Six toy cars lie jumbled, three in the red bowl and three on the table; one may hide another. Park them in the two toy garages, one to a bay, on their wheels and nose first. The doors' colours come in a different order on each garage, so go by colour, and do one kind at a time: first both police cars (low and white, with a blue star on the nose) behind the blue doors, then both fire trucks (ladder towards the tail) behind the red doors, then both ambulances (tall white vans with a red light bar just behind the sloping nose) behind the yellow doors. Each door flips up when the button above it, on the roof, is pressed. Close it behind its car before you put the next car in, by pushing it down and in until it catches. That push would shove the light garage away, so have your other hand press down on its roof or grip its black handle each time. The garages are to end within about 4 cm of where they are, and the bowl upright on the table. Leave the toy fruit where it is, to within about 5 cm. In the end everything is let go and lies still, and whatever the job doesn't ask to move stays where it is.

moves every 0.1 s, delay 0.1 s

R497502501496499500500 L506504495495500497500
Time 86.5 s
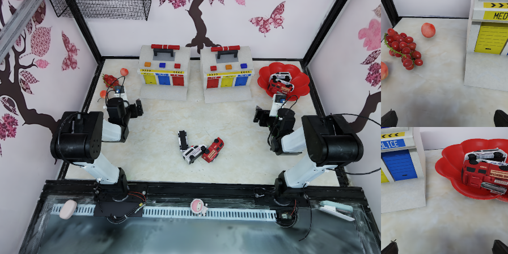C559 R579696390502544590600503496093 L427696401492537592600501508093

R494504501492498499500 L512509490490501493500
R490498505488498499491 L522507482485501489500
R486486511486497498491 L529502476482501485500
R484475516485496497486 L536497472479501483494
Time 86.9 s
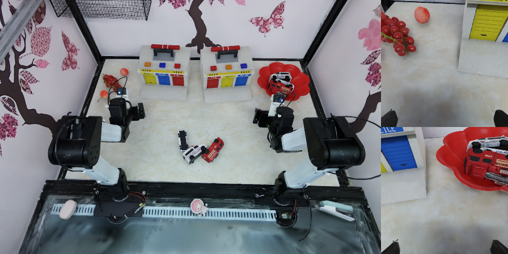C559 R577696391500552585600503498084 L432698396497549587600495507093

R484475515482496497491 L538498467476501483494
R482481513477496495484 L541502460471500483494
R480486512473495494489 L542505455468499484500
R478481514473495494482 L544505449464498487495
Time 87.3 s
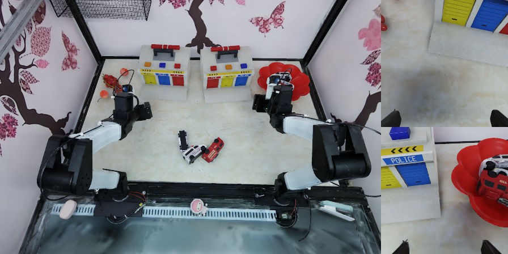C559 R571683401497563578600501502065 L447693386509565575598481505085

R478481516472495493488 L545505445461497489500
R479483516473496493482 L547501441458496493493
R479483516475496493488 L548499437456494497495
R482488518477496493482 L549498434455493504493
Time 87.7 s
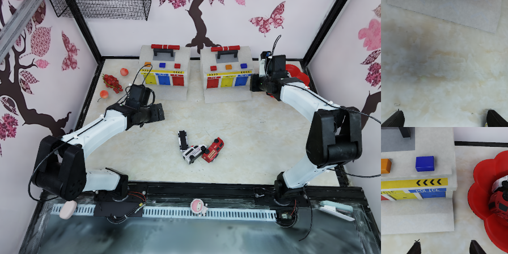C559 R563671413496576564600499507042 L466689372517585550597476509077

R483490520479497493488 L547496431455492510495
R485498527482498494483 L549494437460492515493
R487503533485498495489 L549493443465493519495
R489513535489499496486 L534512459476494516495
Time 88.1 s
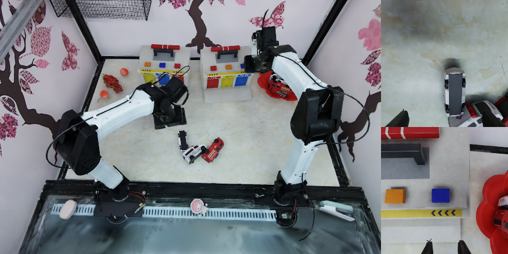C559 R558665427497584554599497510020 L489685357509598518598489513068

R491520536492499497492 L516530473485495512500
R494524522497499498500 L492531482490495509500
R496523512501499499500 L484522489493496508500
R499518499 L489508495497497504500
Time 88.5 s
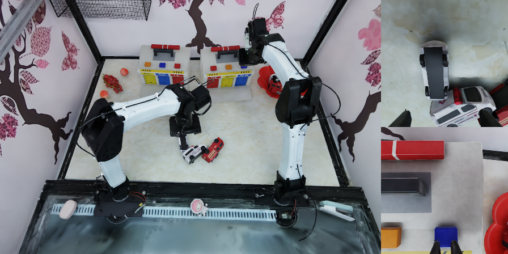C559 R556674436498587549599497511012 L494692350500600508599499515065

R499511498505500500500 L492501500499498502500
R499507495505500500500 L491500500499498503500
R500517492 L490501498498498504500
R500528489 L489501496498498504500
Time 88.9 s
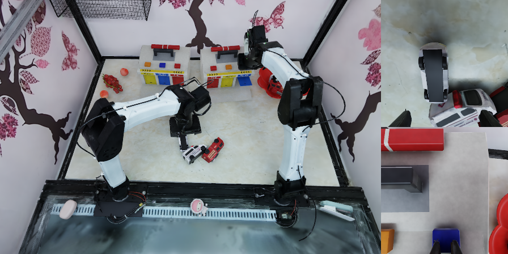C559 R556676436497584554599497510012 L495692351502600509599497515065

R501532486496500499500 L490501496498498504500
R501531485494500498500 L490501496498498504500
R501534483491500498500 L489501496498498504500
R501536482490500497500 L490501496498498504500
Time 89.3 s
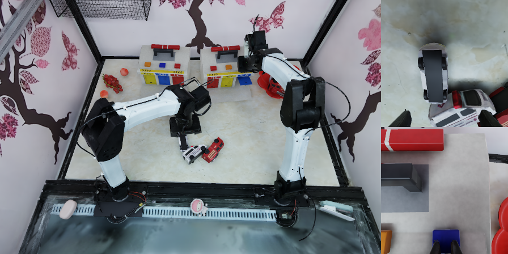C559 R556677436496581559599497510012 L495692352502600509599497516065

R502538481488500497500 L491501497498499504500
R503531478486500496500 L493500497499499503500
R504523475483500496500 L495500498
R503511477481500495500 L497500499
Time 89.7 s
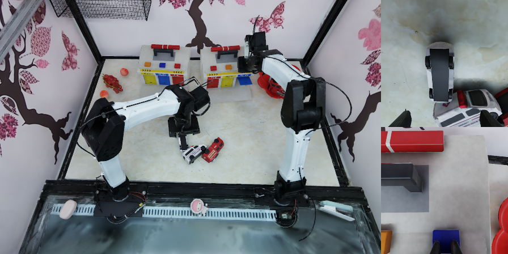C559 R556677436496580560599497510012 L493692351499600508599500517065

R503500478480500495500
R502478482489500497500
R501449488503500499500
R501451483513500501510
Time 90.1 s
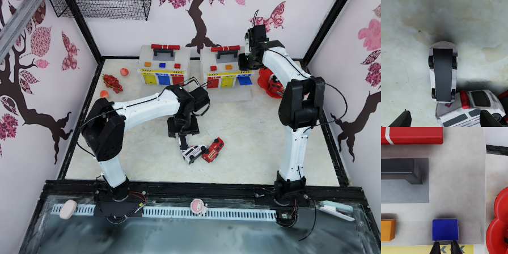C559 R556673433498586551599496510012 L492692351498600508599501517065

R501456477521500503510
R502464465525500504514
R502468464528500505509
R502471467528500505512
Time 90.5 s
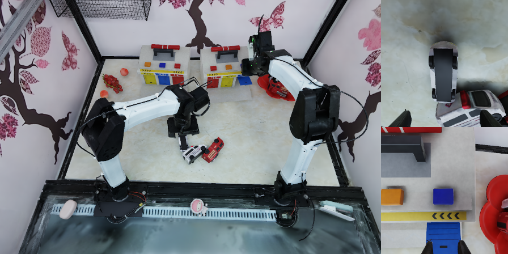C559 R558670419498580560599495510030 L492692351498600508599501517065

R502473469526501505508
R501476479520501504507
R501480486515500504500
R500481497511500503500
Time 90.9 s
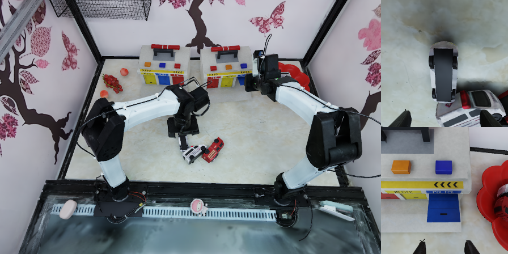C559 R559670408496570571599495510040 L492692351498600508599501517065

R499484501508500502500
R498484503507500502500
R499484503506500502500
R499485502505500502500
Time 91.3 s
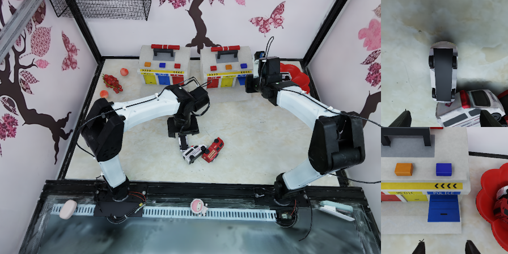C559 R559669408496568573599495510040 L492692351498600508599501517065

R499486501505500502500
R499487501505500502500
R499490501504500501500
R499496501
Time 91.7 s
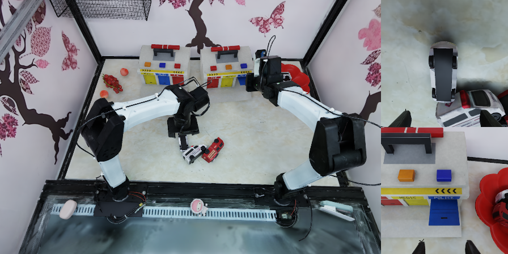C559 R559666408495565576599496510040 L492692351498600508599501517065

R500501500
R500503499
R500503499
hold
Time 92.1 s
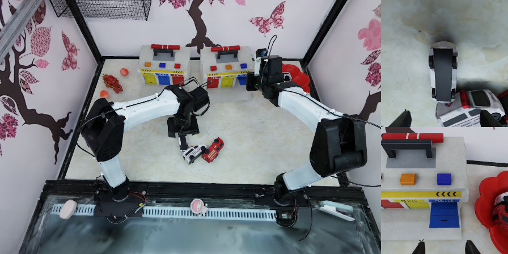C559 R559666408495564576599496510040 L492692351498600508599500517065

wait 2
L502504503501500499500
L503508506502500498500
L502518509503499497500
L500526512504499496500
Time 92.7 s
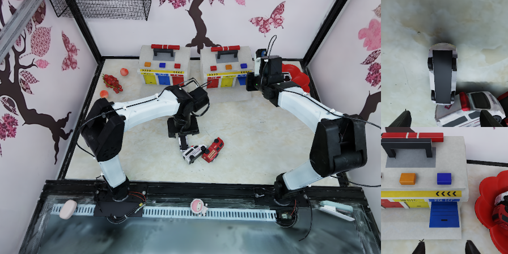C559 R559666408495564576599496510040 L492694352499600509598499518065

L499531511504499497500
L500531511504500497500
L503528509503501498500
L503527508502502499500
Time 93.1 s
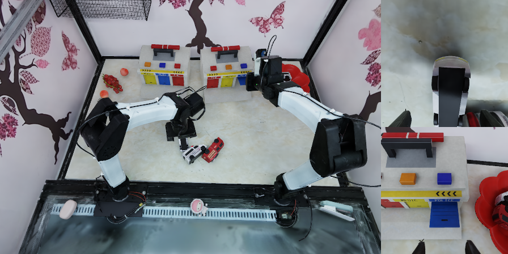C559 R559666408495564576599496510040 L490703353501599511598497520065

L503524505
L501522501499502502500
L502516498
L504511497
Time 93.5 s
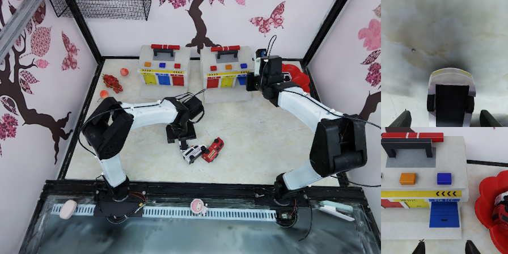C559 R559666408495564576599496510040 L490708354501599511598496520065

L503509497
L502509497
L501509497
L501509497
L501509497498501502500
L501509497498501502500
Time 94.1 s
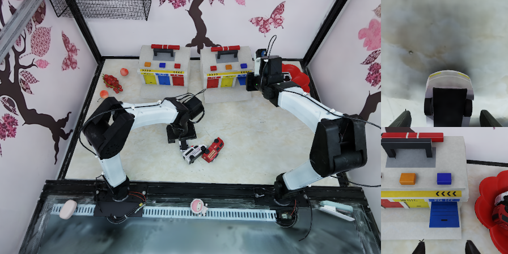C559 R559666408495564576599496510040 L490708354502599512598496520065

L501507497498501501460
L501504498499501501460
L501501499500501500460
L500501499500501500462
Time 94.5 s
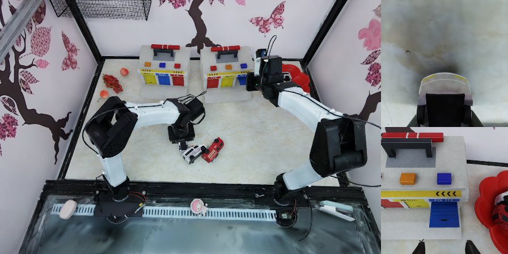C559 R559666408495564576599496510040 L490710353500599511598498519039

L500501499499501500462
L500501499499500500462
L499489498
L498477497
L498463498500501500490
L498449499
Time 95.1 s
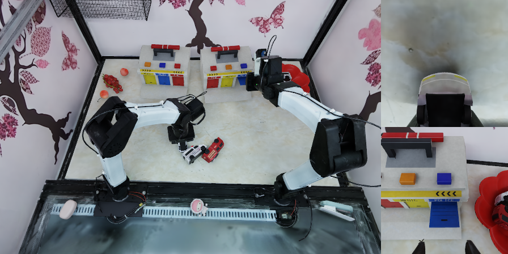C559 R559666408495564576599496510040 L489708352498600509598500519039

R493503490492498504500 L503436508511508499490
R486505481485495507500 L506431514519515500490
R475504464475492512508 L510445521530523502490
R466497453469489516508 L513459528537528502490
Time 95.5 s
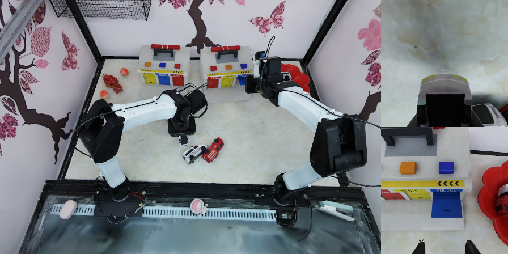C559 R557669404491573568599501512043 L492692355502598522600496507039

R460496444461490519512 L513469531542528504490
R457499436455490520508 L515470534545526505490
R456500433450492520511 L518464533548523505490
R457503430447494519507 L521457532550521503490
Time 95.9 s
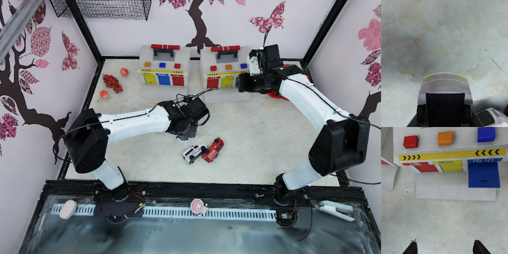C559 R544663391470586541595525517058 L494692359508585552597506476039

R458500429445496518511 L520453524551518503490
R459495428445498517507 L519451518552515502490
R459490430445500515511 L519450509550511500490
R460487431445502514507 L517449502547507498490
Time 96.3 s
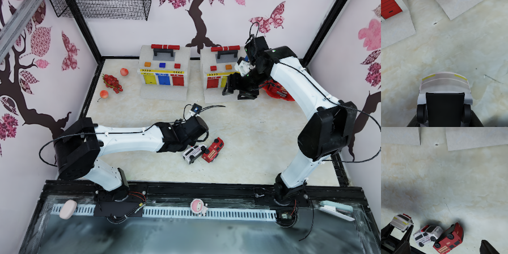C559 R530661377455589499589545503071 L496691360519559578587527459039

R459487436446503511511 L516452496543503497490
R458487440448504510507 L514457491539501497490
R461500452459503507506 L511463490532498496490
R465512461470502505500 L508470490526496496490
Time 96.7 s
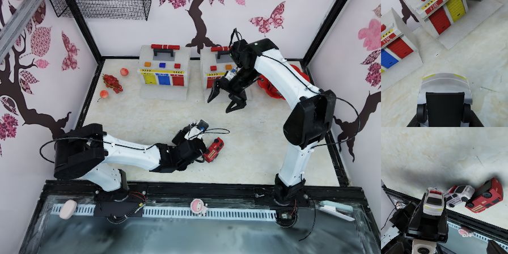C559 R516659364446577465584551481082 L500688357527531591580546461039

R478510472484501503500 L505476496518495495490
R488506482493500503500 L503482500511496495490
R494499491497500503500 L501484503507496494490
R497493494498500504500 L500485503505497494490
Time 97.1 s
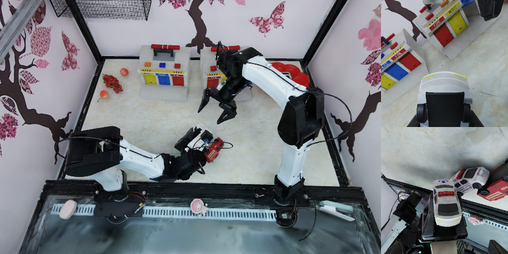C559 R511664359446573458584548477084 L502687355526521594578552467039

R499490493498500504500 L499486504504497494490
R500490491497500503500 L499486504503497494490
R500490491497500503500 L500487503503497494490
R501490490496500503500 L500487503503497494490
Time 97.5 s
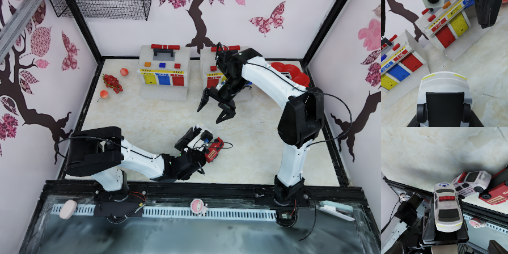C559 R510664359446573459584549477084 L502686355526520595579552468039

R501491490496500503500 L501488503502498494490
R501494491496500502500 L501490502502499495490
R501497494497500501500 L502493501501500497490
R501499497 L501494501
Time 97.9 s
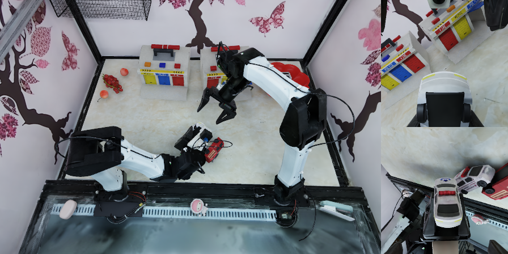C559 R510662357444571457582551476084 L502684356525517595581550470039

L501496501
L501497501
L501497500
L501498500
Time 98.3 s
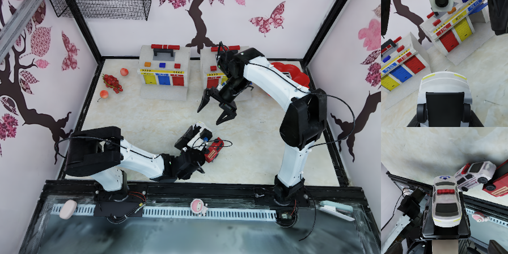C559 R510661357443570456582551475084 L502684356525516595581550470039

hold
hold
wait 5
R496505502502499501500
R492509504503499502500
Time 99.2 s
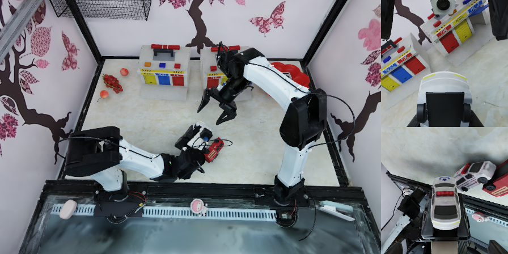C559 R510662356444570456582551475084 L502683356525516595582549470039

R486515503504499503500
R481519501505498504500
R479518497504499503500
R479514495504500503500
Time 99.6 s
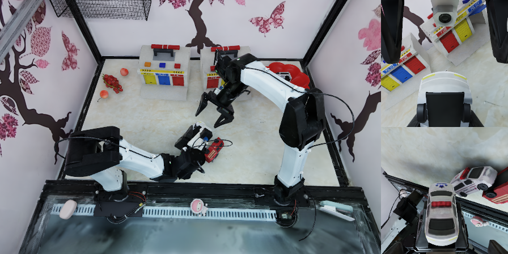C559 R507668355444570455583551478084 L502683356525516595582549470039

R483511496502501502500
R487510496501501501500
R491506500
R493502502
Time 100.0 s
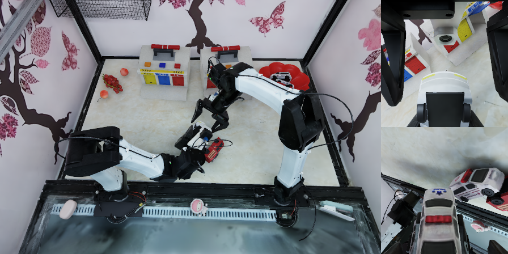C559 R504673352445570455583551478084 L502683356525516595582549470039

R494500504
R495499503
R496499503
R496499502
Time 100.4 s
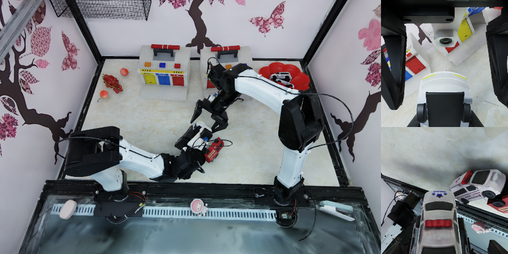C559 R504673352445570455583551478084 L502683356525516595582549470039

R496499502
R497499501
R498499501
hold
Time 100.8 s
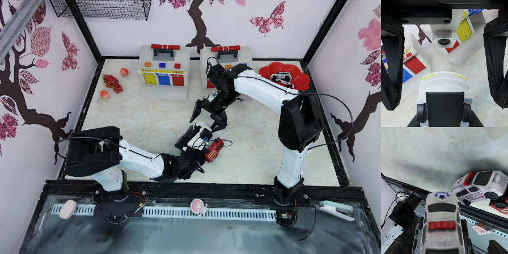C559 R503673353444570456583552478084 L502683356525516595582549470039

hold
hold
R500499501500500500460
R500499501500500500460
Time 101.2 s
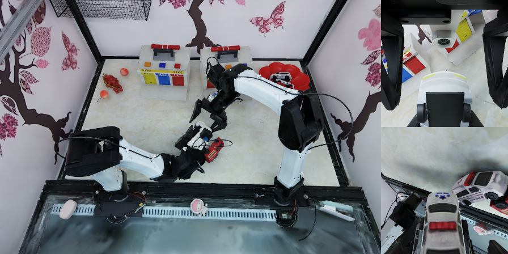C559 R503673353444570456583552478066 L502683356525516595582549470039

R500499501500499500460
R500499501500499500460
R500500501500500500462
R499500501500500501462
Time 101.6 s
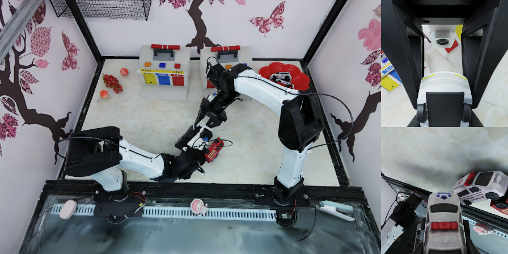C559 R503672353444570456582552478039 L502683356526517595582549469039

R499500501500500501462
L499500501500499500518
L499500500500499500518
L499500500500499500516
hold
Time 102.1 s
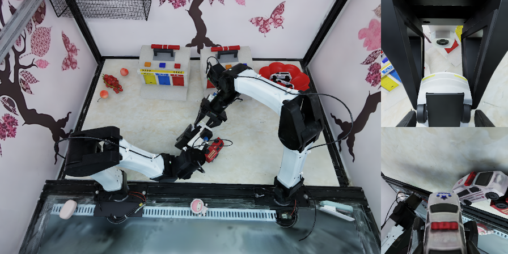C559 R503672353444570456582552478039 L503683356526516595582548470055

hold
hold
L495499496499498500500
L491498492498496500500
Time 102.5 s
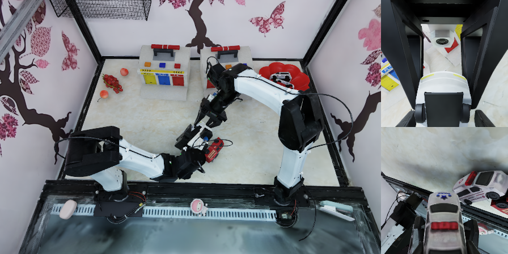C559 R503672353444570456582552478039 L502684356525517595582549470055

L491494480498497500500
L492492470
R508504512510499499490 L494496476492501501500
R516507524520499499490 L492500490486502502500
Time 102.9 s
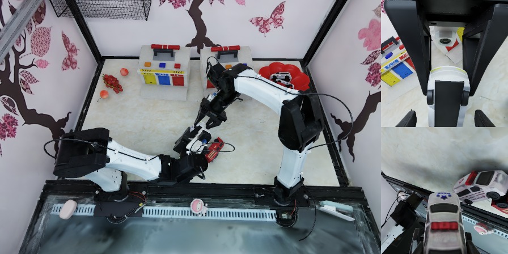C559 R503672353443570456582553478039 L502680348526519595583545468055

R529508535534499498490 L491495523479502500490
R542507543545500497490 L493492547474504498490
R550501548553502495490 L500492564474503495488
R551496553557503494490 L512495565476506494493
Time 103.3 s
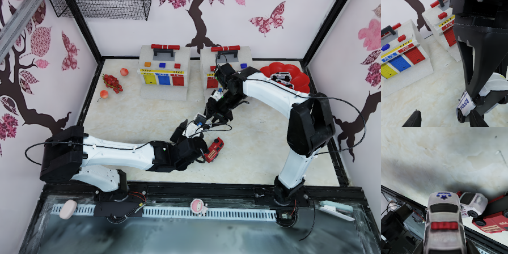C559 R513676360445581479583556496039 L498672363521535591589532468042

R552497556559505491490 L526500562480510494489
R553498559559507489490 L532504562483512494492
R554500560558510487490 L538503561486513494489
R555498562558512486490 L542499561489513492493
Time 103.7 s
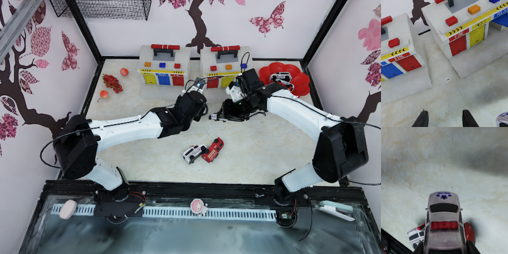C559 R530680368453585521588544519039 L504669386524548585592518464028

R554497559556515486490 L546497560491515492490
R552494557554516486490 L546497559493515492493
R548494552549517487490 L544498559493516493489
R545492550545518487490 L543499559494516493493
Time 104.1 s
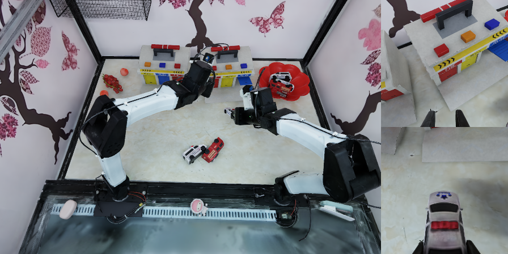C559 R545690377470577557595520525039 L517665408534551579590506457015

R541488546542518489490 L541499557495516493493
R539487543539518491490 L539499555497516493500
R535490542534517492490 L533508543499513495500
R532491544531516494490 L528516534500510496500
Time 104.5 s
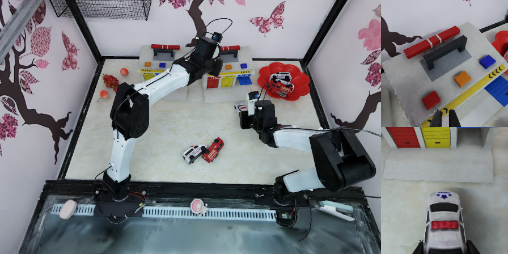C559 R555699385485564576598501518039 L528662428546548575586497449006

R520487554527513497490 L521522517500508499494
R512484560524510500490 L518521510501506500494
R504478560521507502490 L514517501501505501500
R501477555519505503490 L514513498502504501500
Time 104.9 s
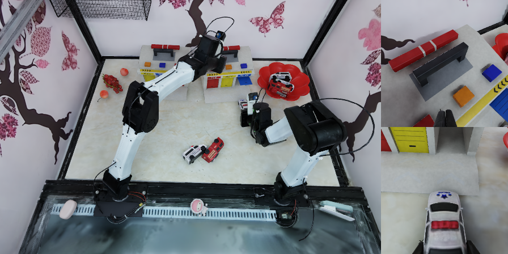C559 R558705399492555583599494513039 L532669432547550572585496447000

R501482532513504503490 L513508498503504500500
R501487515509504504490 L511508499503504500500
R503487507507504504490 L510508499502504501500
R503487506506504503490 L510507499502504501500
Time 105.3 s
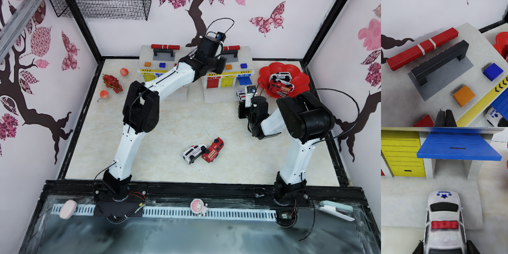C559 R557705406492551585599494513039 L532669432547550573585496447000

R504487506507505503490 L510506499502504500500
R504487506507505503490 L510506499502503500500
R505487506506505503490 L509507499502503500500
R506487507507505503490 L507508499
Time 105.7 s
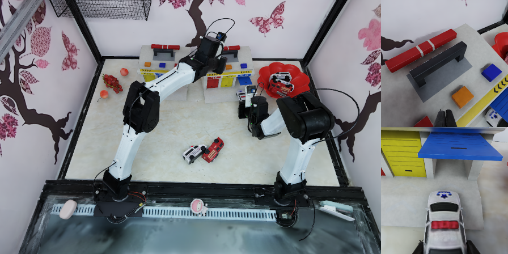C559 R557704406491551585599495513039 L533669432548548573584497446000

R505488506506505503490 L504508500
R504489505506504502490 L502504501
R503491504504503501490
R502495502503502501490 L500497500
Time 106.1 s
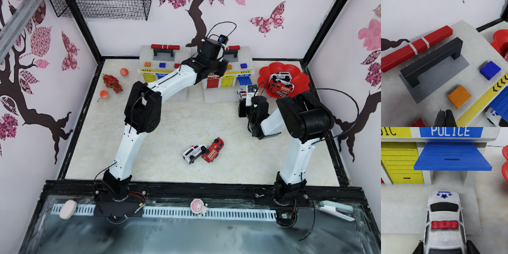C559 R558702407493547588599496510039 L534671432549549572584498445000

R501498501 L499497500
L499497500
L499497500
R500502499 L499498500
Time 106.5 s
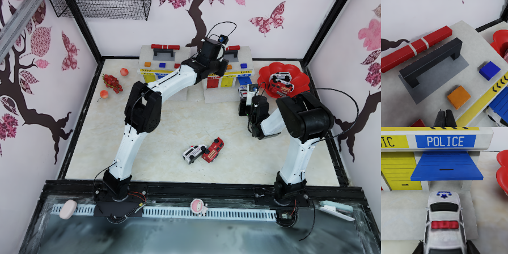C559 R558701408494545589600497509039 L534671432549549572583498445000

R500502499 L499498500
R500502499 L499498500
R499502499 L500498499
R499502499
R500502499
L499498500
L499498500
R499501503
R499501507502500500490
R499503516
R498502525503500500490
R497500531502500500490
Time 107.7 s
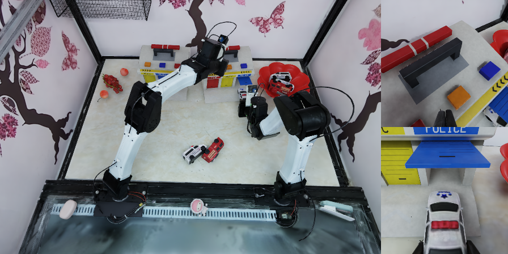C559 R558704410494546588600496508039 L534671432549549572583498445000

R499504530499500499490
R498504530
R498505529497499498490
R498505528497499498490
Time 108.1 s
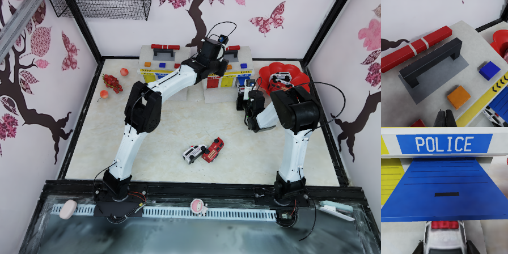C559 R557704420495545589600497507039 L534671432549549572583498445000

R498505527497499499490
R498502522499499499490
R499498518501499500490
R500498510501499500514
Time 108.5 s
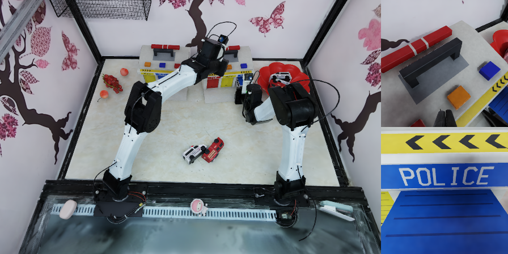C559 R557705428495544590600497507039 L534671432549549572583498445000

R501499506500499499513
R501499504500499499512
R501499504
R501499504
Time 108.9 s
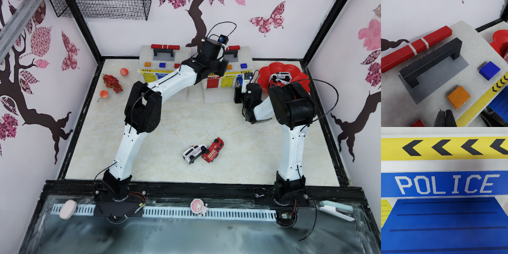C559 R557704429495544590600497507051 L534671432549549572583498445000

R501499504
R501492498503499500500
R501485492505500501500
R501482481507500501500
R501477472509500502500
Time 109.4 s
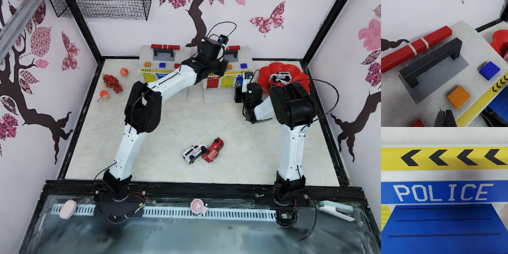C559 R557705427495543590600496507051 L534671432549549572583498445000

R500476471511500502487
R499475476513500502487
R498483483510500501488
R497493486506500500495
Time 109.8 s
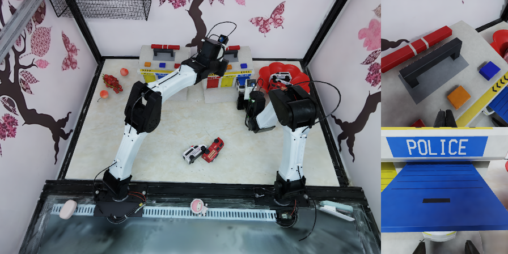C559 R558705419494539592600496508037 L534671432549549572583498445000

R497494497504501500491 L502502502
R496495504502501500493 L503506504501500499500
R496500510500501499484 L506514508
R496503515498500499487 L508522512
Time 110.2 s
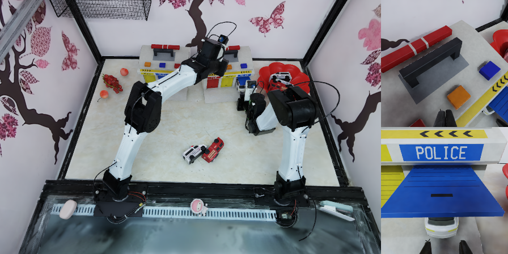C559 R558703420494535593600497508022 L534671432549549572583498445000

R497506522497500499488 L506533509
R498509525496500499495 L504544505499500501500
R497509525496500499500 L502543502
R499508522496500499500 L501536501499500501500
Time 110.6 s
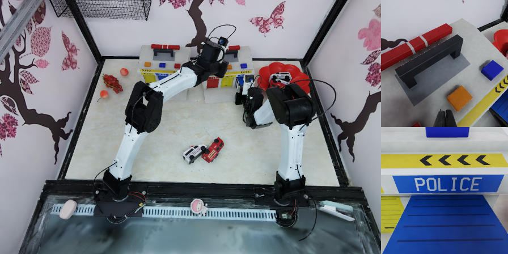C559 R556702429494534594600496508010 L534677432549549572583498445000

R499507515496500499500 L501528502
R499506510497500499500 L501526501502500499500
R500500495499500500500 L501524501
R502493483502500501500 L501522501501500499500
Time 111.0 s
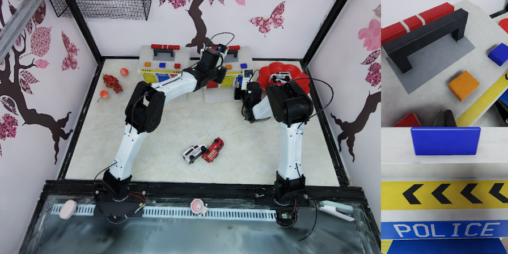C559 R556701434494534594600496507010 L534681432550547573583498445000

R504494462498501500506 L501524501
R504491447495501500506 L501526501497501502500
R505477440490502500500 L501525501496500503500
R506470439485502499500 L501525501496500503500
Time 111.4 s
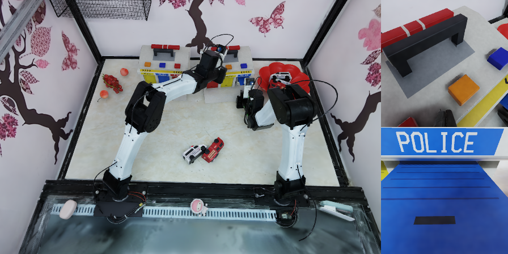C559 R559704419495543590600495508016 L534681433550545574583497445000

R503462455483501499500 L501525501496500503500
R502462470482501499500 L501525501496500503500
R500466488481501499500 L501525501496500503500
R497467500481500499500 L501525501496500503500
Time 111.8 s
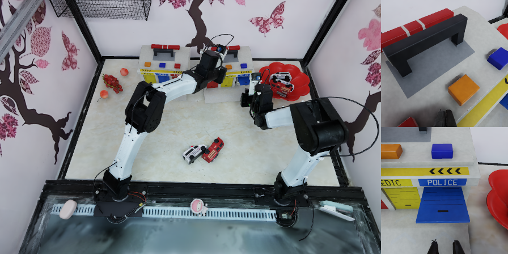C559 R559685411495549587600496508016 L534681433550545574583497445000

R497481520485500499500 L501524501496500503500
R497496533489500500500 L500524500496500503500
R498524528494500500500 L498524498496500503500
R500548517497500501500 L498523497496500503500
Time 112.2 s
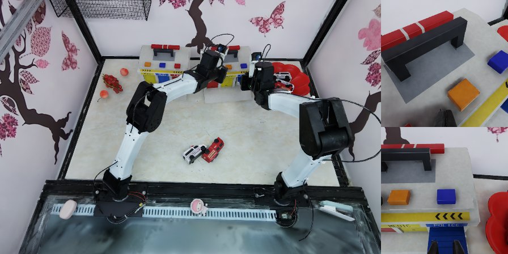C559 R557676424495554584600497508016 L535681434551544574583497445000

R500551505504500501500 L497523496495500503500
R500538505514500502500 L497523496495500503500
R500527509519501502500 L496522496495500504500
R501523513521501502500 L496522495495500504500
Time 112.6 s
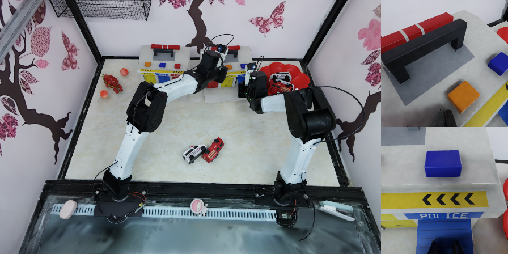C559 R557696425494552585600497508016 L536681434551543575583497445000

R500513518519501501500 L496522495495500504500
R499504522516501501500 L496522495495500504500
R499495521512501501500 L496522495495500504500
R498489522510501502500 L496522495495500504500
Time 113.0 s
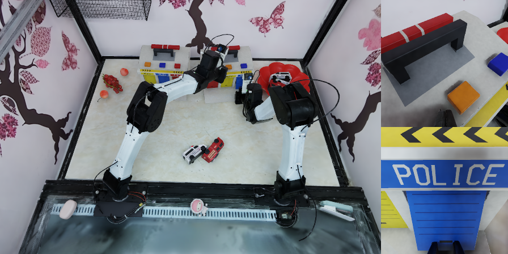C559 R557706429494544590600496509016 L536681434551542575583497445000

R499489518508501501500 L496522495494500504500
R499491516506501501500 L496522495494500504500
R499493511504501501500 L496521495494500504500
R500496505502500500500 L496521494494500504500
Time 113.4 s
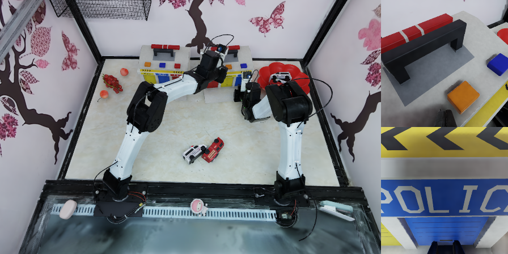C559 R556706434494541591600496509016 L536681434551542575583497445000

R501498502 L496521494494500504500
R501498502 L496521495494500504500
R502491493501501500500 L495515494493500505500
R504483485502502501500 L495508493492500506500
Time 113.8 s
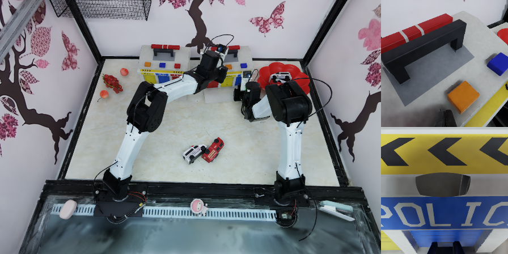C559 R556706434494541591600496509016 L536681434551542575583497445000

R506482464495502500500 L495494494491500506500
R506479446489502499500 L495480494492500506500
R505469446487502499500 L494465491494500504500
R504464453487503500500 L493448489498500501500
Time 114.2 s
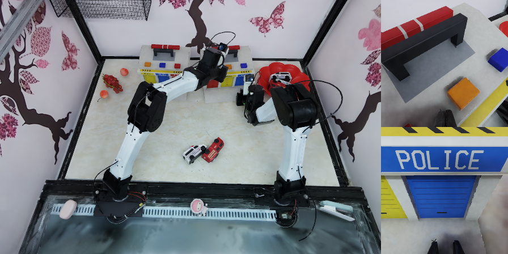C559 R559701421495548588600495508016 L534682433548552571584498445000

R501471469491502500500 L493438488
R501484478492501500500 L492429486505500496500
R502503487492501499500 L494427489508501494500
R502511492493500498500 L497426494511501492500
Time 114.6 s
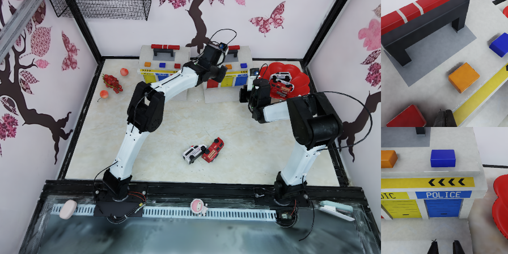C559 R558691416495550586600496508016 L531682428544561566584499445000

R501506495496500499500 L501422500514501490500
R500501496 L503417504517500488500
R499500496 L504416505517500488500
R499500496 L504416505517500488500
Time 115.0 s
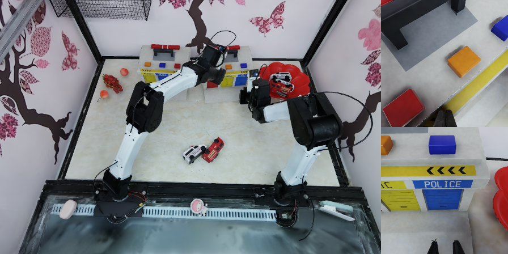C559 R558692416495552585600496508016 L530684427543564564583499445000

R499500497 L504416505517500488500
R499500497 L504416506517500488500
R499499497 L504418505517500488500
R499498498 L504426506516500489500
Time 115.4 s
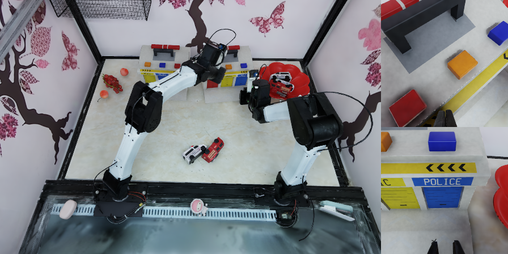C559 R559693415495554584600496508016 L530678427545561566583498445000

R500497499 L504440506513500490500
R500496499 L504461505509500493500
R500495500 L502482504505500497500
R500495500 L501500502
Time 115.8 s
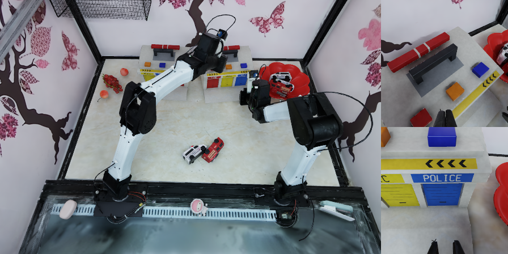C559 R559693415495554584600496508016 L532662429550548572583497444000

R500497500 L500507501
L500507500
L500507500
L500507500
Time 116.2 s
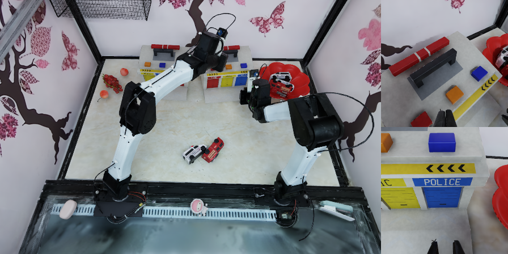C559 R559692415495554584600496508016 L532662429550548572583497444000

L500507500
L500506500
L499506500
L499506500
L500506500
R506500500497496493500 L500506500
R511500501493491486500 L500506500
R524498499487485476510 L500506500
R534494498483481468510 L500506500
R543491494480476465515 L500506500
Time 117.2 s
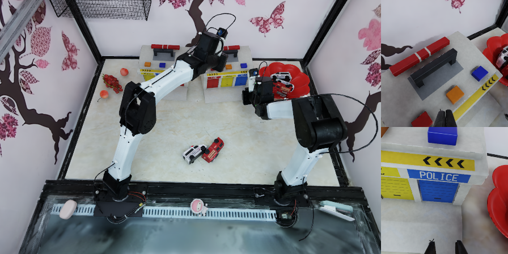C559 R565691415498561579596480518025 L532662429550548572583497444000

R545495489477472464510 L500506500
R546505485472468466515 L500505500
R546514481468465469510 L500504500
R545513480468462474514 L500504500
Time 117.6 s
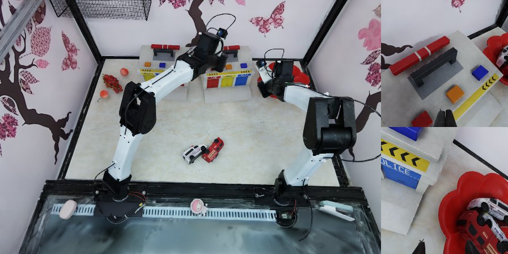C559 R583682416504574567579456543044 L532662429550548572583497444000

R544517479467461479510 L500504500
R545518482469462484516 L500503500
R544513487473463489511 L500502500
R530522498482473494513
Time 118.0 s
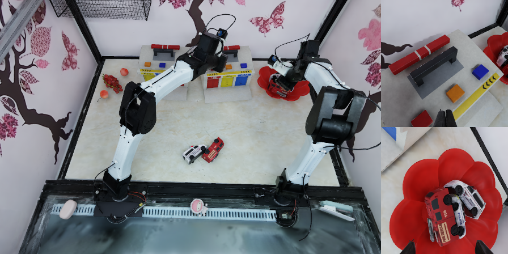C559 R603677418504586551551454572064 L532662429550548572583497444000

R516532507489482498508
R496538497489490501507
R485534492489494502500
R486522490491497503500
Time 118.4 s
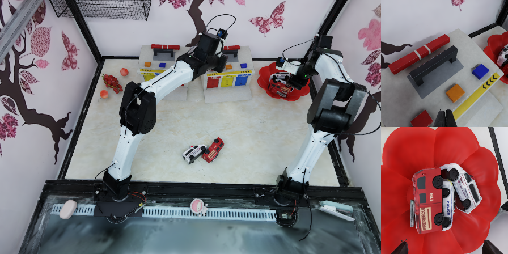C559 R609682420502589546541457580074 L532663429550548572583498444000

R488518490492498502500
R493518490492498502500
R495518489492499502500
R495518489492499502500
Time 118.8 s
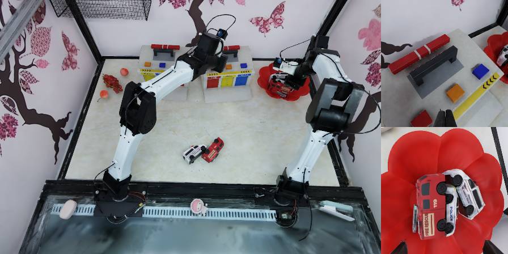C559 R607682421501589546540457581074 L532663429550549572583498444000

R495518489492499502500
R496517490493499502500
R496516493494499502500
R497513495496499502500
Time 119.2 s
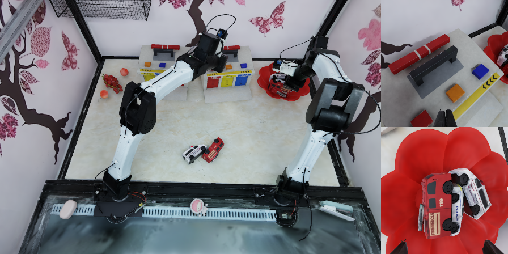C559 R607684418500591542541461583074 L532663429550549572583498444000

R498508498
R498502500
R499498502
R499497502
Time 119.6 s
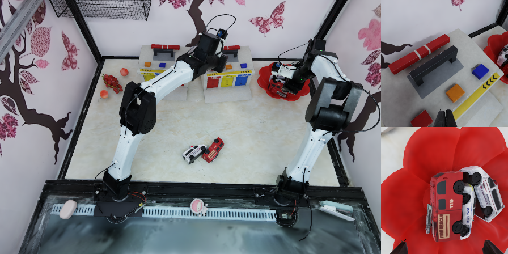C559 R606687417499592540541464584074 L532663429550549572583498444000

R499498502
R499497502
R500498502
R500498502
R500498502
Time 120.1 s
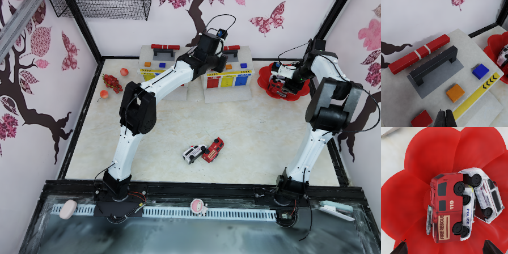C559 R606687418498592540541464584074 L532663429550549572583498444000

R501498502
R501498502
R496500499496502500500
R491502497491504501500
R489510506488506501494
R489518514487507500494
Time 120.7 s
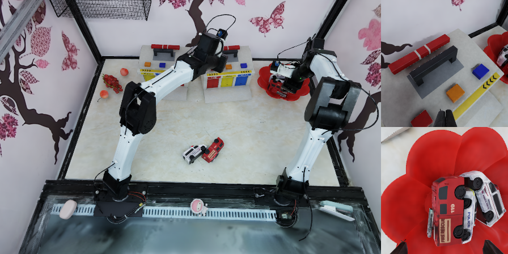C559 R603687419497593537541468585072 L532663429550549572583498444000

R495528515491506498500
R499535511494505498500
R504524504497504498500
R508512506501503499500
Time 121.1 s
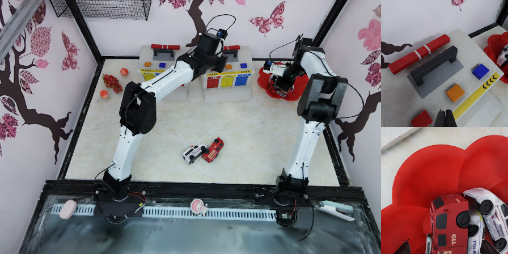C559 R600696425496595530543474586069 L532663429550549572583498444000

R508505504
R507504501
R505505499
R504505498
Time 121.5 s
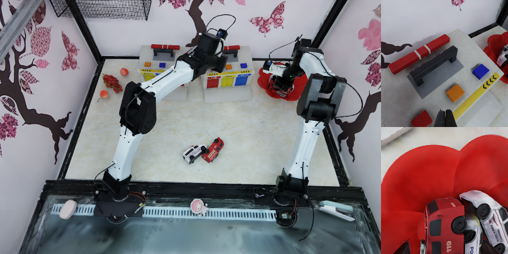C559 R600696426497595532543472586069 L532663429550549572583498444000

R505505497
R505505497
R504505497
R504503499
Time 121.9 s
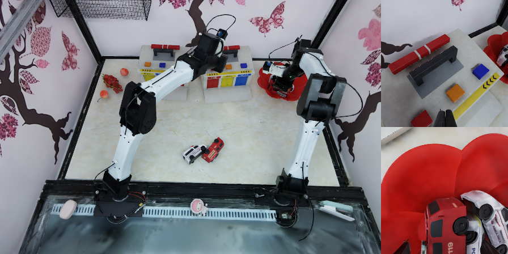C559 R600697426497595532543473586069 L532663429550549572583498444000

R504501500
R504500500
R504500500
R503500500
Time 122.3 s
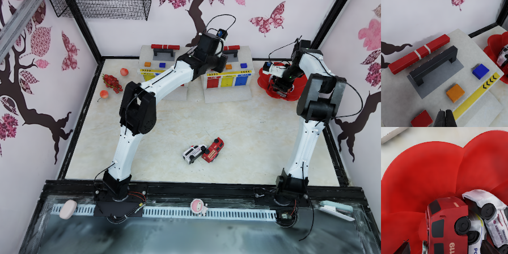C559 R601697425497595531544473586069 L532663429550549572583498444000

R502500500
hold
hold
hold
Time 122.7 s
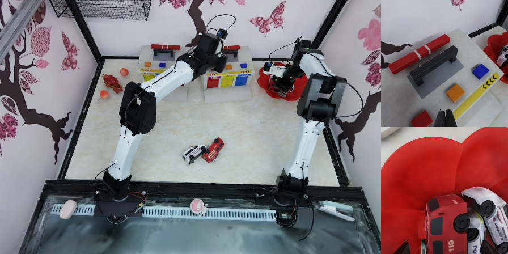C559 R601697425498595531544473585069 L532663429550549572583498444000

R499502502
R499505504
R499508506
R499510507
R498508507
R498504507
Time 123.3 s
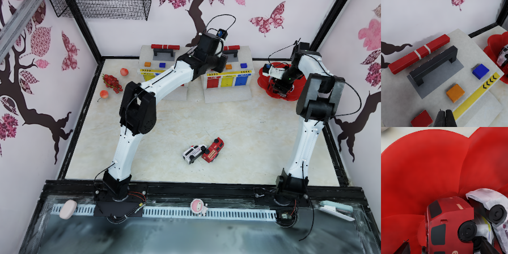C559 R601702426498596530545475586069 L532663429550549572583498444000

R497500506
R497499504
R497500502
R497500502
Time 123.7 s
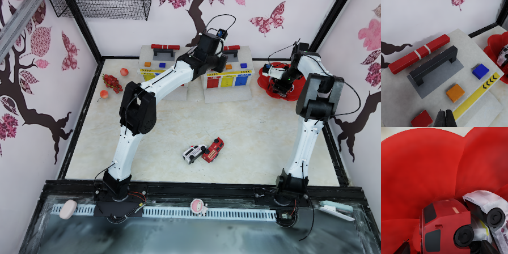C559 R602702427498595531545473585069 L532663429550549572583498444000

R496500501
R497500501
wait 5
R500499500500500500460
R499499500500500500460
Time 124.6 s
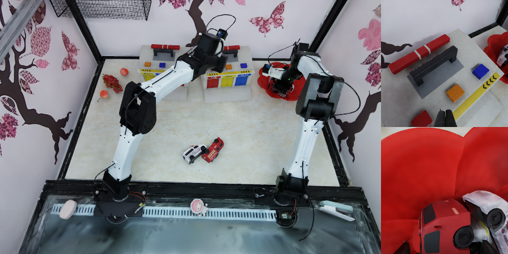C559 R602702427498595531545473585050 L532663429550549572583498444000

R499499500500500500460
R500500499500500500462
R500499499500500500462
R500499499500500500462
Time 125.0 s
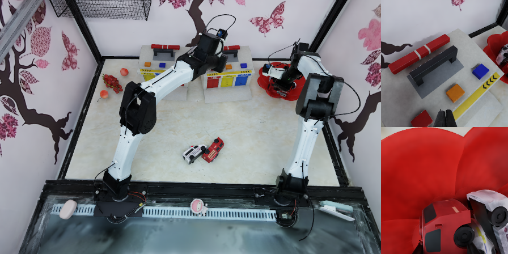C559 R602702427498595531545473585040 L532663429550549572583498444000

R499489496499500500490
R498480494498499500490
R498459493499500500490
R498441494502500500490
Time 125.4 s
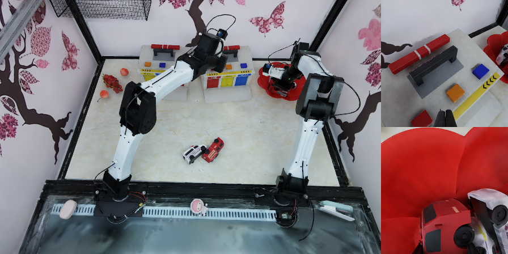C559 R602699426498596530545475586040 L532663429550549572583498444000

R498434487504500499490
R497432477505501499490
R491436458507503499490
R486441445510505499490
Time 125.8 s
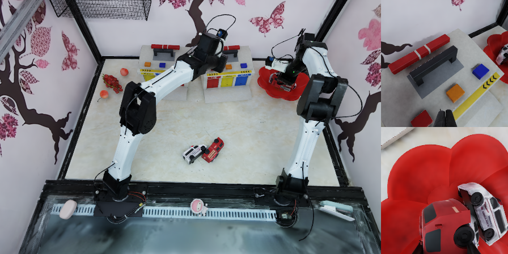C559 R601685422499595532546472585040 L532663429550549572583498444000

R474463435508505500490
R464478440508504500490
R453499451508502501490
R448513458507500501490
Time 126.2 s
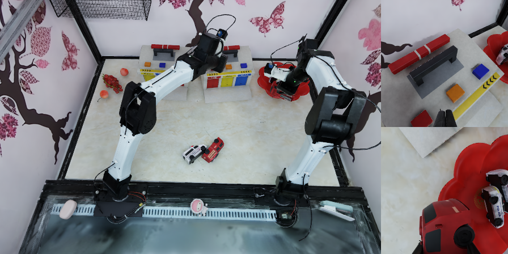C559 R589680398499595532548473583040 L532663429550549572583498444000

R460531491505500501490
R474543522505500501490
R491541533506502501490
R499542522504502500490
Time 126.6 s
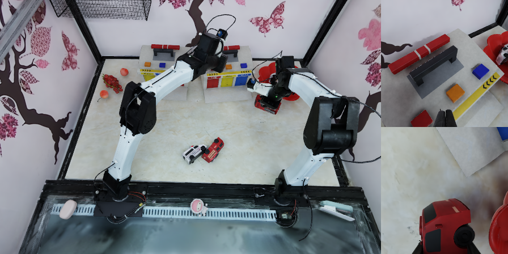C559 R577694396498595530546475585040 L532663429550549572583498444000

R501526507503501500490
R501513504503500500490
R501504506504500500490
R501502505
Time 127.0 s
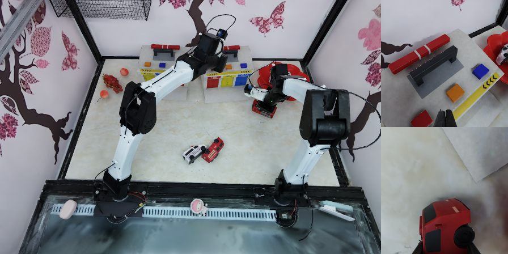C559 R577702396498595530547475585040 L532663429550549572583498444000

R501502502
hold
hold
hold
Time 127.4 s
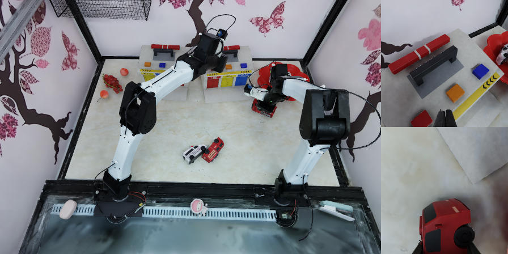C559 R577702397498595531547474585040 L532663429550549572583498444000

hold
hold
hold
hold
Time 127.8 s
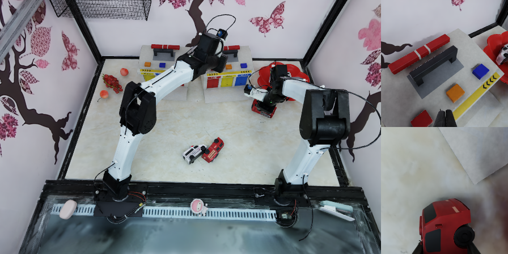C559 R577702397498595531547473584040 L532663429550549572583498444000

hold
hold
R499499500500500500520
R499499500500500500520
R500499500500500500518
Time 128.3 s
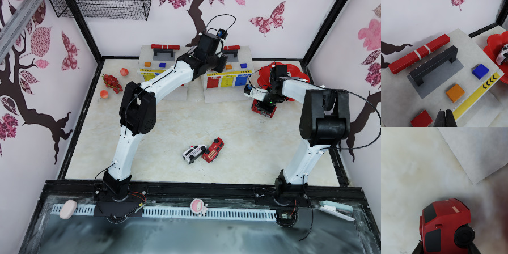C559 R577703397498595531547473584058 L532663429550549572583498444000

hold
hold
hold
R501486494499500500500 L488508501498499503514
R503474488498499500500 L476515501496498507505
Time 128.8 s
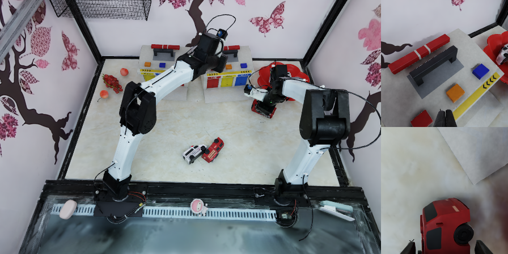C559 R577703397498595531547473584058 L532663429550549572583498444003

R510456483499498498500 L451518502494495512500
R517438483501496496500 L428512504493491515500
R538444504500494492500 L410500506494489516507
R555461522497491487500 L403486506495488515507
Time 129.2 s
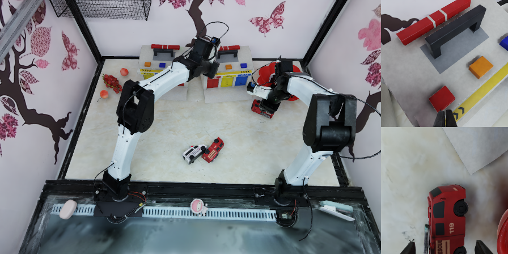C559 R581688394500595532544471585058 L515676430537563568586505449002

R566478533493490485491 L405477504496489514507
R568492533489488484491 L409477503496490514500
R562495528487487485492 L412490503493490514500
R557490526488486487500 L413500505491490514500
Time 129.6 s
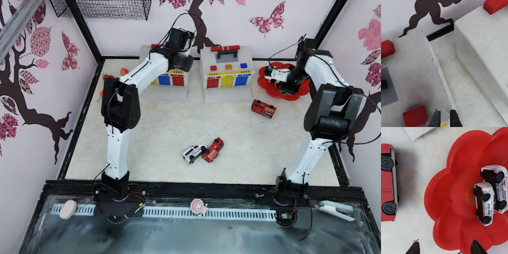C559 R604681410512594531533467588049 L485674435520571568590514459008

R549488524491487489495 L426508506492491512500
R544491522492489490500 L438517508493492510500
R534508521495492493495 L465525507497495506500
R525521523498495494500 L485528508501498503500
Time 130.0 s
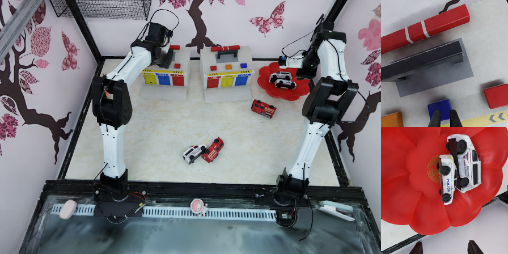C559 R620675423520592533521463591043 L464676439507576565593519468008

R512534508495497498500 L496522502503499501500
R503534501493498500500 L500512499506500500500
R498522500496499501500 L500515493503499500500
R495514501 L500525488
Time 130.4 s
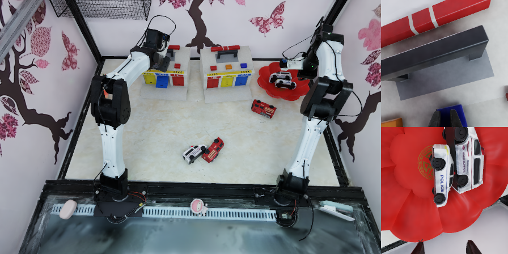C559 R622682425519594529519467593041 L463680440507571570593521469008

R496512501 L500535485496499502500
R498509500 L500541482494500502500
R499510500 L501541481491500502500
R499510500 L500544479488500502500
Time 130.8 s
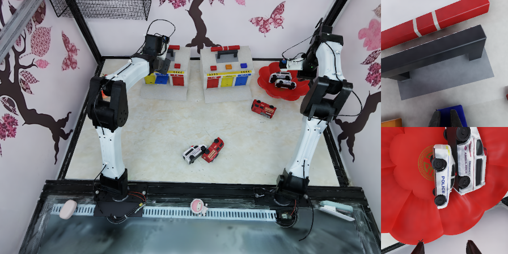C559 R622683425519594529519467593041 L463681441507566575593522471008

R498509499 L500546478486500502500
R498510499 L499548477485500502500
R498509499 L499541475482500503500
R499508499 L498534473480500503500
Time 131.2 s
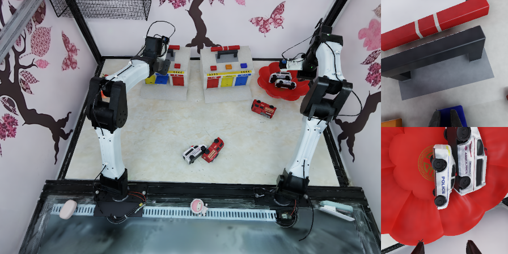C559 R622684425519594529519468593041 L463681441507564576593523472008

R499505499 L497519473479500504500
R499502499 L497506473478500504500
L496487478483500501505
L496464489491499498505
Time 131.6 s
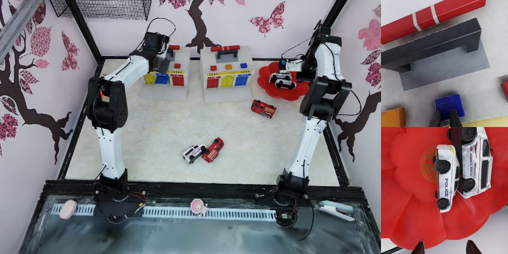C559 R622686425519594527519469593041 L462678436506573568592522469010

L486464478500496493507
R499498500 L477473464505493489505
L461487441504490487509
L454477438508487486506
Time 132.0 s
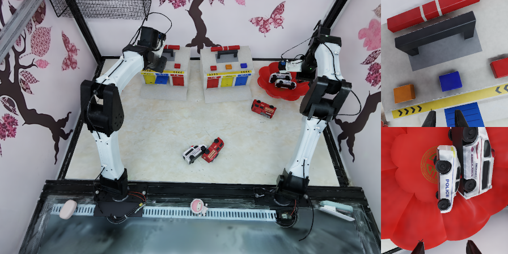C559 R622686425519594527519469593041 L457675424507577564595515471020

L455465441513486486509
L457464442514485487506
L458472441513484488509
L457480439510484489506
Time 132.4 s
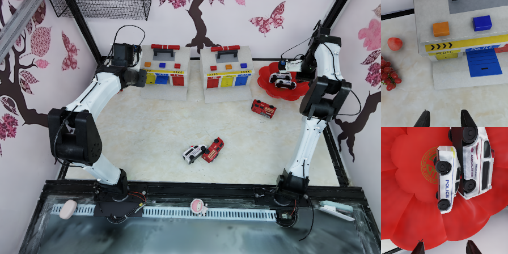C559 R622686425519594527519469593041 L441667404504570571599506488031

L460487442508484490507
L465490446506484491500
L476489462505489494500
L484487476504493497500
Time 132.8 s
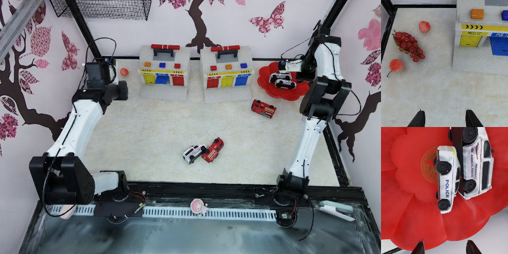C559 R622686425519594527519469593041 L428663387497564577600499505038

L492491489503497499500
L497497494
L499500496
L499501497
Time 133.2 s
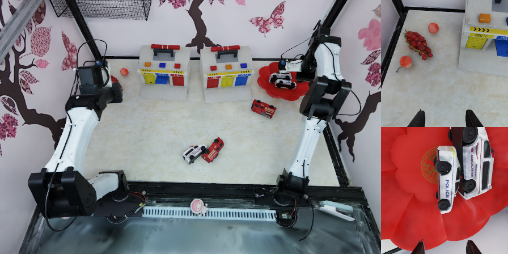C559 R622686425519594527519469593041 L426661386495562578600499507038

L499501497
L499500497
L499499497
L499499498
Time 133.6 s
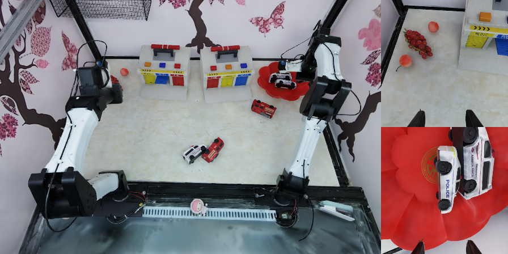C559 R622686425519594527519470593041 L426661385495562578600499507038

hold
hold
hold
hold
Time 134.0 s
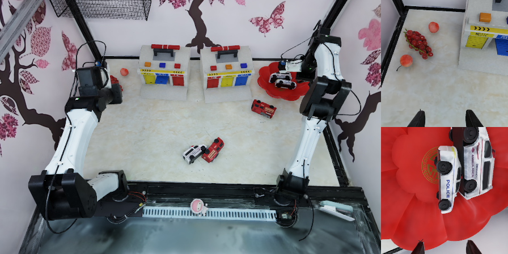C559 R622686425519594527519470593041 L426661385495562578600498507038

hold
R500486507508497505500
R499473514515494510500
R504488516518493512500
R511504515519493512500
R510527511511496509500
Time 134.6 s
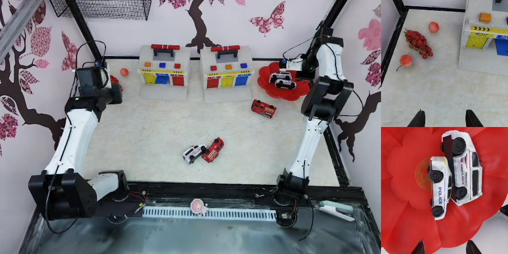C559 R622687426509593535519464591041 L426661385495562578600498507038

R505541515506497506500
R499532516504497503500
R496530512501497502500
R498526506
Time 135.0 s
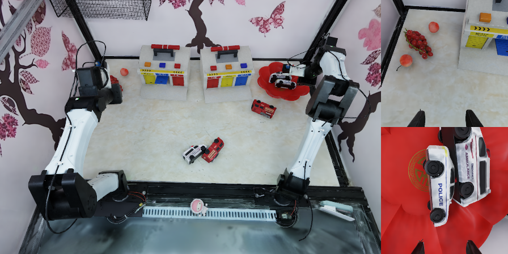C559 R625694428507592539521461590041 L426661385495562578600498507038

R501519503499498500500
R501515502
R501513502
R501513501
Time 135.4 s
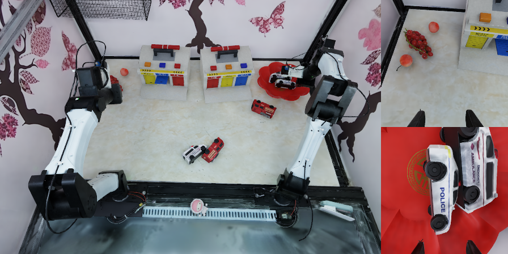C559 R625696429507592538521461590041 L426661385495562578600498507038

R501514501
R500517504
R500520506500499500500
R499524509
R497524511
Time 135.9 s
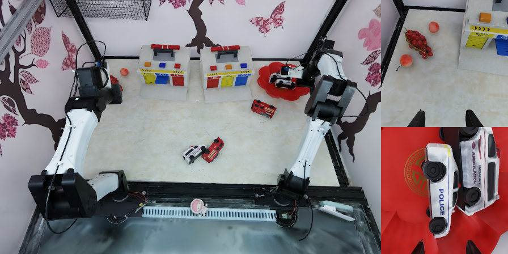C559 R626698430507592539520461590041 L426661385495562578600498507038

R497523510
R498519509
R501512506
R503508504
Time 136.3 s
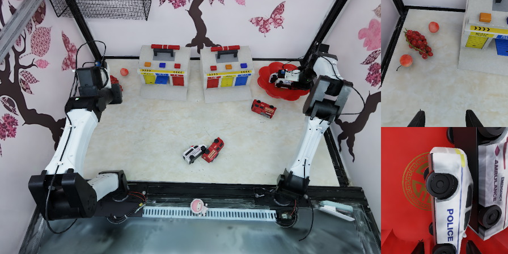C559 R624704431506593537520462590041 L426661385495562578600498507038

R503507502
R502507500
R502505500
R502505500
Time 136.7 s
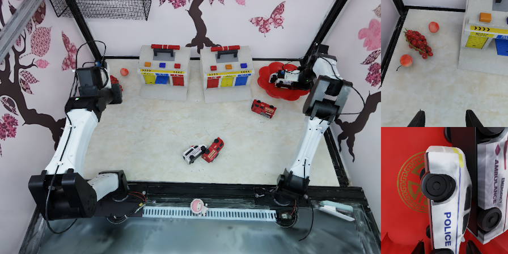C559 R625705431506592538519461590041 L426661385495562578600498507038

R502504500
R501502500
R501501500500500500460
R500501500499499501460
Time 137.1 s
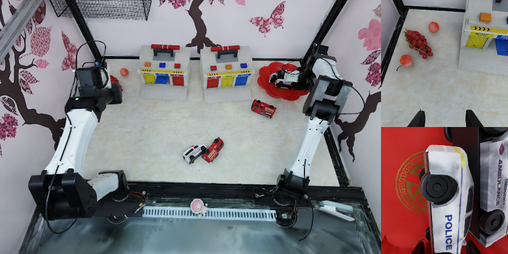C559 R625705432506592539519461590022 L426661385495562578600498507038

R500501499499499501479
R499501499499499501479
R499501500499499501479
R498488499500499500490 L514496505503503495500
R498475497502499500490 L527492510507506490500
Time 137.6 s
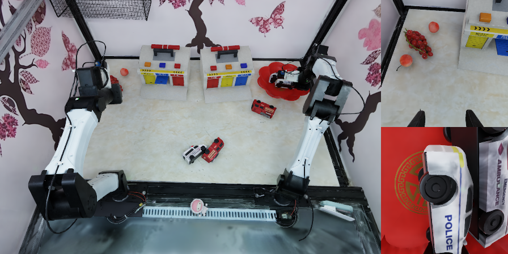C559 R625705432506592538519461590022 L426661385496562578600497508038

R498459498504500499490 L551495513508511481507
R499443499508500498490 L571498515509515473507
R492427499513498498490 L584502514506518468508
R488413501520496497490 L588504514503519466505
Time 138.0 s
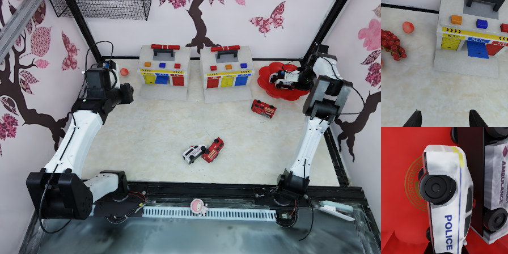C559 R624702430506592538519462591022 L444662386518558579597477495047

R469422487521491499490 L589503513500519465507
R452439476521486502490 L590500511498520465505
R435457465517482505490 L591492512497520466507
R427464464517480507490 L592486513497520466505
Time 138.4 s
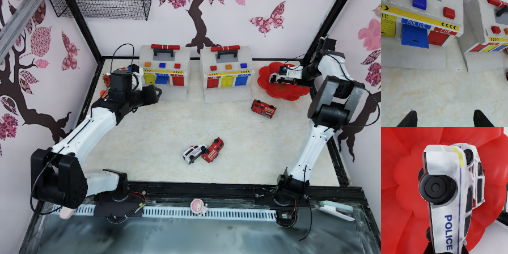C559 R613687420501588548512453587022 L472667387550554568582447481056

R426465464518480508490 L590488513495519469507
R427464462518479509490 L588486514494518471505
R425464467519477509490 L574487517497514478500
R421467472519475510490 L560490519500509484500
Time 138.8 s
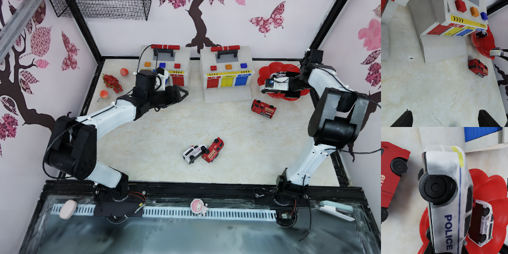C559 R590683405484583553498446584022 L497672388572548550563426479063

R415472481518472512490 L538492516502504491500
R412477487517470513490 L524493513503502495500
R410480501516469514490 L510490506503501497500
R410483511516469515490 L504489502503501498500
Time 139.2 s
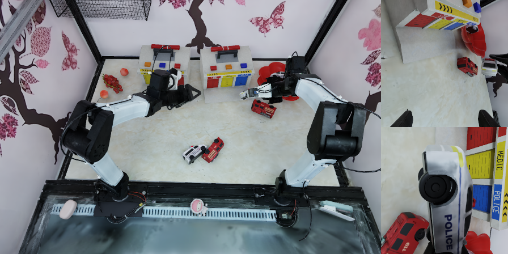C559 R563681401461575553481437575022 L505675390576546546559422481063

R410488519514470515490 L503489501503501498500
R411492523513471515490 L504489500503501498500
R419489522512474514490 L505489500503502498500
R427485519512477514490 L505489499503502498500
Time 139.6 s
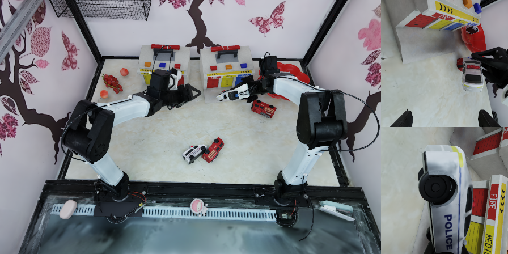C559 R537686407439567542468430564022 L505675390576546546559422481063

R448486513508484512490 L505489499503502498500
R464490508504490509490 L505489499503502498500
R480489504503495507490 L504489500503502498500
R488487503503497506490 L503490500503501499500
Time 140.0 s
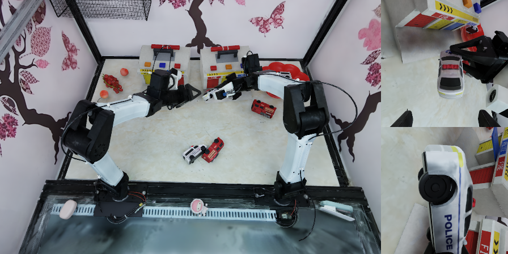C559 R525688410431563536464427559022 L505675390576546546559422481063

R491484502504498505490 L503490501503501499500
R491484502503498505490 L502491501503501499500
R492484502503498505490 L502492502
R492484502503498505490 L501494502
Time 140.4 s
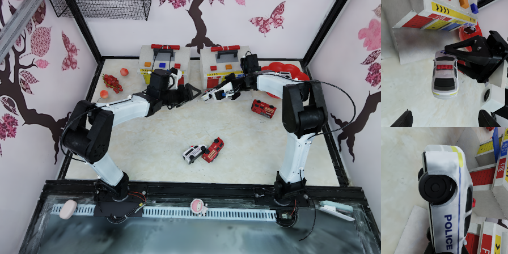C559 R524687410430562536465427558022 L506673390577545546558421480063

R493486502503498505490 L501496501
R494488501503499504490
R497491501502499502490
R499494500
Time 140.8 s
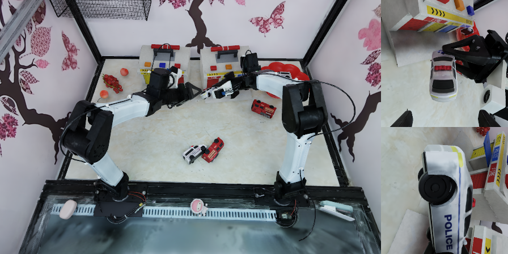C559 R522685411427559536467424556022 L506672390577544546558421478063

R500496500
R501497500
R501497500
R501498500
R501498500
R501498499
R501498499
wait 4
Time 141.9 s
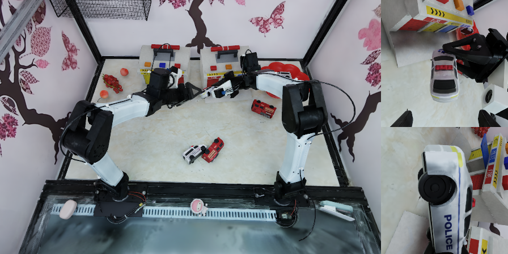C559 R522684411427558536467424556022 L506672390577544546558421478063

hold
hold
hold
hold
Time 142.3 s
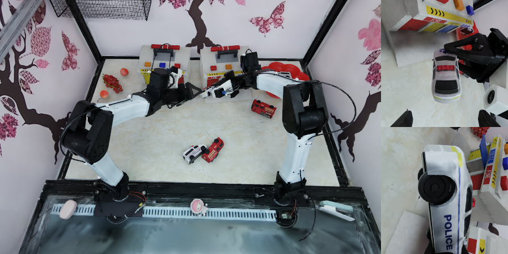C559 R522684411427558536466424555022 L506672390577544546558421478063

hold
L502502504501497501500
L505503507503494501500
L513506511504493501500
L517511515503492501500
L518519518500493501500
L517523519498495501500
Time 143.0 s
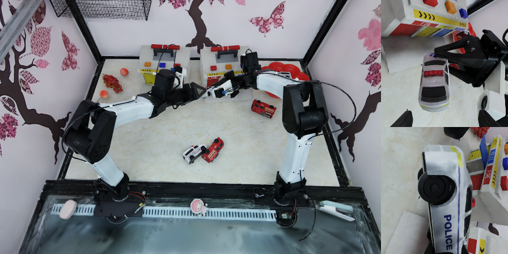C559 R522684411427558536466424555022 L512673391576541550559423475063

L512520517497496501500
L508516513498497500500
L504512510498497500500
L501511507498497500500
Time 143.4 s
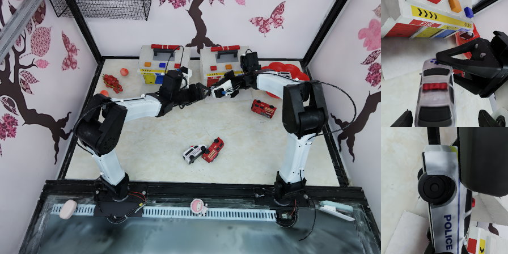C559 R522684411427558536466424555022 L516676394576542550559423475063

L500510506497497501500
L499511505497497501500
L499511505497497501500
L499513504497497501500
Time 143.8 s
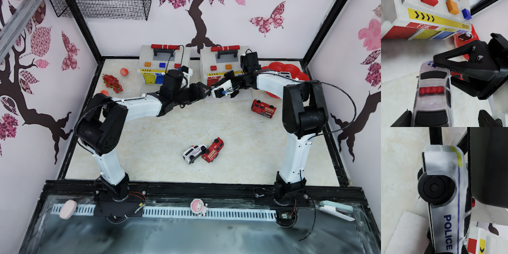C559 R522684411427558536466424555022 L517675394576541551559423475063

L499512503497498501500
L499507502
L499502501
hold
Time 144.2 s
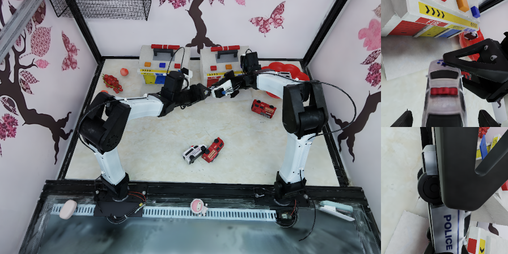C559 R522684411427558536466424555022 L516678395574544551560423479063

hold
L500499501500500500460
L500499501500500500460
L500499501500500500460
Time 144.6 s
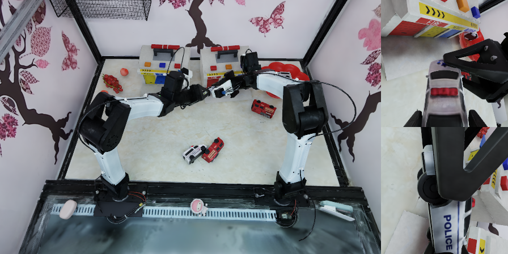C559 R522684411427558536466424555022 L516678395574543551560423479039

L500500501500500500462
L500500500500500500462
L500500500500500500462
R500501500500500500518
R500501500500500500518
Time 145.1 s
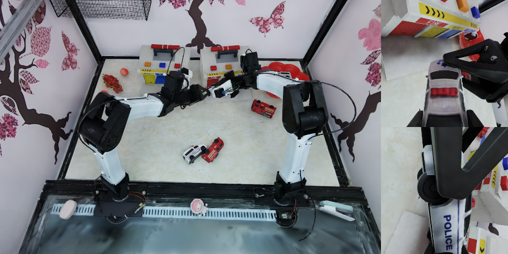C559 R522684411427558536466424555023 L516678395574543551560423479039

R500501500500500500516
hold
hold
hold
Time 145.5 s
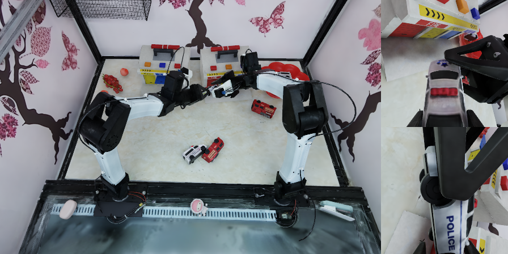C559 R522684411427558536466424555038 L516678395574543551560423479039

R510495495498501500500
R520489489497501499500
R532478485494504499500
R543470484491507499500
R520478499480520500494 L489501495507498505490
R491488513470531500494 L477501490513496509490
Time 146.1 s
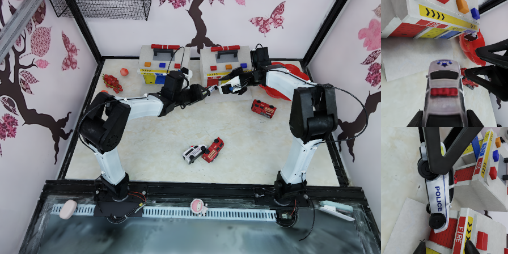C559 R533674409431560541471426561037 L516678395574543551560423478039

R468488526468538503490 L455508478520492518490
R459489531468541506494 L440506469527489523490
R464497533469544510491 L428503472532486529490
R469501537470547513494 L421503478534484532490
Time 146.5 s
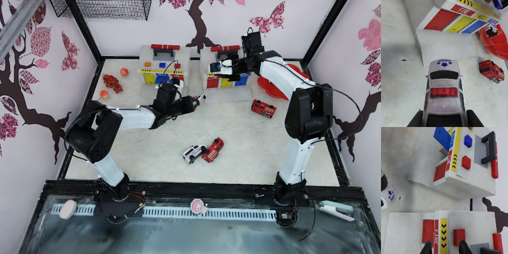C559 R520662418441565548499440580025 L499688386559548564577441473039

R468500541474547518491 L415508495531479536490
R464496544478547523494 L410513507527476539490
R463499543481547527492 L416513523522475537490
R463500543483547530495 L423514531518476534490
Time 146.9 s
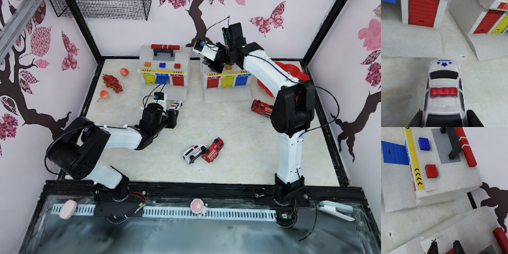C559 R507659428451566557543461581014 L474697386529545584595478479039

R462503543485544532494 L452509543515484522490
R462503543488542534500 L477503551513493512490
R466511539492533529500 L495493553512498504490
R470519535495525523500 L502486550512501501490
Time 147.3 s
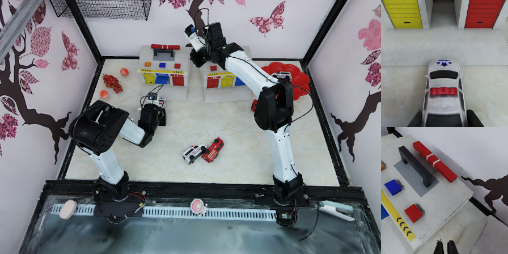C559 R494659438458561567578487561006 L462706401509543590600498491039

R478523525497513514494 L504489533509501499490
R483522517500505507494 L502496519505499499490
R489514510501501503500 L501499508
R491504509503500503500 L500497503
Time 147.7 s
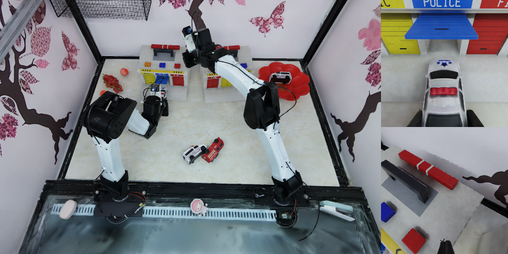C559 R490666442460561568584496554000 L463705410509538592600497491039

R492501508504501503500 L499496502
R493502508503501503500 L499496501
R493504507503501502500 L498496502
R493505507502501502500 L499496501
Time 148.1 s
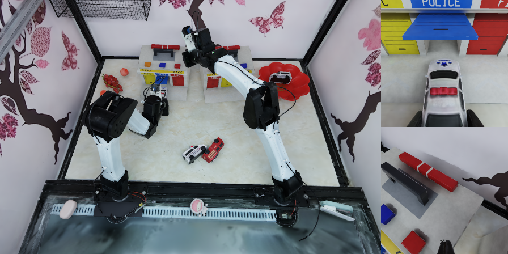C559 R489665442459560569584496554000 L464705410510537592600497491039

R494505506 L499497501
R495504504 L499498500
R497501502
R499498501
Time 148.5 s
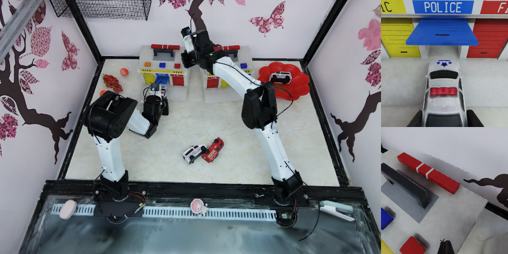C559 R488668444459559569584496554000 L463704411509535593600497492039

R500496501
R501498500
hold
hold
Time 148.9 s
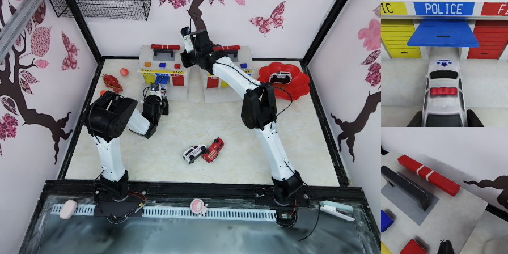C559 R488667444458558570585496553000 L463704411509535593600497492039

L500501504501501500490
L501501508502502500490
L501504517503502500490
L500504525503503500490
L500506529501503501490
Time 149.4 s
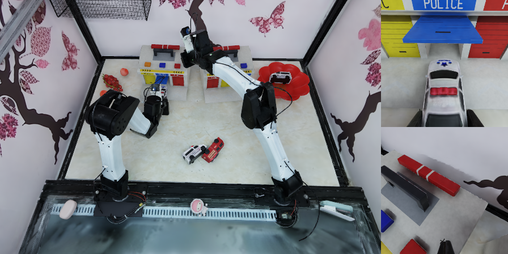C559 R488667444458558570585496553000 L463706414508535593600497492039

L501507529498503502490
L503505529497503501490
L503506529496503501490
L502509526496502501490
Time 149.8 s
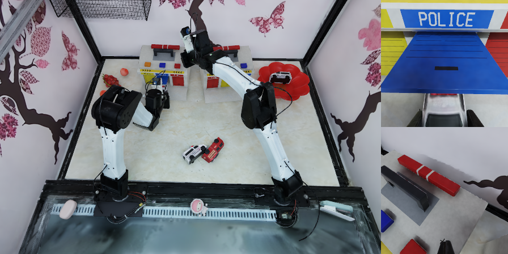C559 R488667444458558570585496553000 L464705425509532594600497492039

L501512524496502502490
L501509519498502501490
L501503516500502501490
L500501509500502501514
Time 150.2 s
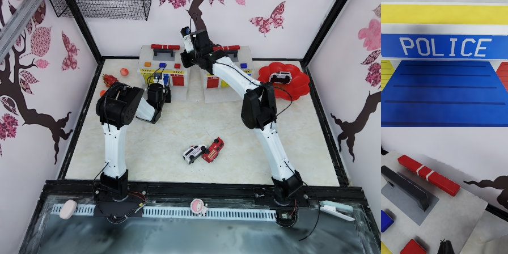C559 R488667444458558570585496553000 L465707432509532594600497492039

L501500505500502501513
L501501503499502500512
L501502502
L501502502
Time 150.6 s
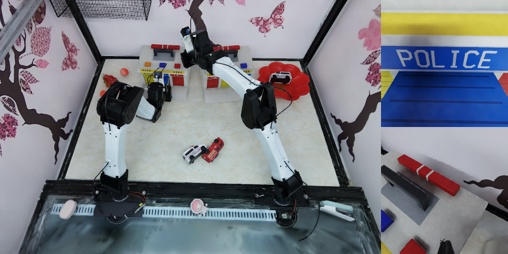C559 R488667444459558570585496553000 L465706433509531595600497492051

L501502502
R500498500 L500496496501501500500
R500498500 L499490491503501500500
R500498500 L500486480506500500500
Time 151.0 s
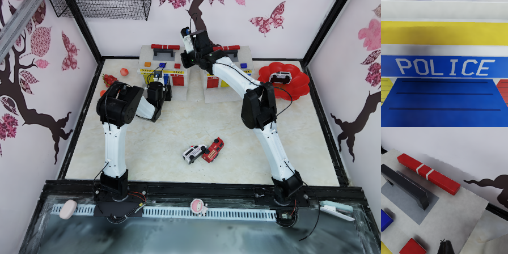C559 R488667444459559570585496553000 L465706433510531595600496491051

R500498500 L501479472509499499500
R500498500 L502478472510499499486
R500498500 L503477477512499499486
R500498500 L503485484509499499489
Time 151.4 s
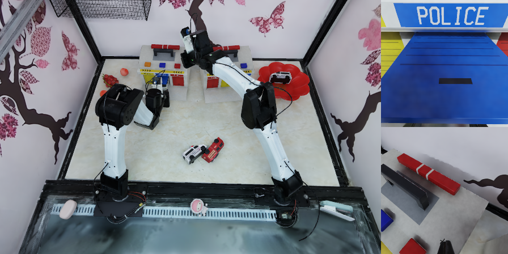C559 R488667444459559570585496553000 L464707425510529595600497491037

R500498500 L500495487505499500500
R499502502 L501495498503499500492
R497506504501500501500 L502496505502499501493
R494515507 L501500511500499501484
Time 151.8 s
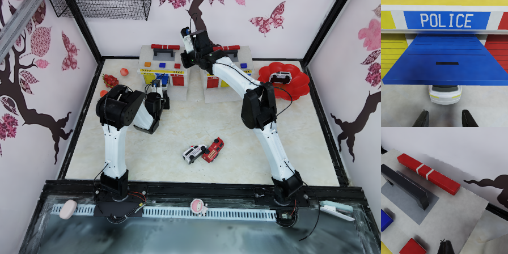C559 R488667444459559570585496553000 L464706423510525596600497491027

R492525509 L500503516498500501487
R494526507502500501500 L499508521496500502489
R496530503 L498511524495501502495
R498534500 L498511524496500502500
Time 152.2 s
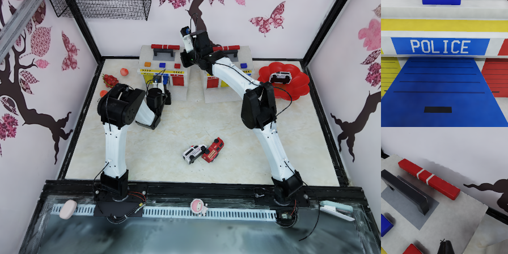C559 R487670445458557571585496553000 L465704431510523597599496491011

R499526498 L499511521496501501500
R498515499503500502500 L501510514496501501500
R499510499504500503500 L501508509497501501500
R500514497502500501500 L500499494499500501500
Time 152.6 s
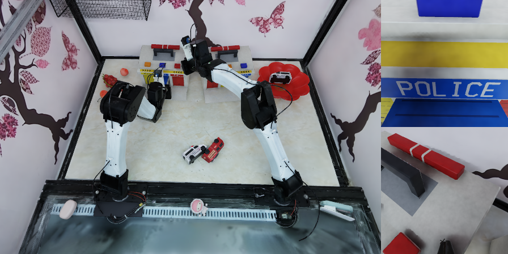C559 R488677444458557571585496553000 L465704438510523597600496491010

R500520497499500500500 L500492483502499500500
R499523498 L499494462498498499505
R498525499497500498500 L500489448496498499505
R499525499496500498500 L499476440491498500500
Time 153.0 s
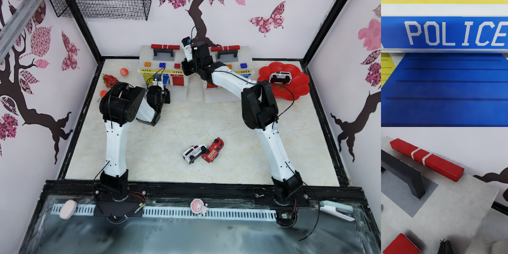C559 R487677444457555572585496553000 L463709428508530595600498492015

R499525499496500498500 L499471439485498500500
R499525499496500498500 L499462455483499500500
R499525499496500498500 L499461470482499501500
R499525499496500497500 L498465489481499501500
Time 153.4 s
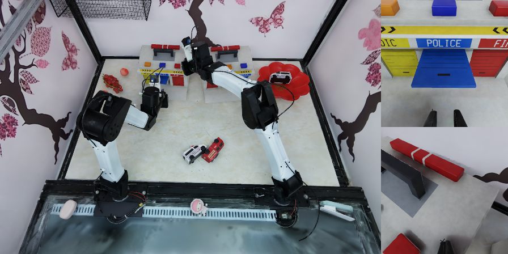C559 R487677444457555572585496553000 L463691415510536593600496491015

R499524499496500498500 L497468501480500500500
R499524499496500498500 L499485520484500500500
R499523499496500498500 L498502533488500500500
R500523498496500497500 L498529528493500500500
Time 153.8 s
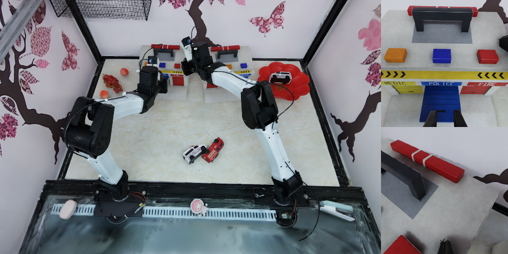C559 R487677445457553573585496553000 L465677424510542590600495492015

R501523497495500496500 L499550517497500500500
R502523497495500496500 L499551505505500501500
R502523497495500496500 L499538505514499500500
R503523496495500496500 L498528510519499500500
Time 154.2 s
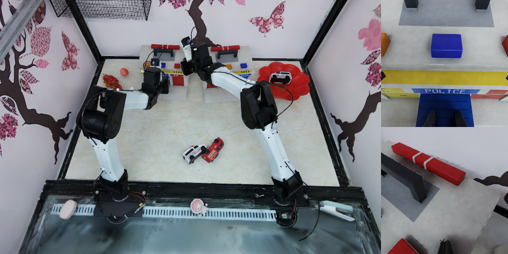C559 R486677445456552573585496553000 L464695428509545589600496492015

R503522496495500496500 L496523513521497501500
R503522496494500496500 L498513518519498500500
R503522496495500496500 L499504521516498500500
R503522496495500496500 L499496521512498500500
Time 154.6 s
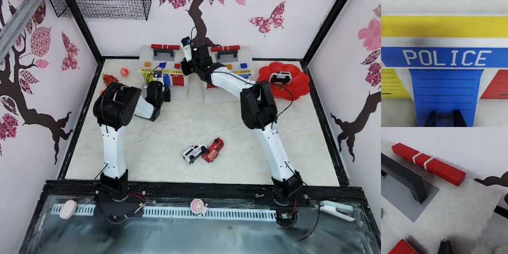C559 R486677445456552573585496553000 L464708432509534594600497491015

R503522496494500496500 L499491522509499499500
R503522496494500496500 L499491518507499499500
R504522495494500496500 L500494515505500499500
R504521494494500496500 L501496510503500500500
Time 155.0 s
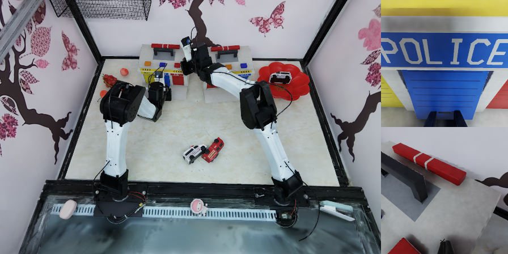C559 R486677446457551574585496553000 L465709437509530595600497492015

R504521494494500496500 L501498506501501500500
R504521494494500496500 L501498502
R504521494494500496500
R505516493492500495500 L499493491501499500500
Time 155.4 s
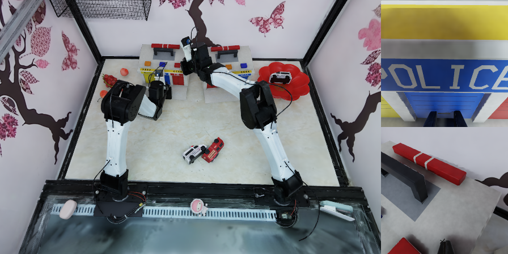C559 R486677446457551574585496553000 L465708439509529595600497491015

R505511492491500494500 L498486483501498500500
R505503492490500493500 L498485462495498500500
R505495493489500493500 L499478447490498500500
R507472489493500495500 L500469446487498499500
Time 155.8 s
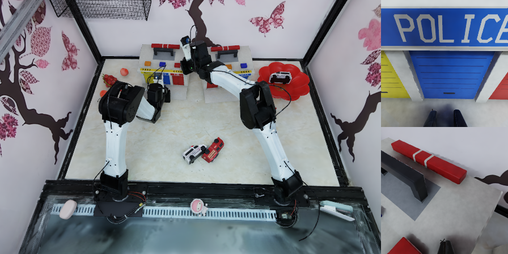C559 R486677446458557571585496553000 L463708429508535593600498492015

R509450486497500498500 L501465453487499499500
R511443484 L499472469490498499500
R512435483 L497484478492499500500
R510429487506500504500 L497503487492499501500
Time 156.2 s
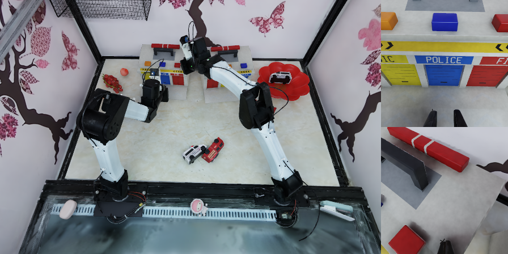C559 R488678442462566565584496553000 L464692421509537592600496491015

R506423492510500507500 L497511493493500502500
R503422496513500509500 L499508496495500501500
R502421499514500509500 L501503497
R501421499514500510500 L502502497
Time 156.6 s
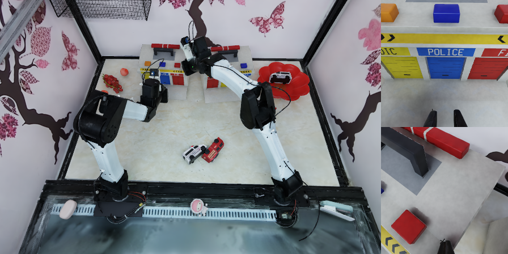C559 R490679440464570562584496553000 L463695419509542590600497492015

R500421501514500510500 L502501498
R500421501515500510500 L502500498
R500421501514500510500 L502500498
R500422501515500510500 L501500498
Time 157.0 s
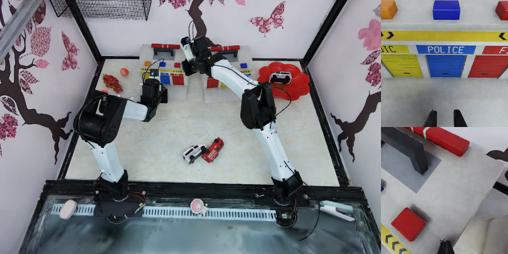C559 R490678439464569562584496553000 L463695419509543590600497492015

R500426501514500510500 L501499499
R499437502512500508500 L501497500
R499457502509500506500 L501497500
R499479502505500503500 L500496500
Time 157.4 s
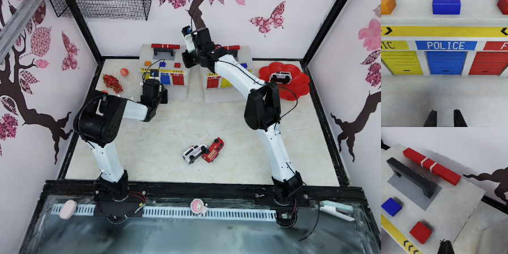C559 R490660440459560569585496553000 L463696418509544589600498492015

R499495502 L500497500
L500497500
R500502501 L500497500
L500497500
R500502501 L500497500
L500497500
L500498500
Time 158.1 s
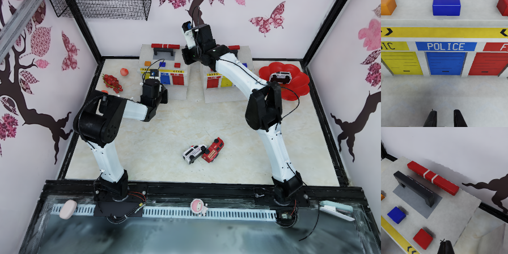C559 R489658440459558570585496553000 L463695419509544589600497492015

R500502501
R500503501
R500504500
R500505500
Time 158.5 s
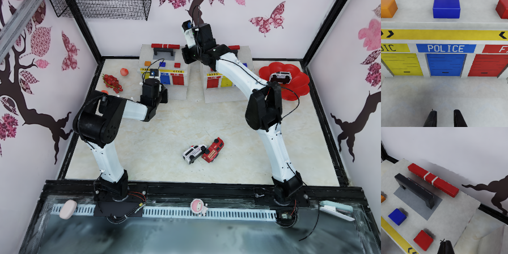C559 R489657440458557571585496553000 L463695419509544590600497492015

R500507500
R500507500
R515508499494506498514
R530510498489512497506
R556506494484522496505
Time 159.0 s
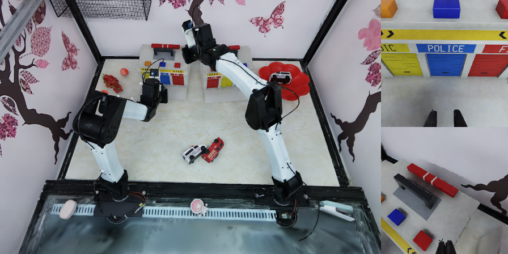C559 R491659440461559570586497551009 L463695419509544590600497492015

R577498490481530495500
R588503489483535495506
R590511486485536495505
R567522490490527497500
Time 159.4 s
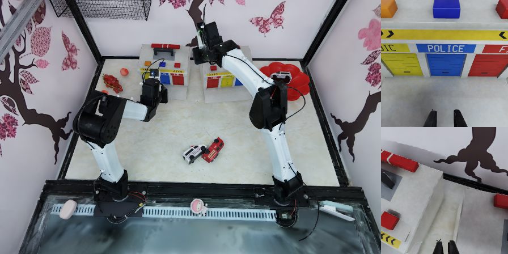C559 R511662438484572568597498524009 L463695419509544590600497492015

R543532495494518499500
R521536498497510500500
R509531498500505501500
R504518497503503502500
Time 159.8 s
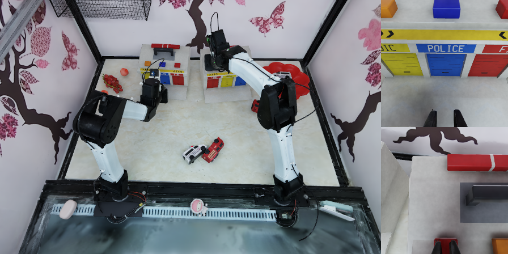C559 R521676435496578562599496512010 L463695419509544590600497492015

R502511496504502503500
R502518490
R502527488
R503535485497501499500 L504505490496502500500
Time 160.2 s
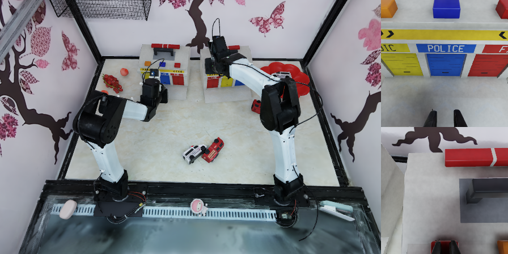C559 R521676436493572569599499510010 L463695419509544590600497492015

R503542482494501497500 L508510480491503501500
R503543481491500496500 L520512457484508501510
R503543479489500496500 L531514438477512501511
R504544478488499495500 L537514424473515502514
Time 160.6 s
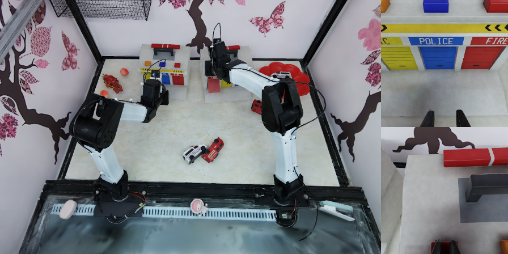C559 R521677436494568573600499509010 L468694410515550586599496485025

R504546477487499495500 L537516418471515504508
R506539476484499494500 L535515418471515506512
R507532474482498492500 L534513419471516508509
R508515474481498492500 L532513419470516511513
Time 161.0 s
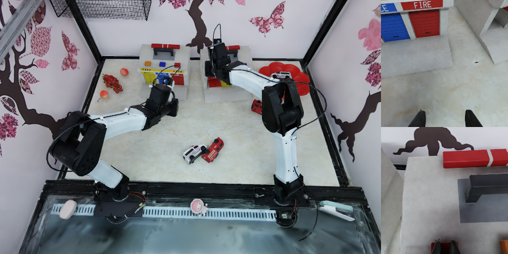C559 R521676436494567574600500508010 L482690385529565570594493468041

R510502475480498491500 L532509420470516513509
R511482480484497494500 L534511422468516518513
R511461489491496497500 L533516423466515522509
R527472480496495500508 L533517435466512527512
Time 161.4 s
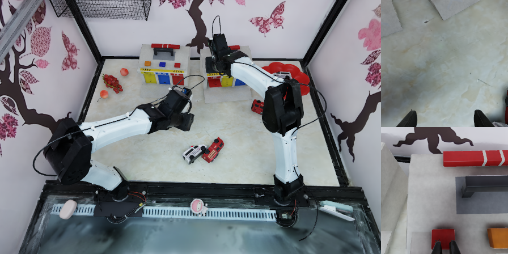C559 R521667433494574567599498511010 L498685362535581548586493449058

R545488468498495500508 L530518444466509530507
R566500452498496499509 L523515457470505531509
R570490451502497500505 L517512464474502530505
R566480453506498502507 L510510469477500529507
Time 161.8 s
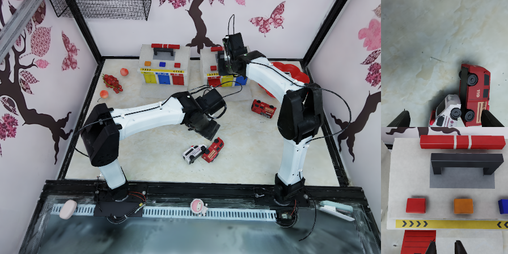C559 R539667419495578563599497512022 L515684350521595525581498441070

R563480454506499502505 L506509471479499529500
R563486453505500501508 L506512475482499526506
R563494452503501500505 L507514478484499524500
R564501448501504499507 L501530484487499520507
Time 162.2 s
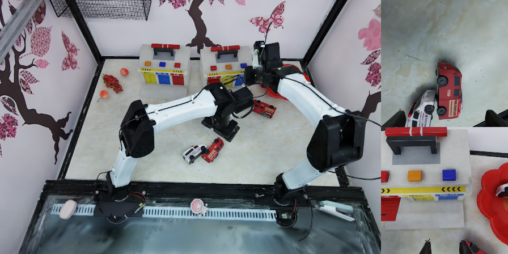C559 R562659403497573568600497507031 L527683347508599514580502440078

R563504446499505499505 L495544488490499516505
R557505449499506499507 L481540489492499515500
R552506454498507500500 L477529490494499514500
R535508466497506500500 L480516494497499511500
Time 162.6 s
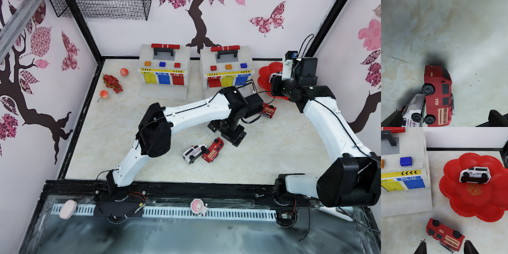C559 R583655388507569573600496495039 L529690345501600510579505439082

R522508477497505501500 L482509496499499509500
R507512486496502501500 L482507496499499509500
R501516490495500501500 L482506496498499509500
R499517491494499501500 L482504495498499509500
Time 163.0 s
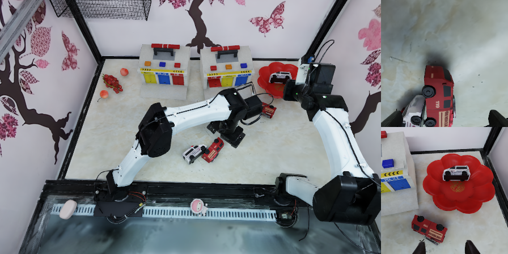C559 R589653384511567574599495490039 L528691345500599510579506440082

R499516492494499501500 L482504495498500509500
R499515492495499501500 L483504495498500509500
R499515493495499501500 L482504495498500509500
R499513493496499501500 L484504495498500508500
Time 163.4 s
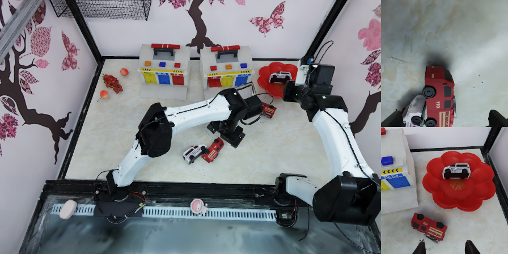C559 R589655383510569572599496490039 L528691345499599510579507440082

R499508496 L486504495498500507500
R499503498 L490504496498500505500
L494503497499500504500
L497502499
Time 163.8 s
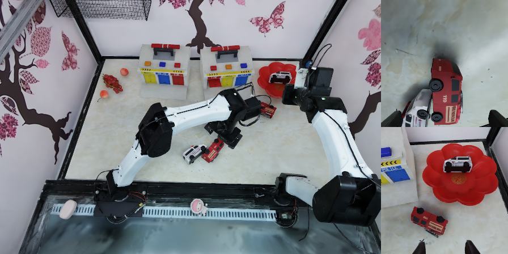C559 R588657382509570570599496491039 L524692344494599509579511440082

L499502500
L501502501
L502502501
L502502500
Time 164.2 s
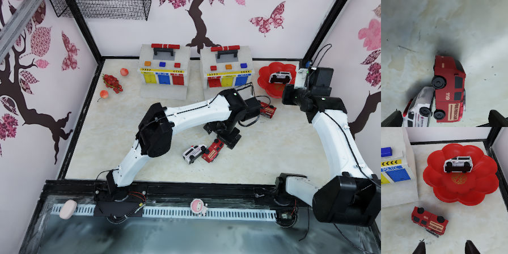C559 R588657382509570570600496491039 L524692344493599509579512440082

L502502501
L502502501
L502502501
L502501500
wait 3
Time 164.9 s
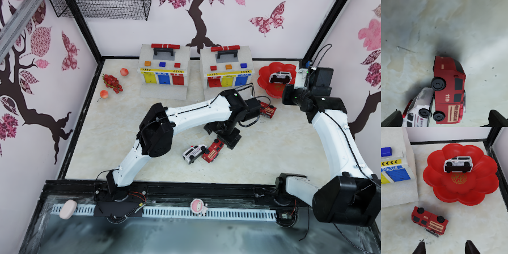C559 R588657382509570570600496491039 L524692344492599509579512440082

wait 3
L502503502501500498500
L504505503501500497500
L504514504502501497500
L502522503502502497500
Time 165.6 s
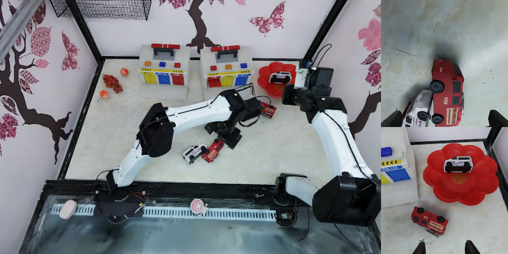C559 R588657382509570570600496491039 L525694345494599510579511440082

L499530502502502499500
L499531503502503499500
L500527505502503499500
L499527505501502499500
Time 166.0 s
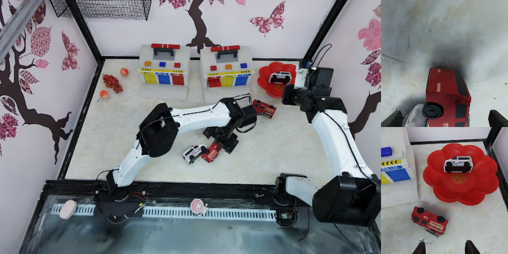C559 R588657382509570570600496491039 L523704345492599510579512440082

L498522503500502500500
L496519501
L497512499
L498506498499500500500
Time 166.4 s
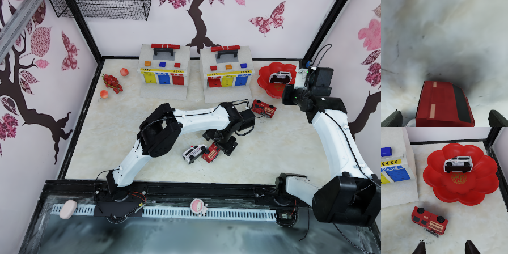C559 R588657382509570570600496491039 L523709345492599510578512439082

L499504498
L498503498
L498503498
L498504498
L498504498
L498503498
L498503498499501500460
L499502498499501500460
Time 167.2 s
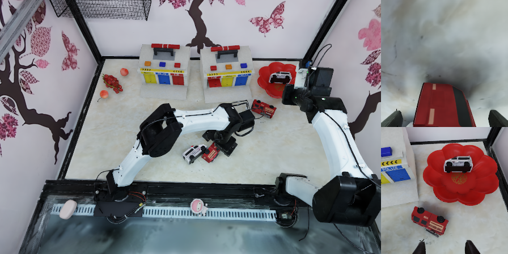C559 R588657382509570570600496491039 L523710345492599510578512439063

L500501499499501500460
L501499500500501499460
L500499500500500499460
L500499500500500500460
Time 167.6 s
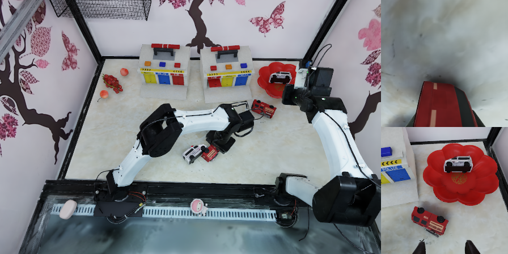C559 R588657382509570570600496491039 L522710344492599510578512439041

L500499500500500500460
L498487498
L496475497499500501490
L497457496499500499490
L499440496499499497490
L504433501496492486490
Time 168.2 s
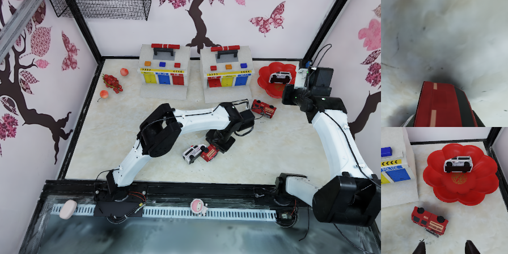C559 R588657382509570570600496491039 L522705344491599508578512439041

L506430505493485477490
R495501497501505501500 L507442513490478466490
R491502493501510502500 L512455519488475458490
R471502488506511505511 L511466522487476454490
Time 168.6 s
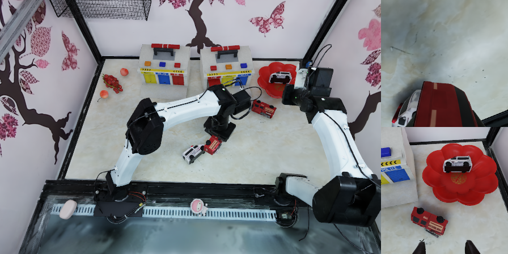C559 R587658381511570570599496488039 L523689347515599500588487454041

R454499484510511508511 L515469526488477452490
R440501478513508512515 L518464536490480449490
R437501477515508514509 L519457544493482446490
R436506477516508517513 L516460558495485446490
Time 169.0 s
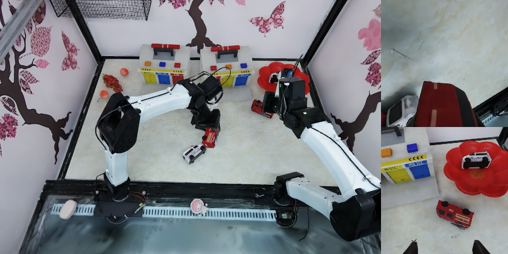C559 R565660375504564576600504491058 L522686356552585494584448484041

R435508477516508519509 L511465567496488447490
R436506477517509523513 L508464572500493451490
R435502477518510527508 L506466570503497456490
R433504475518510529513 L507474552504501468490
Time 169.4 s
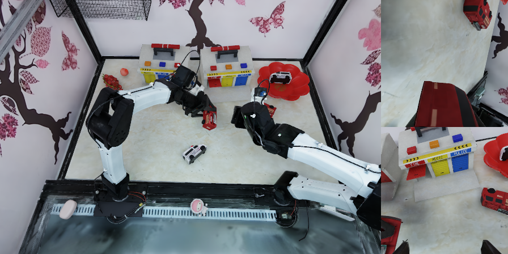C559 R539666365491554584598520498074 L521681379582557501557418504041

R431505473517510531509 L508479536505503477490
R446506490513510524508 L510481516505505486490
R462506508510509518500 L511483505505505490490
R486503519506508509500 L510482501506505493490
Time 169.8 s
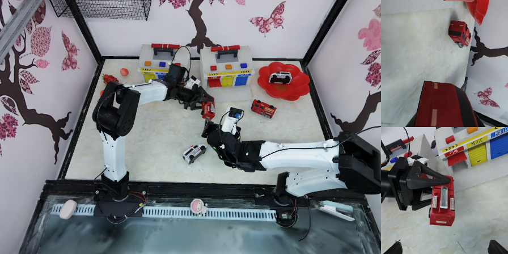C559 R517674359483542589593537500086 L520682386588547501546412506041

R498502518503505502500 L509484502505504493490
R503498512502503500500 L508485503505504494490
R501500506 L508485503505503494490
R499502501 L507485503505503494490
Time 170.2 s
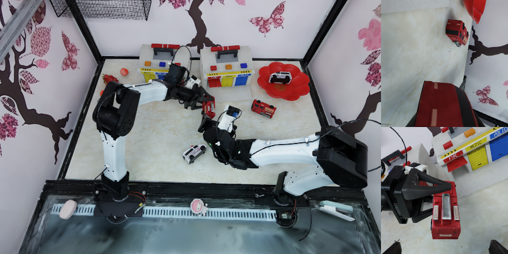C559 R517673364485538591591542497086 L520681386589546501546411506041

R499504500499500497500 L507485503505503494490
R500505500499500496500 L506487502504503495490
R500505500499500496500 L505490502503502497490
R500505500499500496500 L504493502
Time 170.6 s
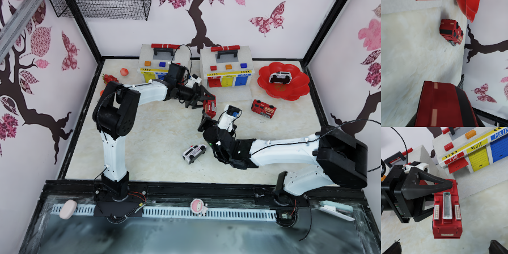C559 R516673364485538591591542497086 L521679386591542500542409502041

R500504500499500497500 L503495502
R500502500 L502498501
hold
hold
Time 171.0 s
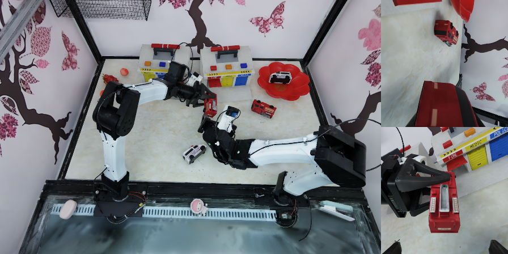C559 R517675364486539591592539497086 L522677387591541500541409501041

R499498500
R498497500 L499502500
R499497500 L499502500
L499502500
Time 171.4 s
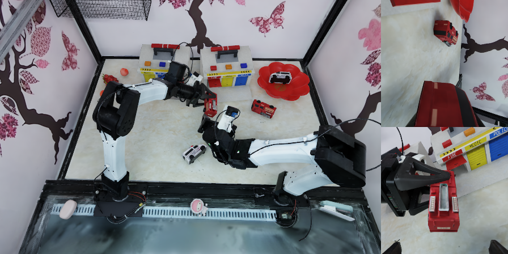C559 R517675364486540591592539497086 L522677387591541500541409500041

L499502500
L499502500
hold
hold
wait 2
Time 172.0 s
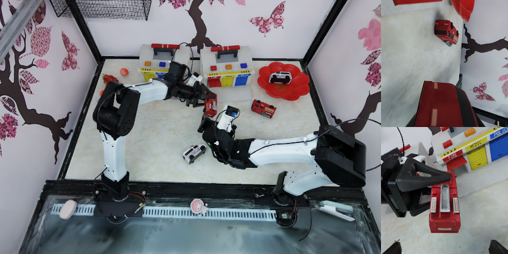C559 R517675364486540591592539497086 L522678387591541500541409501041

R497497506503500503500
R493495511506500506500
R492499520508500507500
R493505527508501506500
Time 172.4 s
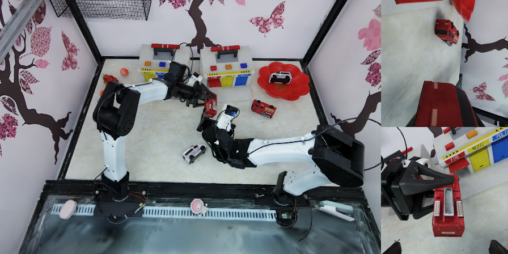C559 R515674367486536592591541498086 L522678387591541500541409501041

R493505530506500505500
R490501530504499504500
R494502522502498503500
R497504515501498501500
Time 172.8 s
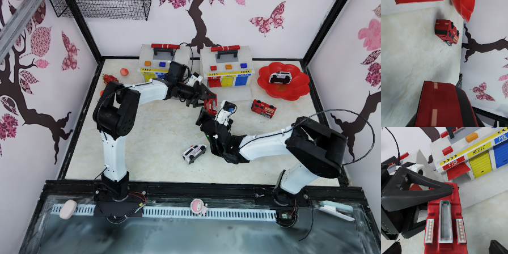C559 R515678376489533594591541496086 L522678387591541500541409501041

R498504507
R498503503
R498501502
R499501501
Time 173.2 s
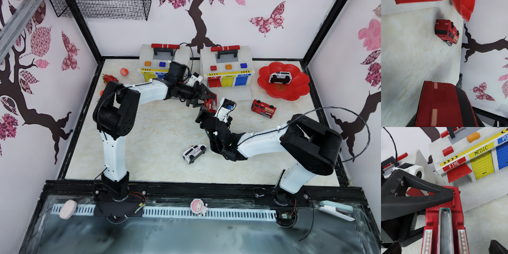C559 R515678377488534594591541497086 L522678387591541500541409501041

hold
hold
R500502501
R501503500
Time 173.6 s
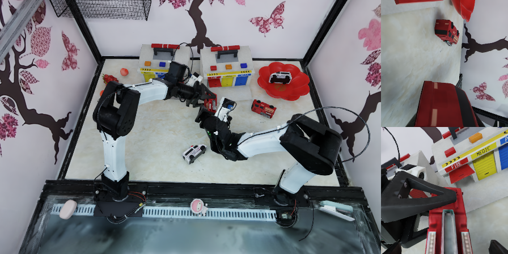C559 R514678378487532594591542498086 L522678387591541500541409501041

R501504499
R501503499
R501502500
hold
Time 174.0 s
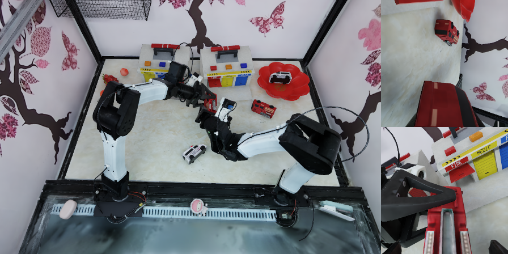C559 R515679378487533594591542498086 L522678387591541500541409501041

hold
R500500500500501500460
R500500500500501500460
R500500500500501500460
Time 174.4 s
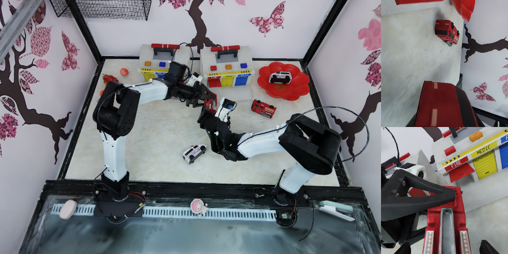C559 R515679378487533594591542498047 L522678387591541500541409501041

R500500500500500500460
R499499500500500501460
R500499500500500501460
R499499500500500501460
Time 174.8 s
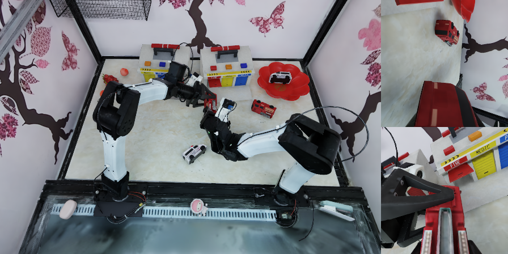C559 R515679378487533594591542498041 L522678387591541500541409501041

L500500500500500500518
L500500499500500500518
L500500499500500500517
hold
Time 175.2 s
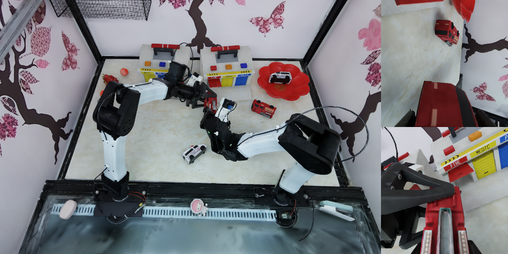C559 R515679378487533594591542498041 L522678387591541500541409501057

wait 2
L493495494500501500500
L485489489501503501500
L470483490502503502500
L456476493504502503500
R510504493499498495490 L458473516518498510491
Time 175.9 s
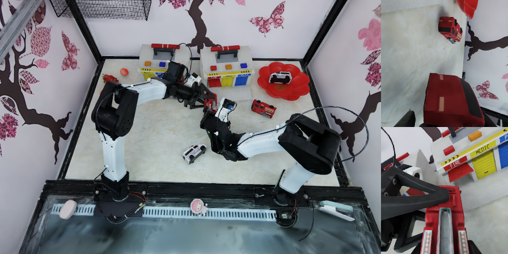C559 R515679378487533594591542498041 L516677386590544500544410499058

R521510487498496490490 L468475535531496518491
R543521476496492480490 L489480545539498523486
R558526469495489473490 L500487547541500526491
R540527492494488467490 L502490548540499528486
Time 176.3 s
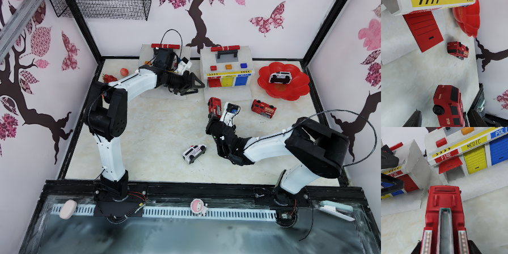C559 R526685371487539591596529501041 L511669400582553520557423471040

R514528518493488464490 L501495551538498530490
R483523545495489471490 L496496554537496532485
R467516557498490479490 L493491558538495533490
R468506558503493490490 L494485559538494532485
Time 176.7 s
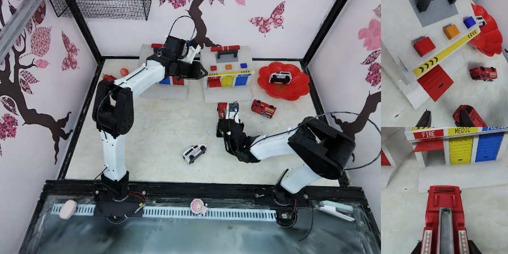C559 R529695380495551586600500506041 L514668416568559544572457446021

R475499555506495497490 L497480560538494531489
R486497547507497500490 L502490553530494524490
R490496543507497501490 L506500545524495517495
R492494532506498502490 L502509531513496508493
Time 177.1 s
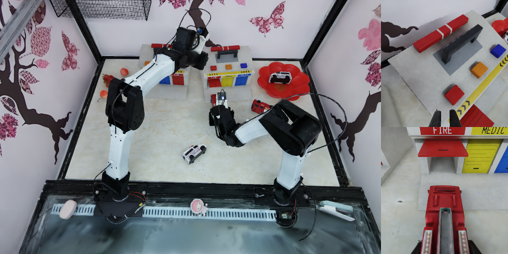C559 R525700396495550587600495508041 L516666433554555564579493439003

R493493523506498502490 L498511521505497501500
R494491514505498502490 L496502514503497498500
R495490509505499502490 L499491510504498497500
R496489507504499502490 L498487510505498497500
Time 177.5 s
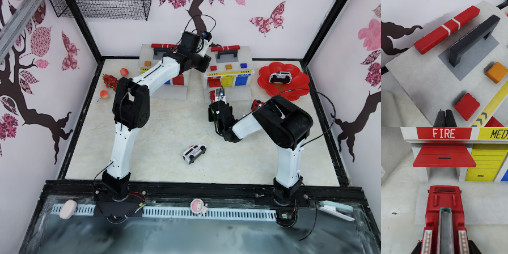C559 R524701400494549587599495509041 L517672436551557564579497439000

R497489507504500502490 L498488509505498497500
R497490507504500502490 L497490509504498498500
R497490507504500502490 L497491508504498498500
R498492505503500502490 L497492507503498498500
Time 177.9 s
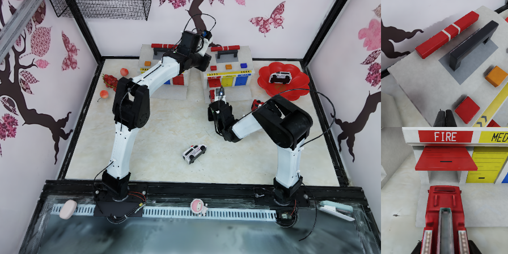C559 R523699401494547588599495509041 L517670437552555566580497440000

R499495503 L498495505
R500498502 L499497503
hold
hold
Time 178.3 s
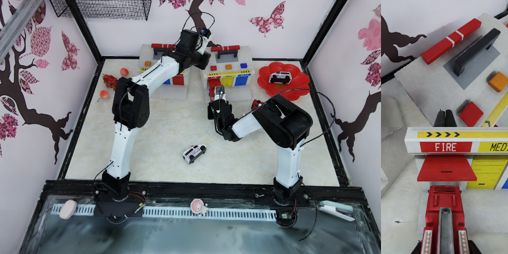C559 R523698402494545589600496509041 L516669438552552567580498440000

hold
L500502500
L500502499
L500502499
L500502499
L500502499
L500502499
L500502499
R499500505501499500490 L500502499
R498499510503498500490 L500502499
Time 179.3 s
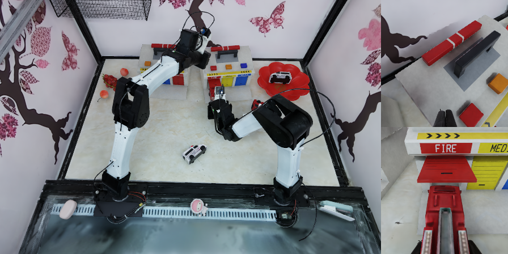C559 R523698402493546589599496510041 L516669438552552568580497441000

R497501520504498500490 L500502499
R497502527504499500490 L500502499
R496505531501499499490 L500502500
R496507530499499498490 L500502499
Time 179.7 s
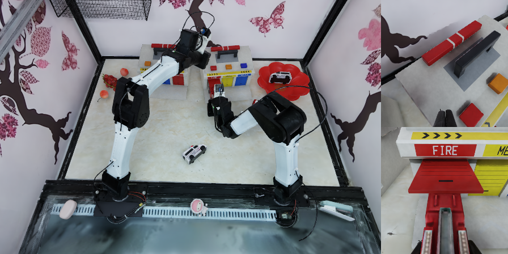C559 R523701410493544590599496509041 L516669438552552568580497441000

R495505529
R496507527497498498490 L500502500
R497505521498499499490 L500502499
R498503515500499500490
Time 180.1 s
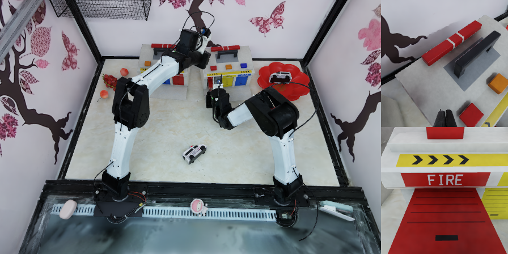C559 R522700421493542590600497509041 L516669438552552568580497441000

R498503507500499499514
R498503502499499499513
R499501500500499499512 L500502500
hold
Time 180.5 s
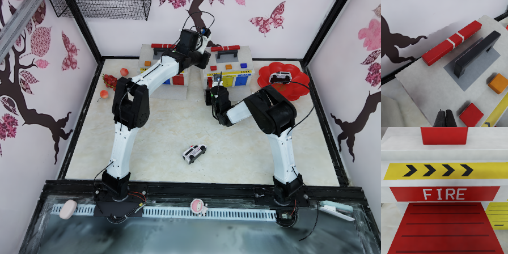C559 R522700423493542591599497510053 L516669438552552568580497441000

R500503499
R500503499
R501496493501501501500
R502489488503501503500
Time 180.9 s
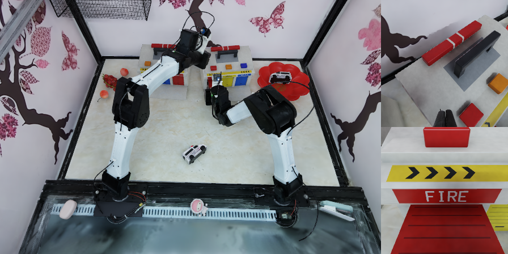C559 R522700423492541591599497510053 L516669438552552568580497441000

R503489478506502503500
R505488470508503504500
R503494469508503503486
R501498472508502502486
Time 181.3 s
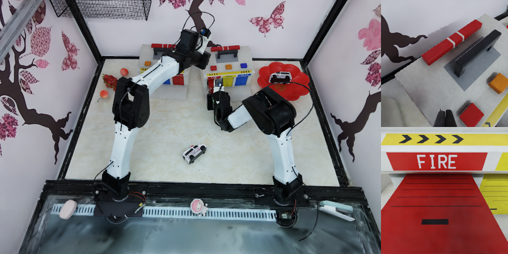C559 R523704416493540591599495509047 L516669438552552568580497441000

R502497481506502502488
R504500486504502501495
R502500496502501500489 L501504502
R499500503500500499491 L503509504
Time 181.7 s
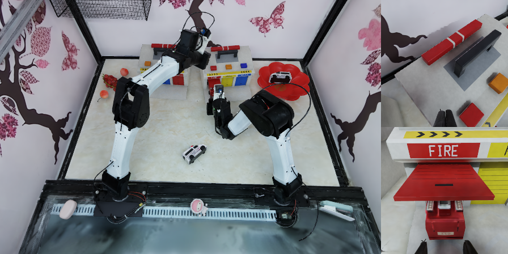C559 R523702413493535593600497509032 L516669438552552568580497441000

R498504512498500498483 L504518508
R497507519497499498488 L506523511501499499500
R497510526496499497490 L504522507
R499514530495499496495 L501519502502499498500
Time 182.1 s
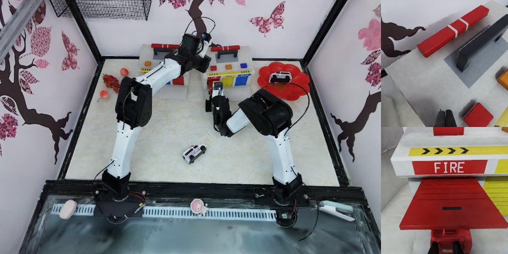C559 R521701419492533594600498509014 L517679440551555566581497441000

R498513530495499496500 L499509499503500498500
R496511528496499497500 L498504497503500498500
R497510520496499497500 L496508494
R498509513496499497500 L495511492
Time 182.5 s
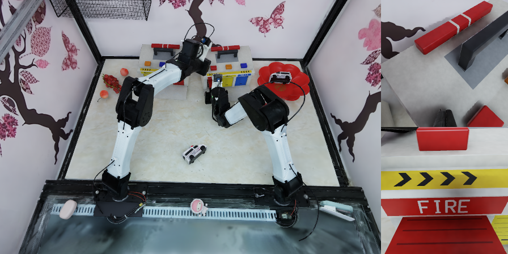C559 R521701430492532594600498509011 L518680441553550569580497440000

R501503496498501499500 L494516491497499501500
R502495482500502501500 L494521491496499502500
R505496462497502501506 L495523492494499503500
R510493447494503501506 L496524494493499504500
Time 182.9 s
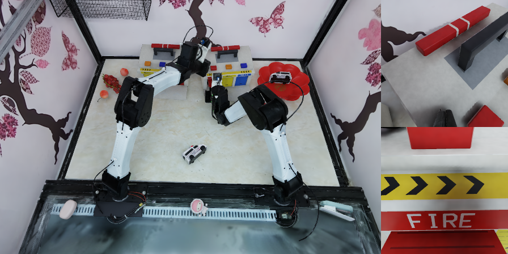C559 R523705427494536593600496508013 L518680441554546571580498440000

R509478439490502499500 L496525494493499504500
R510469438486502497500 L496524494493499504500
R506458454484501497500 L496524494493499504500
R503456467482499497500 L496524494493499504500
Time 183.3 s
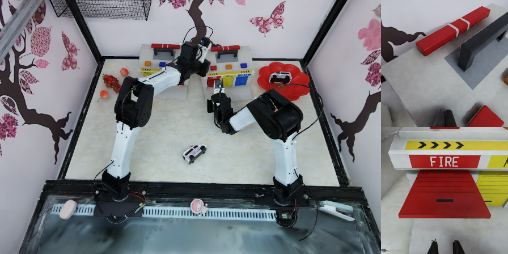C559 R523694410492544589599497511016 L518680441554546571580498440000

R505460488481500497500 L496524494493499504500
R506462503481501497500 L496524494493499504500
R502482522485500497500 L496524494493499504500
R501502535488500496500 L496524494493499504500
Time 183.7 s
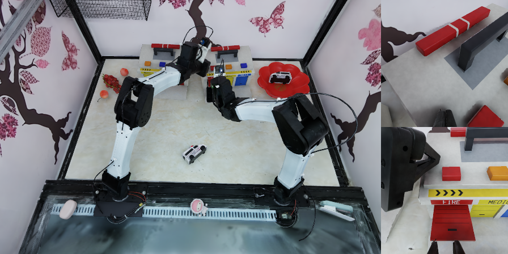C559 R521676413491552585599499511016 L518680441554546571580498440000

R501532527493500497500 L496523494493499504500
R499555515496499497500 L496523494493499504500
R502558503503500498500 L496522494493499504500
R503545504512502500500 L495522495493499503500
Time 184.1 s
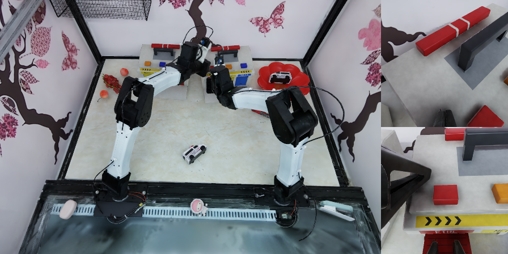C559 R522688421493556583599498510016 L518680441554546571580498440000

R503533509518503502500 L495522495493499503500
R504528513519503502500 L495522494493500504500
R501518516516503502500 L496522494493500503500
R499508520513502502500 L497522494493500503500
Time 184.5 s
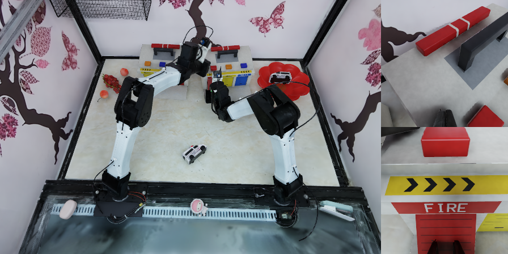C559 R521702425493545589599497510016 L518680441554546571580498440000

R499500519510502502500 L496522494493500504500
R498495520508501502500 L497522494493500503500
R499495516505501501500 L496522494493500503500
R498497515503500501500 L497522494493500503500
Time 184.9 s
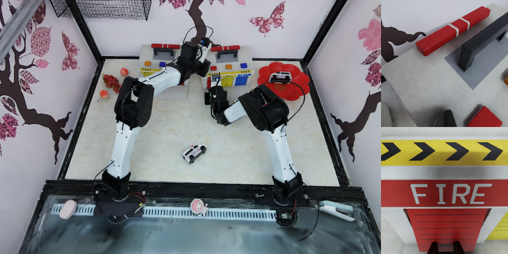C559 R521705429493540592600496509016 L518680441554546571580498440000

R499499510 L497522494493500503500
R499503504499499500500 L497522494493500503500
R500503502 L497522494493500503500
R500503502 L497522494493500503500
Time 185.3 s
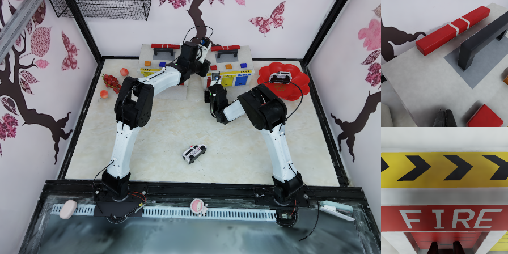C559 R521705431493539592600496509016 L518680441553546571580498441000

R502495494500501501500 L497514494493500504500
R503487485500502502500 L496508493491500504500
R507486465494502500500 L497495493491500505500
R510482447489502499500 L498482494492500504500
R508467446488502499500 L496464493496500502500
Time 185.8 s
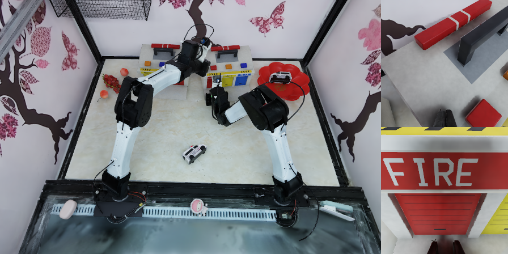C559 R524706423495545589599495509016 L517681439551555567581497441000

R505459451487502499500 L495447493
R505467467490502500500 L495435493505501497500
R507481477492502499500 L495422494510501495500
R508502486493501497500 L498421499514501493500
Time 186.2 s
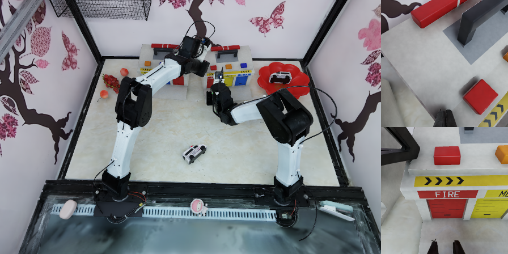C559 R522689415492547588600499510016 L514682434546566559581496442000

R506514492493500495500 L500419503517501491500
R505511493494500496500 L503417508520501489500
R503508494495500497500 L504415511521501489500
R501506493496500498500 L505414512522501489500
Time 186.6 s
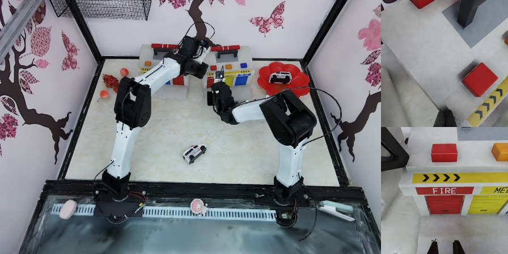C559 R523691413493551586599497510016 L512683431544570556581495442000

R501504494497500499500 L506413513523501488500
R500503495 L506415514522501488500
R500503495 L506425514521501489500
R500502495 L506443513517500491500
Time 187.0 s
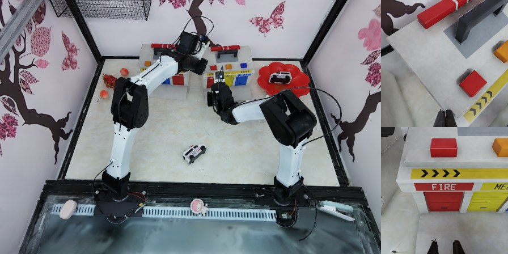C559 R523692413493552585599496510016 L512671433547562562581496442000

R501501497 L507464510512501494500
R501499498 L507483507507501496500
R501498499 L505494505504501498500
R500497499 L504499502
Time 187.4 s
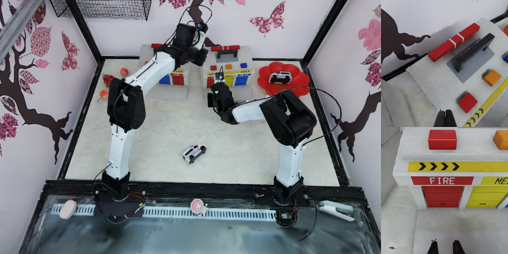C559 R523693412494554584599496510016 L513661435550553568581497442000

R501497499 L503502501
R501497499 L502504500
R501497499 L502505499
R500497499 L501506499
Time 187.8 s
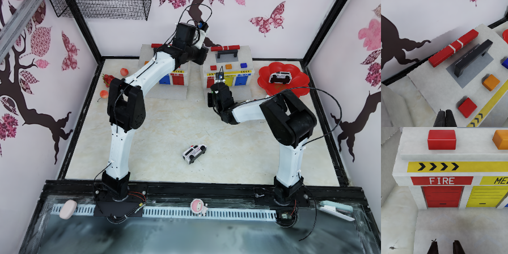C559 R523693412494554584599496510016 L514660436551551569581497442000

L501506499
L501506499
L501506499
L500506500
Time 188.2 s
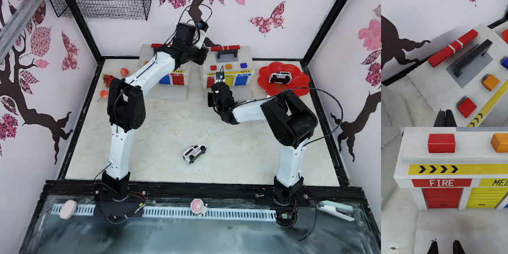C559 R524692412494553584599496509016 L514660436551551569581497441000

L500506500
L500506500
R505498500497498493500 L484514500494492501514
R510496500493495487500 L468522502489484502506
R521491495486491478511 L445528500483472503505
R528485491481488472511 L423527499480462504500
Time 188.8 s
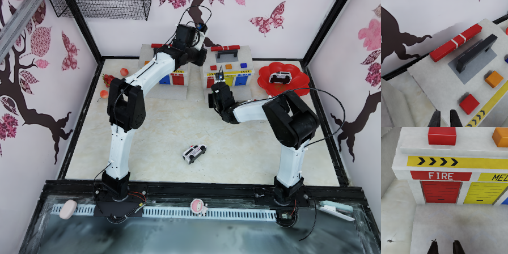C559 R525693410496559580598489514021 L510664436546556569585495448004

R539485488477486467516 L412526501481457505506
R545492483472484463510 L410523502484455506500
R550512476464481461515 L433529503490466505500
R554526472457479460510 L458536506495477503500
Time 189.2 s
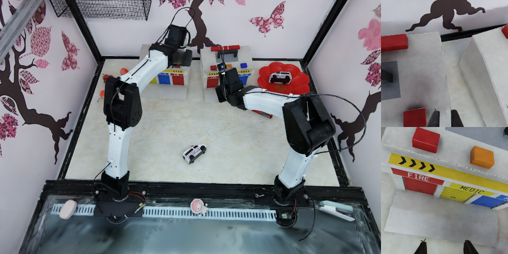C559 R537683409506574567590466529041 L487672440515569571599495484010

R557528468453477463515 L479535502498488501500
R557528466451476466510 L489532498500493500500
R558529461447474471516 L493522497502495500500
R558526458444474476511 L495515494502496500500
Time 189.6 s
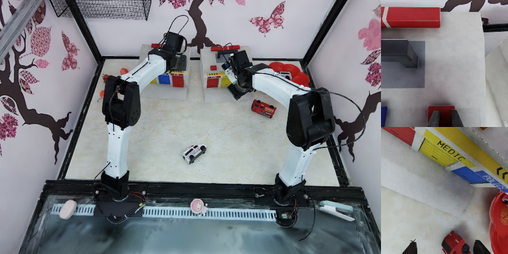C559 R554683404521590539571458557060 L484680440510568573599495491010

R557522460444475483516 L495525489499496501500
R556519461444476489511 L495536485496496502500
R549524465450480494516 L494542483493496503500
R542528470457484498510 L494545480491497503500
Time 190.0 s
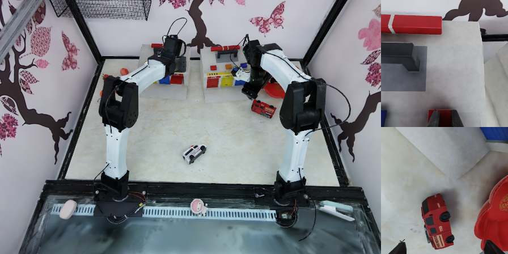C559 R572684402529596505555479581081 L484680441511561578599493491010

R526529472469490499508 L494546479488498503500
R513526475480494500500 L494548477486498504500
R504516479487496499500 L494550476484498504500
R500509482491497498500 L494552475483499505500
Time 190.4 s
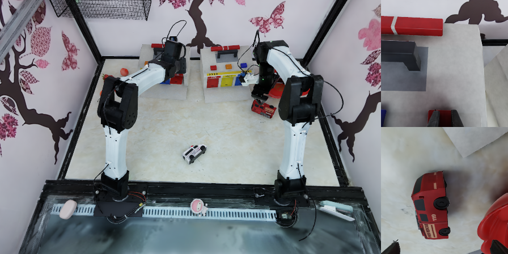C559 R579690399529595490550493586089 L484680441511558581599492492010

R499503487493498499500 L493546474481499506500
R499503488493498499500 L492540473479499506500
R500502487493498499500 L491526473478499507500
R501502487493499499500 L490513473477499507500
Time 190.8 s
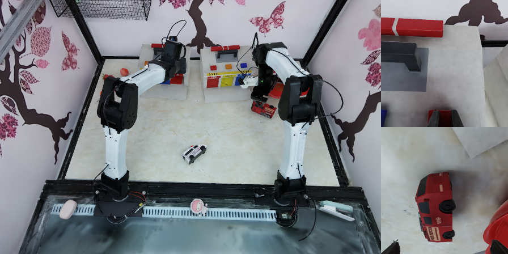C559 R578690399530595490550493587089 L484678441511559580599493492010

R501502487493499499500 L491500479480499506500
R501502487493499499500 L493481490487498504500
R501502488493499499500 L497474484499497501511
R501502489494499499500 L500476472507497500511
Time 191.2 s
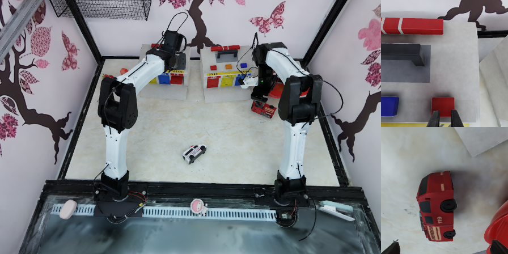C559 R578690398530595489550495587089 L484671438510566575600495492015

R501503492495499500500 L495492452509496500515
R500503495497499500500 L497484448514496499509
R500503498 L496475453517496497512
R500503499 L494473460517496496508
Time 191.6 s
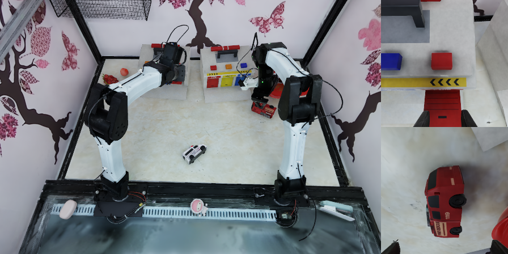C559 R578690396530594486549497587089 L482675419509564576599498490033

R500503500 L493477473513496498507
R500503500 L493482481508497500500
R500503500 L494486493505497500500
R500503500 L493491496503497500500
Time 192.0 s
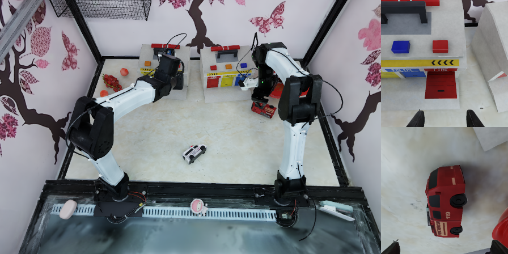C559 R578690396530594486549498587089 L482671412511557581599496489039

R500503500 L494494498502497501500
R500503500 L494495498502497501500
R500502501 L494494498502497501500
R500502501 L494494498502497501500
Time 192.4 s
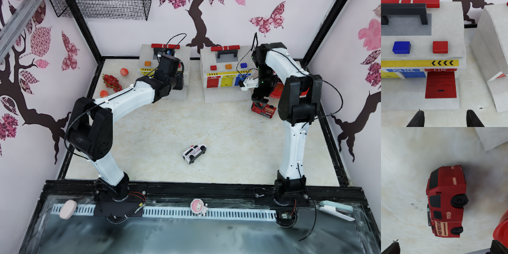C559 R579690395530594485549498587089 L481671411511557582599496489039

R500502501 L495494498502497500500
R500502501 L496496499
R500502501 L498498499
hold
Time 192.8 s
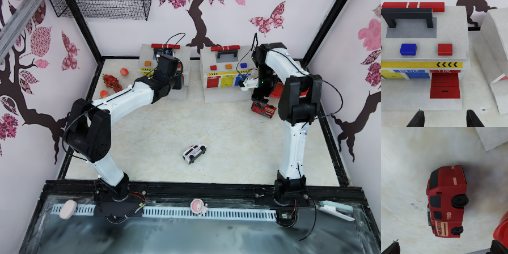C559 R579690395530594485549498587089 L480669411509555583600497491039

hold
hold
hold
hold
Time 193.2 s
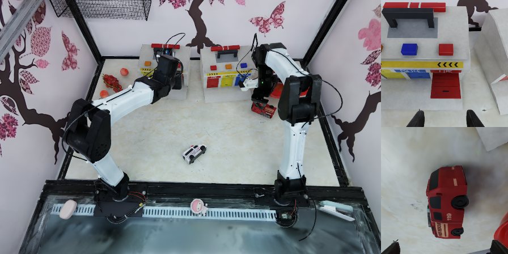C559 R579691396530594485549498587089 L480669411509555583600497492039

hold
hold
R500503502501499500500
R501507504
R503517503500497500500
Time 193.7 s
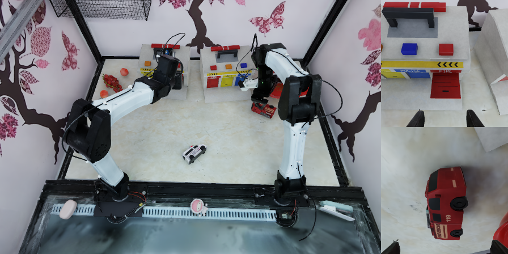C559 R579692396530594485548498587089 L480669411509555583600497492039

R504525502500497500500
R506530499498497500500
R506530499498497500500
R505521501
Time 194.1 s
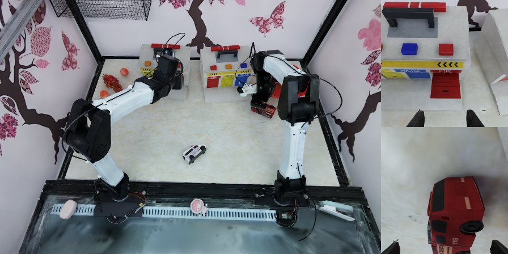C559 R579701394531594483545502589089 L480669411509555583600497492039

R505512500500499500500
R504502503
R504497504502500501500
R504496503
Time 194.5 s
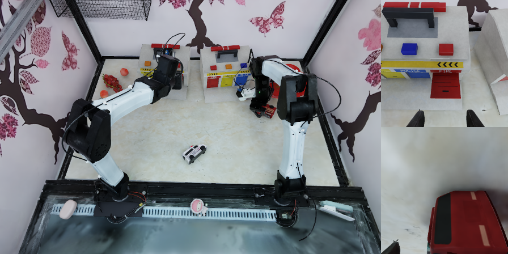C559 R579704393531594483544502590089 L480669411509555583600497492039

R504496503
R505496502
R505496502
R506499502
R506502503502501500500
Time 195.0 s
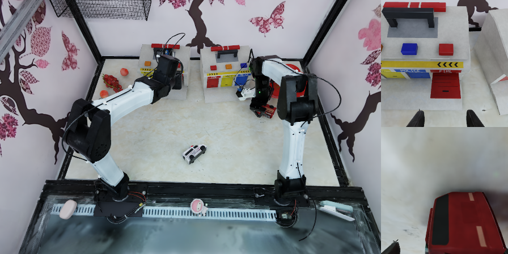C559 R579704394531594483543502590089 L480669411509555583600497492039

R506506502
R506510501
R505508500
R505506500501501500500
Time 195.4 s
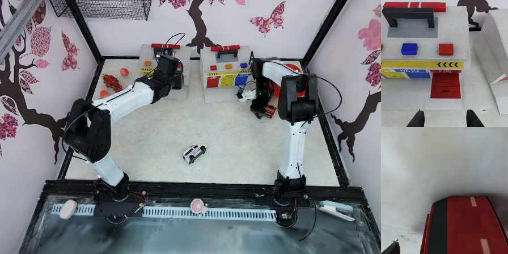C559 R580707393531594483544502590089 L480669411509555583600497492039

R504503500
R503500501
R503499501
R503498501
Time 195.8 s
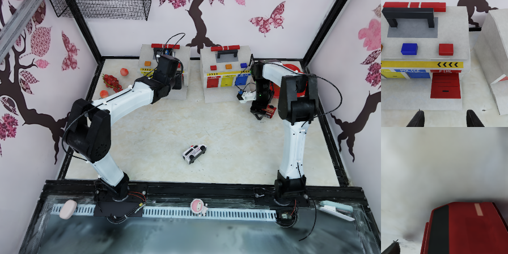C559 R581708393531594484544501590089 L480669411509555583600497492039

R503498501
R502498500
R501498500
R500498500
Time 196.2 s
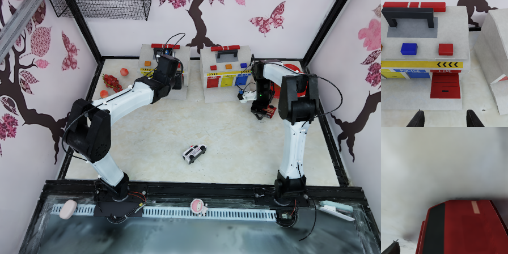C559 R581708393530594483544501590089 L480669411509555583600497492039

R500498501500500500460
R500498501500500500460
R500498501500500500460
R500498501500500500460
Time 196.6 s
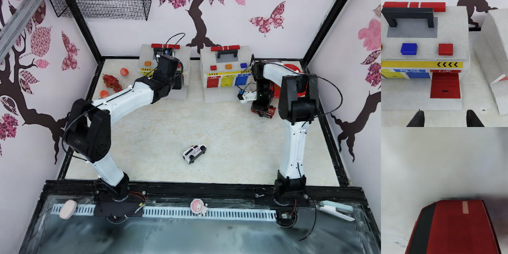C559 R581708393530594483544501590047 L480669411509555583600497492039

R500498501500500500460
R500498501500500500460
R500498501500500500460
R500485499 L502497497504497497500
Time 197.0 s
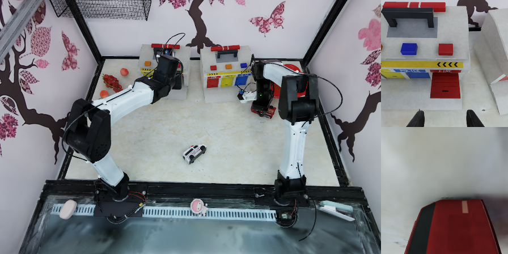C559 R581708393530594484544501590047 L480669411509555583600497492039

R500473497 L505494493508493494500
R498458494500501501490 L515495476513489488512
R497446492500503503490 L522492464519485482512
R483437491504517512490 L528493452522484476517
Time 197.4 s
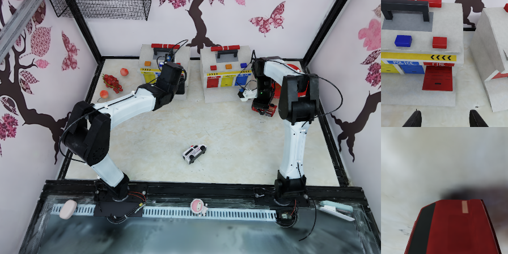C559 R581702393530594482544503590047 L486672403510550586599490494051

R471434489507530520490 L530493449523483471511
R461439487507539527490 L530498449522484468516
R455444486505542532490 L529503448520484466510
R445453489502542535490 L530506447518487465515
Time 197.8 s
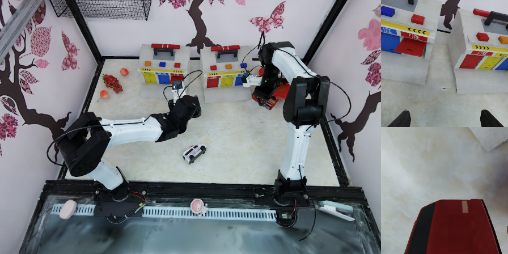C559 R573684392507599486568506573047 L500675382515532594594466496072

R437459492501540538490 L531508447516490465511
R421464493497535541490 L527509471511492472510
R408468492494530543490 L522507494508493479500
R399484493489522540490 L508502515505493488500
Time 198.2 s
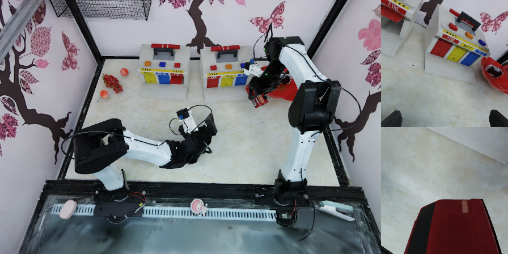C559 R556675390471595489585531544047 L513678367522518596582443492086

R394497494485516538490 L501500521503495495500
R396502493483510535490 L496496515502495498500
R400504494481507533490 L495497507501496499500
R409504497482504529490 L498501501
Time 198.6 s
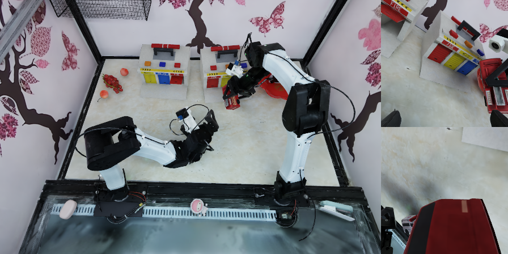C559 R527675387443580482575560528047 L513677371519514597578438494086

R417500499483502527490 L499501501
R443502500487501520490 L498501502
R463502502492500515490 L497501503
R479498503496500511490 L497501503500498502500
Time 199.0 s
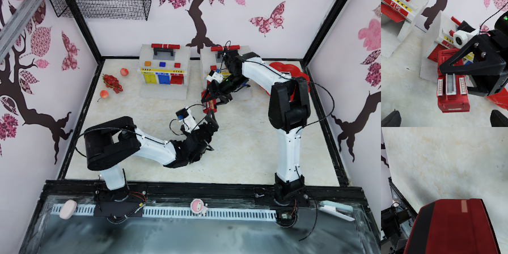C559 R509681385432567471566574516047 L513677371519514597578437494086

R485494504499500509490 L497501503500498502500
R487493503500499508490 L498501502
R487493503501499508490 L499501501
R488493503501499508490
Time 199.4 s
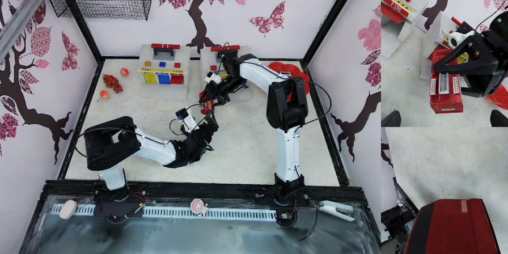C559 R509681385431566470565575514047 L512677371518514597578437494086

R488494503501499507490
R490495503500499506490 L500502501
R493497502500499504490 L500503500
R496498501 L500503500
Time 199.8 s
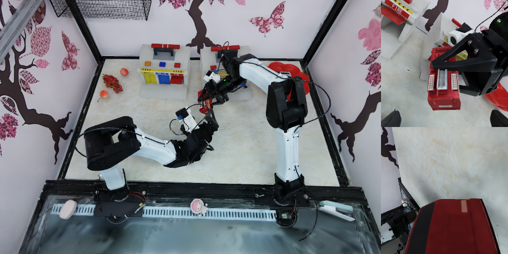C559 R507680387427562470561578514047 L512677371518514597578438495086

R498498500 L500503500
L500502500
hold
hold
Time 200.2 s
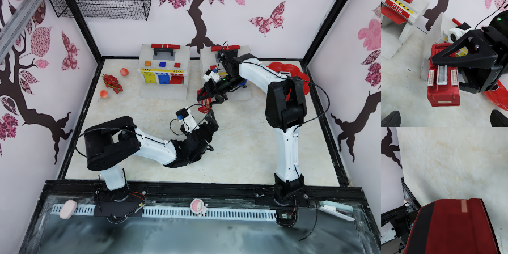C559 R506679387427561471560579515047 L512677371518514597578438495086

R500501498
R500502498
R500502498
R501502499
R501501499
R501501499
R501501499
R501502499 L502498504502499495500
L503496508505499490500
L504498517506498487500
L504498525507498485500
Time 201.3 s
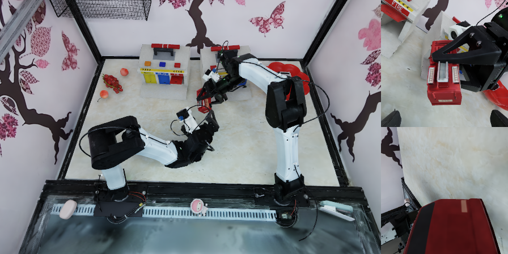C559 R506679387427561470560579515047 L513679373517512598577436495086

L504497528505499489500
L506496527504501493500
L507492521503502494500
L506493516502502495500
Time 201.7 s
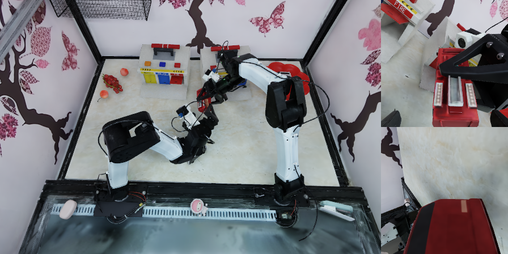C559 R506679387427561470560579515047 L513681382513509599574432496086

L505495508502503497500
L504496504501503497500
L504496502501503497500
L503496501501502497500
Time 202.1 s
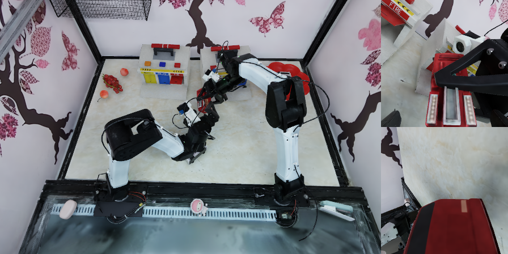C559 R506679387427561470560579515047 L514680384514508599573432496086

L503496501501502497500
L503496502501502497500
L502497502501502498500
L501498501
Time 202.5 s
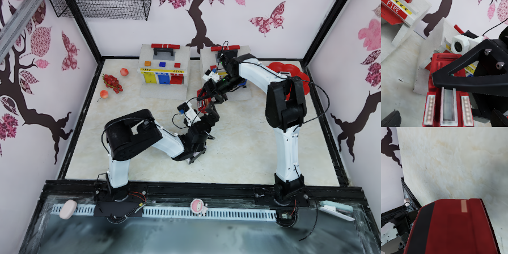C559 R506679387427561470560579515047 L514680384515508599572431494086

hold
hold
hold
hold
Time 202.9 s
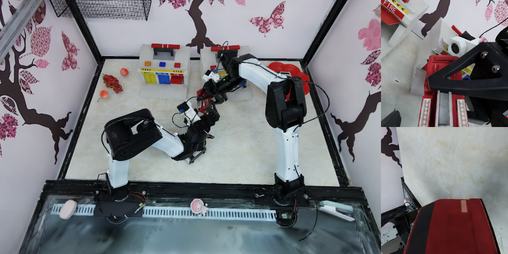C559 R506679387427561470560579515047 L515679384516507598571430493086

hold
L499501499500500500460
L499501500500499500460
L499501500500500500460
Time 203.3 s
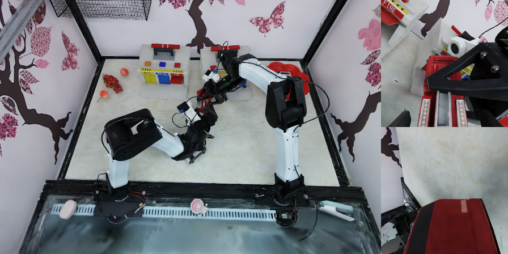C559 R506679387427561470560579515047 L515679384516507598571430493047

L499502500499500501460
L500500499500500500460
L500500499500500500460
L500500499500500500460
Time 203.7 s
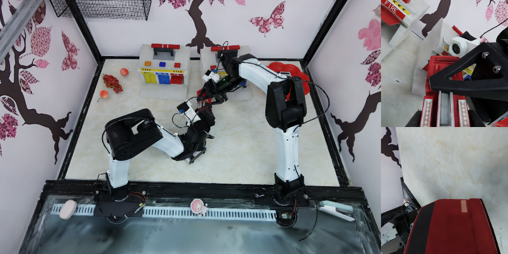C559 R506679387427561470560579515047 L515679384516507599571430494041

R500499500500500500518
R500499500500500500518
R500499500500500500516
hold
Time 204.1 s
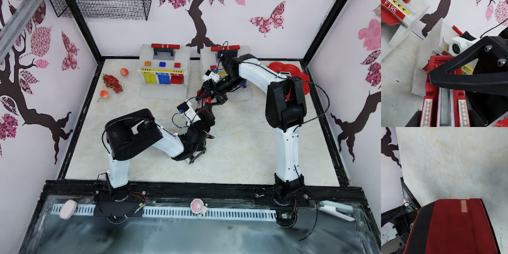C559 R506679387427561470560579515063 L515679384516507599571430494041

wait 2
R511496498498500499500
R521493496497499498500
R534483504500499496500
R544473514504499495500
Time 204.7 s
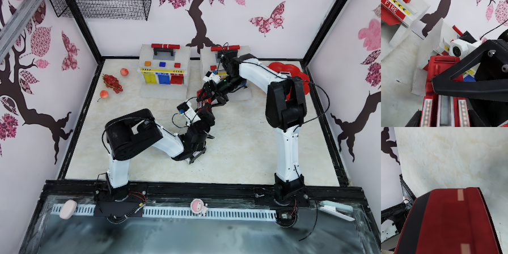C559 R509679385429562467561578514063 L514680384516507599571430494041

R524462532525496492492 L492506499497502509490
R500460540542492488492 L483512497495504518490
R479458542551492487487 L467520498492507532490
R468452543555494488491 L454521503490509540490
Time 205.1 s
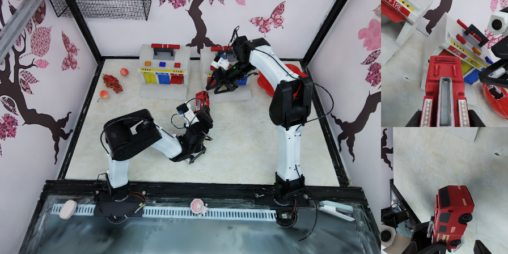C559 R513667395436575485566564539052 L510686383517514598581442494041

R468453557557500491484 L444523506488511544490
R471448572560505494489 L441526506485512546490
R472451589561510498481 L446524514485511541490
R471455599560514500487 L452520522487510535490
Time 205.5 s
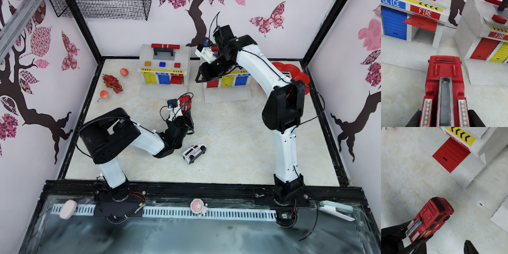C559 R503664409447582519570530565031 L487694386513532594598480494041

R469461601556517503480 L473513537494507522490
R468471600551518505486 L492506548501505510490
R473489582538515505488 L507502550504505503490
R478496564528512506500 L511497547507504499490
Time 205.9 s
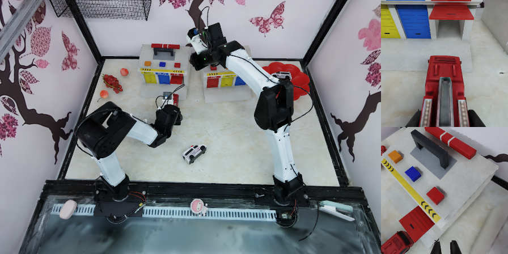C559 R494666434453569556577500564007 L478703398508541591600499492041

R485492540518507507494 L508490535508502497490
R487484524511504509500 L506488527507501497490
R490473516510502509500 L505487518506501497490
R491468514510502509500 L504487513505501497490
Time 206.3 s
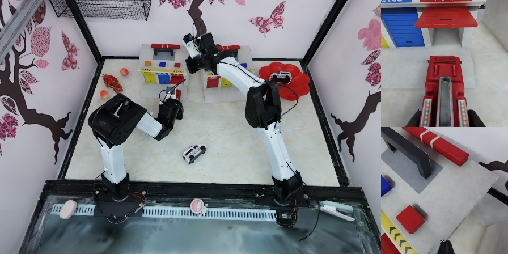C559 R492674440456567560579496562000 L479704405509540591600499490041

R491469513510502508500 L504488510505500497490
R492472512509502508500 L504488509505500497490
R493473512508502508500 L503488510505500497490
R493474511508502508500 L503488509505500497490
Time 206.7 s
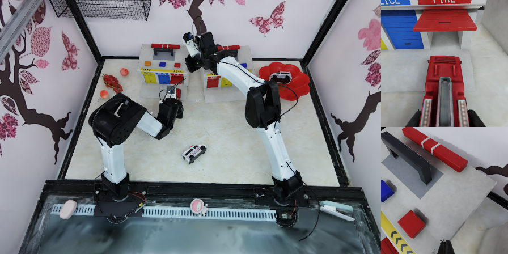C559 R491672441455565562579496561000 L479704406510539592599499490041

R494477510507502507500 L503489508504500497490
R496483508506502505500 L502492506503499498490
R497489505504501503500 L501496503
R499495503
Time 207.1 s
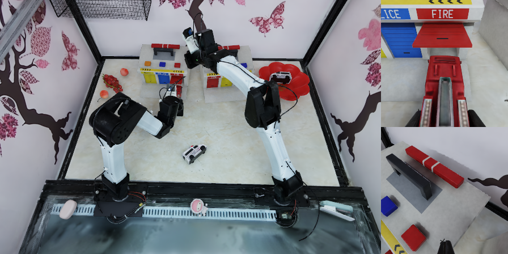C559 R490667443453558566580496560000 L481701408511535593599497490041

R500498502 L499501499
L498501499
R501502500 L498501499
R501503500 L499501499
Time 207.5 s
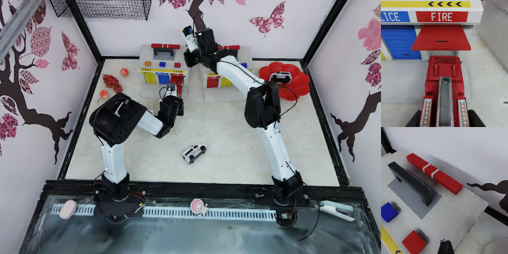C559 R489666444452557567580496560000 L481701408511535593599497490041

R501503499 L498501499
R501503499 L499501499
R501503499 L499501499
R501503499 L499501499
R501503499
R501503499
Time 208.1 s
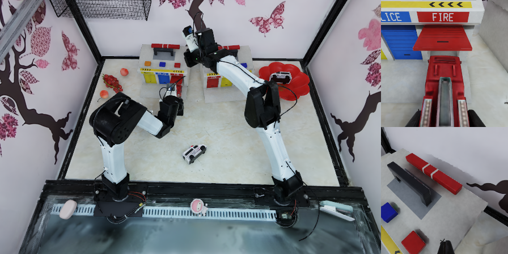C559 R489666444453557567580496560000 L480701408510535593599497490041

R501503499
R501503499
R501502499 L500501505501501500490
R501503499 L501500510503501500490
R501503499 L501502520504502500490
R501502499 L502501529505502500490
L503501534503502500490
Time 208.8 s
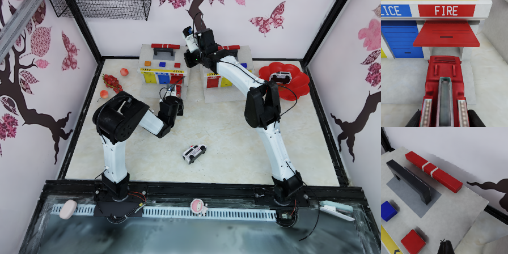C559 R490667444453558567580496560000 L479703412508534593600498492041

R500498500 L504503533500503502490
L505503532499504502490
L505504531498504502490
L504502525500503501490
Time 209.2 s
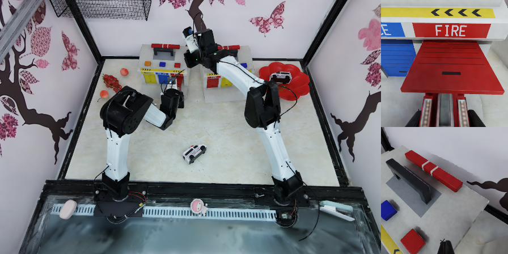C559 R490667444453558567580496560000 L480703423508532594600497493041

R500498500 L504500519501503500490
L504500510501503500514
L504499506501503500513
L504498504501503500512
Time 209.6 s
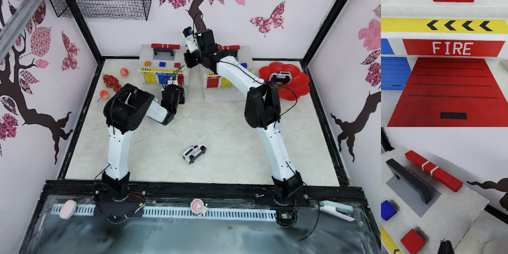C559 R490667444453558567580496560000 L481703427508532594600497493053

L504499504501503500500
L504499504501503501500
L504499504501503501500
L502493497503502499500
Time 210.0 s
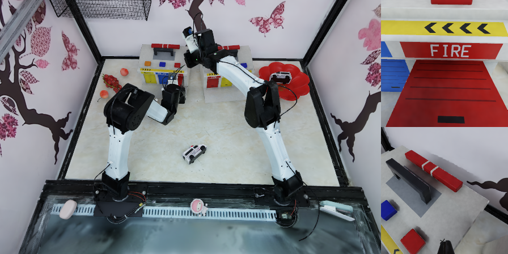C559 R490667444453558567580496560000 L481703428509531595600497492053

L500486490505501498500
R500498500 L500487481507500498500
R500498500 L501488473508499498500
R500498500 L500495472508499499487
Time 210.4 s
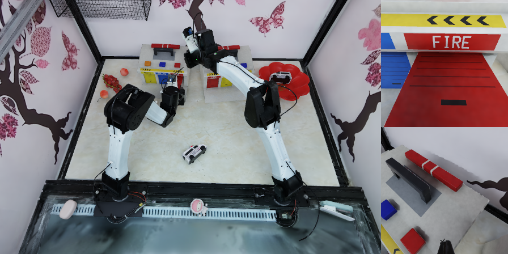C559 R490667444453558566580496560000 L480705424509530595600497491053

R500498500 L502500474507499500487
R500498500 L500500481506499500488
R500498500 L498503486503499501493
R498501502 L499503497501499501484
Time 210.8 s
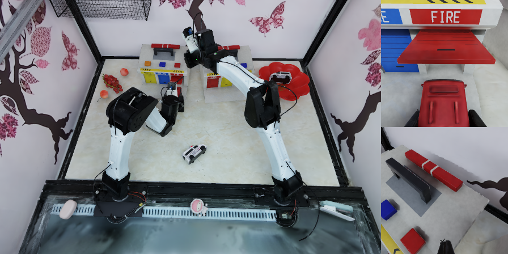C559 R490667444453558566580496560000 L481705418511525596599497490042

R496505504501500501500 L501502505500499501485
R494513508 L500505514498500501473
R491524510 L500507520497501502473
R493529507 L499507528496501502469
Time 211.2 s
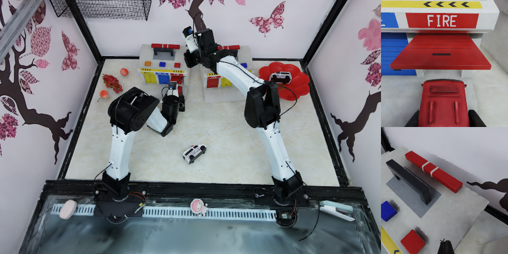C559 R489668445453558567580496560000 L482705422511523597599496489042

R496529502 L499508533496501502469
R499521498 L501507533496501502468
R500513497502500502500 L502508530496501502490
R501505498504500503500 L501514520495501502490
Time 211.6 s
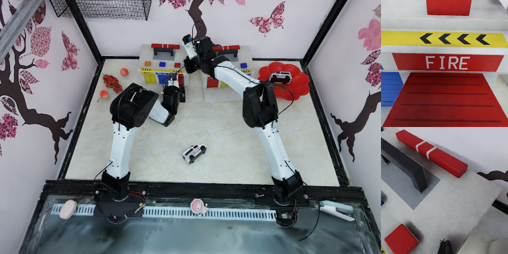C559 R489677445453559566580496560000 L483702435511520597599495490042

R502508496502500502500 L500515513495501502490
R503513494 L498508497496499500490
R504518493498500499500 L496500484498498499490
R503521494496500498500 L495501463495497499490
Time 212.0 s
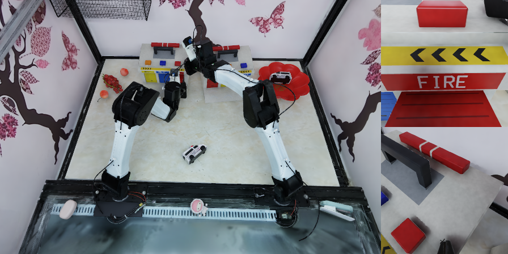C559 R489678445452554569580495560000 L483702437511520597599496490042

R501523495495500497500 L494502446491497499490
R501523495495500497500 L492496437485497501490
R502523495495500497500 L494485436481498503490
R502522495495500497500 L497467452481499502490
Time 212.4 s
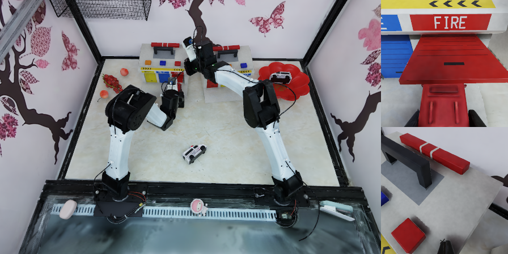C559 R489678445452554569580495560000 L480703419510533594599498490042

R502522495495500497500 L500455469482500501490
R502522495495500497500 L497454491483499500490
R502522495495500497500 L495457505483499500490
R501522495495500497500 L497473526488499500490
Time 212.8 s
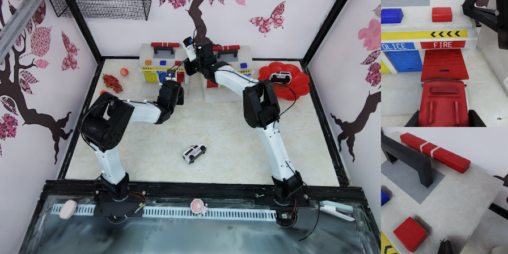C559 R489678445452554569580495560000 L482689414511547588599498489042

R501521495495500497500 L497482543495499499490
R501521495495500497500 L497501540503498497490
R501520495495500497500 L496519531508497497490
R499509498 L494529516513497498490
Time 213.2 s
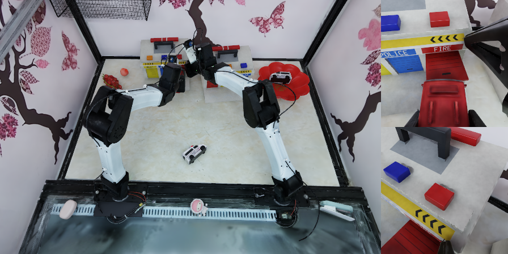C559 R490684443454559566580495560000 L483688425511550586599495490042

R498496502 L494530512518496499490
R498496502 L493526514521496500490
R498496502 L493520517523496500490
R498496502 L496506522521497499490
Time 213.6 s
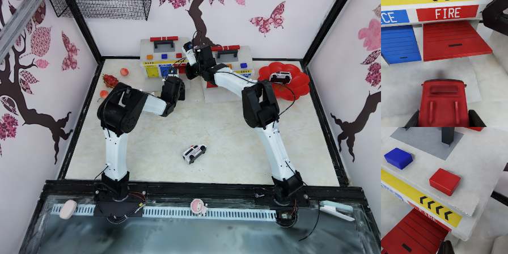C559 R490684443454559566580495560000 L482705428510540591599497490042

R498496502 L498495525518497498490
R498496502 L499491522512498498490
R498496502 L500498518507499499490
R498496502 L500502513503499500490
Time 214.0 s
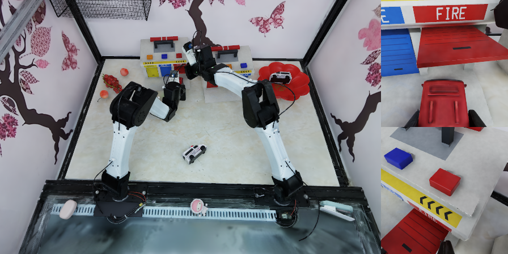C559 R490684443454559566580496560000 L483706436510527596599496490042

R498496502 L500506510
R499497501 L500509505498500501490
R499497501 L500512500496501502490
R499497501 L499512497496501502490
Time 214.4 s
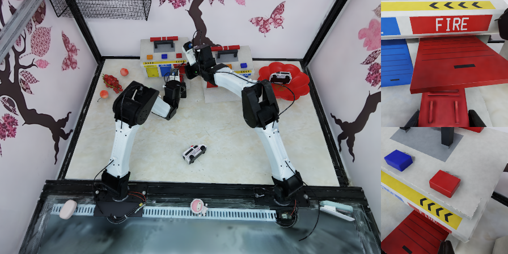C559 R489684444454558567580496559000 L483705439510525596599496491042

R500497500 L499511497496501502490
R500493499499499499500 L498504488497500501490
R501488498497499498500 L498496480497498500490
R501478498497499498500 L496495459491498501490
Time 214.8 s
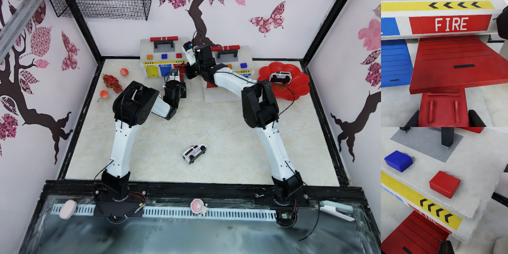C559 R489684444454559566580496560000 L483705438510525596599496490042

R501467498497499498500 L495494443485498502490
R504449495 L496483442482498502490
R507437491501499500500 L498470450484498501490
R512446486 L497466469491498499490
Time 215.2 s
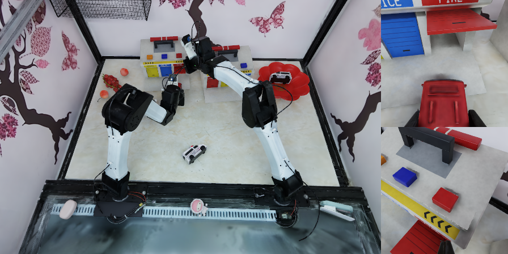C559 R488673445454560566580497560000 L481701422510539592599498490042

R516454482 L496474480494498499490
R514450485502500501500 L495495489494498501490
R511442488506500503500 L495508494494499502490
R509446492507500504500 L496505496496499501490
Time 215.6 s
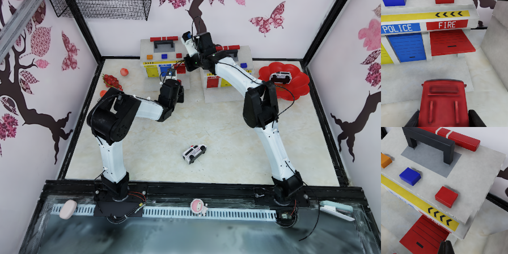C559 R490671442455563563580497560000 L481695419510542590599497490042

R508455493506500503500 L499501497
R507463494505500502500 L500500498
R507465494504500502500 L500499498
R507465494504500502500 L500499498
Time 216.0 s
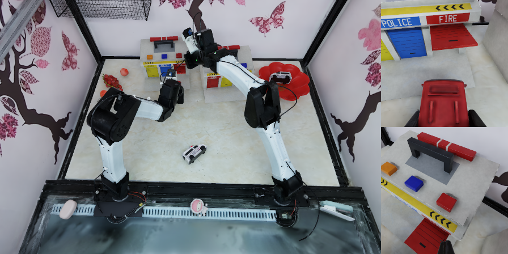C559 R490668442454561564580497560000 L481696419510542590599497490042

R508465494505500502500 L500499498
R507466495505500502500 L500498498
R506469496505500502500 L501497499
R504477499504500502500 L501496500
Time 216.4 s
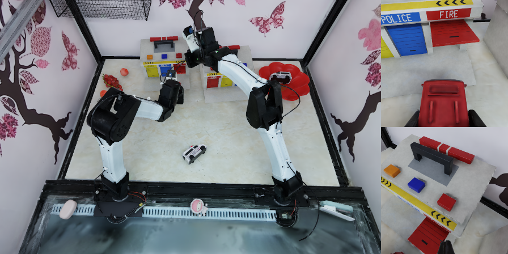C559 R491662440453559566580497560000 L480697418510544589600498491042

R502491500 L501495500
R501503502 L501494500
R499508502 L501494501
R499508502 L501494501
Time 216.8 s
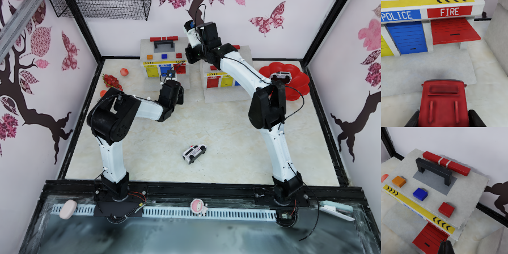C559 R491657440453557567580496560000 L480697418509544589600497491042

R499507501 L501494501
R499507501 L500495501
R499507501 L500497500
R499507501
R499506501
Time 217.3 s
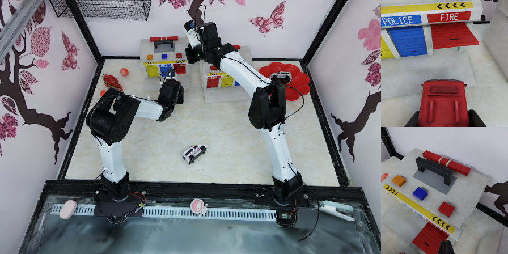C559 R491658440453557567580496560000 L481696418510544590600497491042

R499505501
R499504502
R499504502
R499504502 L500497496502499499490
R499504501 L500494492505498497490
R499504501 L499499475505498496490
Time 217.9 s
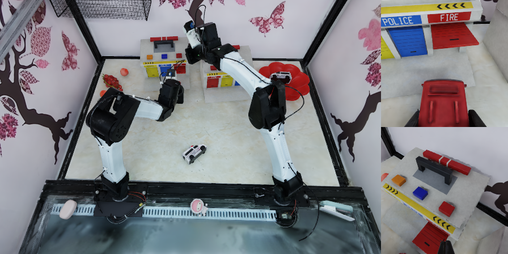C559 R491658440452557567580496560000 L481695418510542590600496491042

R499504501 L499506458504498496490
R499504501 L499516449502499497490
R500502501 L500518450502499497490
L498527467501499499490
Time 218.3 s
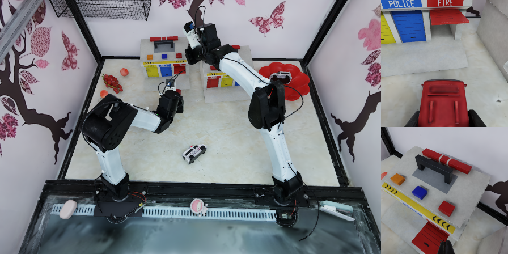C559 R491660440453558566580496560000 L481698403512542590599494489042

R500496500 L496535483499498501490
R500496499 L495531494
R500495499 L492532495497498503490
R501496500 L492521494497498503490
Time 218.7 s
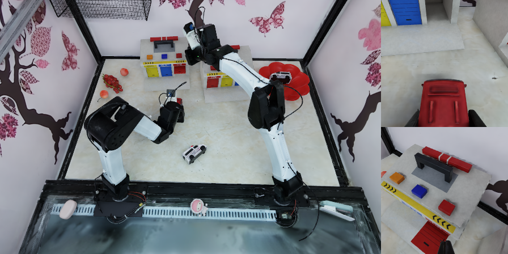C559 R491660440453558566580496560000 L482705399513542590599493489042

R500496500 L493512495498498502490
R500496500 L494510495498498502522
R500496499 L493511495498498502522
R501496500 L493511495498498503519
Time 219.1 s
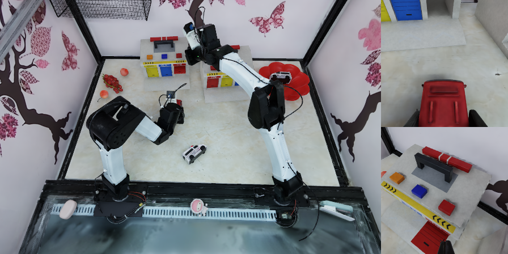C559 R491660440453558566580496560000 L481705399513542590599493489063

R501496500 L493511495498499503500
R500496500 L494511495498499503500
R500496499 L494511495498499503500
R500496499 L494503494497499503500
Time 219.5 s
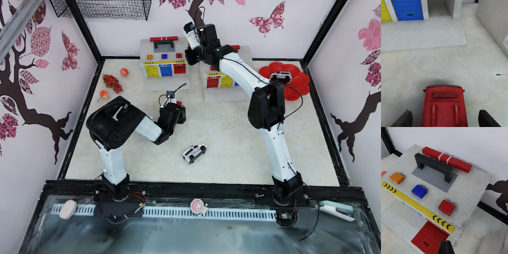C559 R491660440453558566580496560000 L481706398512542590599494490063

R501497500 L494495495495499504500
R501497500 L495474498496498500500
R500497500 L496455501497497497500
R500498499 L494445518499489482500
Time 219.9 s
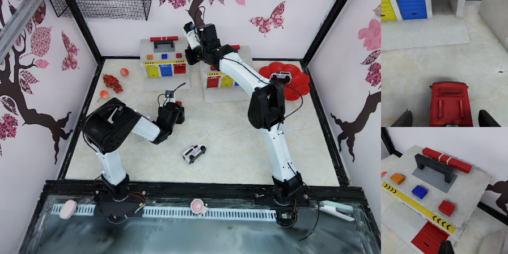C559 R491659440453558566580496560000 L480699397511543590599493491063

L489448532499482470500
L484470541496478463493
L485489542493478460493
L489494542494479459492
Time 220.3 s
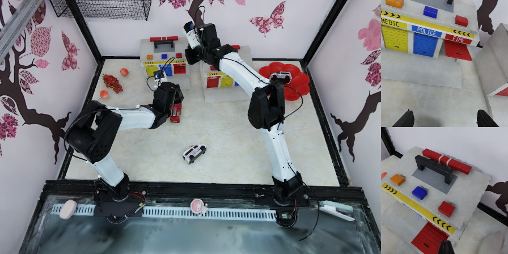C559 R491659440453558567580496560000 L478678412505536593591460511056

L490494542494480458495
L490487543497480456493
L489481544499480455500
L490481545500480454494
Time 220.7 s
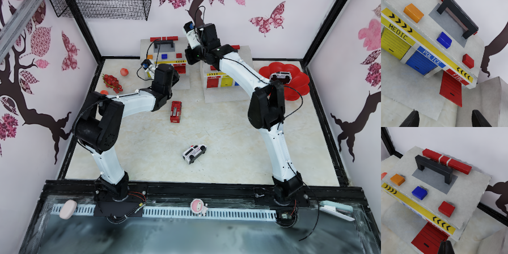C559 R491659440453558567580496560000 L475669429498535594561426529048

L490484545500481455500
L490485548500483455494
L489485550501484456495
L490496551501488466500
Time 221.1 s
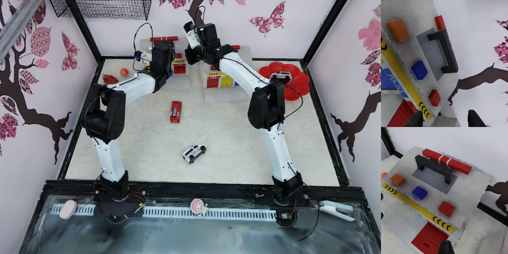C559 R491659440453558567580496560000 L471655446494532595517407532040

L492507551500493475500
L496521542497498487500
L498529535495501494500
L502528522495501498500
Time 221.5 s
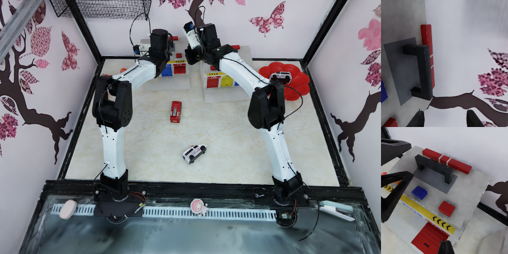C559 R491660440453558566580496560000 L468655462492531595496405530040

L507524513497501499500
R500498500 L507516507
R500498500 L505510504
R500498500 L503506504
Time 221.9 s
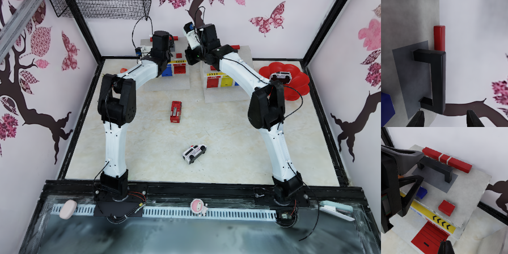C559 R491660440453558566580496560000 L468660464491533594495406533040

R500498500 L503505504
R500498500 L502505504
R500498500 L503505504
R500498500 L502504504
R500498500 L502503503
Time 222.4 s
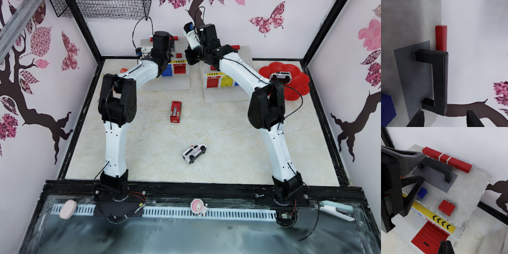C559 R491660440453558566580496560000 L468661465491533594495406533040

R500498500 L502501501
R500498500 L502500500
R500498500
R500498500
R500498500
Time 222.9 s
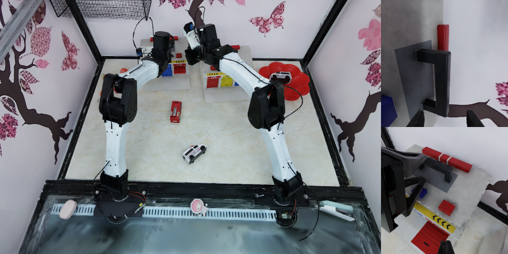C559 R491660440453558566580496560000 L468662465492533594495406533040

R500498500
R500498500
R500498500
R500498500 L500502504
L499504509499501501500
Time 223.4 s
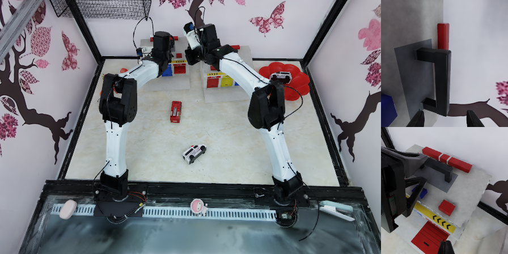C559 R491660440453558566580496560000 L469661465492533594495406533040

L499509517
L498515521498501502500
L495518520497500503500
L492519518496500503500
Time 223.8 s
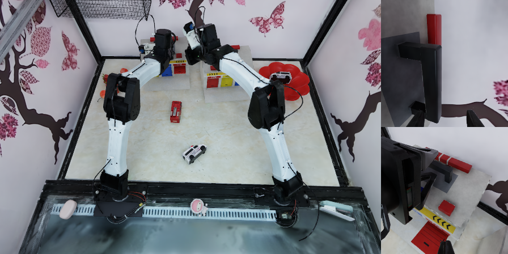C559 R491660440453558566580496560000 L471662472494531595494405530040

L491515514496500503500
L492510511497500503500
L494507505497499502500
L495507502497499502500
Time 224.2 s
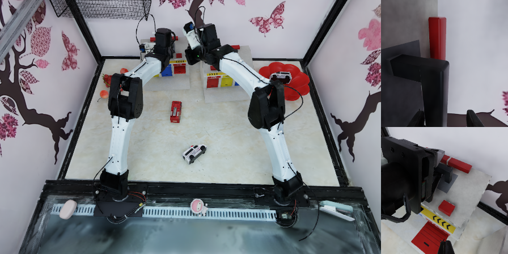C559 R491660440453558566580496560000 L470664476494531595494405531040

L496508499497499502471
L495508499497499502471
L495504500499499501485
L495500500500499501493
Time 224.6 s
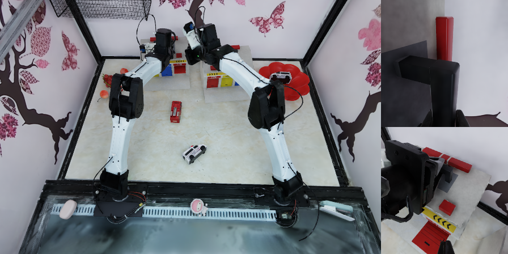C559 R491660440453558566580496560000 L470666476494534594495406533018

L495500500500499501493
L496500500500499501493
L497491495503501500490
L498482490505502500490
L498482484505504500490
L500483480503505499504
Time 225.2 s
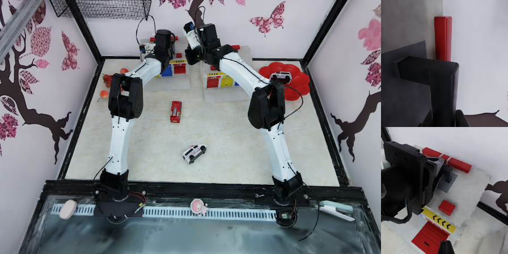C559 R491660440453558566580496560000 L470666475495531595496405531018

L501483478503506499500
L502483477502506500490
L503483476502506500490
L504483476502506500504
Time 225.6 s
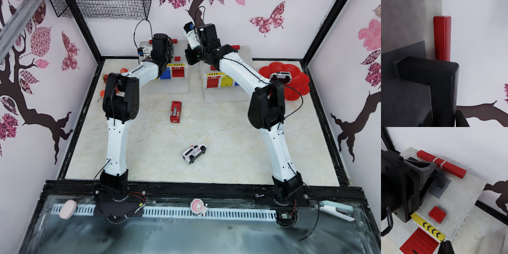C559 R491660440453558566580496560000 L469666469499530595497405530018

L505484476501507500500
L506485476501507500490
L506492480499507500490
L506500483496506501504
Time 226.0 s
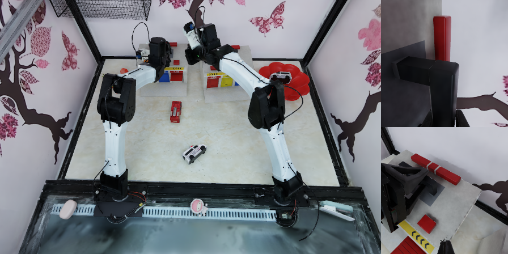C559 R491660440453558566580496560000 L469666463503530595498405530018

L506500488496505501500
L505499489496504501490
L505499489496504501490
L505499489496504501504
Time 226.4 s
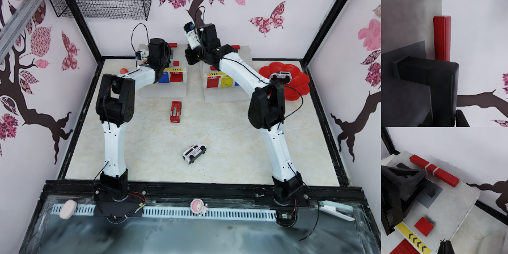C559 R491660440453558566580496560000 L469666463503530595498405530018

L505499489496504501500
L505499489496504501490
L505499490497503501490
L504499493497502501504
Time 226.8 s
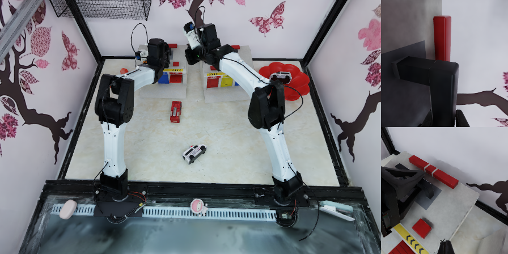C559 R491660440453558566580496560000 L469666461505532595499405532018

L503500496
L502500498499501501490
hold
L500500500500500501504
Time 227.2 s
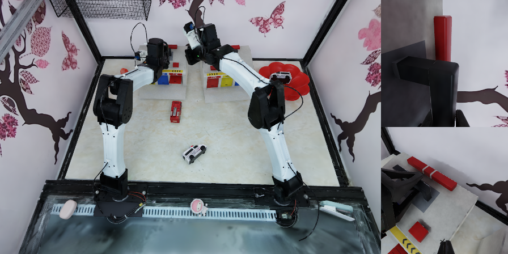C559 R491660440453558566580496560000 L469666460505533594499406533018

hold
L500500500500500501518
L500500500500500501518
L500497502502499499512
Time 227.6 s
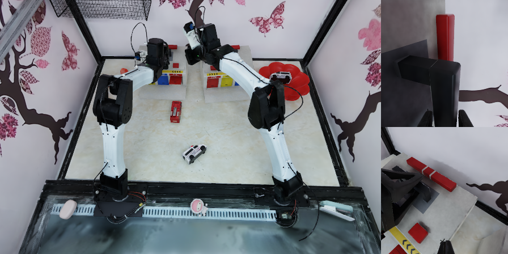C559 R491659440453558566580496560000 L470668459506536593502407536035

L500494504504499498500
L500493504504499498500
L500493504504499498500
L500492499504498498500
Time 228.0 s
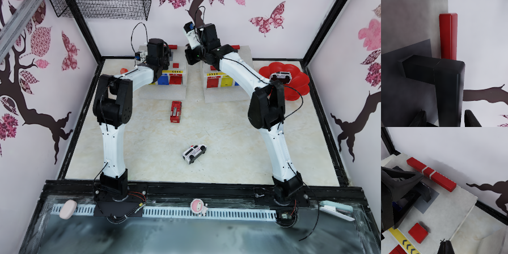C559 R491659440453558566580496560000 L470667460506536593502407536035

L500491493503498498500
L501490481502498498500
L501484472502497499500
L498478457500497502500
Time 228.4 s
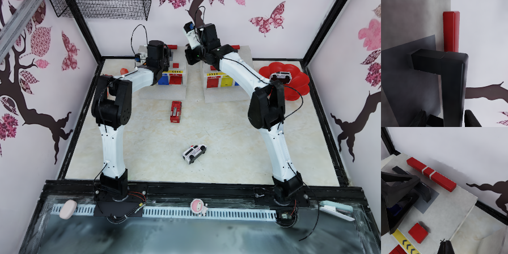C559 R491659440453558566580496560000 L470667454506536593502407536036

L495476446499497506500
L495477436498499519506
L496481431498501532506
L501496431498504542510
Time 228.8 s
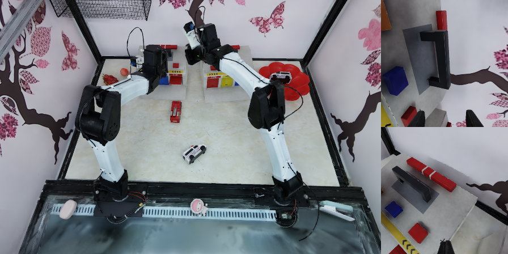C559 R491659440453558566580496560000 L470656434504534594513407533041

L504511433498506548507
L503529435497507551511
L503536436497508552508
L502536437498510552511
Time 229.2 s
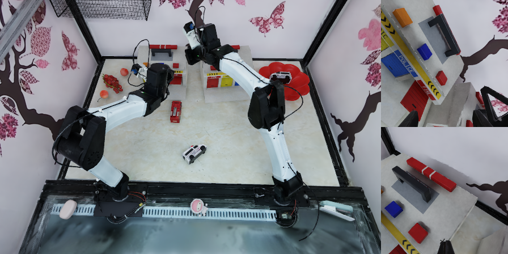C559 R491659440453558566580496560000 L474664409501534594557423528055

L503531439500511551507
L503528441502512549509
L503528442503513549506
L505528445504515546510
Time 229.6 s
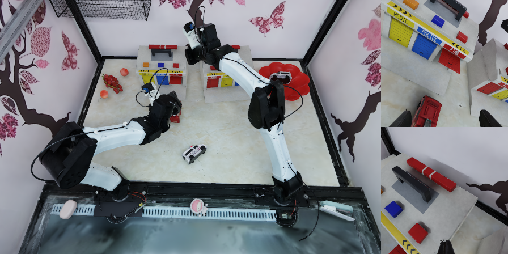C559 R491659440453558566580496560000 L477677386504533594590458511067

L508527447506517543507
L505533472504513531508
L502539496502508521505
L495532512500501513500
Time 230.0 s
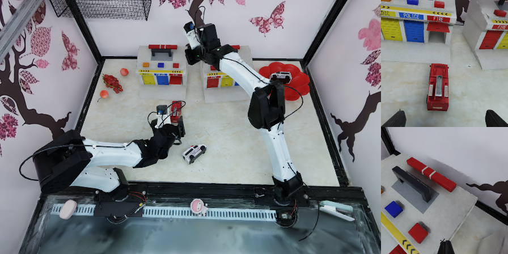C559 R491659440453558566580496560000 L480689372513531594599490490079

L494523512499499507500
L497508508
L498505505
L498509502499500503500
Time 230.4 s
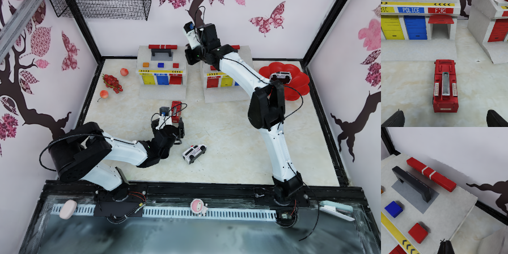C559 R491659440453558566580496560000 L479692374511530595599493490079

L497512501498500504500
L496513501497499504500
L495513500497499504500
L496511500497499504500
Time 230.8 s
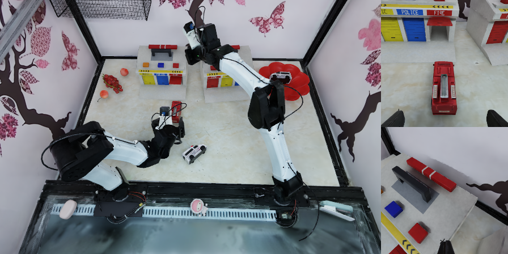C559 R491659440453558566580496560000 L479693375511530595599494490079

L497507500498500503500
L498504500
L499503499
L499502499
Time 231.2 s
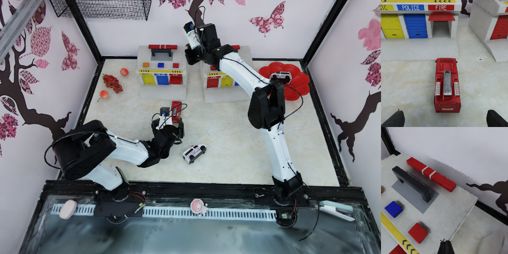C559 R491659440453558566580496560000 L478694375510531594599496490079

L499502499
L500502499
hold
hold
hold
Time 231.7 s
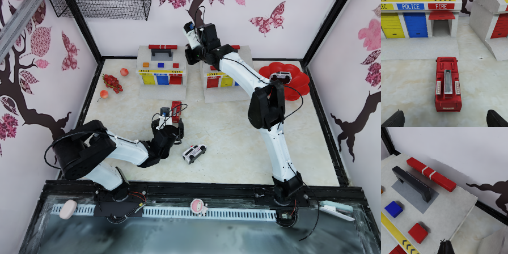C559 R491659440453558566580496560000 L478695375510532594599497490079

hold
hold
L504498505502500498500
L507496509504500496500
L511498519505500494500
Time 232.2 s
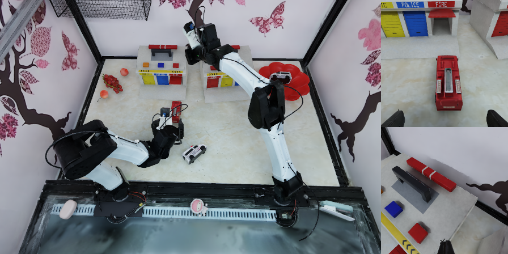C559 R491659440453558566580496560000 L478697375510533594600498490079

L515497528508500492500
L515500533508500492500
L515502533508501493500
L512501529507501493500
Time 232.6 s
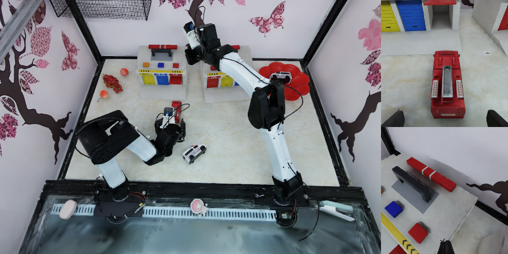C559 R491659440453558566580496560000 L479704381508533594600499492079

L510501526507501494500
L508499519506501495500
L505498514504500496500
L503495508504500497500
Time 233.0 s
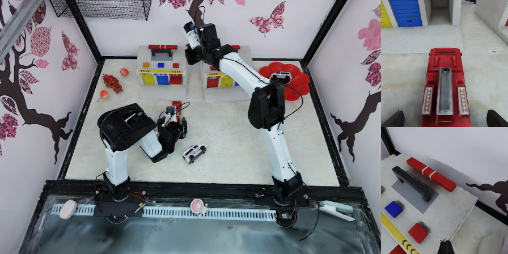C559 R491659440453558566580496560000 L480710386508533594600499491079

L501495505503500497500
L501494504503500497500
L501494504503500497500
L501494504503500497500
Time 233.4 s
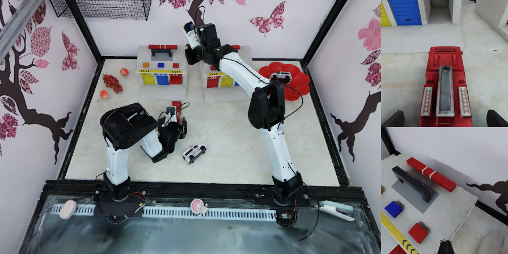C559 R491659440453558566580496560000 L480710386509533594600499491079

L501494503503500497500
L500494503502500498500
L500495503502500498500
L500495503502500498460
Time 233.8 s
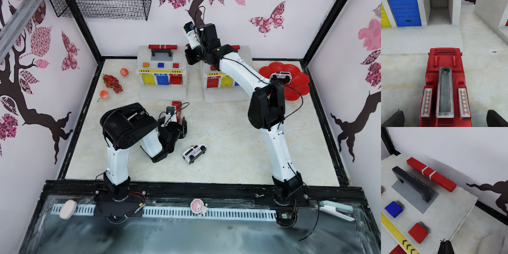C559 R491659440453558566580496560000 L480709387509532594600499491079

L501495502502500498460
L501497501501500499460
L501499500500500500460
L501498501501500500460
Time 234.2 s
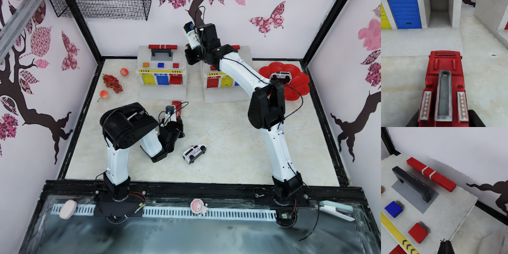C559 R491659440453558566580496560000 L480709387509531595600497491041

L500499500501500500460
L500499501
L499496499498499501490
L497494497496499503490
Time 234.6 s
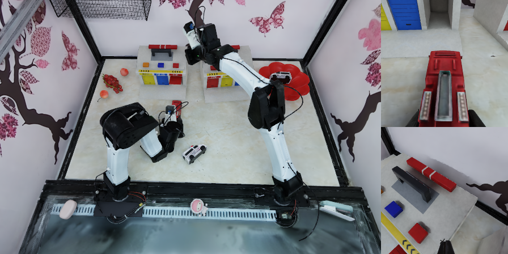C559 R491659440453558566580496560000 L480708387509531595600498491041

L498480496496500503490
L500466497497501502490
L501475508496503501490
L501492519494504502490
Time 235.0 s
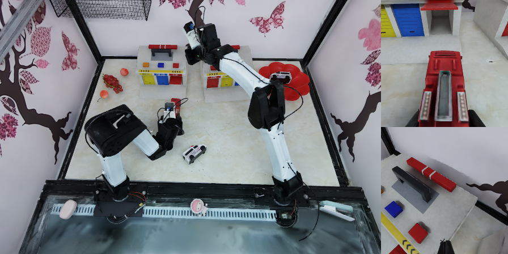C559 R491659440453558566580496560000 L480699387510531595599497490041

L499510533492501503490
L498515539493499503490
R495505499501499501500 L501512539495498502490
R489511499503498502500 L502507537497498501490
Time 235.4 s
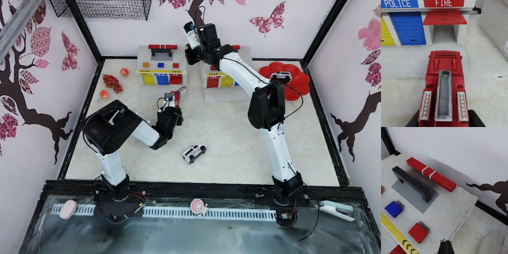C559 R491659440453558566580496560000 L478702399507536593600499493041

R489520504501498501500 L504498529500499499490
R491529508499499499500 L504493522502499498490
R492524507 L504493512
R492525506 L504495507
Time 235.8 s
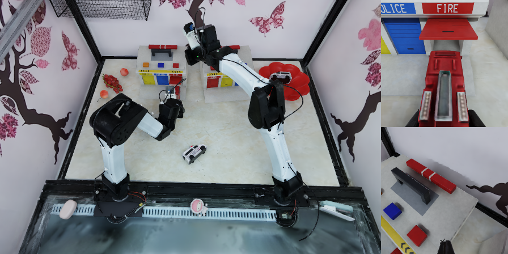C559 R490659441452555568580496560000 L479702406505536593600497495041

R493529505497499498500 L503496505
R493530504497499498500 L503497504
R493530504497499498500 L503497504
R493530504496499498500 L503497504
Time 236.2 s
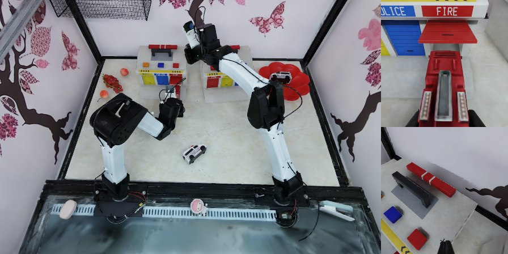C559 R490659442452555568580496560000 L479701406505535593600497495041

R494528503497499498500 L502498504
R496518501 L501499502
R497505498
R498497498
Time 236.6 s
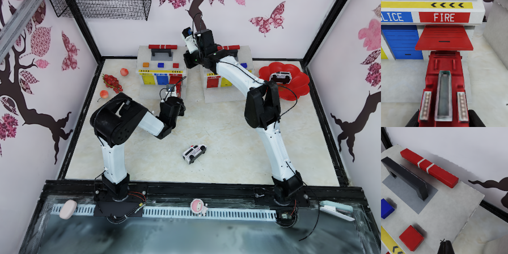C559 R489667443453558566580496560000 L480701407506535594600497495041

R499498498
R501499498
R501500498
R501499498
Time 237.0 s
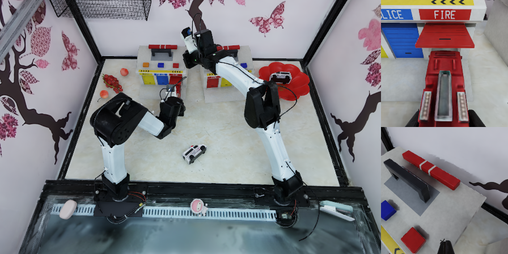C559 R488668443452558566579496561000 L480701407506535593600497495041

R501495499
R501494499
R501494499
R501494499
R501494499 L501495506504500499490
R501494499 L502491511508500498490
R501495500 L502495520508500498490
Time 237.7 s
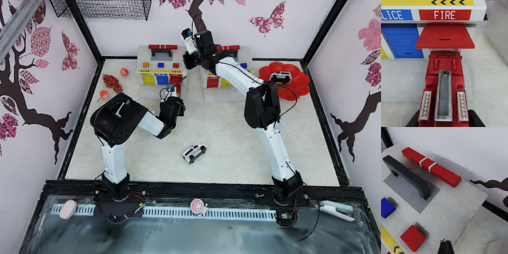C559 R488668442452558566579496561000 L480701408505534594600497495041

R501495500 L502498525508500498490
R501495500 L502501528504500499490
R501495500 L501504527501500500490
R501495500 L502501528
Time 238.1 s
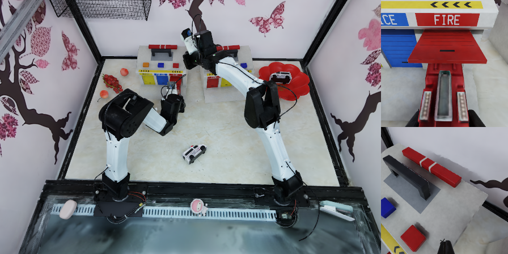C559 R488668442452558566579496561000 L480703417504531595600497497041

R501496500 L502502528
R501497500 L501504526
L500506524
L500507517
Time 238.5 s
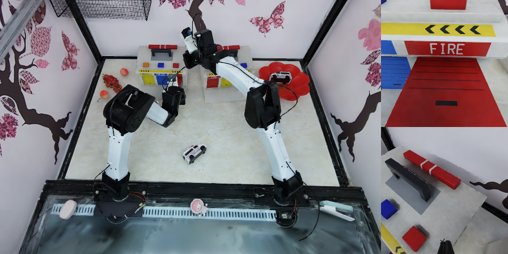C559 R488667442452558566579496561000 L480702427504530595600496497041

L501507512499501501490
L501506504499501501514
L502505501499501501513
L502502500500501500512
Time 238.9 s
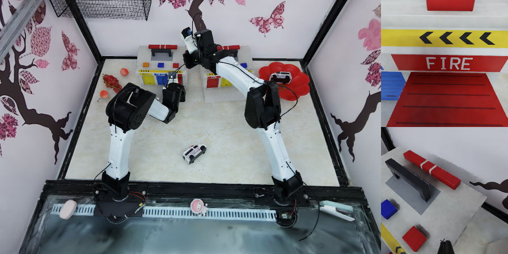C559 R488667442452558566579496561000 L480703430504530595600497497053

L501502500
L501503499
L501503499
L502493492503500498500
L502483485507499497500
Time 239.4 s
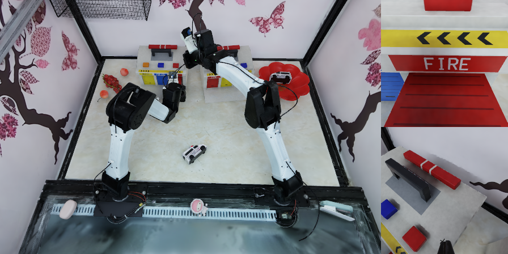C559 R488667442452558566579496561000 L481703430504530595600497496053

L502493474508499498489
L501501467508500499489
L502500473507500500487
L501500481505499500493
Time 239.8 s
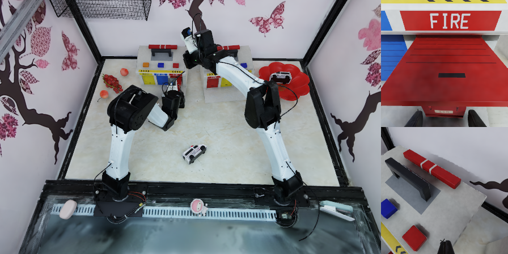C559 R488667442452558566579496561000 L480708421506529596600498495039

R498503502 L500494497505499499489
R497506504 L500494505503499499492
R494512508500501500500 L499499511501500500483
R491519513 L500502516499501501487
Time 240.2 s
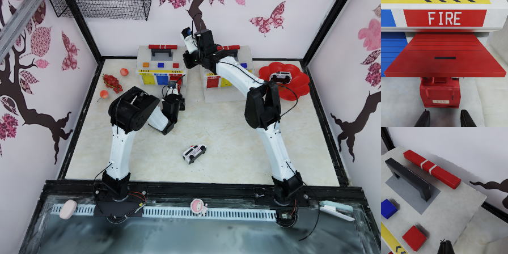C559 R488665442452557566579496561000 L481706422506525597600497494022

R491532513 L498505524498501501488
R492553512496502498500 L498507529497500502495
R496556506495502497500 L499508529497500502500
R498547503497501498500 L500507525497501502500
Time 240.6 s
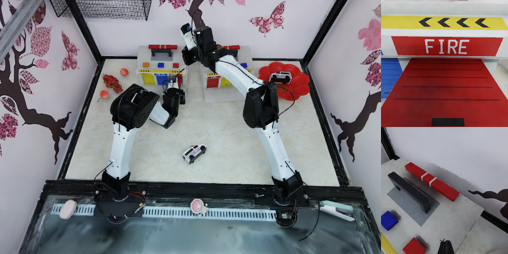C559 R487665445451555568579496561000 L481705432506523597600496495010

R500542501 L500507517497501501500
R500533501 L500506511497501501500
R500523501 L500498495499499500500
R500516502502501502500 L501491482502498499500
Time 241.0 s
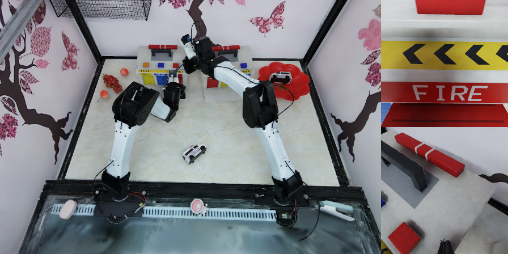C559 R488678443453559565579496561000 L481705437506523597600496495010

R500513502502501502500 L500492462499498498506
R501519500 L499487448497497497505
R499522501 L500473441492497498500
R498524502498501499500 L499468439486498500500
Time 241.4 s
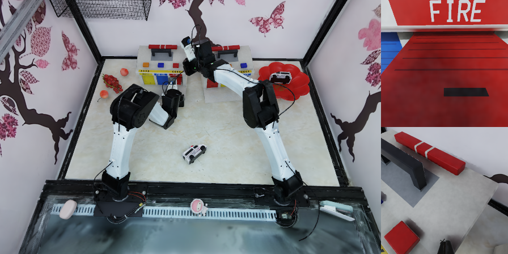C559 R487678444451556567579496561000 L480707423505531595600498495015

R498524501497501498500 L499459454484499500500
R499524501497501498500 L501456469482500500500
R498524501497501498500 L496459490482499500500
R498524501497501498500 L495461504482499500500
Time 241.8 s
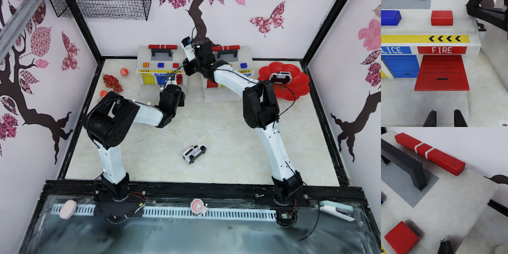C559 R487678444451556567579496561000 L482688414507539592600496494015

R498524501497501498500 L494482522485499501500
R499524501497501498500 L494502535488500502500
R499523501497501498500 L496530528494500501500
R499523501497501498500 L499552516497501501500
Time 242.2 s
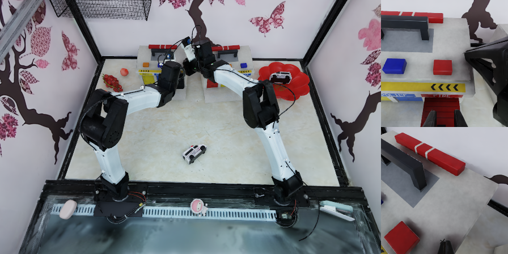C559 R487678444451555567579496561000 L481680427506544590600494496015

R499522501497501498500 L498553504505500501500
R501522500496501498500 L498539505514498500500
R502522499496501498500 L497527510519498500500
R502522499495501497500 L496523514521497500500
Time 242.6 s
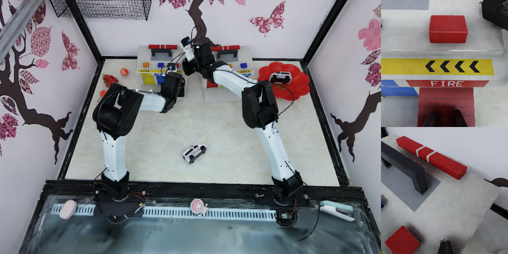C559 R486678445450554568579495561000 L480699428506542591600496496015

R503523498495501497500 L498513518518498500500
R503522498495501497500 L499504521516498499500
R504522497495501497500 L499496521512498499500
R504522497495500497500 L500490521510499498500
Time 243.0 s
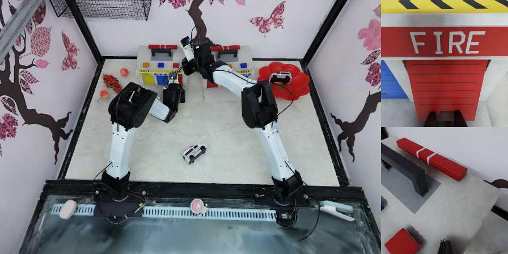C559 R486678445450553569579495561000 L481709433505532595600498495015

R504522497495500497500 L500491517507499498500
R504521496494500497500 L501493515505500498500
R504521495494500496500 L501496511503500499500
R504520495494500496500 L501498507501501500500
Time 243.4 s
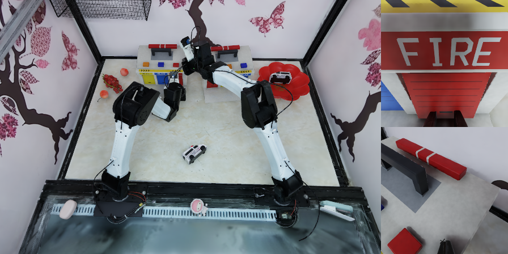C559 R486678446450552569580495560000 L481709437505529595600497496015

R504520495494500496500 L501498503
R504520495494500496500
R505514493493500496500 L500492491501499499500
R506509492491500494500 L500484482502498498500
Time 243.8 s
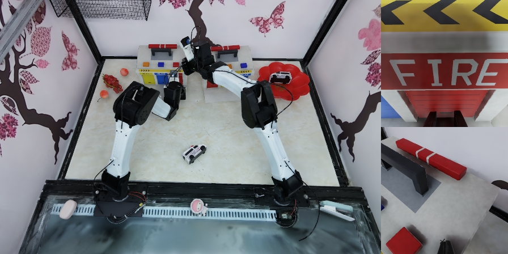C559 R486678446450552569580495560000 L481709438505529596600498495015

R506494492491500494500 L499483462495498498500
R505479492492500495500 L498477447490497499500
R510469488494500496500 L500468446488498499500
R515457484497500498500 L500462452487498499500
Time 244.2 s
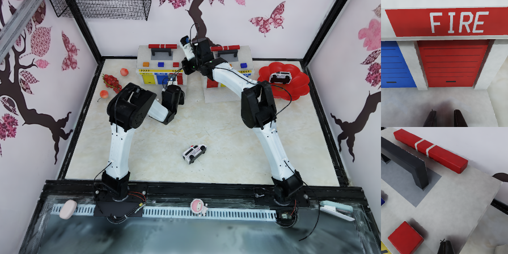C559 R487678444454561564579497561000 L480705425505537593600498495015

R518446482 L498468468491498499500
R520435479503499502500 L497479479493498499500
R513427483508499505500 L495499488494498501500
R506416492514499509500 L495509494494499502500
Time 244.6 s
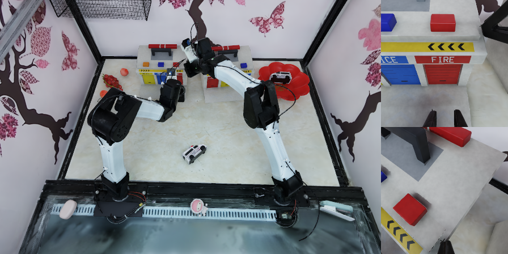C559 R492682436459572556579498561000 L481694419506540591600496495015

R500407502518499512500 L496506496496499501500
R497403505520499513500 L499502497
R496404506520499513500 L500501498
R496406506520499513500 L500500498
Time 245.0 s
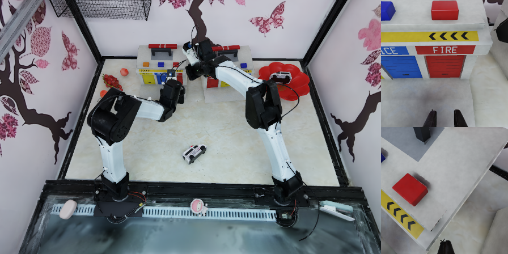C559 R492682434459573555579499561000 L480695418506542590600498495015

R497407507519499513500
R497407507519499513500
R496410507519499512500 L500498499
R496420507517499511500 L501498499
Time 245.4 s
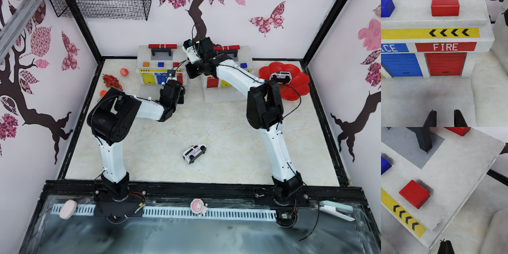C559 R492675435457570557579498561000 L480696418505544590600498495015

R496435507515499509500 L501497499
R497456505511499507500 L501496500
R499479503506499504500 L501496500
R500497502 L501496500
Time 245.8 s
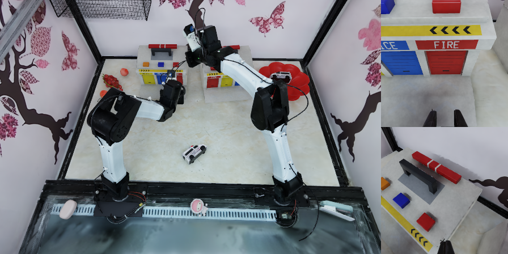C559 R491657437451557566579497561000 L480696418505544590600498495015

R501508501 L501496500
R501510500 L500496500
R500510500 L500496500
R500510499 L500496500
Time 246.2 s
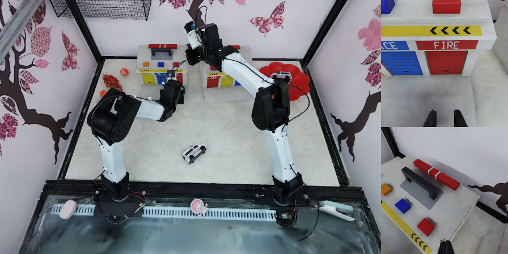C559 R491657437451556567579496561000 L480696418505544590600497495015

R500509499 L500497500
R500509499 L499498500
R500508500
R500506500
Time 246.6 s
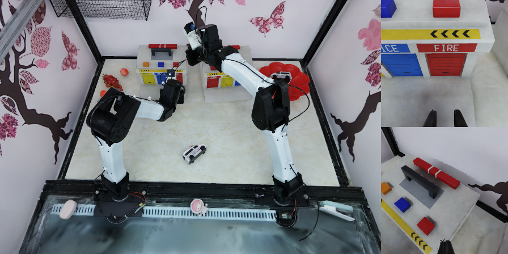C559 R491658437451557566579496561000 L480695418505544590600497495015

R500505500
R500505500
R514508501494506498514 L504507490493504502500
R529511502490512497506 L508514479486507504500
R554502501486520495500 L514511464478512508511
R574490500484527495500 L520507452472516510511
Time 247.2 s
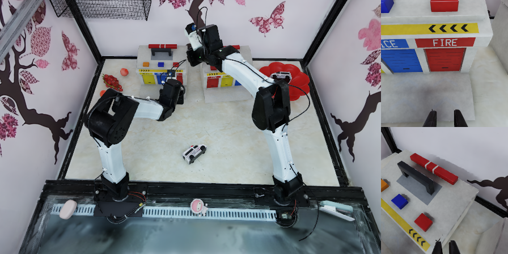C559 R496661437456562565582499557003 L480696414508551586600499492020

R588489497483532494506 L522505440468518512514
R593486494484534494506 L520507432465519514509
R590495494486533494506 L516514424461520517514
R585509494487531494500 L512519419458521520510
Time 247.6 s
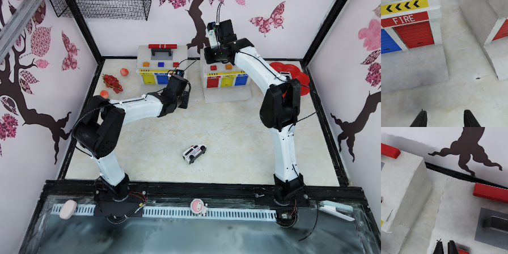C559 R522662438480575563595501530008 L489690396517571569596503473039

R564519498492524496500 L510524414454521522515
R545526502496518497500 L507526409452520524510
R522524501499511499500 L506523405450520527516
R508515503503506500500 L504523401448520530511
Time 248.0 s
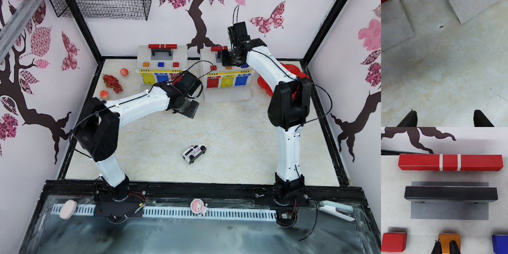C559 R539673437495582557599498512010 L496688374515591538587506452059

R501509501505504501500 L504518400449520532517
R499506498506503501500 L504510401451519532512
R499512493503503500500 L502514415460516529515
R501521491 L499520430467513526510
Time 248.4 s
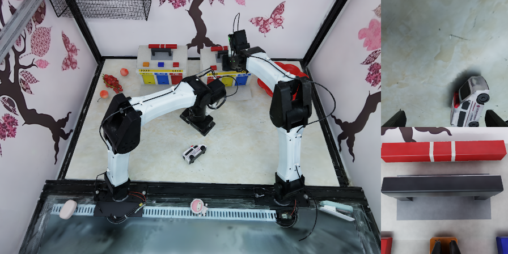C559 R539676437494578562599500510010 L505687349497600502573503432080

R501528488498502498500 L487524453477507520507
R501535485495502498500 L481524471486503515500
R501536484493502497500 L477516486492499511500
R502535483491502496500 L479510491496499510500
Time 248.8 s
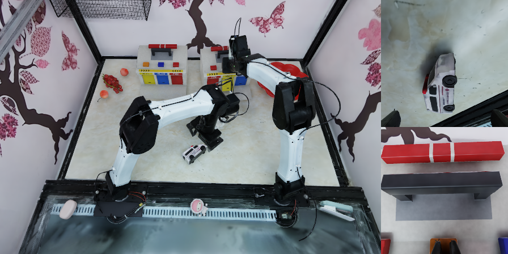C559 R539677437493574567600500510010 L504692340486599490568502426087

R502537482489501496500 L484505494497499508500
R502539481488501496500 L484503494497499508500
R503532479486501495500 L484503493496499508500
R504525477483501494500 L484503493496499508500
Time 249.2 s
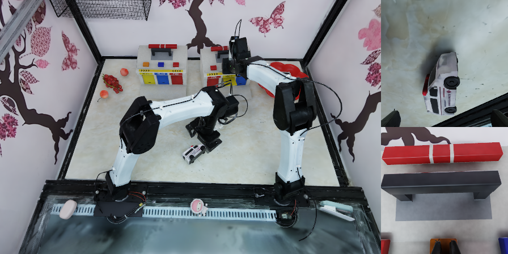C559 R539677437493573568600500510010 L504692340486599491568503426087

R505511476482501493500 L484503493496499508500
R506498476481501493500 L484503493496499508500
R505485482485501494500 L484503493496499508500
R502466494493501497500 L486503493496499507500
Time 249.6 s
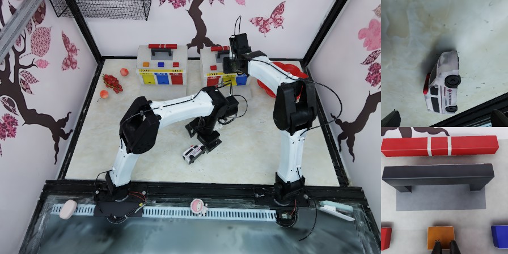C559 R540673434496579561600498510010 L503692339484598490568504426087

R510467487501500499508 L490503495497499505500
R520477475506500499508 L494503498498499503500
R530491456506500499511 L497503499
R536479452512501500508 L499502500
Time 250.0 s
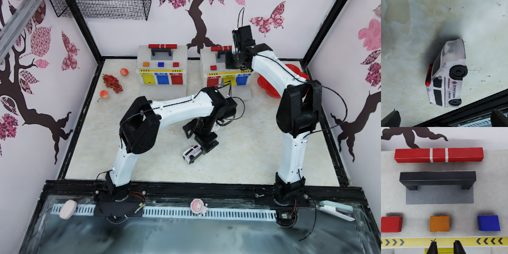C559 R543669426496580560599497511020 L500692338480597488568505427087

R540467451517502502512 L500502500
R541466449519503502509 L501502500
R537473452516503502510 L501502500
R533480457513503501506 L501502500
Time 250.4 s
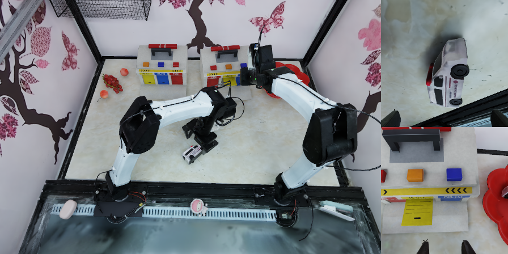C559 R557664405497572569600496508035 L500692338480597488568505427087

R522489469508502500505 L501502500
R513498476503501499500 L501502500
R505500488 L501502500
R502501495
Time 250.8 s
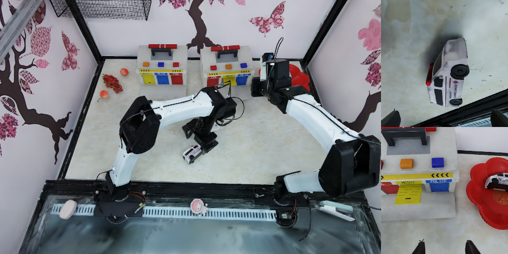C559 R562662396498568573600496506040 L500692338479597487568505427087

hold
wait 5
L502503502501500498500
L504506503502500496500
L501514504501499495500
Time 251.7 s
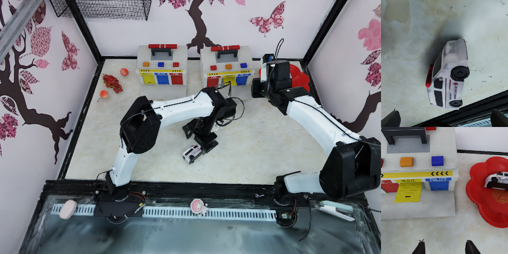C559 R562662395498568574600496506040 L500694338480597487568505427087

L499518505501498494500
L498520505500497493500
L499518504500498493500
L501511501501499494500
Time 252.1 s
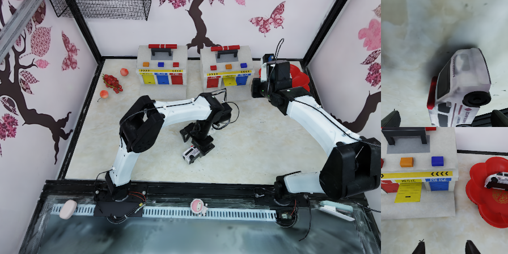C559 R562662395498568574600496506040 L496703339479597485571505429087

L503505499501501495500
L506500497500502495500
L507498496500503496500
L507497496500503496500
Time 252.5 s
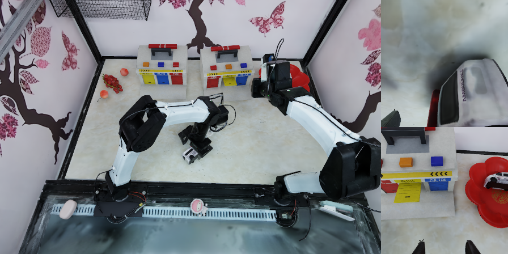C559 R562662395499568574600496506040 L496706338480597485571504430087

L505496497500502497500
L504496497500502497500
L504496497500502497500
L504499497500502497500
L505502497500502497500
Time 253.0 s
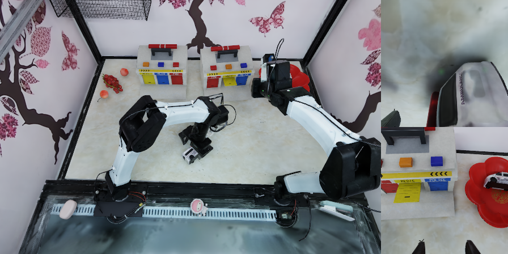C559 R562662395499568574600496506040 L496706338480597485571504430087

L504507497500502497500
L502510496
L500510496
L500507496499501499500
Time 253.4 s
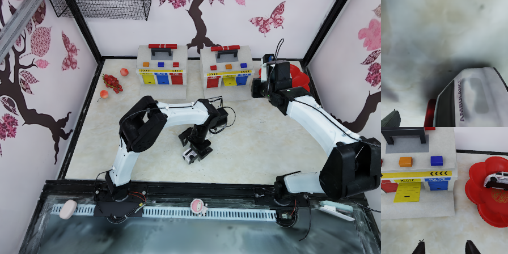C559 R562662395499568574600496506040 L495710337480597485571503429087

L504501498500501498500
L505498500500501497500
L504497499500502497500
L504497499
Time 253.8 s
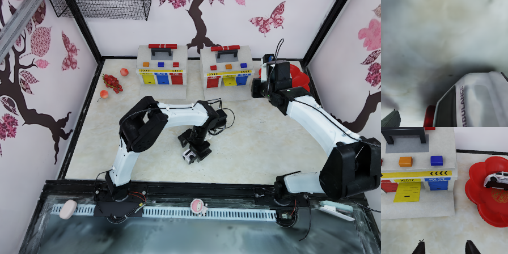C559 R562662395499568574600496506040 L495710337481597485571503429087

L503497499
L503497499
L503497499
L502497499
L502497499500501499460
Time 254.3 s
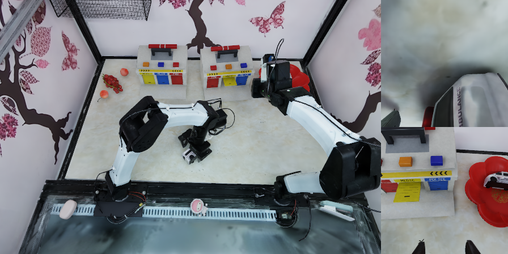C559 R562662395499568574600496506040 L495710337481597484570502429087

L502497499501500499460
L501497500501500499460
L501497501501500499460
L500497501501500500460
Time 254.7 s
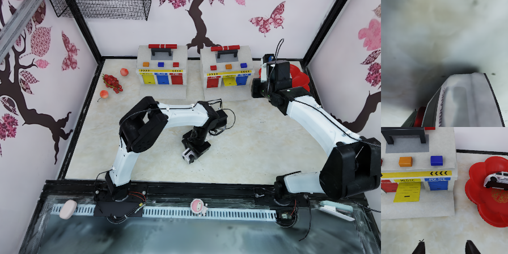C559 R562662395499568574600496506040 L496710337482597484570502428047

L500498501501499500460
L500498501501499500460
L499488500500500500490
L497479499499500501490
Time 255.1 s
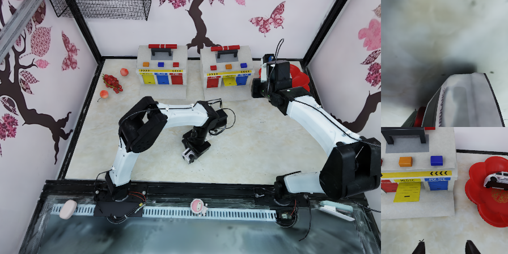C559 R562662395499568574600496506040 L496710337482597485570501428047

L497467497498499502490
L497458496498497502490
R494499497503496494500 L495456504498484499490
R489498494505493487500 L491458511497471497490
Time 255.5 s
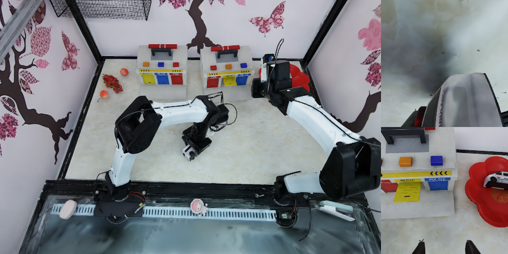C559 R562662395499568573600495506040 L497699337484598485571501429047

R476498485510486477507 L487467519495460495490
R466495480515481470507 L485475526494454495490
R459494475519478466510 L486480527492452494490
R458492475521478464506 L489481526491453493490
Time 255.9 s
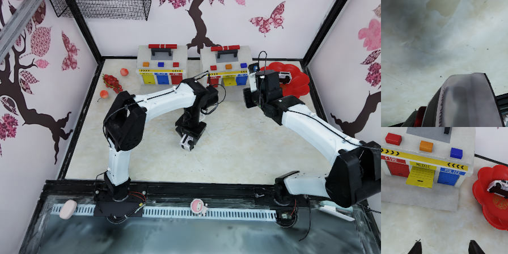C559 R552666386500564577591468526049 L494690345498598478593494465047

R457490475523478464509 L491480527491453491490
R457490474524479465506 L492477529491453490490
R455492472526480465510 L493476531491454489490
R453495471526482465507 L494476534491454489490
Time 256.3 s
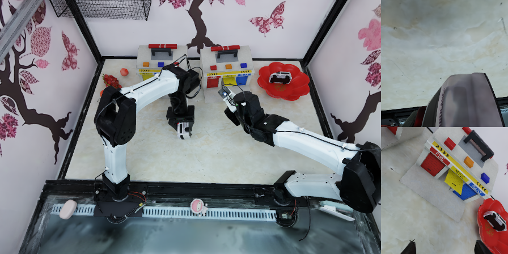C559 R536669375496550587561432542061 L492685356517595475598485512047

R450495469528484465510 L494478532492460489490
R448497468528486465507 L495480531493465489490
R444495465529490466511 L498486524496475491490
R441490462530493468508 L500490518498483493490
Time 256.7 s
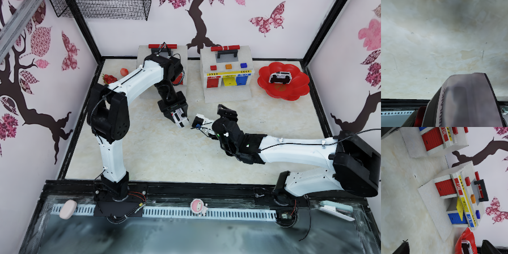C559 R517672363488532594517407533074 L489680367533592477586481547047

R438494458530497469512 L502497509498491495490
R435495456528499470508 L502502503497496497490
R443494474523502478508 L502502502498498497490
R453496493517504485500 L502502502498498498490
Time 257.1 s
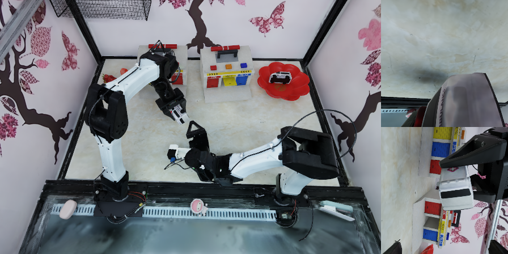C559 R494676348483512598477403508087 L490679369535591478583480552047

R479494513510506494500 L502503502498498498490
R497494521505506499500 L501503502498498498490
R505493518502505501500 L501502502498498498490
R503496511501503502500 L501503502498498498490
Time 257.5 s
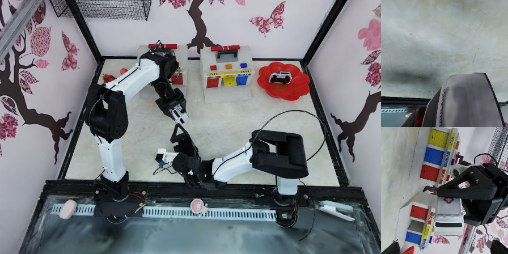C559 R490676353488506599470405502089 L490679368536591478583480552047

R499497504 L501503502
R498498502 L501503502
R499498502 L501503501
R499498502 L501503500
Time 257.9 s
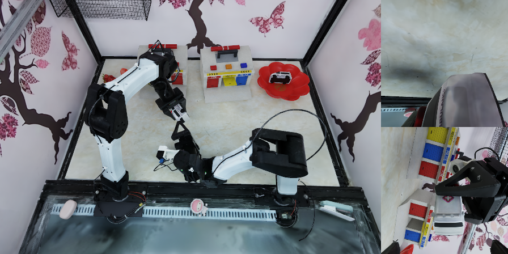C559 R490675353488506599470405502089 L490679369538590478582479553047

R499499502 L500503500
L500503500
L500503500
L500503500
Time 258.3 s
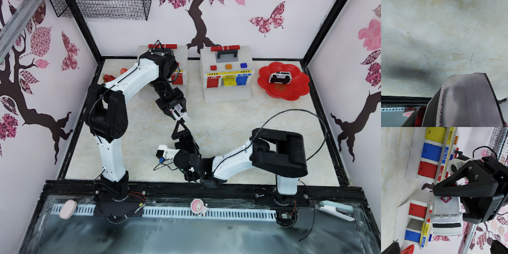C559 R490675354488505599472404502089 L490679369538590478582479554047

hold
hold
hold
hold
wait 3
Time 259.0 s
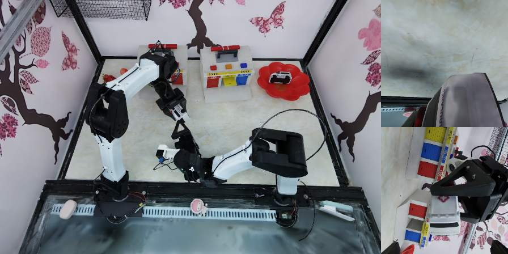C559 R490675354488505599472404502089 L490679369537590477582480554047

hold
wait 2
R498500504501499498500
R496500508503497497500
R493500517504496496500
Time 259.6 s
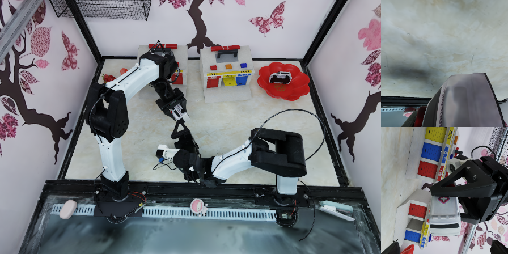C559 R490675355488505599471404501089 L490679369537590477582480554047

R490499523505495496500
R490500525503496497500
R489499524502496499500
R490497517501497501500
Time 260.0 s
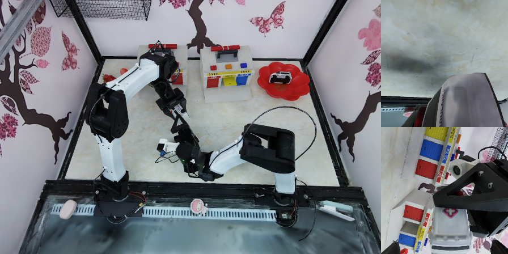C559 R489677364488503599467406499089 L490679369537590477582480554047

R492498512
R494498505
R495499501
R496499498
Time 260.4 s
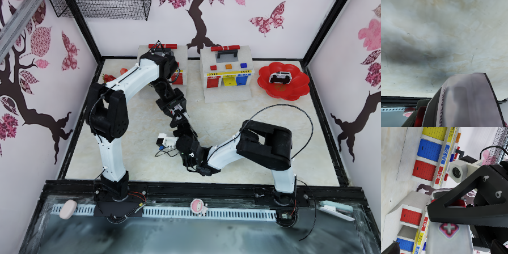C559 R489676367488502599467405498089 L490679369537590477582480554047

R496498498
R497498498
R497499498
R497499498
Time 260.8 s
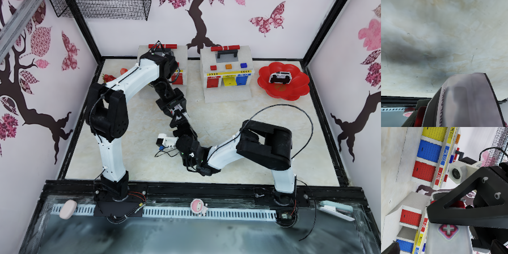C559 R488676367487502599467405498089 L490679369537590477582480554047

R498499499
hold
hold
hold
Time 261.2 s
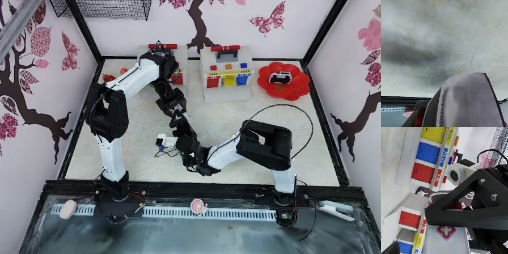C559 R488676367486502599468405497089 L490679369537590477582480554047

hold
R500500499500500500460
R500500499500500500460
R501500500500501500460
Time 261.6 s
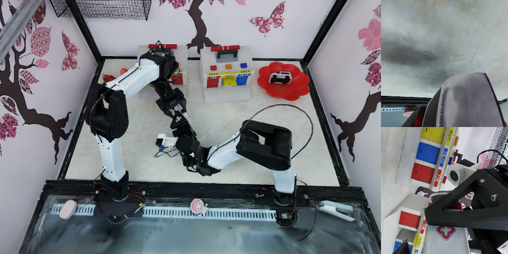C559 R488676367486502599468405497050 L490679369537590477582480554047

R501500500500501500460
R501500500500501499460
R500500500500500500460
R501501500500500500460
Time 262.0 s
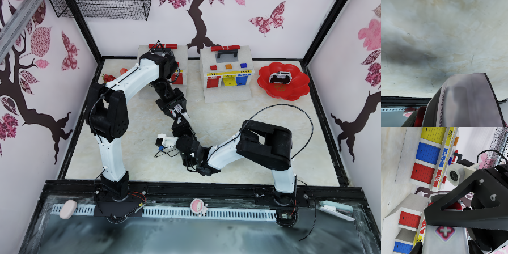C559 R488676367486502599468405497044 L490679369537590477582480554047

R501500500 L500500500500500500518
L500500500500500500518
L500500500500500500516
hold
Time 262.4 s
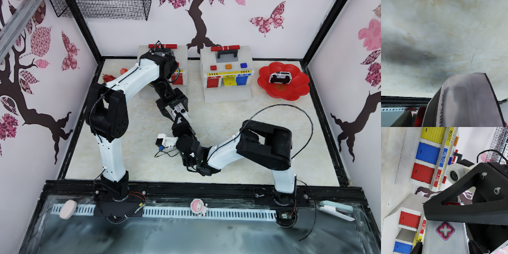C559 R488676367486502599468405497044 L490679369537590477582480554063

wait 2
L494495495497502502500
L488490489494504503500
L481479499496505504500
L476469512500506504500
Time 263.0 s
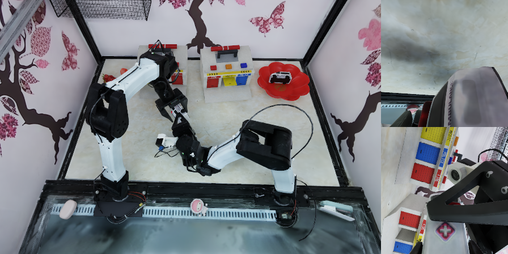C559 R488676367486502599468405497044 L488677368536590474583483553063

R508501501497499509490 L493472540519516502492
R515501502493498519490 L511480558534525500492
R528506507487498531490 L523487565542530500487
R538504514482500542490 L530490569546531501491
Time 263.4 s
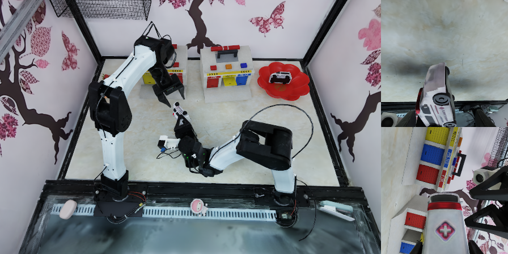C559 R491680367484506599476403502044 L489670382535593491589470533052

R545505518479503548490 L531488573548529502486
R547511518476505549490 L532483578551527502491
R546516516475507549490 L533484580552526504486
R545517516475508548490 L533485581553524505490
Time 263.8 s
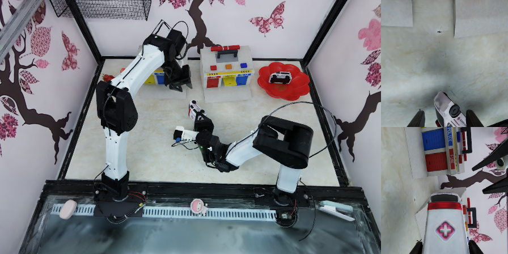C559 R508685372486519597519404521044 L497670398537591519593464494034

R543516515476511549490 L535481583555522507485
R542515514476513549490 L535478584556520508490
R541515513477515549490 L536475584557516508485
R541514513477517548490 L536472583557513508490
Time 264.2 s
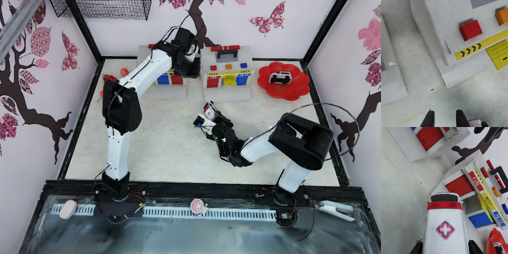C559 R524690377490533594562429532044 L507672418541577549589478460014

R540514513478519548490 L532482570546509506492
R538513512479520547490 L528490559536506504500
R533512521482520546490 L518490541524503501494
R529510530485520544490 L511484528517501498500
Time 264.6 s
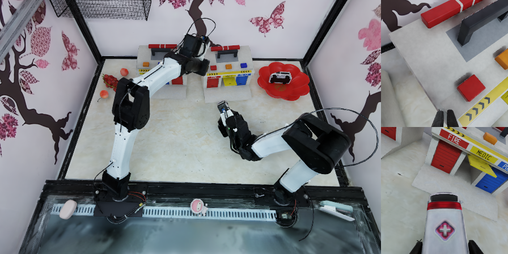C559 R537694382493546589592469523044 L514680433541564564586496449000

R516505542493515534490 L506464520515500494500
R502500551500509524490 L502450517515499492500
R491499550504502513490 L503452515513499493500
R489495546507499507490 L504454513513500494500
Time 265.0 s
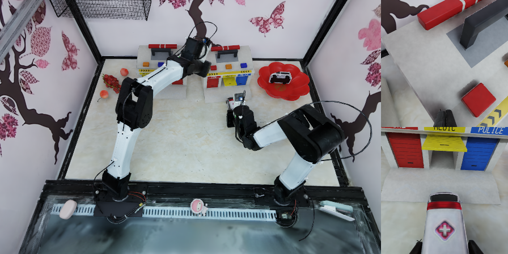C559 R543700395496551586599493509044 L515681435542563565585497448000

R491491534507499505490 L503454513513500494500
R493490526507499503490 L502459512512500494500
R495489516506499503490 L502459512512499494500
R496489512505500502490 L502459512512499494500
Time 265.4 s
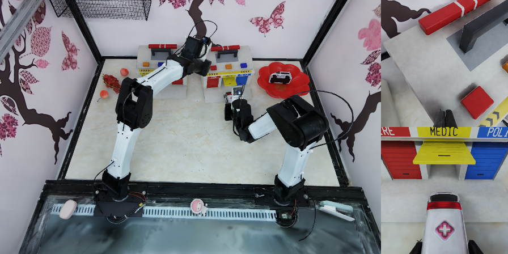C559 R542701402494549587599495509044 L515679436542562566585497448000

R497489509504500502490 L502461511511499495500
R497489509504500502490 L502465508510500496500
R497489509504500502490 L501472505507500497500
R498490508504500502490 L501483502504500498500
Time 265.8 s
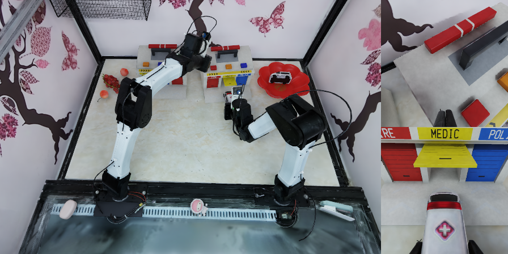C559 R542700402494548587599495510044 L516671438545554571585497448000

R498491507504500502490 L500493501
R500495504 L500502499
R500498502 L499507499
L499507499
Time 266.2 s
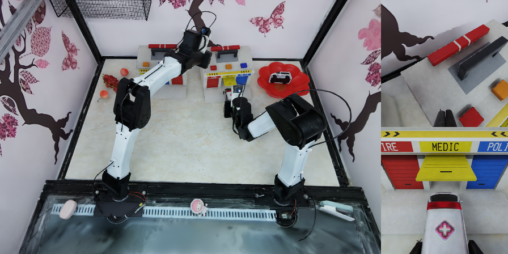C559 R541698404493545589599496509044 L517668439546552572585497448000

L499506499
L499507499
L499506499
L499506499
L500506499
L500506499
L500506499
L500505499
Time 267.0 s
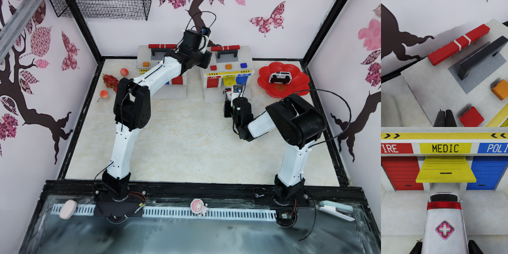C559 R541698404493545589599496510044 L517668439546552572585497448000

L500505499
L500504499
L500504500
L500504500
R499499504501500500490 L500503500
R498498508502500500490 L500503500
R498500516503499500490 L500503500
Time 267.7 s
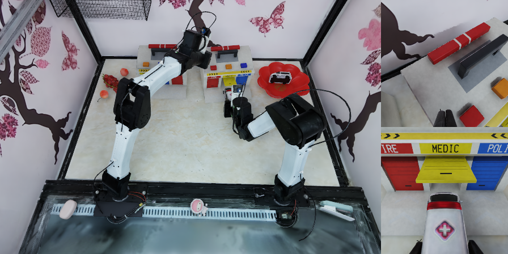C559 R541698405493545589599496509044 L516668439546552572585497448000

R498502522504499500490 L500503500
R498507524501499499490 L500503500
R497511523498499498490 L500503500
R495506524 L500503500
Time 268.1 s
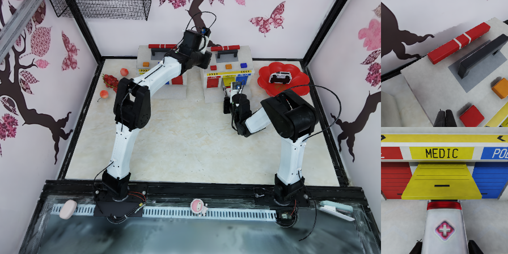C559 R541700413494543590600496509044 L516668439546552572585497448000

R495506524497499499490 L500503500
R497508522496499498490 L500503500
R498511520496499498490 L500503500
R498509515497500499490 L500502500
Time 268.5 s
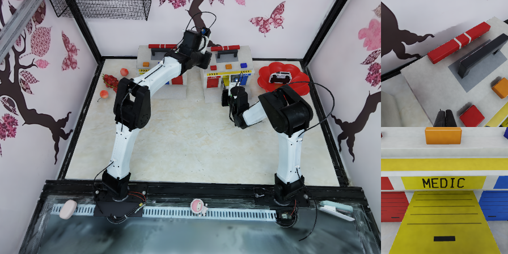C559 R540699423494541591600496509044 L516669439545553572585497448000

R498505511499500500490
R498504504499499500514
R499504501499499500513
R500504499499500499512
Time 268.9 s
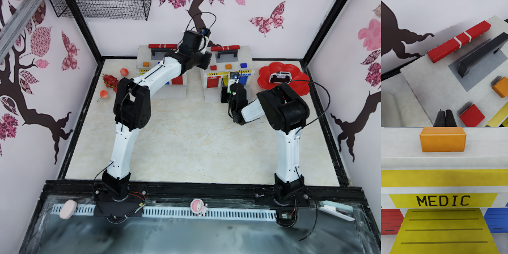C559 R540699426493541591600497509056 L516669439545553572585497448000

R500504499
R500504499
R499504499
R500497494501500501500
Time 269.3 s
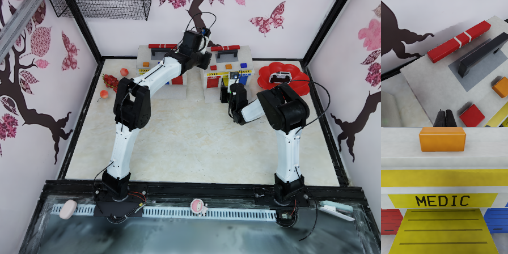C559 R540700426494541591600496509056 L516669439545553572585497448000

R501489489503500502500
R501488480506501502500
R501489471508501503500
R503496470507502502486
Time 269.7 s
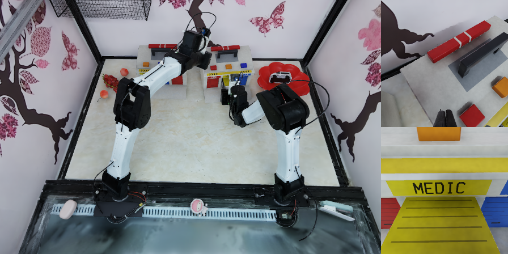C559 R541702422494540591600496508056 L516669439545553572585497448000

R501501473507501501486
R501499481506501501488
R502502486503501500495
R500503495501501499489 L502504503
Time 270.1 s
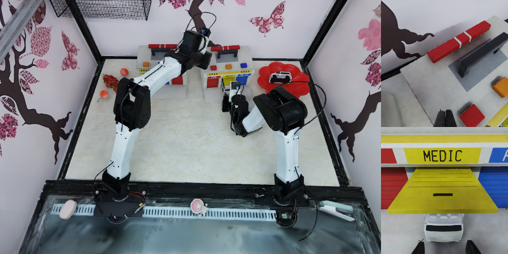C559 R541702416493535593600497508038 L516669439545553572585497448000

R498502502500501499492 L503509505501500499500
R498505508498500499481 L505517509
R499506514497500499485 L507524512
R498508522496499498487 L505526509
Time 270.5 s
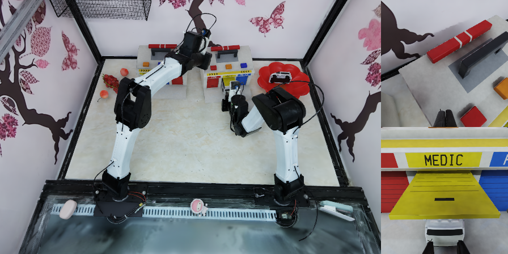C559 R540701419493533594600497508016 L517672440546553572585497448000

R498512527495499497495 L503522505502500499500
R499513529494499497500 L500512501503500498500
R498512527494499498500 L500502501505500497500
R498511518495499498500 L500497500505500497500
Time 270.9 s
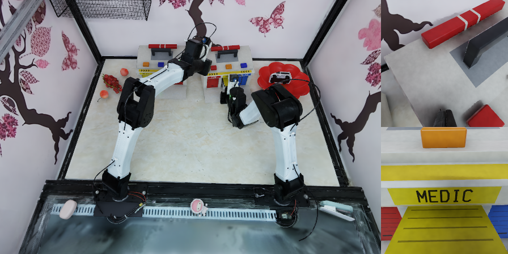C559 R539700430493532594600497508011 L517680441546552572585497448000

R498511512496499498500 L498501496503500499500
R500503495498500499500 L497508494500500500500
R502494483500501501500 L496514493498500501500
R506495462497502501505 L497520494495500502500
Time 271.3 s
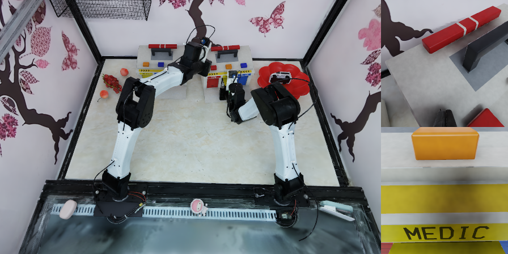C559 R539702432493533594600497508011 L518680441547547574585497448000

R508493446494502501505 L497525494494500503500
R509479439489502500500 L497525494493500504500
R508472437485502498500 L497524494493500504500
R506462454483501498500 L497524494493500504500
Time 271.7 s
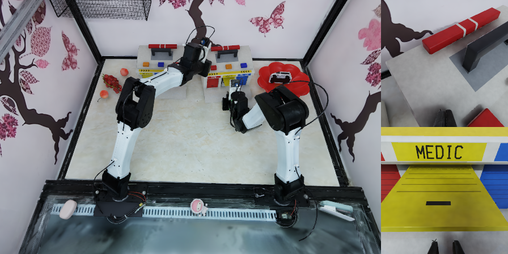C559 R541699415493543590600496509016 L518680441547547575585497448000

R503461467481500497500 L497524494493500504500
R505465487480501497500 L497524494493500504500
R504467500480500497500 L497524494493500504500
R501485519484500498500 L497524494493500503500
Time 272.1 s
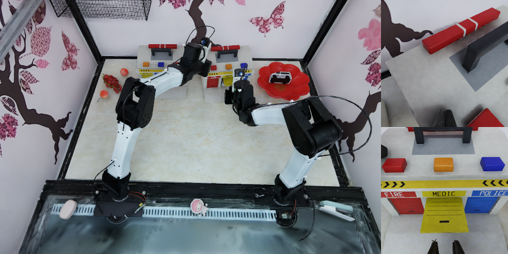C559 R540680413493550586600498509016 L518680441547547575585497448000

R499503532487500497500 L497523494493500503500
R500531526492500498500 L497523494494500503500
R499553515495500499500 L497523494494500503500
R502556503503500499500 L497522494494500503500
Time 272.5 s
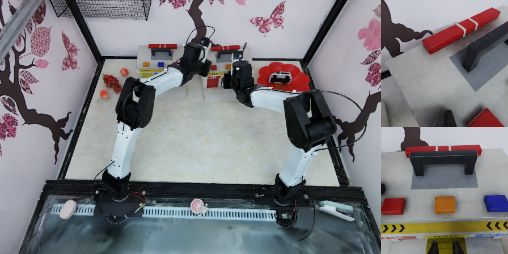C559 R539682424494555584600498508016 L518680441547547575585497448000

R503543503512501501500 L497522494494500503500
R503532508517501502500 L497522494494500503500
R504527512519502502500 L497522494494500503500
R503517517517502502500 L497522494494500503500
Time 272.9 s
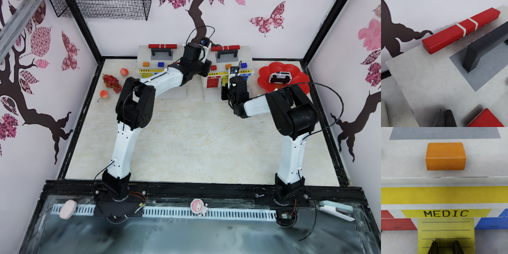C559 R539698426493547588600497509016 L518680441547547575585497448000

R502509520514502501500 L497522494494500503500
R501500519510502501500 L497522494494500503500
R499494519508502501500 L497522495494500503500
R499494516505501501500 L497522494494500503500
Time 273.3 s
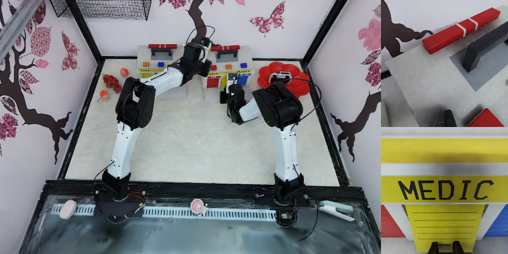C559 R539705430494540591600496509016 L518680441547547575585497448000

R498495515504500501500 L497522494494500503500
R499498509502499501500 L498522494494500503500
R500502503499499500500 L497522494494500503500
R500502502 L498520495494500503500
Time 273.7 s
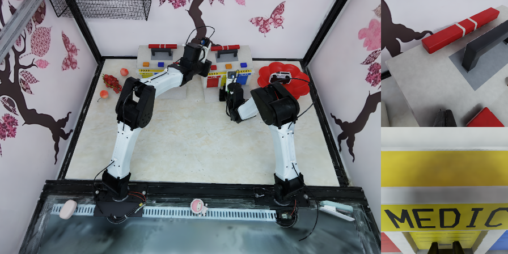C559 R539705433494538592600496508016 L518680441547546575585497448000

R500501502 L498520495494500503500
R502494493500501501500 L497514494493500504500
R504486485501502501500 L497508493491500504500
R507485464494502500500 L497494493491500505500
R508482446488502499500 L497481494492500504500
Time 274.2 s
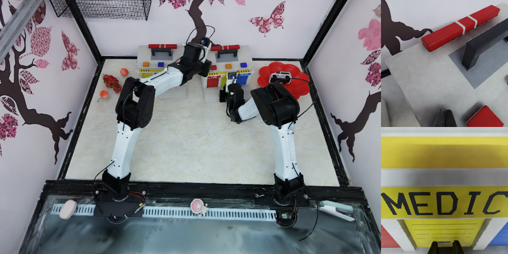C559 R540707429495541591600495508016 L517681440546551573585497448000

R507468446487502500500 L497464493495500502500
R504463451486501500500 L496446493
R504472466489501500500 L496434493505500497500
R506486476491501499500 L497421495511500494500
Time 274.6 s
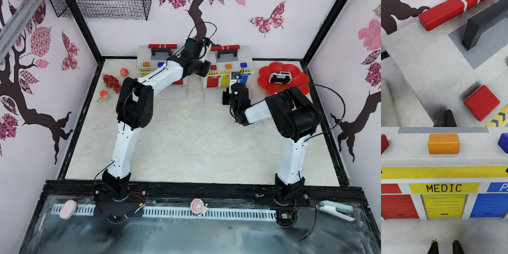C559 R540690418493546588600498509016 L514682435541565564586497448000

R505505485491501497500 L500420500515500492500
R504515490492500496500 L502419504517500491500
R503511492494500498500 L504416509520500489500
R502507494496500499500 L506415511521500489500
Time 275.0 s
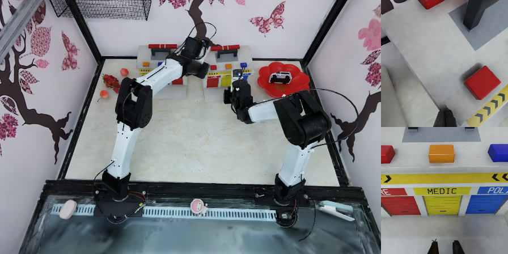C559 R541691416494550586600497509016 L512683432539570560586497449000

R501506494496500499500 L507413512522500488500
R500506493496499499500 L507412513522500488500
R500506493496499499500 L507415513522500488500
R499505494497499499500 L507424513520500489500
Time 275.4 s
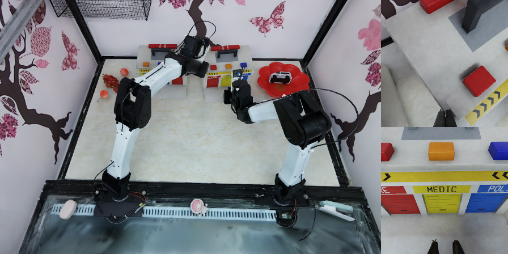C559 R541691415494551586600496509016 L512677432540566563586497448000

R500503494 L507440513517500491500
R500501496 L506462511512500493500
R501500497 L504484508507500496500
R501499497 L502499505503500499500
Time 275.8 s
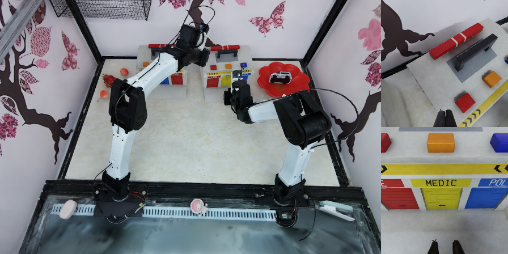C559 R541693415495553585599496509016 L514661435545553571585497448000

R501498498 L501504503
R501497498 L500506502
R500496500 L500508501
R500497500 L499508500
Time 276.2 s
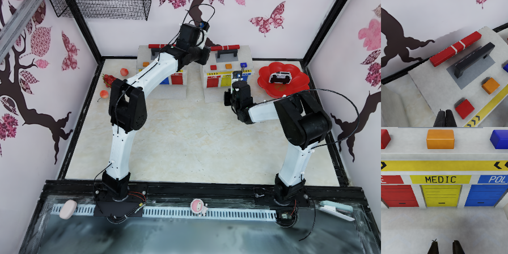C559 R542692414495553585599496509016 L515660436546551572585497448000

L500509500
L499509500
L499508500
L499508500
L500507500
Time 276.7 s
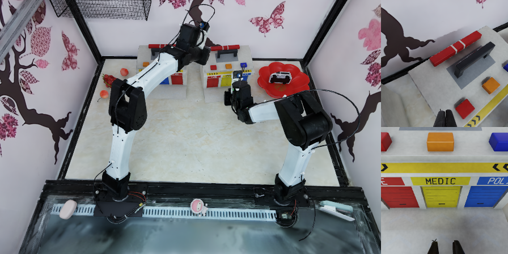C559 R542692414495553585599496509016 L515660436546552572585497448000

L500506500
L500505500
L500505501
L500504501
L500504500
L500504501
L500503500
L500503500
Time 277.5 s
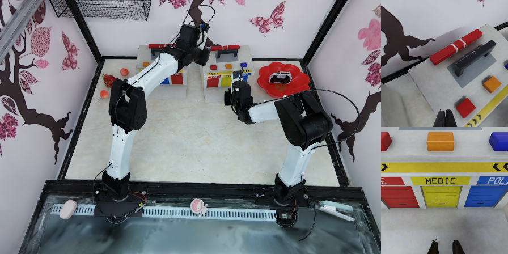C559 R542692414495553585599496509016 L515661436546552572585497448000

hold
hold
hold
R509495502496505504500 L484509500498500505514
R518492503492510508500 L469519500496500511505
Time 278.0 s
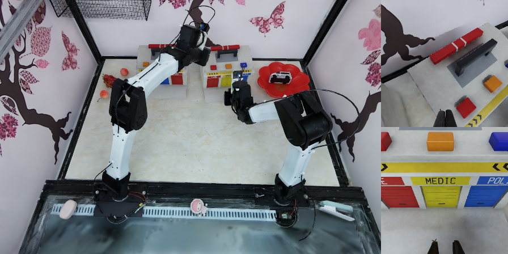C559 R542692414495553584600496509016 L514662436545553572585498448003

R531480499486518514509 L445522498495501520500
R543470497481525519509 L428516495495503526500
R550459494480531524512 L417506491495505529507
R553459490479535526507 L413494488496506529507
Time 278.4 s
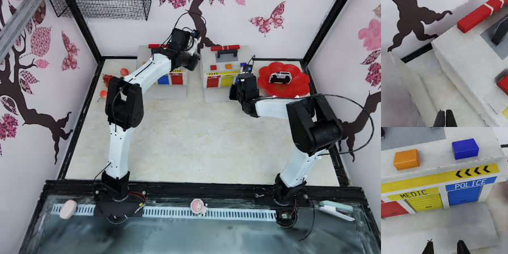C559 R551681415501561579598514489027 L493676438532567567584513447002

R554476492477538526511 L415481488497508528506
R555492494474540526508 L417476489497509527500
R556507500475542525512 L419486491493509525505
R555517505476543525508 L420494493490509524500
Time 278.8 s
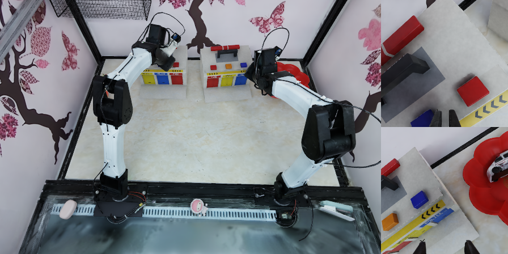C559 R567664418510570571579538452042 L463676439515577562575532442008

R554534511476545524511 L429500497491507520500
R553543514478546524508 L439513500491506516500
R553549518480546522512 L465526499494504510500
R552553519481546521508 L487528500498503504500
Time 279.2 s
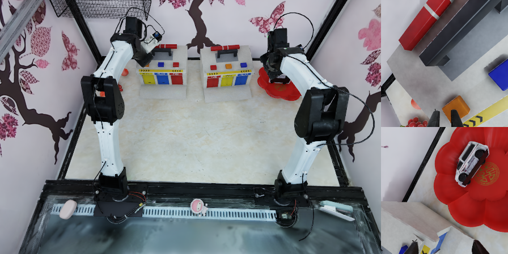C559 R584669428518582554538545419057 L439677441503581558567542439010

R548552521484541518510 L501520496502502501500
R543550521486536515506 L508510495504502499500
R532548517489524510508 L511514488502503498500
R523547515492515507505 L515522485499504497500
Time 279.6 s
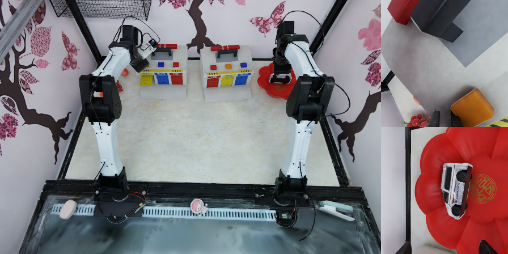C559 R600679442522587543499545411068 L435681442499578563567547442010

R512542503492507504500 L515529482496504497500
R505534498492503502500 L515537478492504497500
R500522492493501500500 L516539477489504497500
R497514490493500499500 L516542476486504497500
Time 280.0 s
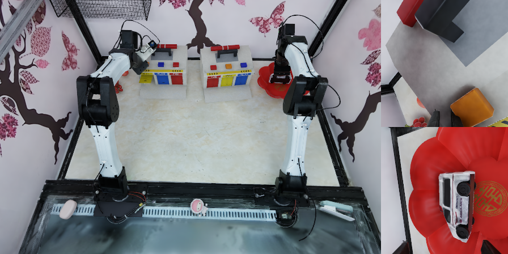C559 R602685444521589541493543410071 L435682442500572569567552446010

R498514490493500499500 L516544474484504497500
R500513490493500499500 L516546473483504497500
R501513490493501499500 L515539471481504498500
R501513490494501499500 L515533468479504498500
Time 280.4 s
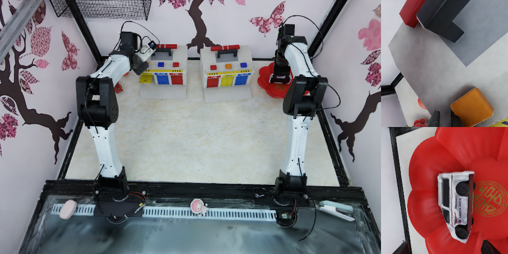C559 R602685444521589540493543410071 L435682442500571570567552447010

R501513490493501499500 L515521468477504498500
R501513490493501499500 L514511469476503497500
R501510492495501499500 L514494478480501495500
R501508494496500498500 L513477488487499493500
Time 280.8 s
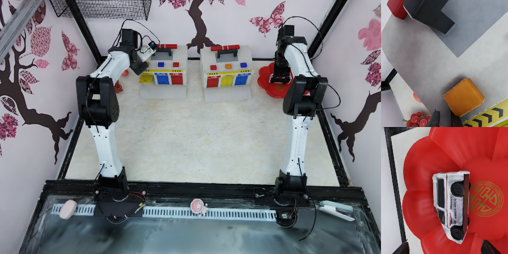C559 R602687442521590538492540409071 L435681439499580560566546440010

R501507497497500498500 L508464478499491486507
R501507497497500498500 L503458465509485480507
R501506498 L497467442511479476509
R500505500 L494458439516476474506
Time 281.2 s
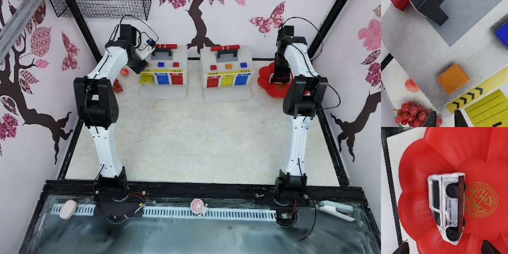C559 R603688441522591536492538408071 L436678427502582557576535446019

R500504501 L487453439519471472509
L484458438520469471506
R499498502 L483466435518469470510
R500497502 L483472433516469471507
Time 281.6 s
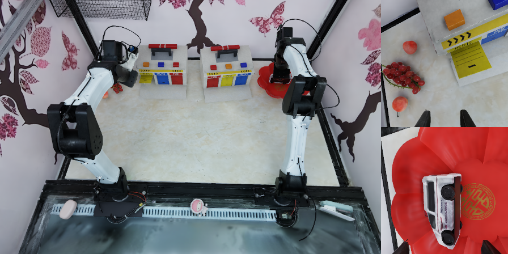C559 R602689441522591534492537407071 L431670405501574568595521476031

R500497502 L485476440514473474508
R500498501 L488480445513476477500
R500498501 L493480462511484484500
L497480475509490491500
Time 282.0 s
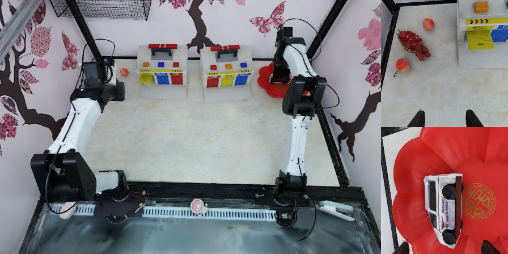C559 R602689441522591535493537407071 L425664387496565576600502504038

L501485489505496495500
L502493493502498497500
L502498495500499497500
L503498495
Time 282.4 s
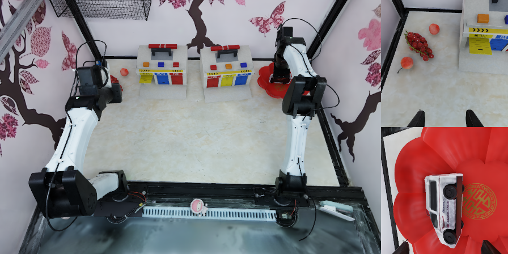C559 R602689441522591535493537407071 L425661386495562579600500507038

L503498495
L502498495
L502497496
L502497497
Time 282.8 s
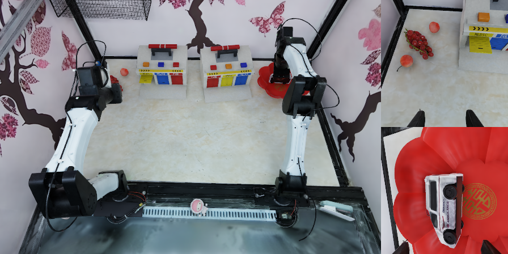C559 R602689441522591535493537407071 L425661385495562578600498508038

L501498499
hold
hold
hold
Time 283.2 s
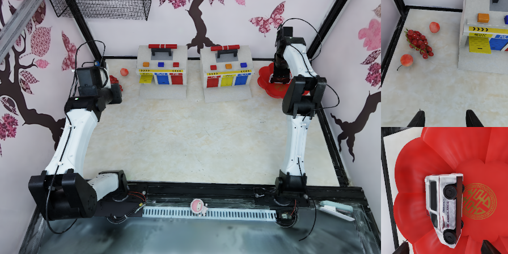C559 R602689442523591535493537408071 L425660385495562578600497508038

R500502502501500501500
R500505505501499502500
R502514509500498502500
R505522512500497502500
R506528513499497503500
R506530511498498503500
R508521509500499503500
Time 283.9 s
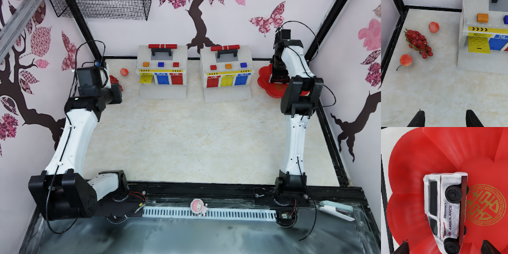C559 R602696445521592534496536407071 L425660385496562578600497508038

R508514506500500503500
R507506503501501503500
R506504503501502502500
R504505501
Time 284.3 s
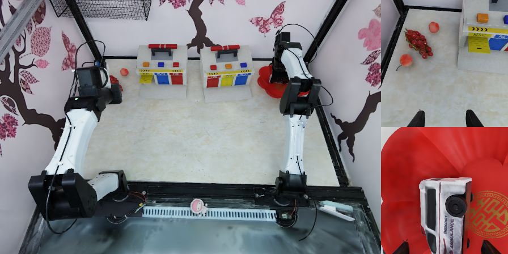C559 R604698446521592534495536407071 L425660385496562578600497508038

R504505501
R504505500
R504505500
R505508502
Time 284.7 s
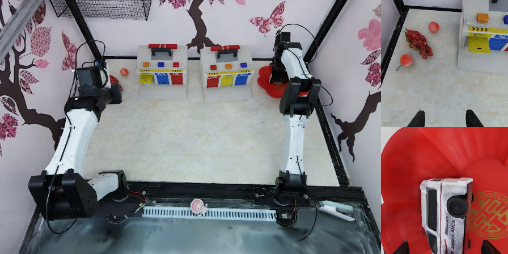C559 R604698446521592534495536407071 L425660385496562578600497508038

R505510504
R504512506
R502513507
R501510506
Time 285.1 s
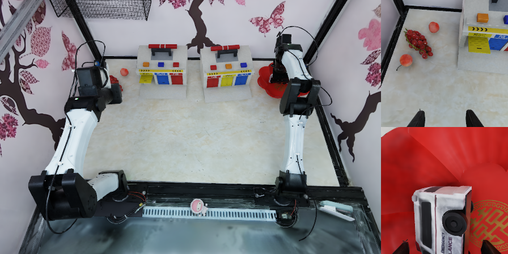C559 R606703447521592533493535406071 L425660385496562578600497508038

R502507506
R501502505
R501500504
R500498504
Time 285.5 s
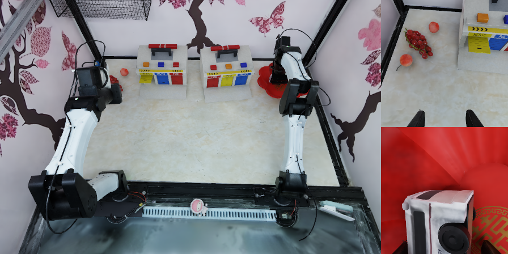C559 R607705447521592533493535406071 L425661385496562578600497508038

R500498503
R500498503
hold
hold
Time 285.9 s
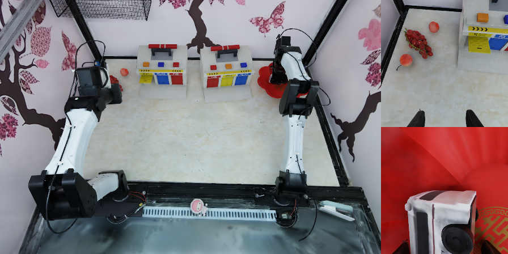C559 R607705448521592533493536407071 L425661385496562578600497508038

hold
R500500500500500501460
R500500500500500500460
R500500500500500500460
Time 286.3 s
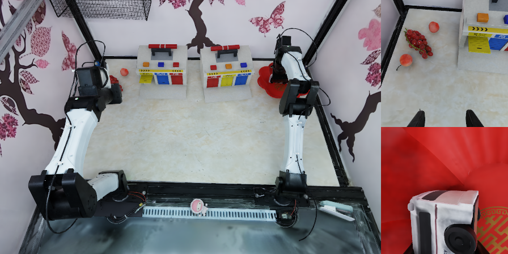C559 R607705448520592534493536407053 L425661385496562578600497508038

R500500500500500500460
R500500500500500500460
R500490499502500500490 L511494505505508503500
R499480498504500500490 L521490509510517506500
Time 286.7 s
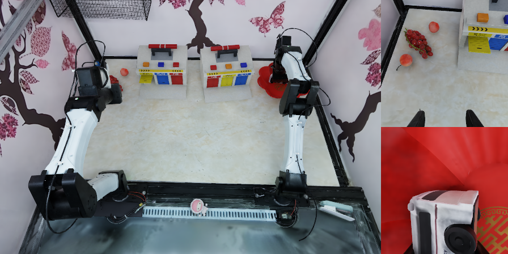C559 R607705448520592534493536407053 L426660385496562578600498507038

R499466496506499499490 L539492508515530510506
R498452494508498499490 L554498503518540512506
R490438483504490499490 L563503498521545515507
R481425477501482498490 L565502498524547516500
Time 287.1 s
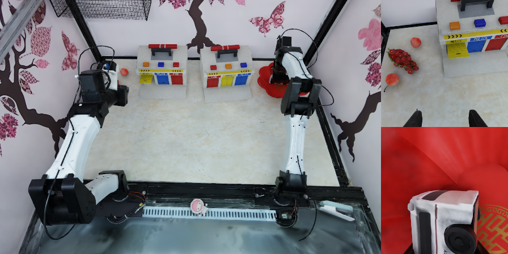C559 R606702445519592534494536407053 L437661385517551584597506477046

R466430461496468497490 L565504498526547516506
R454445445491457496490 L564504498528546516500
R448465429485450496490 L563503496531545515506
R445473428485447497490 L562503494533544515500
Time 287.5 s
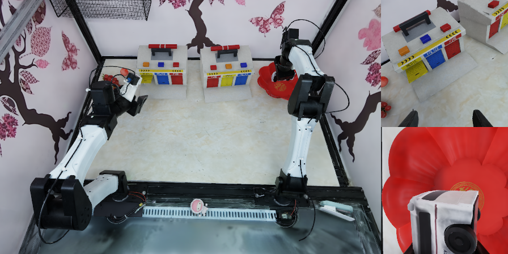C559 R597687431510594531525528407053 L454666384548537579576526441053

R447477428486446499490 L561501491536543514506
R450478426487446500490 L560499489539543513500
R451477428489446501490 L559500487540542511505
R451478429490445502490 L557502486541541510500
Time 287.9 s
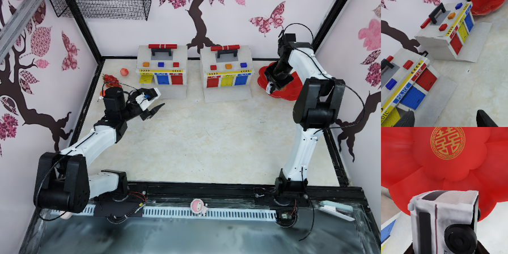C559 R583682411496598518567516428053 L470672384575524562544553427060

R451482432492444504490 L556499486543540508505
R451486432492444506490 L555495487544540507500
R452489435493445507490 L553497486544539505506
R452490437494445509490 L552498486544539503500
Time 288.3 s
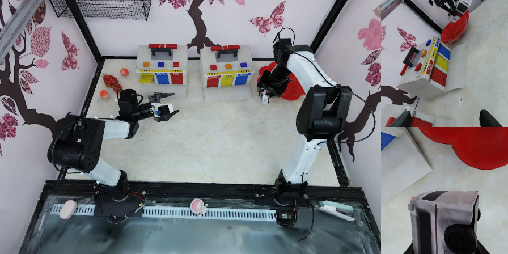C559 R570679394486599506594516470053 L487676384593512535513577438067

R452492440496445510490 L550504483543538500505
R453493442496446512490 L549511481541538499500
R453495444497446514490 L548512481539536497505
R454496446497446516490 L547513483537535496500
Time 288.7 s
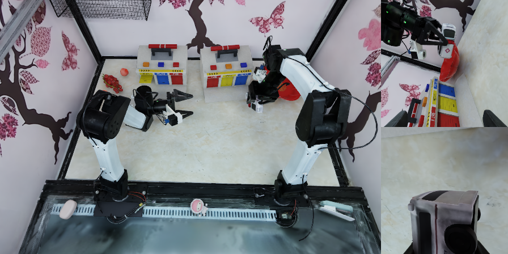C559 R557679382477597493595524519053 L504679384600503501498596470073

R454500446496447517490 L547511484528527496500
R455503445495449518490 L546511485519520497500
R458504448494454517490 L534509487508510499500
R463505450493459516490 L523508492500504501500
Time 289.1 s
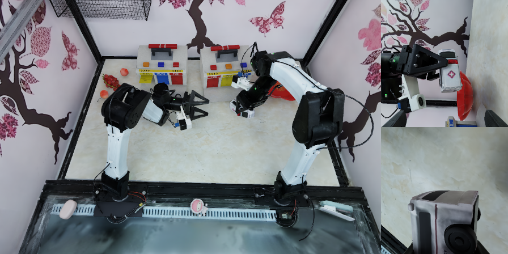C559 R544679372471594482570534562053 L520679380597500476500600498075

R473501468496471513490 L507508495494500503500
R481497484500482511490 L498509498490499504500
R489496489499490508490 L497509498490498504500
R491495490498495506490 L497509498491498504500
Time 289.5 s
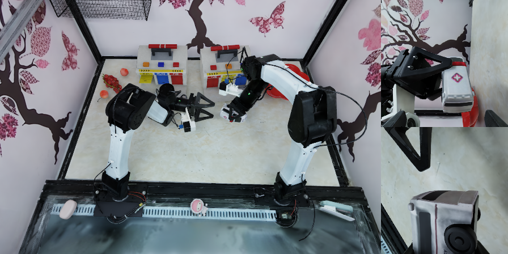C559 R539681369468592477551537577053 L522679378597500474500600499075

R493495489496497505490 L498508498491498504500
R493496488496498505490 L498507499491498504500
R494496488496498504490 L498506499492498503500
R494496488496498504490 L498505499493498503500
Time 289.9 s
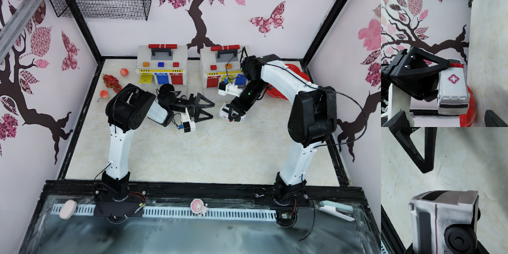C559 R538680369466591477549538578053 L522681378597501474498600496075

R496496489496499503490 L498503499494499502500
R497497489496499502490 L499500500496499502500
R499498490496499501490
R500499492
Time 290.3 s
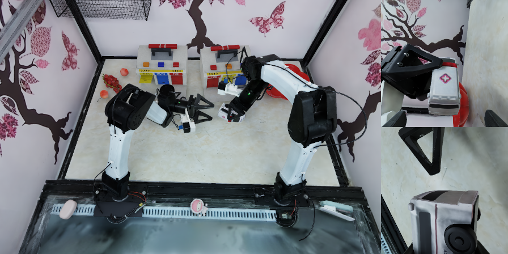C559 R537680368464590475547541578053 L521682378597502475496600491075

R501500495
R501500497
R501501498
hold
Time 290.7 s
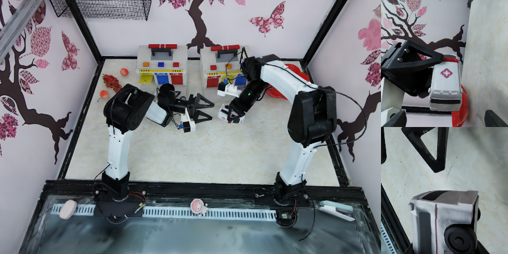C559 R537679367464589473547542577053 L521681378597502476496599491075

hold
hold
hold
L504504501499500501500
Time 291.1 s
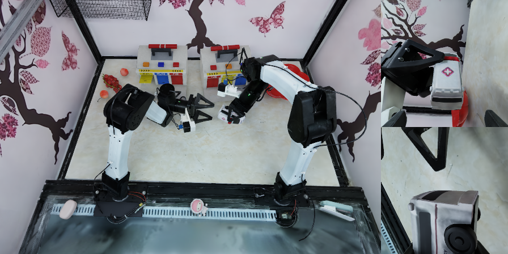C559 R537680366464589473547543577053 L521681378597502476496599491075

L509508502497500503500
L518507502497500503500
L526505502498500503500
L531501499
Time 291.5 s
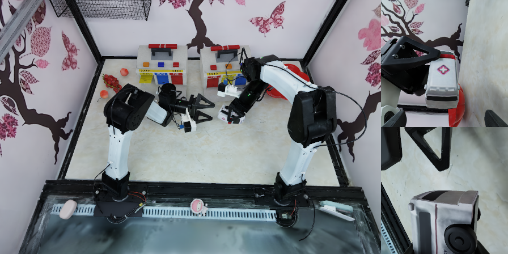C559 R537680366464589473547543577053 L523682378597504476493599489075

L532502497
L525503497500500500500
L519501499502501499500
L512503501
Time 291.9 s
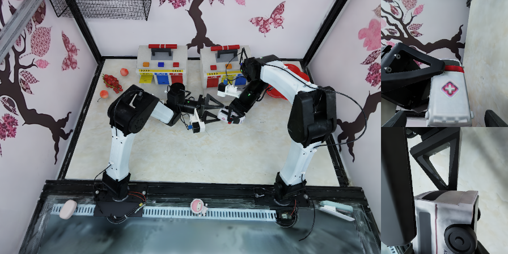C559 R537680366464589473547543577053 L531681376597504476493599490075

L508504501
L506506501
L506506500
L506506500
L506506500
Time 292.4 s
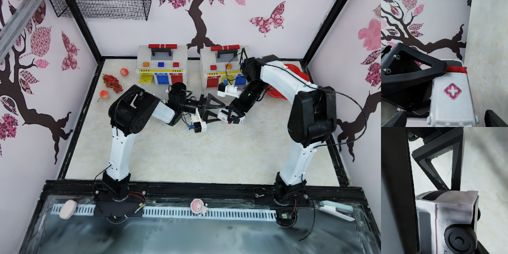C559 R537680366464589473547543577053 L532681377597504476494599491075

L505505500
L503502499
L502499500
L501497500
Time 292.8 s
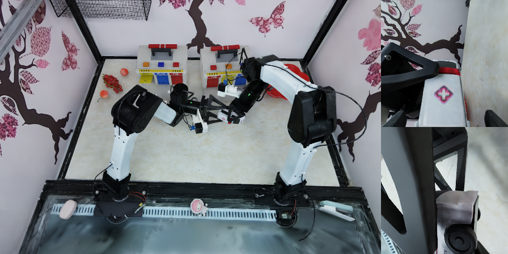C559 R537680366464589473547543577053 L533683376597504475493599491075

hold
hold
hold
hold
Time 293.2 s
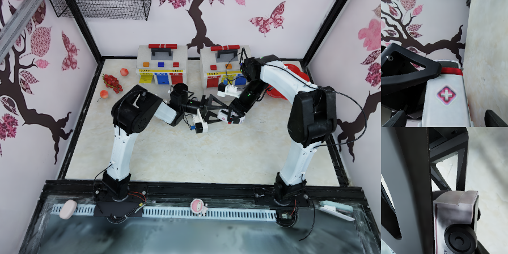C559 R537680366464589473547543577053 L533682377597504475494599492075

L500500500500500500460
L500500500500500500460
L500500500500500500460
L500499500500500500460
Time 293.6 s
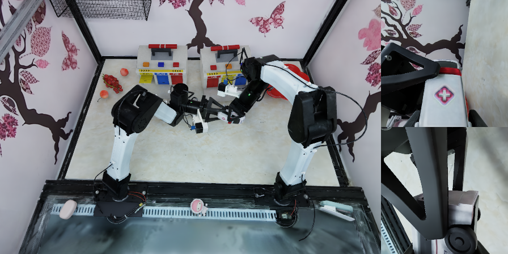C559 R537679366464589473547543577053 L533682377597504475493599491044

L500499500500500500460
L500500500500500500460
R500500501500500499518
R500500501500500500518
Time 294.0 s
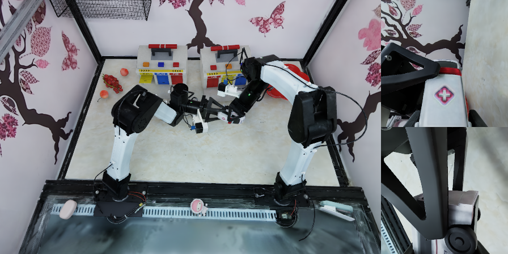C559 R537679366464589473547543577053 L533682377597504475493599491044

R500500501500500500516
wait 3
R506492503501501499500
R511483505
R519470511501501497500
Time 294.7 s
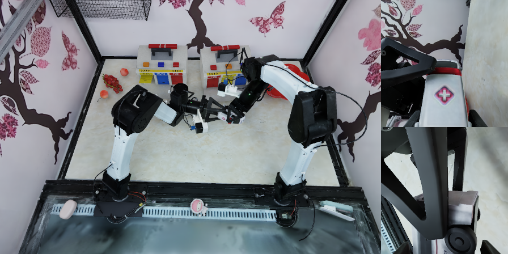C559 R537678367464589474547542578069 L533682376597504475493599491044

R527461515502502496500
R503466535512503494492 L491495504497494499490
R476479550520503492492 L482490507494488499490
R449490559525505493486 L467493510483479501490
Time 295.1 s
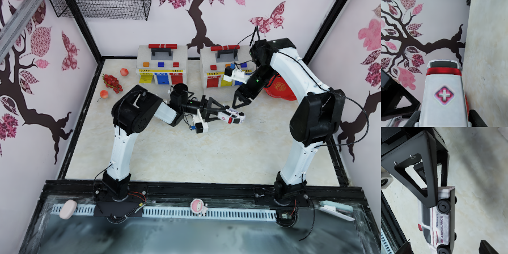C559 R539663377466593490549527583062 L532684376597504478493599489044

R435495565527507497490 L457490514476473501490
R434493570529513502485 L449487518472467499490
R436488575532517507490 L447489519469465498490
R436483575532520513486 L446494517467464496490
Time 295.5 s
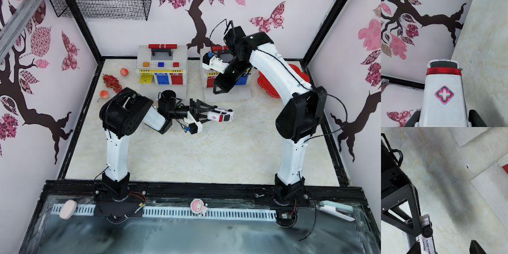C559 R518661393468593515551503586043 L517686379599508506495592460044

R433477576533521518491 L445497517467463494490
R432475576532523523486 L443502516466462493490
R431474576531524527490 L441507515464461492490
R432470574530524531485 L440509514465461490490
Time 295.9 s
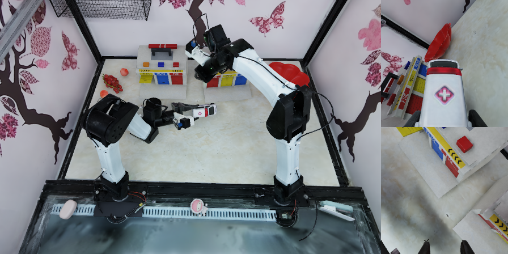C559 R499659409461580545564489576026 L499689381591515538515573433044

R434467571529524535490 L439510513467460488490
R437471567526522536488 L438511512469459487490
R439471563525520537493 L437511511471458485490
R452482553519515529494 L436509511474457483490
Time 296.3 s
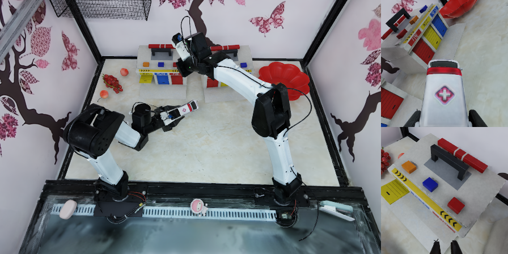C559 R479660426454559567579491561008 L482693383572525564549547426044

R464494543514510521500 L435510510476456482490
R480499531509507513496 L434510509478456481490
R488500523507504509500 L433510507481455480490
R494503513504502505500 L433506507485455479490
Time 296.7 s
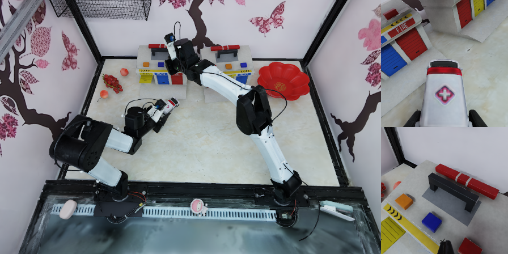C559 R470666434453551572582495557000 L465696386545534583581522446044

R496508507501501502500 L434504507489454479490
R497505507 L438498519496457479490
R497504508502501502500 L443492531502460480490
R497503508502501502500 L459492544506472486490
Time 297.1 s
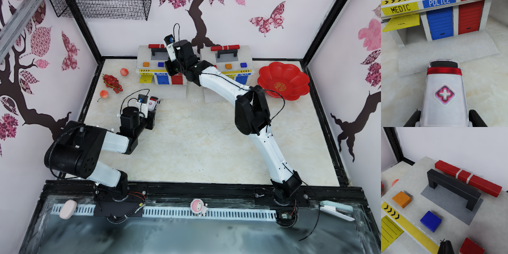C559 R470667434454552572582495557000 L449699391514540591599502484044

R497502508503501503500 L476490552509484492490
R496501508503501503500 L490490548511494496490
R496500509503501503500 L496490543511499498490
R496499508503501504500 L499491529508500499490
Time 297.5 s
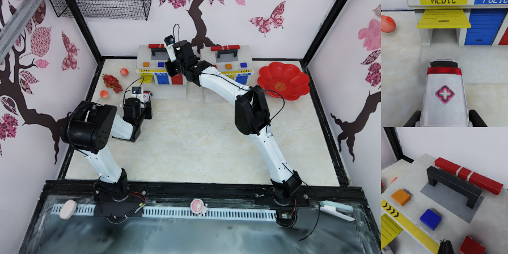C559 R470669435454553571582495557000 L445703406504540592600498496044

R497495507503501504500 L501493520505500499490
R499491505503501503500 L501490512505500499490
R499490503503501503500 L501490508505500499490
R500493502 L500491505504500500490
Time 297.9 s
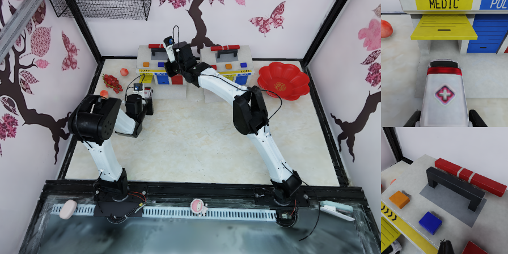C559 R469668436453550573582496556000 L445704410504539592600498497044

R500497501 L500490505505500500490
L499490505505500499490
L499490505505500499490
R502501499 L499491504504500500490
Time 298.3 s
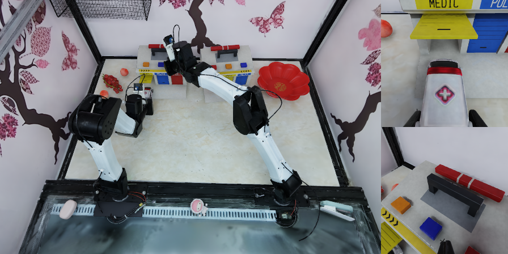C559 R469667436452548573583496556000 L445703410504538592600498497044

R501501499 L500492504504500500490
L500494503
R501501499 L500496502
R502501500
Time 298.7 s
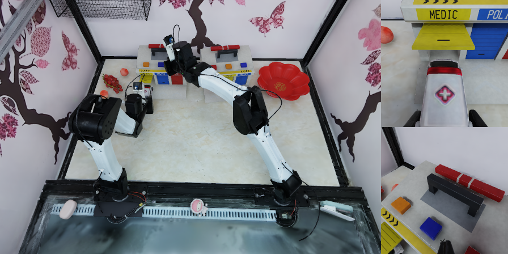C559 R469667436452548573583496556000 L445701411504535594600497496044

hold
R501501499
R501502499
R501502499
R501501500 L499501505501500500490
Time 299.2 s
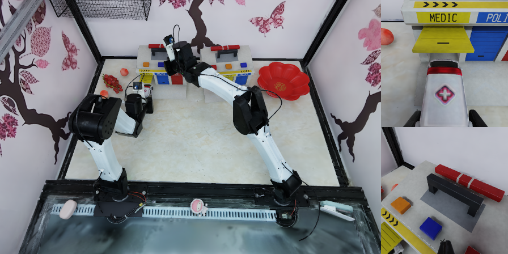C559 R469668436452549573583496556000 L445701411504535594600497496044

R501500499 L498501510502500500490
L498504520
L497505526501500501490
R500496500 L498506530499500501490
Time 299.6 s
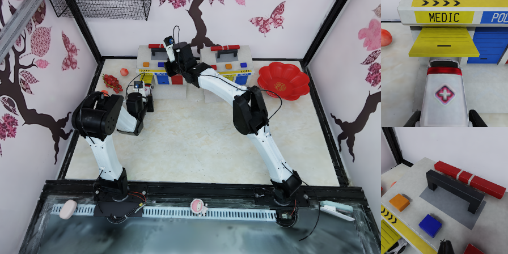C559 R469669436453550573583496556000 L445703417504534594600497497044

R500494500 L499508529497501502490
R500495500 L499509528496501501490
R500495500 L498512526495501501490
R500495500 L498510520497501500490
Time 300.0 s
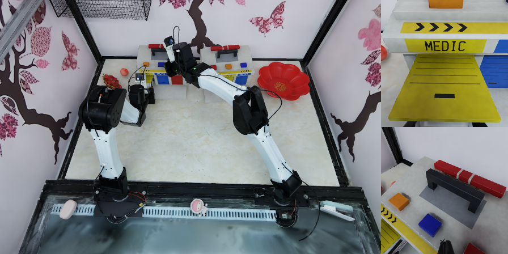C559 R469669436453550573583496556000 L445702428503531595600497498044

R500495500 L499505515499501500490
R500495500 L500504507499501500514
R500495500 L500504502498501500513
R500495500 L500504499498501500512
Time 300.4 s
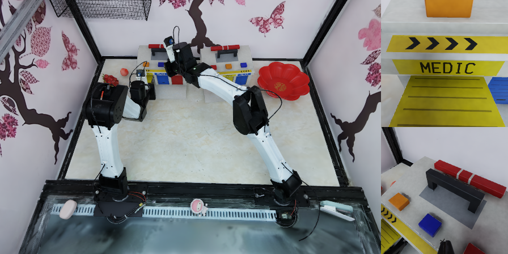C559 R469669436453550573583496556000 L445702433503530595600497498056

R500495500 L500506498
R500495500 L499506498
R500495500 L499506498
R500495500 L500499493500500500500
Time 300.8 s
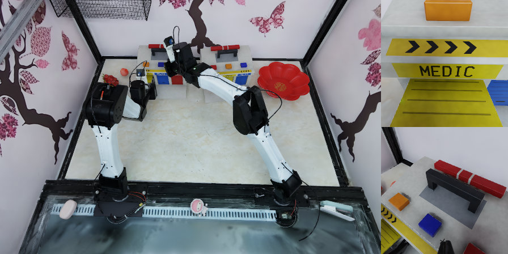C559 R469669436453550573583496556000 L445702433503530595600497498056

R500496500 L500491488503500500500
R500495500 L501495480505500500500
R500496500 L503496475508501500500
R500496500 L505496476509501500486
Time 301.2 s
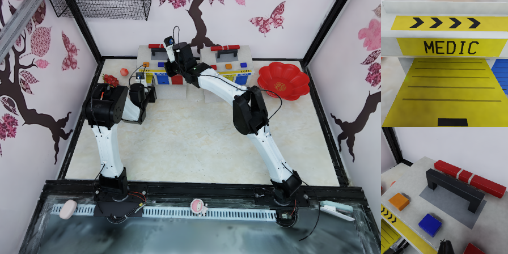C559 R469669436453549573583496556000 L444705428503531595600497498056

R499496500 L505497479509501500486
R499496500 L504500485507500501488
R500498500 L504505488503500501495
R499505501 L503503497501500501490
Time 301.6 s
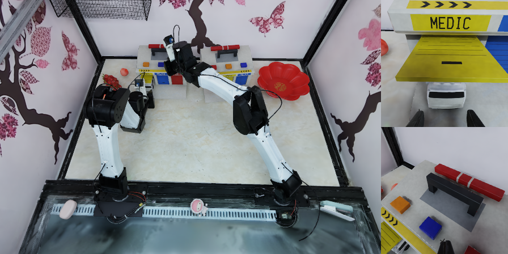C559 R469667436452548574583496556000 L445706423504526597600497497038

R498510503 L502499505501500501492
R495517507 L501500511500500501481
R492525511 L501503514498500501485
R490536512 L500507521497500501488
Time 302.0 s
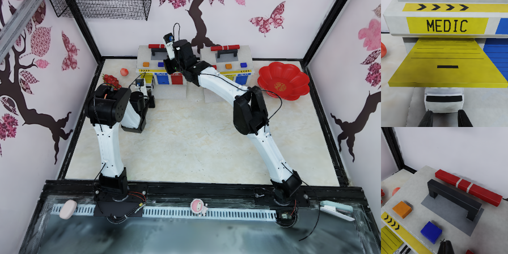C559 R468661437451544575583497556000 L445704426504523597600497497016

R490555512496499497500 L499511526495500501495
R494564506494499495500 L498511529495500501500
R499558501495499495500 L497510527496500501500
R501550499497499497500 L498509519496500501500
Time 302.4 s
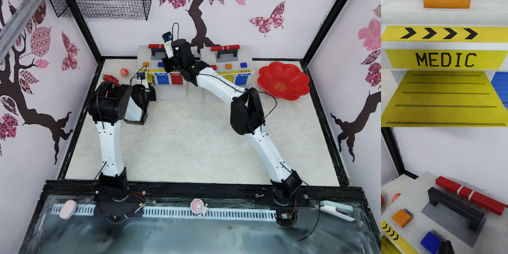C559 R467667439451545575583497556000 L445704437503522597600497497011

R501544498497499497500 L500509513497500501500
R501530498 L500502496499500500500
R500519499 L501493483501500500500
R500521498 L502495462497500500505
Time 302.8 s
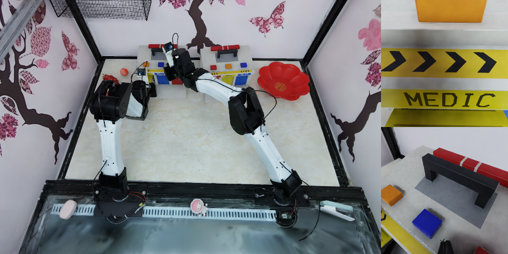C559 R468678438453549573583496556000 L445706438503524597600497497011

R501521498500499500500 L504491448495499500505
R500524499 L505478441490499499500
R499527499497500498500 L504475439485499499500
R499527499497500498500 L503466456483499499500
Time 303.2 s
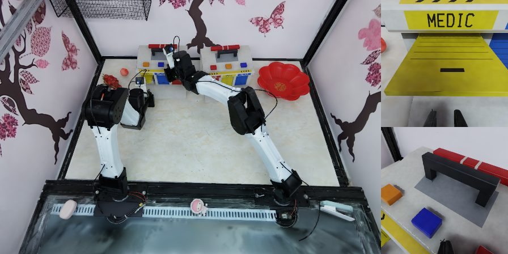C559 R467678438452546574583496556000 L445702420504533594600498497016

R499527499497500498500 L501464471482498499500
R500526500497500498500 L501467489481499499500
R500527500497500498500 L502468500480500498500
R500526500497499498500 L500484520484500499500
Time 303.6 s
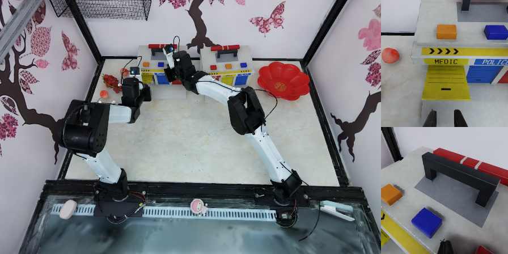C559 R467678438452546574583496556000 L445683419503540592600497498016

R499527499497499498500 L498501534488500499500
R499526499497499498500 L496529528493499499500
R499526499497500497500 L496550517496499499500
R500525499497500497500 L498551505504500500500
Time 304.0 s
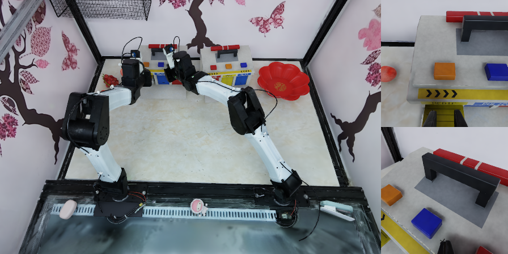C559 R467678438451545575583496556000 L445686429503546589600496498016

R501524499497500497500 L499537506514500500500
R502524499496500496500 L498528510519499501500
R502524498495500496500 L497523513521499502500
R502524497495500495500 L498513519519499502500
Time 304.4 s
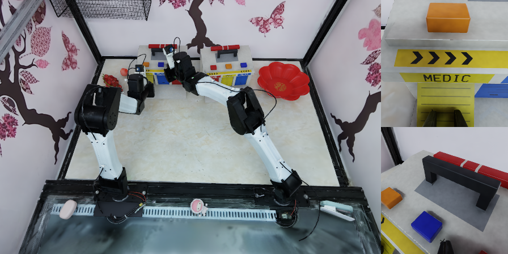C559 R467678439451543576583497556000 L446702431504538592600496497016

R502523497495500495500 L498504522516499501500
R503523497495500495500 L497495522512499501500
R503522497495500495500 L497490522510499500500
R503522497495500495500 L498491518507499500500
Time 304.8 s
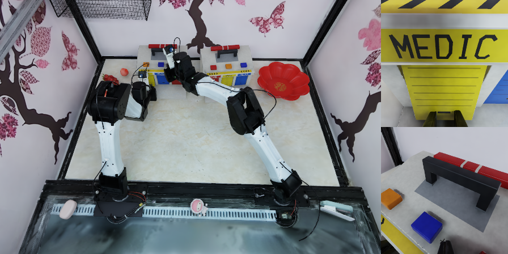C559 R467678439451542576583497556000 L446709436504532595600497496016

R503522496495500495500 L498493516506499500500
R503522496494500495500 L498495511504499500500
R503522497494500495500 L499499505501500500500
R503521497495500495500 L499500502
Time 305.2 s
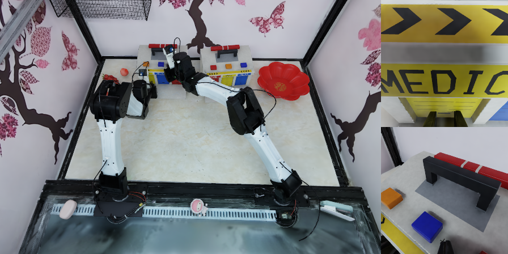C559 R467678439451542576583497556000 L446708440504529596600497496016

R503521497495500495500 L499500502
R503515496494500494500 L498492493501499500500
R504510495492500493500 L498485485502498500500
R504495496492500493500 L499484466496498500510
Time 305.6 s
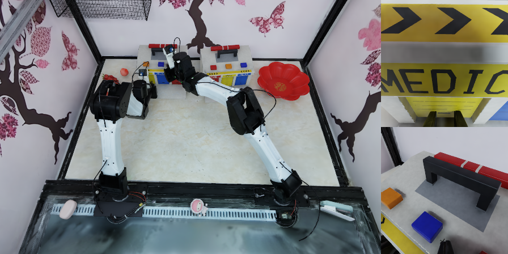C559 R467678439451544576583496556000 L446709438504530595600497497016

R505480496493500494500 L501478452492498500510
R508473491495500495514 L503472454490498499522
R510465486497500497512 L504473462490498499517
R512456483500500500524 L504481470490499499522
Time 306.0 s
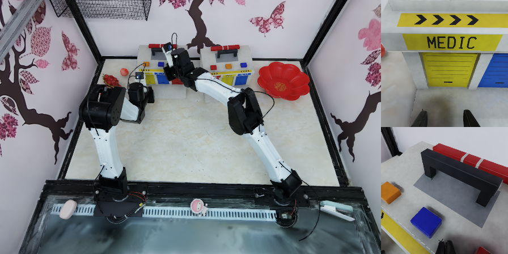C559 R469678439455552573583495555013 L445699426504535594600497497042

R514448478501499501514 L501491471488498499514
R513442479503499502518 L499497477490498500511
R512437483505500504511 L500497484493499500505
R506430489508500508509 L499501491495500500500
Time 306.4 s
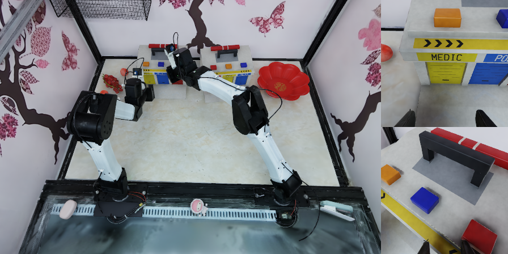C559 R473681432458561567582494557037 L445694422503540592600497498059

R502416496513500512500 L499504496496500501500
R499416499514500513500 L500503497497500500500
R498416501514500513500 L502500498
R497415502515500514500 L502499498
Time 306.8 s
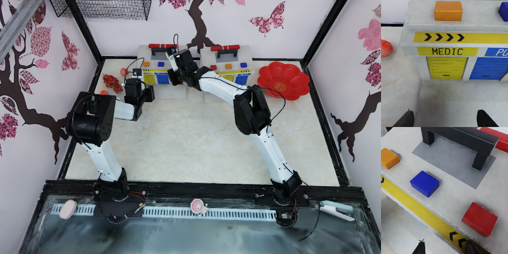C559 R474681431459563566582494557040 L445696421503542591600497498060

R497415502515500514500 L502499498
R497415502515500514500 L502498499
R497415502515500514500 L502498499
R497416502515500513500 L502497499
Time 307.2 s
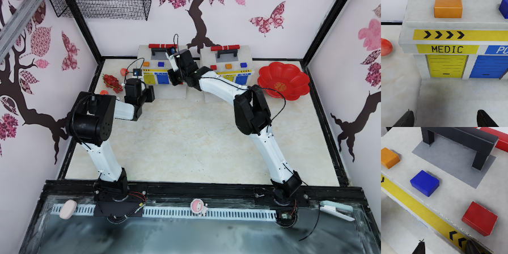C559 R474680430459563566582494557040 L445696420503543590600497498060

R497420502514500513500 L501496499
R496432503512500512500 L501496500
R496450503510500509500 L501495501
R496470503507500506500 L501494501
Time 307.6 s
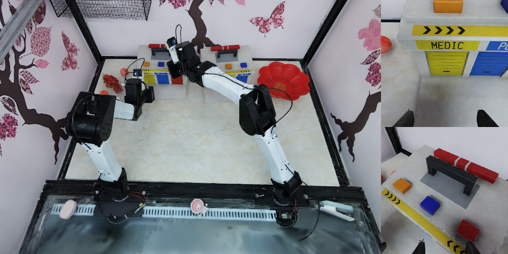C559 R474664431454553572583495556040 L445697420503544590600497498060

R497486502504500503500 L500495501
R498495501 L500497500
R498497500
R498498500
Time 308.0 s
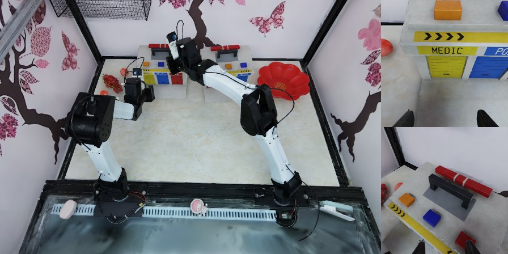C559 R473661432453549573583496556040 L445695420503543590600497498060

hold
R499502500
R500504500
R501505501
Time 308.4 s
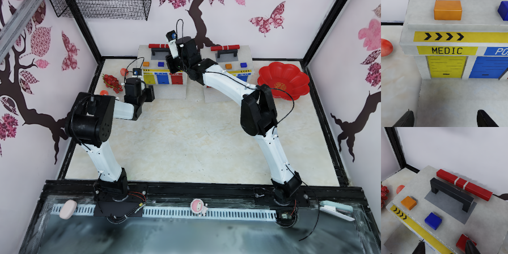C559 R473659431452548573583496556040 L445695420503543590600497498060

R501505501
R501505500
R501504500
R501505500
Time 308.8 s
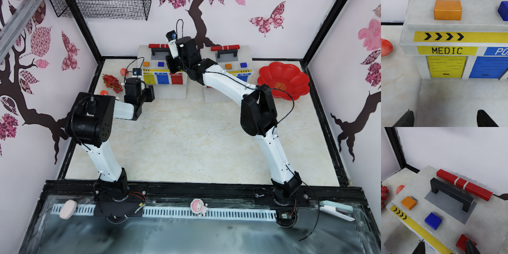C559 R473659431452548573583496556040 L445695420503543590600497498060

R501504501
R501504500
R500504500
R501504500
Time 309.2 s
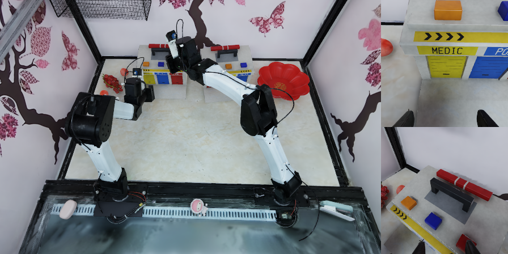C559 R473659431452548573583496556040 L445695420503543590600497498060

R501504500
R500504500
R501504500
R500504500
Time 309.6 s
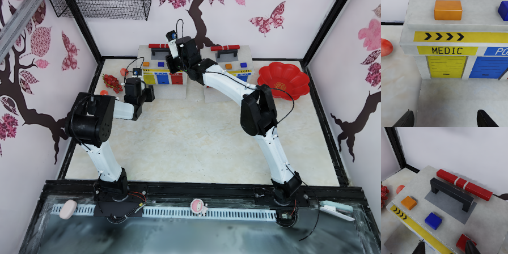C559 R473659431452548573583496556040 L445695420503543590600497498060

R500504500
R500504500
done
